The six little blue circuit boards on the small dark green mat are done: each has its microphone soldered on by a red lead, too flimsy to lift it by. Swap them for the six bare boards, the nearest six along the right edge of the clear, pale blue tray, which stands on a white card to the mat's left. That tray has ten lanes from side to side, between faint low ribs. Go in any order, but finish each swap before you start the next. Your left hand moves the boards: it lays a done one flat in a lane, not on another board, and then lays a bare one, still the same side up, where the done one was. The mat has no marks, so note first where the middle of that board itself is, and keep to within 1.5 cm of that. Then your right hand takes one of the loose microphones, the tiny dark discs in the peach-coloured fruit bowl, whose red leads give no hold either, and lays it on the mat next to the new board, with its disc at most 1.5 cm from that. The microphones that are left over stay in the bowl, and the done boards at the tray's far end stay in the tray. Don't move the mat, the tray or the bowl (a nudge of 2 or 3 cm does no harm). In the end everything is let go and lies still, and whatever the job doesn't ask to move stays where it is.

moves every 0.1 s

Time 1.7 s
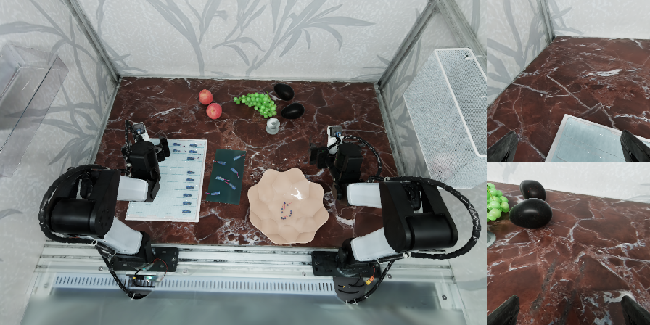C563 R574695372497543590599490508094 L416692373465535587594511534094

R496498494497500500460 L506500500497501501460
R493496488493501501460 L512501499494502502460
R486490477485502502460 L525500498486504505460
R480485469478503503462 L533496499480506508470
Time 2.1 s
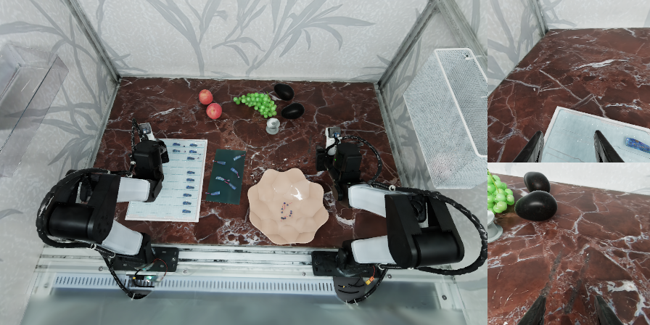C563 R570693368496550587599492510037 L421692373468541585595515528039

R474483456471505503471 L545497497472509511479
R472489443464507502489 L550505491465510513494
R471500427458508500500 L555515484459512515500
R474506419455510499500 L556519478456513516500
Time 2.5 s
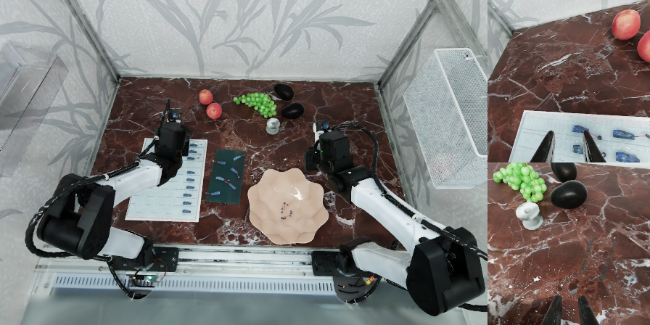C563 R557683359491566575599499513017 L440687376476555580596527510026

R477512414455512497500 L556523475456515515500
R480512413457513496500 L555524472456517515500
R482515418458514494500 L555521471457519513500
R485514424459515494500 L558518472458521510500
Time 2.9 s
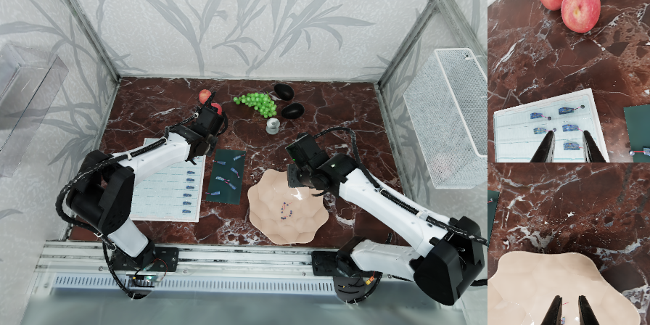C563 R543684337492590543600504509017 L462689374481578560590538478026

R488511435462514494500 L559516472460523507500
R489507443464513495500 L559515471460526506500
R493503455472511496500 L554516470461528504500
R495500463478509497500 L549516471461530502500
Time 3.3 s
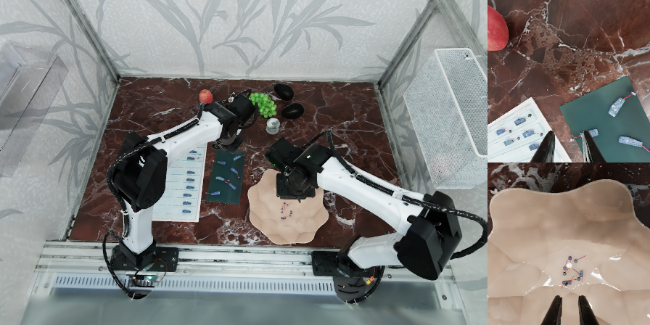C563 R536687321499600508600502497017 L487692371491594533577527443026

R500498474486506498500 L536519471464529500500
R501496484492504498500 L528521472467528499500
R503496490495502498500 L513522473473522500500
R502496493497501498500 L505521477479517499500
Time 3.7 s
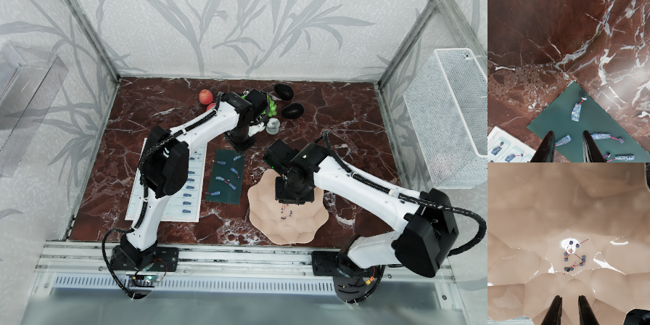C563 R535688317499600501600501494017 L497697368498600510561509421026

R502496495497501498500 L499515481486511500500
R502496496498501498500 L499508485490507500500
R502497496 L498506489493504501500
R502499497 L497506491494502502500
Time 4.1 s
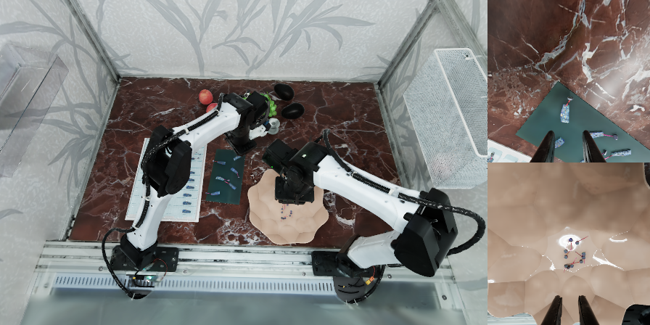C563 R535687316499600500600501493017 L498699366500600504556504417026

R502499498 L497506492494502502500
L497505492494501502500
L497504493495501501500
L498502496
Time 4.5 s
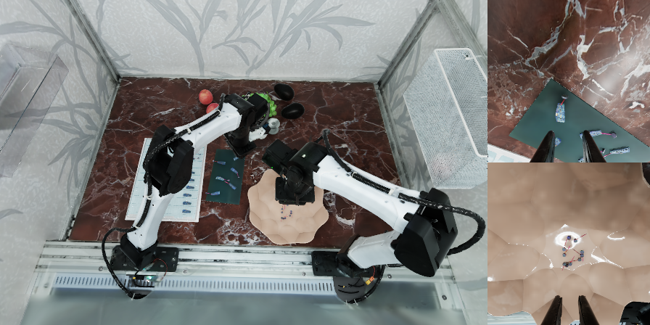C563 R536687315500600499600500493017 L498701364498600500555501416026

L499499498
hold
hold
L499499502
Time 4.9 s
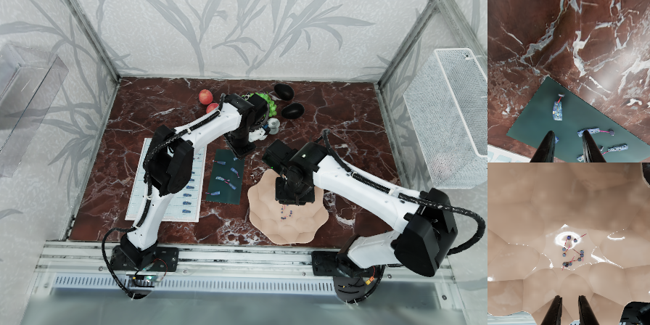C563 R536687315500600499600500493017 L497701364498600498555500416026

L500499502
L500499502
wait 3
L497507504
L495513506
L493517507
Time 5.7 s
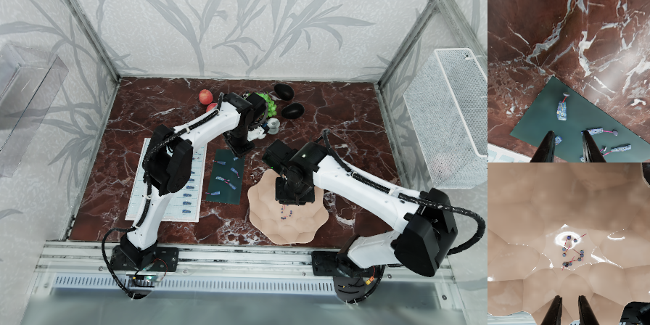C563 R536687315500600499600500493017 L496701365498600499555500417026

L493518505
L496519501
L498519499
L499519498
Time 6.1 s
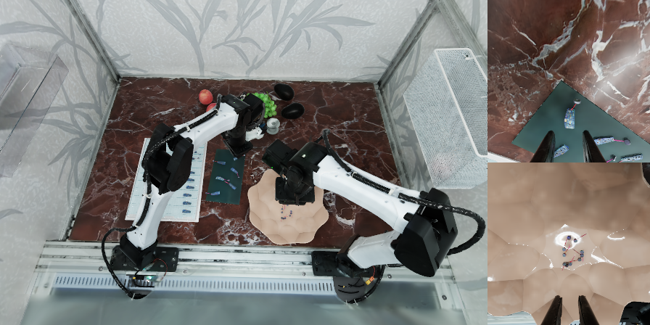C563 R536687315500600499600500493017 L495704366499600499555500417026

L499516498
L499516498
L499516497
L498515497
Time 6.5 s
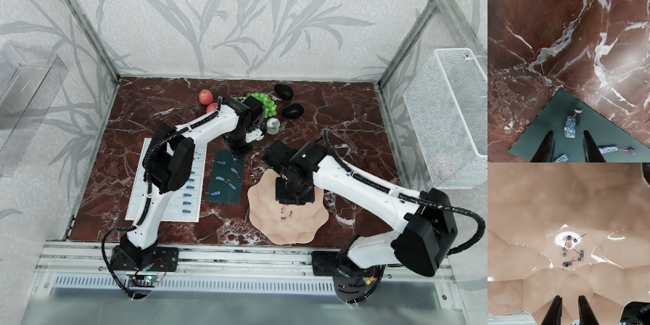C563 R536687315500600499600500493017 L495706367499600499555500417026

L498514497
L499512497
L498511496
L498510496
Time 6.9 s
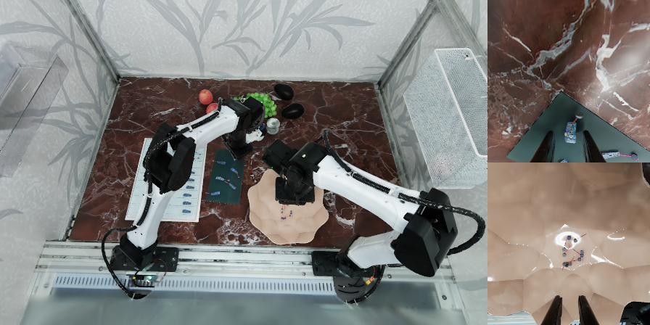C563 R536687315500600499600500493017 L496707367499600500555500417026

L498510496
L498509496
L498509496
L498508496
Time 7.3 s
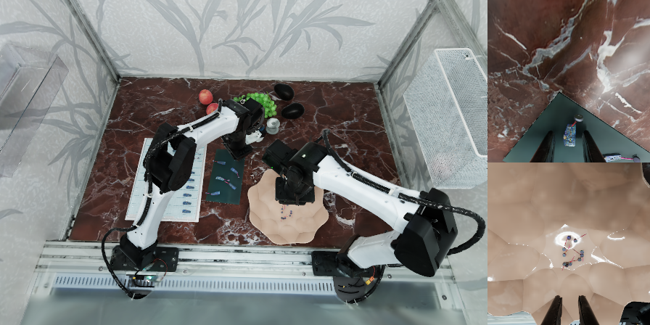C563 R536687315500600499600500493017 L495709366498600499555500417026

L499505498
L500502499
L500502499
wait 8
L499503500
L499505500
L499505500500500501475
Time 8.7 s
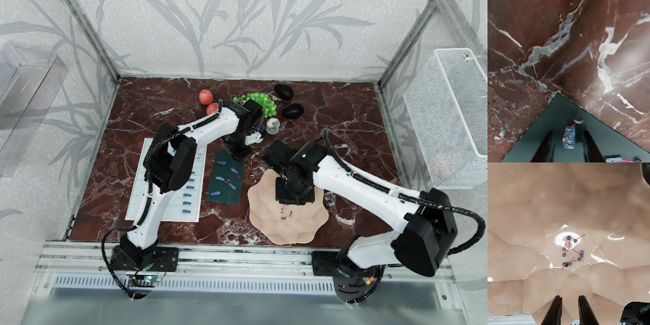C563 R536687315500600499600500493017 L495709366498600499555500417018

L500505499500500501475
L499505499500500501490
L498505499500500501492
L498505499500500501492
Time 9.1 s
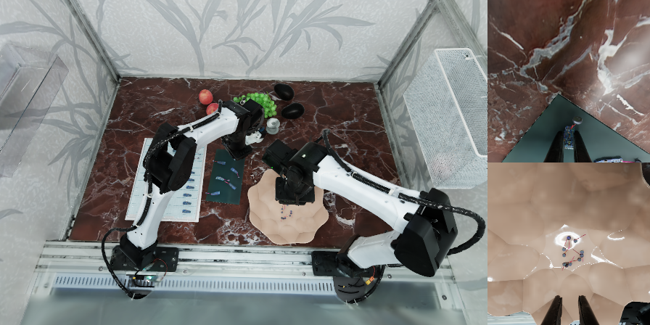C563 R536687315500600499600500493017 L495709366499600499555500416009

L498505499500500501492
L498500500
L499496502
L500489502
L501483503
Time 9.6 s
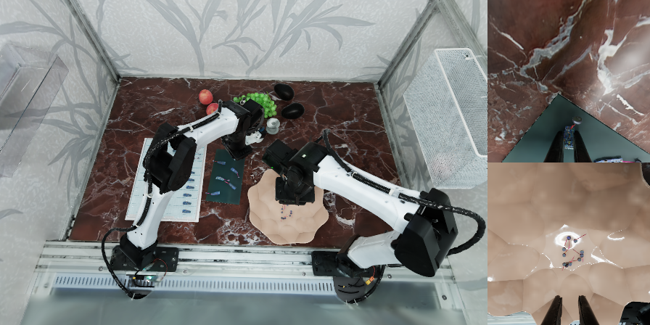C563 R536686315500600499600500493017 L495709366499600499555500416009

L498474503500503501492
L493466502501506501492
L474466495501513501492
L457468490501519500492
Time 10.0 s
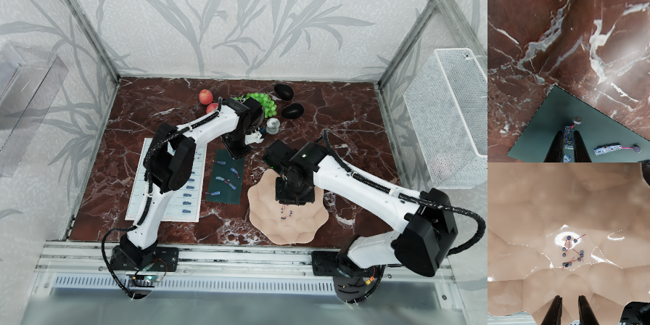C563 R536686315500600499600500493017 L492707364496600496548498412009

L437469486502523499492
L430468491505525497492
L433473495507528496492
L439478497507530496492
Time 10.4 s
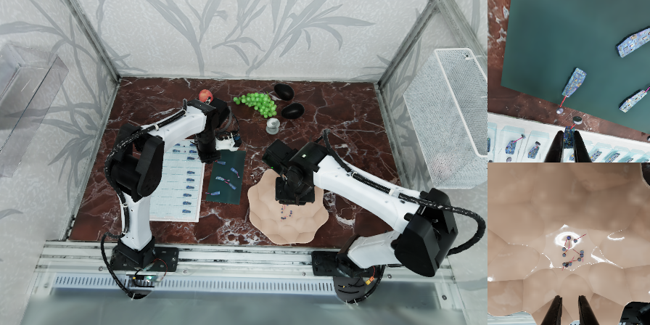C563 R536686315500600499600500493017 L468704359495600494529495405009

L449484499507531496492
L455487500506531497492
L470492502506526497492
L481495504506522498492
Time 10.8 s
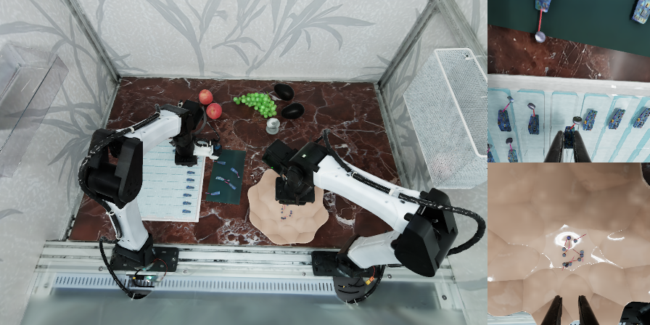C563 R536686315500600499600500493017 L454705356497600494505494400009

L492497506506515498492
L498496507506509499492
L499491509506504499492
L499490508506502499492
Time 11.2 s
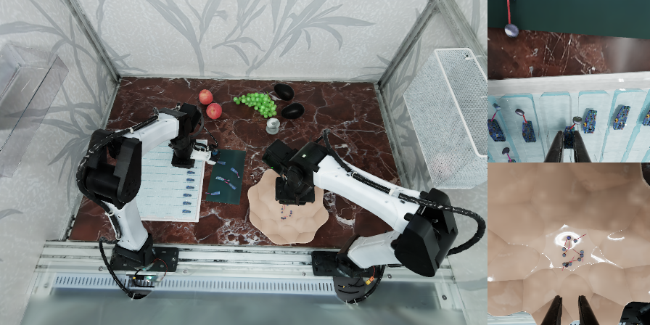C563 R536686315500600499600500493017 L453707356497600495495495400009

L499490507505500499492
L499490507505500499492
L499490507504500499492
L499490507504499499492
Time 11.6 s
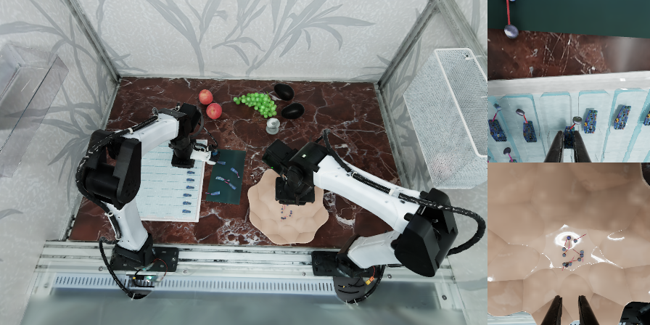C563 R536686315500600499600500493017 L453707356497600496494496400009

L499490506504499500492
L499490505504499500492
L500491502
L500494500
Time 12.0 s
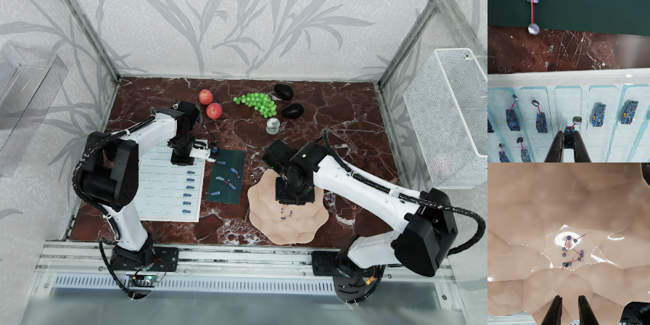C563 R536686315500600499600500493017 L452705358498600501494501400009

L500498499
hold
hold
L500503499499500500508
L501507499
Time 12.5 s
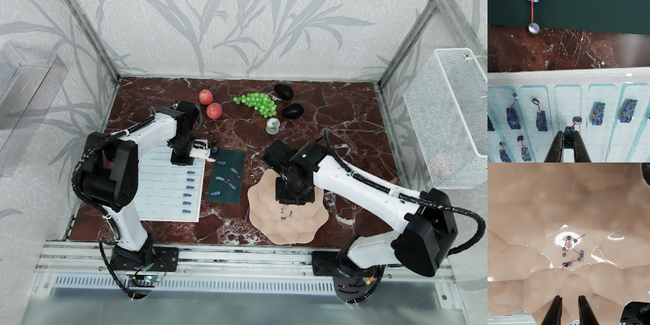C563 R536686315500600499600500493017 L452705358498600501494501400009

L501510500
L501512500
L500513499
L500514498
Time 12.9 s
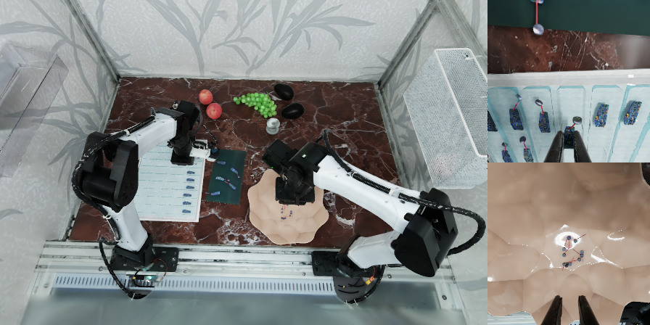C563 R536686315500600499600500493017 L453705359498600502494502400009

L500513497
L500512497
L500512497
L500511497
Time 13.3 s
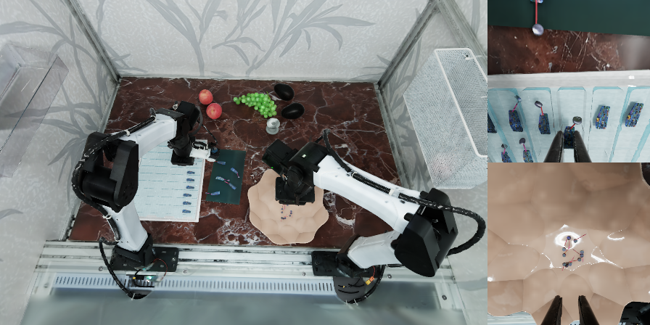C563 R536686315500600499600500493017 L453706359498600502494502400009

L500511497
L500510497
L500507497
L500503499
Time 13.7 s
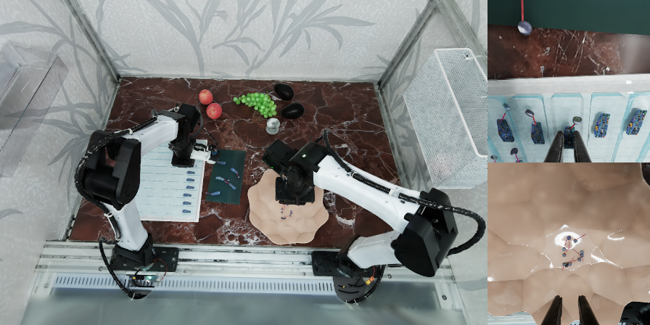C563 R536686315500600499600500493017 L452708358498600500494500400009

hold
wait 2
L501498501
L501496501
L501496501499500500514
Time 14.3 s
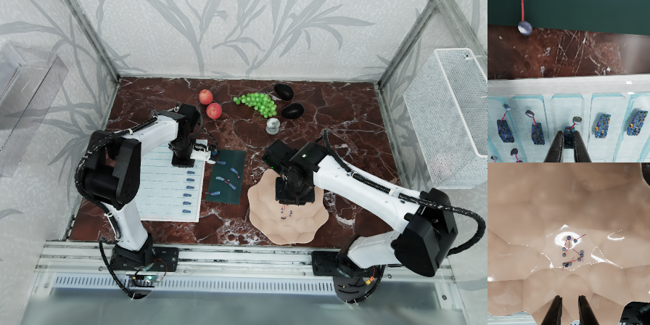C563 R536686315500600499600500493017 L452708358498600501494500400011

L501496501
L501496501499500500496
L501496501
L501496501
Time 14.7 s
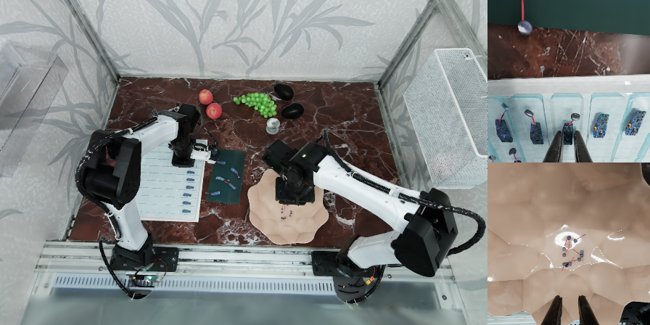C563 R536686315500600499600500493017 L452708358498600500495500400010

L501496502
L501497501
hold
L501497500
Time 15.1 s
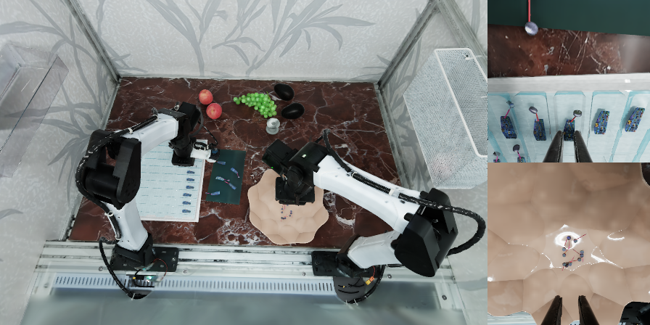C563 R536686315500600499600500493017 L452707358497600500495499400010

L501493501
L501487502
L501482501
L500483499501492499500
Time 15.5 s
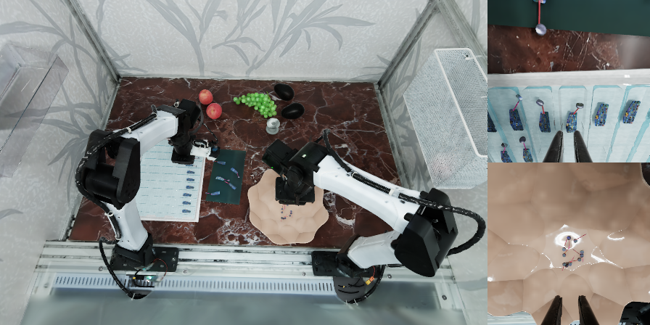C563 R536686315500600499600500493017 L453704359497600499495499400010

L500484497501484499500
L502486493501466499530
L503486491502452499530
L505487488503441500517
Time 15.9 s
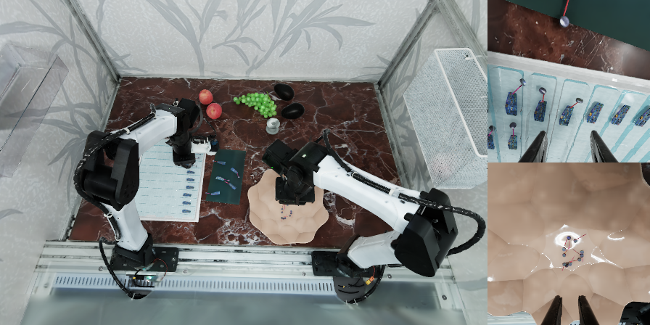C563 R536686315500600499600500493017 L452702358497600498525499403039

L505490485503435500500
L505495481502432500500
L504497482501431500500
L503499487502430499500
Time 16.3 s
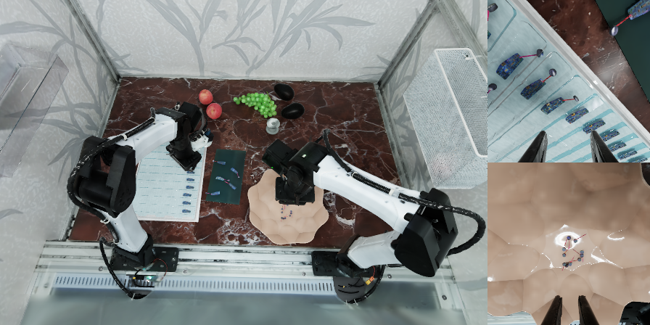C563 R536686315500600499600500493017 L453702352497600496576500435040

L503501491503431499500
L502503494503442499500
L503503499504453500500
L503504502505470499500
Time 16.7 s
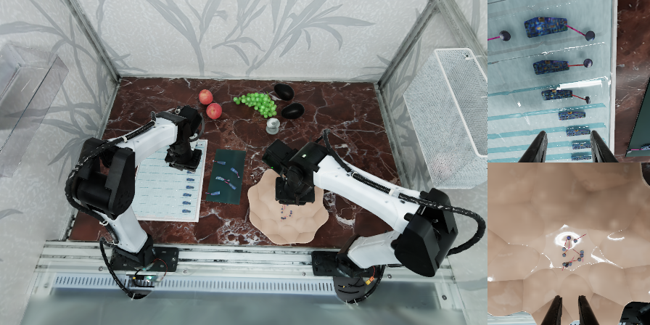C563 R536686315500600499600500493017 L453703350498600495598501483040

L502506503504482499500
L501505502504490499500
L501502502504494499500
L500501502503496500500
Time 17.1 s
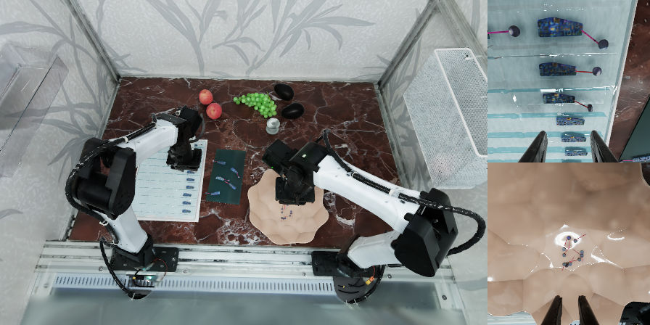C563 R536686315500600499600500493017 L454705350499600496600501493040

L500500501503497500500
L500500501503498500500
hold
hold
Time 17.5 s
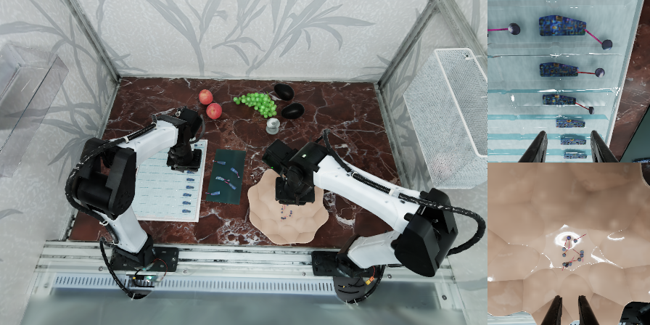C563 R536686315500600499600500493017 L454705350499600496600501495040

L500497502
L501496502
L500498501
hold
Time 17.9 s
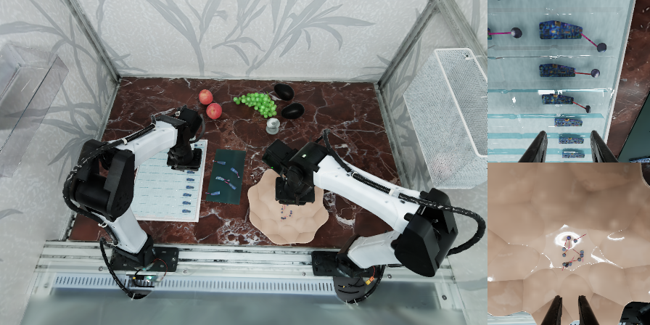C563 R536686315500600499600500493017 L454705351500600499600500495040

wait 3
L500502500
L500503500
L501506501
L501509501
L501508501
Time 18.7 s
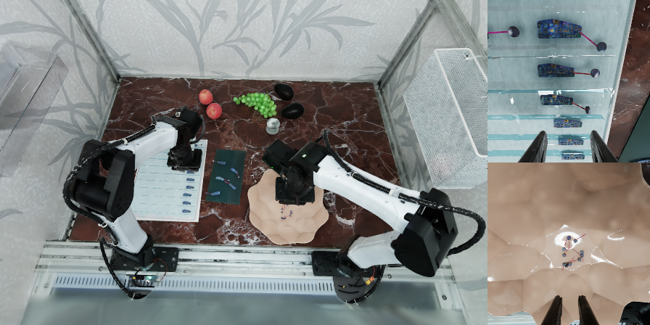C563 R536686315500600499600500493017 L454705350500600499600500495040

L500509500
L500511500
L500512499
L499512499
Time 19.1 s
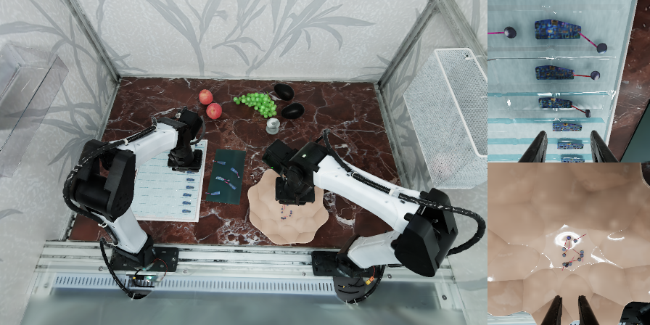C563 R536686315500600499600500493017 L455706350500600500600500495040

L499511500
L499511500
L499510499
L499509499
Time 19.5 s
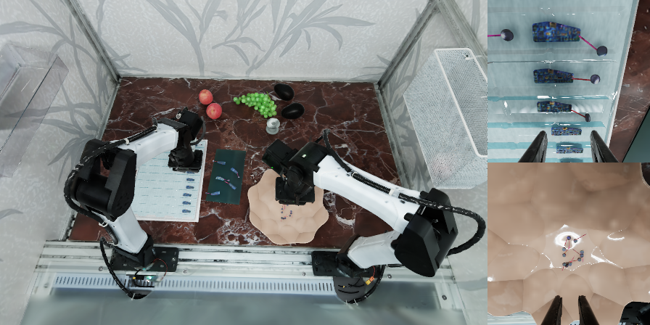C563 R536686315500600499600500493017 L455707351500600500600500495040

L499509498
L499508498
L499507498
L499504499
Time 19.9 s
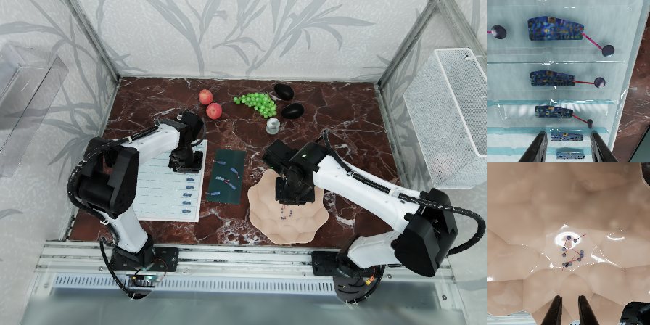C563 R536686315500600499600500493017 L455709350499600498600500495040

hold
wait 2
L500501500
L500502500
L499502500500500500460
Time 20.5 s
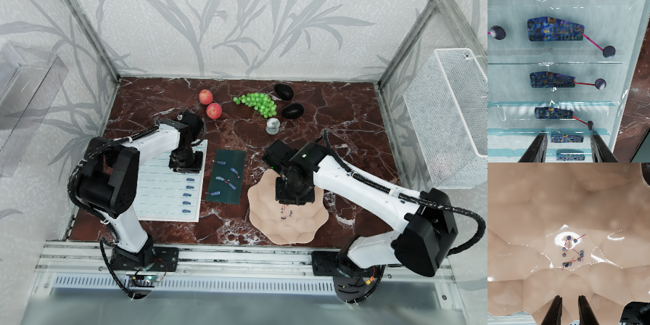C563 R536686315500600499600500493017 L455709351499600498600500495033

L499502500500500500460
L499502499500500500474
L498502499499500500474
L498502498499500501474
L499497500
L500492501
L500485503
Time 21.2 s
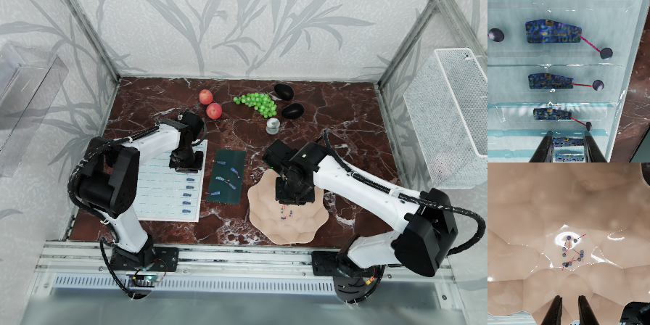C563 R536686315500600499600500493017 L455709351499600498600501495027

L500478504
L507473507
L513470508501502499490
L529474512501504499490
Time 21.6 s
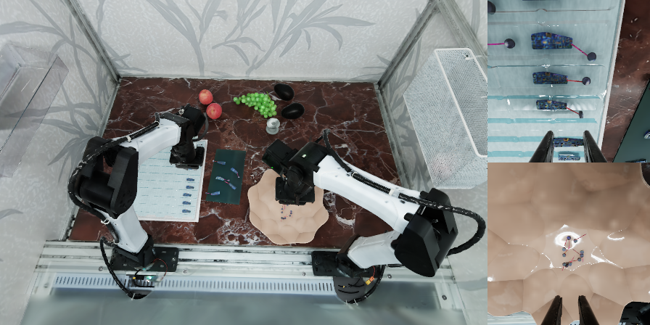C563 R536686315500600499600500493017 L457703353499600499600501494027

L542480515500505499490
R498508501 L556487520499505499490
R497516502 L562491521499505500490
R495530504 L563492523499504500490
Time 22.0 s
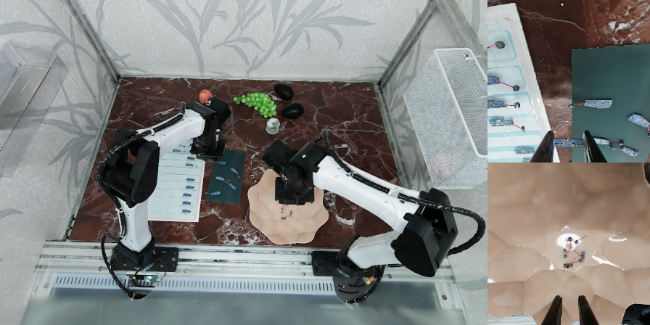C563 R535688316500600499600500493017 L476702359499600499599501485027

R494543505 L561492522499504500490
R493545507 L551496519499503500490
R492540508 L541501515499503500490
R492529507 L523508506498503501490
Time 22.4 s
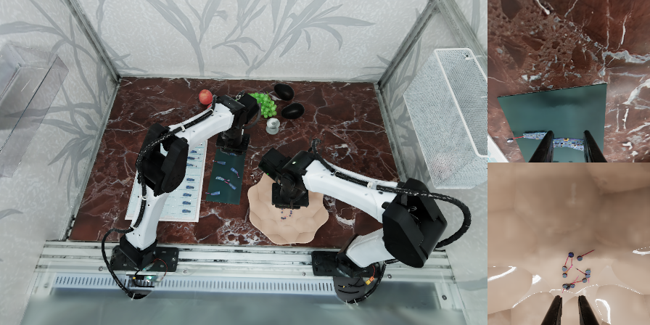C563 R535699316501600498600498493017 L494704366499600500598501479027

R493523505 L511512502498502501490
R496518503 L503511499
R498516502 L502508501
R500513500 L501505502
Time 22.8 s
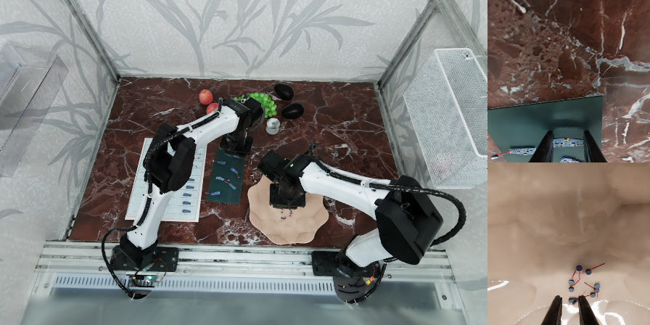C563 R533703318499600500600501493017 L495708366498600498598502478027

R501511499 L501504502
R502509499 L502502502
R502509498 L502501502
R503509498 L501500502
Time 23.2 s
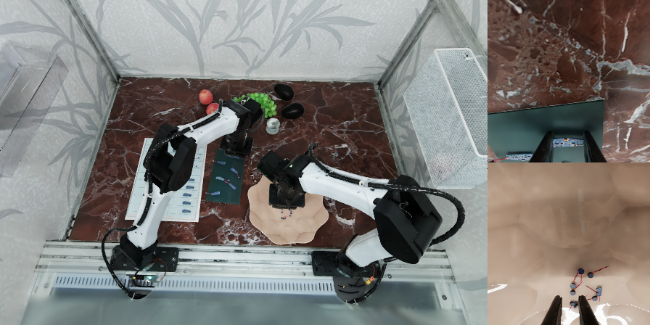C563 R533704318499600500600501493017 L495709366498600498598501478027

R502507498
R502504499
hold
hold
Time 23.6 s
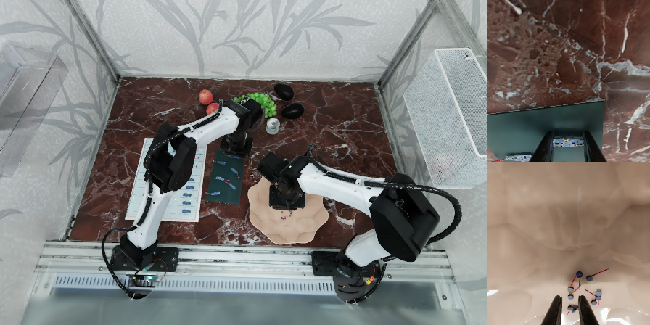C563 R533705317500600499600500493017 L495709366498600498598501478027

hold
L501499500
L501499500
L501499500
L501499500
hold
L501500500
L501501501
L501501501500500499514
L501501500500500499512
L501501500500500499511
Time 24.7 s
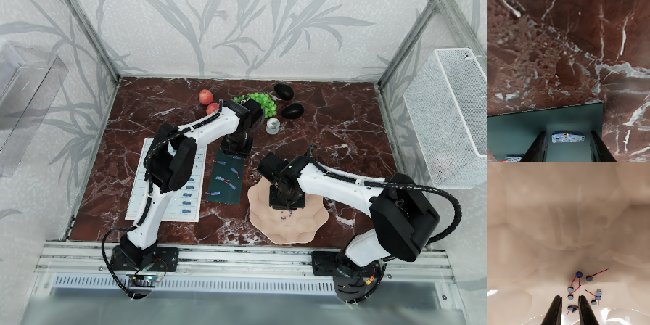C563 R533705317500600499600500493017 L495709366499600499598501478038

hold
L500501498
L500501498
L500496499
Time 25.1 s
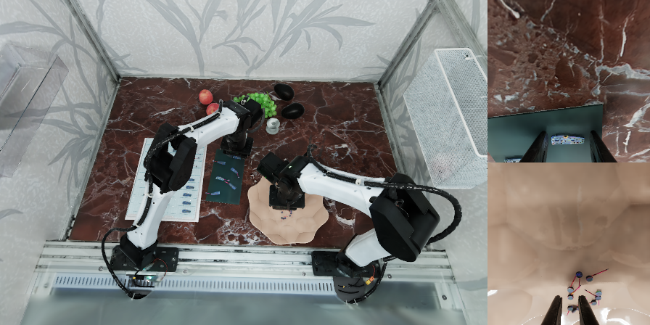C563 R533705317500600499600500493017 L495709366499600499598501478038

L502491501
L502484502
L503478503
R500502500 L499471501500504500500
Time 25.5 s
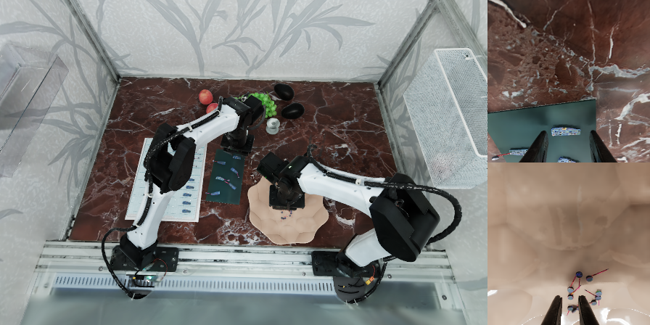C563 R533705317500600499600500493017 L496705368499600500598501478038

R500504499 L495467496499507501500
R500506499 L473469486498514502487
R499508500 L455469480499519501487
R498508502 L434472473500523500492
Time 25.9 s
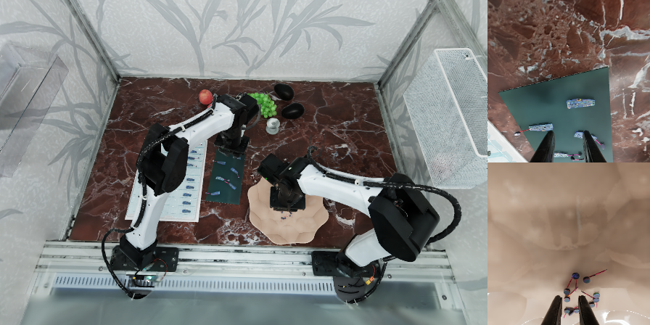C563 R534707317501600498600499493017 L488701362496600495594502466026

R497508502 L425473476503525497500
R496506503 L429479481505527496500
R497506503 L436485484505529496500
R497505503 L449490489505531497500
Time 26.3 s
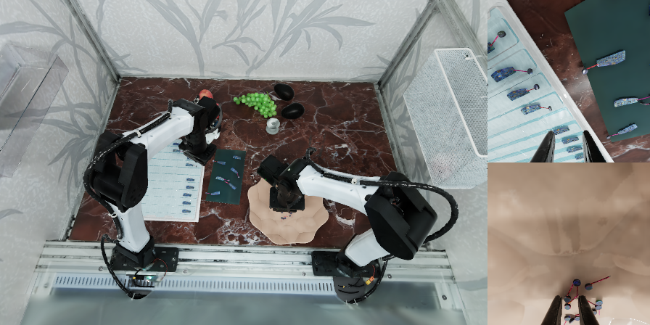C563 R534709317501600498600499493017 L462697354496600494585500448026

R498504502 L457492491505531497500
R497503502 L469492494505527497500
R497502502 L476491496505522498500
R498502502 L488491500505515498500
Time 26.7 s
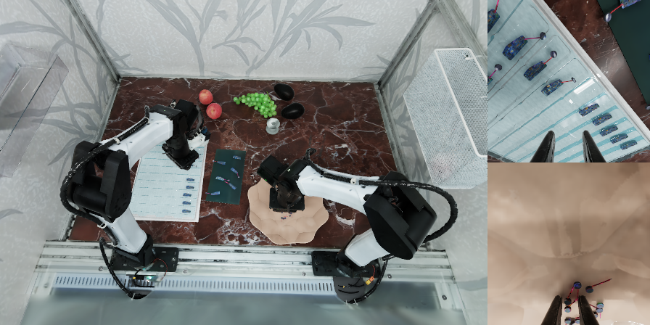C563 R534709317501600498600499493017 L452697351497600496573499432026

R498502502 L495492502504510499500
R498502502 L499492503504506499500
R498501502 L499493503503503499500
R498501502 L499493502503502499500
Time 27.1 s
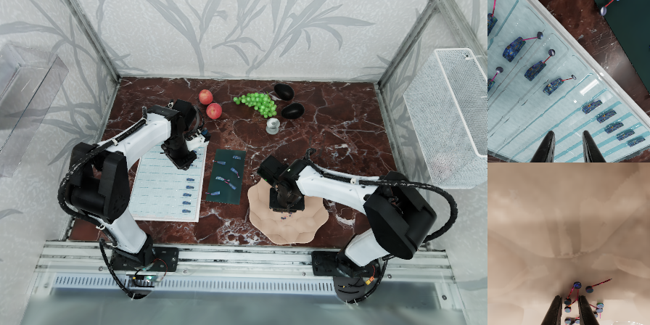C563 R534709317501600498600499493017 L451697351497600497567499426026

R498501502 L499492502503501499500
R498501502 L499493502
R498501501 L499495502
R498501501 L499498501
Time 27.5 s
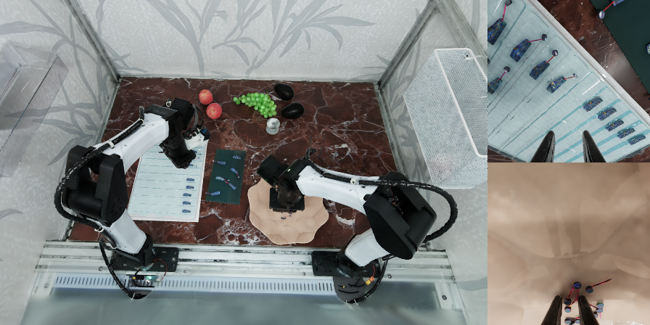C563 R534709317501600498600499493017 L451695351498600499567501426026

R498501502
R498501502
R498501502
R498501502
R498501501500500501483
R498501501500500501483
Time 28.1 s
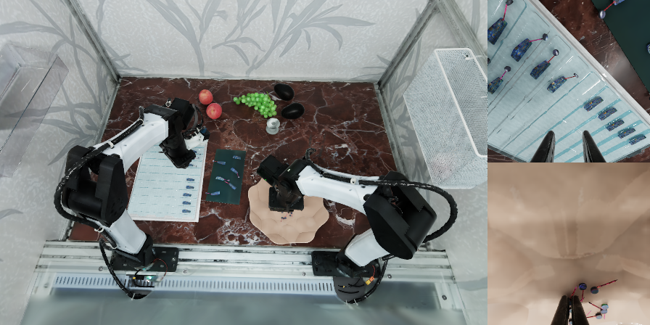C563 R533709317499600499600500493005 L451695351498600499567501426026

R501501500500500499495
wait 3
R500497501
R499492502
R499486502
R498480503
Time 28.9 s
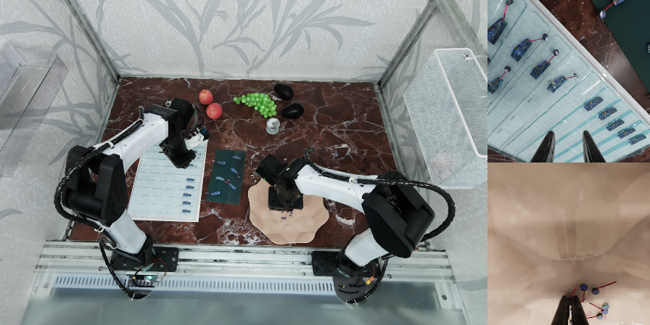C563 R533709318500600499600500493005 L451695351498600499567501426026

R497469504
R497461504
R488456515
R481454525
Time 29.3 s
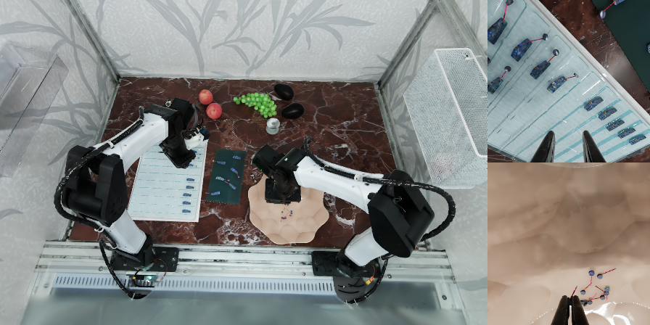C563 R528699323499600501600501493005 L451695351498600499567501426026

R470456538
R468462543497499497496
R466476546496498497496
R465487548496498497496
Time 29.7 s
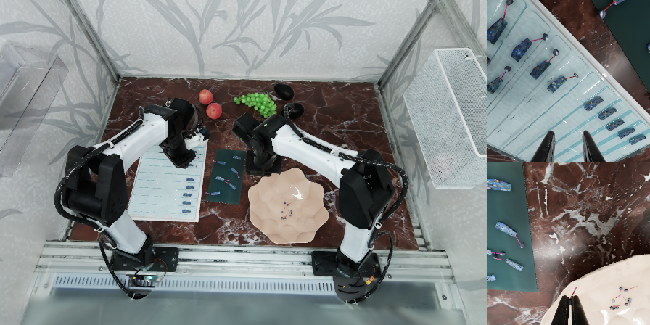C563 R513690342497600502600503493005 L451695351498600499567501426026

R466503545496498497496
R467513543496498497496
R473519534496498497496
R478519529497499498496
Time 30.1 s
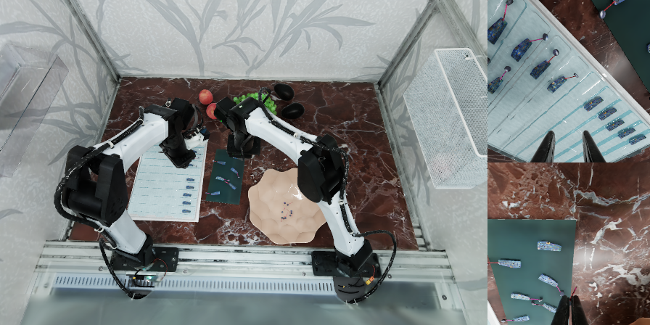C563 R500698359498600501600502494005 L451695351498600499567501426026

R491517514497499498496
R499515505497499498496
R504508498
R504505497
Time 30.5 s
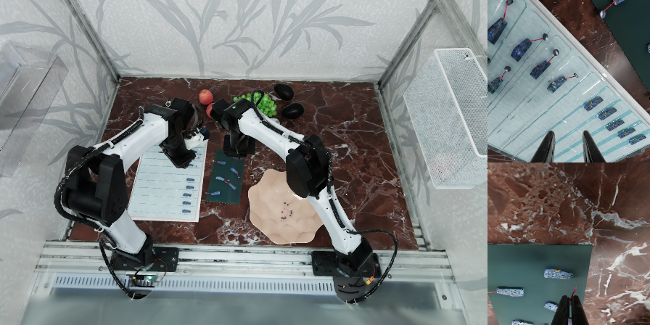C563 R498705362500600499600500495005 L451695351498600499567501426026

R504504497
R504503497
R503498499
R503496499
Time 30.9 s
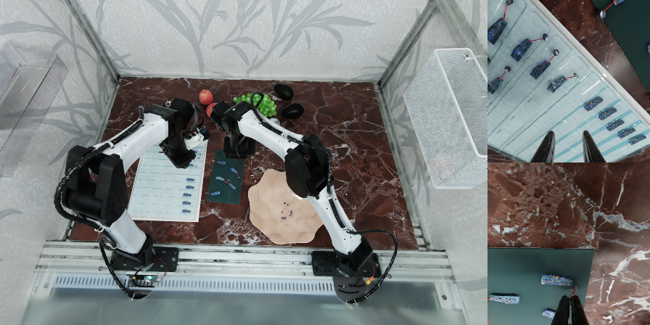C563 R498707362500600499600500495005 L451695351498600499567501426026

R503496498
R504496498
R504496497
R504496497
R503496497
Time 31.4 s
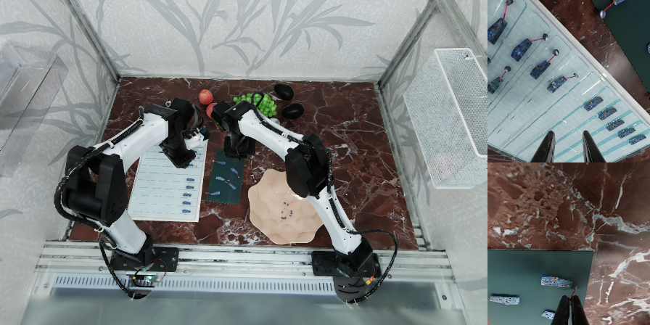C563 R498707362500600499600500495005 L451695351498600499567501426026

R502496497
R501496498
R500496499
R499496500
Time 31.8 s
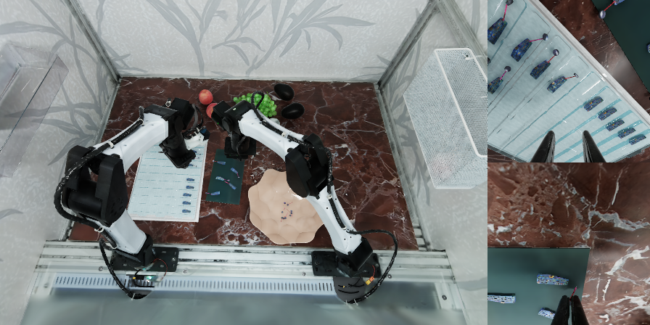C563 R499707361501600498600499495005 L451695351498600499567501426026

R498496500
R498496501
R498496501
R499496501
R499497501
R499496501
R499497501
R499497501
R500500501
R502503501
R502506500
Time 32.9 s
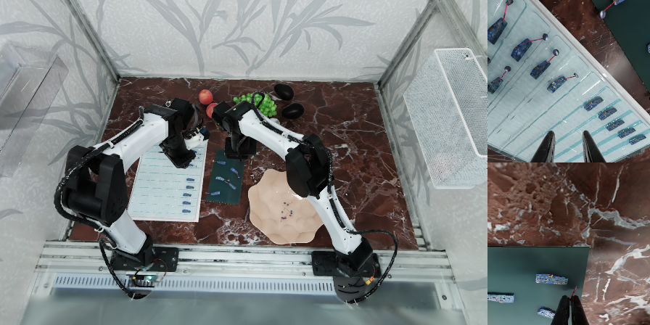C563 R499707361501600497600499495005 L451695351498600499567501426026

R501508500
R499507502
R498505502
R498503502502500501514
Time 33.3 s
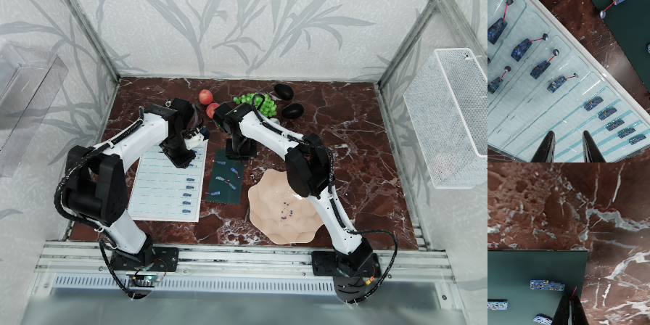C563 R500709361501600497600499495006 L451695351498600499567501426026

R499502501501500501513
R499501501501500501510
hold
hold
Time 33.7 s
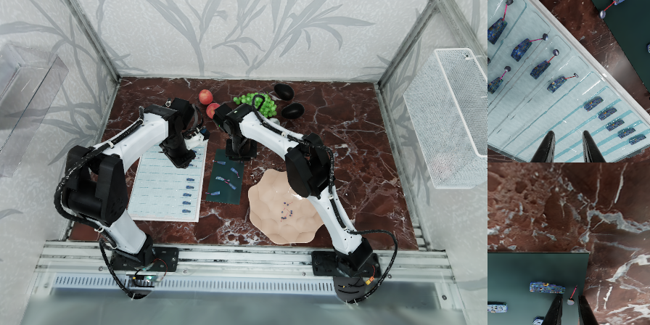C563 R500709361501600498600499495017 L451695351498600499567501426026

hold
R499495501
R499491501
R499485501
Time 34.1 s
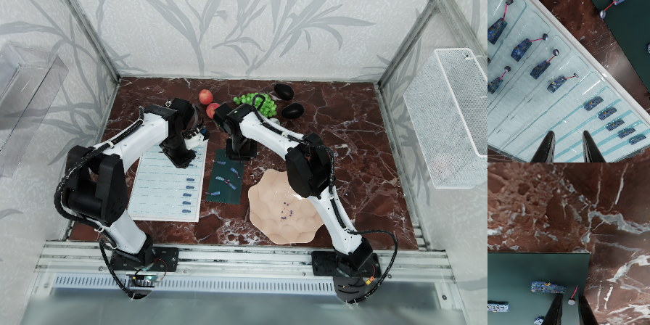C563 R499709361500600498600500495017 L451695351498600499567501426026

R498479502
R500471499
R504467495499501499500
R517464478499503499500
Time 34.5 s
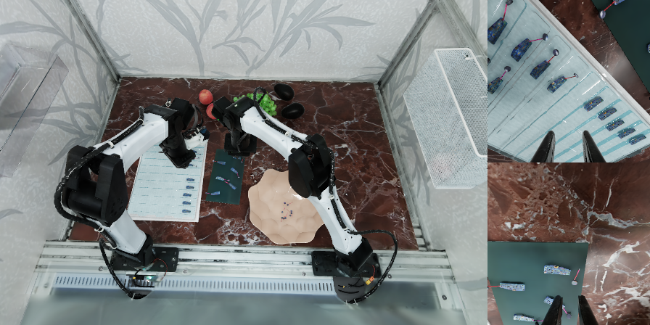C563 R499701362499600500600501495017 L451695351498600499567501426026

R528462464499504499500
R540463448499506499500
R541465445501507500500
R540480441501507501500 L507501502500507500500
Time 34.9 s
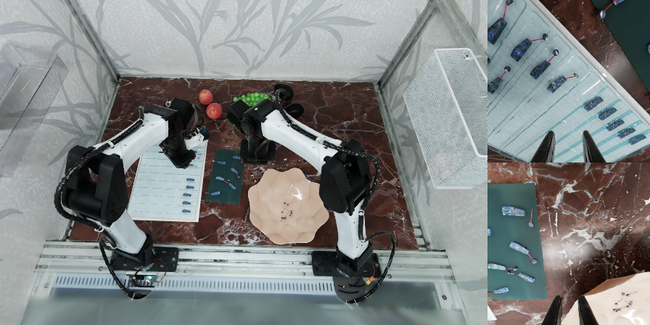C563 R514688345500600498600499490017 L451695351498600499567501426026

R539492440501506500500 L514502504500513500500
R537501443500507500500 L528505509500525500500
R534502449501507500500 L540504515501534500500
R527502459501508501500 L553506520502540499500
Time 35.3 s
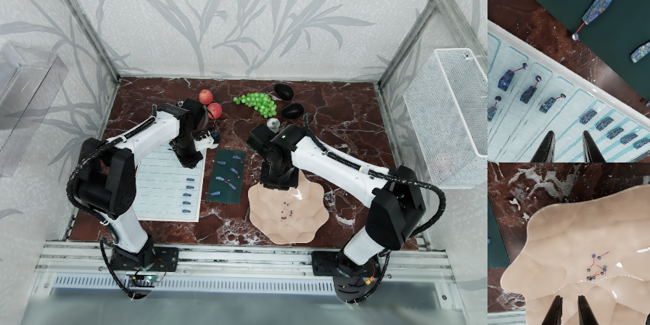C563 R527686324500600498599500486017 L459697354497600498549499413025

R523502464501508500500 L559507522502543499500
R516502475500507500500 L556509521502543499500
R512504480499505499500 L551509518501544499500
R506504489499504498500 L536510512501537500500
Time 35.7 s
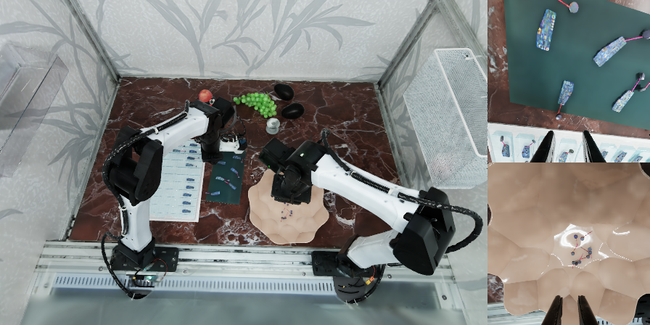C563 R533685316498600500598502481017 L477702360498600500510500400025

R502505494499503498500 L525511508501531500500
R499505497498502498500 L512511502500520500500
R500505498498502498500 L507509502501513500500
R500505498499501498500 L505505503501507500500
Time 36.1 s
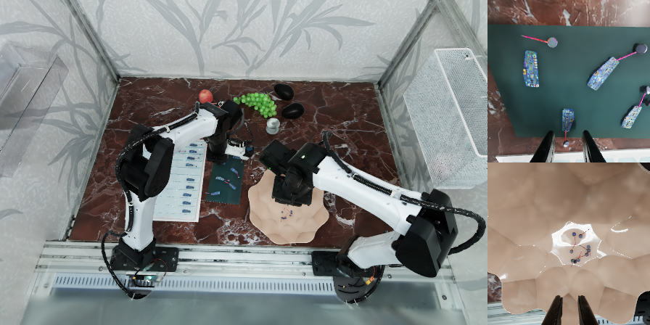C563 R533685315498600500598502480017 L480705361498600499492499400025

R500505498 L504502501501505500500
R500504498 L503502500500504500500
R500503499 L502501499500503500500
R500503500 L502501499
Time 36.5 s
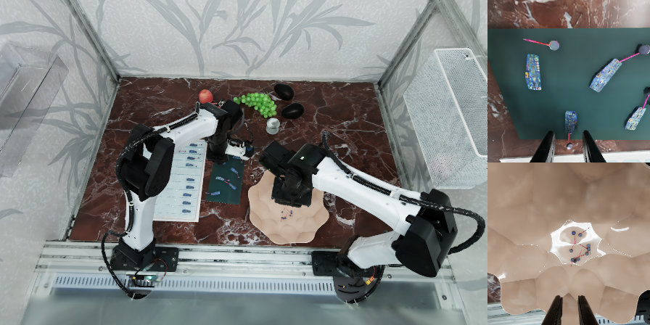C563 R533685314499600500598501479017 L481706361498600500489500401025

R500503500 L502501499
L502501499
L502501499
hold
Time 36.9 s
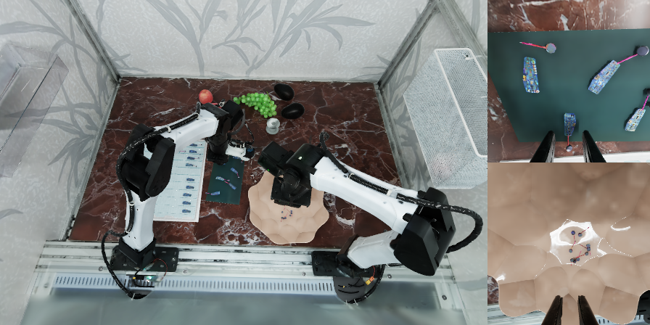C563 R533686314500600499598500479017 L481706361498600500488500401025

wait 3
L501502499
L502505499
L502506498
L501509498
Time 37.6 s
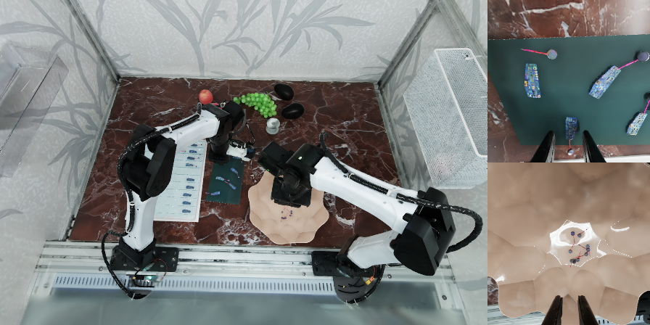C563 R533686314500600499598500479017 L482706361499600501487501401025

L499511497
L498511496
L498510496
L498507497
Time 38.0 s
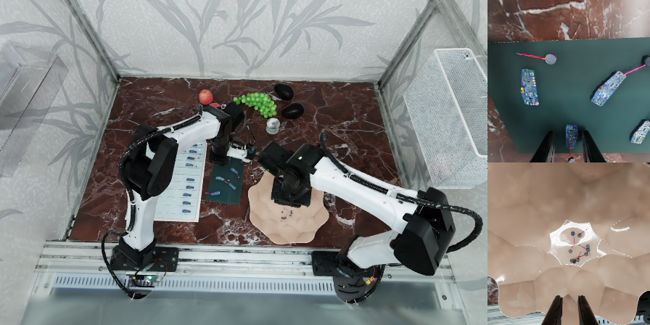C563 R533686314500600499598500479017 L482708361499600501486501401025

L498505497
L497504496
L497504496
L497503496
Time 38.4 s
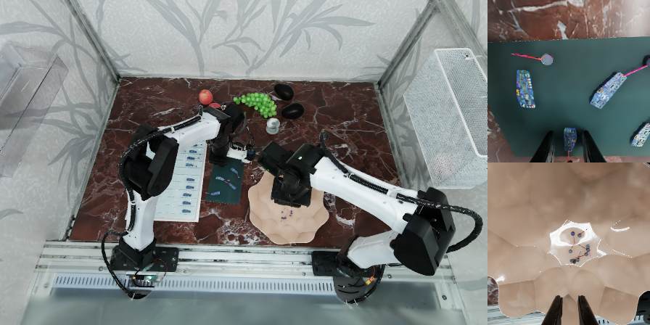C563 R533686314500600499598500479017 L482709361498600500486500401025

L499501498
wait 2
L499502499
L499504499
L499503499500499501475
L499503499500499501475
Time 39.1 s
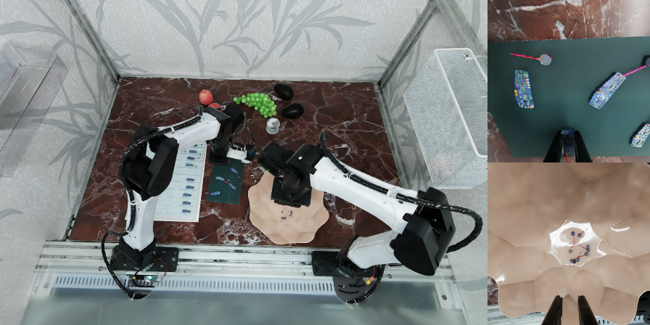C563 R533686314500600499598500479017 L482709361499600500487500401009

L499500498500500501491
L499500499500500501492
L499500499500500501492
L499500499500500501492
L500496500
L501491502
L501485502
L501479503
L498472503501499500492
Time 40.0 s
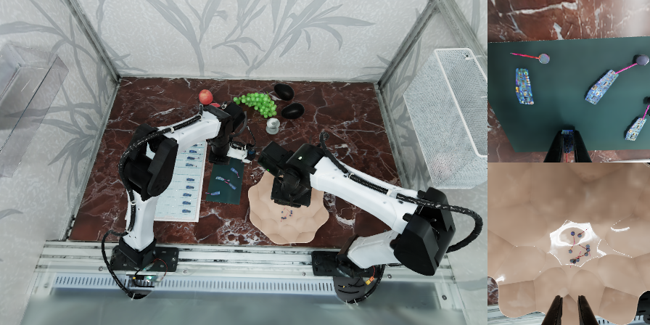C563 R533686314500600499598500479017 L482707361498600499486499401009

L495467501
L478469493501497500492
L463468488502496499492
L448473483503496499492
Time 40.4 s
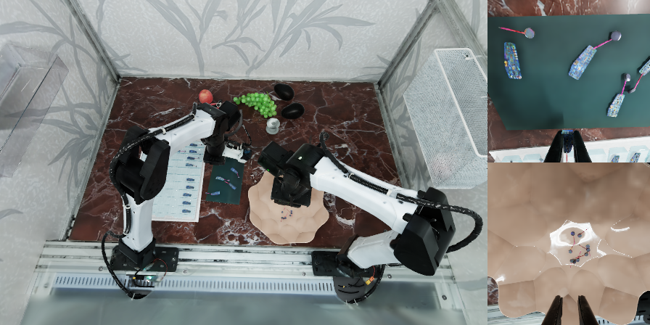C563 R533686314500600499598500479017 L478704358497600498488497401009

L440480481503496499492
L447488485503498499492
L457493490504499498492
L473499498505500498492
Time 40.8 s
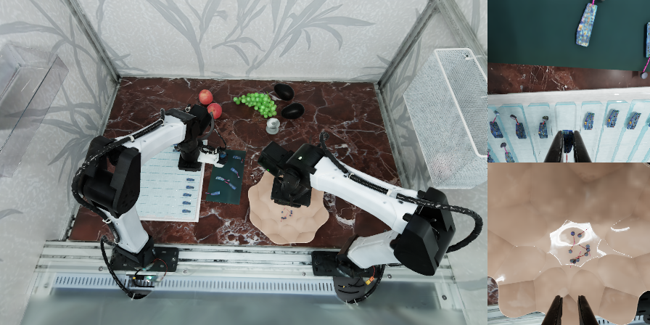C563 R533686314500600499598500479017 L458702350496600495496495400009

L483504502506501498492
L494504506506502498492
L498503508506502498492
L499496511506502498492
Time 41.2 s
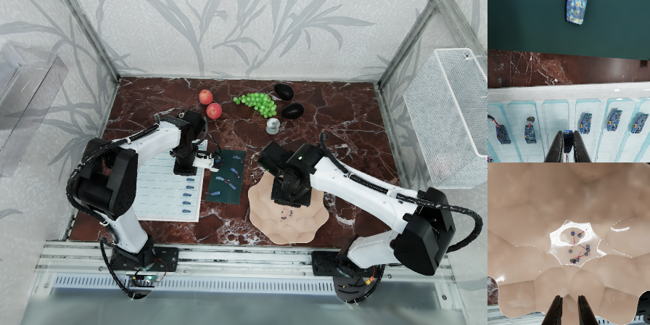C563 R533686314500600499598500479017 L455705348497600496496496400009

L499494510505502499492
L499492508504501499492
L499492507504501499492
L498492507503501499492
L498492506503501499492
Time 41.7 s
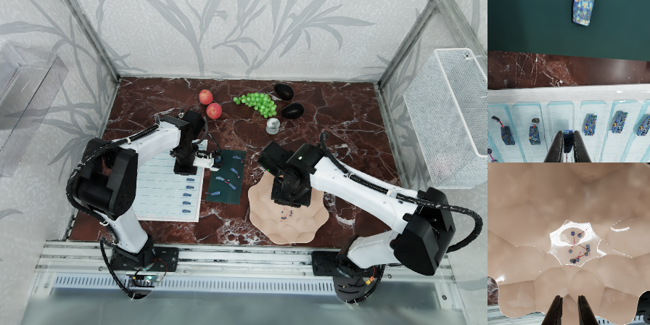C563 R533686314500600499598500479017 L455706349497600497495497400009

L498493506503501499492
L500493505503501499492
L501493504
L501496504
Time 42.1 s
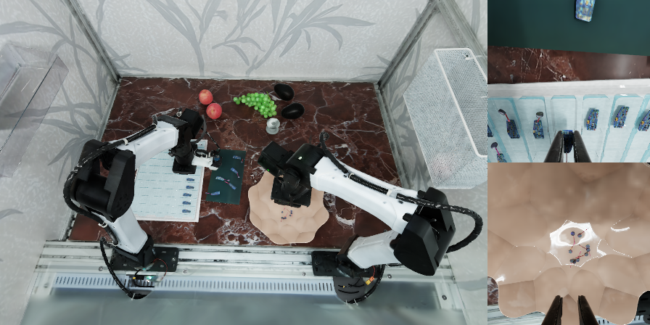C563 R533686314500600499598500479017 L455704350498600499494499400009

L501498503
L500499502
hold
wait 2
L500504502500500500507
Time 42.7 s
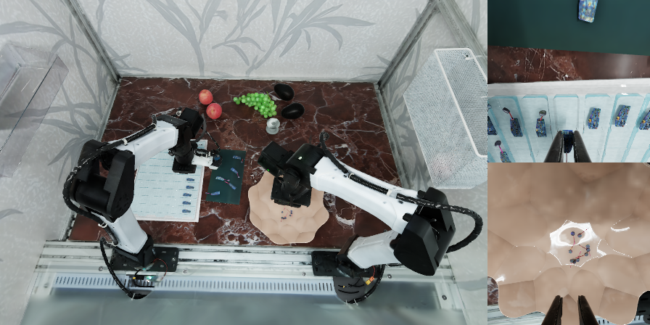C563 R533686314500600499598500479017 L455704351498600500494500400009

L499508502
L499510502
L499513500
L499514497
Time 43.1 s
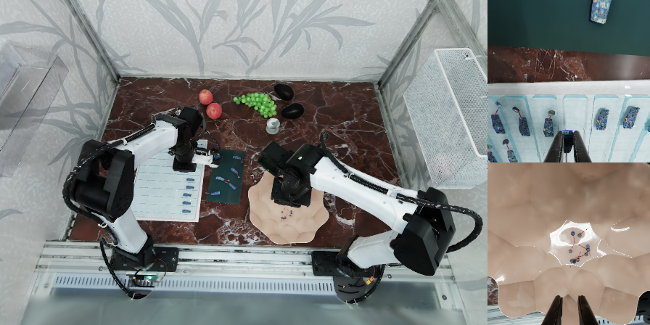C563 R533686314500600499598500479017 L455704353500600503494503400009

L498515495497500501500
L497515492496500502500
L497515491496500502500
L497514490495500502500
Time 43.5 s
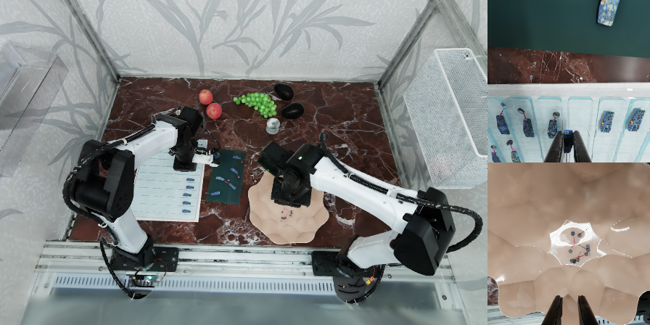C563 R533686314500600499598500479017 L456704353500600504494504400009

L497514490495500502500
L497514491495500502500
L497512492496500502500
L498507495
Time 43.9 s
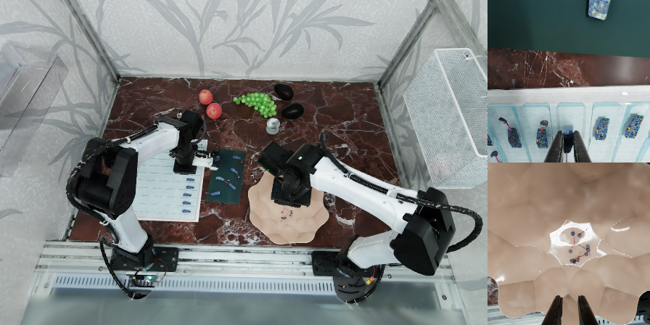C563 R533686314500600499598500479017 L455707351498600500494500400009

L499502498
hold
hold
L501497500
L501495501
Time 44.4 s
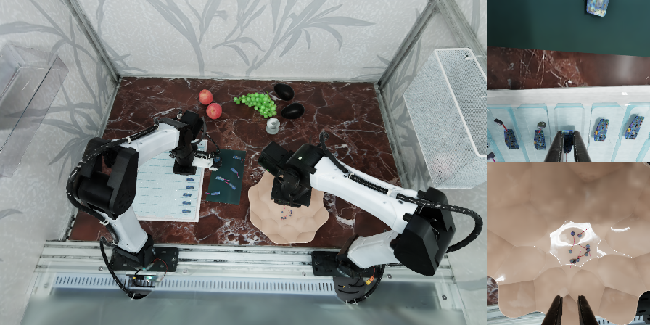C563 R533686314500600499598500479017 L455708351498600500494500400009

L501495501500499500514
L501495501
L501496501500500500496
L501495502
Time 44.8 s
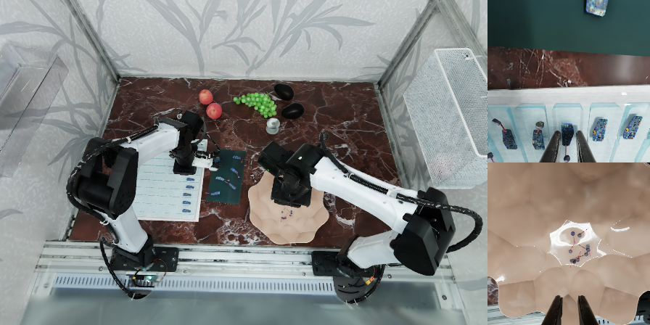C563 R533686314500600499598500479017 L454708351498600500494500400012

L501495502
L501495502
L501496502
hold
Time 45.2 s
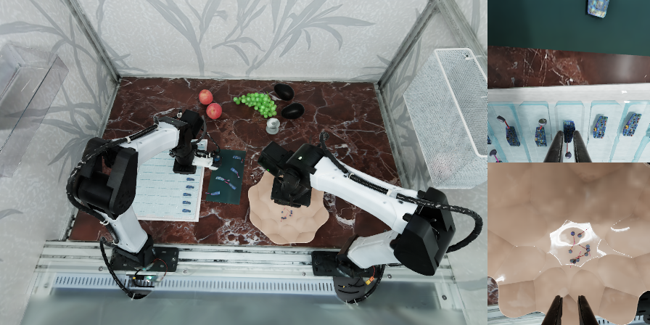C563 R533686314500600499598500479017 L455707351498600500494500400010

L500495501
L500492501
L501486502
L501482501
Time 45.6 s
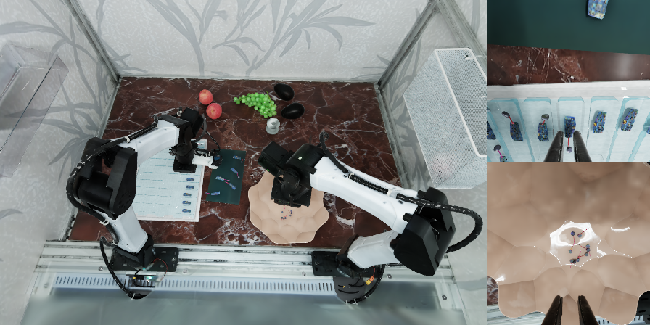C563 R533686314500600499598500479017 L455705352498600500494500400010

L500482500500491500500
L500484497501483500500
L499487492501466500531
L500489488501452499531
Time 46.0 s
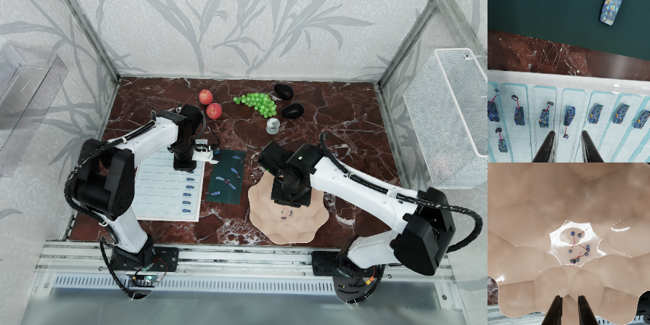C563 R533686314500600499598500479017 L455701352497600499513500401031

L500492485501441499517
L500497481500436499500
L500501479499433500500
L501503481500432499500
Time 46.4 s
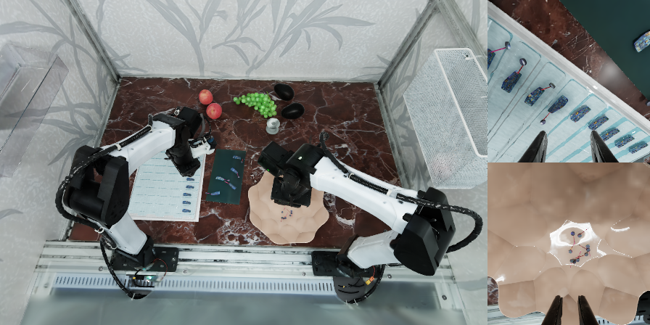C563 R533686314500600499598500479017 L454700347498600499565501424040

L501504486500431499500
L501505489501431499500
L502506495502442499500
L502507497502454499500
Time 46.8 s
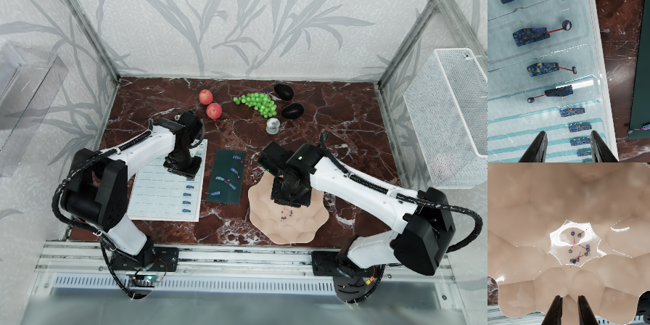C563 R533686314500600499598500479017 L454701344497600497597502475040

L503508500503470499500
L503510501503482499500
L502508500502491499500
L502506500502495499500
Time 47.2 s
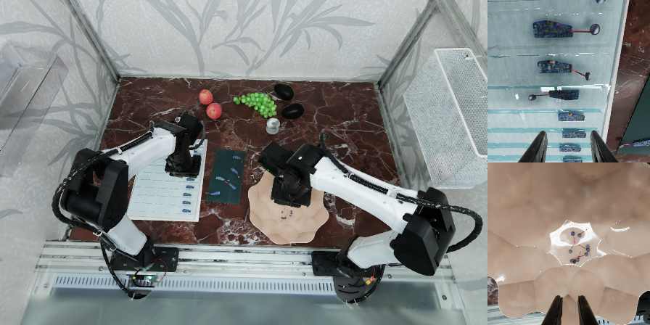C563 R533686314500600499598500479017 L454703344498600498600502493040

L502505500501497499500
L501505499
L501505498
L501505498
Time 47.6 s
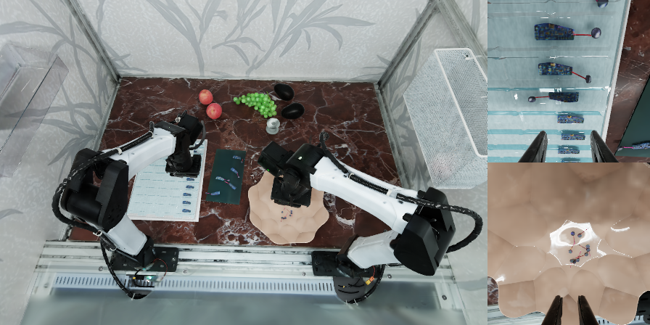C563 R533686314500600499598500479017 L454703344498600498600502495040

L501503498
L501502499
hold
hold
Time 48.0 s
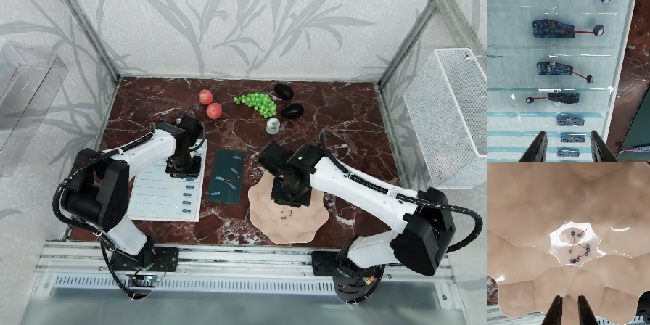C563 R533686314500600499598500479017 L454704344499600498600501495040

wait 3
L500501500
L501502500
L501505500
L501508501
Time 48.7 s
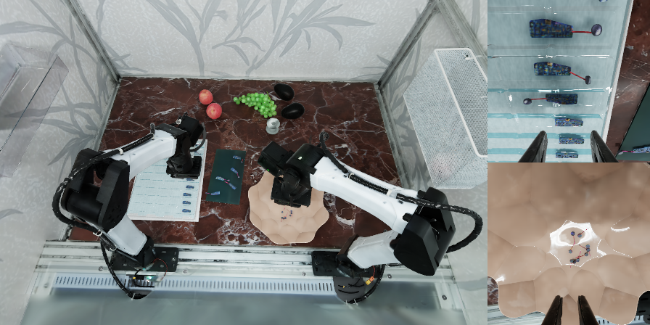C563 R533686314500600499598500479017 L455705344499600499600501495040

L501507501
L501508501
L500509500
L499510499
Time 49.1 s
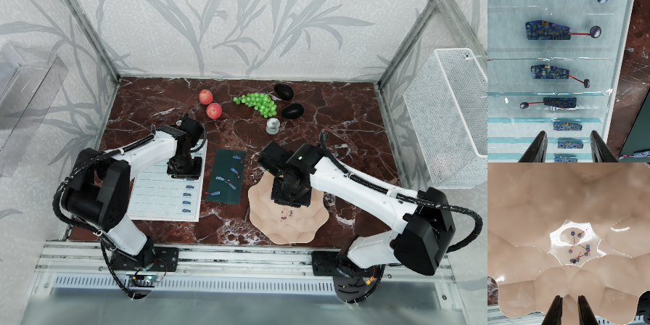C563 R533686314500600499598500479017 L455706344499600500600501495040

L499510499
L500509500
L500508500
L499506500
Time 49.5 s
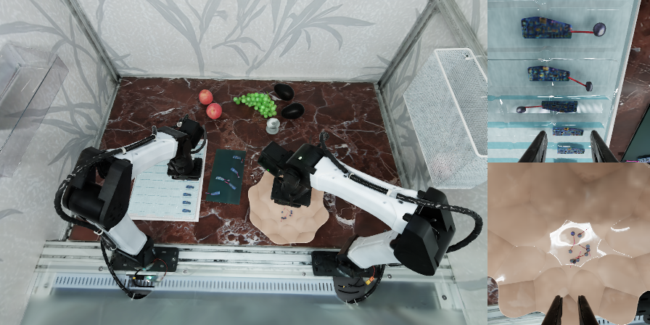C563 R533686314500600499598500479017 L455707344499600499600501495040

L499505500
L499505500
L499505499
L499504499
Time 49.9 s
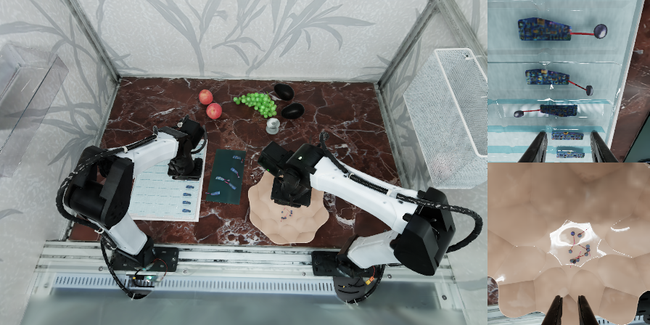C563 R533686314500600499598500479017 L455708344499600499600501495040

hold
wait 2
L499501500
L500502500
L500502500500500500460
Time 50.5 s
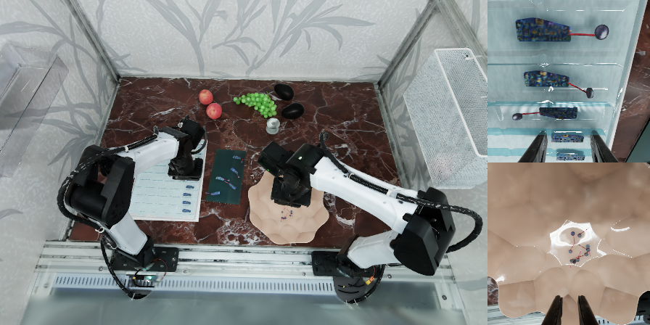C563 R533686314500600499598500479017 L455709344499600498600501495033

L500502500500501500460
L499501500500500500474
L499501500500500500474
L499501499500501500474
L500496500
L500491501
L501484503
L501477504
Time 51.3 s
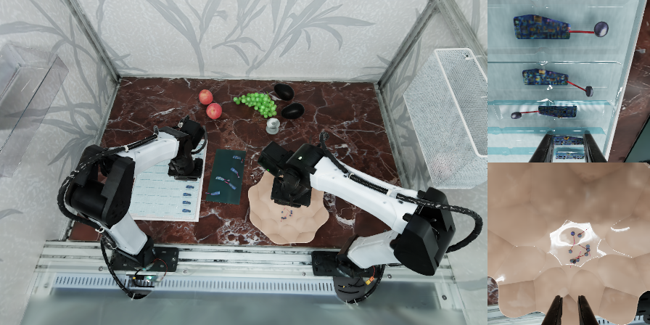C563 R533686314500600499598500479017 L455708344499600498600501495027

L507471508501503500490
L511468510501506500490
R500508500 L525473517501510500490
R500516500 L537480522500514500490
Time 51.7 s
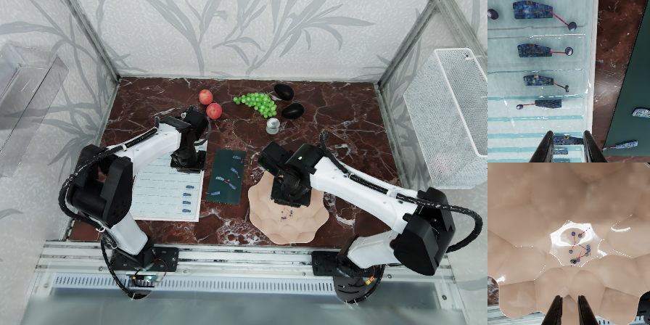C563 R533686314500600500598500479017 L458701347500600499600500492027

R501531500 L547490527499517501490
R500542501 L549495529499517501490
R499542502 L544499527499517501490
R496536505 L538502524500517501490
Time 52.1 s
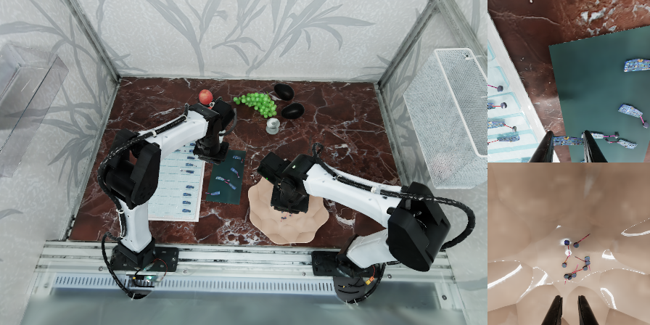C563 R535698313502600497598497479017 L477701358500600499597500474027

R494524506502500503500 L523508514499515501490
R494518506502500502500 L511514507499513501490
R496513504 L502513502500509501490
R499511502 L502510503501506500490
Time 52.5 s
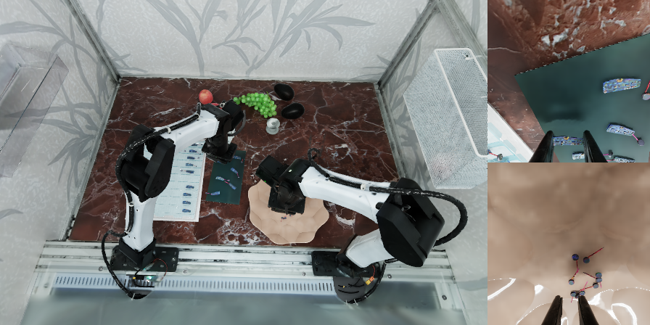C563 R533704314500600499598499479017 L481706359498600497593501464027

R501508501 L501508503501504500490
R502506500 L501506503
R502504500 L500504503
R503504500 L500502502
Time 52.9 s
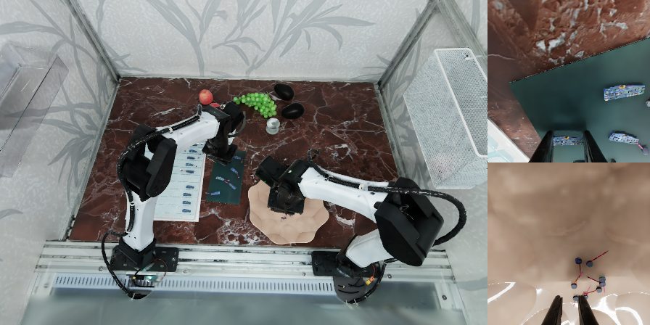C563 R533704315500600499598500479017 L481708360499600498593500463027

R503504499 L500501502
R504504499
R503503499
R502502500
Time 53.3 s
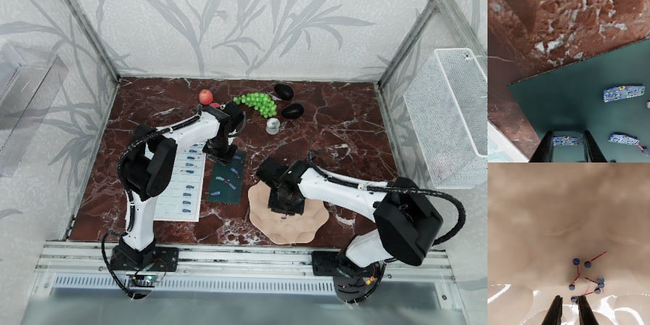C563 R533705314500600499598499479017 L482708360499600498592500462027

hold
hold
hold
hold
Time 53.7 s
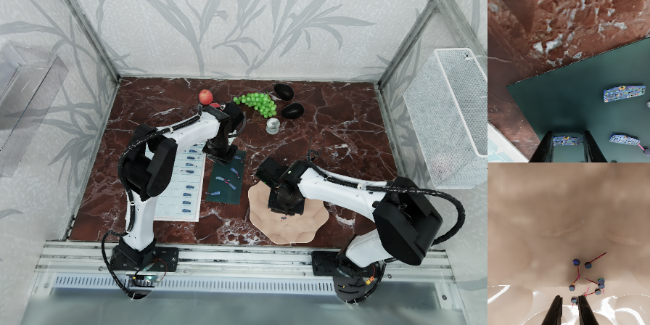C563 R533705314500600499598499479017 L481708360499600498592501461027

L500502501
L500504501
L500504501501499500514
L499503500500499500512
L499502499500500500511
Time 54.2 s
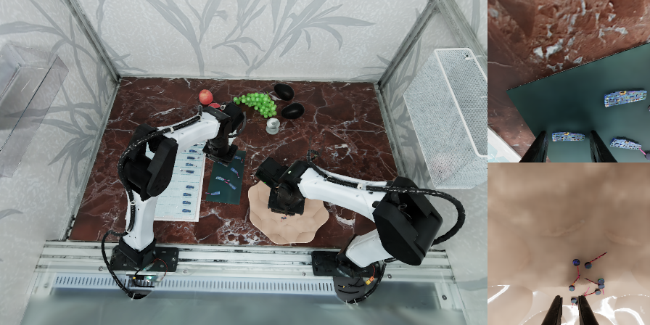C563 R533705314500600499598499480017 L482709361499600499592501461038

L499502499
L499502498
L499501498
L500496500
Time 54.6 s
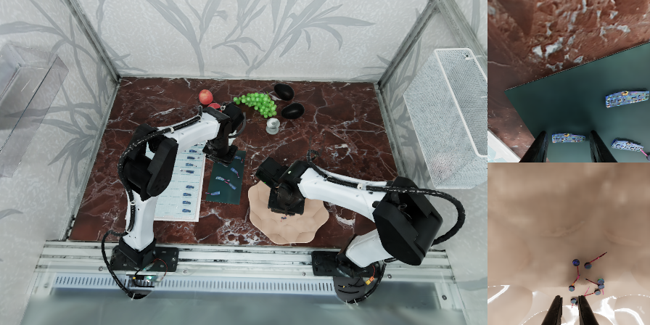C563 R533705314501600499598499480017 L482709360499600499592501461038

L501491502
L502484503
L502478504
L500469503501496500500
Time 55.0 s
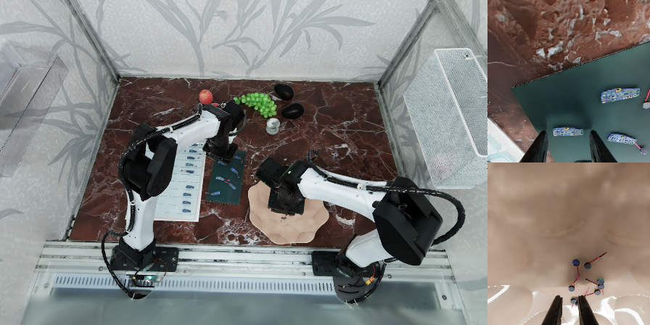C563 R533705314501600499598499480017 L482706361499600499592501461038

L496463499500493500500
R501503500 L475464489500486500487
R501507500 L457463482501480499487
R501508500 L435468474501475499492
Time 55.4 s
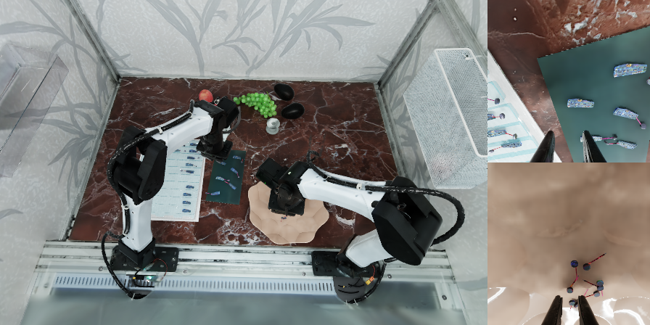C563 R534707314501600498598499480017 L474700358498600497596501471026

R500508501 L424475471502473499500
R498505502 L426484472502474499500
R498504502 L433490476502475499500
R498503502 L447491484504476499500
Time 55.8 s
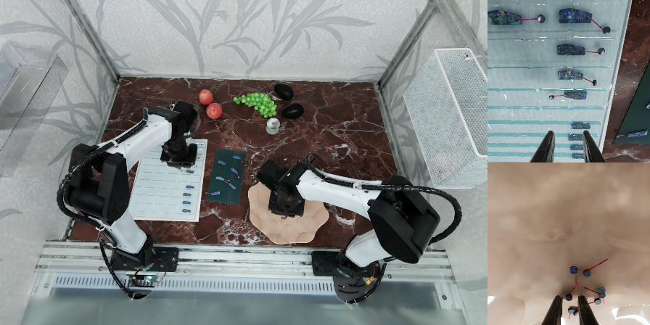C563 R534708314501600498598499480017 L449696348498600495600502498026

R499503502 L455492487504476499500
R499502502 L468492491504480499500
L476492494504484499500
L488493498504490499500
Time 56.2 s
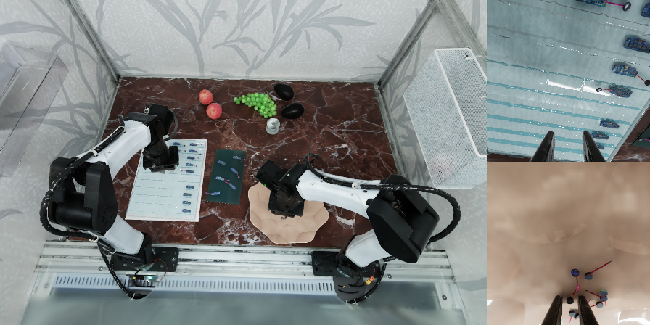C563 R533709314501600499598499480017 L438696345499600496599502516026

L495493500503494499500
L499493501503496499500
L499493502503497499500
L499493502503497499500
L499493502503497499500
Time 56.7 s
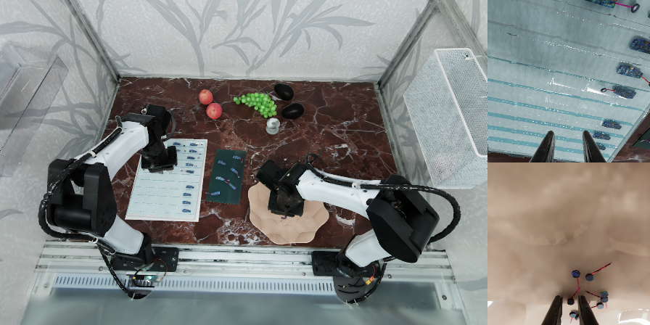C563 R533709314501600499598499480017 L437696345499600497598502518026

L500494502503497499500
L501495501
L501498500
hold
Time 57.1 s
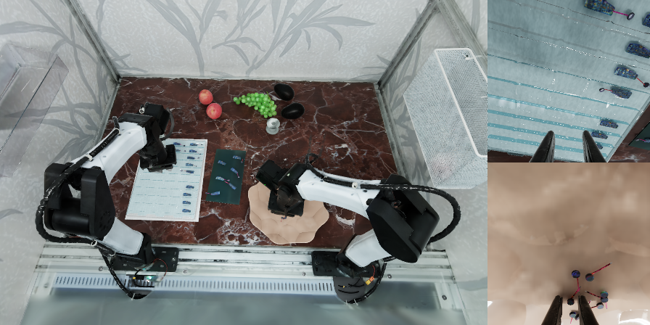C563 R533709314501600499598499480017 L437694345499600499598501520026

hold
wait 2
R500502500
R500502500500500500483
R500502500500500500483
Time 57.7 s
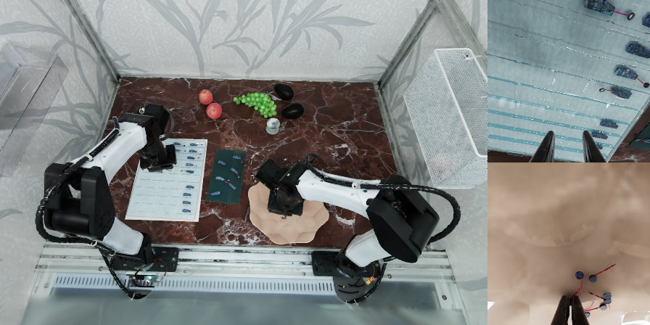C563 R533709315499600500598500480005 L437694345499600499598501521026

R502502499499500500495
R503501498
R503501497
R503501497
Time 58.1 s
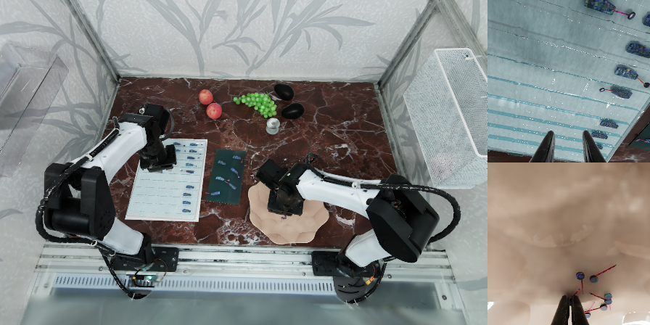C563 R533709315499600499598501480005 L437694345499600499598501521026

R502497498
R500492500
R499486501
R498480502
R493469505501501501496
R489461508503502502496
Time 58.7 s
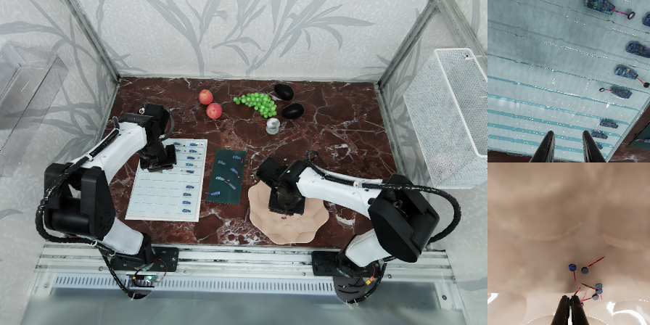C563 R534706315502600497598497479005 L437694345499600499598501521026

R478456519503505503496
R469455527503508503496
R458456538503511503496
R453462543501513502496
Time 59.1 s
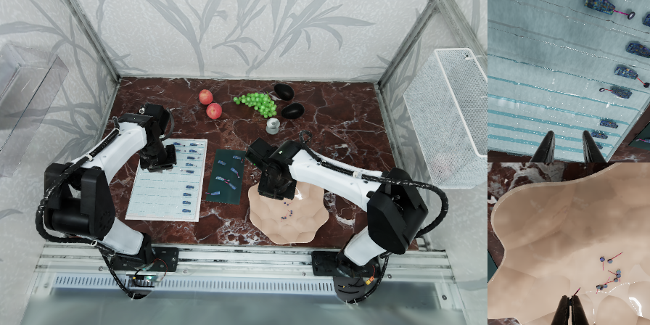C563 R523694325499600500597501474005 L437694345499600499598501521026

R451472547501514501496
R449479548500514501496
R449494547500514501496
R448504547500514501496
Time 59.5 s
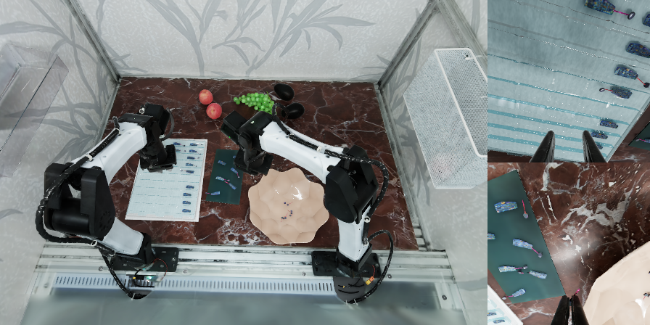C563 R506691343498600501593503463005 L437694345499600499598501521026

R450512545500515501496
R451514544500515502496
R459514537501514502496
R467514530500514502496
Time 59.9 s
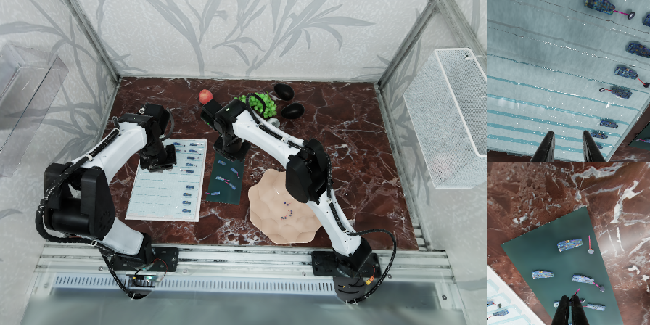C563 R490699359496600503588505452005 L437694345499600499598501521026

R481514515499511501496
R491515506499509500496
R499511497499506500496
R498507499500505501496
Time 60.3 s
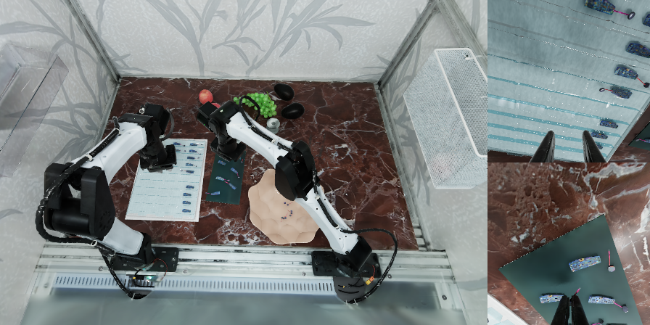C563 R489706360500600500584500446005 L437694345499600499598501521026

R495502501502503503496
R490492505504503505496
R491489505504502505496
R491486505504502505496
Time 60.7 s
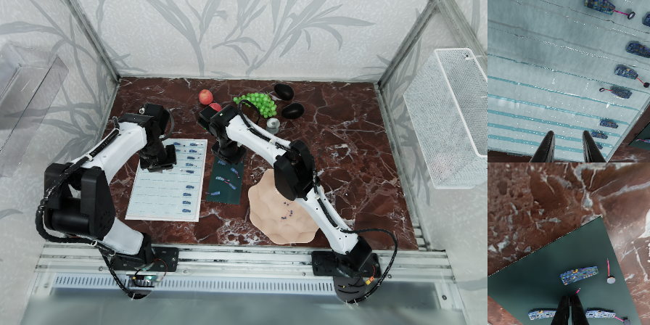C563 R489709360501600499584499445005 L437694345499600499598501521026

R491486505504502505496
R491486505504502505496
R491486505504502505496
R491486505504502505496
R493487503503501504496
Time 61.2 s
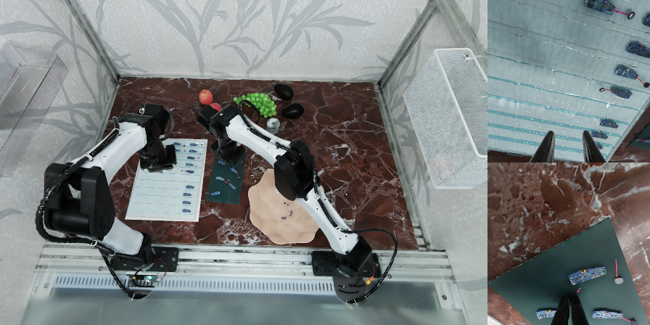C563 R488709361498600501583502444005 L437694345499600499598501521026

R496488501
R499491499
R500496499
R500498498
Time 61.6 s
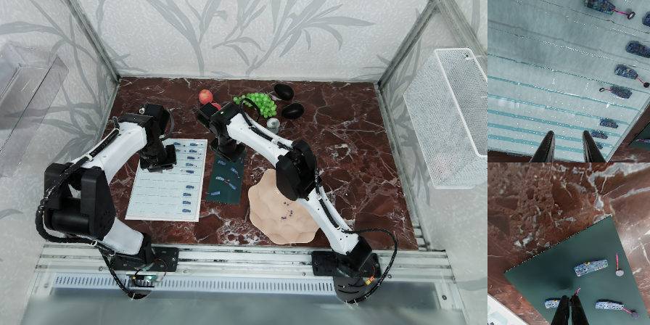C563 R487706362496600503582505443005 L437694345499600499598501521026

hold
hold
hold
hold
hold
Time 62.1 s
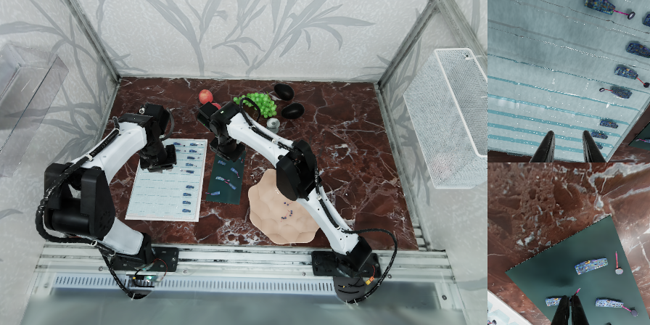C563 R487706362496600503582505443005 L437694345499600499598501521026

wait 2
R500504499
R501506498
R502509498
R502510498
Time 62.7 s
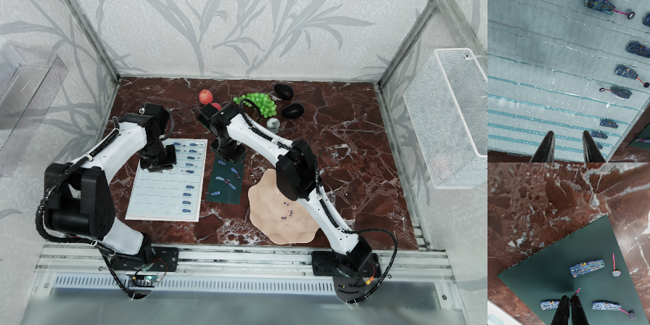C563 R488707361497600502582503443005 L437694345499600499598501521026

R500507500
R499505501
R500504500500500500514
R500502500500500500513
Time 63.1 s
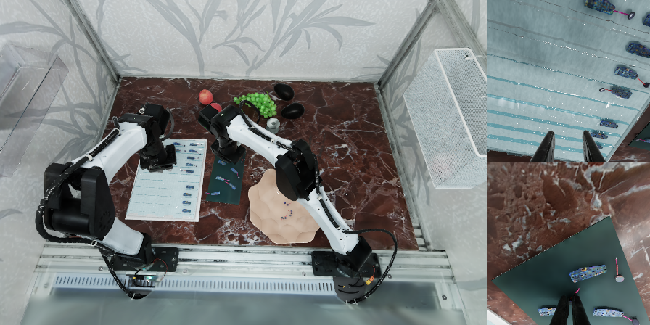C563 R488709361497600502582503443011 L437694345499600499598501521026

R500501500500500500510
hold
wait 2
R500497501
R500492502
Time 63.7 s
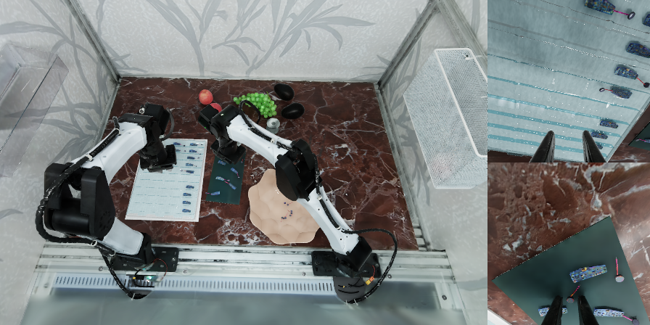C563 R487708361497600502582504443017 L437694345499600499598501521026

R499486503
R499483502
R505482496499495498500
R513485489497490496500
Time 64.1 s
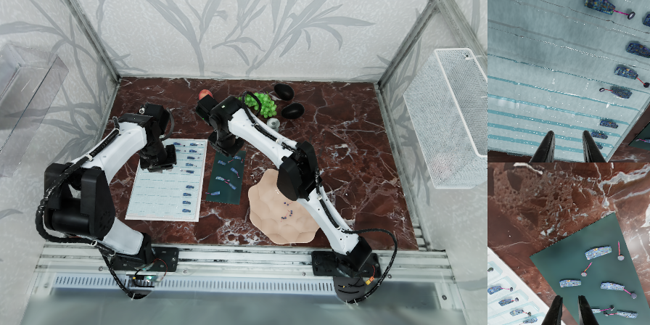C563 R485699363493600506583510445017 L437694345499600499598501521026

R532487475497478494500
R546478464500469495500
R557468457503461499500 L507501502500497500500
R556462461507457504500 L514501503500494500500
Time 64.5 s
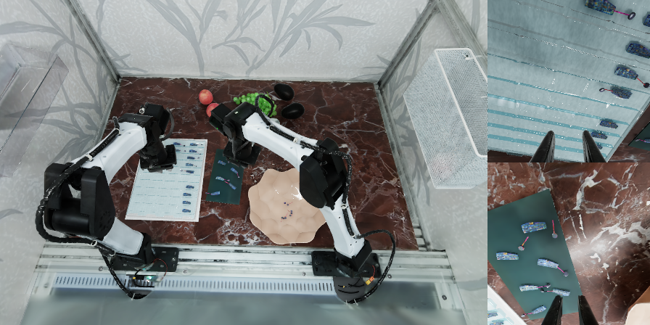C563 R502692347500600499595500468017 L437694345499600499598501522026

R556474464508454504500 L528503505500488500500
R558488463507453502500 L540504508500482500500
R556499463506453500500 L554507513500476500500
R555503464506452499500 L563507517500472500500
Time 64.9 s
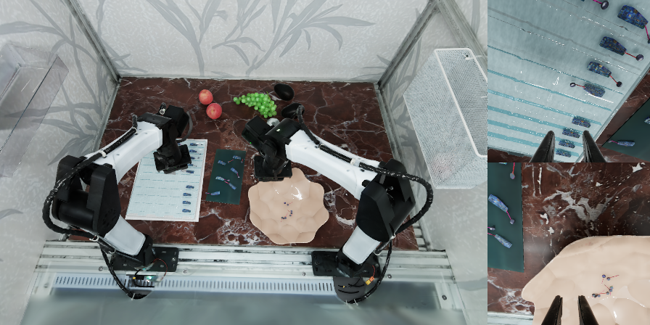C563 R523686331496600503599504510017 L450696345499600498594501534026

R547502471507453499500 L571508519501469500500
R540501476507454499500 L575508519501467500500
R529502484506462498500 L573509517501466500500
R521504489504469497500 L570509515500466500500
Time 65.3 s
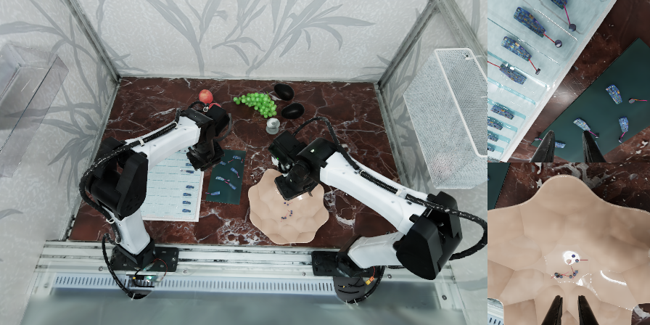C563 R535685322493600506590504544017 L472698350500600499585500553026

R512506495502480497500 L559510511500466500500
R506507499501488497500 L551511508499467501500
R503507501500493498500 L534514504498473501500
R502506501500496498500 L523516502497479502500
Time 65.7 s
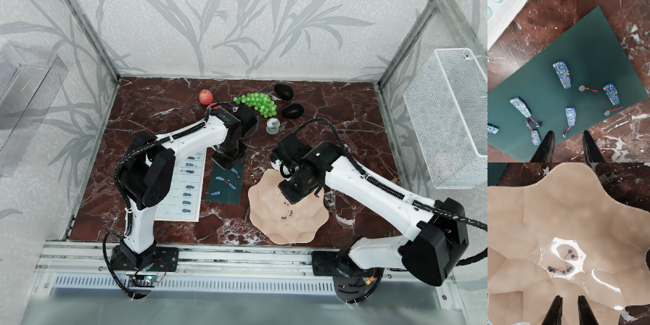C563 R538685320493599507582502557017 L491701353502600501566498575026

R502506501500497498500 L510517499497486502500
R502506501 L506516499498491502500
R502505501 L504512500499495502500
R501504501 L503510499499497502500
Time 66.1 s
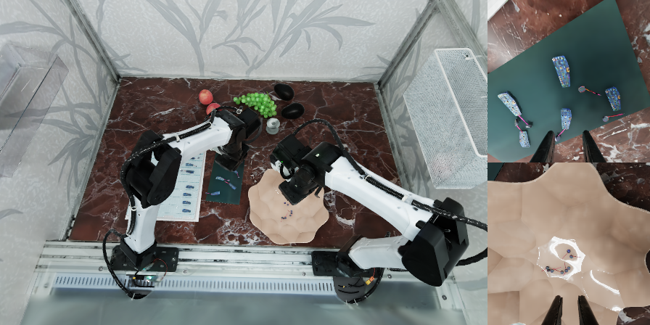C563 R538685320494600507581501559017 L493703353502600501559498581026

R500502501 L501510499498498502500
R500502501 L500509499498499502500
L500509498498499502500
L501509497498500502500
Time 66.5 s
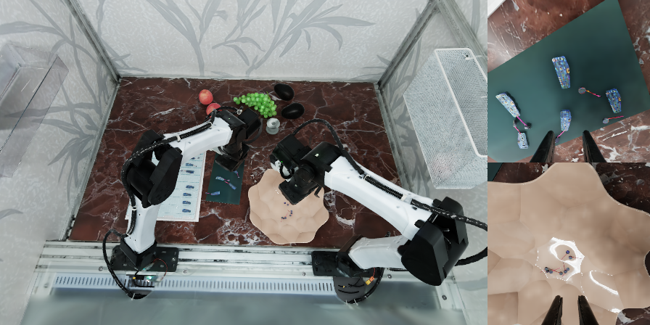C563 R538686321494600507580500560017 L493704353502600500558499581026

L501508498
L501504499
hold
L501498501
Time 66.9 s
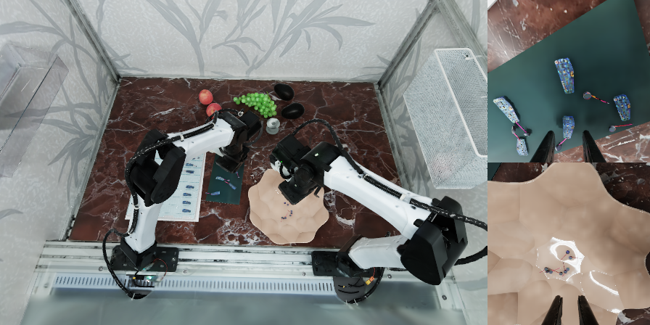C563 R538686321494600507580500560017 L493706353500600499558501582026

L501498501
L501498501
L500498501
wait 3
L499502500
L499505500
L499506500
L499509500
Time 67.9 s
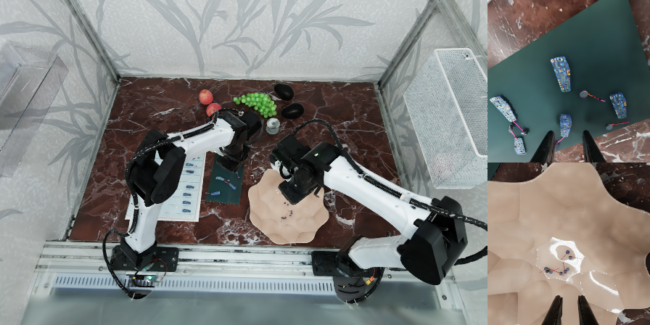C563 R539686321494600507580500560017 L493706353501600499558500582026

L499511499
L498512498
L497513497
L496512496
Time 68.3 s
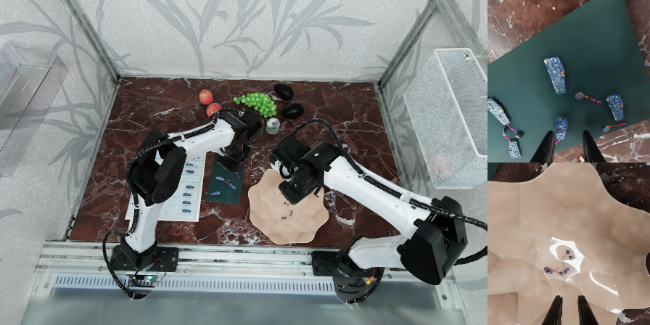C563 R539686321494600507580500560017 L494707354502600500558499582026

L496510496
L496509496
L496509496
L496509496
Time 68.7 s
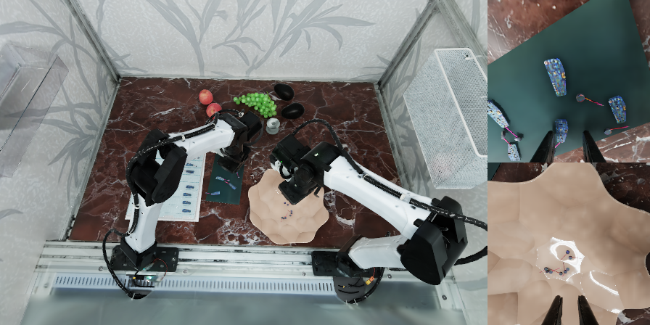C563 R539686321494600507580500560017 L494708354502600500558499582026

L496507497
L498504499
hold
hold
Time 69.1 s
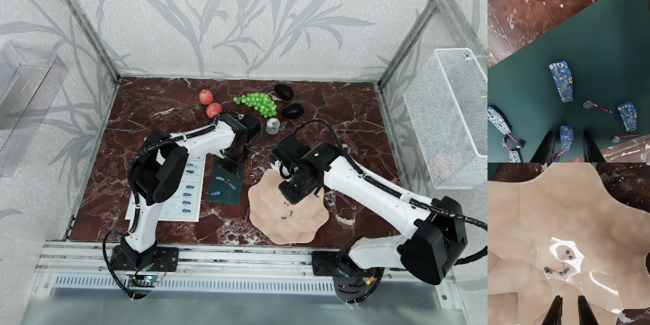C563 R539686321494600507580500560017 L493709353501600499558500582026

hold
L499502500
L499503500
L499503500500500501475
L499502500500500501474
L499502500499500501490
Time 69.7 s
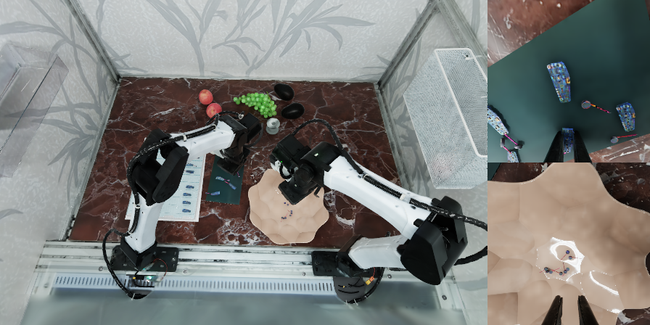C563 R539686321494600507580500560017 L493709353501600499558500582009

L499502499499500501492
L499502499499500501492
L499502499499500501492
L500498500
L500493501
L501487502
L501480503
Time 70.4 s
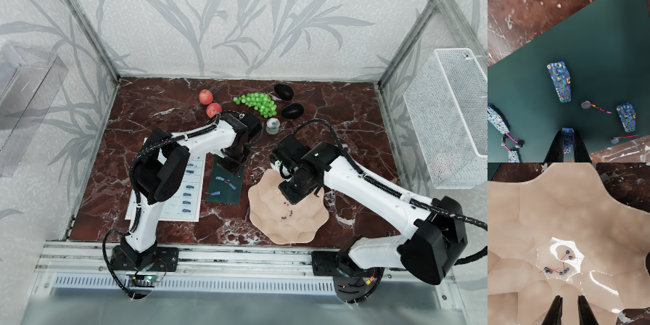C563 R538686321494600507580500560017 L493709353500600498558502582009

L501475502501506500492
L500472501501512499492
L491473497501529499492
L484472495501543499492
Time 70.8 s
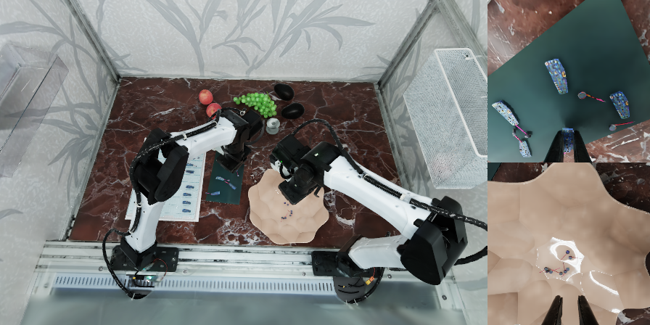C563 R538686321494600507580500560017 L493706353498600496569504572009

L474472492502557497492
L466473490502566497492
L458477491502571496492
L458480493503574495492
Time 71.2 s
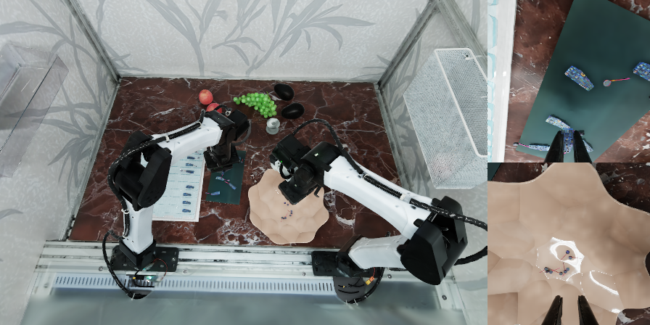C563 R538686321494600507580500560017 L481702348496600494597505522009

L459484494503576495492
L461485495504577494492
L465487498505578494492
L467488499505579494492
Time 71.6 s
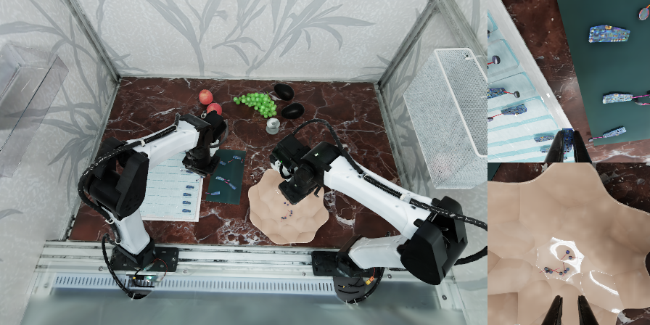C563 R538686321494600507580500560017 L466702345495600493589502455009

L471489500505579493492
L474490501505579493492
L479492502505575494492
L484494503505571494492
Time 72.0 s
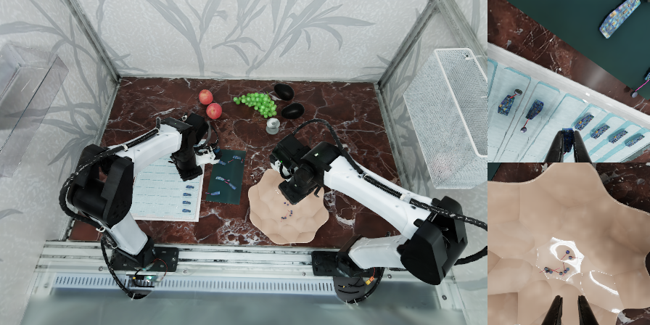C563 R538686321494600507580500560017 L456702343494600494546497411009

L492497505506556494492
L498500506506542494492
L502501507506526495492
L505500509506516495492
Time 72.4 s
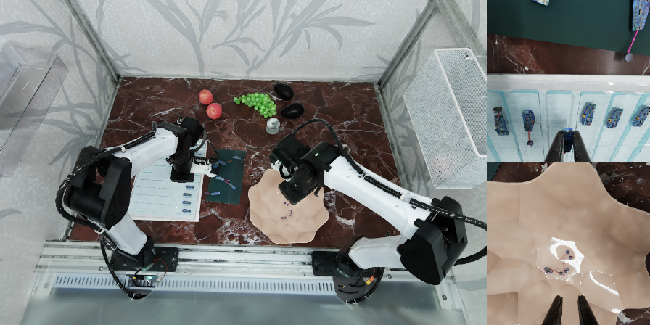C563 R538686321494600507580500560017 L453705342494600495500495400009

L505497509506509495492
L505496508505505495492
L504495506505503496492
L504494505504502496492
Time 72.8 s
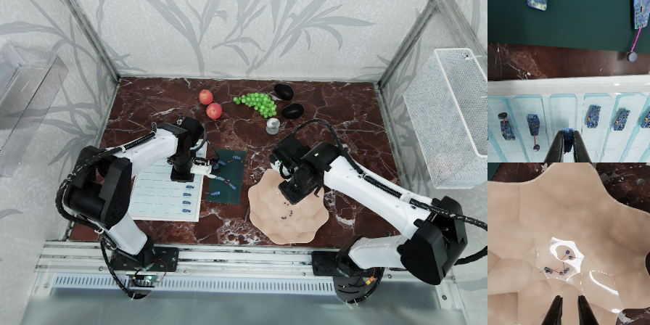C563 R538686321494600507580500560017 L453706343495600497495497400009

L503494504504501496492
L504494504504501496492
L503494504503500496492
L504493503503500497492
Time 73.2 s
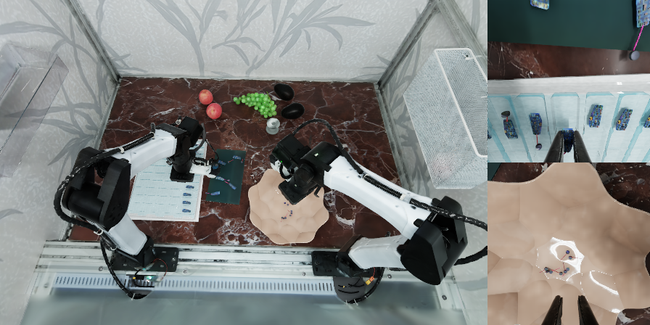C563 R538686321494600507580500560017 L453705344496600499495499400009

L504495502502500497492
L504497501
L503499500
hold
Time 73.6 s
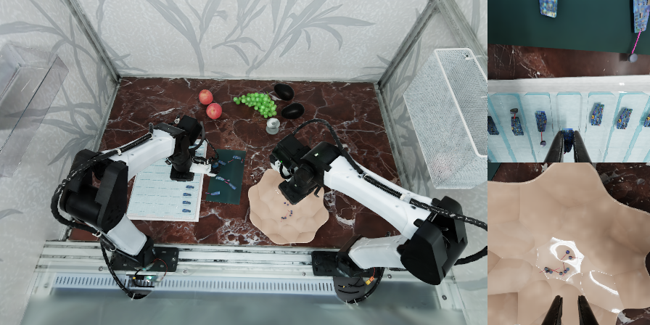C563 R538686321494600507580500559017 L454704344498600501495501400009

hold
hold
hold
L499504500499500500508
L499508500
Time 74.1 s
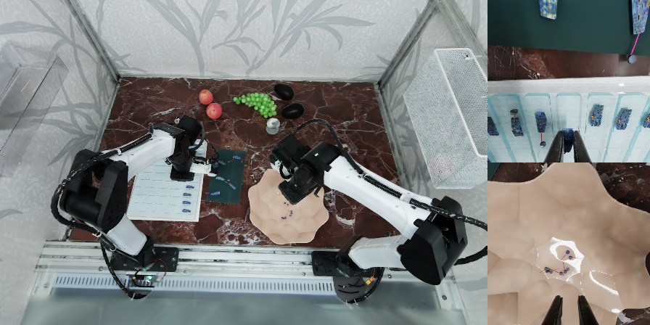C563 R538686321494600507580500559017 L454704344498600501494501400009

L499511500
L498514499
L498513499
L498512499
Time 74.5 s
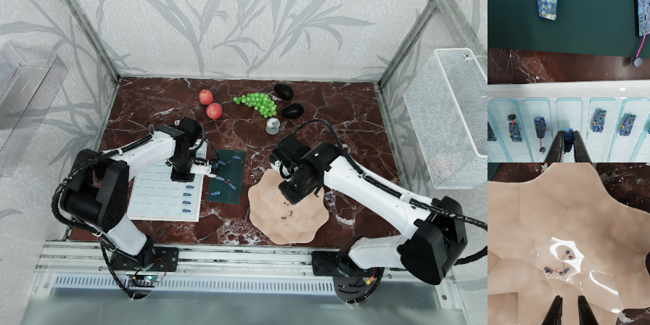C563 R538686321494600507580500559017 L454706344499600502494502400009

L498509500
L498508499
L498507499
L498507498
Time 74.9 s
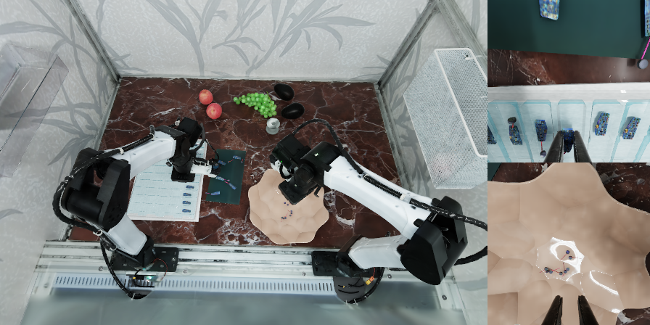C563 R538686321494600507580500559017 L454707345499600501494501400009

L498506498
L499503498
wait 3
L500498501
L500496501
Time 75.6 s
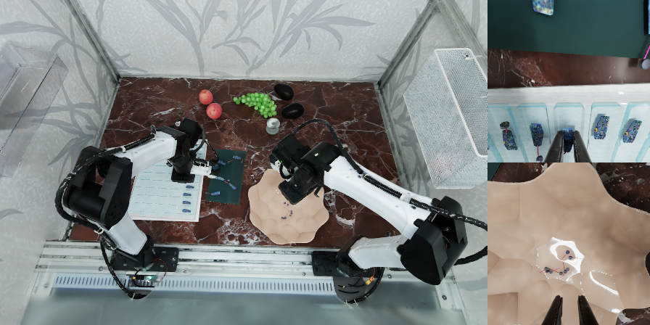C563 R538686321494600507580500559017 L454708344498600500495500400009

L500496501500500500514
L500496501
L500496501500500500496
L500497501
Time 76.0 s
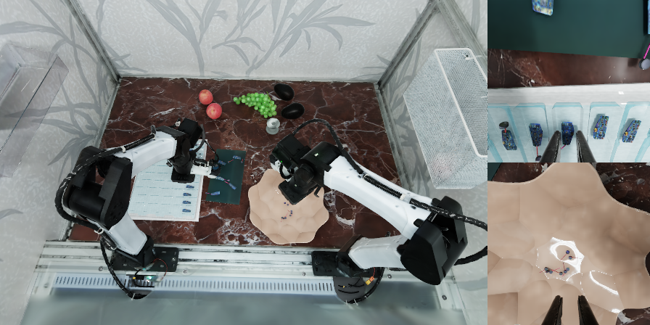C563 R538686321494600507580500559017 L454708344498600500495500400013

L500496501
L500497502
L501497502
L501497503
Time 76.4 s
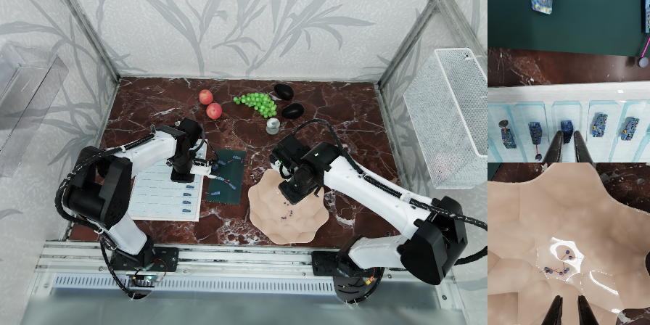C563 R538686321494600507580500559017 L454707344498600500495499400011

L501494502
L501492502
L500487501
L500482501
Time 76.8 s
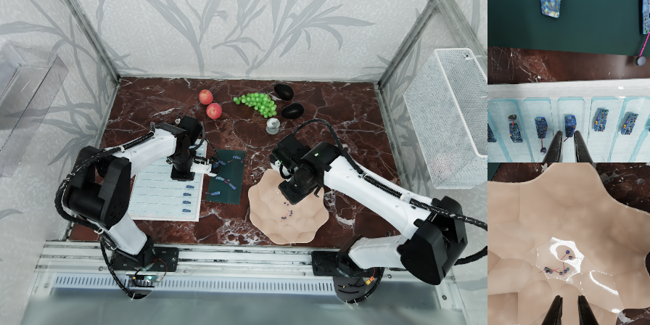C563 R538686321494600507580500559017 L454705345498600499495499400011

L500482499501492500500
L500483498501484500500
L501487493501466500529
L502490489501451500529
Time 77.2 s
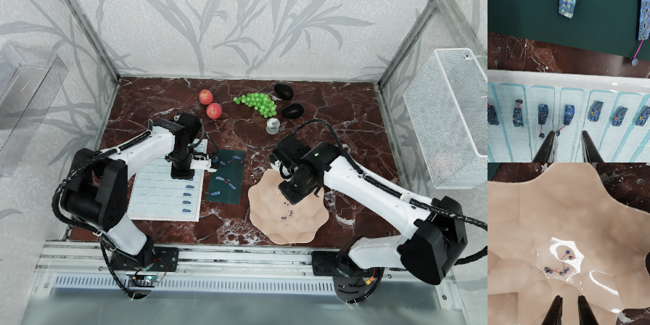C563 R538686321494600507580500559017 L454702344498600499511499401031

L503492486501440500517
L503495483501435500500
L503500480500432500500
L503502480500431500500
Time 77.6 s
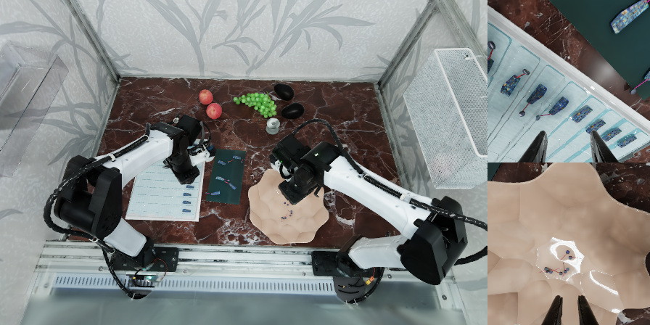C563 R538686321494600507580500559017 L454700341499600499564500424040

L503504484500430501500
L502506489501430501500
L501507493501441501500
L501508496502452500500
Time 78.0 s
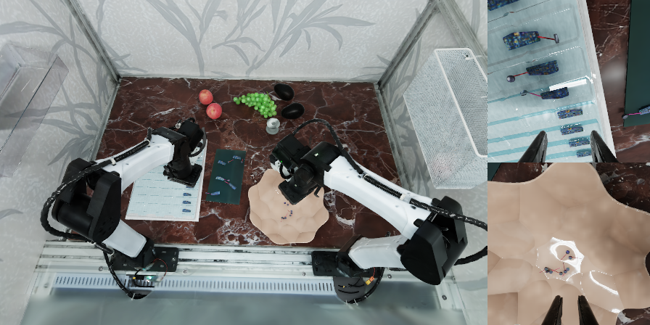C563 R538686321494600507580500559017 L455702337498600496596501474040

L501508499503469500500
L501510501503482500500
L501508501503490500500
L501506501503494500500
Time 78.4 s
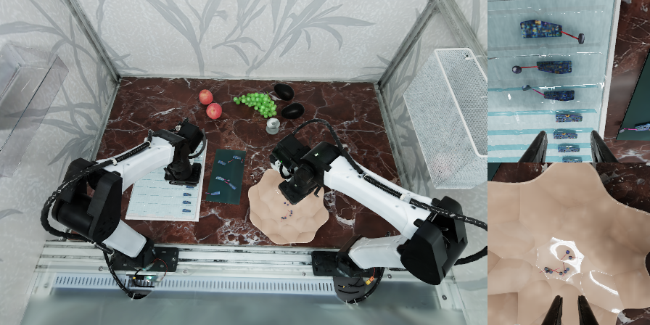C563 R538686321494600507580500559017 L455703337500600497600500492040

L500505500502496501500
L500504500502497501500
L500503499
L499504499
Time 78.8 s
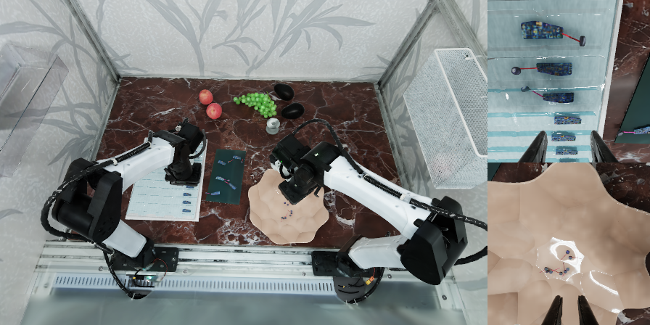C563 R538686321494600507580500559017 L455704337500600497600500494040

L499503499
hold
L500499502
L499499502
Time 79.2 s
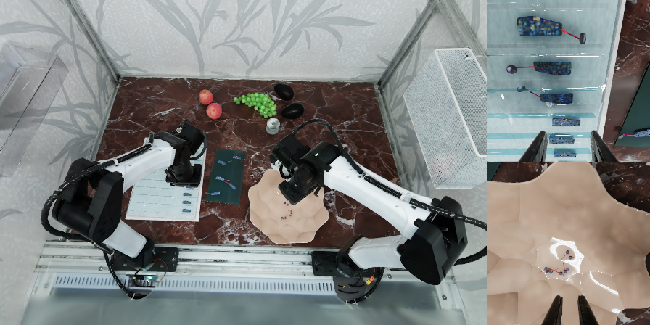C563 R538686321494600507580500559017 L456705336500600498600500495040

L498499501
L498499501
L498499500
hold
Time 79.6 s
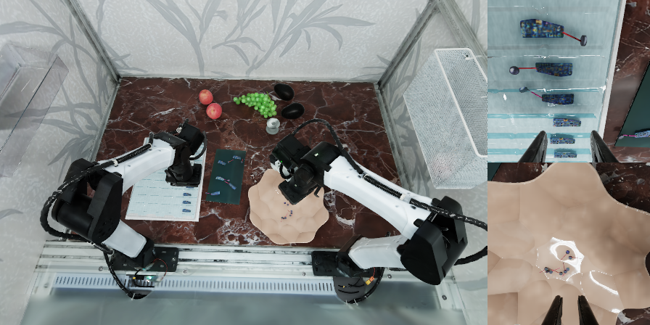C563 R538686321494600507580500559017 L455704337500600499600500495040

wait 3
L500502499
L500504500
L500506500
L500508501
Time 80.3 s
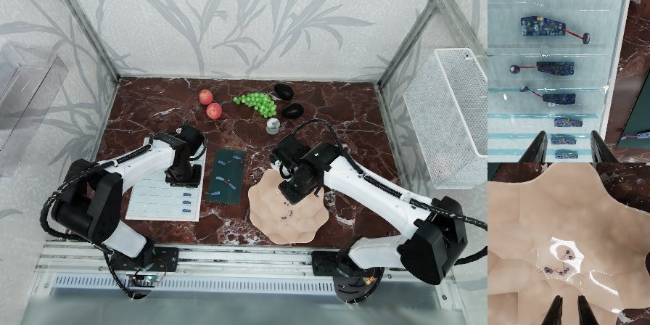C563 R538686321494600507580500559017 L455705336500600499600500495040

L500507501
L500508501
L501508502
L500509501
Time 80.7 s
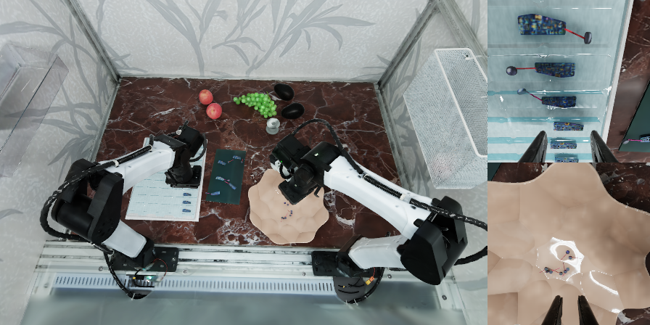C563 R538686321494600507580500559017 L455706336500600499600500495040

L500510501
L500510500
L500509500
L500507501
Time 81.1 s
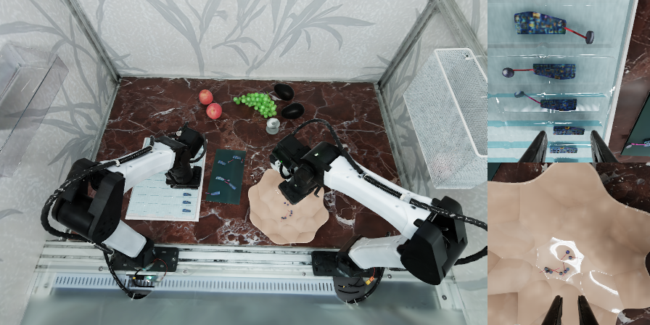C563 R538686321494600507580500559017 L455707336500600500600500495040

L500506501
L500506500
L500506500
L500505500
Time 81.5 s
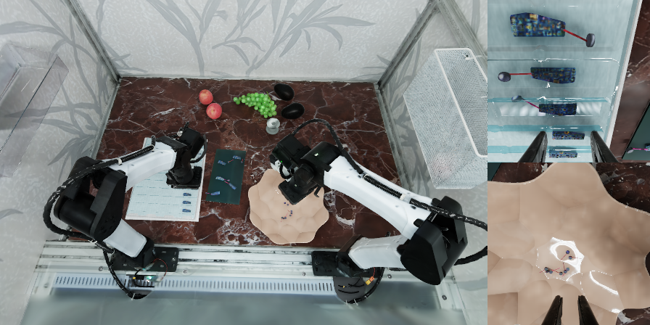C563 R538686321494600507580500559017 L455709336500600499600500495040

L500502500
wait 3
L500501500
L500503500
L500503500500501500460
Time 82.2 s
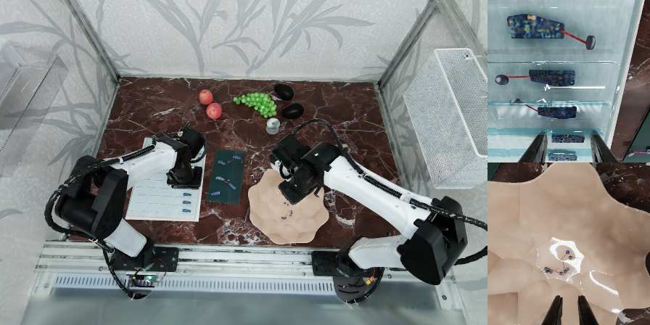C563 R538686321494600507580500559017 L455709337500600499600500495033

L500502500499501500460
L500502499499501501474
L500502498499501500474
L500502499499500500474
L500497501
L501492501
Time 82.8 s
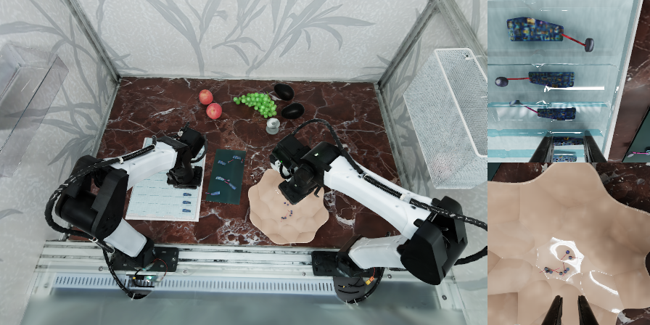C563 R538686321494600507580500559017 L455709337500600499600500495027

L502485502
L502479503
L507473505
L512471506
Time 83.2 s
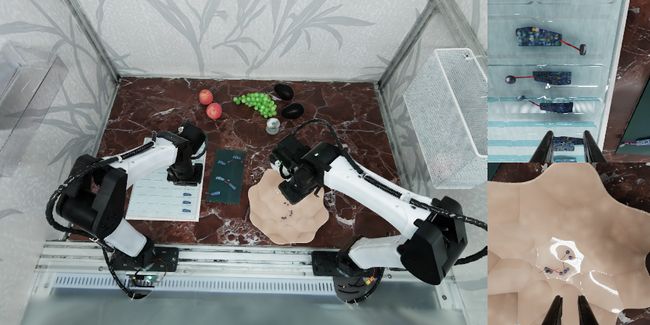C563 R538686321494600507580500559017 L456705338499600498600501495027

L526475510
L538481513
R499508500 L551489518
R498516501 L557492521499497500490
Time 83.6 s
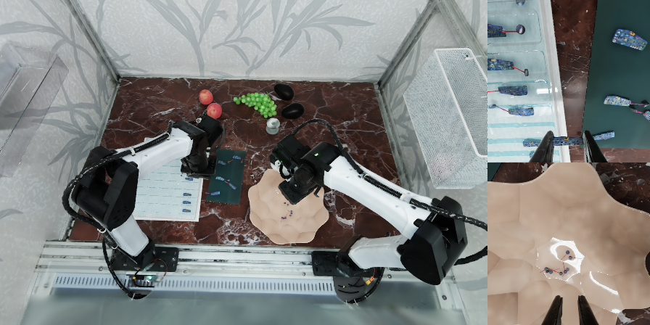C563 R538686321494600507580500559017 L469701343499600499600501490027

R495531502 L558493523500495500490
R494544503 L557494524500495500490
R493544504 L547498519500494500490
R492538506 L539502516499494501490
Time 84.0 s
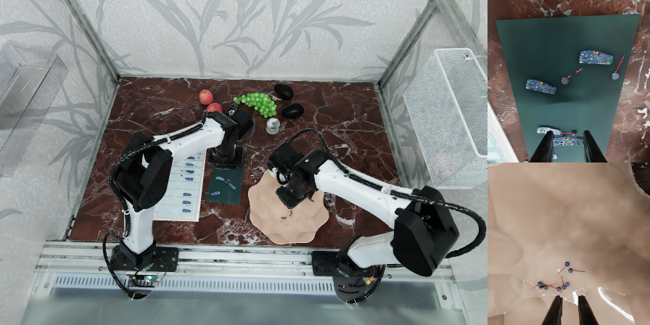C563 R539697321497600504580500560017 L487702351500600499600500490027

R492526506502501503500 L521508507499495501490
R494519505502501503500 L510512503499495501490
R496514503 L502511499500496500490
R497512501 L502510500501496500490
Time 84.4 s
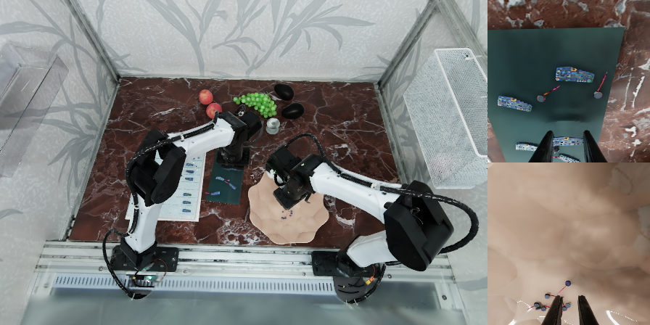C563 R537703322495600507580500559017 L493706353499600498600501492027

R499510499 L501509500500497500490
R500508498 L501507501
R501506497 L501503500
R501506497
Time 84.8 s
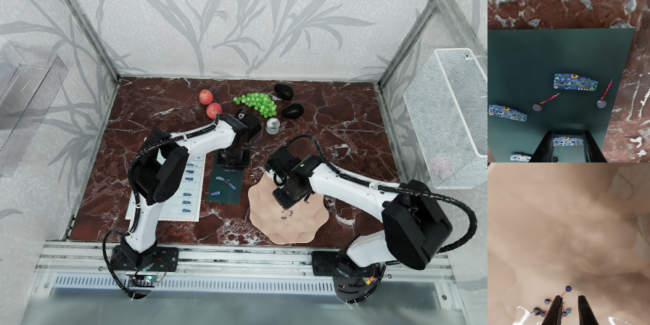C563 R536704323494600508580500559017 L493709353499600498600501493027

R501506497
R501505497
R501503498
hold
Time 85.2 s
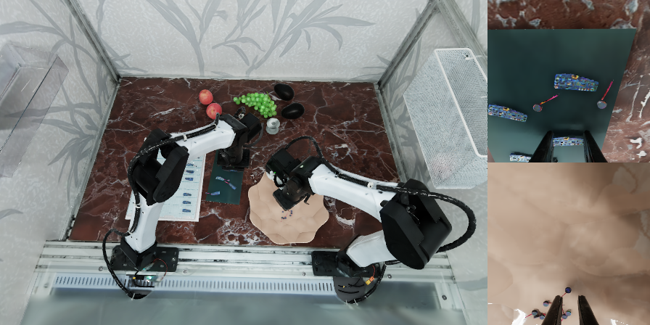C563 R537705322495600507581500559017 L493709353499600498600501494027

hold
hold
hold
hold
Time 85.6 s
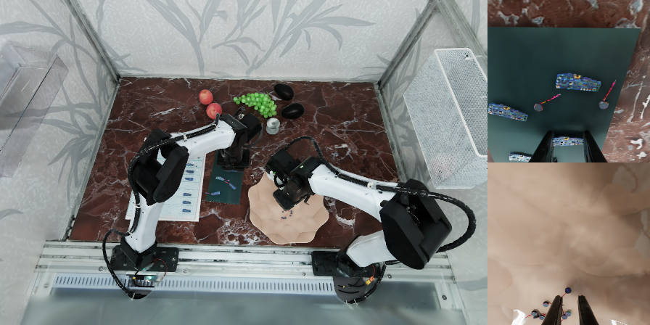C563 R537705322494600507581500559017 L493709353499600498600501495027

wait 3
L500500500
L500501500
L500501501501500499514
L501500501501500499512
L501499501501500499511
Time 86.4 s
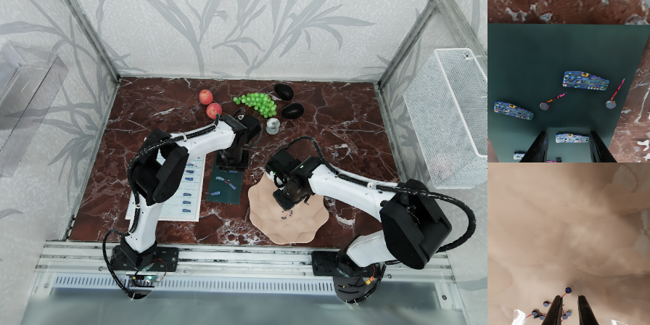C563 R537705322494600507581501559017 L491709352497600498600503495038

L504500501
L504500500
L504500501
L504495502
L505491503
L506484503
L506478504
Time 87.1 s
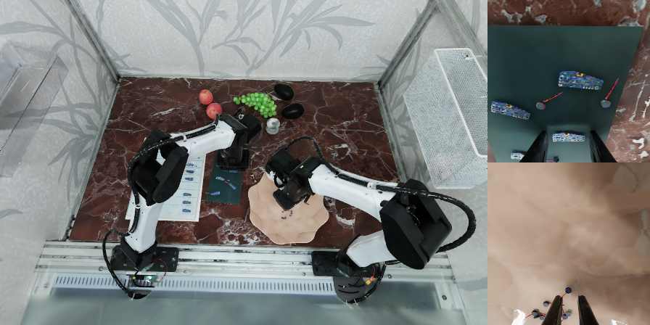C563 R537705322494600507581501559017 L493708353499600498600501495038

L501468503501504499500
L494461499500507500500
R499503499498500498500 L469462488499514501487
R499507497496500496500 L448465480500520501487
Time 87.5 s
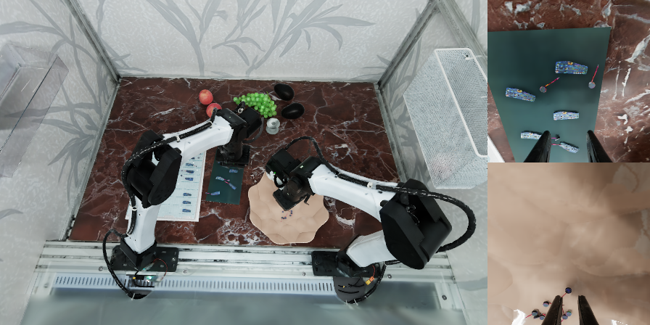C563 R537706322495600506581500559017 L491700352500600499599500488029

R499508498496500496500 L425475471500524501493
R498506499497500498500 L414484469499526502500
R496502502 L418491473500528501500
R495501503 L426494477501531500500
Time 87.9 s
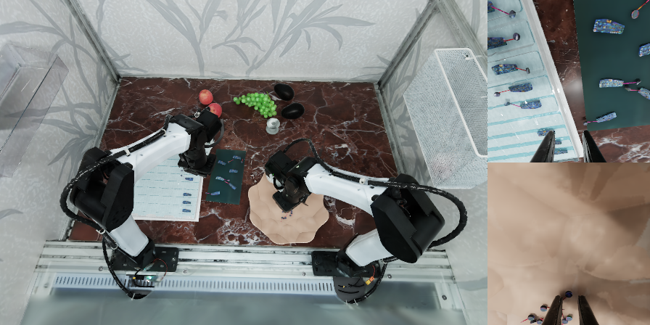C563 R538708321498600502581500559017 L466696342499600497596500473026

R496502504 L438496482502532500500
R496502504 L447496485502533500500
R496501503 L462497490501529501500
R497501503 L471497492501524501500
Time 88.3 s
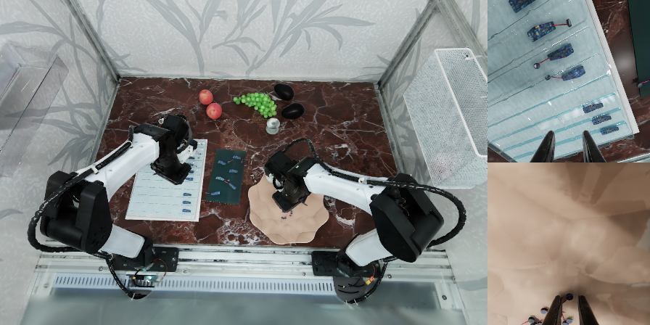C563 R537709321498600502581501559017 L447695337499600498587500451026

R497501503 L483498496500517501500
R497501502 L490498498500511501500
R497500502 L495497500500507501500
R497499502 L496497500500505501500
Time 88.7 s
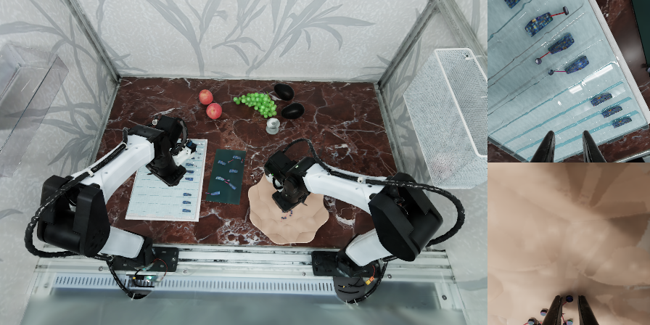C563 R537709321498600502581501559017 L444695336499600498580500440026

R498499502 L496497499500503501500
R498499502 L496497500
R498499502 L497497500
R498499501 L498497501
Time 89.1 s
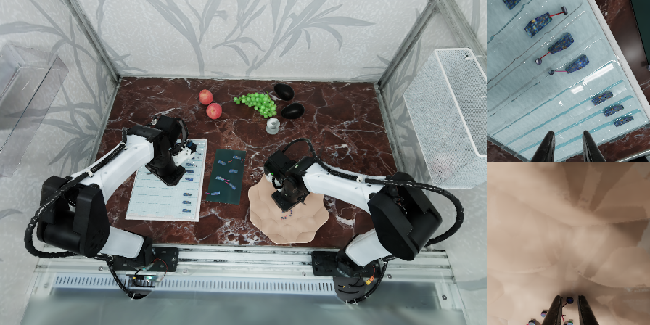C563 R537709322498600502581501559017 L444695336499600499579500438026

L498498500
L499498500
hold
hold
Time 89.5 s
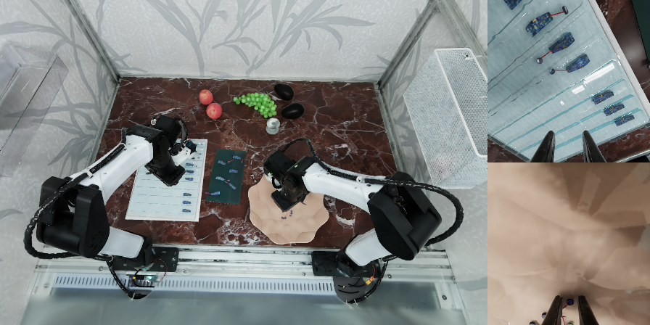C563 R537709322497600503581501559017 L444695336499600499578500438026

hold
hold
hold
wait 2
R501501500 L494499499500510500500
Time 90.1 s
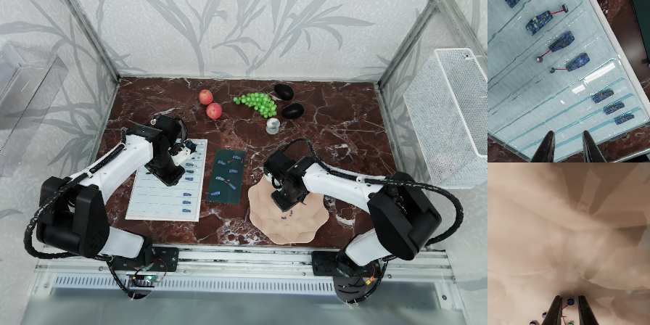C563 R537709322497600503581501559017 L444695336499600499578500438026

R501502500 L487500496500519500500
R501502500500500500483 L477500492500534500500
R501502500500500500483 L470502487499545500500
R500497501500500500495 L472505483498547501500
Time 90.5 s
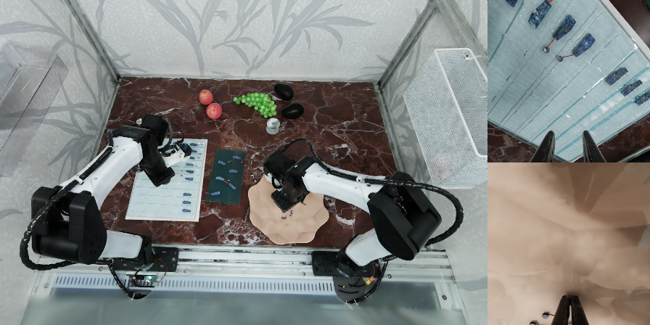C563 R537709322497600503581501559005 L438693337499600502563502423026

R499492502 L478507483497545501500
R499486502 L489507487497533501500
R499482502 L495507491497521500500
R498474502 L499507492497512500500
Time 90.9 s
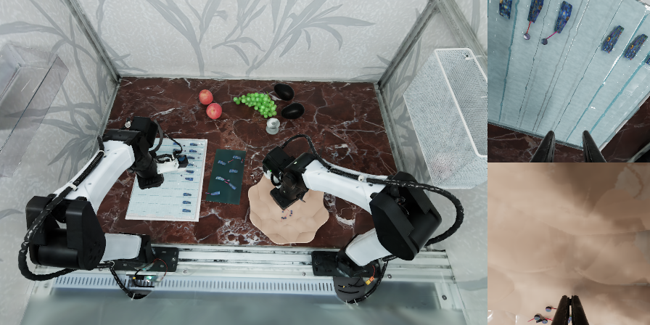C563 R535706323497600503581501559005 L432693335498600503533503406026

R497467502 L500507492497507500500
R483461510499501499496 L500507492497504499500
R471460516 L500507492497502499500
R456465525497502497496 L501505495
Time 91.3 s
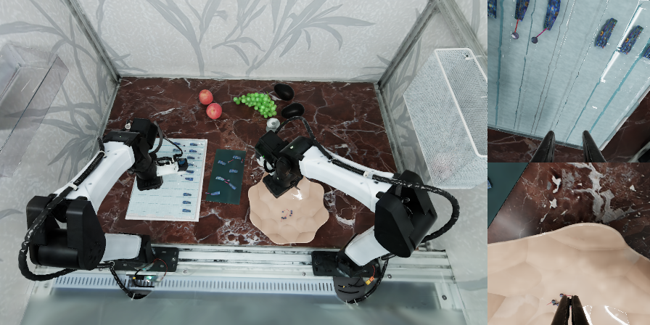C563 R526692330494600506581501559005 L431694333497600501529501404026

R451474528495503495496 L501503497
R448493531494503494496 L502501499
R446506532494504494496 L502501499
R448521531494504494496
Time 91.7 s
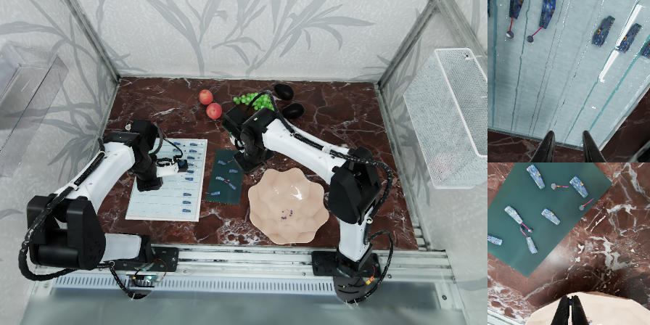C563 R505687344495600504582501557005 L431694333497600500529501404026

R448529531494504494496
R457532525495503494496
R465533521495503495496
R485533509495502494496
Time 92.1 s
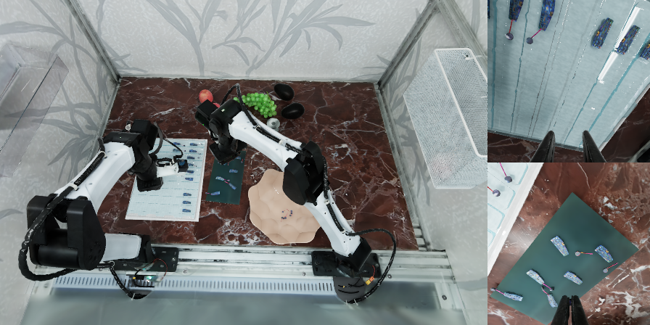C563 R488697356496600503583502555005 L432694333498600500529500404026

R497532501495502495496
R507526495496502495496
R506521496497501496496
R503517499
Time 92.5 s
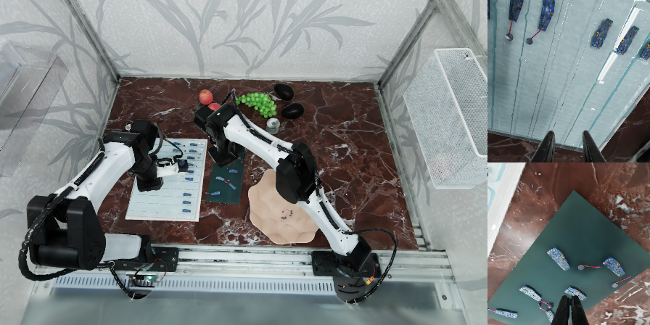C563 R488703355500600499584500554005 L432694333498600500529500404026

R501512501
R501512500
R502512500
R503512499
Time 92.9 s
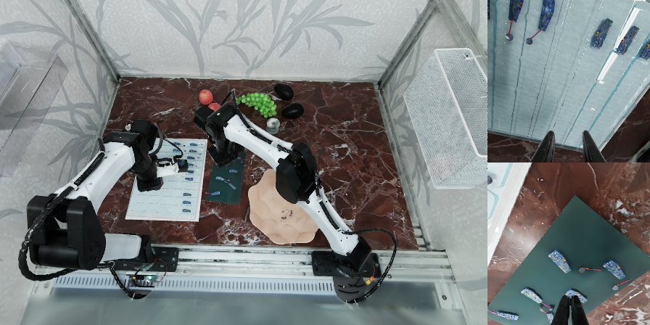C563 R487703356499600500584501554005 L432694333498600500529500404026

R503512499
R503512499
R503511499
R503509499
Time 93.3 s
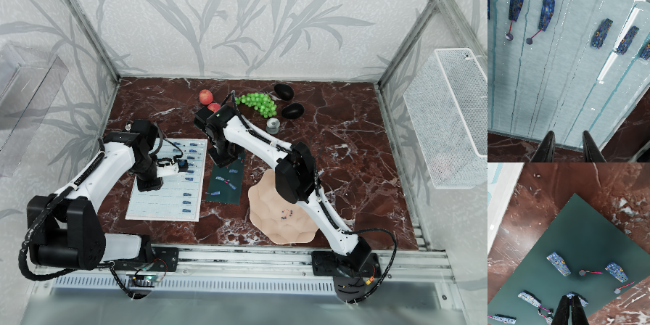C563 R488704355500600499584500554005 L432694333498600500529500404026

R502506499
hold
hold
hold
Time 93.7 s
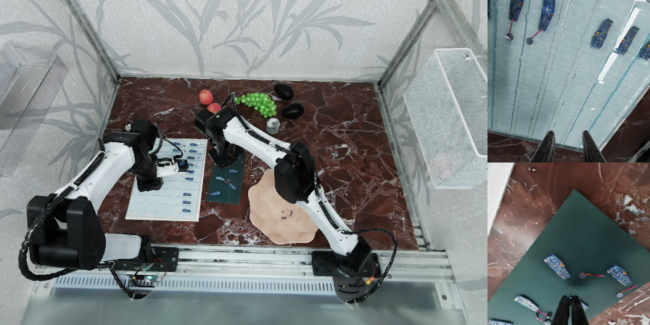C563 R488706355501600498584500554005 L432694333498600500529500404026

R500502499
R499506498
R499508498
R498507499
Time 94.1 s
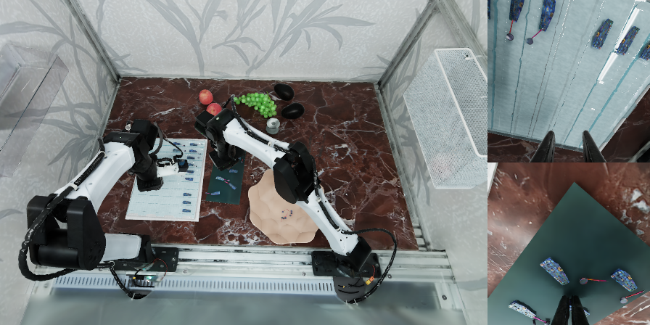C563 R489708355502600497584500554005 L432694333498600500529500404026

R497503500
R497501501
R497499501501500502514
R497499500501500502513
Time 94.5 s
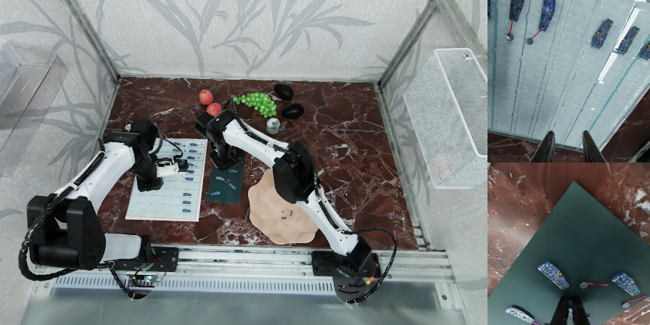C563 R489709355503600498584499554011 L432694333498600500529500404026

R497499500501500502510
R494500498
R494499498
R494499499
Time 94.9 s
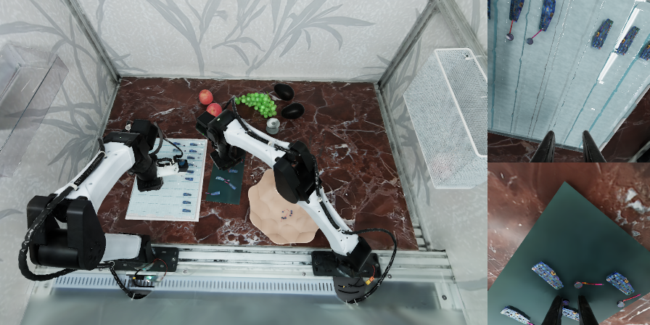C563 R490709355503600498584498553016 L432694333498600500529500404026

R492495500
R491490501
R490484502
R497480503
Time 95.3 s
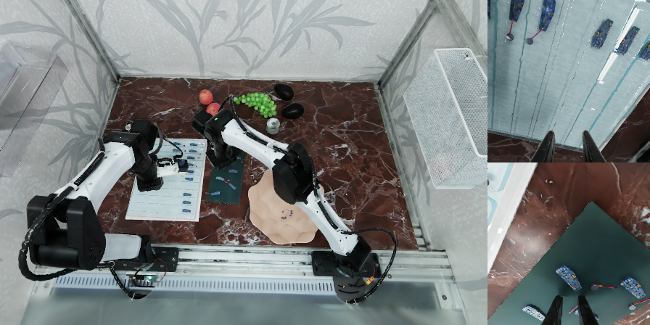C563 R484707355497600499584503555016 L432694333498600500529500404026

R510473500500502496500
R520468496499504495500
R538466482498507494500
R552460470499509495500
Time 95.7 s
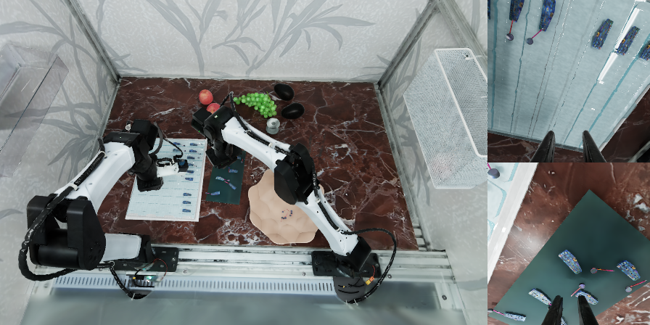C563 R489704351501600495585502552016 L432694333498600500529500404026

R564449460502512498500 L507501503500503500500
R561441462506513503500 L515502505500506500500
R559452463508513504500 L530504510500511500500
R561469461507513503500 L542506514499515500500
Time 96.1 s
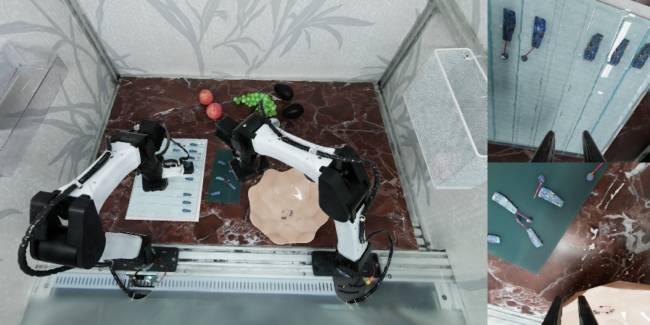C563 R509691333501600495591501542016 L437696333498600499521499402026

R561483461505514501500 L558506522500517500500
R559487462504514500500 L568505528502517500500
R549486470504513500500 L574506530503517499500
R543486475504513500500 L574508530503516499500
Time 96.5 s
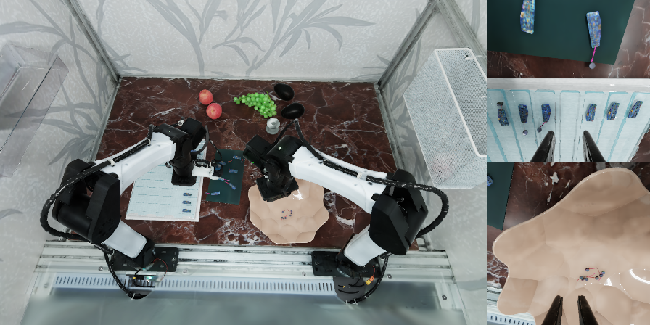C563 R526689318500600496595502531016 L460699338498600498497498400026

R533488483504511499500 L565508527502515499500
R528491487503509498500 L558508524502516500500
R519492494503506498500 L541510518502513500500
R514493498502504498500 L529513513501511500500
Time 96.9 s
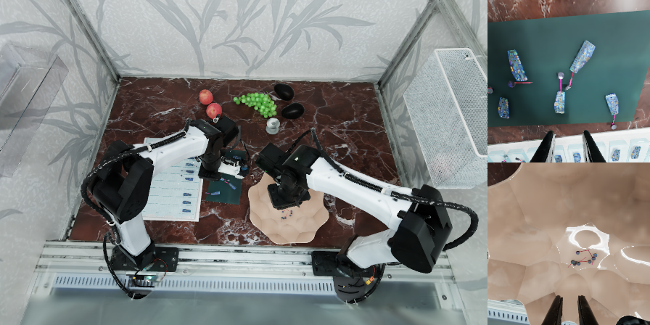C563 R532688313498600497597502524016 L478702344498600500482499402026

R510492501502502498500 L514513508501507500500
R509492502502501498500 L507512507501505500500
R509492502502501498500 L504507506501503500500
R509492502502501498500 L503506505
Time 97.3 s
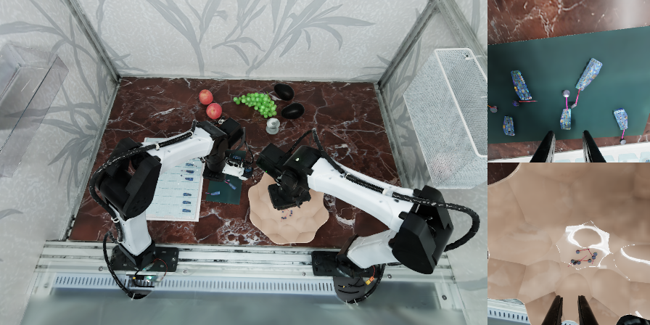C563 R532688313498600497597503523016 L480704345499600501479500402026

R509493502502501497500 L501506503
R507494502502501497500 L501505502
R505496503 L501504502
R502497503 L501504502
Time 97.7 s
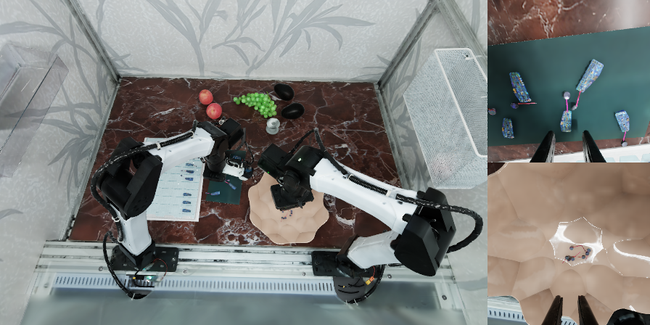C563 R534687313501600497597500523016 L480705345499600500479500402026

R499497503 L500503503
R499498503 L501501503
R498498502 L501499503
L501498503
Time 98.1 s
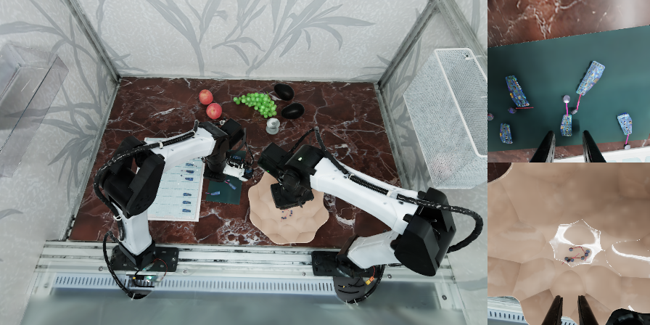C563 R534686313501600499597500523016 L480706345498600500477499403026

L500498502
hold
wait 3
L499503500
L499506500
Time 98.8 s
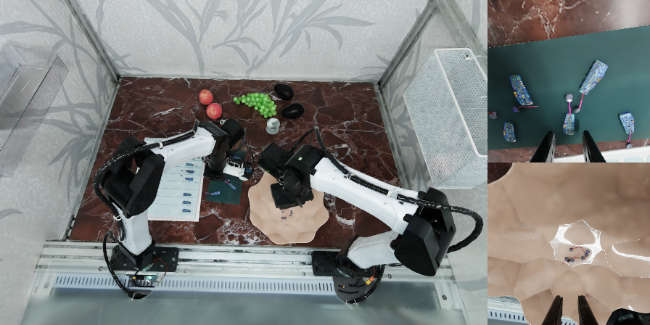C563 R534686313501600499597500523016 L481706346498600500477500403026

L499506500
L499509499
L499511498
L498512497
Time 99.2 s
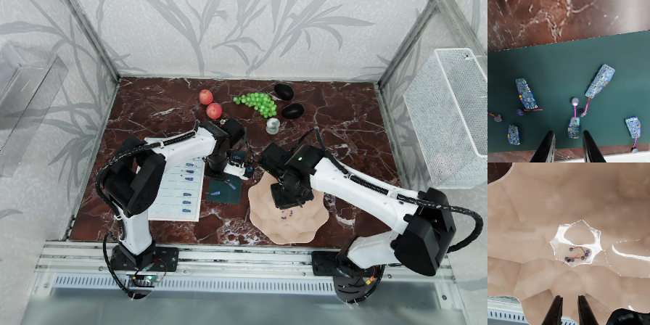C563 R534686313501600499597500523016 L481707347499600502477501403026

L497511495
L496510495
L496508495
L496507495
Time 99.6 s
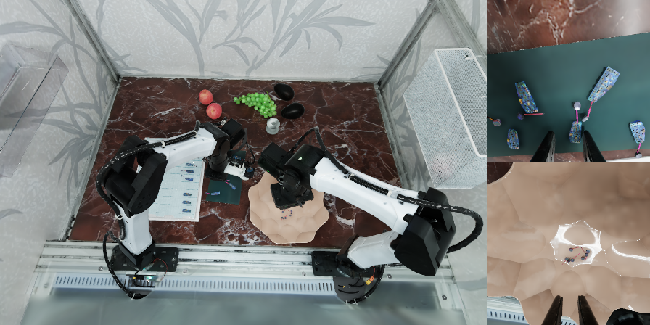C563 R534686313501600499597500523016 L481708347499600502477502403026

L496507494
L496507494
L497506495
L498503497
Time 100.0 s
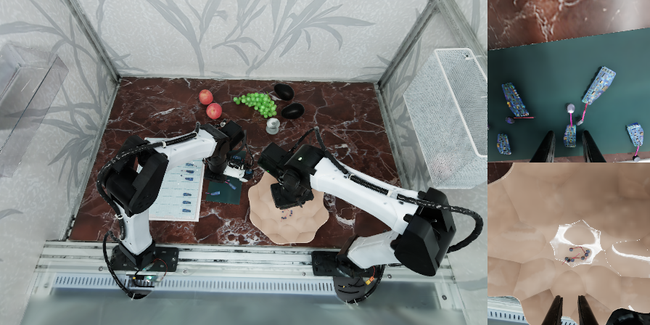C563 R534686313501600499597500523016 L481709346498600500477500403026

hold
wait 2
L500501499
L500502499
L500502500500500500475
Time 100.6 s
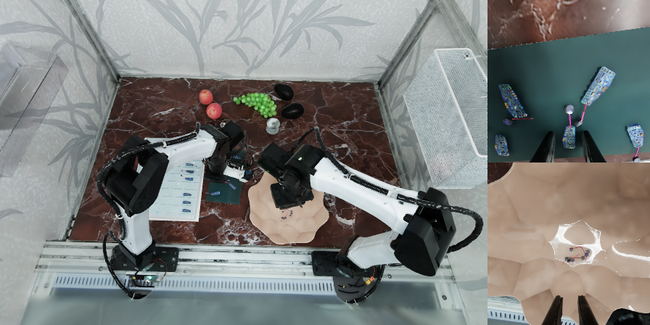C563 R534686313500600499597500523016 L481709346498600501477500403018

L500502500500500500475
L499502498500500500490
L499502499500500500492
L499502499500500500492
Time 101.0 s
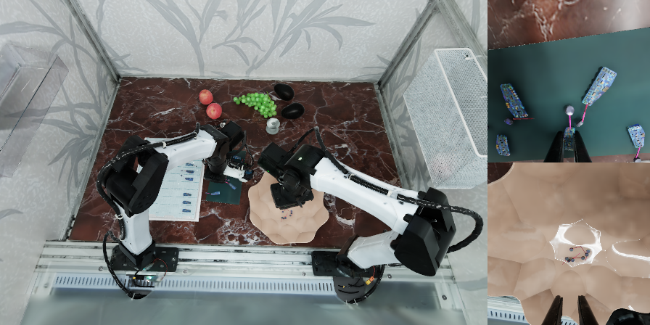C563 R534686313500600499597500523016 L481709346498600501477500403009

L499502499500500500492
L500497499
L501493500
L501486502
L502480503
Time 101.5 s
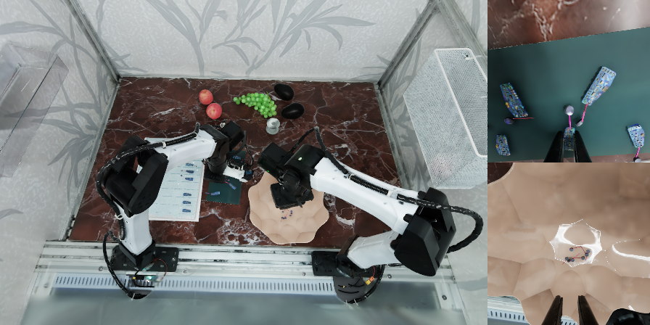C563 R534686313500600499597500523016 L480709346498600501477500403009

L498471502500499500492
L496464501500497500492
L478467494501495499492
L461469489502493499492
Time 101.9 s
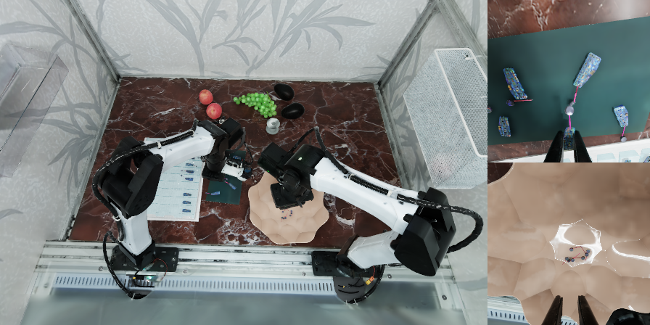C563 R534686313500600499597500523016 L477704344497600499479499402009

L444476484502491499492
L438484481501491499492
L446491483501493499492
L454494487501494499492
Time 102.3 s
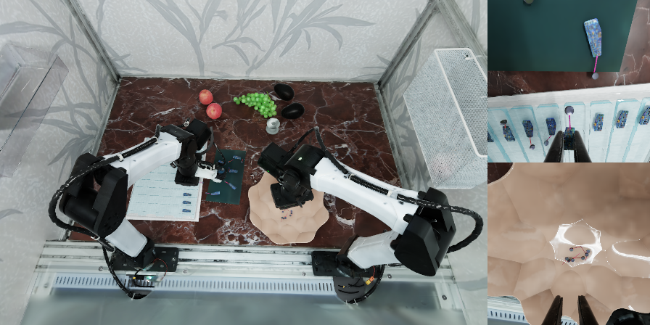C563 R534686313500600499597500523016 L457701338496600498491497400009

L472500494503496499492
L484505499503497498492
L495506503504499498492
L500504507504500498492
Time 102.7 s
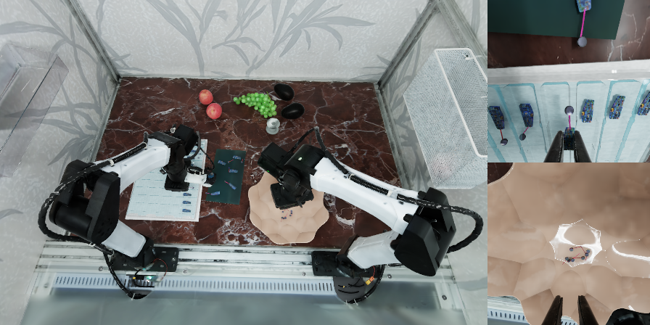C563 R534686313500600499597500523016 L450705335496600497494496400009

L502499509505500498492
L502497509504499498492
L501496507503499499492
L501495505
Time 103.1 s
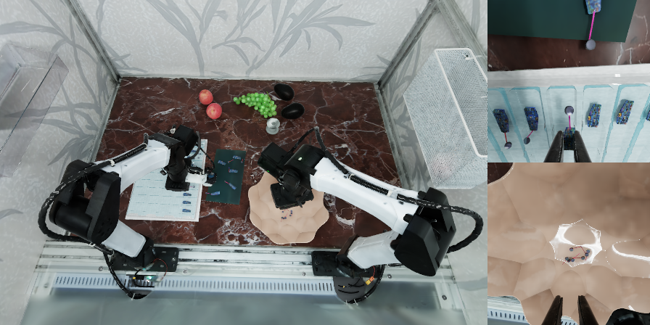C563 R534686313500600499597500523016 L451706336497600499494499400009

L500495504
L500495504
L500495504
L500495504
L501495504
L501495504
L501495503
L501496502
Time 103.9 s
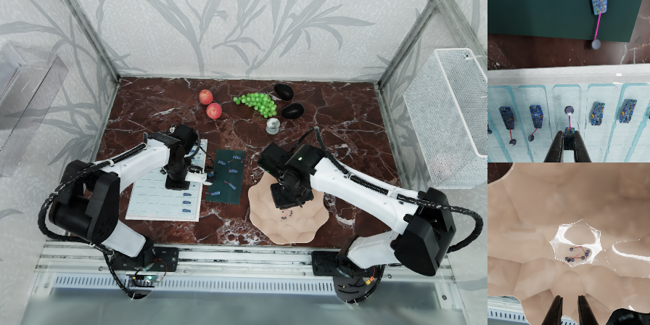C563 R534686313500600499597500523016 L451705337498600500494500400009

L500498501
hold
hold
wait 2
L499504499499500500508
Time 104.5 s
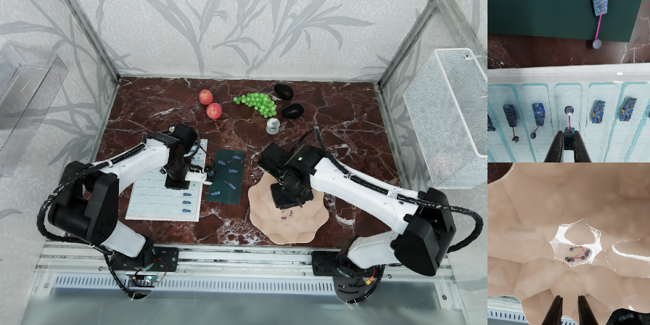C563 R534686313500600499597500523016 L451704337498600501494500400009

L499507500
L499510500
L500513499
L500514499
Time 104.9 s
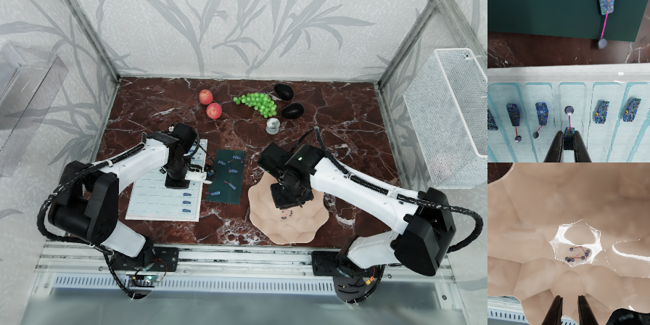C563 R534686313500600499597500523016 L451705338498600502495501400009

L500514497
L499513496
L499511495
L499511495
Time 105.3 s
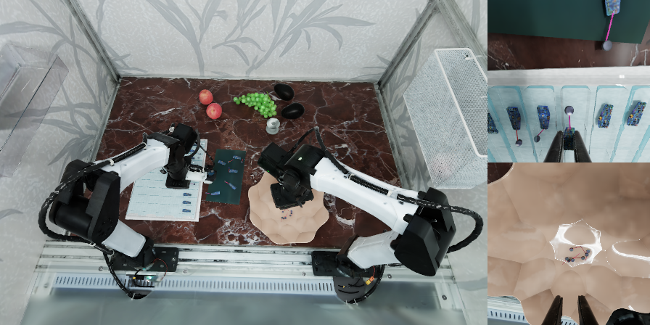C563 R534686313500600499597500523016 L451705339498600502495502400009

L499510495
L499510495
L499508495
L500505497
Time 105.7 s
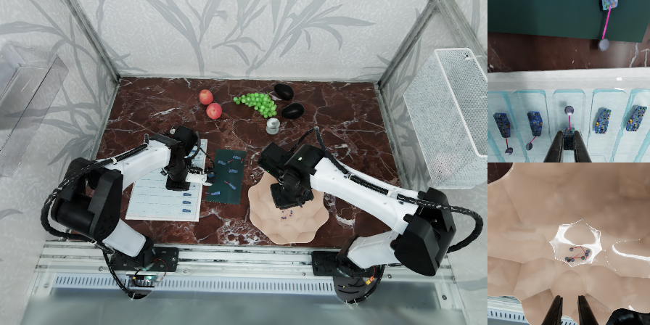C563 R534686313500600499597500523016 L451708337497600500495500400009

hold
hold
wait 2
L500498500
L501496500
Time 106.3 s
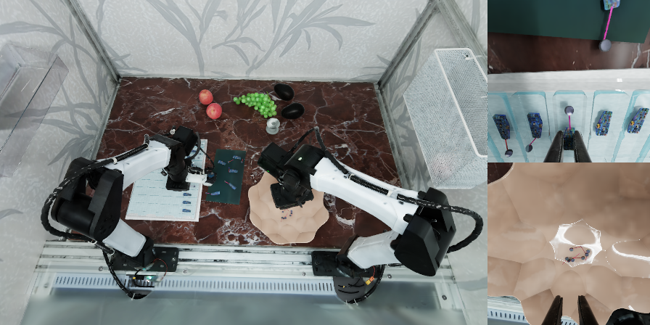C563 R534686313500600499597500523016 L451708338498600500495500400009

L501496501500500500514
L501496500
L501496501500500499496
L501496501
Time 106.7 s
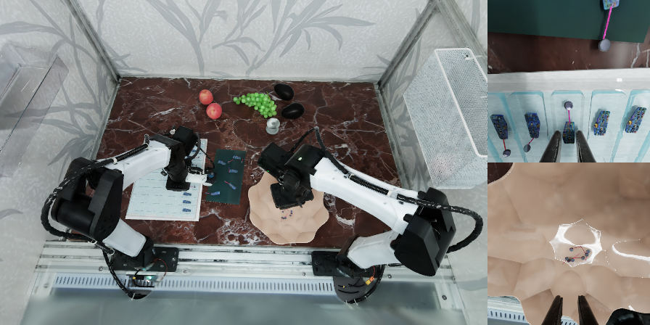C563 R534686313500600499597500523016 L451708337498600500495500400013

L501496501
L501496501
L501496501
L501496501
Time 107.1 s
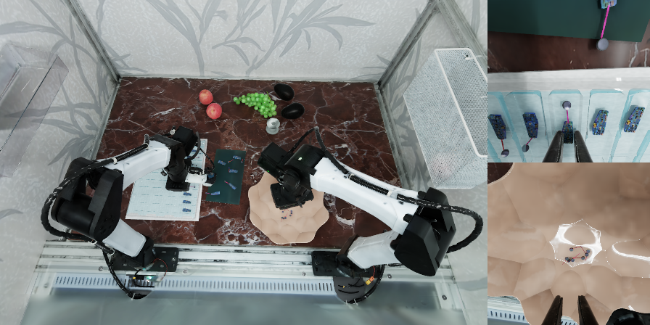C563 R534686313500600499597500523016 L451708337497600499495499400011

L502493502
L502490503
L502485503
L501481502
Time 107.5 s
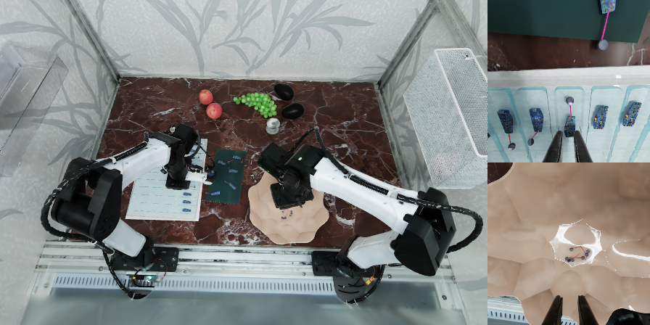C563 R534686313500600499597500523016 L451705338498600499495499400011

L501481500501492500500
L500483498501484500500
L501489492500466500530
L503492488500452500529
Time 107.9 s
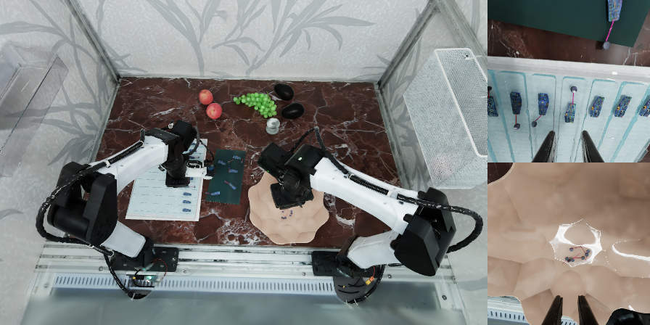C563 R534686313500600499597500523016 L451701338498600500512500401031

L505495485500441500516
L506497483500435500500
L505501480499432500500
L504504480499431500500
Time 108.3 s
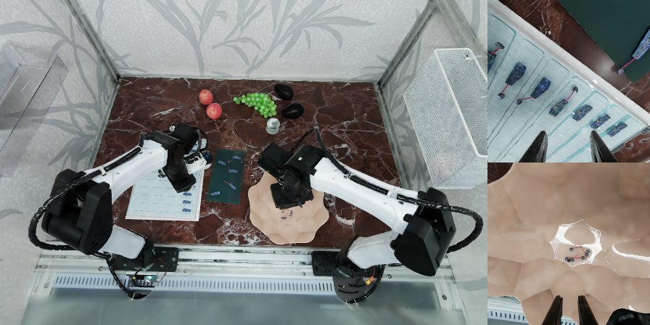C563 R534686313500600499597500523016 L452700334498600499565501424039

L502506484499430500500
L502508488500430500500
L501509493501441500500
L501509496501453501500
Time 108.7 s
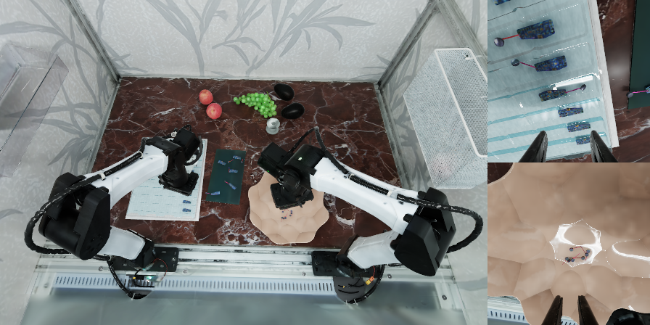C563 R534686313500600499597500523016 L453701330499600497597500474039

L501510500502470500500
L501511501502482500500
L501511500502490501500
L500508500502494501500
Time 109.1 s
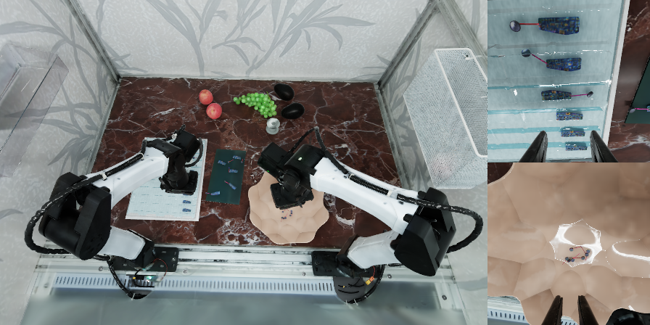C563 R534686313500600499597500523016 L453703330500600498600500492039

L500506501501496501500
L499506500501498501500
L499506499
L499506499
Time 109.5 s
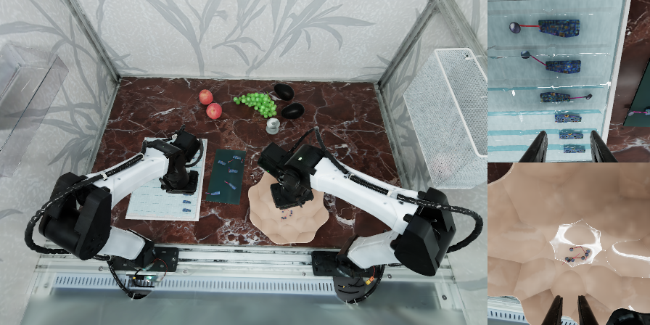C563 R534686313500600499597500523016 L453703330500600498600500494039

L498505499
L499503500
hold
hold
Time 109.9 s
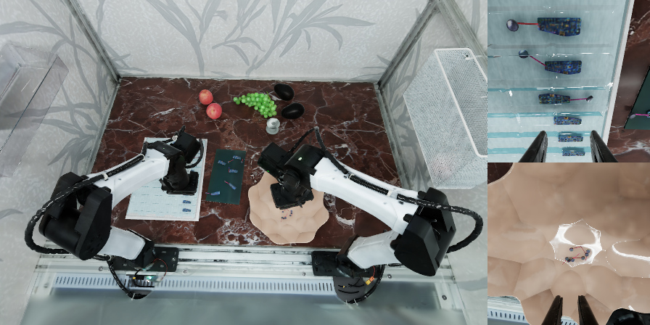C563 R534686313500600499597500523016 L454704330501600499600499495039

hold
hold
hold
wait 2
L499502500
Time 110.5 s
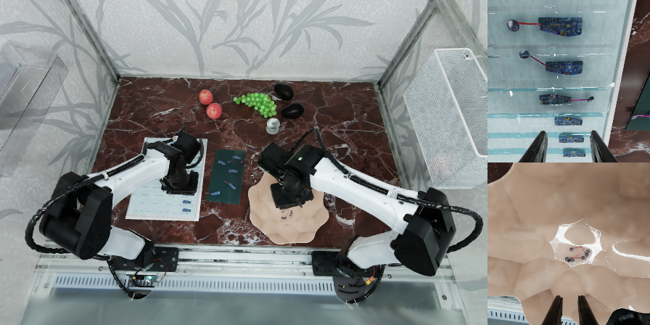C563 R534686313500600499597500523016 L453704330500600499600500495039

L500504501
L500506501
L500508502
L501505502
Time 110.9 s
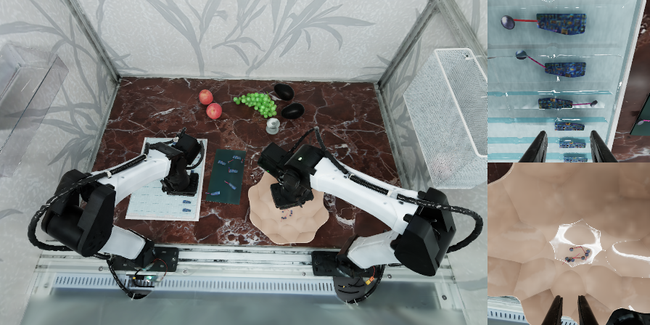C563 R534686313500600499597500523016 L453706329499600498600501495039

L501505502
L501505503
L501505502
L501505502
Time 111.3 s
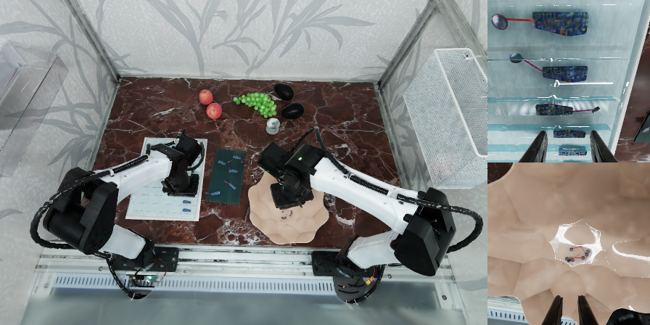C563 R534686313500600499597500523016 L453708330499600498600501495039

L501503502
L501503502
L500502502
hold
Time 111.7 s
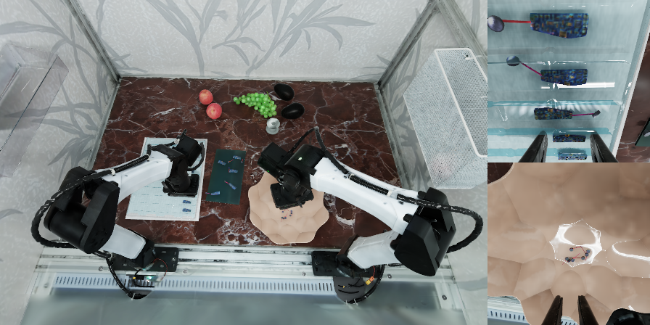C563 R534686313500600499597500523016 L453709330499600498600500495039

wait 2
L500502500
L500503500
L500503500500500501461
L500503500500500501461
L499502499500500501474
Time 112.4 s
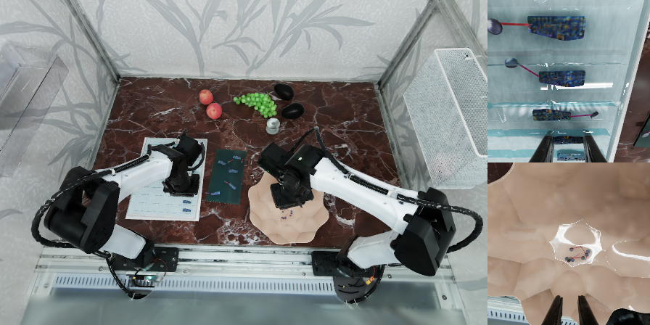C563 R534686313500600499597500523016 L454709330500600498600500494027

L498503499499499501474
L498503499499499501474
L499498500
L500492501
L500486502
L501479504
L507472507501494500490
L513469510501489499490
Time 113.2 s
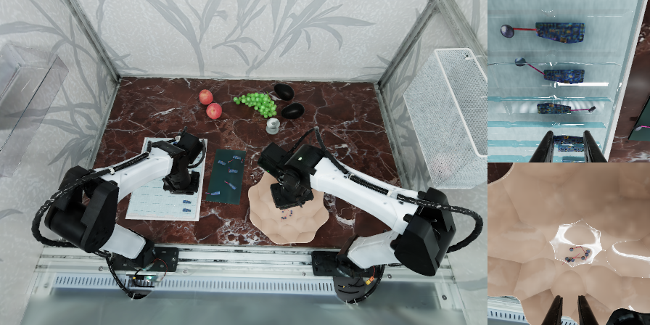C563 R534686313500600499597500523016 L454706331498600498600501497027

R501509500 L528473516501480499490
R501517501 L539479520500473499490
R502532501 L549488524499467500490
R503543501 L553492527500463500490
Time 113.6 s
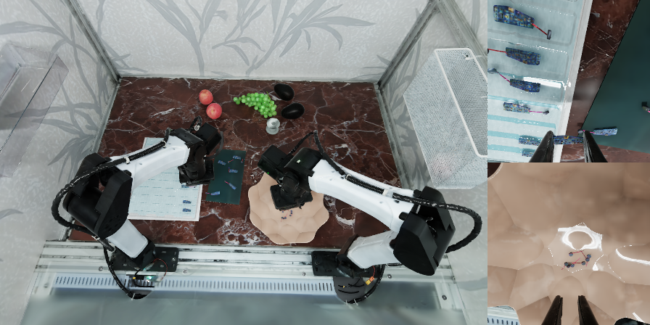C563 R534691313501600498598500522016 L468702338499600498598502518027

R501543501 L548496526500461499490
R498537503 L542500524501460499490
R496526504502499503500 L525506514500465499490
R496519504502499503500 L513511508500471499490
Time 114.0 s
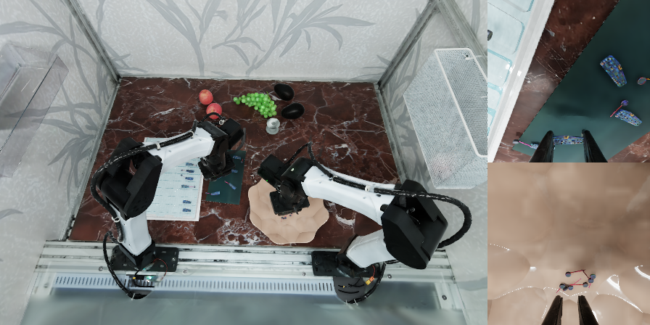C563 R535702314501600498598499521016 L480705344499600498587502549027

R498514503 L506509503501481499490
R499512501 L504508503501488499490
R501509499 L502506502501493499490
R502506497 L502504501500496499490
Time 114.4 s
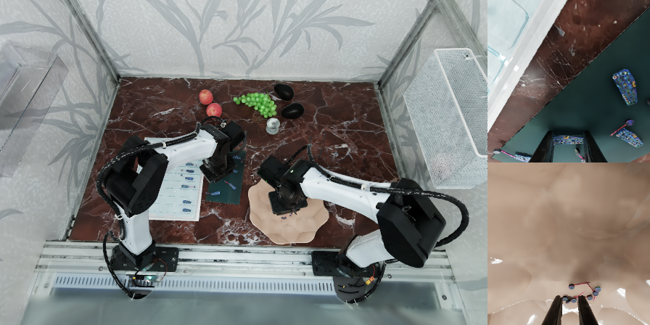C563 R534704315499600500598501521016 L481709344499600498581502559027

R502505497
R503504496 L502498501
R503504496 L501498501
R502502497 L501498501
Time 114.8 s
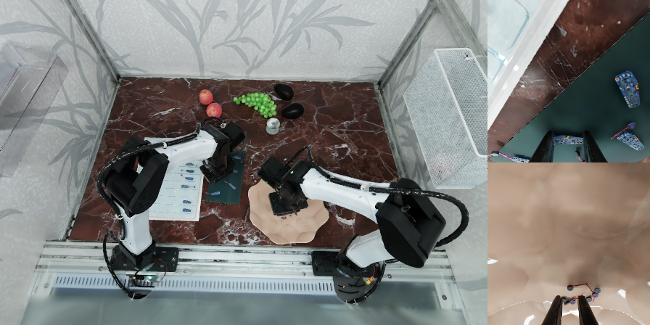C563 R534705314500600499598500522016 L481709344499600498580502560027

L501498501
L502498501
L502498501
L502498501
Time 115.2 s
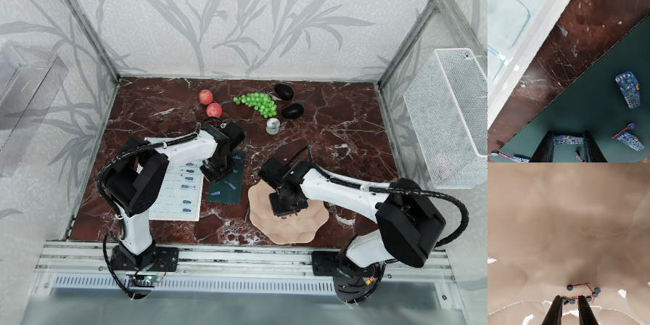C563 R534705314500600499597501522016 L481709344499600498580502560027

L502498501
L502498501
L502498501
L501498500
L501499500
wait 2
L500500500
L500502500
L500502500500501500514
L500502500500501500512
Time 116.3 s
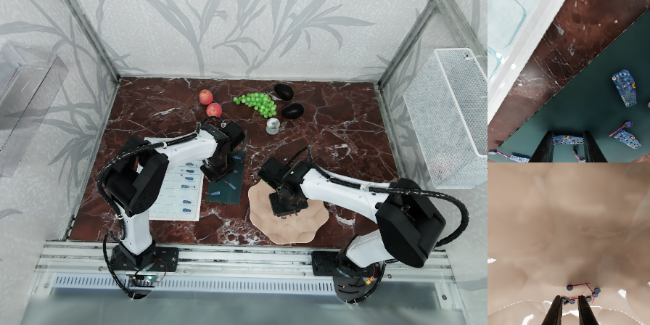C563 R534705314500600499597501522016 L481709345500600498580501560033

L500501500500501500511
hold
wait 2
L500497501
L501492502
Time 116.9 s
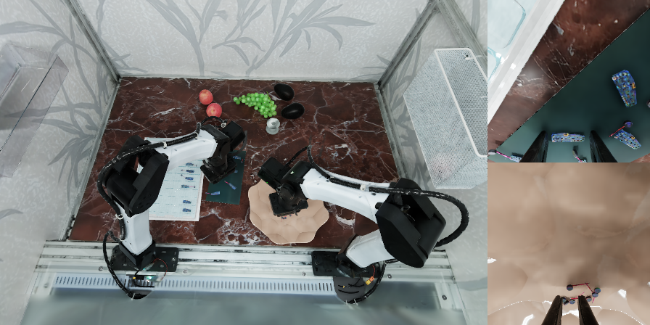C563 R534705314500600499597501522016 L481709345500600498580501560038

L502486503
L502481502
L497474498499499501500
L493470494
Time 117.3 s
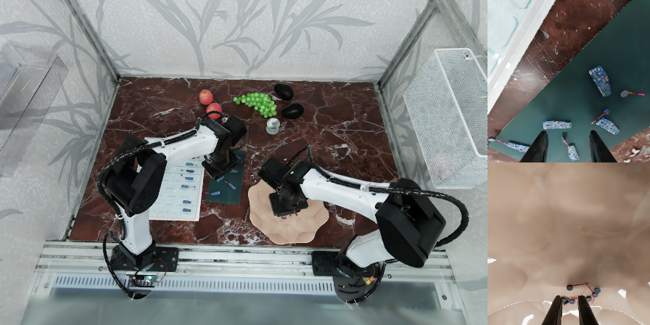C563 R534705314500600499597501522016 L483704347501600499580500560038

L474470485499496502487
L458469479500493501487
R500504500 L437474472500491501492
R500507500 L425483468499490501500
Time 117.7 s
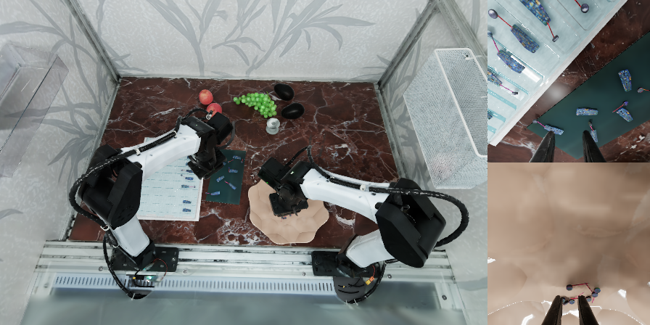C563 R535706314500600498597500522016 L470697342501600500575499567026

R499508500 L422492466498492502500
R498508501 L425496467498494501500
R497508502 L432497470499495501500
R497507503 L438498472499496501500
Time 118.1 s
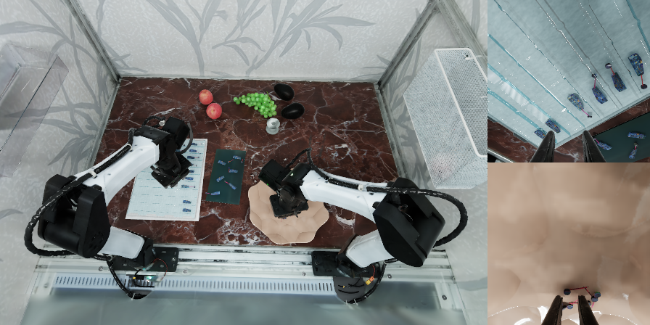C563 R535708313500600498597500522016 L446695335501600499565500576026

R497506503 L449499474499497501500
R497505503 L456500477499498500500
R498504502 L468500480499500500500
R498503502 L477500483499501500500
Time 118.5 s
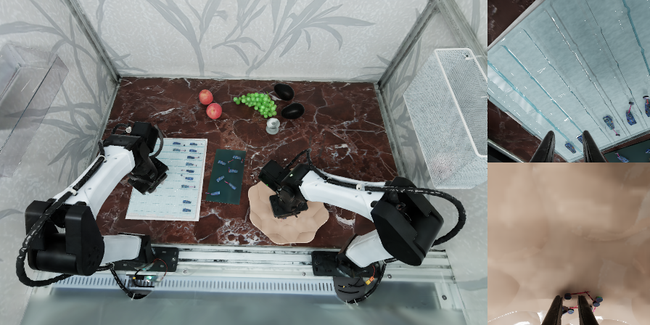C563 R535709313500600498597500522016 L432695330501600500559500581026

R498502502 L488500487499503500500
R498502502 L494501490499503500500
R498502502 L498501491
R498502501 L499501492
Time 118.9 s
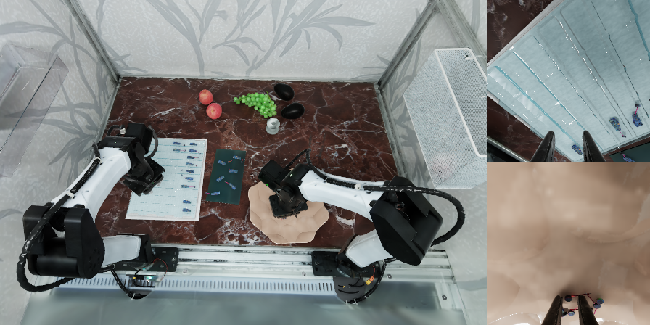C563 R535709314500600498597500522016 L430695330501600500561500579026

R498501501 L499500492
L499500492
L499500493
L499500496
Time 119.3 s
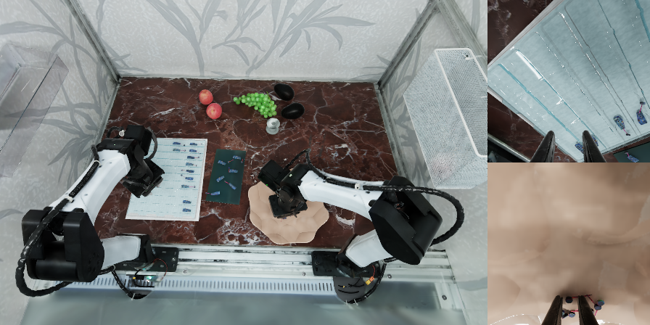C563 R535709314500600498597500522016 L429695328501600500561500579026

hold
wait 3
R499501501
R500502501
R500502501500500500483
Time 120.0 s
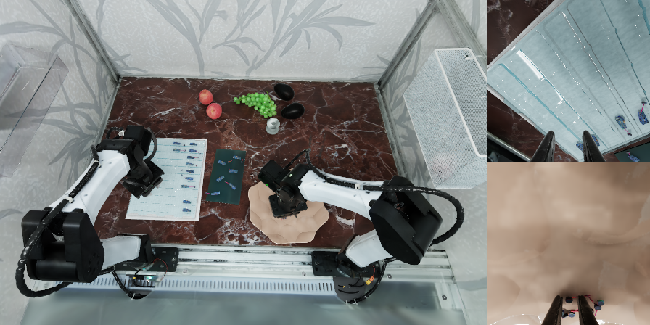C563 R535709314500600499597500522011 L429695328501600499562500579026

R499502501500500500483
R500502500500499499495
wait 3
R500497501
R498493502
R498486503
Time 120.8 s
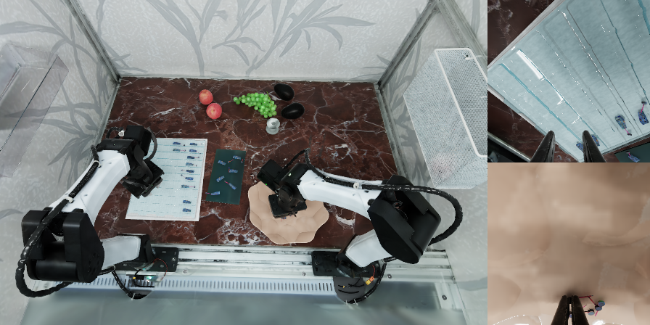C563 R534709314500600498597500522005 L429695328501600499562500579026

R497480503
R497471502500503500496
R497466501500506500496
R485462504500514500496
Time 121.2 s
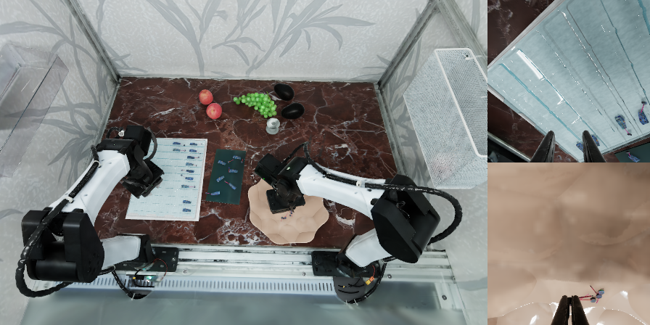C563 R532703316500600499598500519005 L429695328501600499562500579026

R473459508500520500496
R458460513500525499496
R451466514498529498496
R447474516497532497496
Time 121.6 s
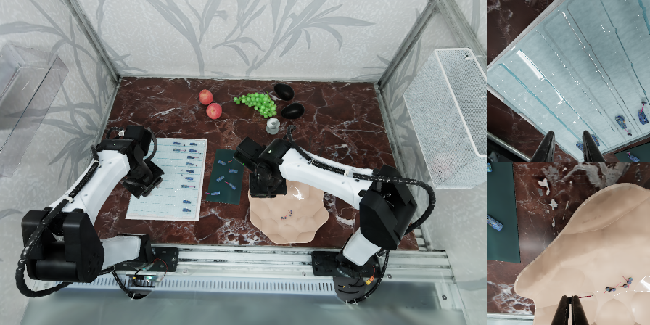C563 R515692324497600501600503498005 L429695328501600499562500579026

R446479517497533497496
R445493518497534497496
R445505517497534496496
R449515515496534496496
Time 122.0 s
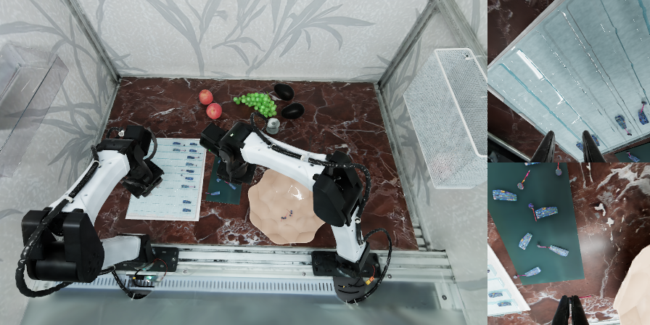C563 R493692334497600501595504468005 L429695328501600499562500579026

R452519514497534496496
R463519510497533497496
R470518507498531497496
R486518501498525497496
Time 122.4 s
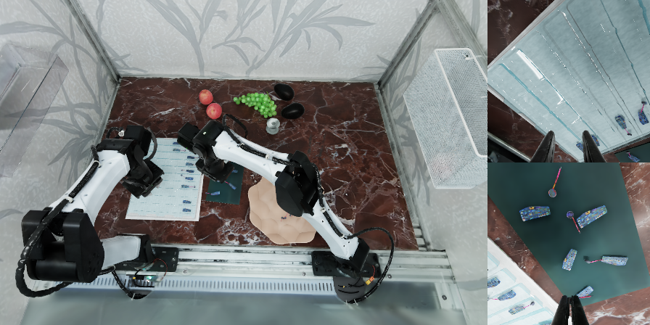C563 R477701341497600501581503442005 L429695328501600499562500579026

R496517497498519497496
R504513494498512497496
R504510495499507498496
R503507496499504498496
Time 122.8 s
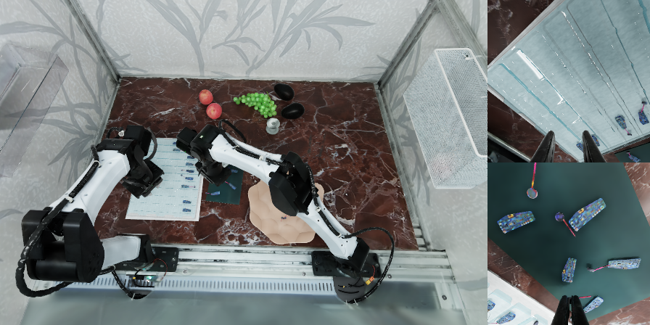C563 R477706340499600499573500432005 L429695328501600499562500579026

R502504496
R502501497
R503501496
R503501496
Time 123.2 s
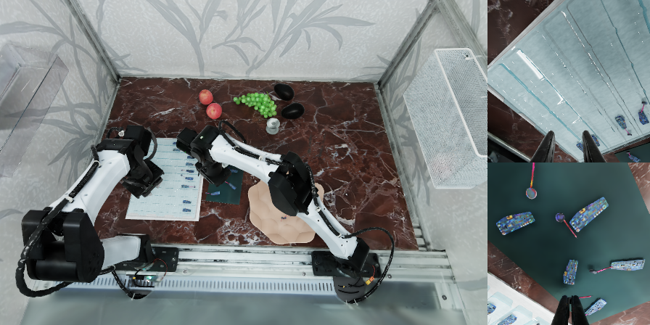C563 R477706341499600500573501431005 L429695328501600499562500579026

R504501495
R504501495
R504501495
R504501496
R503501497
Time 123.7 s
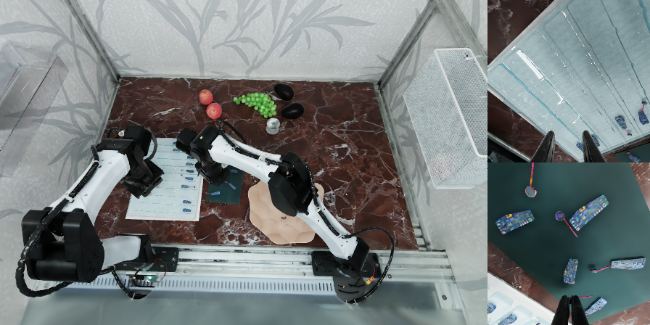C563 R477706340499600500572501431005 L429695328501600499562500579026

R503501497
R503501498
R502501499
hold
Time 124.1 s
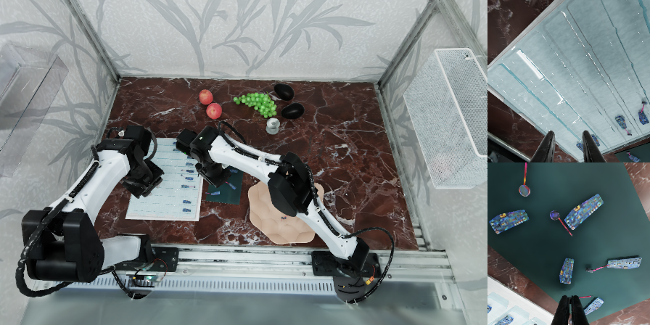C563 R477706340500600499572499431005 L429695328501600499562500579026

hold
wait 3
R500501500
R501504499
R501507499
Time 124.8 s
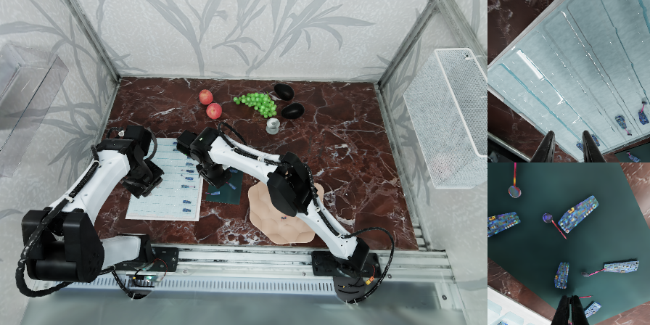C563 R478707339501600498572498431005 L429695328501600499562500579026

R499506500
R496501502502500503496
R495500503502500503496
R496499502502500503514
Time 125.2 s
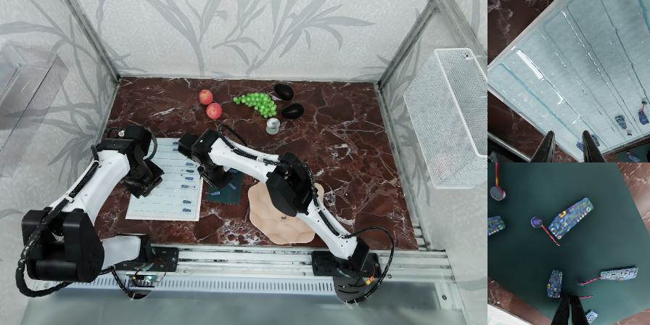C563 R479709338503600497572496431006 L429695328501600499562500579026

R496499502502500502513
R496499502502500503510
R492500505503500504500
R492500506503500504500
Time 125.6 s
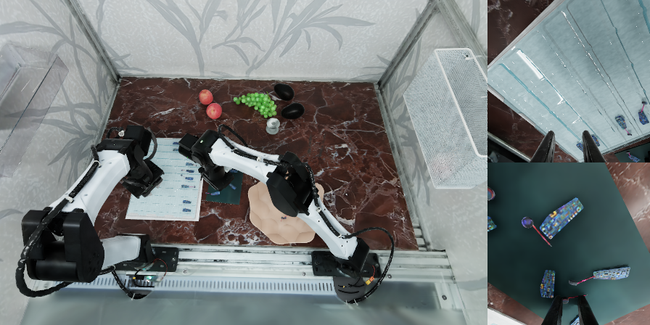C563 R480709337504600496572495431016 L429695328501600499562500579026

R492500506503500504500
R491495505503500504500
R489491505503500504500
R488484506503500504500
R488478506503500504500
R496471502501499502500
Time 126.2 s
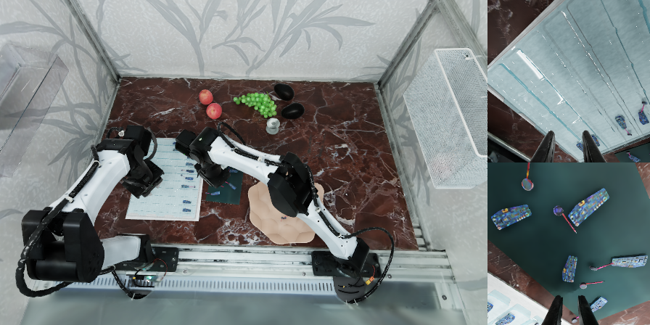C563 R476705340498600500572502431016 L429695328501600499562500579026

R507469497
R528467488498496496500
R544464481499495497500
R562457474499493498500
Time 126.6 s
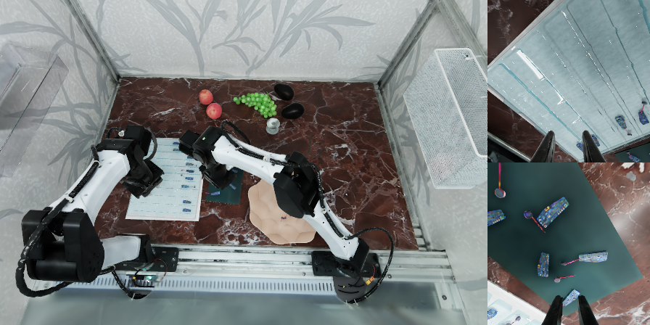C563 R485702334504600496574494433016 L429695328501600499562500579026

R565447477502492503500
R564452480504491506500 L508501501
R566465481504491506500 L516502503
R568479479503490504500 L531503506
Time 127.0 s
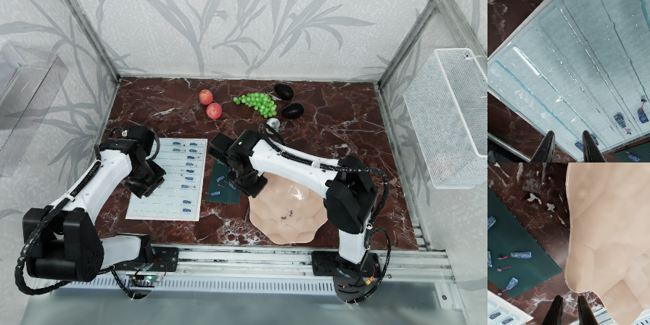C563 R507690324503600497578496437016 L432695328501600498562501578026

R567486478502490503500 L544504509
R562488480502490503500 L559504513501497500500
R559488482503490503500 L569502519502495500500
R549488485502489503500 L577501524504493499500
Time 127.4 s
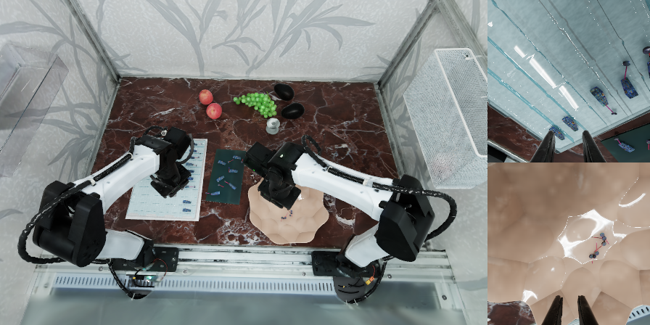C563 R528689315501600497582497443016 L451698329499600495567504574026

R544490486502489502500 L580501524505491499500
R533491490502491501500 L579502522504491499500
R527493491501492500500 L578503521504491499500
R516493495501494500500 L569503519503492499500
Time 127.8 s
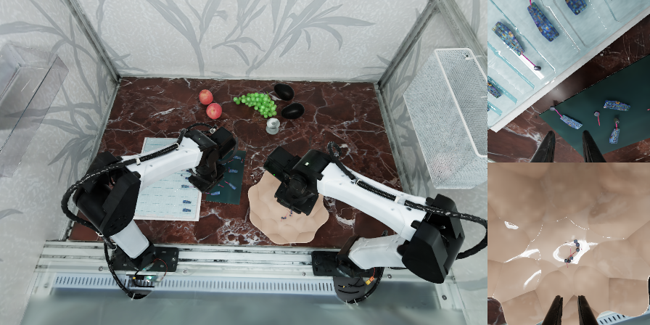C563 R537688312499600499586501448016 L477701334499600497566503575026

R511494497500496499500 L560503515502493499500
R508494498 L542506511502493499500
R507495498 L530508507501495500500
R507495498 L515509503501496500500
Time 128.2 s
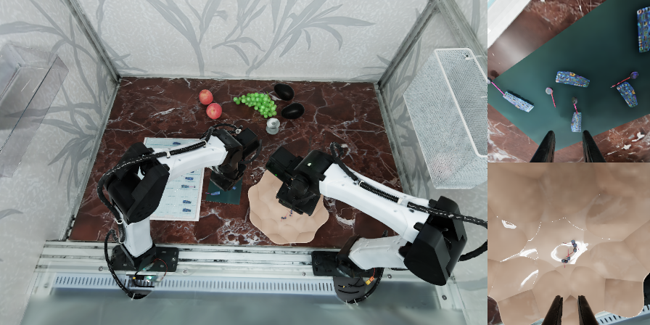C563 R537688312499600499587500450016 L490704336500600497563502578026

R507494498 L509508503501497500500
R506495499 L506504503
R504495499 L504502501
R501497500 L503502500
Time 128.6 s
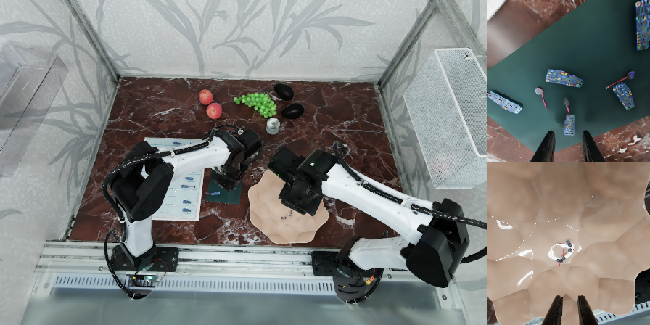C563 R539687311500600499587499451016 L491706337501600499561501579026

R500498501 L502502499
R499499501 L501502499
R498499502 L501501498
R498499501
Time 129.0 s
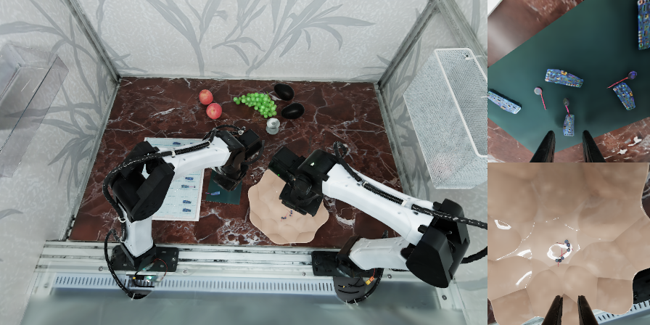C563 R540687311501600499587499451016 L492706337501600498561501579026

R498499502
R498499501
R498499501
R498499501
R498499501
R499499501
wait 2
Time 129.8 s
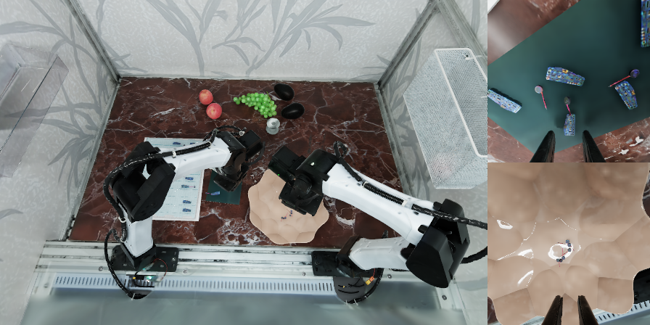C563 R539686311500600499587499451016 L492706337500600499561501579026

hold
hold
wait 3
L501503500
L501506500
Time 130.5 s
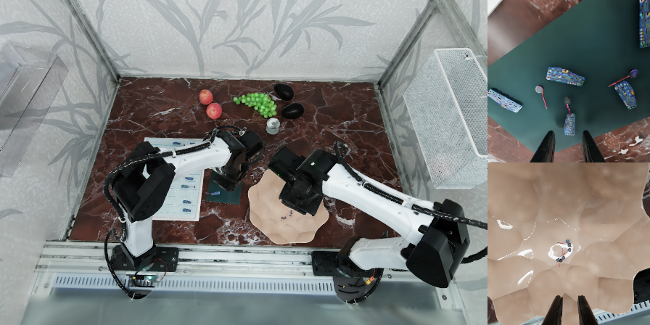C563 R539686311500600499587499451016 L492706337500600498561501579026

L501507500
L501509500
L501510501
L501510500
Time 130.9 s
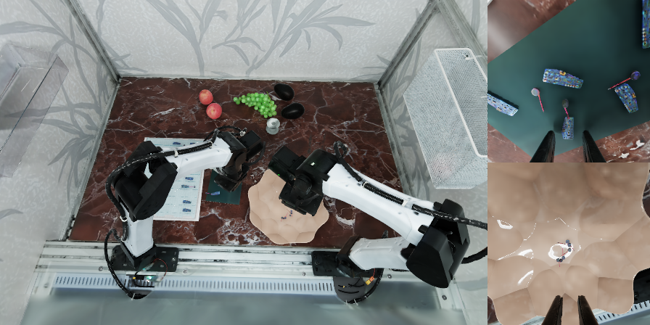C563 R539686311500600499587499451016 L492707337500600499561501579026

L499510499
L498508498
L498507498
L499506498
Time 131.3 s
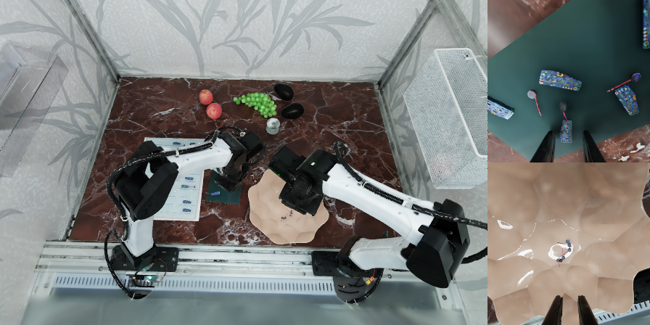C563 R539686311500600499587499451016 L492708337501600499561501579026

L498506498
L498506498
L498505498
L500503499
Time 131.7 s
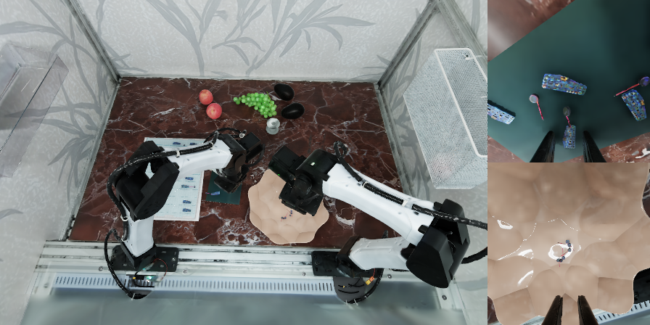C563 R539686311500600499587499451016 L492709337500600498561501579026

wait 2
L500502500
L500503500
L500503500500500500475
L500503500500500500475
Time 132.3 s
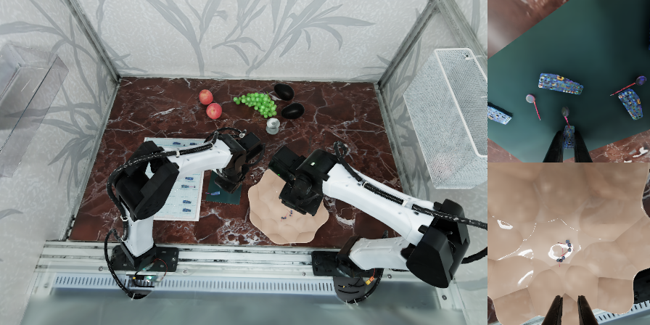C563 R539686311500600499587499451016 L492709337501600499561500579010

L499503499499500501490
L499503498499500501492
L499503498499500501492
L499503498499500501492
L500498499
L501494500
L501487501
L502481502
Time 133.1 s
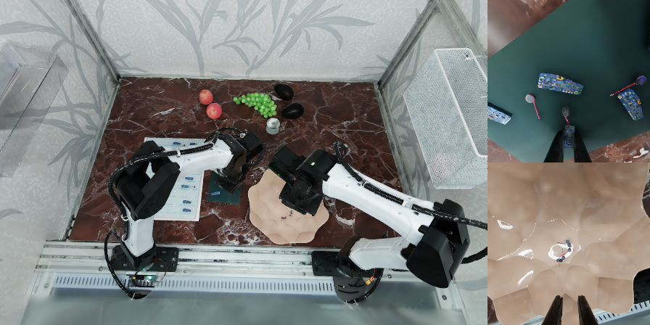C563 R539686311500600499587499451016 L492709337500600499561501579009

L501476501500506500492
L501471501500512499492
L491471498500529499492
L483469497501543498492
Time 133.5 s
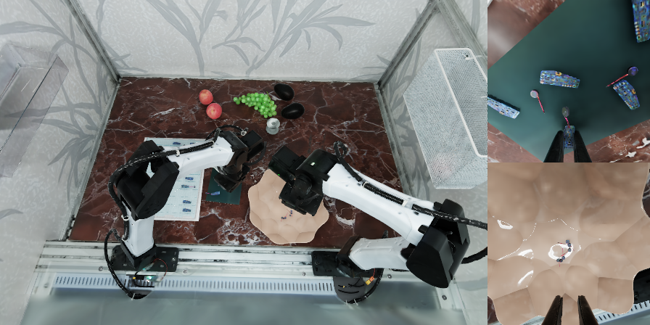C563 R539686311500600499587499451016 L491707337498600497571504570009

L472470495501557497492
L463473493501565497492
L456478493501570498492
L454482493501574498492
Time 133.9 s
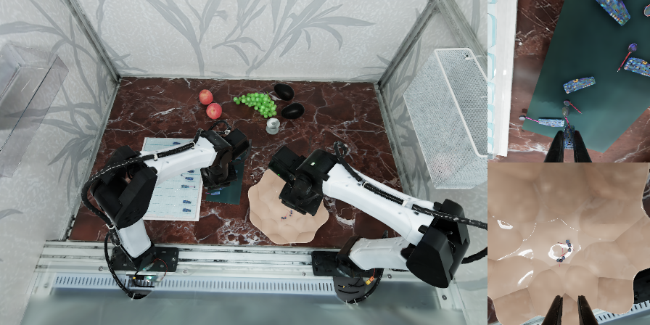C563 R539686311500600499587499451016 L480703334497600496598504520009

L454484493501576497492
L455485495502577496492
L459486496502577496492
L462487498502578495492
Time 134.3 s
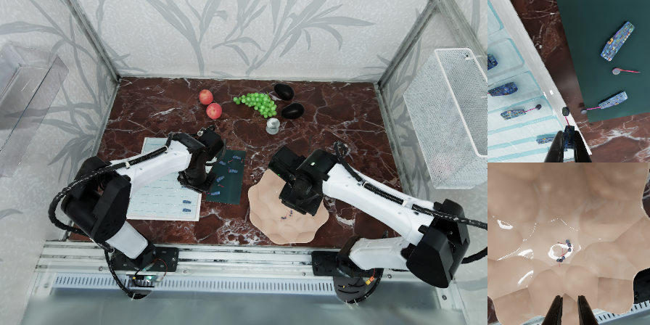C563 R539686311500600499587499451016 L464702331496600495589502454009

L468489499503579495492
L470490500503579495492
L476493500503575495492
L481494502504570495492
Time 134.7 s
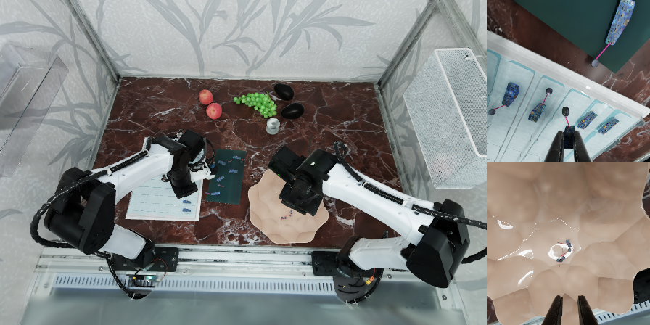C563 R539686311500600499587499451016 L453702329495600495539497408009

L490498504504556495492
L496500506504543495492
L502501508505527495492
L503501509505516496492
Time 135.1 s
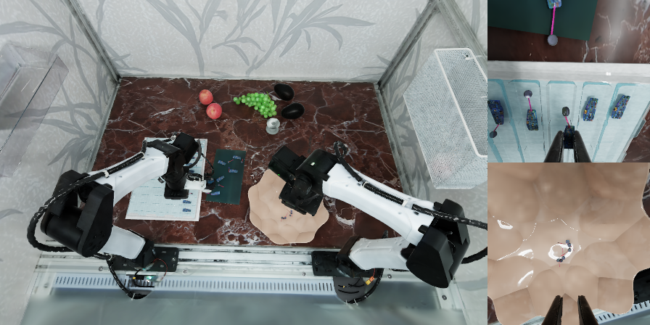C563 R539686311500600499587499451016 L450705329495600496500496400009

L503499508505509496492
L504496508504505496492
L504494507504503497492
L503493506503502497492
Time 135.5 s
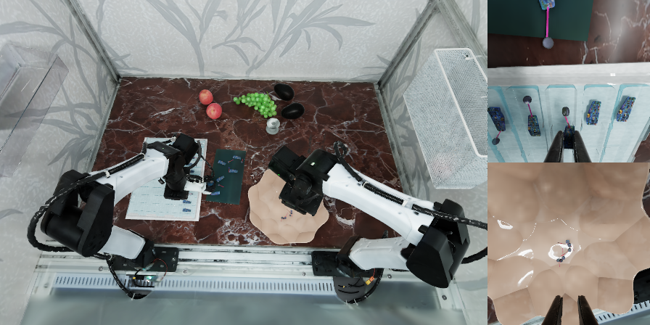C563 R539686311500600499587499451016 L450706329495600498496498400009

L503493506503502497492
L503493505503502497492
L503493505503501497492
L503494505502500497492
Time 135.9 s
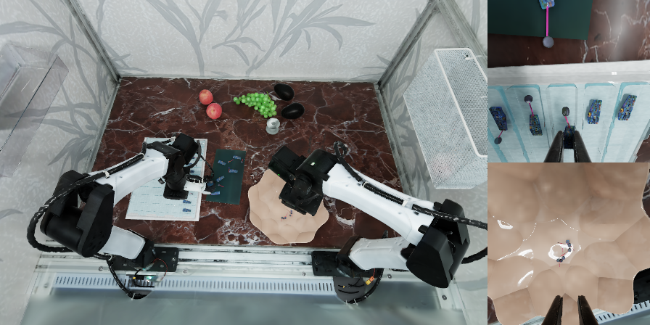C563 R539686311500600499587499451016 L450706330495600499494498400009

L504494504502500497492
L504495503502500497492
L504496503
L503497503
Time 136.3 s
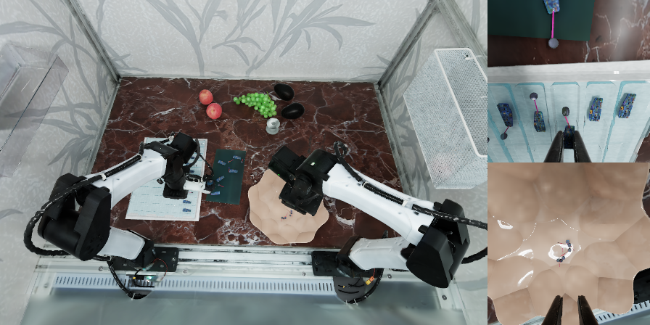C563 R539686311500600499587499451016 L450705330497600500494500400009

L502499502
hold
hold
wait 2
L499504500499500501508
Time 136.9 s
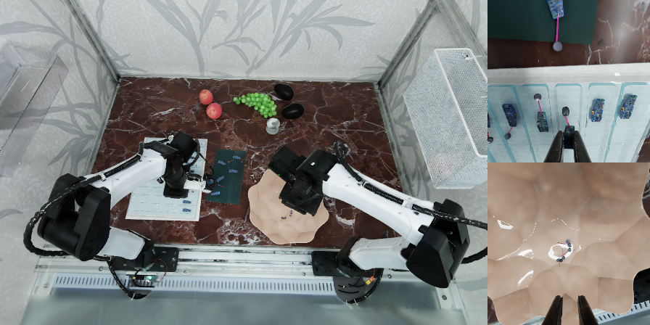C563 R539686311500600499587499451016 L451704331498600501494501400009

L499508500
L499511500
L499513499
L498512497
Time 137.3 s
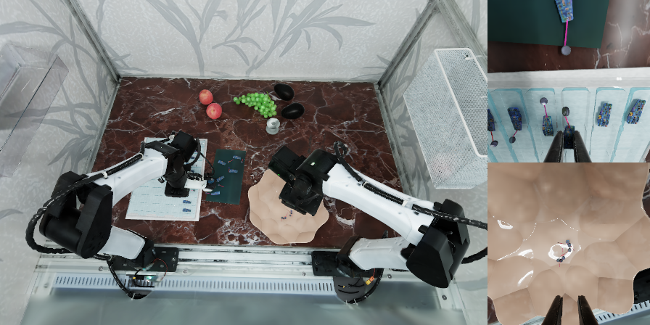C563 R539686311500600499587499451016 L452705332499600502494502400009

L497512495
L496511493497500501500
L496510492497500502500
L496509491497500502500
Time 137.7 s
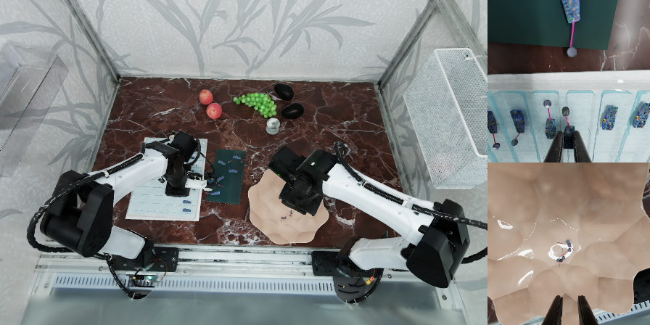C563 R539686311500600499587499451016 L452706333499600503494503400009

L496509491497500502500
L496509491496500502500
L497507492497500502500
L498504495
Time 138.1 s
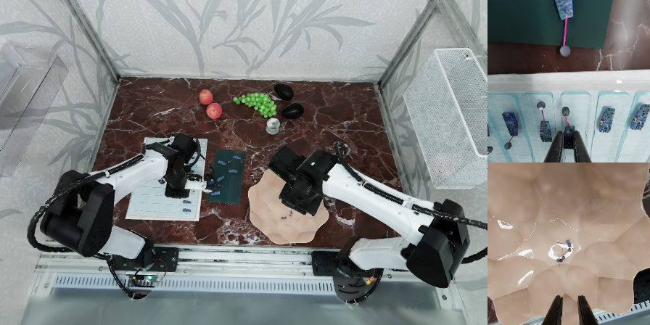C563 R539686311500600499587499451016 L451707332499600502494502400009

L498504495
L497504496
L497504496
L497504496
L498504496
L498504496
L497504496
L497504496
L497504496
L498502496
L498500497
L498500497498500501514
L498500497
L498500499499500501496
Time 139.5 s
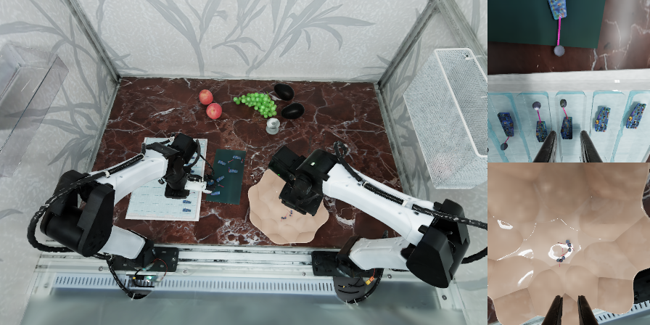C563 R539686311500600499587499451016 L451707331499600501494501400020

L499500500500500501490
L499500500499500501495
L499500496
L498500496
L498500497
L499497497
L499493497
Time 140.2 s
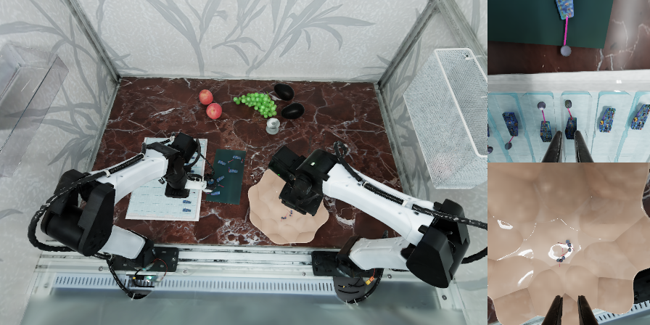C563 R539686311500600499587499451016 L451707332499600502494502400012

L499487497
L499481498
L501478500500492500500
L503476505503483499500
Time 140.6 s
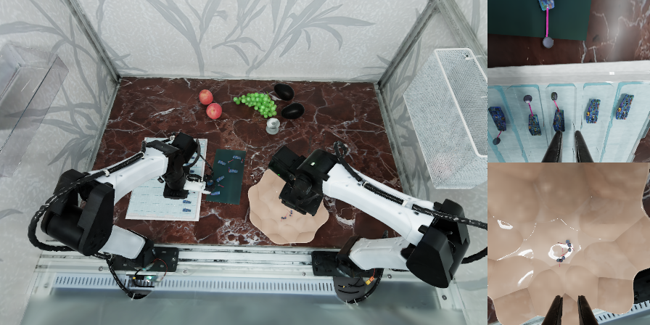C563 R539686311500600499587499451016 L450706329496600496495496400012

L506479502505466499528
L507481499506452499528
L509483497506441499515
L510486494506435499500
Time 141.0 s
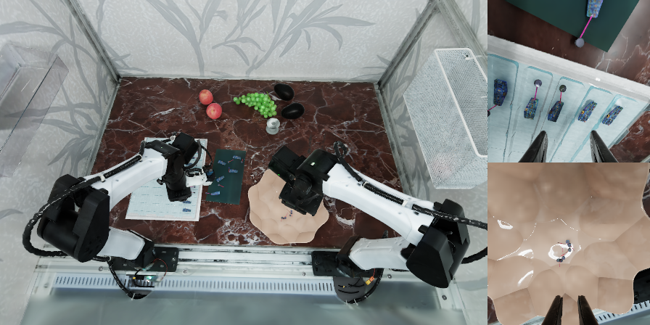C563 R539686311500600499587499451016 L451703327496600496538498408039

L509490491505432499500
L508492490504431499500
L507494494505430499500
L507495498505430499500
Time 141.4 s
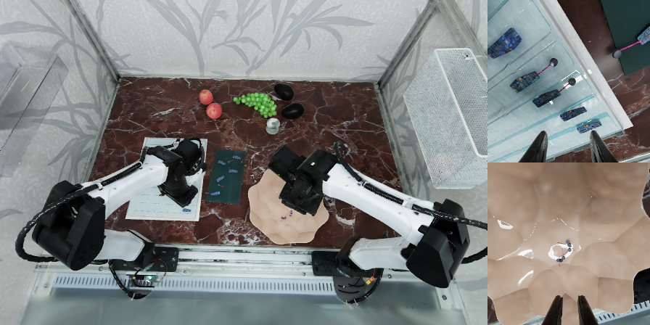C563 R539686311500600499587499451016 L452703322496600495585501448039

L506497502505441499500
L506498506506452498500
L506500509506469498500
L506502509506482497500
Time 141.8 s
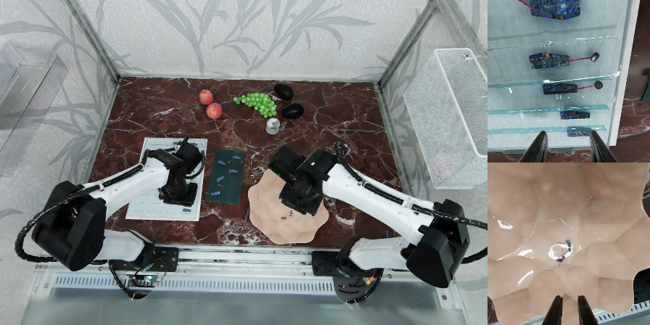C563 R539686311500600499587499451016 L452705321496600494599503488039

L506499510506490497500
L506497510506495498500
L506495511506497498500
L505495510506498498500
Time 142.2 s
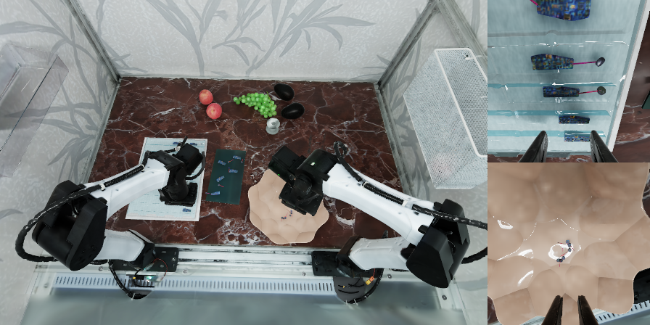C563 R539686311500600499587499451016 L452706321497600494600503493039

L505495510505498498500
L504494509505499498500
L504494508505499498500
L504494507504500498500
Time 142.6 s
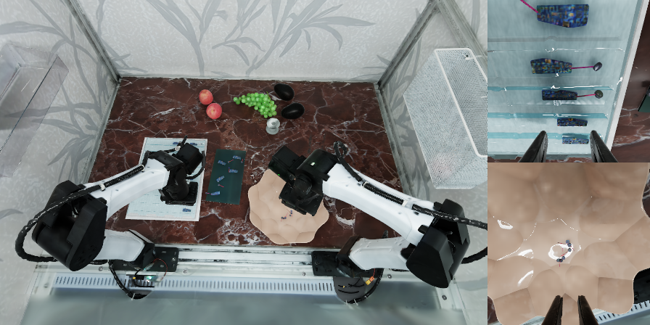C563 R539686311500600499587499451016 L453706321498600495600502495039

L503495506503500499500
L502496505
L502497504
L501497503
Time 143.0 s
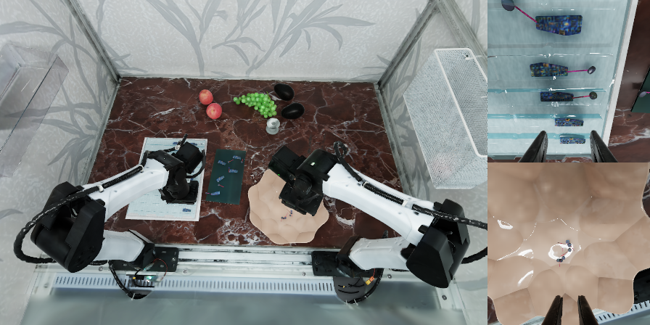C563 R539686311500600499587499451016 L454705322499600497600501495039

L500498502
hold
hold
hold
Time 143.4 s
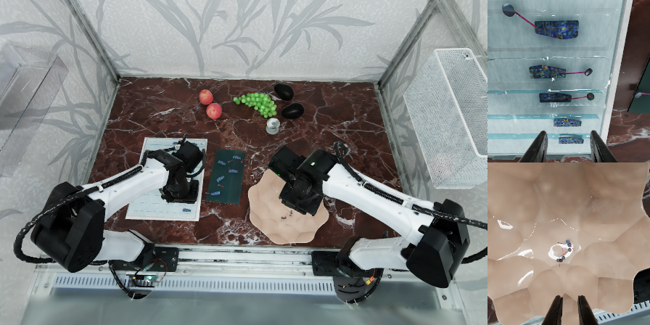C563 R539686311500600499587499451016 L454705323499600498600501495039

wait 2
L499502499
L499503499
L499506499
L499509499
L499509499
L498511498
L497514496
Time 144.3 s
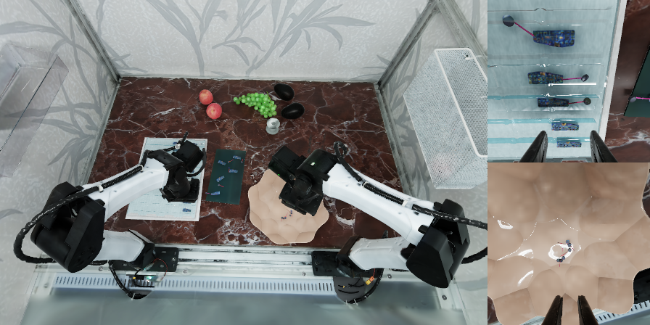C563 R539686311500600499587499451016 L455705324500600500600500495039

L496515495
L496515494
L497513495
L497512495
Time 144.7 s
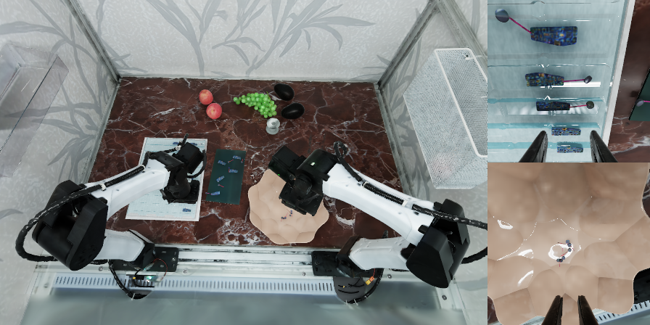C563 R539686311500600499587499451016 L454706324500600500600500495039

L497511495
L496510494
L496509494
L496509494
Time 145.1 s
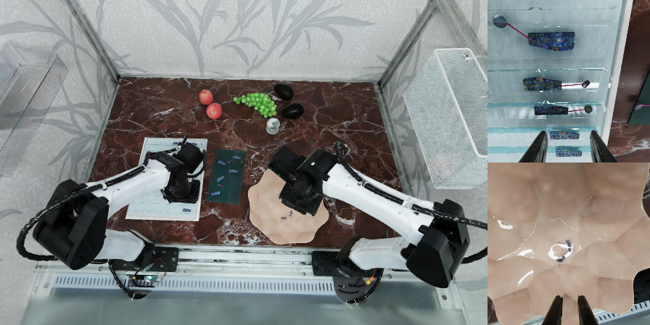C563 R539686311500600499587499451016 L455707325500600501600500495039

L496509493
L496508493
L495508492497500502500
L495508493497500502500
L495508492497500502500
L495508492497500502500
L495508492497500502500
L495508493497500502500
L495508493497500502500
L496504494497500502500
L497500495497500502500
L497493496497500502500
L498487498
L498480498
L501473501
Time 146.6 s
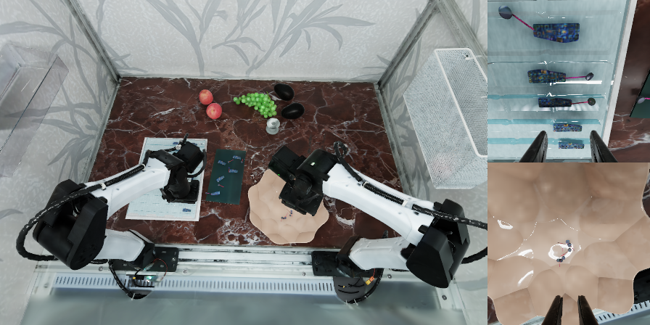C563 R539686311500600499587499451016 L454705324499600498600501495039

L500482501
L499493498
L498502497
L498506497
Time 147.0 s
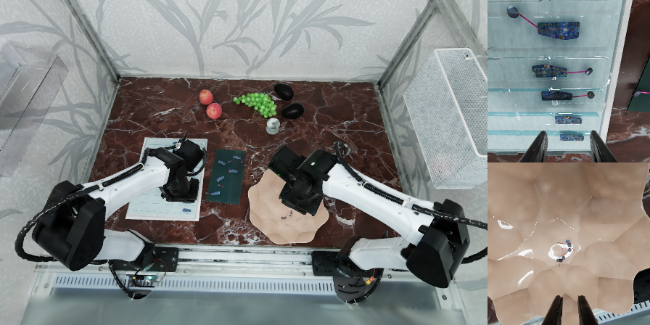C563 R539686311500600499587499451016 L454704323498600497600502495039

L500504500
L502500503
L502498504502500498500
L502497503
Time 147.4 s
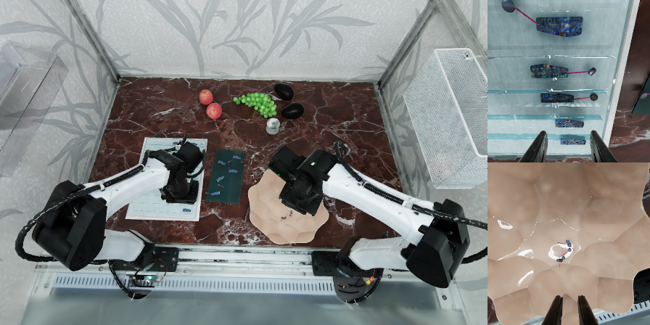C563 R539686311500600499587499451016 L454705323498600497600502495039

L501497502
L502497502
L502497502
L502497501
L502497502
L502497502
L501498501
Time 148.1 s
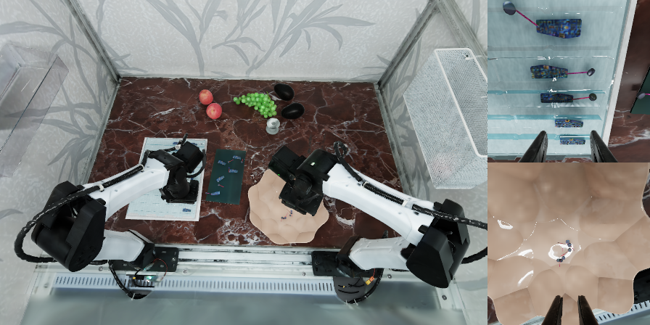C563 R539686311500600499587499451016 L454705323498600498600501495039

L502498501
L502499501
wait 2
L501501501
L500502500
L500505500
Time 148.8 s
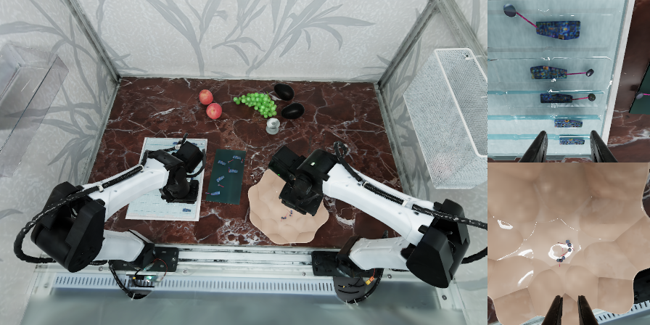C563 R539686311500600499587499451016 L454705323499600498600501495039

L500508499
L500508498
L498510497
L497512495
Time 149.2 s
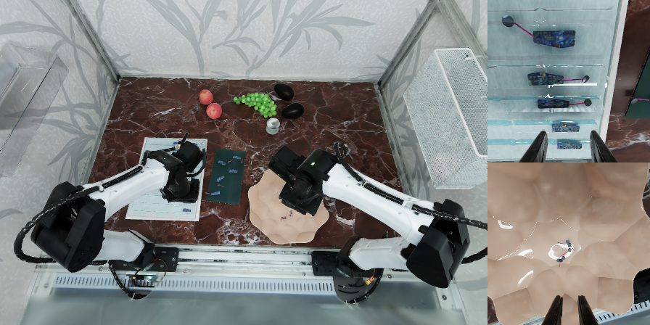C563 R539686311500600499587499451016 L455705324500600500600500495039

L497513494
L497513494
L497512494
L497511495
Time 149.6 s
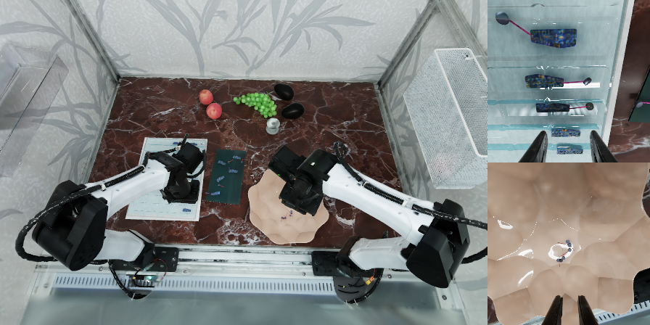C563 R539686311500600499587499451016 L455707324500600500600500495039

L497510494
L497509494
L496508493497500502500
L496508493498500502500
L496508493498500502500
L496508493497500502500
L496508494497499501500
L496508494497499501500
L496508493497500502500
L497508493497500502500
L497508493497500502500
L496508494497500502500
L496508494497500502500
L497504494497500502500
L497499495497500502500
L497496494497500502500
L498493494
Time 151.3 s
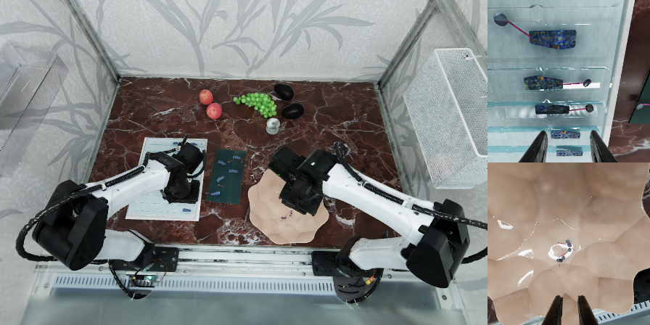C563 R539686311500600499587499451016 L454707324500600500600500495039

L498494494
L499495496
L500498499
L501501500
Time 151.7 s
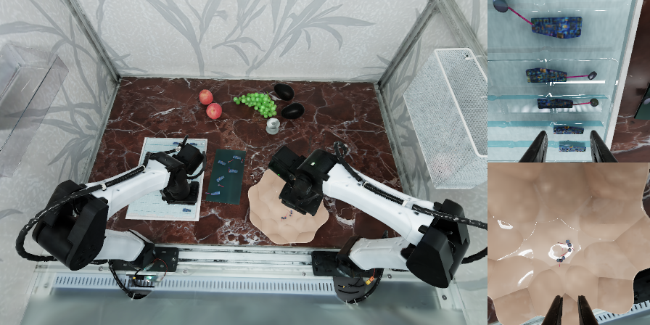C563 R539686311500600499587499451016 L454707323499600498600501495039

L501503500
L501505500
L500506499
L500506498
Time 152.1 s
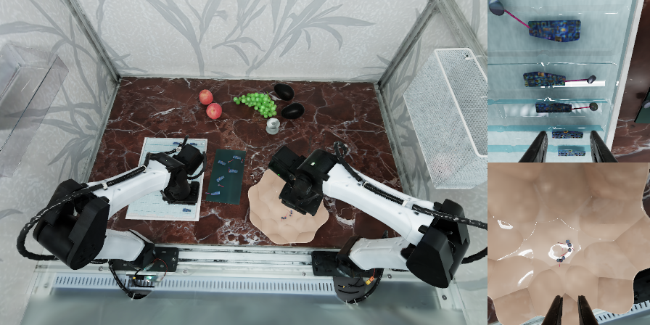C563 R539686311500600499587499451016 L454708323499600499600501495039

L500505498
L500504498
L500503498
L500502498
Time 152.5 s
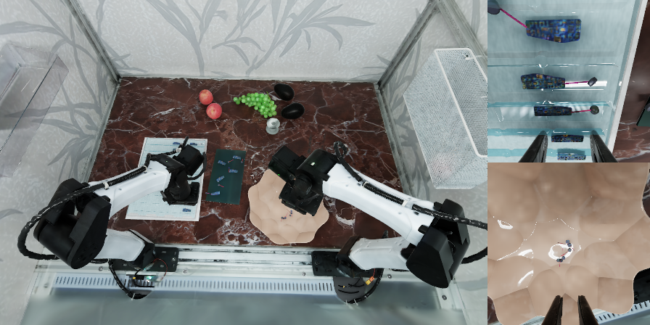C563 R539686311500600499587499451016 L454709323499600499600501494039

L500502498
L500502498
L499501498
hold
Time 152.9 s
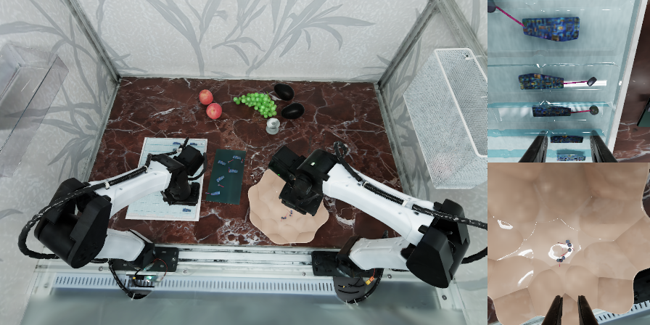C563 R539686311500600499587499451016 L454709323499600499600501494039

hold
L499501499
L499502499
L499502499500499500461
L499502499500499500461
L498502499500499501474
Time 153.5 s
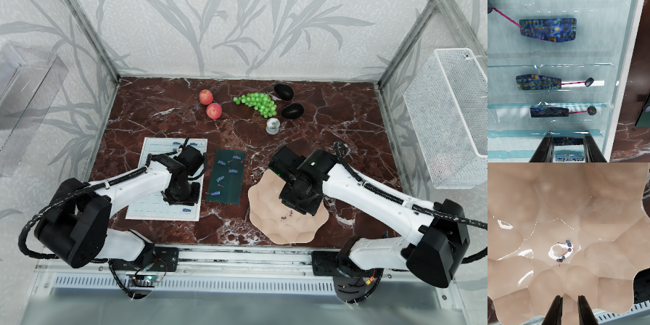C563 R539686311500600499587499451016 L455709323500600499600500494027

L498502499500499501474
L498502499500499501474
L499497500
L499492501
L500485502
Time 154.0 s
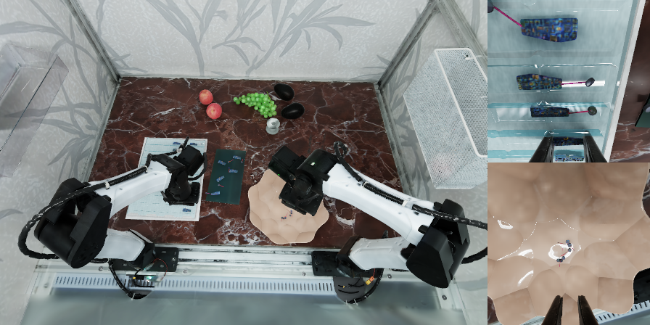C563 R539686311500600499587499451016 L454709323500600498600500495027

L500478503
L509472507501504500490
L518467512502508499490
R500508500 L537472519502515499490
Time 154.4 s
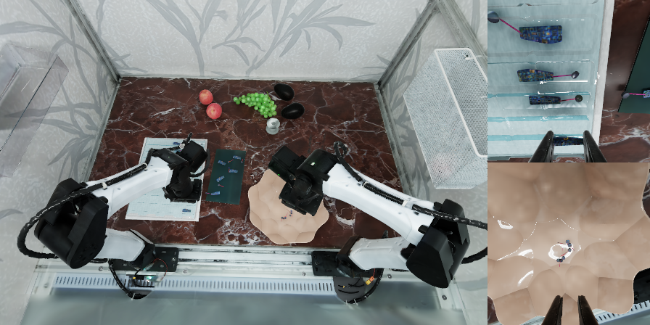C563 R539686311500600499587499451016 L458703324499600498600500491027

R500516500 L551480524501520500490
R501531500 L564490528500524501490
R500542500 L569493530500525500490
R499543502 L564495530501525499490
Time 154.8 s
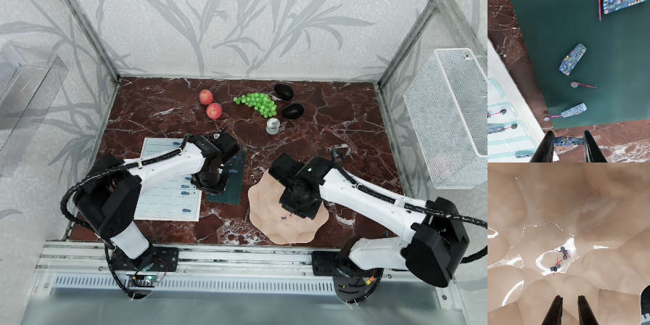C563 R541695310502600498587498451016 L479702332498600497595501469027

R497539504 L558498528502526499490
R495528505 L536507518501522500490
R495521505502500502500 L520514511501519500490
R496516504 L507513506501513500490
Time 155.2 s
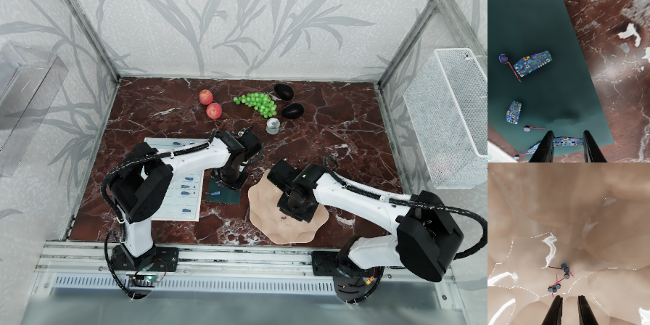C563 R540702311500600499587499451016 L490706336497600497587501451027

R498514502 L505510507502509499490
R500511500 L504507507502506499490
R502508499 L503505506502504499490
R502506498 L503503506502503499490
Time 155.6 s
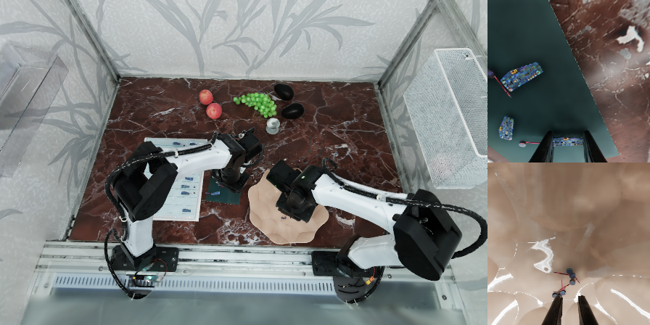C563 R539704311499600500587501451016 L491709336498600497585500448027

R503506498 L502500506502503499490
R503506498 L502499506502503499490
R503506498 L502499505501503500490
R503505498 L501499504
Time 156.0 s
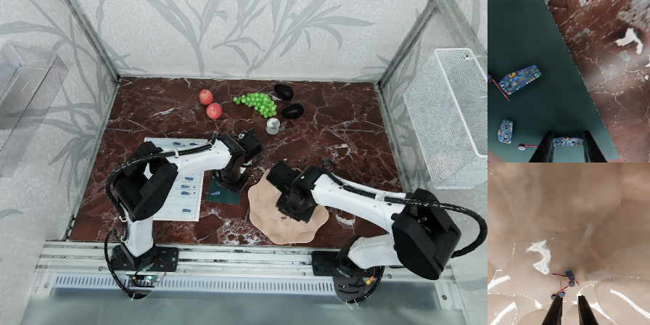C563 R539705311500600500587500451016 L491709336498600498585500447027

R502504498 L501499504
R501502499 L502498504
L502498503
L502498503
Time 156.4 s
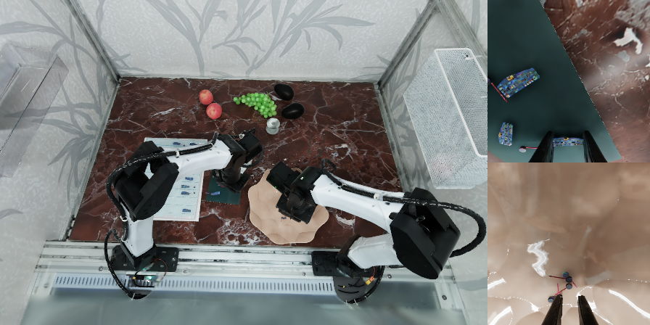C563 R540705311500600499587499451016 L491709337498600498584501445027

L502498503
L502498502
L501498501
hold
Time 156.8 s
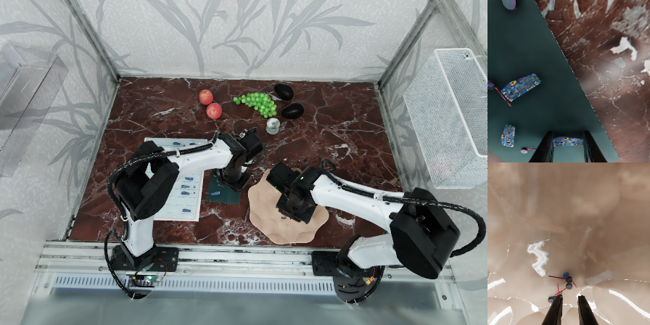C563 R540706311500600499587499451016 L492709337498600499583501445027

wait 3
L500501499
L500502499
L500502499500499500514
L500502499500499500512
L500502499500499500511
L499502500
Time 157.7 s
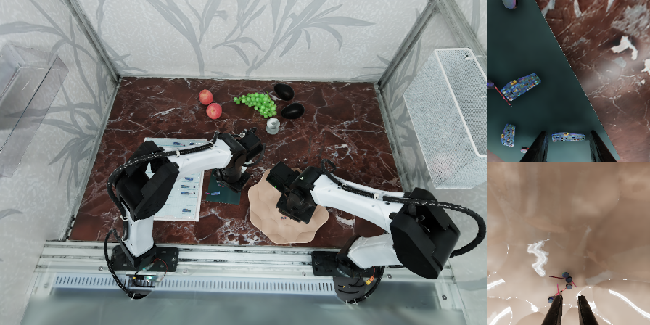C563 R540706311500600499587499451016 L492709337498600499583501445038

L499502500
L499502500
L501497500
L502493501
L502486502
L502480503
L499473501500502500500
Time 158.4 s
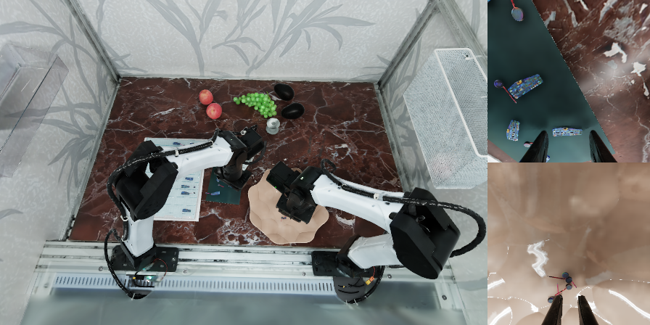C563 R540706311500600499587499451016 L493706338498600499584501445038

L496468498500504500500
L477468491500510500487
L461466487500516499487
R500503501 L440472481501520499493
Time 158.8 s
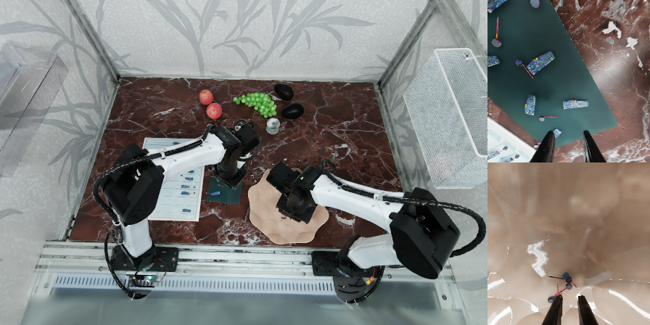C563 R540706311500600499587499451016 L489700337498600499580501440026

R499506502 L427482477500522500500
R499508502 L423491475499524500500
R498507502 L426494477499526500500
R498505502 L434495480500528499500
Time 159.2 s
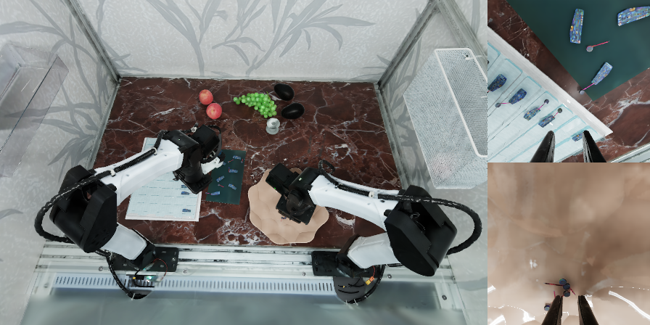C563 R540708310501600498587498451016 L461696331498600499568501427026

R498504503 L440496481500529499500
R498503502 L451497483500529499500
R498503502 L458498484499529500500
R498502502 L470499486499525500500
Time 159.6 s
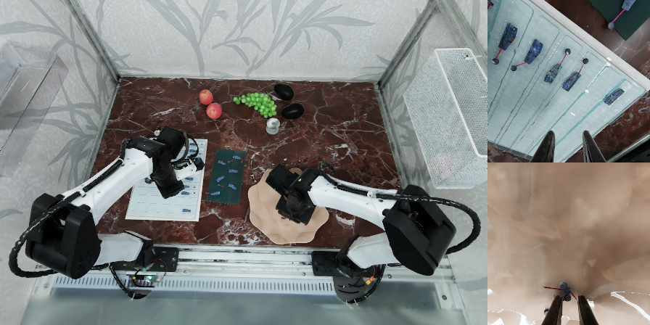C563 R540709311501600498587498451016 L444695328497600500551501414026

R499501502 L478499488499521500500
R499500502 L488499490499515499500
L494499493499510499500
L498499494499506499500
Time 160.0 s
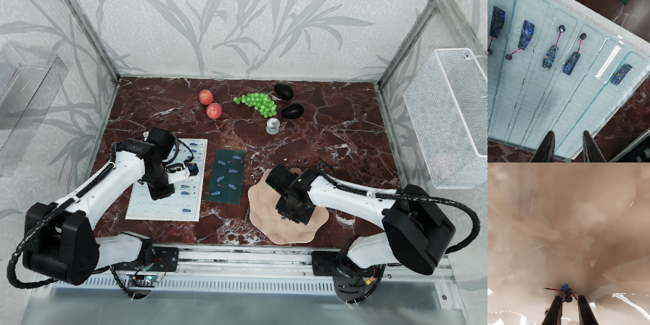C563 R540709311501600499587499451016 L440695327497600500540501408026

L499499494500504499500
L499499494
L499499494
L500499495
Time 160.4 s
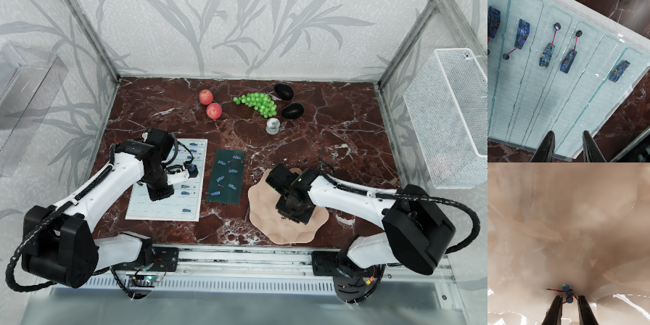C563 R540709311500600499587499450016 L440694326497600501537502407026

L501500497
L501501498
hold
hold
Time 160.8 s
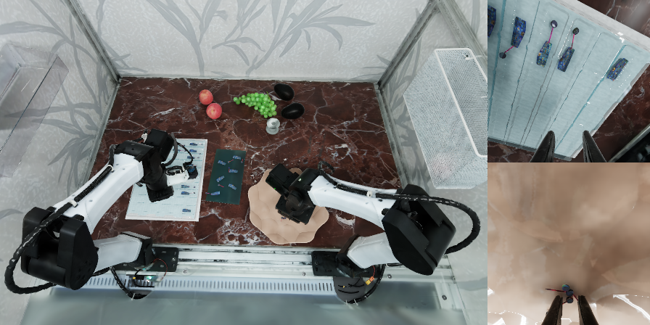C563 R540709311500600499587499451016 L439695325497600500537501407026

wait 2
R500501500
R500502500
R500502500500500500483
R500502499500500500483
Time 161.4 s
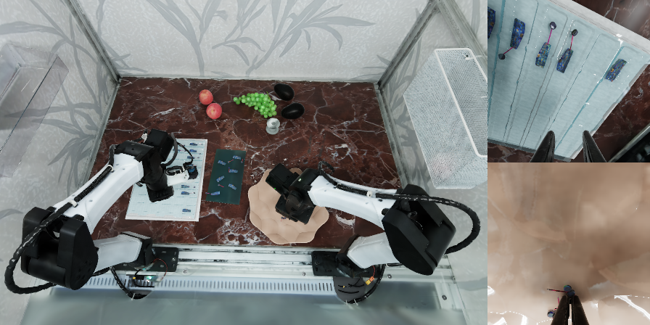C563 R539709311500600499587500451005 L440695325498600500537501407026

R501502499499500500495
R501502499
R501502499
R500497500
R499493500
R498486501
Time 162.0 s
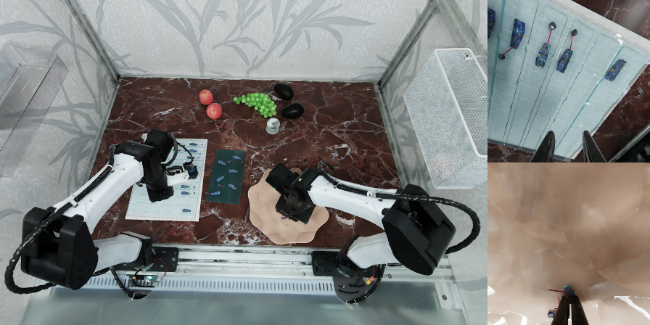C563 R539709311500600499587500451005 L440695325498600500537501407026

R496480503
R492470504
R490463504
R475460509
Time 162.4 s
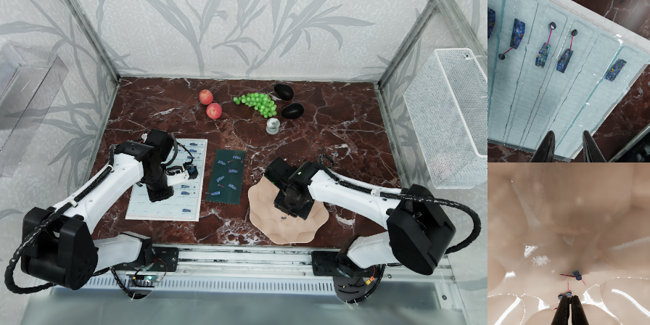C563 R537702314500600499587500451005 L440695325498600500537501407026

R462460513
R446464517
R438469518
R434474520498501499496
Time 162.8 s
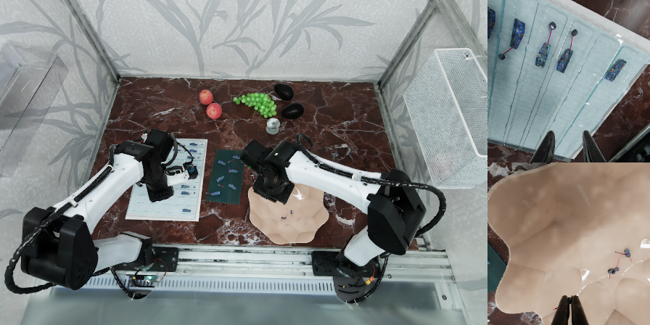C563 R522693321499600501588502453005 L440695325498600500537501407026

R432477521
R437495520498502498496
R441511517498502498496
R455527511498502497496
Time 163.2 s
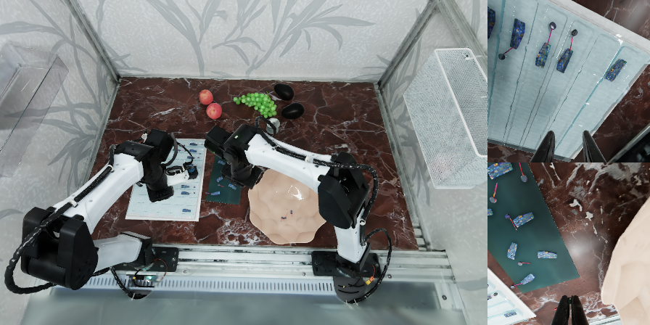C563 R497693332499600500588501453005 L440695325498600500537501407026

R464533508498502498496
R478528503
R484523502
R489513501501502503496
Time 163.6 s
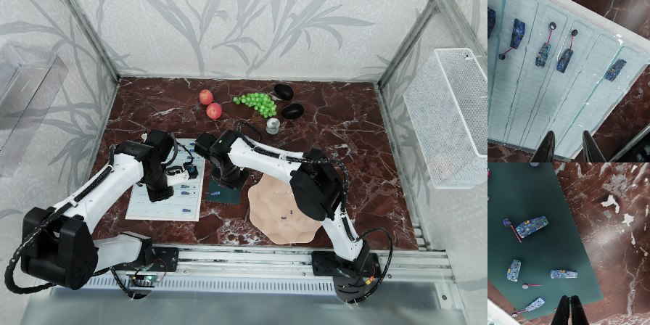C563 R492703334501600499588498453005 L440695325498600500537501407026

R492511499
R494509497
R495508496
R496505496
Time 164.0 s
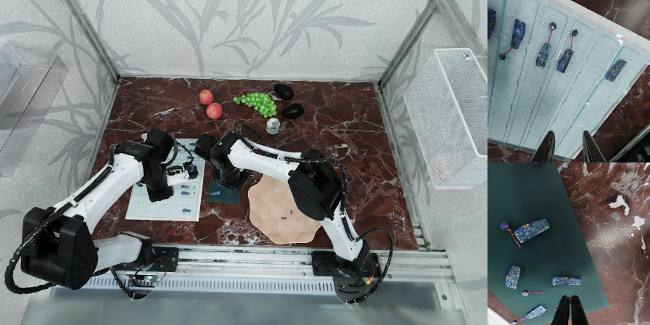C563 R491705335501600499588499452005 L440695325498600500537501407026

R496503496
R497502496
R497502495
R497502495
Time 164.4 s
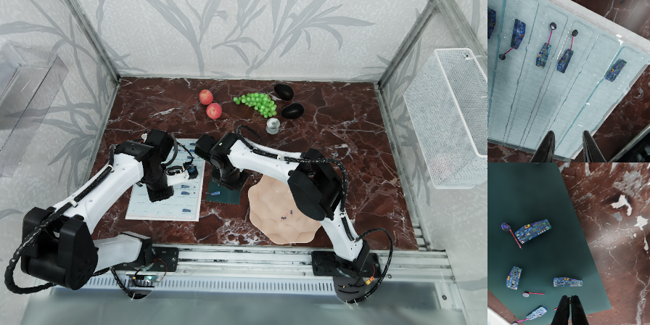C563 R491706335500600499588499452005 L440695325498600500537501407026

R497502496
R498501497
R498499498
R499498499
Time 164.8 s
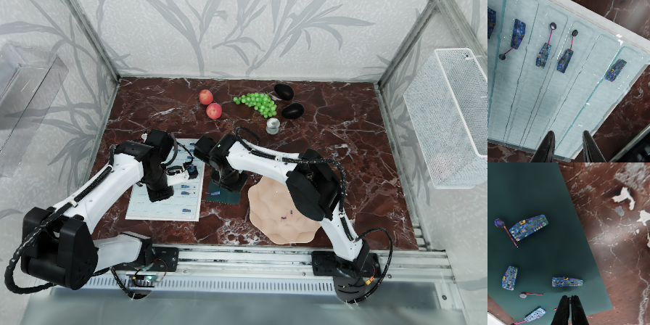C563 R490707334501600499587498451005 L440695325498600500537501407026

R499498500
R499498500
R499498501
R499498501
R499498501
R499498501
R499498501
R499498501
R499500501
R499502500
R499505500
R500508500
R501509499
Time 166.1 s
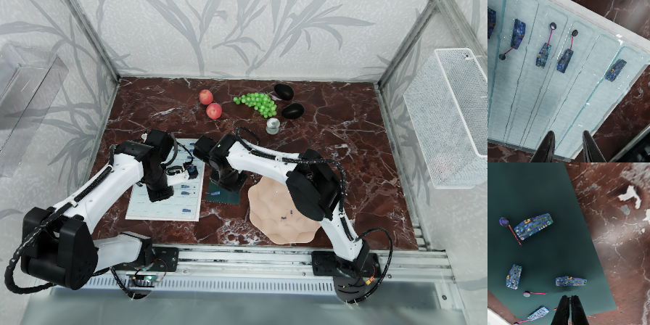C563 R490707334499600499587500451005 L440695325498600500537501407026

R503510498
R504509497500499498514
R504508497500499498513
R504507498500499498510
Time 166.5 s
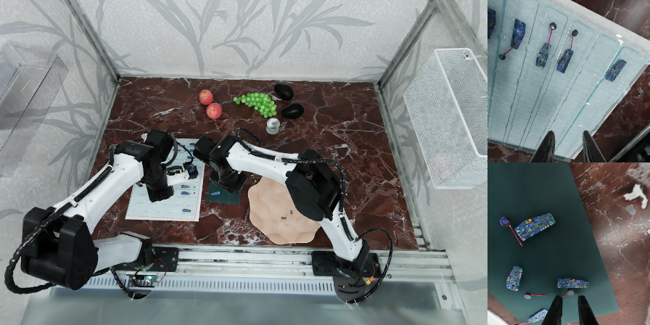C563 R489707334499600500587501451017 L440695325498600500537501407026

R505507498
R505506498
R505505498
R501498500
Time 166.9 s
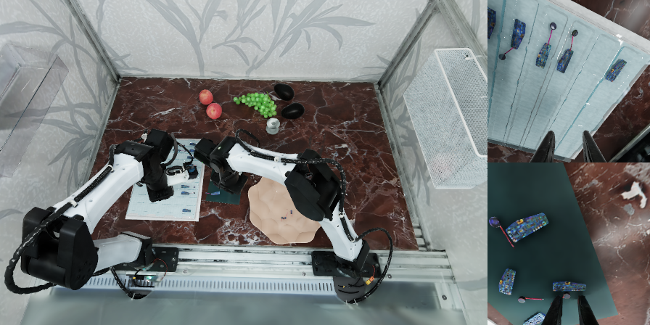C563 R490708333500600499587500451017 L440695325498600500537501407026

R499493500
R497486501
R496480502
R498475502500494500500
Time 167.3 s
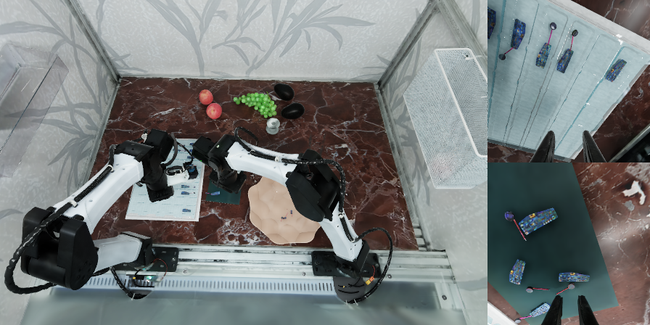C563 R489705334499600500588501452017 L440695325498600500537501407026

R501474501500488499500
R511469496500472499500
R518465492500459500500
R531458487500445501500
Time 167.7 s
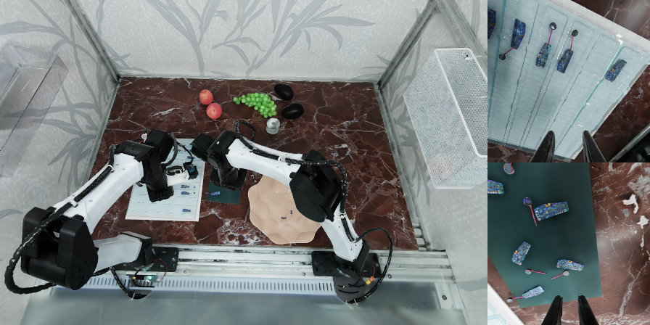C563 R491701332501600498597498476017 L440695325498600500537501407026

R540451483501437503500
R548456480501431504500
R552465479501429505500
R554478479500428504500 L508501501500501499500
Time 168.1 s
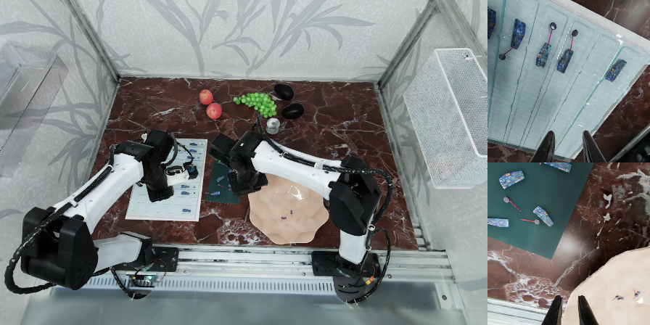C563 R507690323501600498592500538017 L440695325498600500537501407026

R553486479500427504500 L516502503500502498500
R548489480501426506500 L534505506500503497500
R544490481501426507500 L549508509500504496500
R536489485502426508500 L566510514501504494500
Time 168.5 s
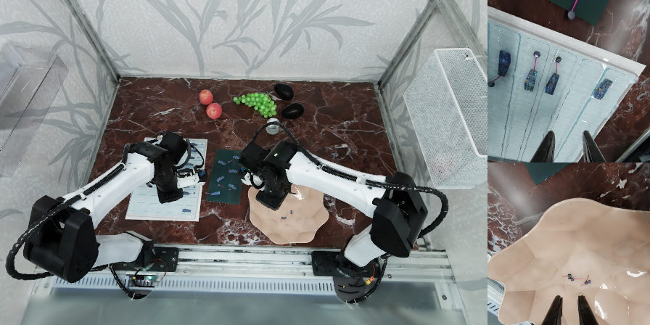C563 R526689315503600497547502588017 L449697325498600498530499405026

R531490486501426508500 L576508520504502493500
R525492488501430508500 L575508522505501492500
R522493489501434507500 L570508521505500492500
R515493490500447506500 L552510517504498492500
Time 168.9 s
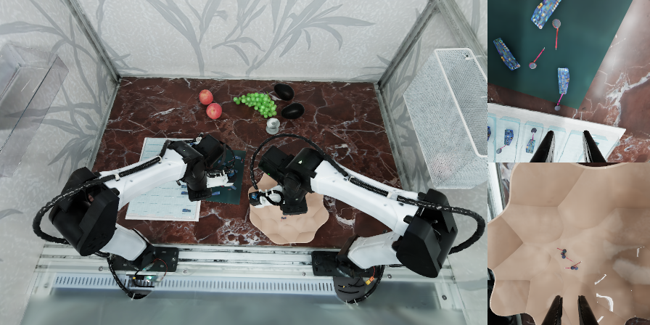C563 R536688312500600498485502599017 L470701328503600500524500403026

R511494491500460506500 L540512514503498493500
R505495493499475505500 L524512510502498495500
R503496495498486504500 L517511508501499496500
R499495496498493504500 L513506506501499497500
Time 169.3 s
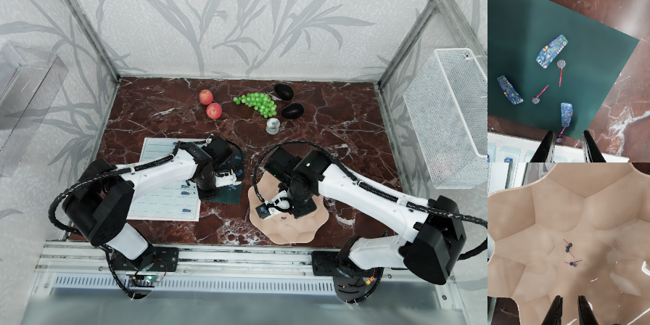C563 R538687311499600498460501592017 L475705330506600502525500403026

R499495496498496504500 L510504503
R498495496498498504500 L507503501
R498495496498499504500 L506503500
R498495497499500503500 L506503500
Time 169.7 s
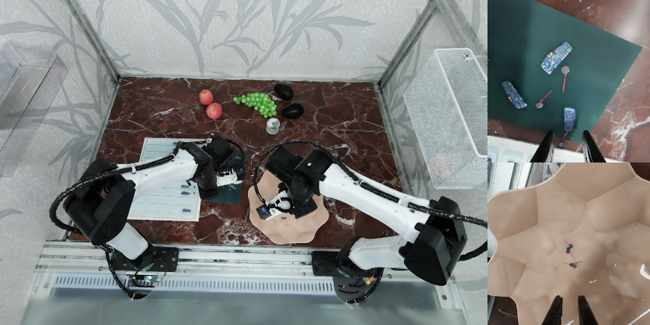C563 R538687311497600498458501591017 L476705331507600503526501403026

R499496498 L506503500
R500498499 L505502500
L504500500
L503498501
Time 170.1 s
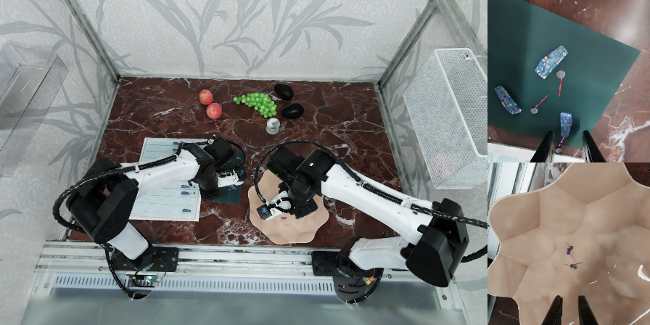C563 R537686310496600497458501591017 L477706330507600501526500403026

L502498502
L502498502
L501498502
hold
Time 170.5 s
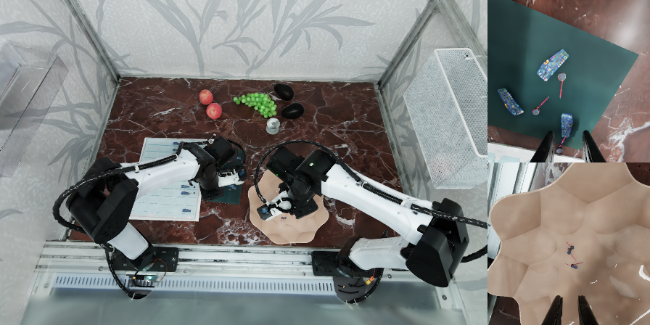C563 R537686310496600497458501591017 L478706331508600502526500403026

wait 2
L500503501
L501506501
L502507501
L501509500
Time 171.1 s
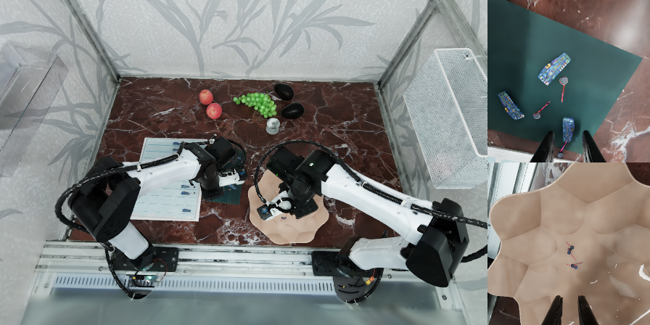C563 R537686310496600497458501591017 L478707331508600502526500403026

L500510499
L499509498
L498509497
L496508495
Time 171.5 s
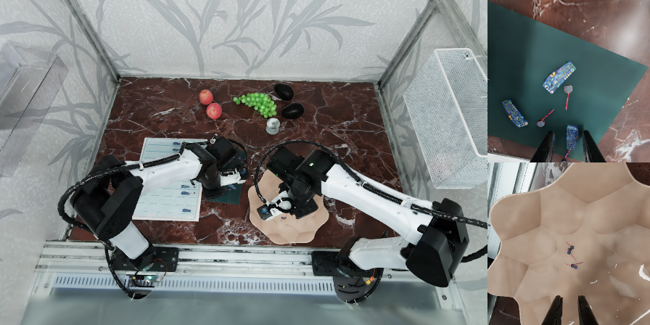C563 R537686310496600497458501591017 L479707332509600503526501403026

L496508494
L495508494
L495508493
L495506494
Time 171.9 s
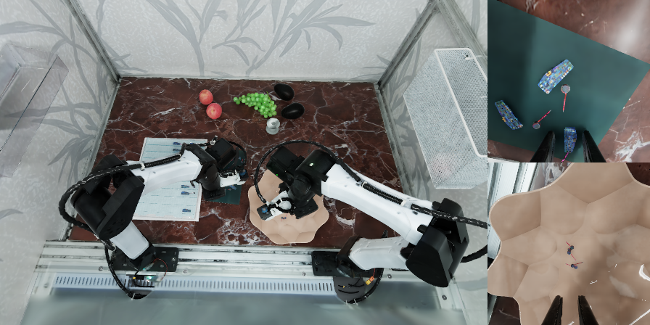C563 R537686310496600497458501591017 L479709331508600502526500403026

L497503497
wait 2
L499502499
L499503499
L499503500500500500474
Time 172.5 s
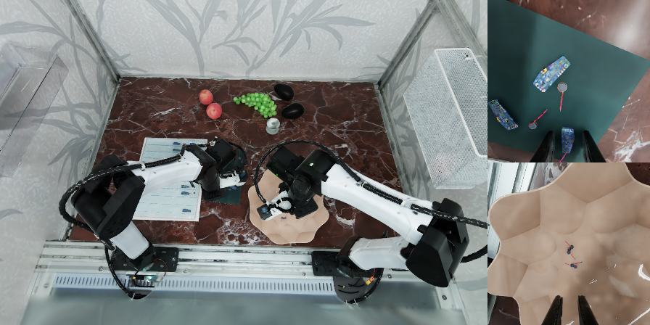C563 R537686311496600497458501591017 L478709331508600502526500403018

L499503500500500500474
L499503499500500500490
L499503499500500501492
L499503499500500501492
L499503499500500501492
L500498500
L501494501
L501487501
L502481502
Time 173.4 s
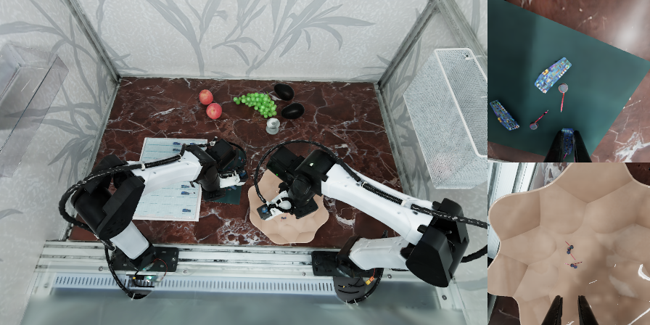C563 R537686311496600497458501591017 L478709331508600502526500403009

L497472501500504500492
L492464500501507499492
L470466492501512499492
L451471485502517498492
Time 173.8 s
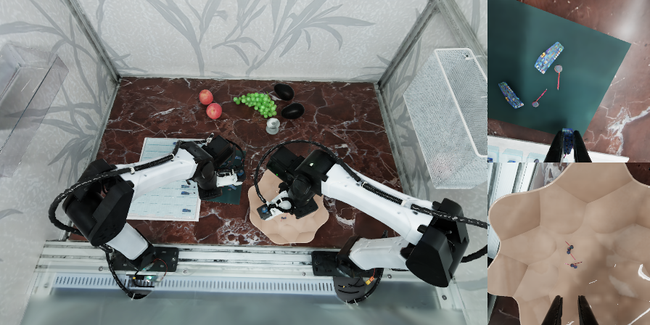C563 R537686311496600497458501591017 L474703330508600502521500402009

L440482479501519499492
L438492473499523501492
L458500479499523500492
L473506486500522499492
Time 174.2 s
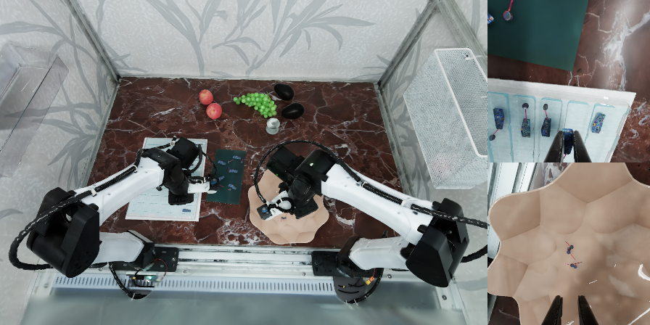C563 R537686311496600497458501591017 L455702324507600500507500400009

L489507493500517499492
L497506498501511498492
L502500504503507497492
L503497504502504497492
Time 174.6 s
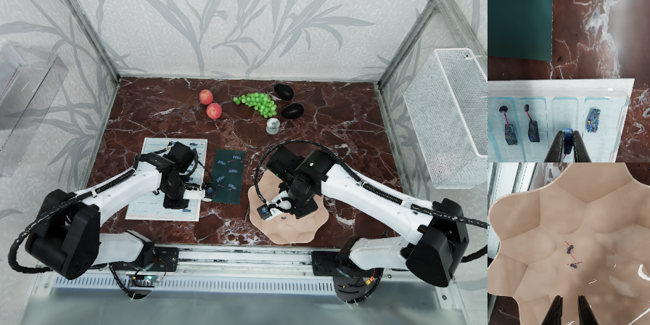C563 R537686311496600497458501591017 L453705322507600499497499400009

L502495504501503498492
L502495503501502498492
L501495503
L501494503
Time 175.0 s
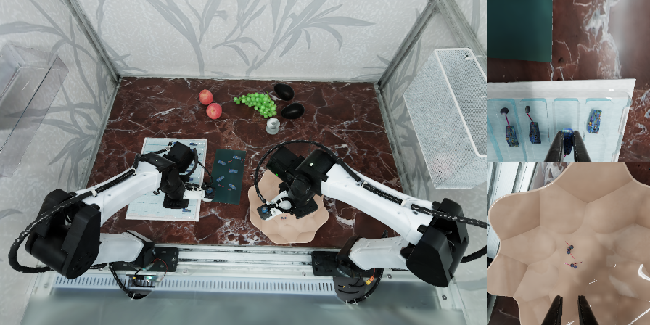C563 R537686311496600497458501591017 L453706323507600499496499400009

L501495502
L502495502
L502495502
L501495502
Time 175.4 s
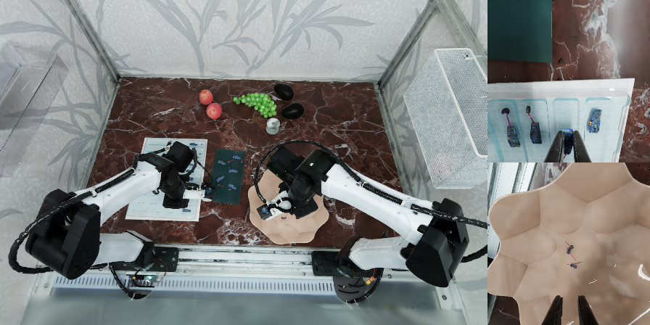C563 R537686311496600497458501591017 L454705323508600499495500400009

L501496502
L500497501
hold
hold
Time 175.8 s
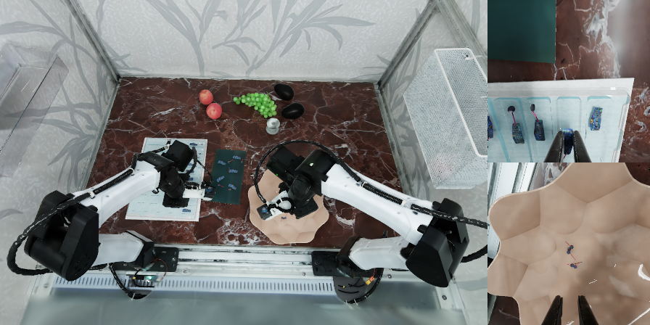C563 R537686311496600497458501591017 L454704323509600500495500400009

hold
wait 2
L500504501500500500508
L499508501
L499510501
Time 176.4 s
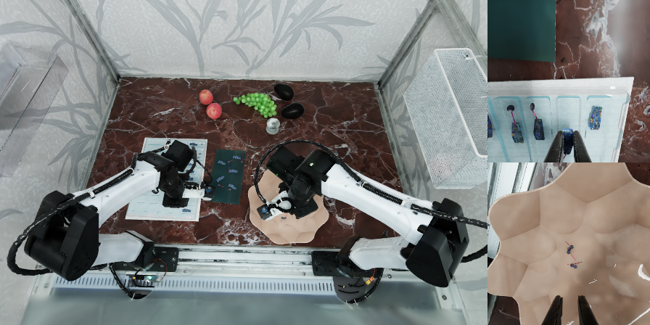C563 R537686311496600497458501591017 L453704323509600500495500400009

L499513500
L499514498
L499514496
L499512496
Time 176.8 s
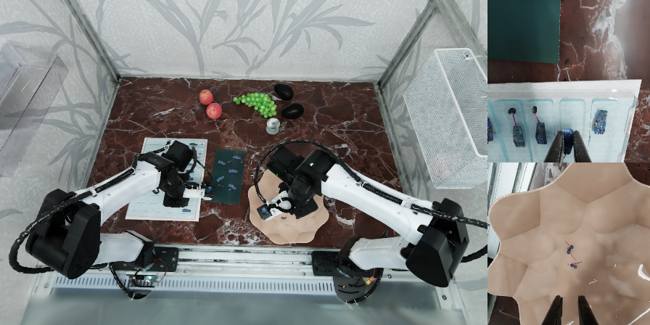C563 R537686311496600497458501591017 L454706324509600501495501400009

L498510496
L498509495
L498509495
L498509494
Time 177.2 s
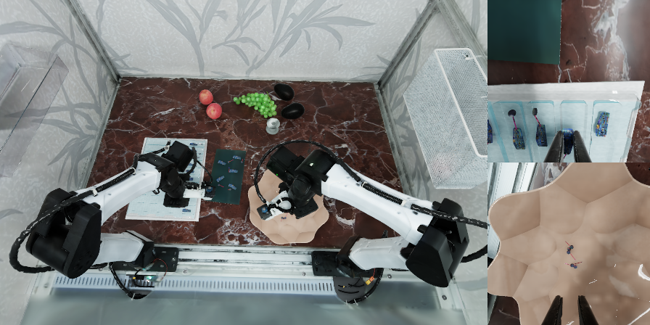C563 R537686311496600497458501591017 L454706324509600500495501400009

L498508495
L499504498
hold
hold
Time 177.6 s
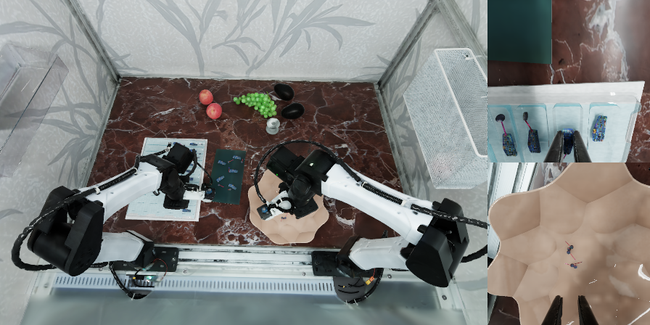C563 R537686311496600497458501591017 L453708323509600499495500400009

hold
L501498500
L501496501
L501496501500500500514
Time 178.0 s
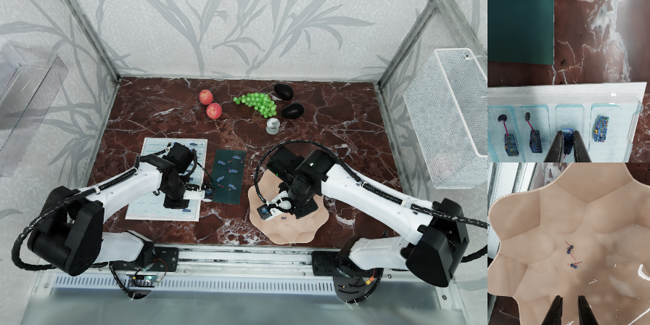C563 R537686311496600497458501591017 L453708323509600500495500400009

L501496501
L501496501500500500496
L501496501
L501496501
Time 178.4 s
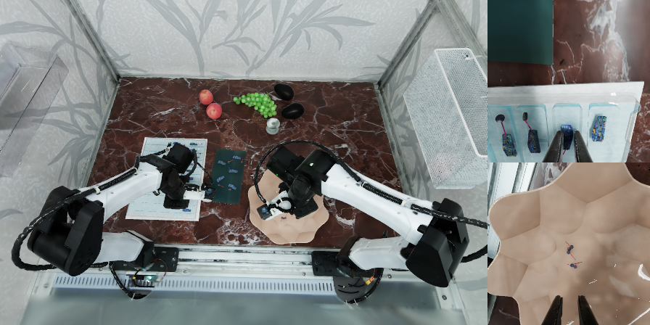C563 R537686311496600497458501591017 L453708323509600499495500400011

L501496501
L501497502
L501498501
L500495501
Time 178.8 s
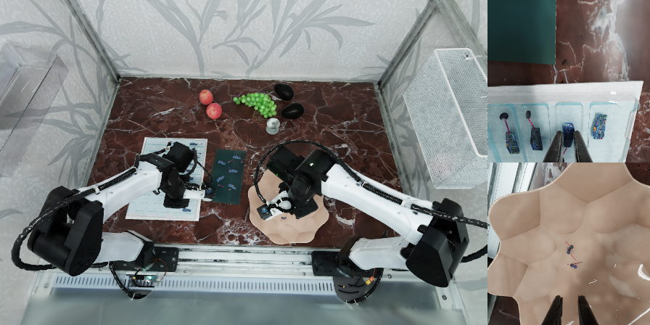C563 R537686311496600497458501591017 L453707323509600499495500400011

L500492501
L501486502
L501482501
L500483499500492501500
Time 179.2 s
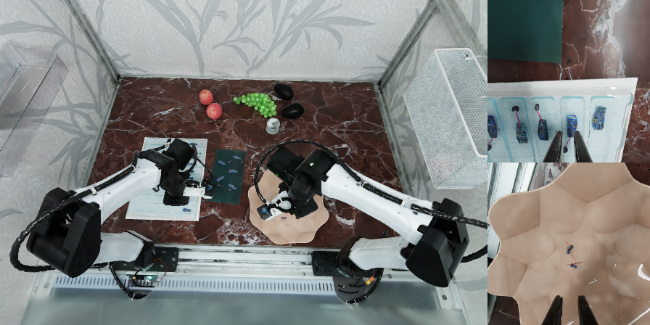C563 R537686311496600497458501591017 L454704324509600499495500400011

L499486496499483501500
L499492491496466503530
L499495488495452504530
L499497486495441505516
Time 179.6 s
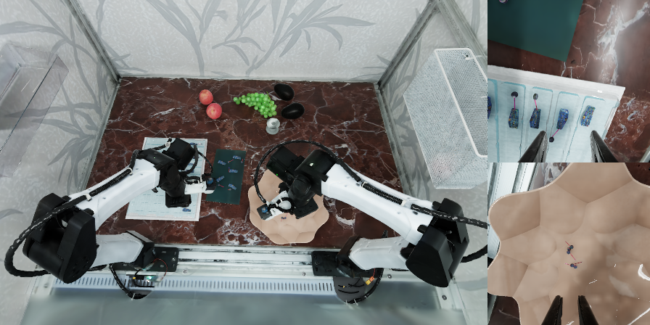C563 R537686311496600497458501591017 L455701322508600498523496403040

L498498486496434506500
L497500486497431507500
L495503485497429507500
L493508487497429508500
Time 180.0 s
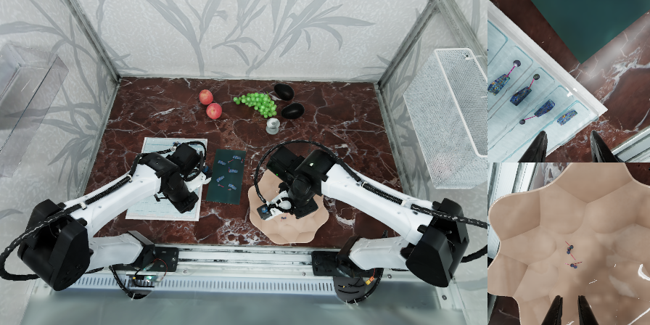C563 R537686311496600497458501591017 L456699318506600498575494434040

L491511490497429508500
L491512495499440507500
L491512498500451507500
L492514499501468506500
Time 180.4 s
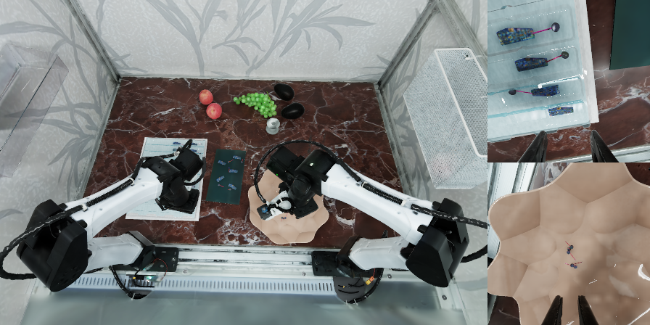C563 R537686311496600497458501591017 L456701315503600497598496482040

L493515501501481505500
L493514501502489505500
L494510502502494504500
L494507502503496504500
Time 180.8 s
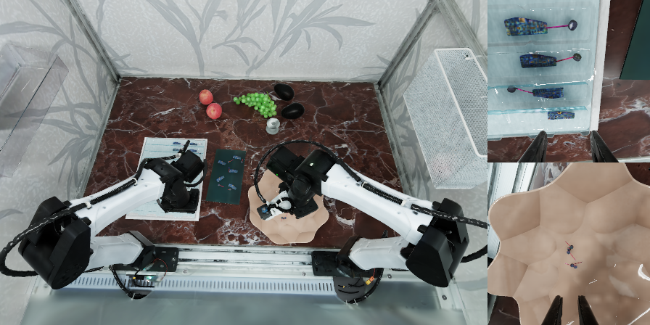C563 R537686311496600497458501591017 L456703315503600497600497493040

L494507502502497504500
L493507502502498504500
L493506501502498504500
L493505501502499504500
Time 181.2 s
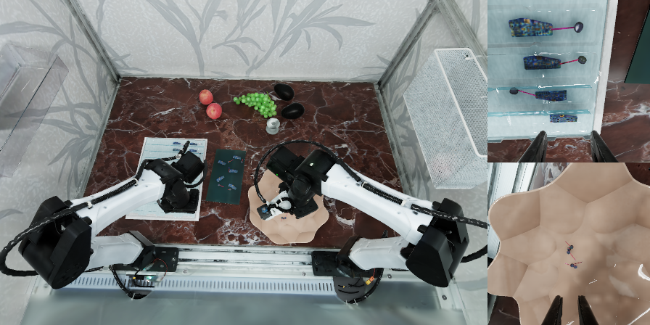C563 R537686311496600497458501591017 L455704315502600497600498494040

L496503501501499503500
L498502501
hold
hold
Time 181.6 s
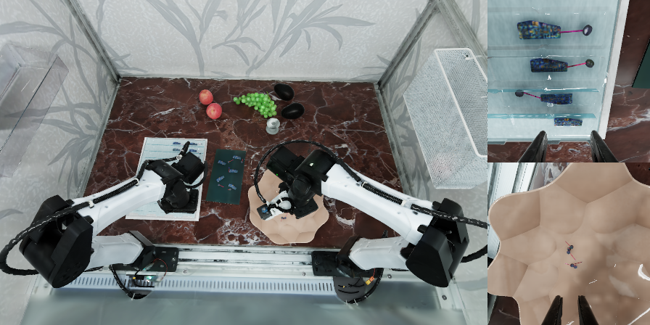C563 R537686311496600497458501591017 L454704316499600499600501495040

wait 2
L500502499
L500503499
L500506498
L500508499
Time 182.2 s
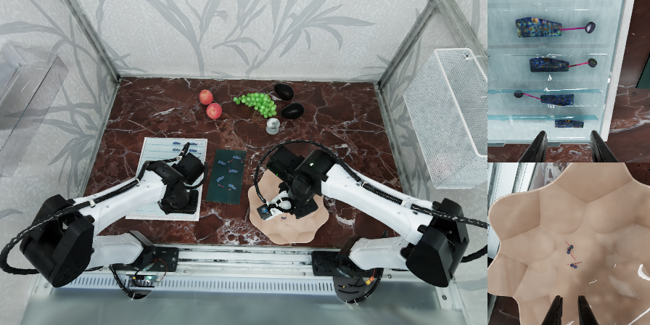C563 R537686311496600497458501591017 L454706315499600498600501495040

L501506500
L502505501
L502505502
L501505501
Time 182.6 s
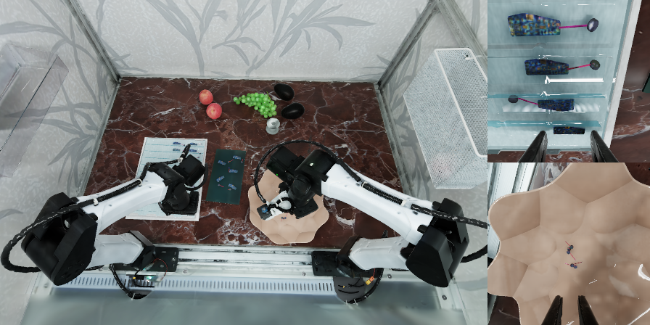C563 R537686311496600497458501591017 L454708315499600498600501495040

L501505501
L501504501
L501504500
L501502500
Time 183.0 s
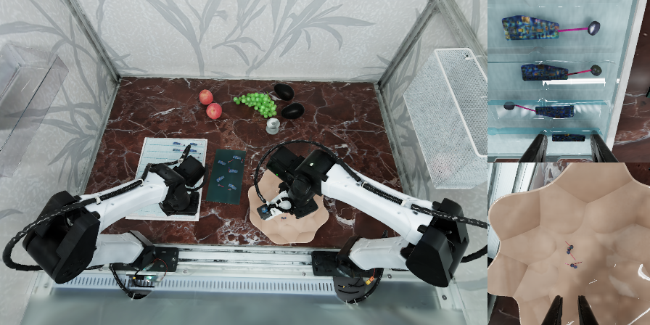C563 R537686311496600497458501591017 L454709315499600499600501495040

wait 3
L500502500
L500504499
L500504499500500499460
L500504498499500500460
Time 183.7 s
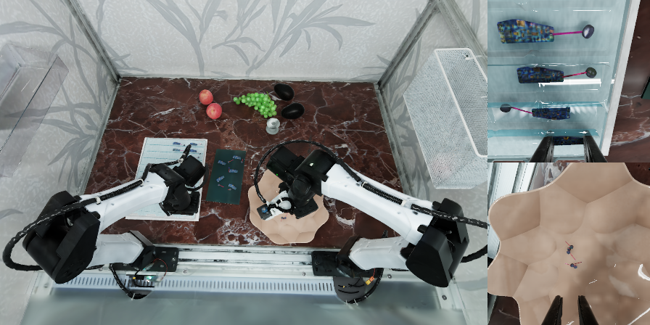C563 R537686311496600497458501591017 L455709316500600499600500495027

L498504498499500501474
L497504497499500501474
L497503497499500501474
L498498498
L499493499
L499487500
L500480502
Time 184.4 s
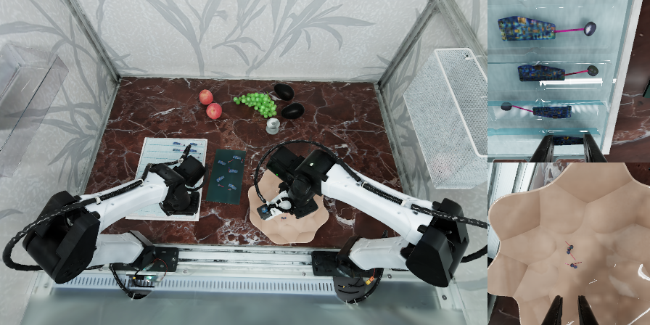C563 R537686311496600497458501591017 L455709315499600498600501495027

L505473505500503500490
L510468510501505499490
R500508499 L523473517501510499490
R500516499 L532480521500514500490
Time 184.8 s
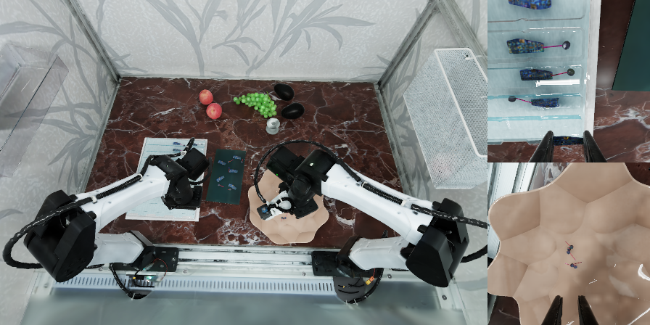C563 R537687311496600497458501591017 L459702319500600499600500491027

R501531498 L541489526499517500490
R502543497 L545492530500518500490
R500544499 L542496529501518499490
R498540501 L538500527502518498490
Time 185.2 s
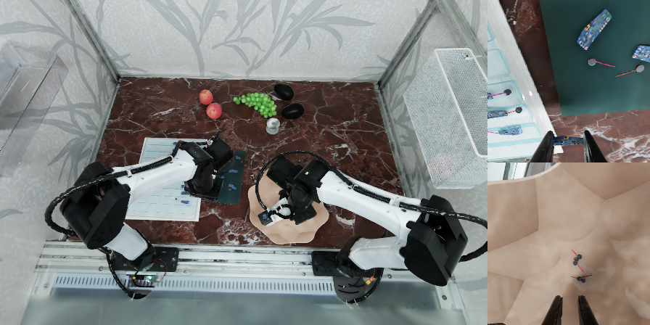C563 R539697309498600496458503591017 L473703326498600497597501475027

R496530503 L524507518502516498490
R496523503 L515511513502514498490
R497517502 L509510509503510498490
R499515500 L507509508503507498490
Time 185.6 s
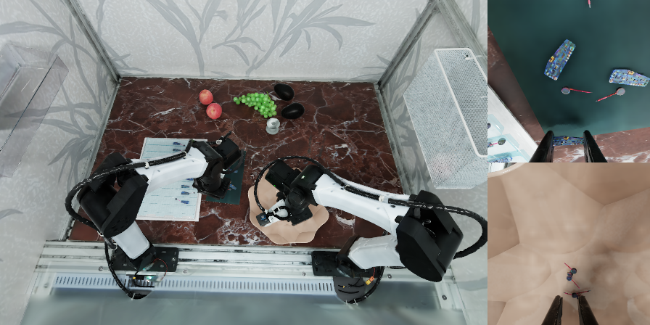C563 R538703310495600498458500591017 L477707329498600497594501465027

R502512498 L504507505502505499490
R503510497 L503505504501504499490
R504509497 L503501504501503499490
R504509496 L502499503501503499490
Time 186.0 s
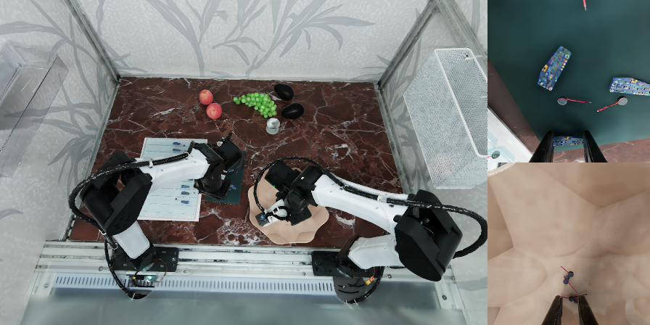C563 R537703311495600499458499591017 L477709329498600498593501463027

R504509496498499498500 L502498503
R505509496498499498500 L501498502
R504507496 L501498502
R502503498 L501498502
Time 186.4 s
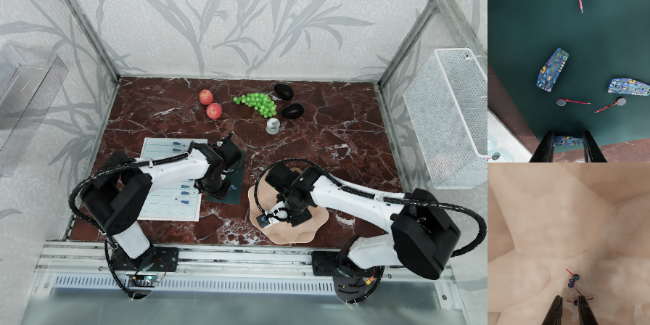C563 R538705310496600497458501591017 L477709330498600498592501462027

L501498502
L501498502
L501498502
L501498502
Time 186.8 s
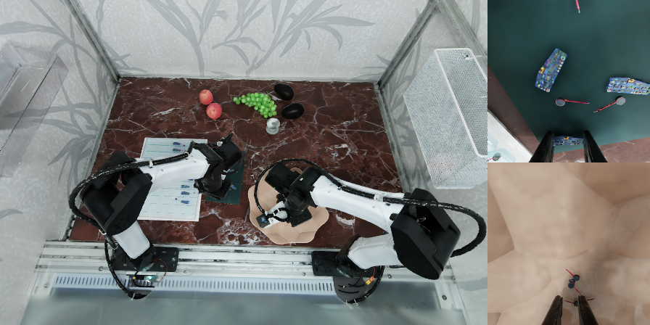C563 R538705310496600497458501591017 L477709330498600498592501461027

L502498502
L502498502
L502498501
hold
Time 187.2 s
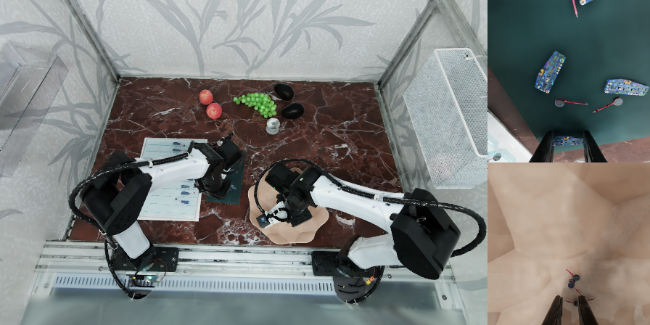C563 R538705310496600497457501590017 L478709330499600498592501461027

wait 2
L500501500
L499503500
L499503500500499500514
L500503500500499500512
L500503499500500500511
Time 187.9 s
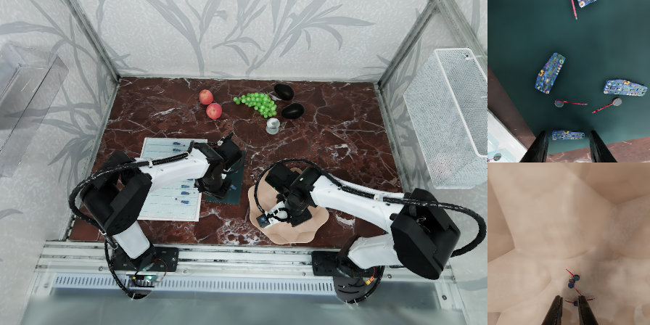C563 R538705310496600497457501590017 L478709330499600499592500461038

L500503499
L500503500
L499503500
L500498501
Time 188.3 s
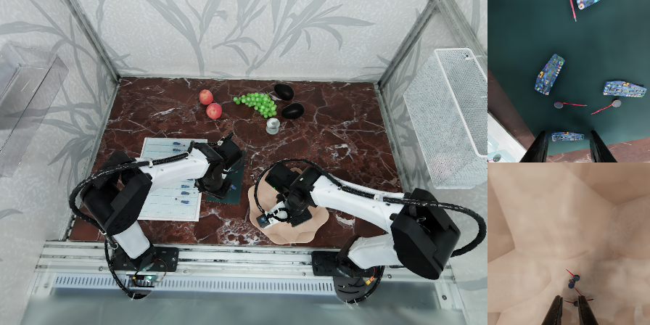C563 R538705310496600497457501590017 L478709330499600499592500461038

L501493501
L502487501
L502481502
L499473500
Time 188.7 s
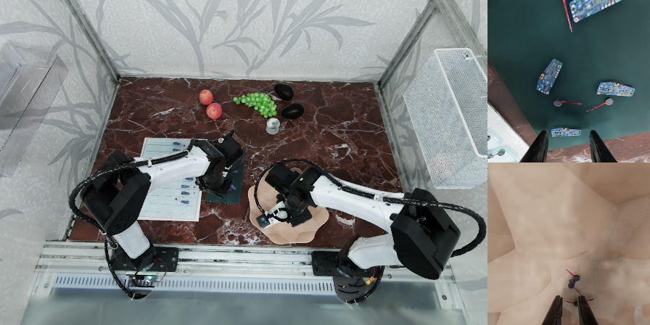C563 R538705310496600497457501590017 L479706331499600499592500461038

L495467497
R499504501 L475467492
R498508501 L457468489
R498509501 L435477485
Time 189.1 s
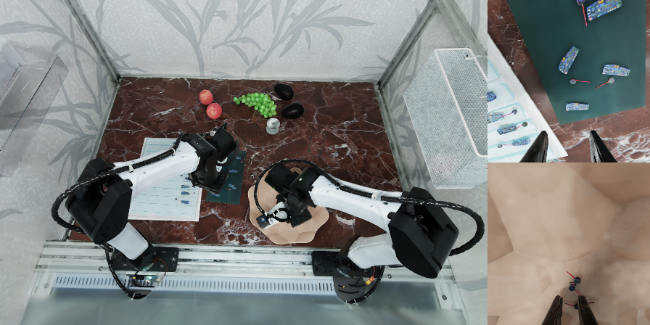C563 R538707310497600496457502590017 L472697332501600501593500462038

R498508501 L422488480498501502500
R497505502 L423496478497503502500
R497504502 L430498480497505502500
R498503502 L444498484498507501500
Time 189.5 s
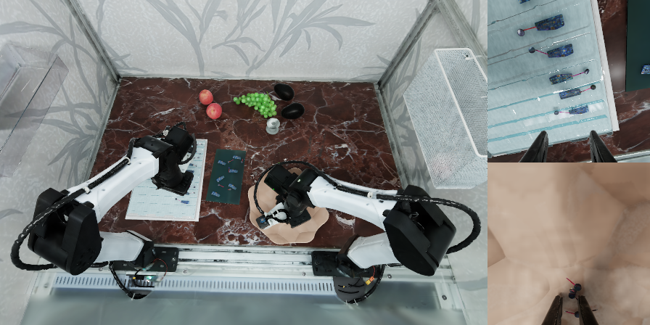C563 R538708310497600496457502590017 L448695328499600500595501468038

R498503501 L454499486498508500500
R499502501 L467500488498509500500
R499502501 L475500489499508500500
L487500490499507500500
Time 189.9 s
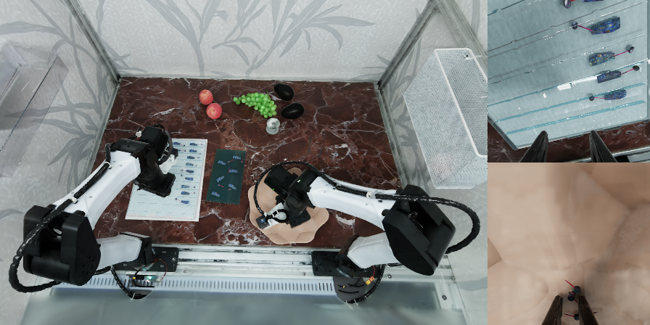C563 R538709310496600497457502590017 L437695327499600500594501465038

L494500491499506500500
L498500493499504500500
L499500493499503499500
L499500493
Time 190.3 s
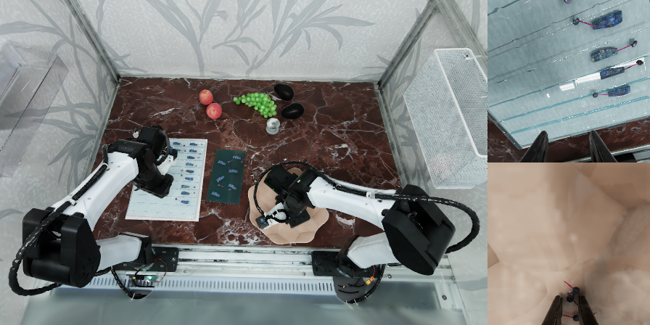C563 R538709310496600497457501590017 L436695327499600500592501462038

L499500493
L500500494
L500500497
hold
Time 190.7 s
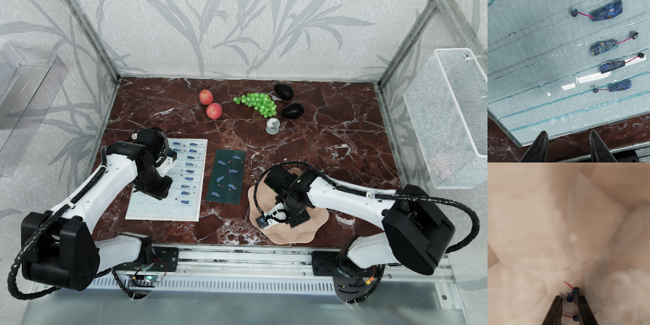C563 R538709310496600497457501590017 L435695325499600499592501460038

hold
hold
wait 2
R500502500
R500502500500500500483
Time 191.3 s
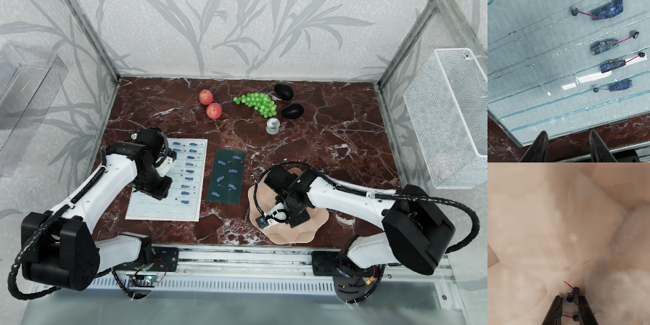C563 R538709310496600497457501590011 L435695325499600499592501460038

R500502500500500500483
R501502499499500499495
R501502498
R501502498
R502502498
R500497499
R499493500
R499486501
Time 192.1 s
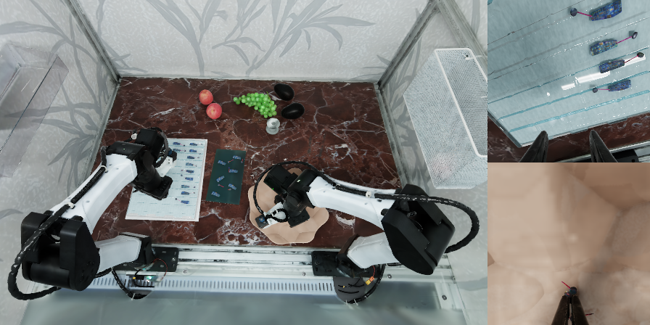C563 R537709310496600497457501591005 L435695325499600499592500460038

R497480502
R493469504
R490461505
R473457509502499500496
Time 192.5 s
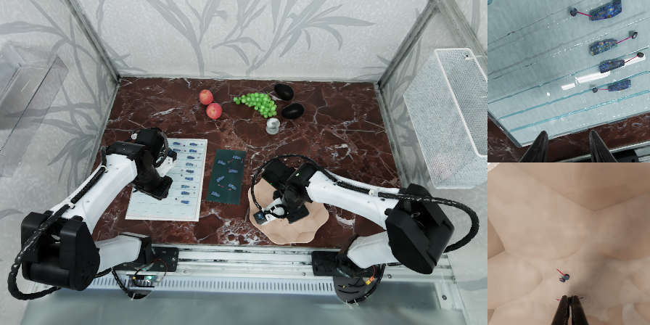C563 R535702312496600497457501590005 L435695325499600499592500460038

R460457512502498500496
R445460516501497498496
R439465519501498497496
R435473522501499496496
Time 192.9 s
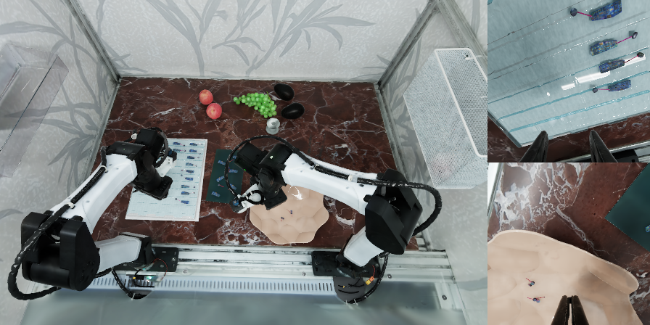C563 R515692320495600498453500588005 L435695325499600499592500460038

R433481523501499496496
R437499522501500496496
R441513521501499495496
R453522516502499495496
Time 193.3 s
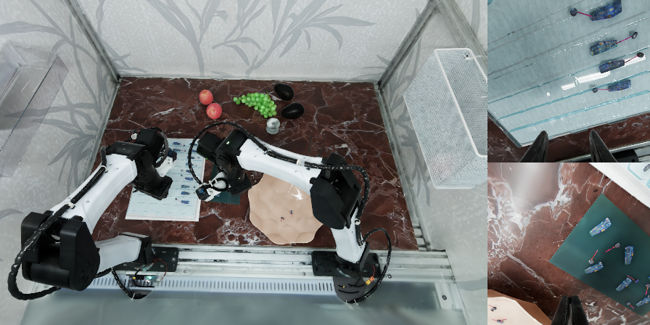C563 R493695329498600497450501587005 L435695325499600499592500460038

R459524514502499496496
R477521508502499497496
R487517505503500499496
R495510502503500500496
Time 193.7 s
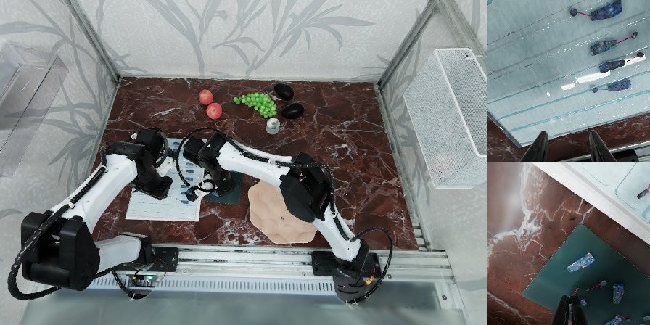C563 R486704331502600496449504586005 L435695325499600499592500460038

R496507502503500501496
R496504501503500500496
R497503501
R497501501
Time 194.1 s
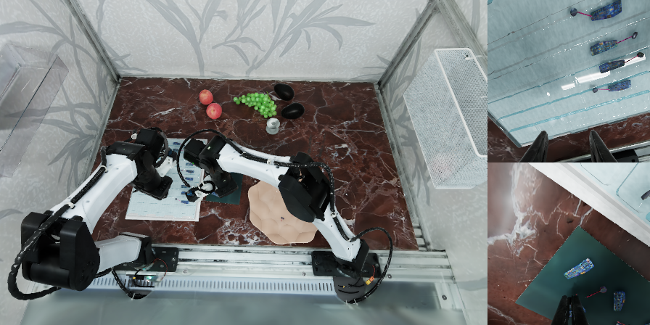C563 R485706332501600497449503586005 L435695325499600499592500460038

R498500500
hold
hold
hold
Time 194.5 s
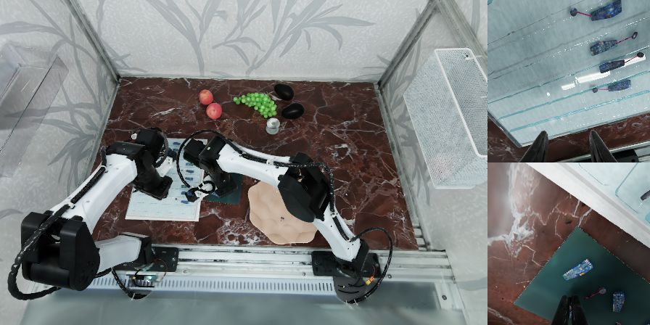C563 R485706332501600498449503586005 L435695325499600499592500460038

hold
hold
hold
R499498501
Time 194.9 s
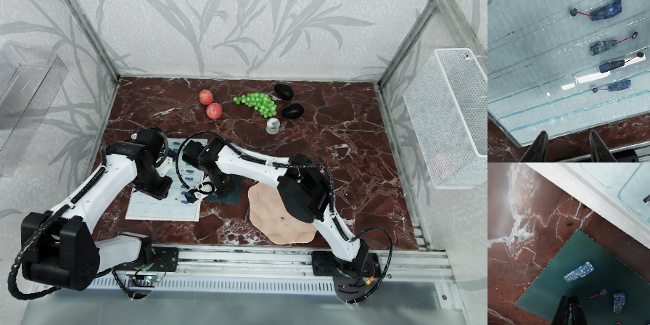C563 R485707331502600499449502586005 L435695325499600499592500460038

R498498501
R498498501
R498498501
R498498501
R498498501
hold
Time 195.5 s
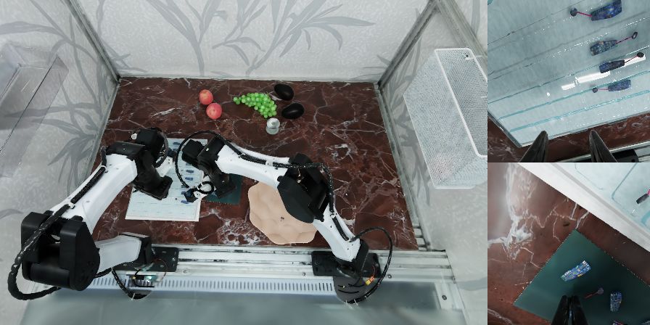C563 R484706332501600500449501586005 L435695325499600499592500460038

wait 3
R501504498
R501506497
R501509497
R503512496
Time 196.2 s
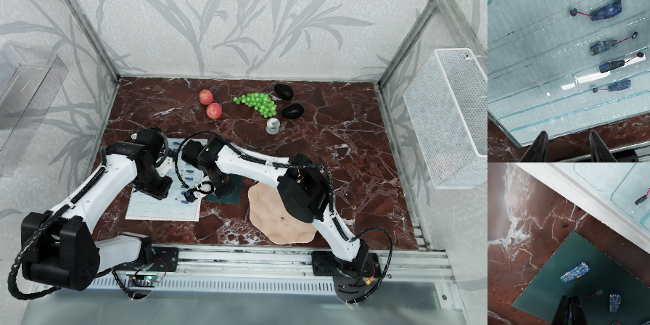C563 R484707332501600500449501586005 L435695325499600499592500460038

R503512496
R502510497
R501507497500500500514
R501506497499500500513
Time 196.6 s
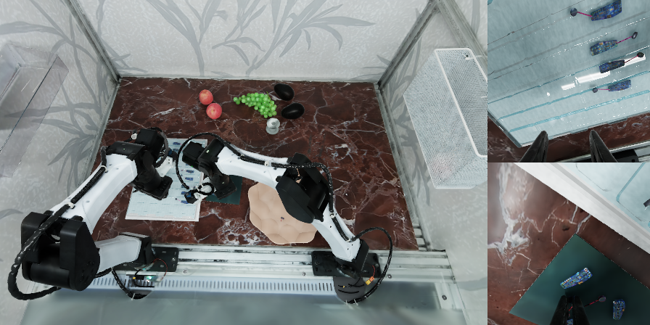C563 R484708332501600500449501586011 L435695325499600499592500460038

R502505497499500500510
R502504497
R503504497
R502502497
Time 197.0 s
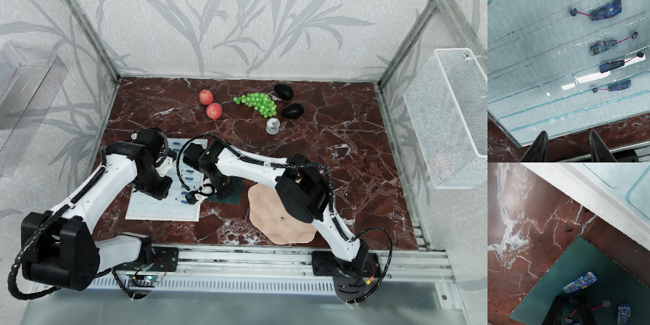C563 R485709331502600499449501586017 L435695325499600499592500460038

R500495499
R500491500
R499484501
R497478502
R499468501500505501500
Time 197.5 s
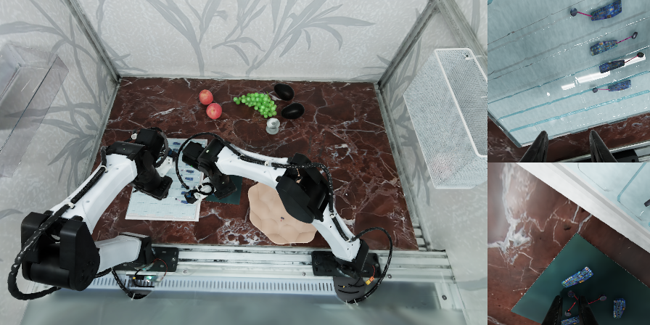C563 R484708331502600499449501586017 L435695325499600499592500460038

R503463500500510501500
R522458494499523500500
R538451491500533501500
R557447487501541502500
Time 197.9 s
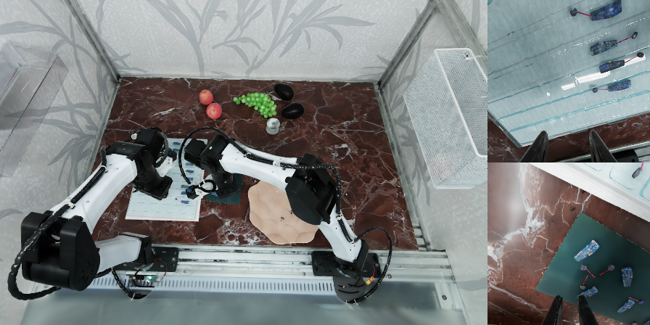C563 R490699328503600498467503594017 L435695325499600499592500460038

R567447486502545503500
R573461487502548503500
R574475487501549502500
R569484488501549502500
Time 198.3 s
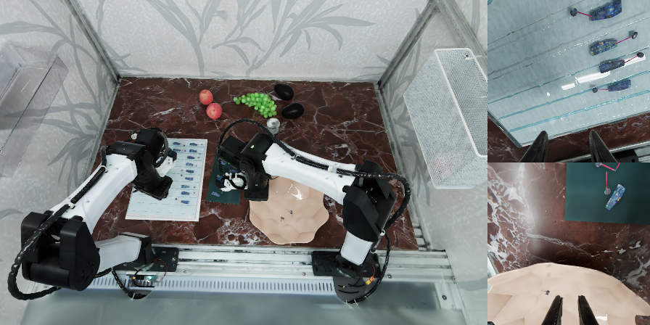C563 R515689321504600497512503599017 L435695325499600499592500460038

R562486490502548502500
R549485493503547503500
R541486494503546503500
R531488496503537503500
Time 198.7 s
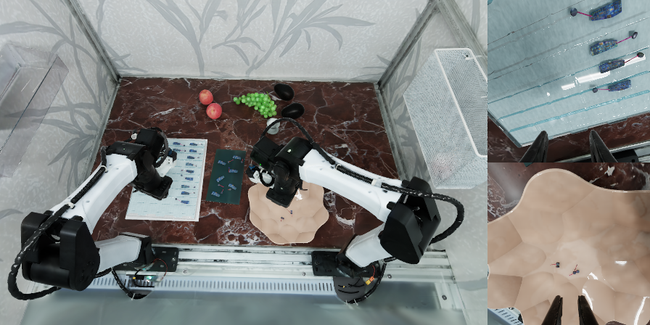C563 R530686318502600497550501586017 L435695325499600499592500460038

R525491496502529502500
R514493498502518501500
R507494499501511501500
R504494500501506501500
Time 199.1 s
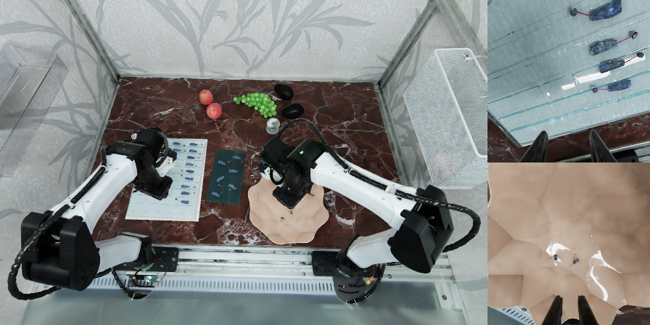C563 R536685316501600498569501573017 L435695325499600499592500460038

R503495501501503501500
R503495501
R503495501
R503495501
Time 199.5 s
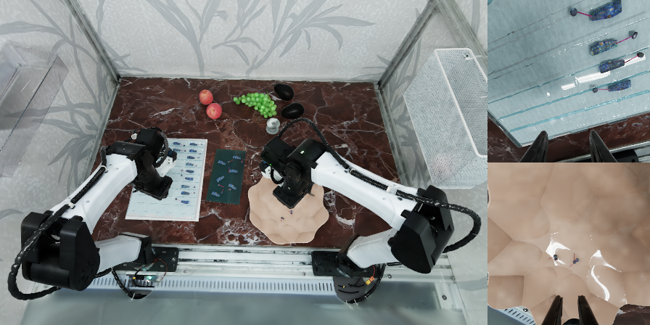C563 R536685316501600498570501572017 L435695325499600499592500460038

R502495501
R501497501
hold
hold
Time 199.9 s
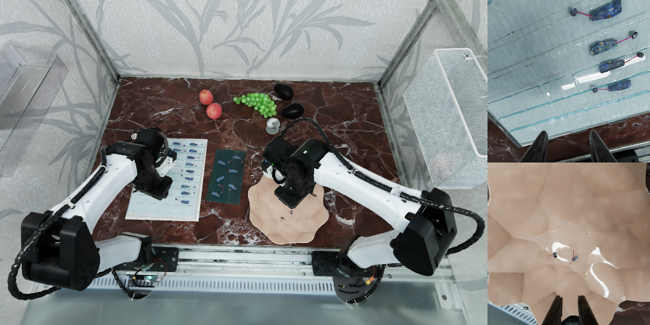C563 R536684316501600498570501571017 L435695325499600499592500460038

hold
hold
hold
hold
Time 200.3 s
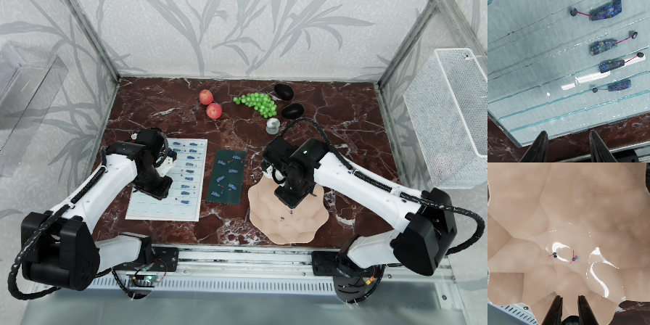C563 R536684316501600498570501571017 L435695325499600499592500460038

hold
hold
hold
hold
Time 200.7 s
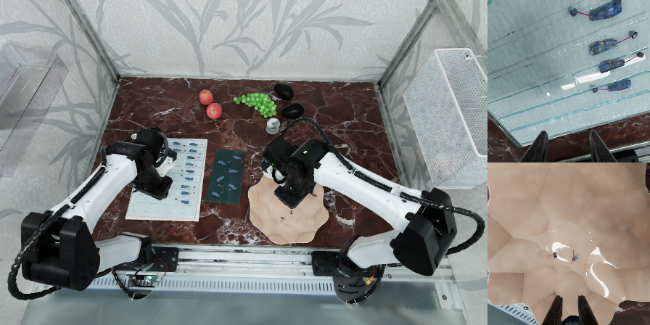C563 R536684316501600498570501571017 L435695325499600499592500460038

hold
hold
hold
hold
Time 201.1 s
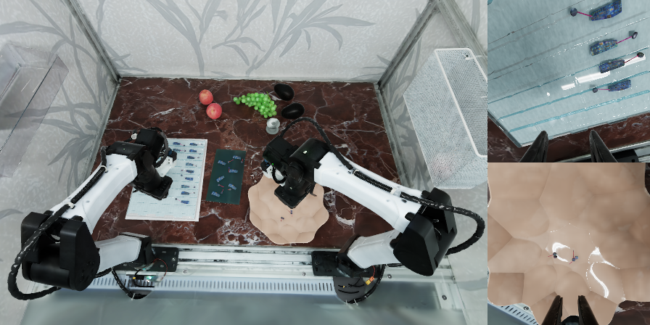C563 R536684316501600498570501571017 L435695325499600499592500460038

done
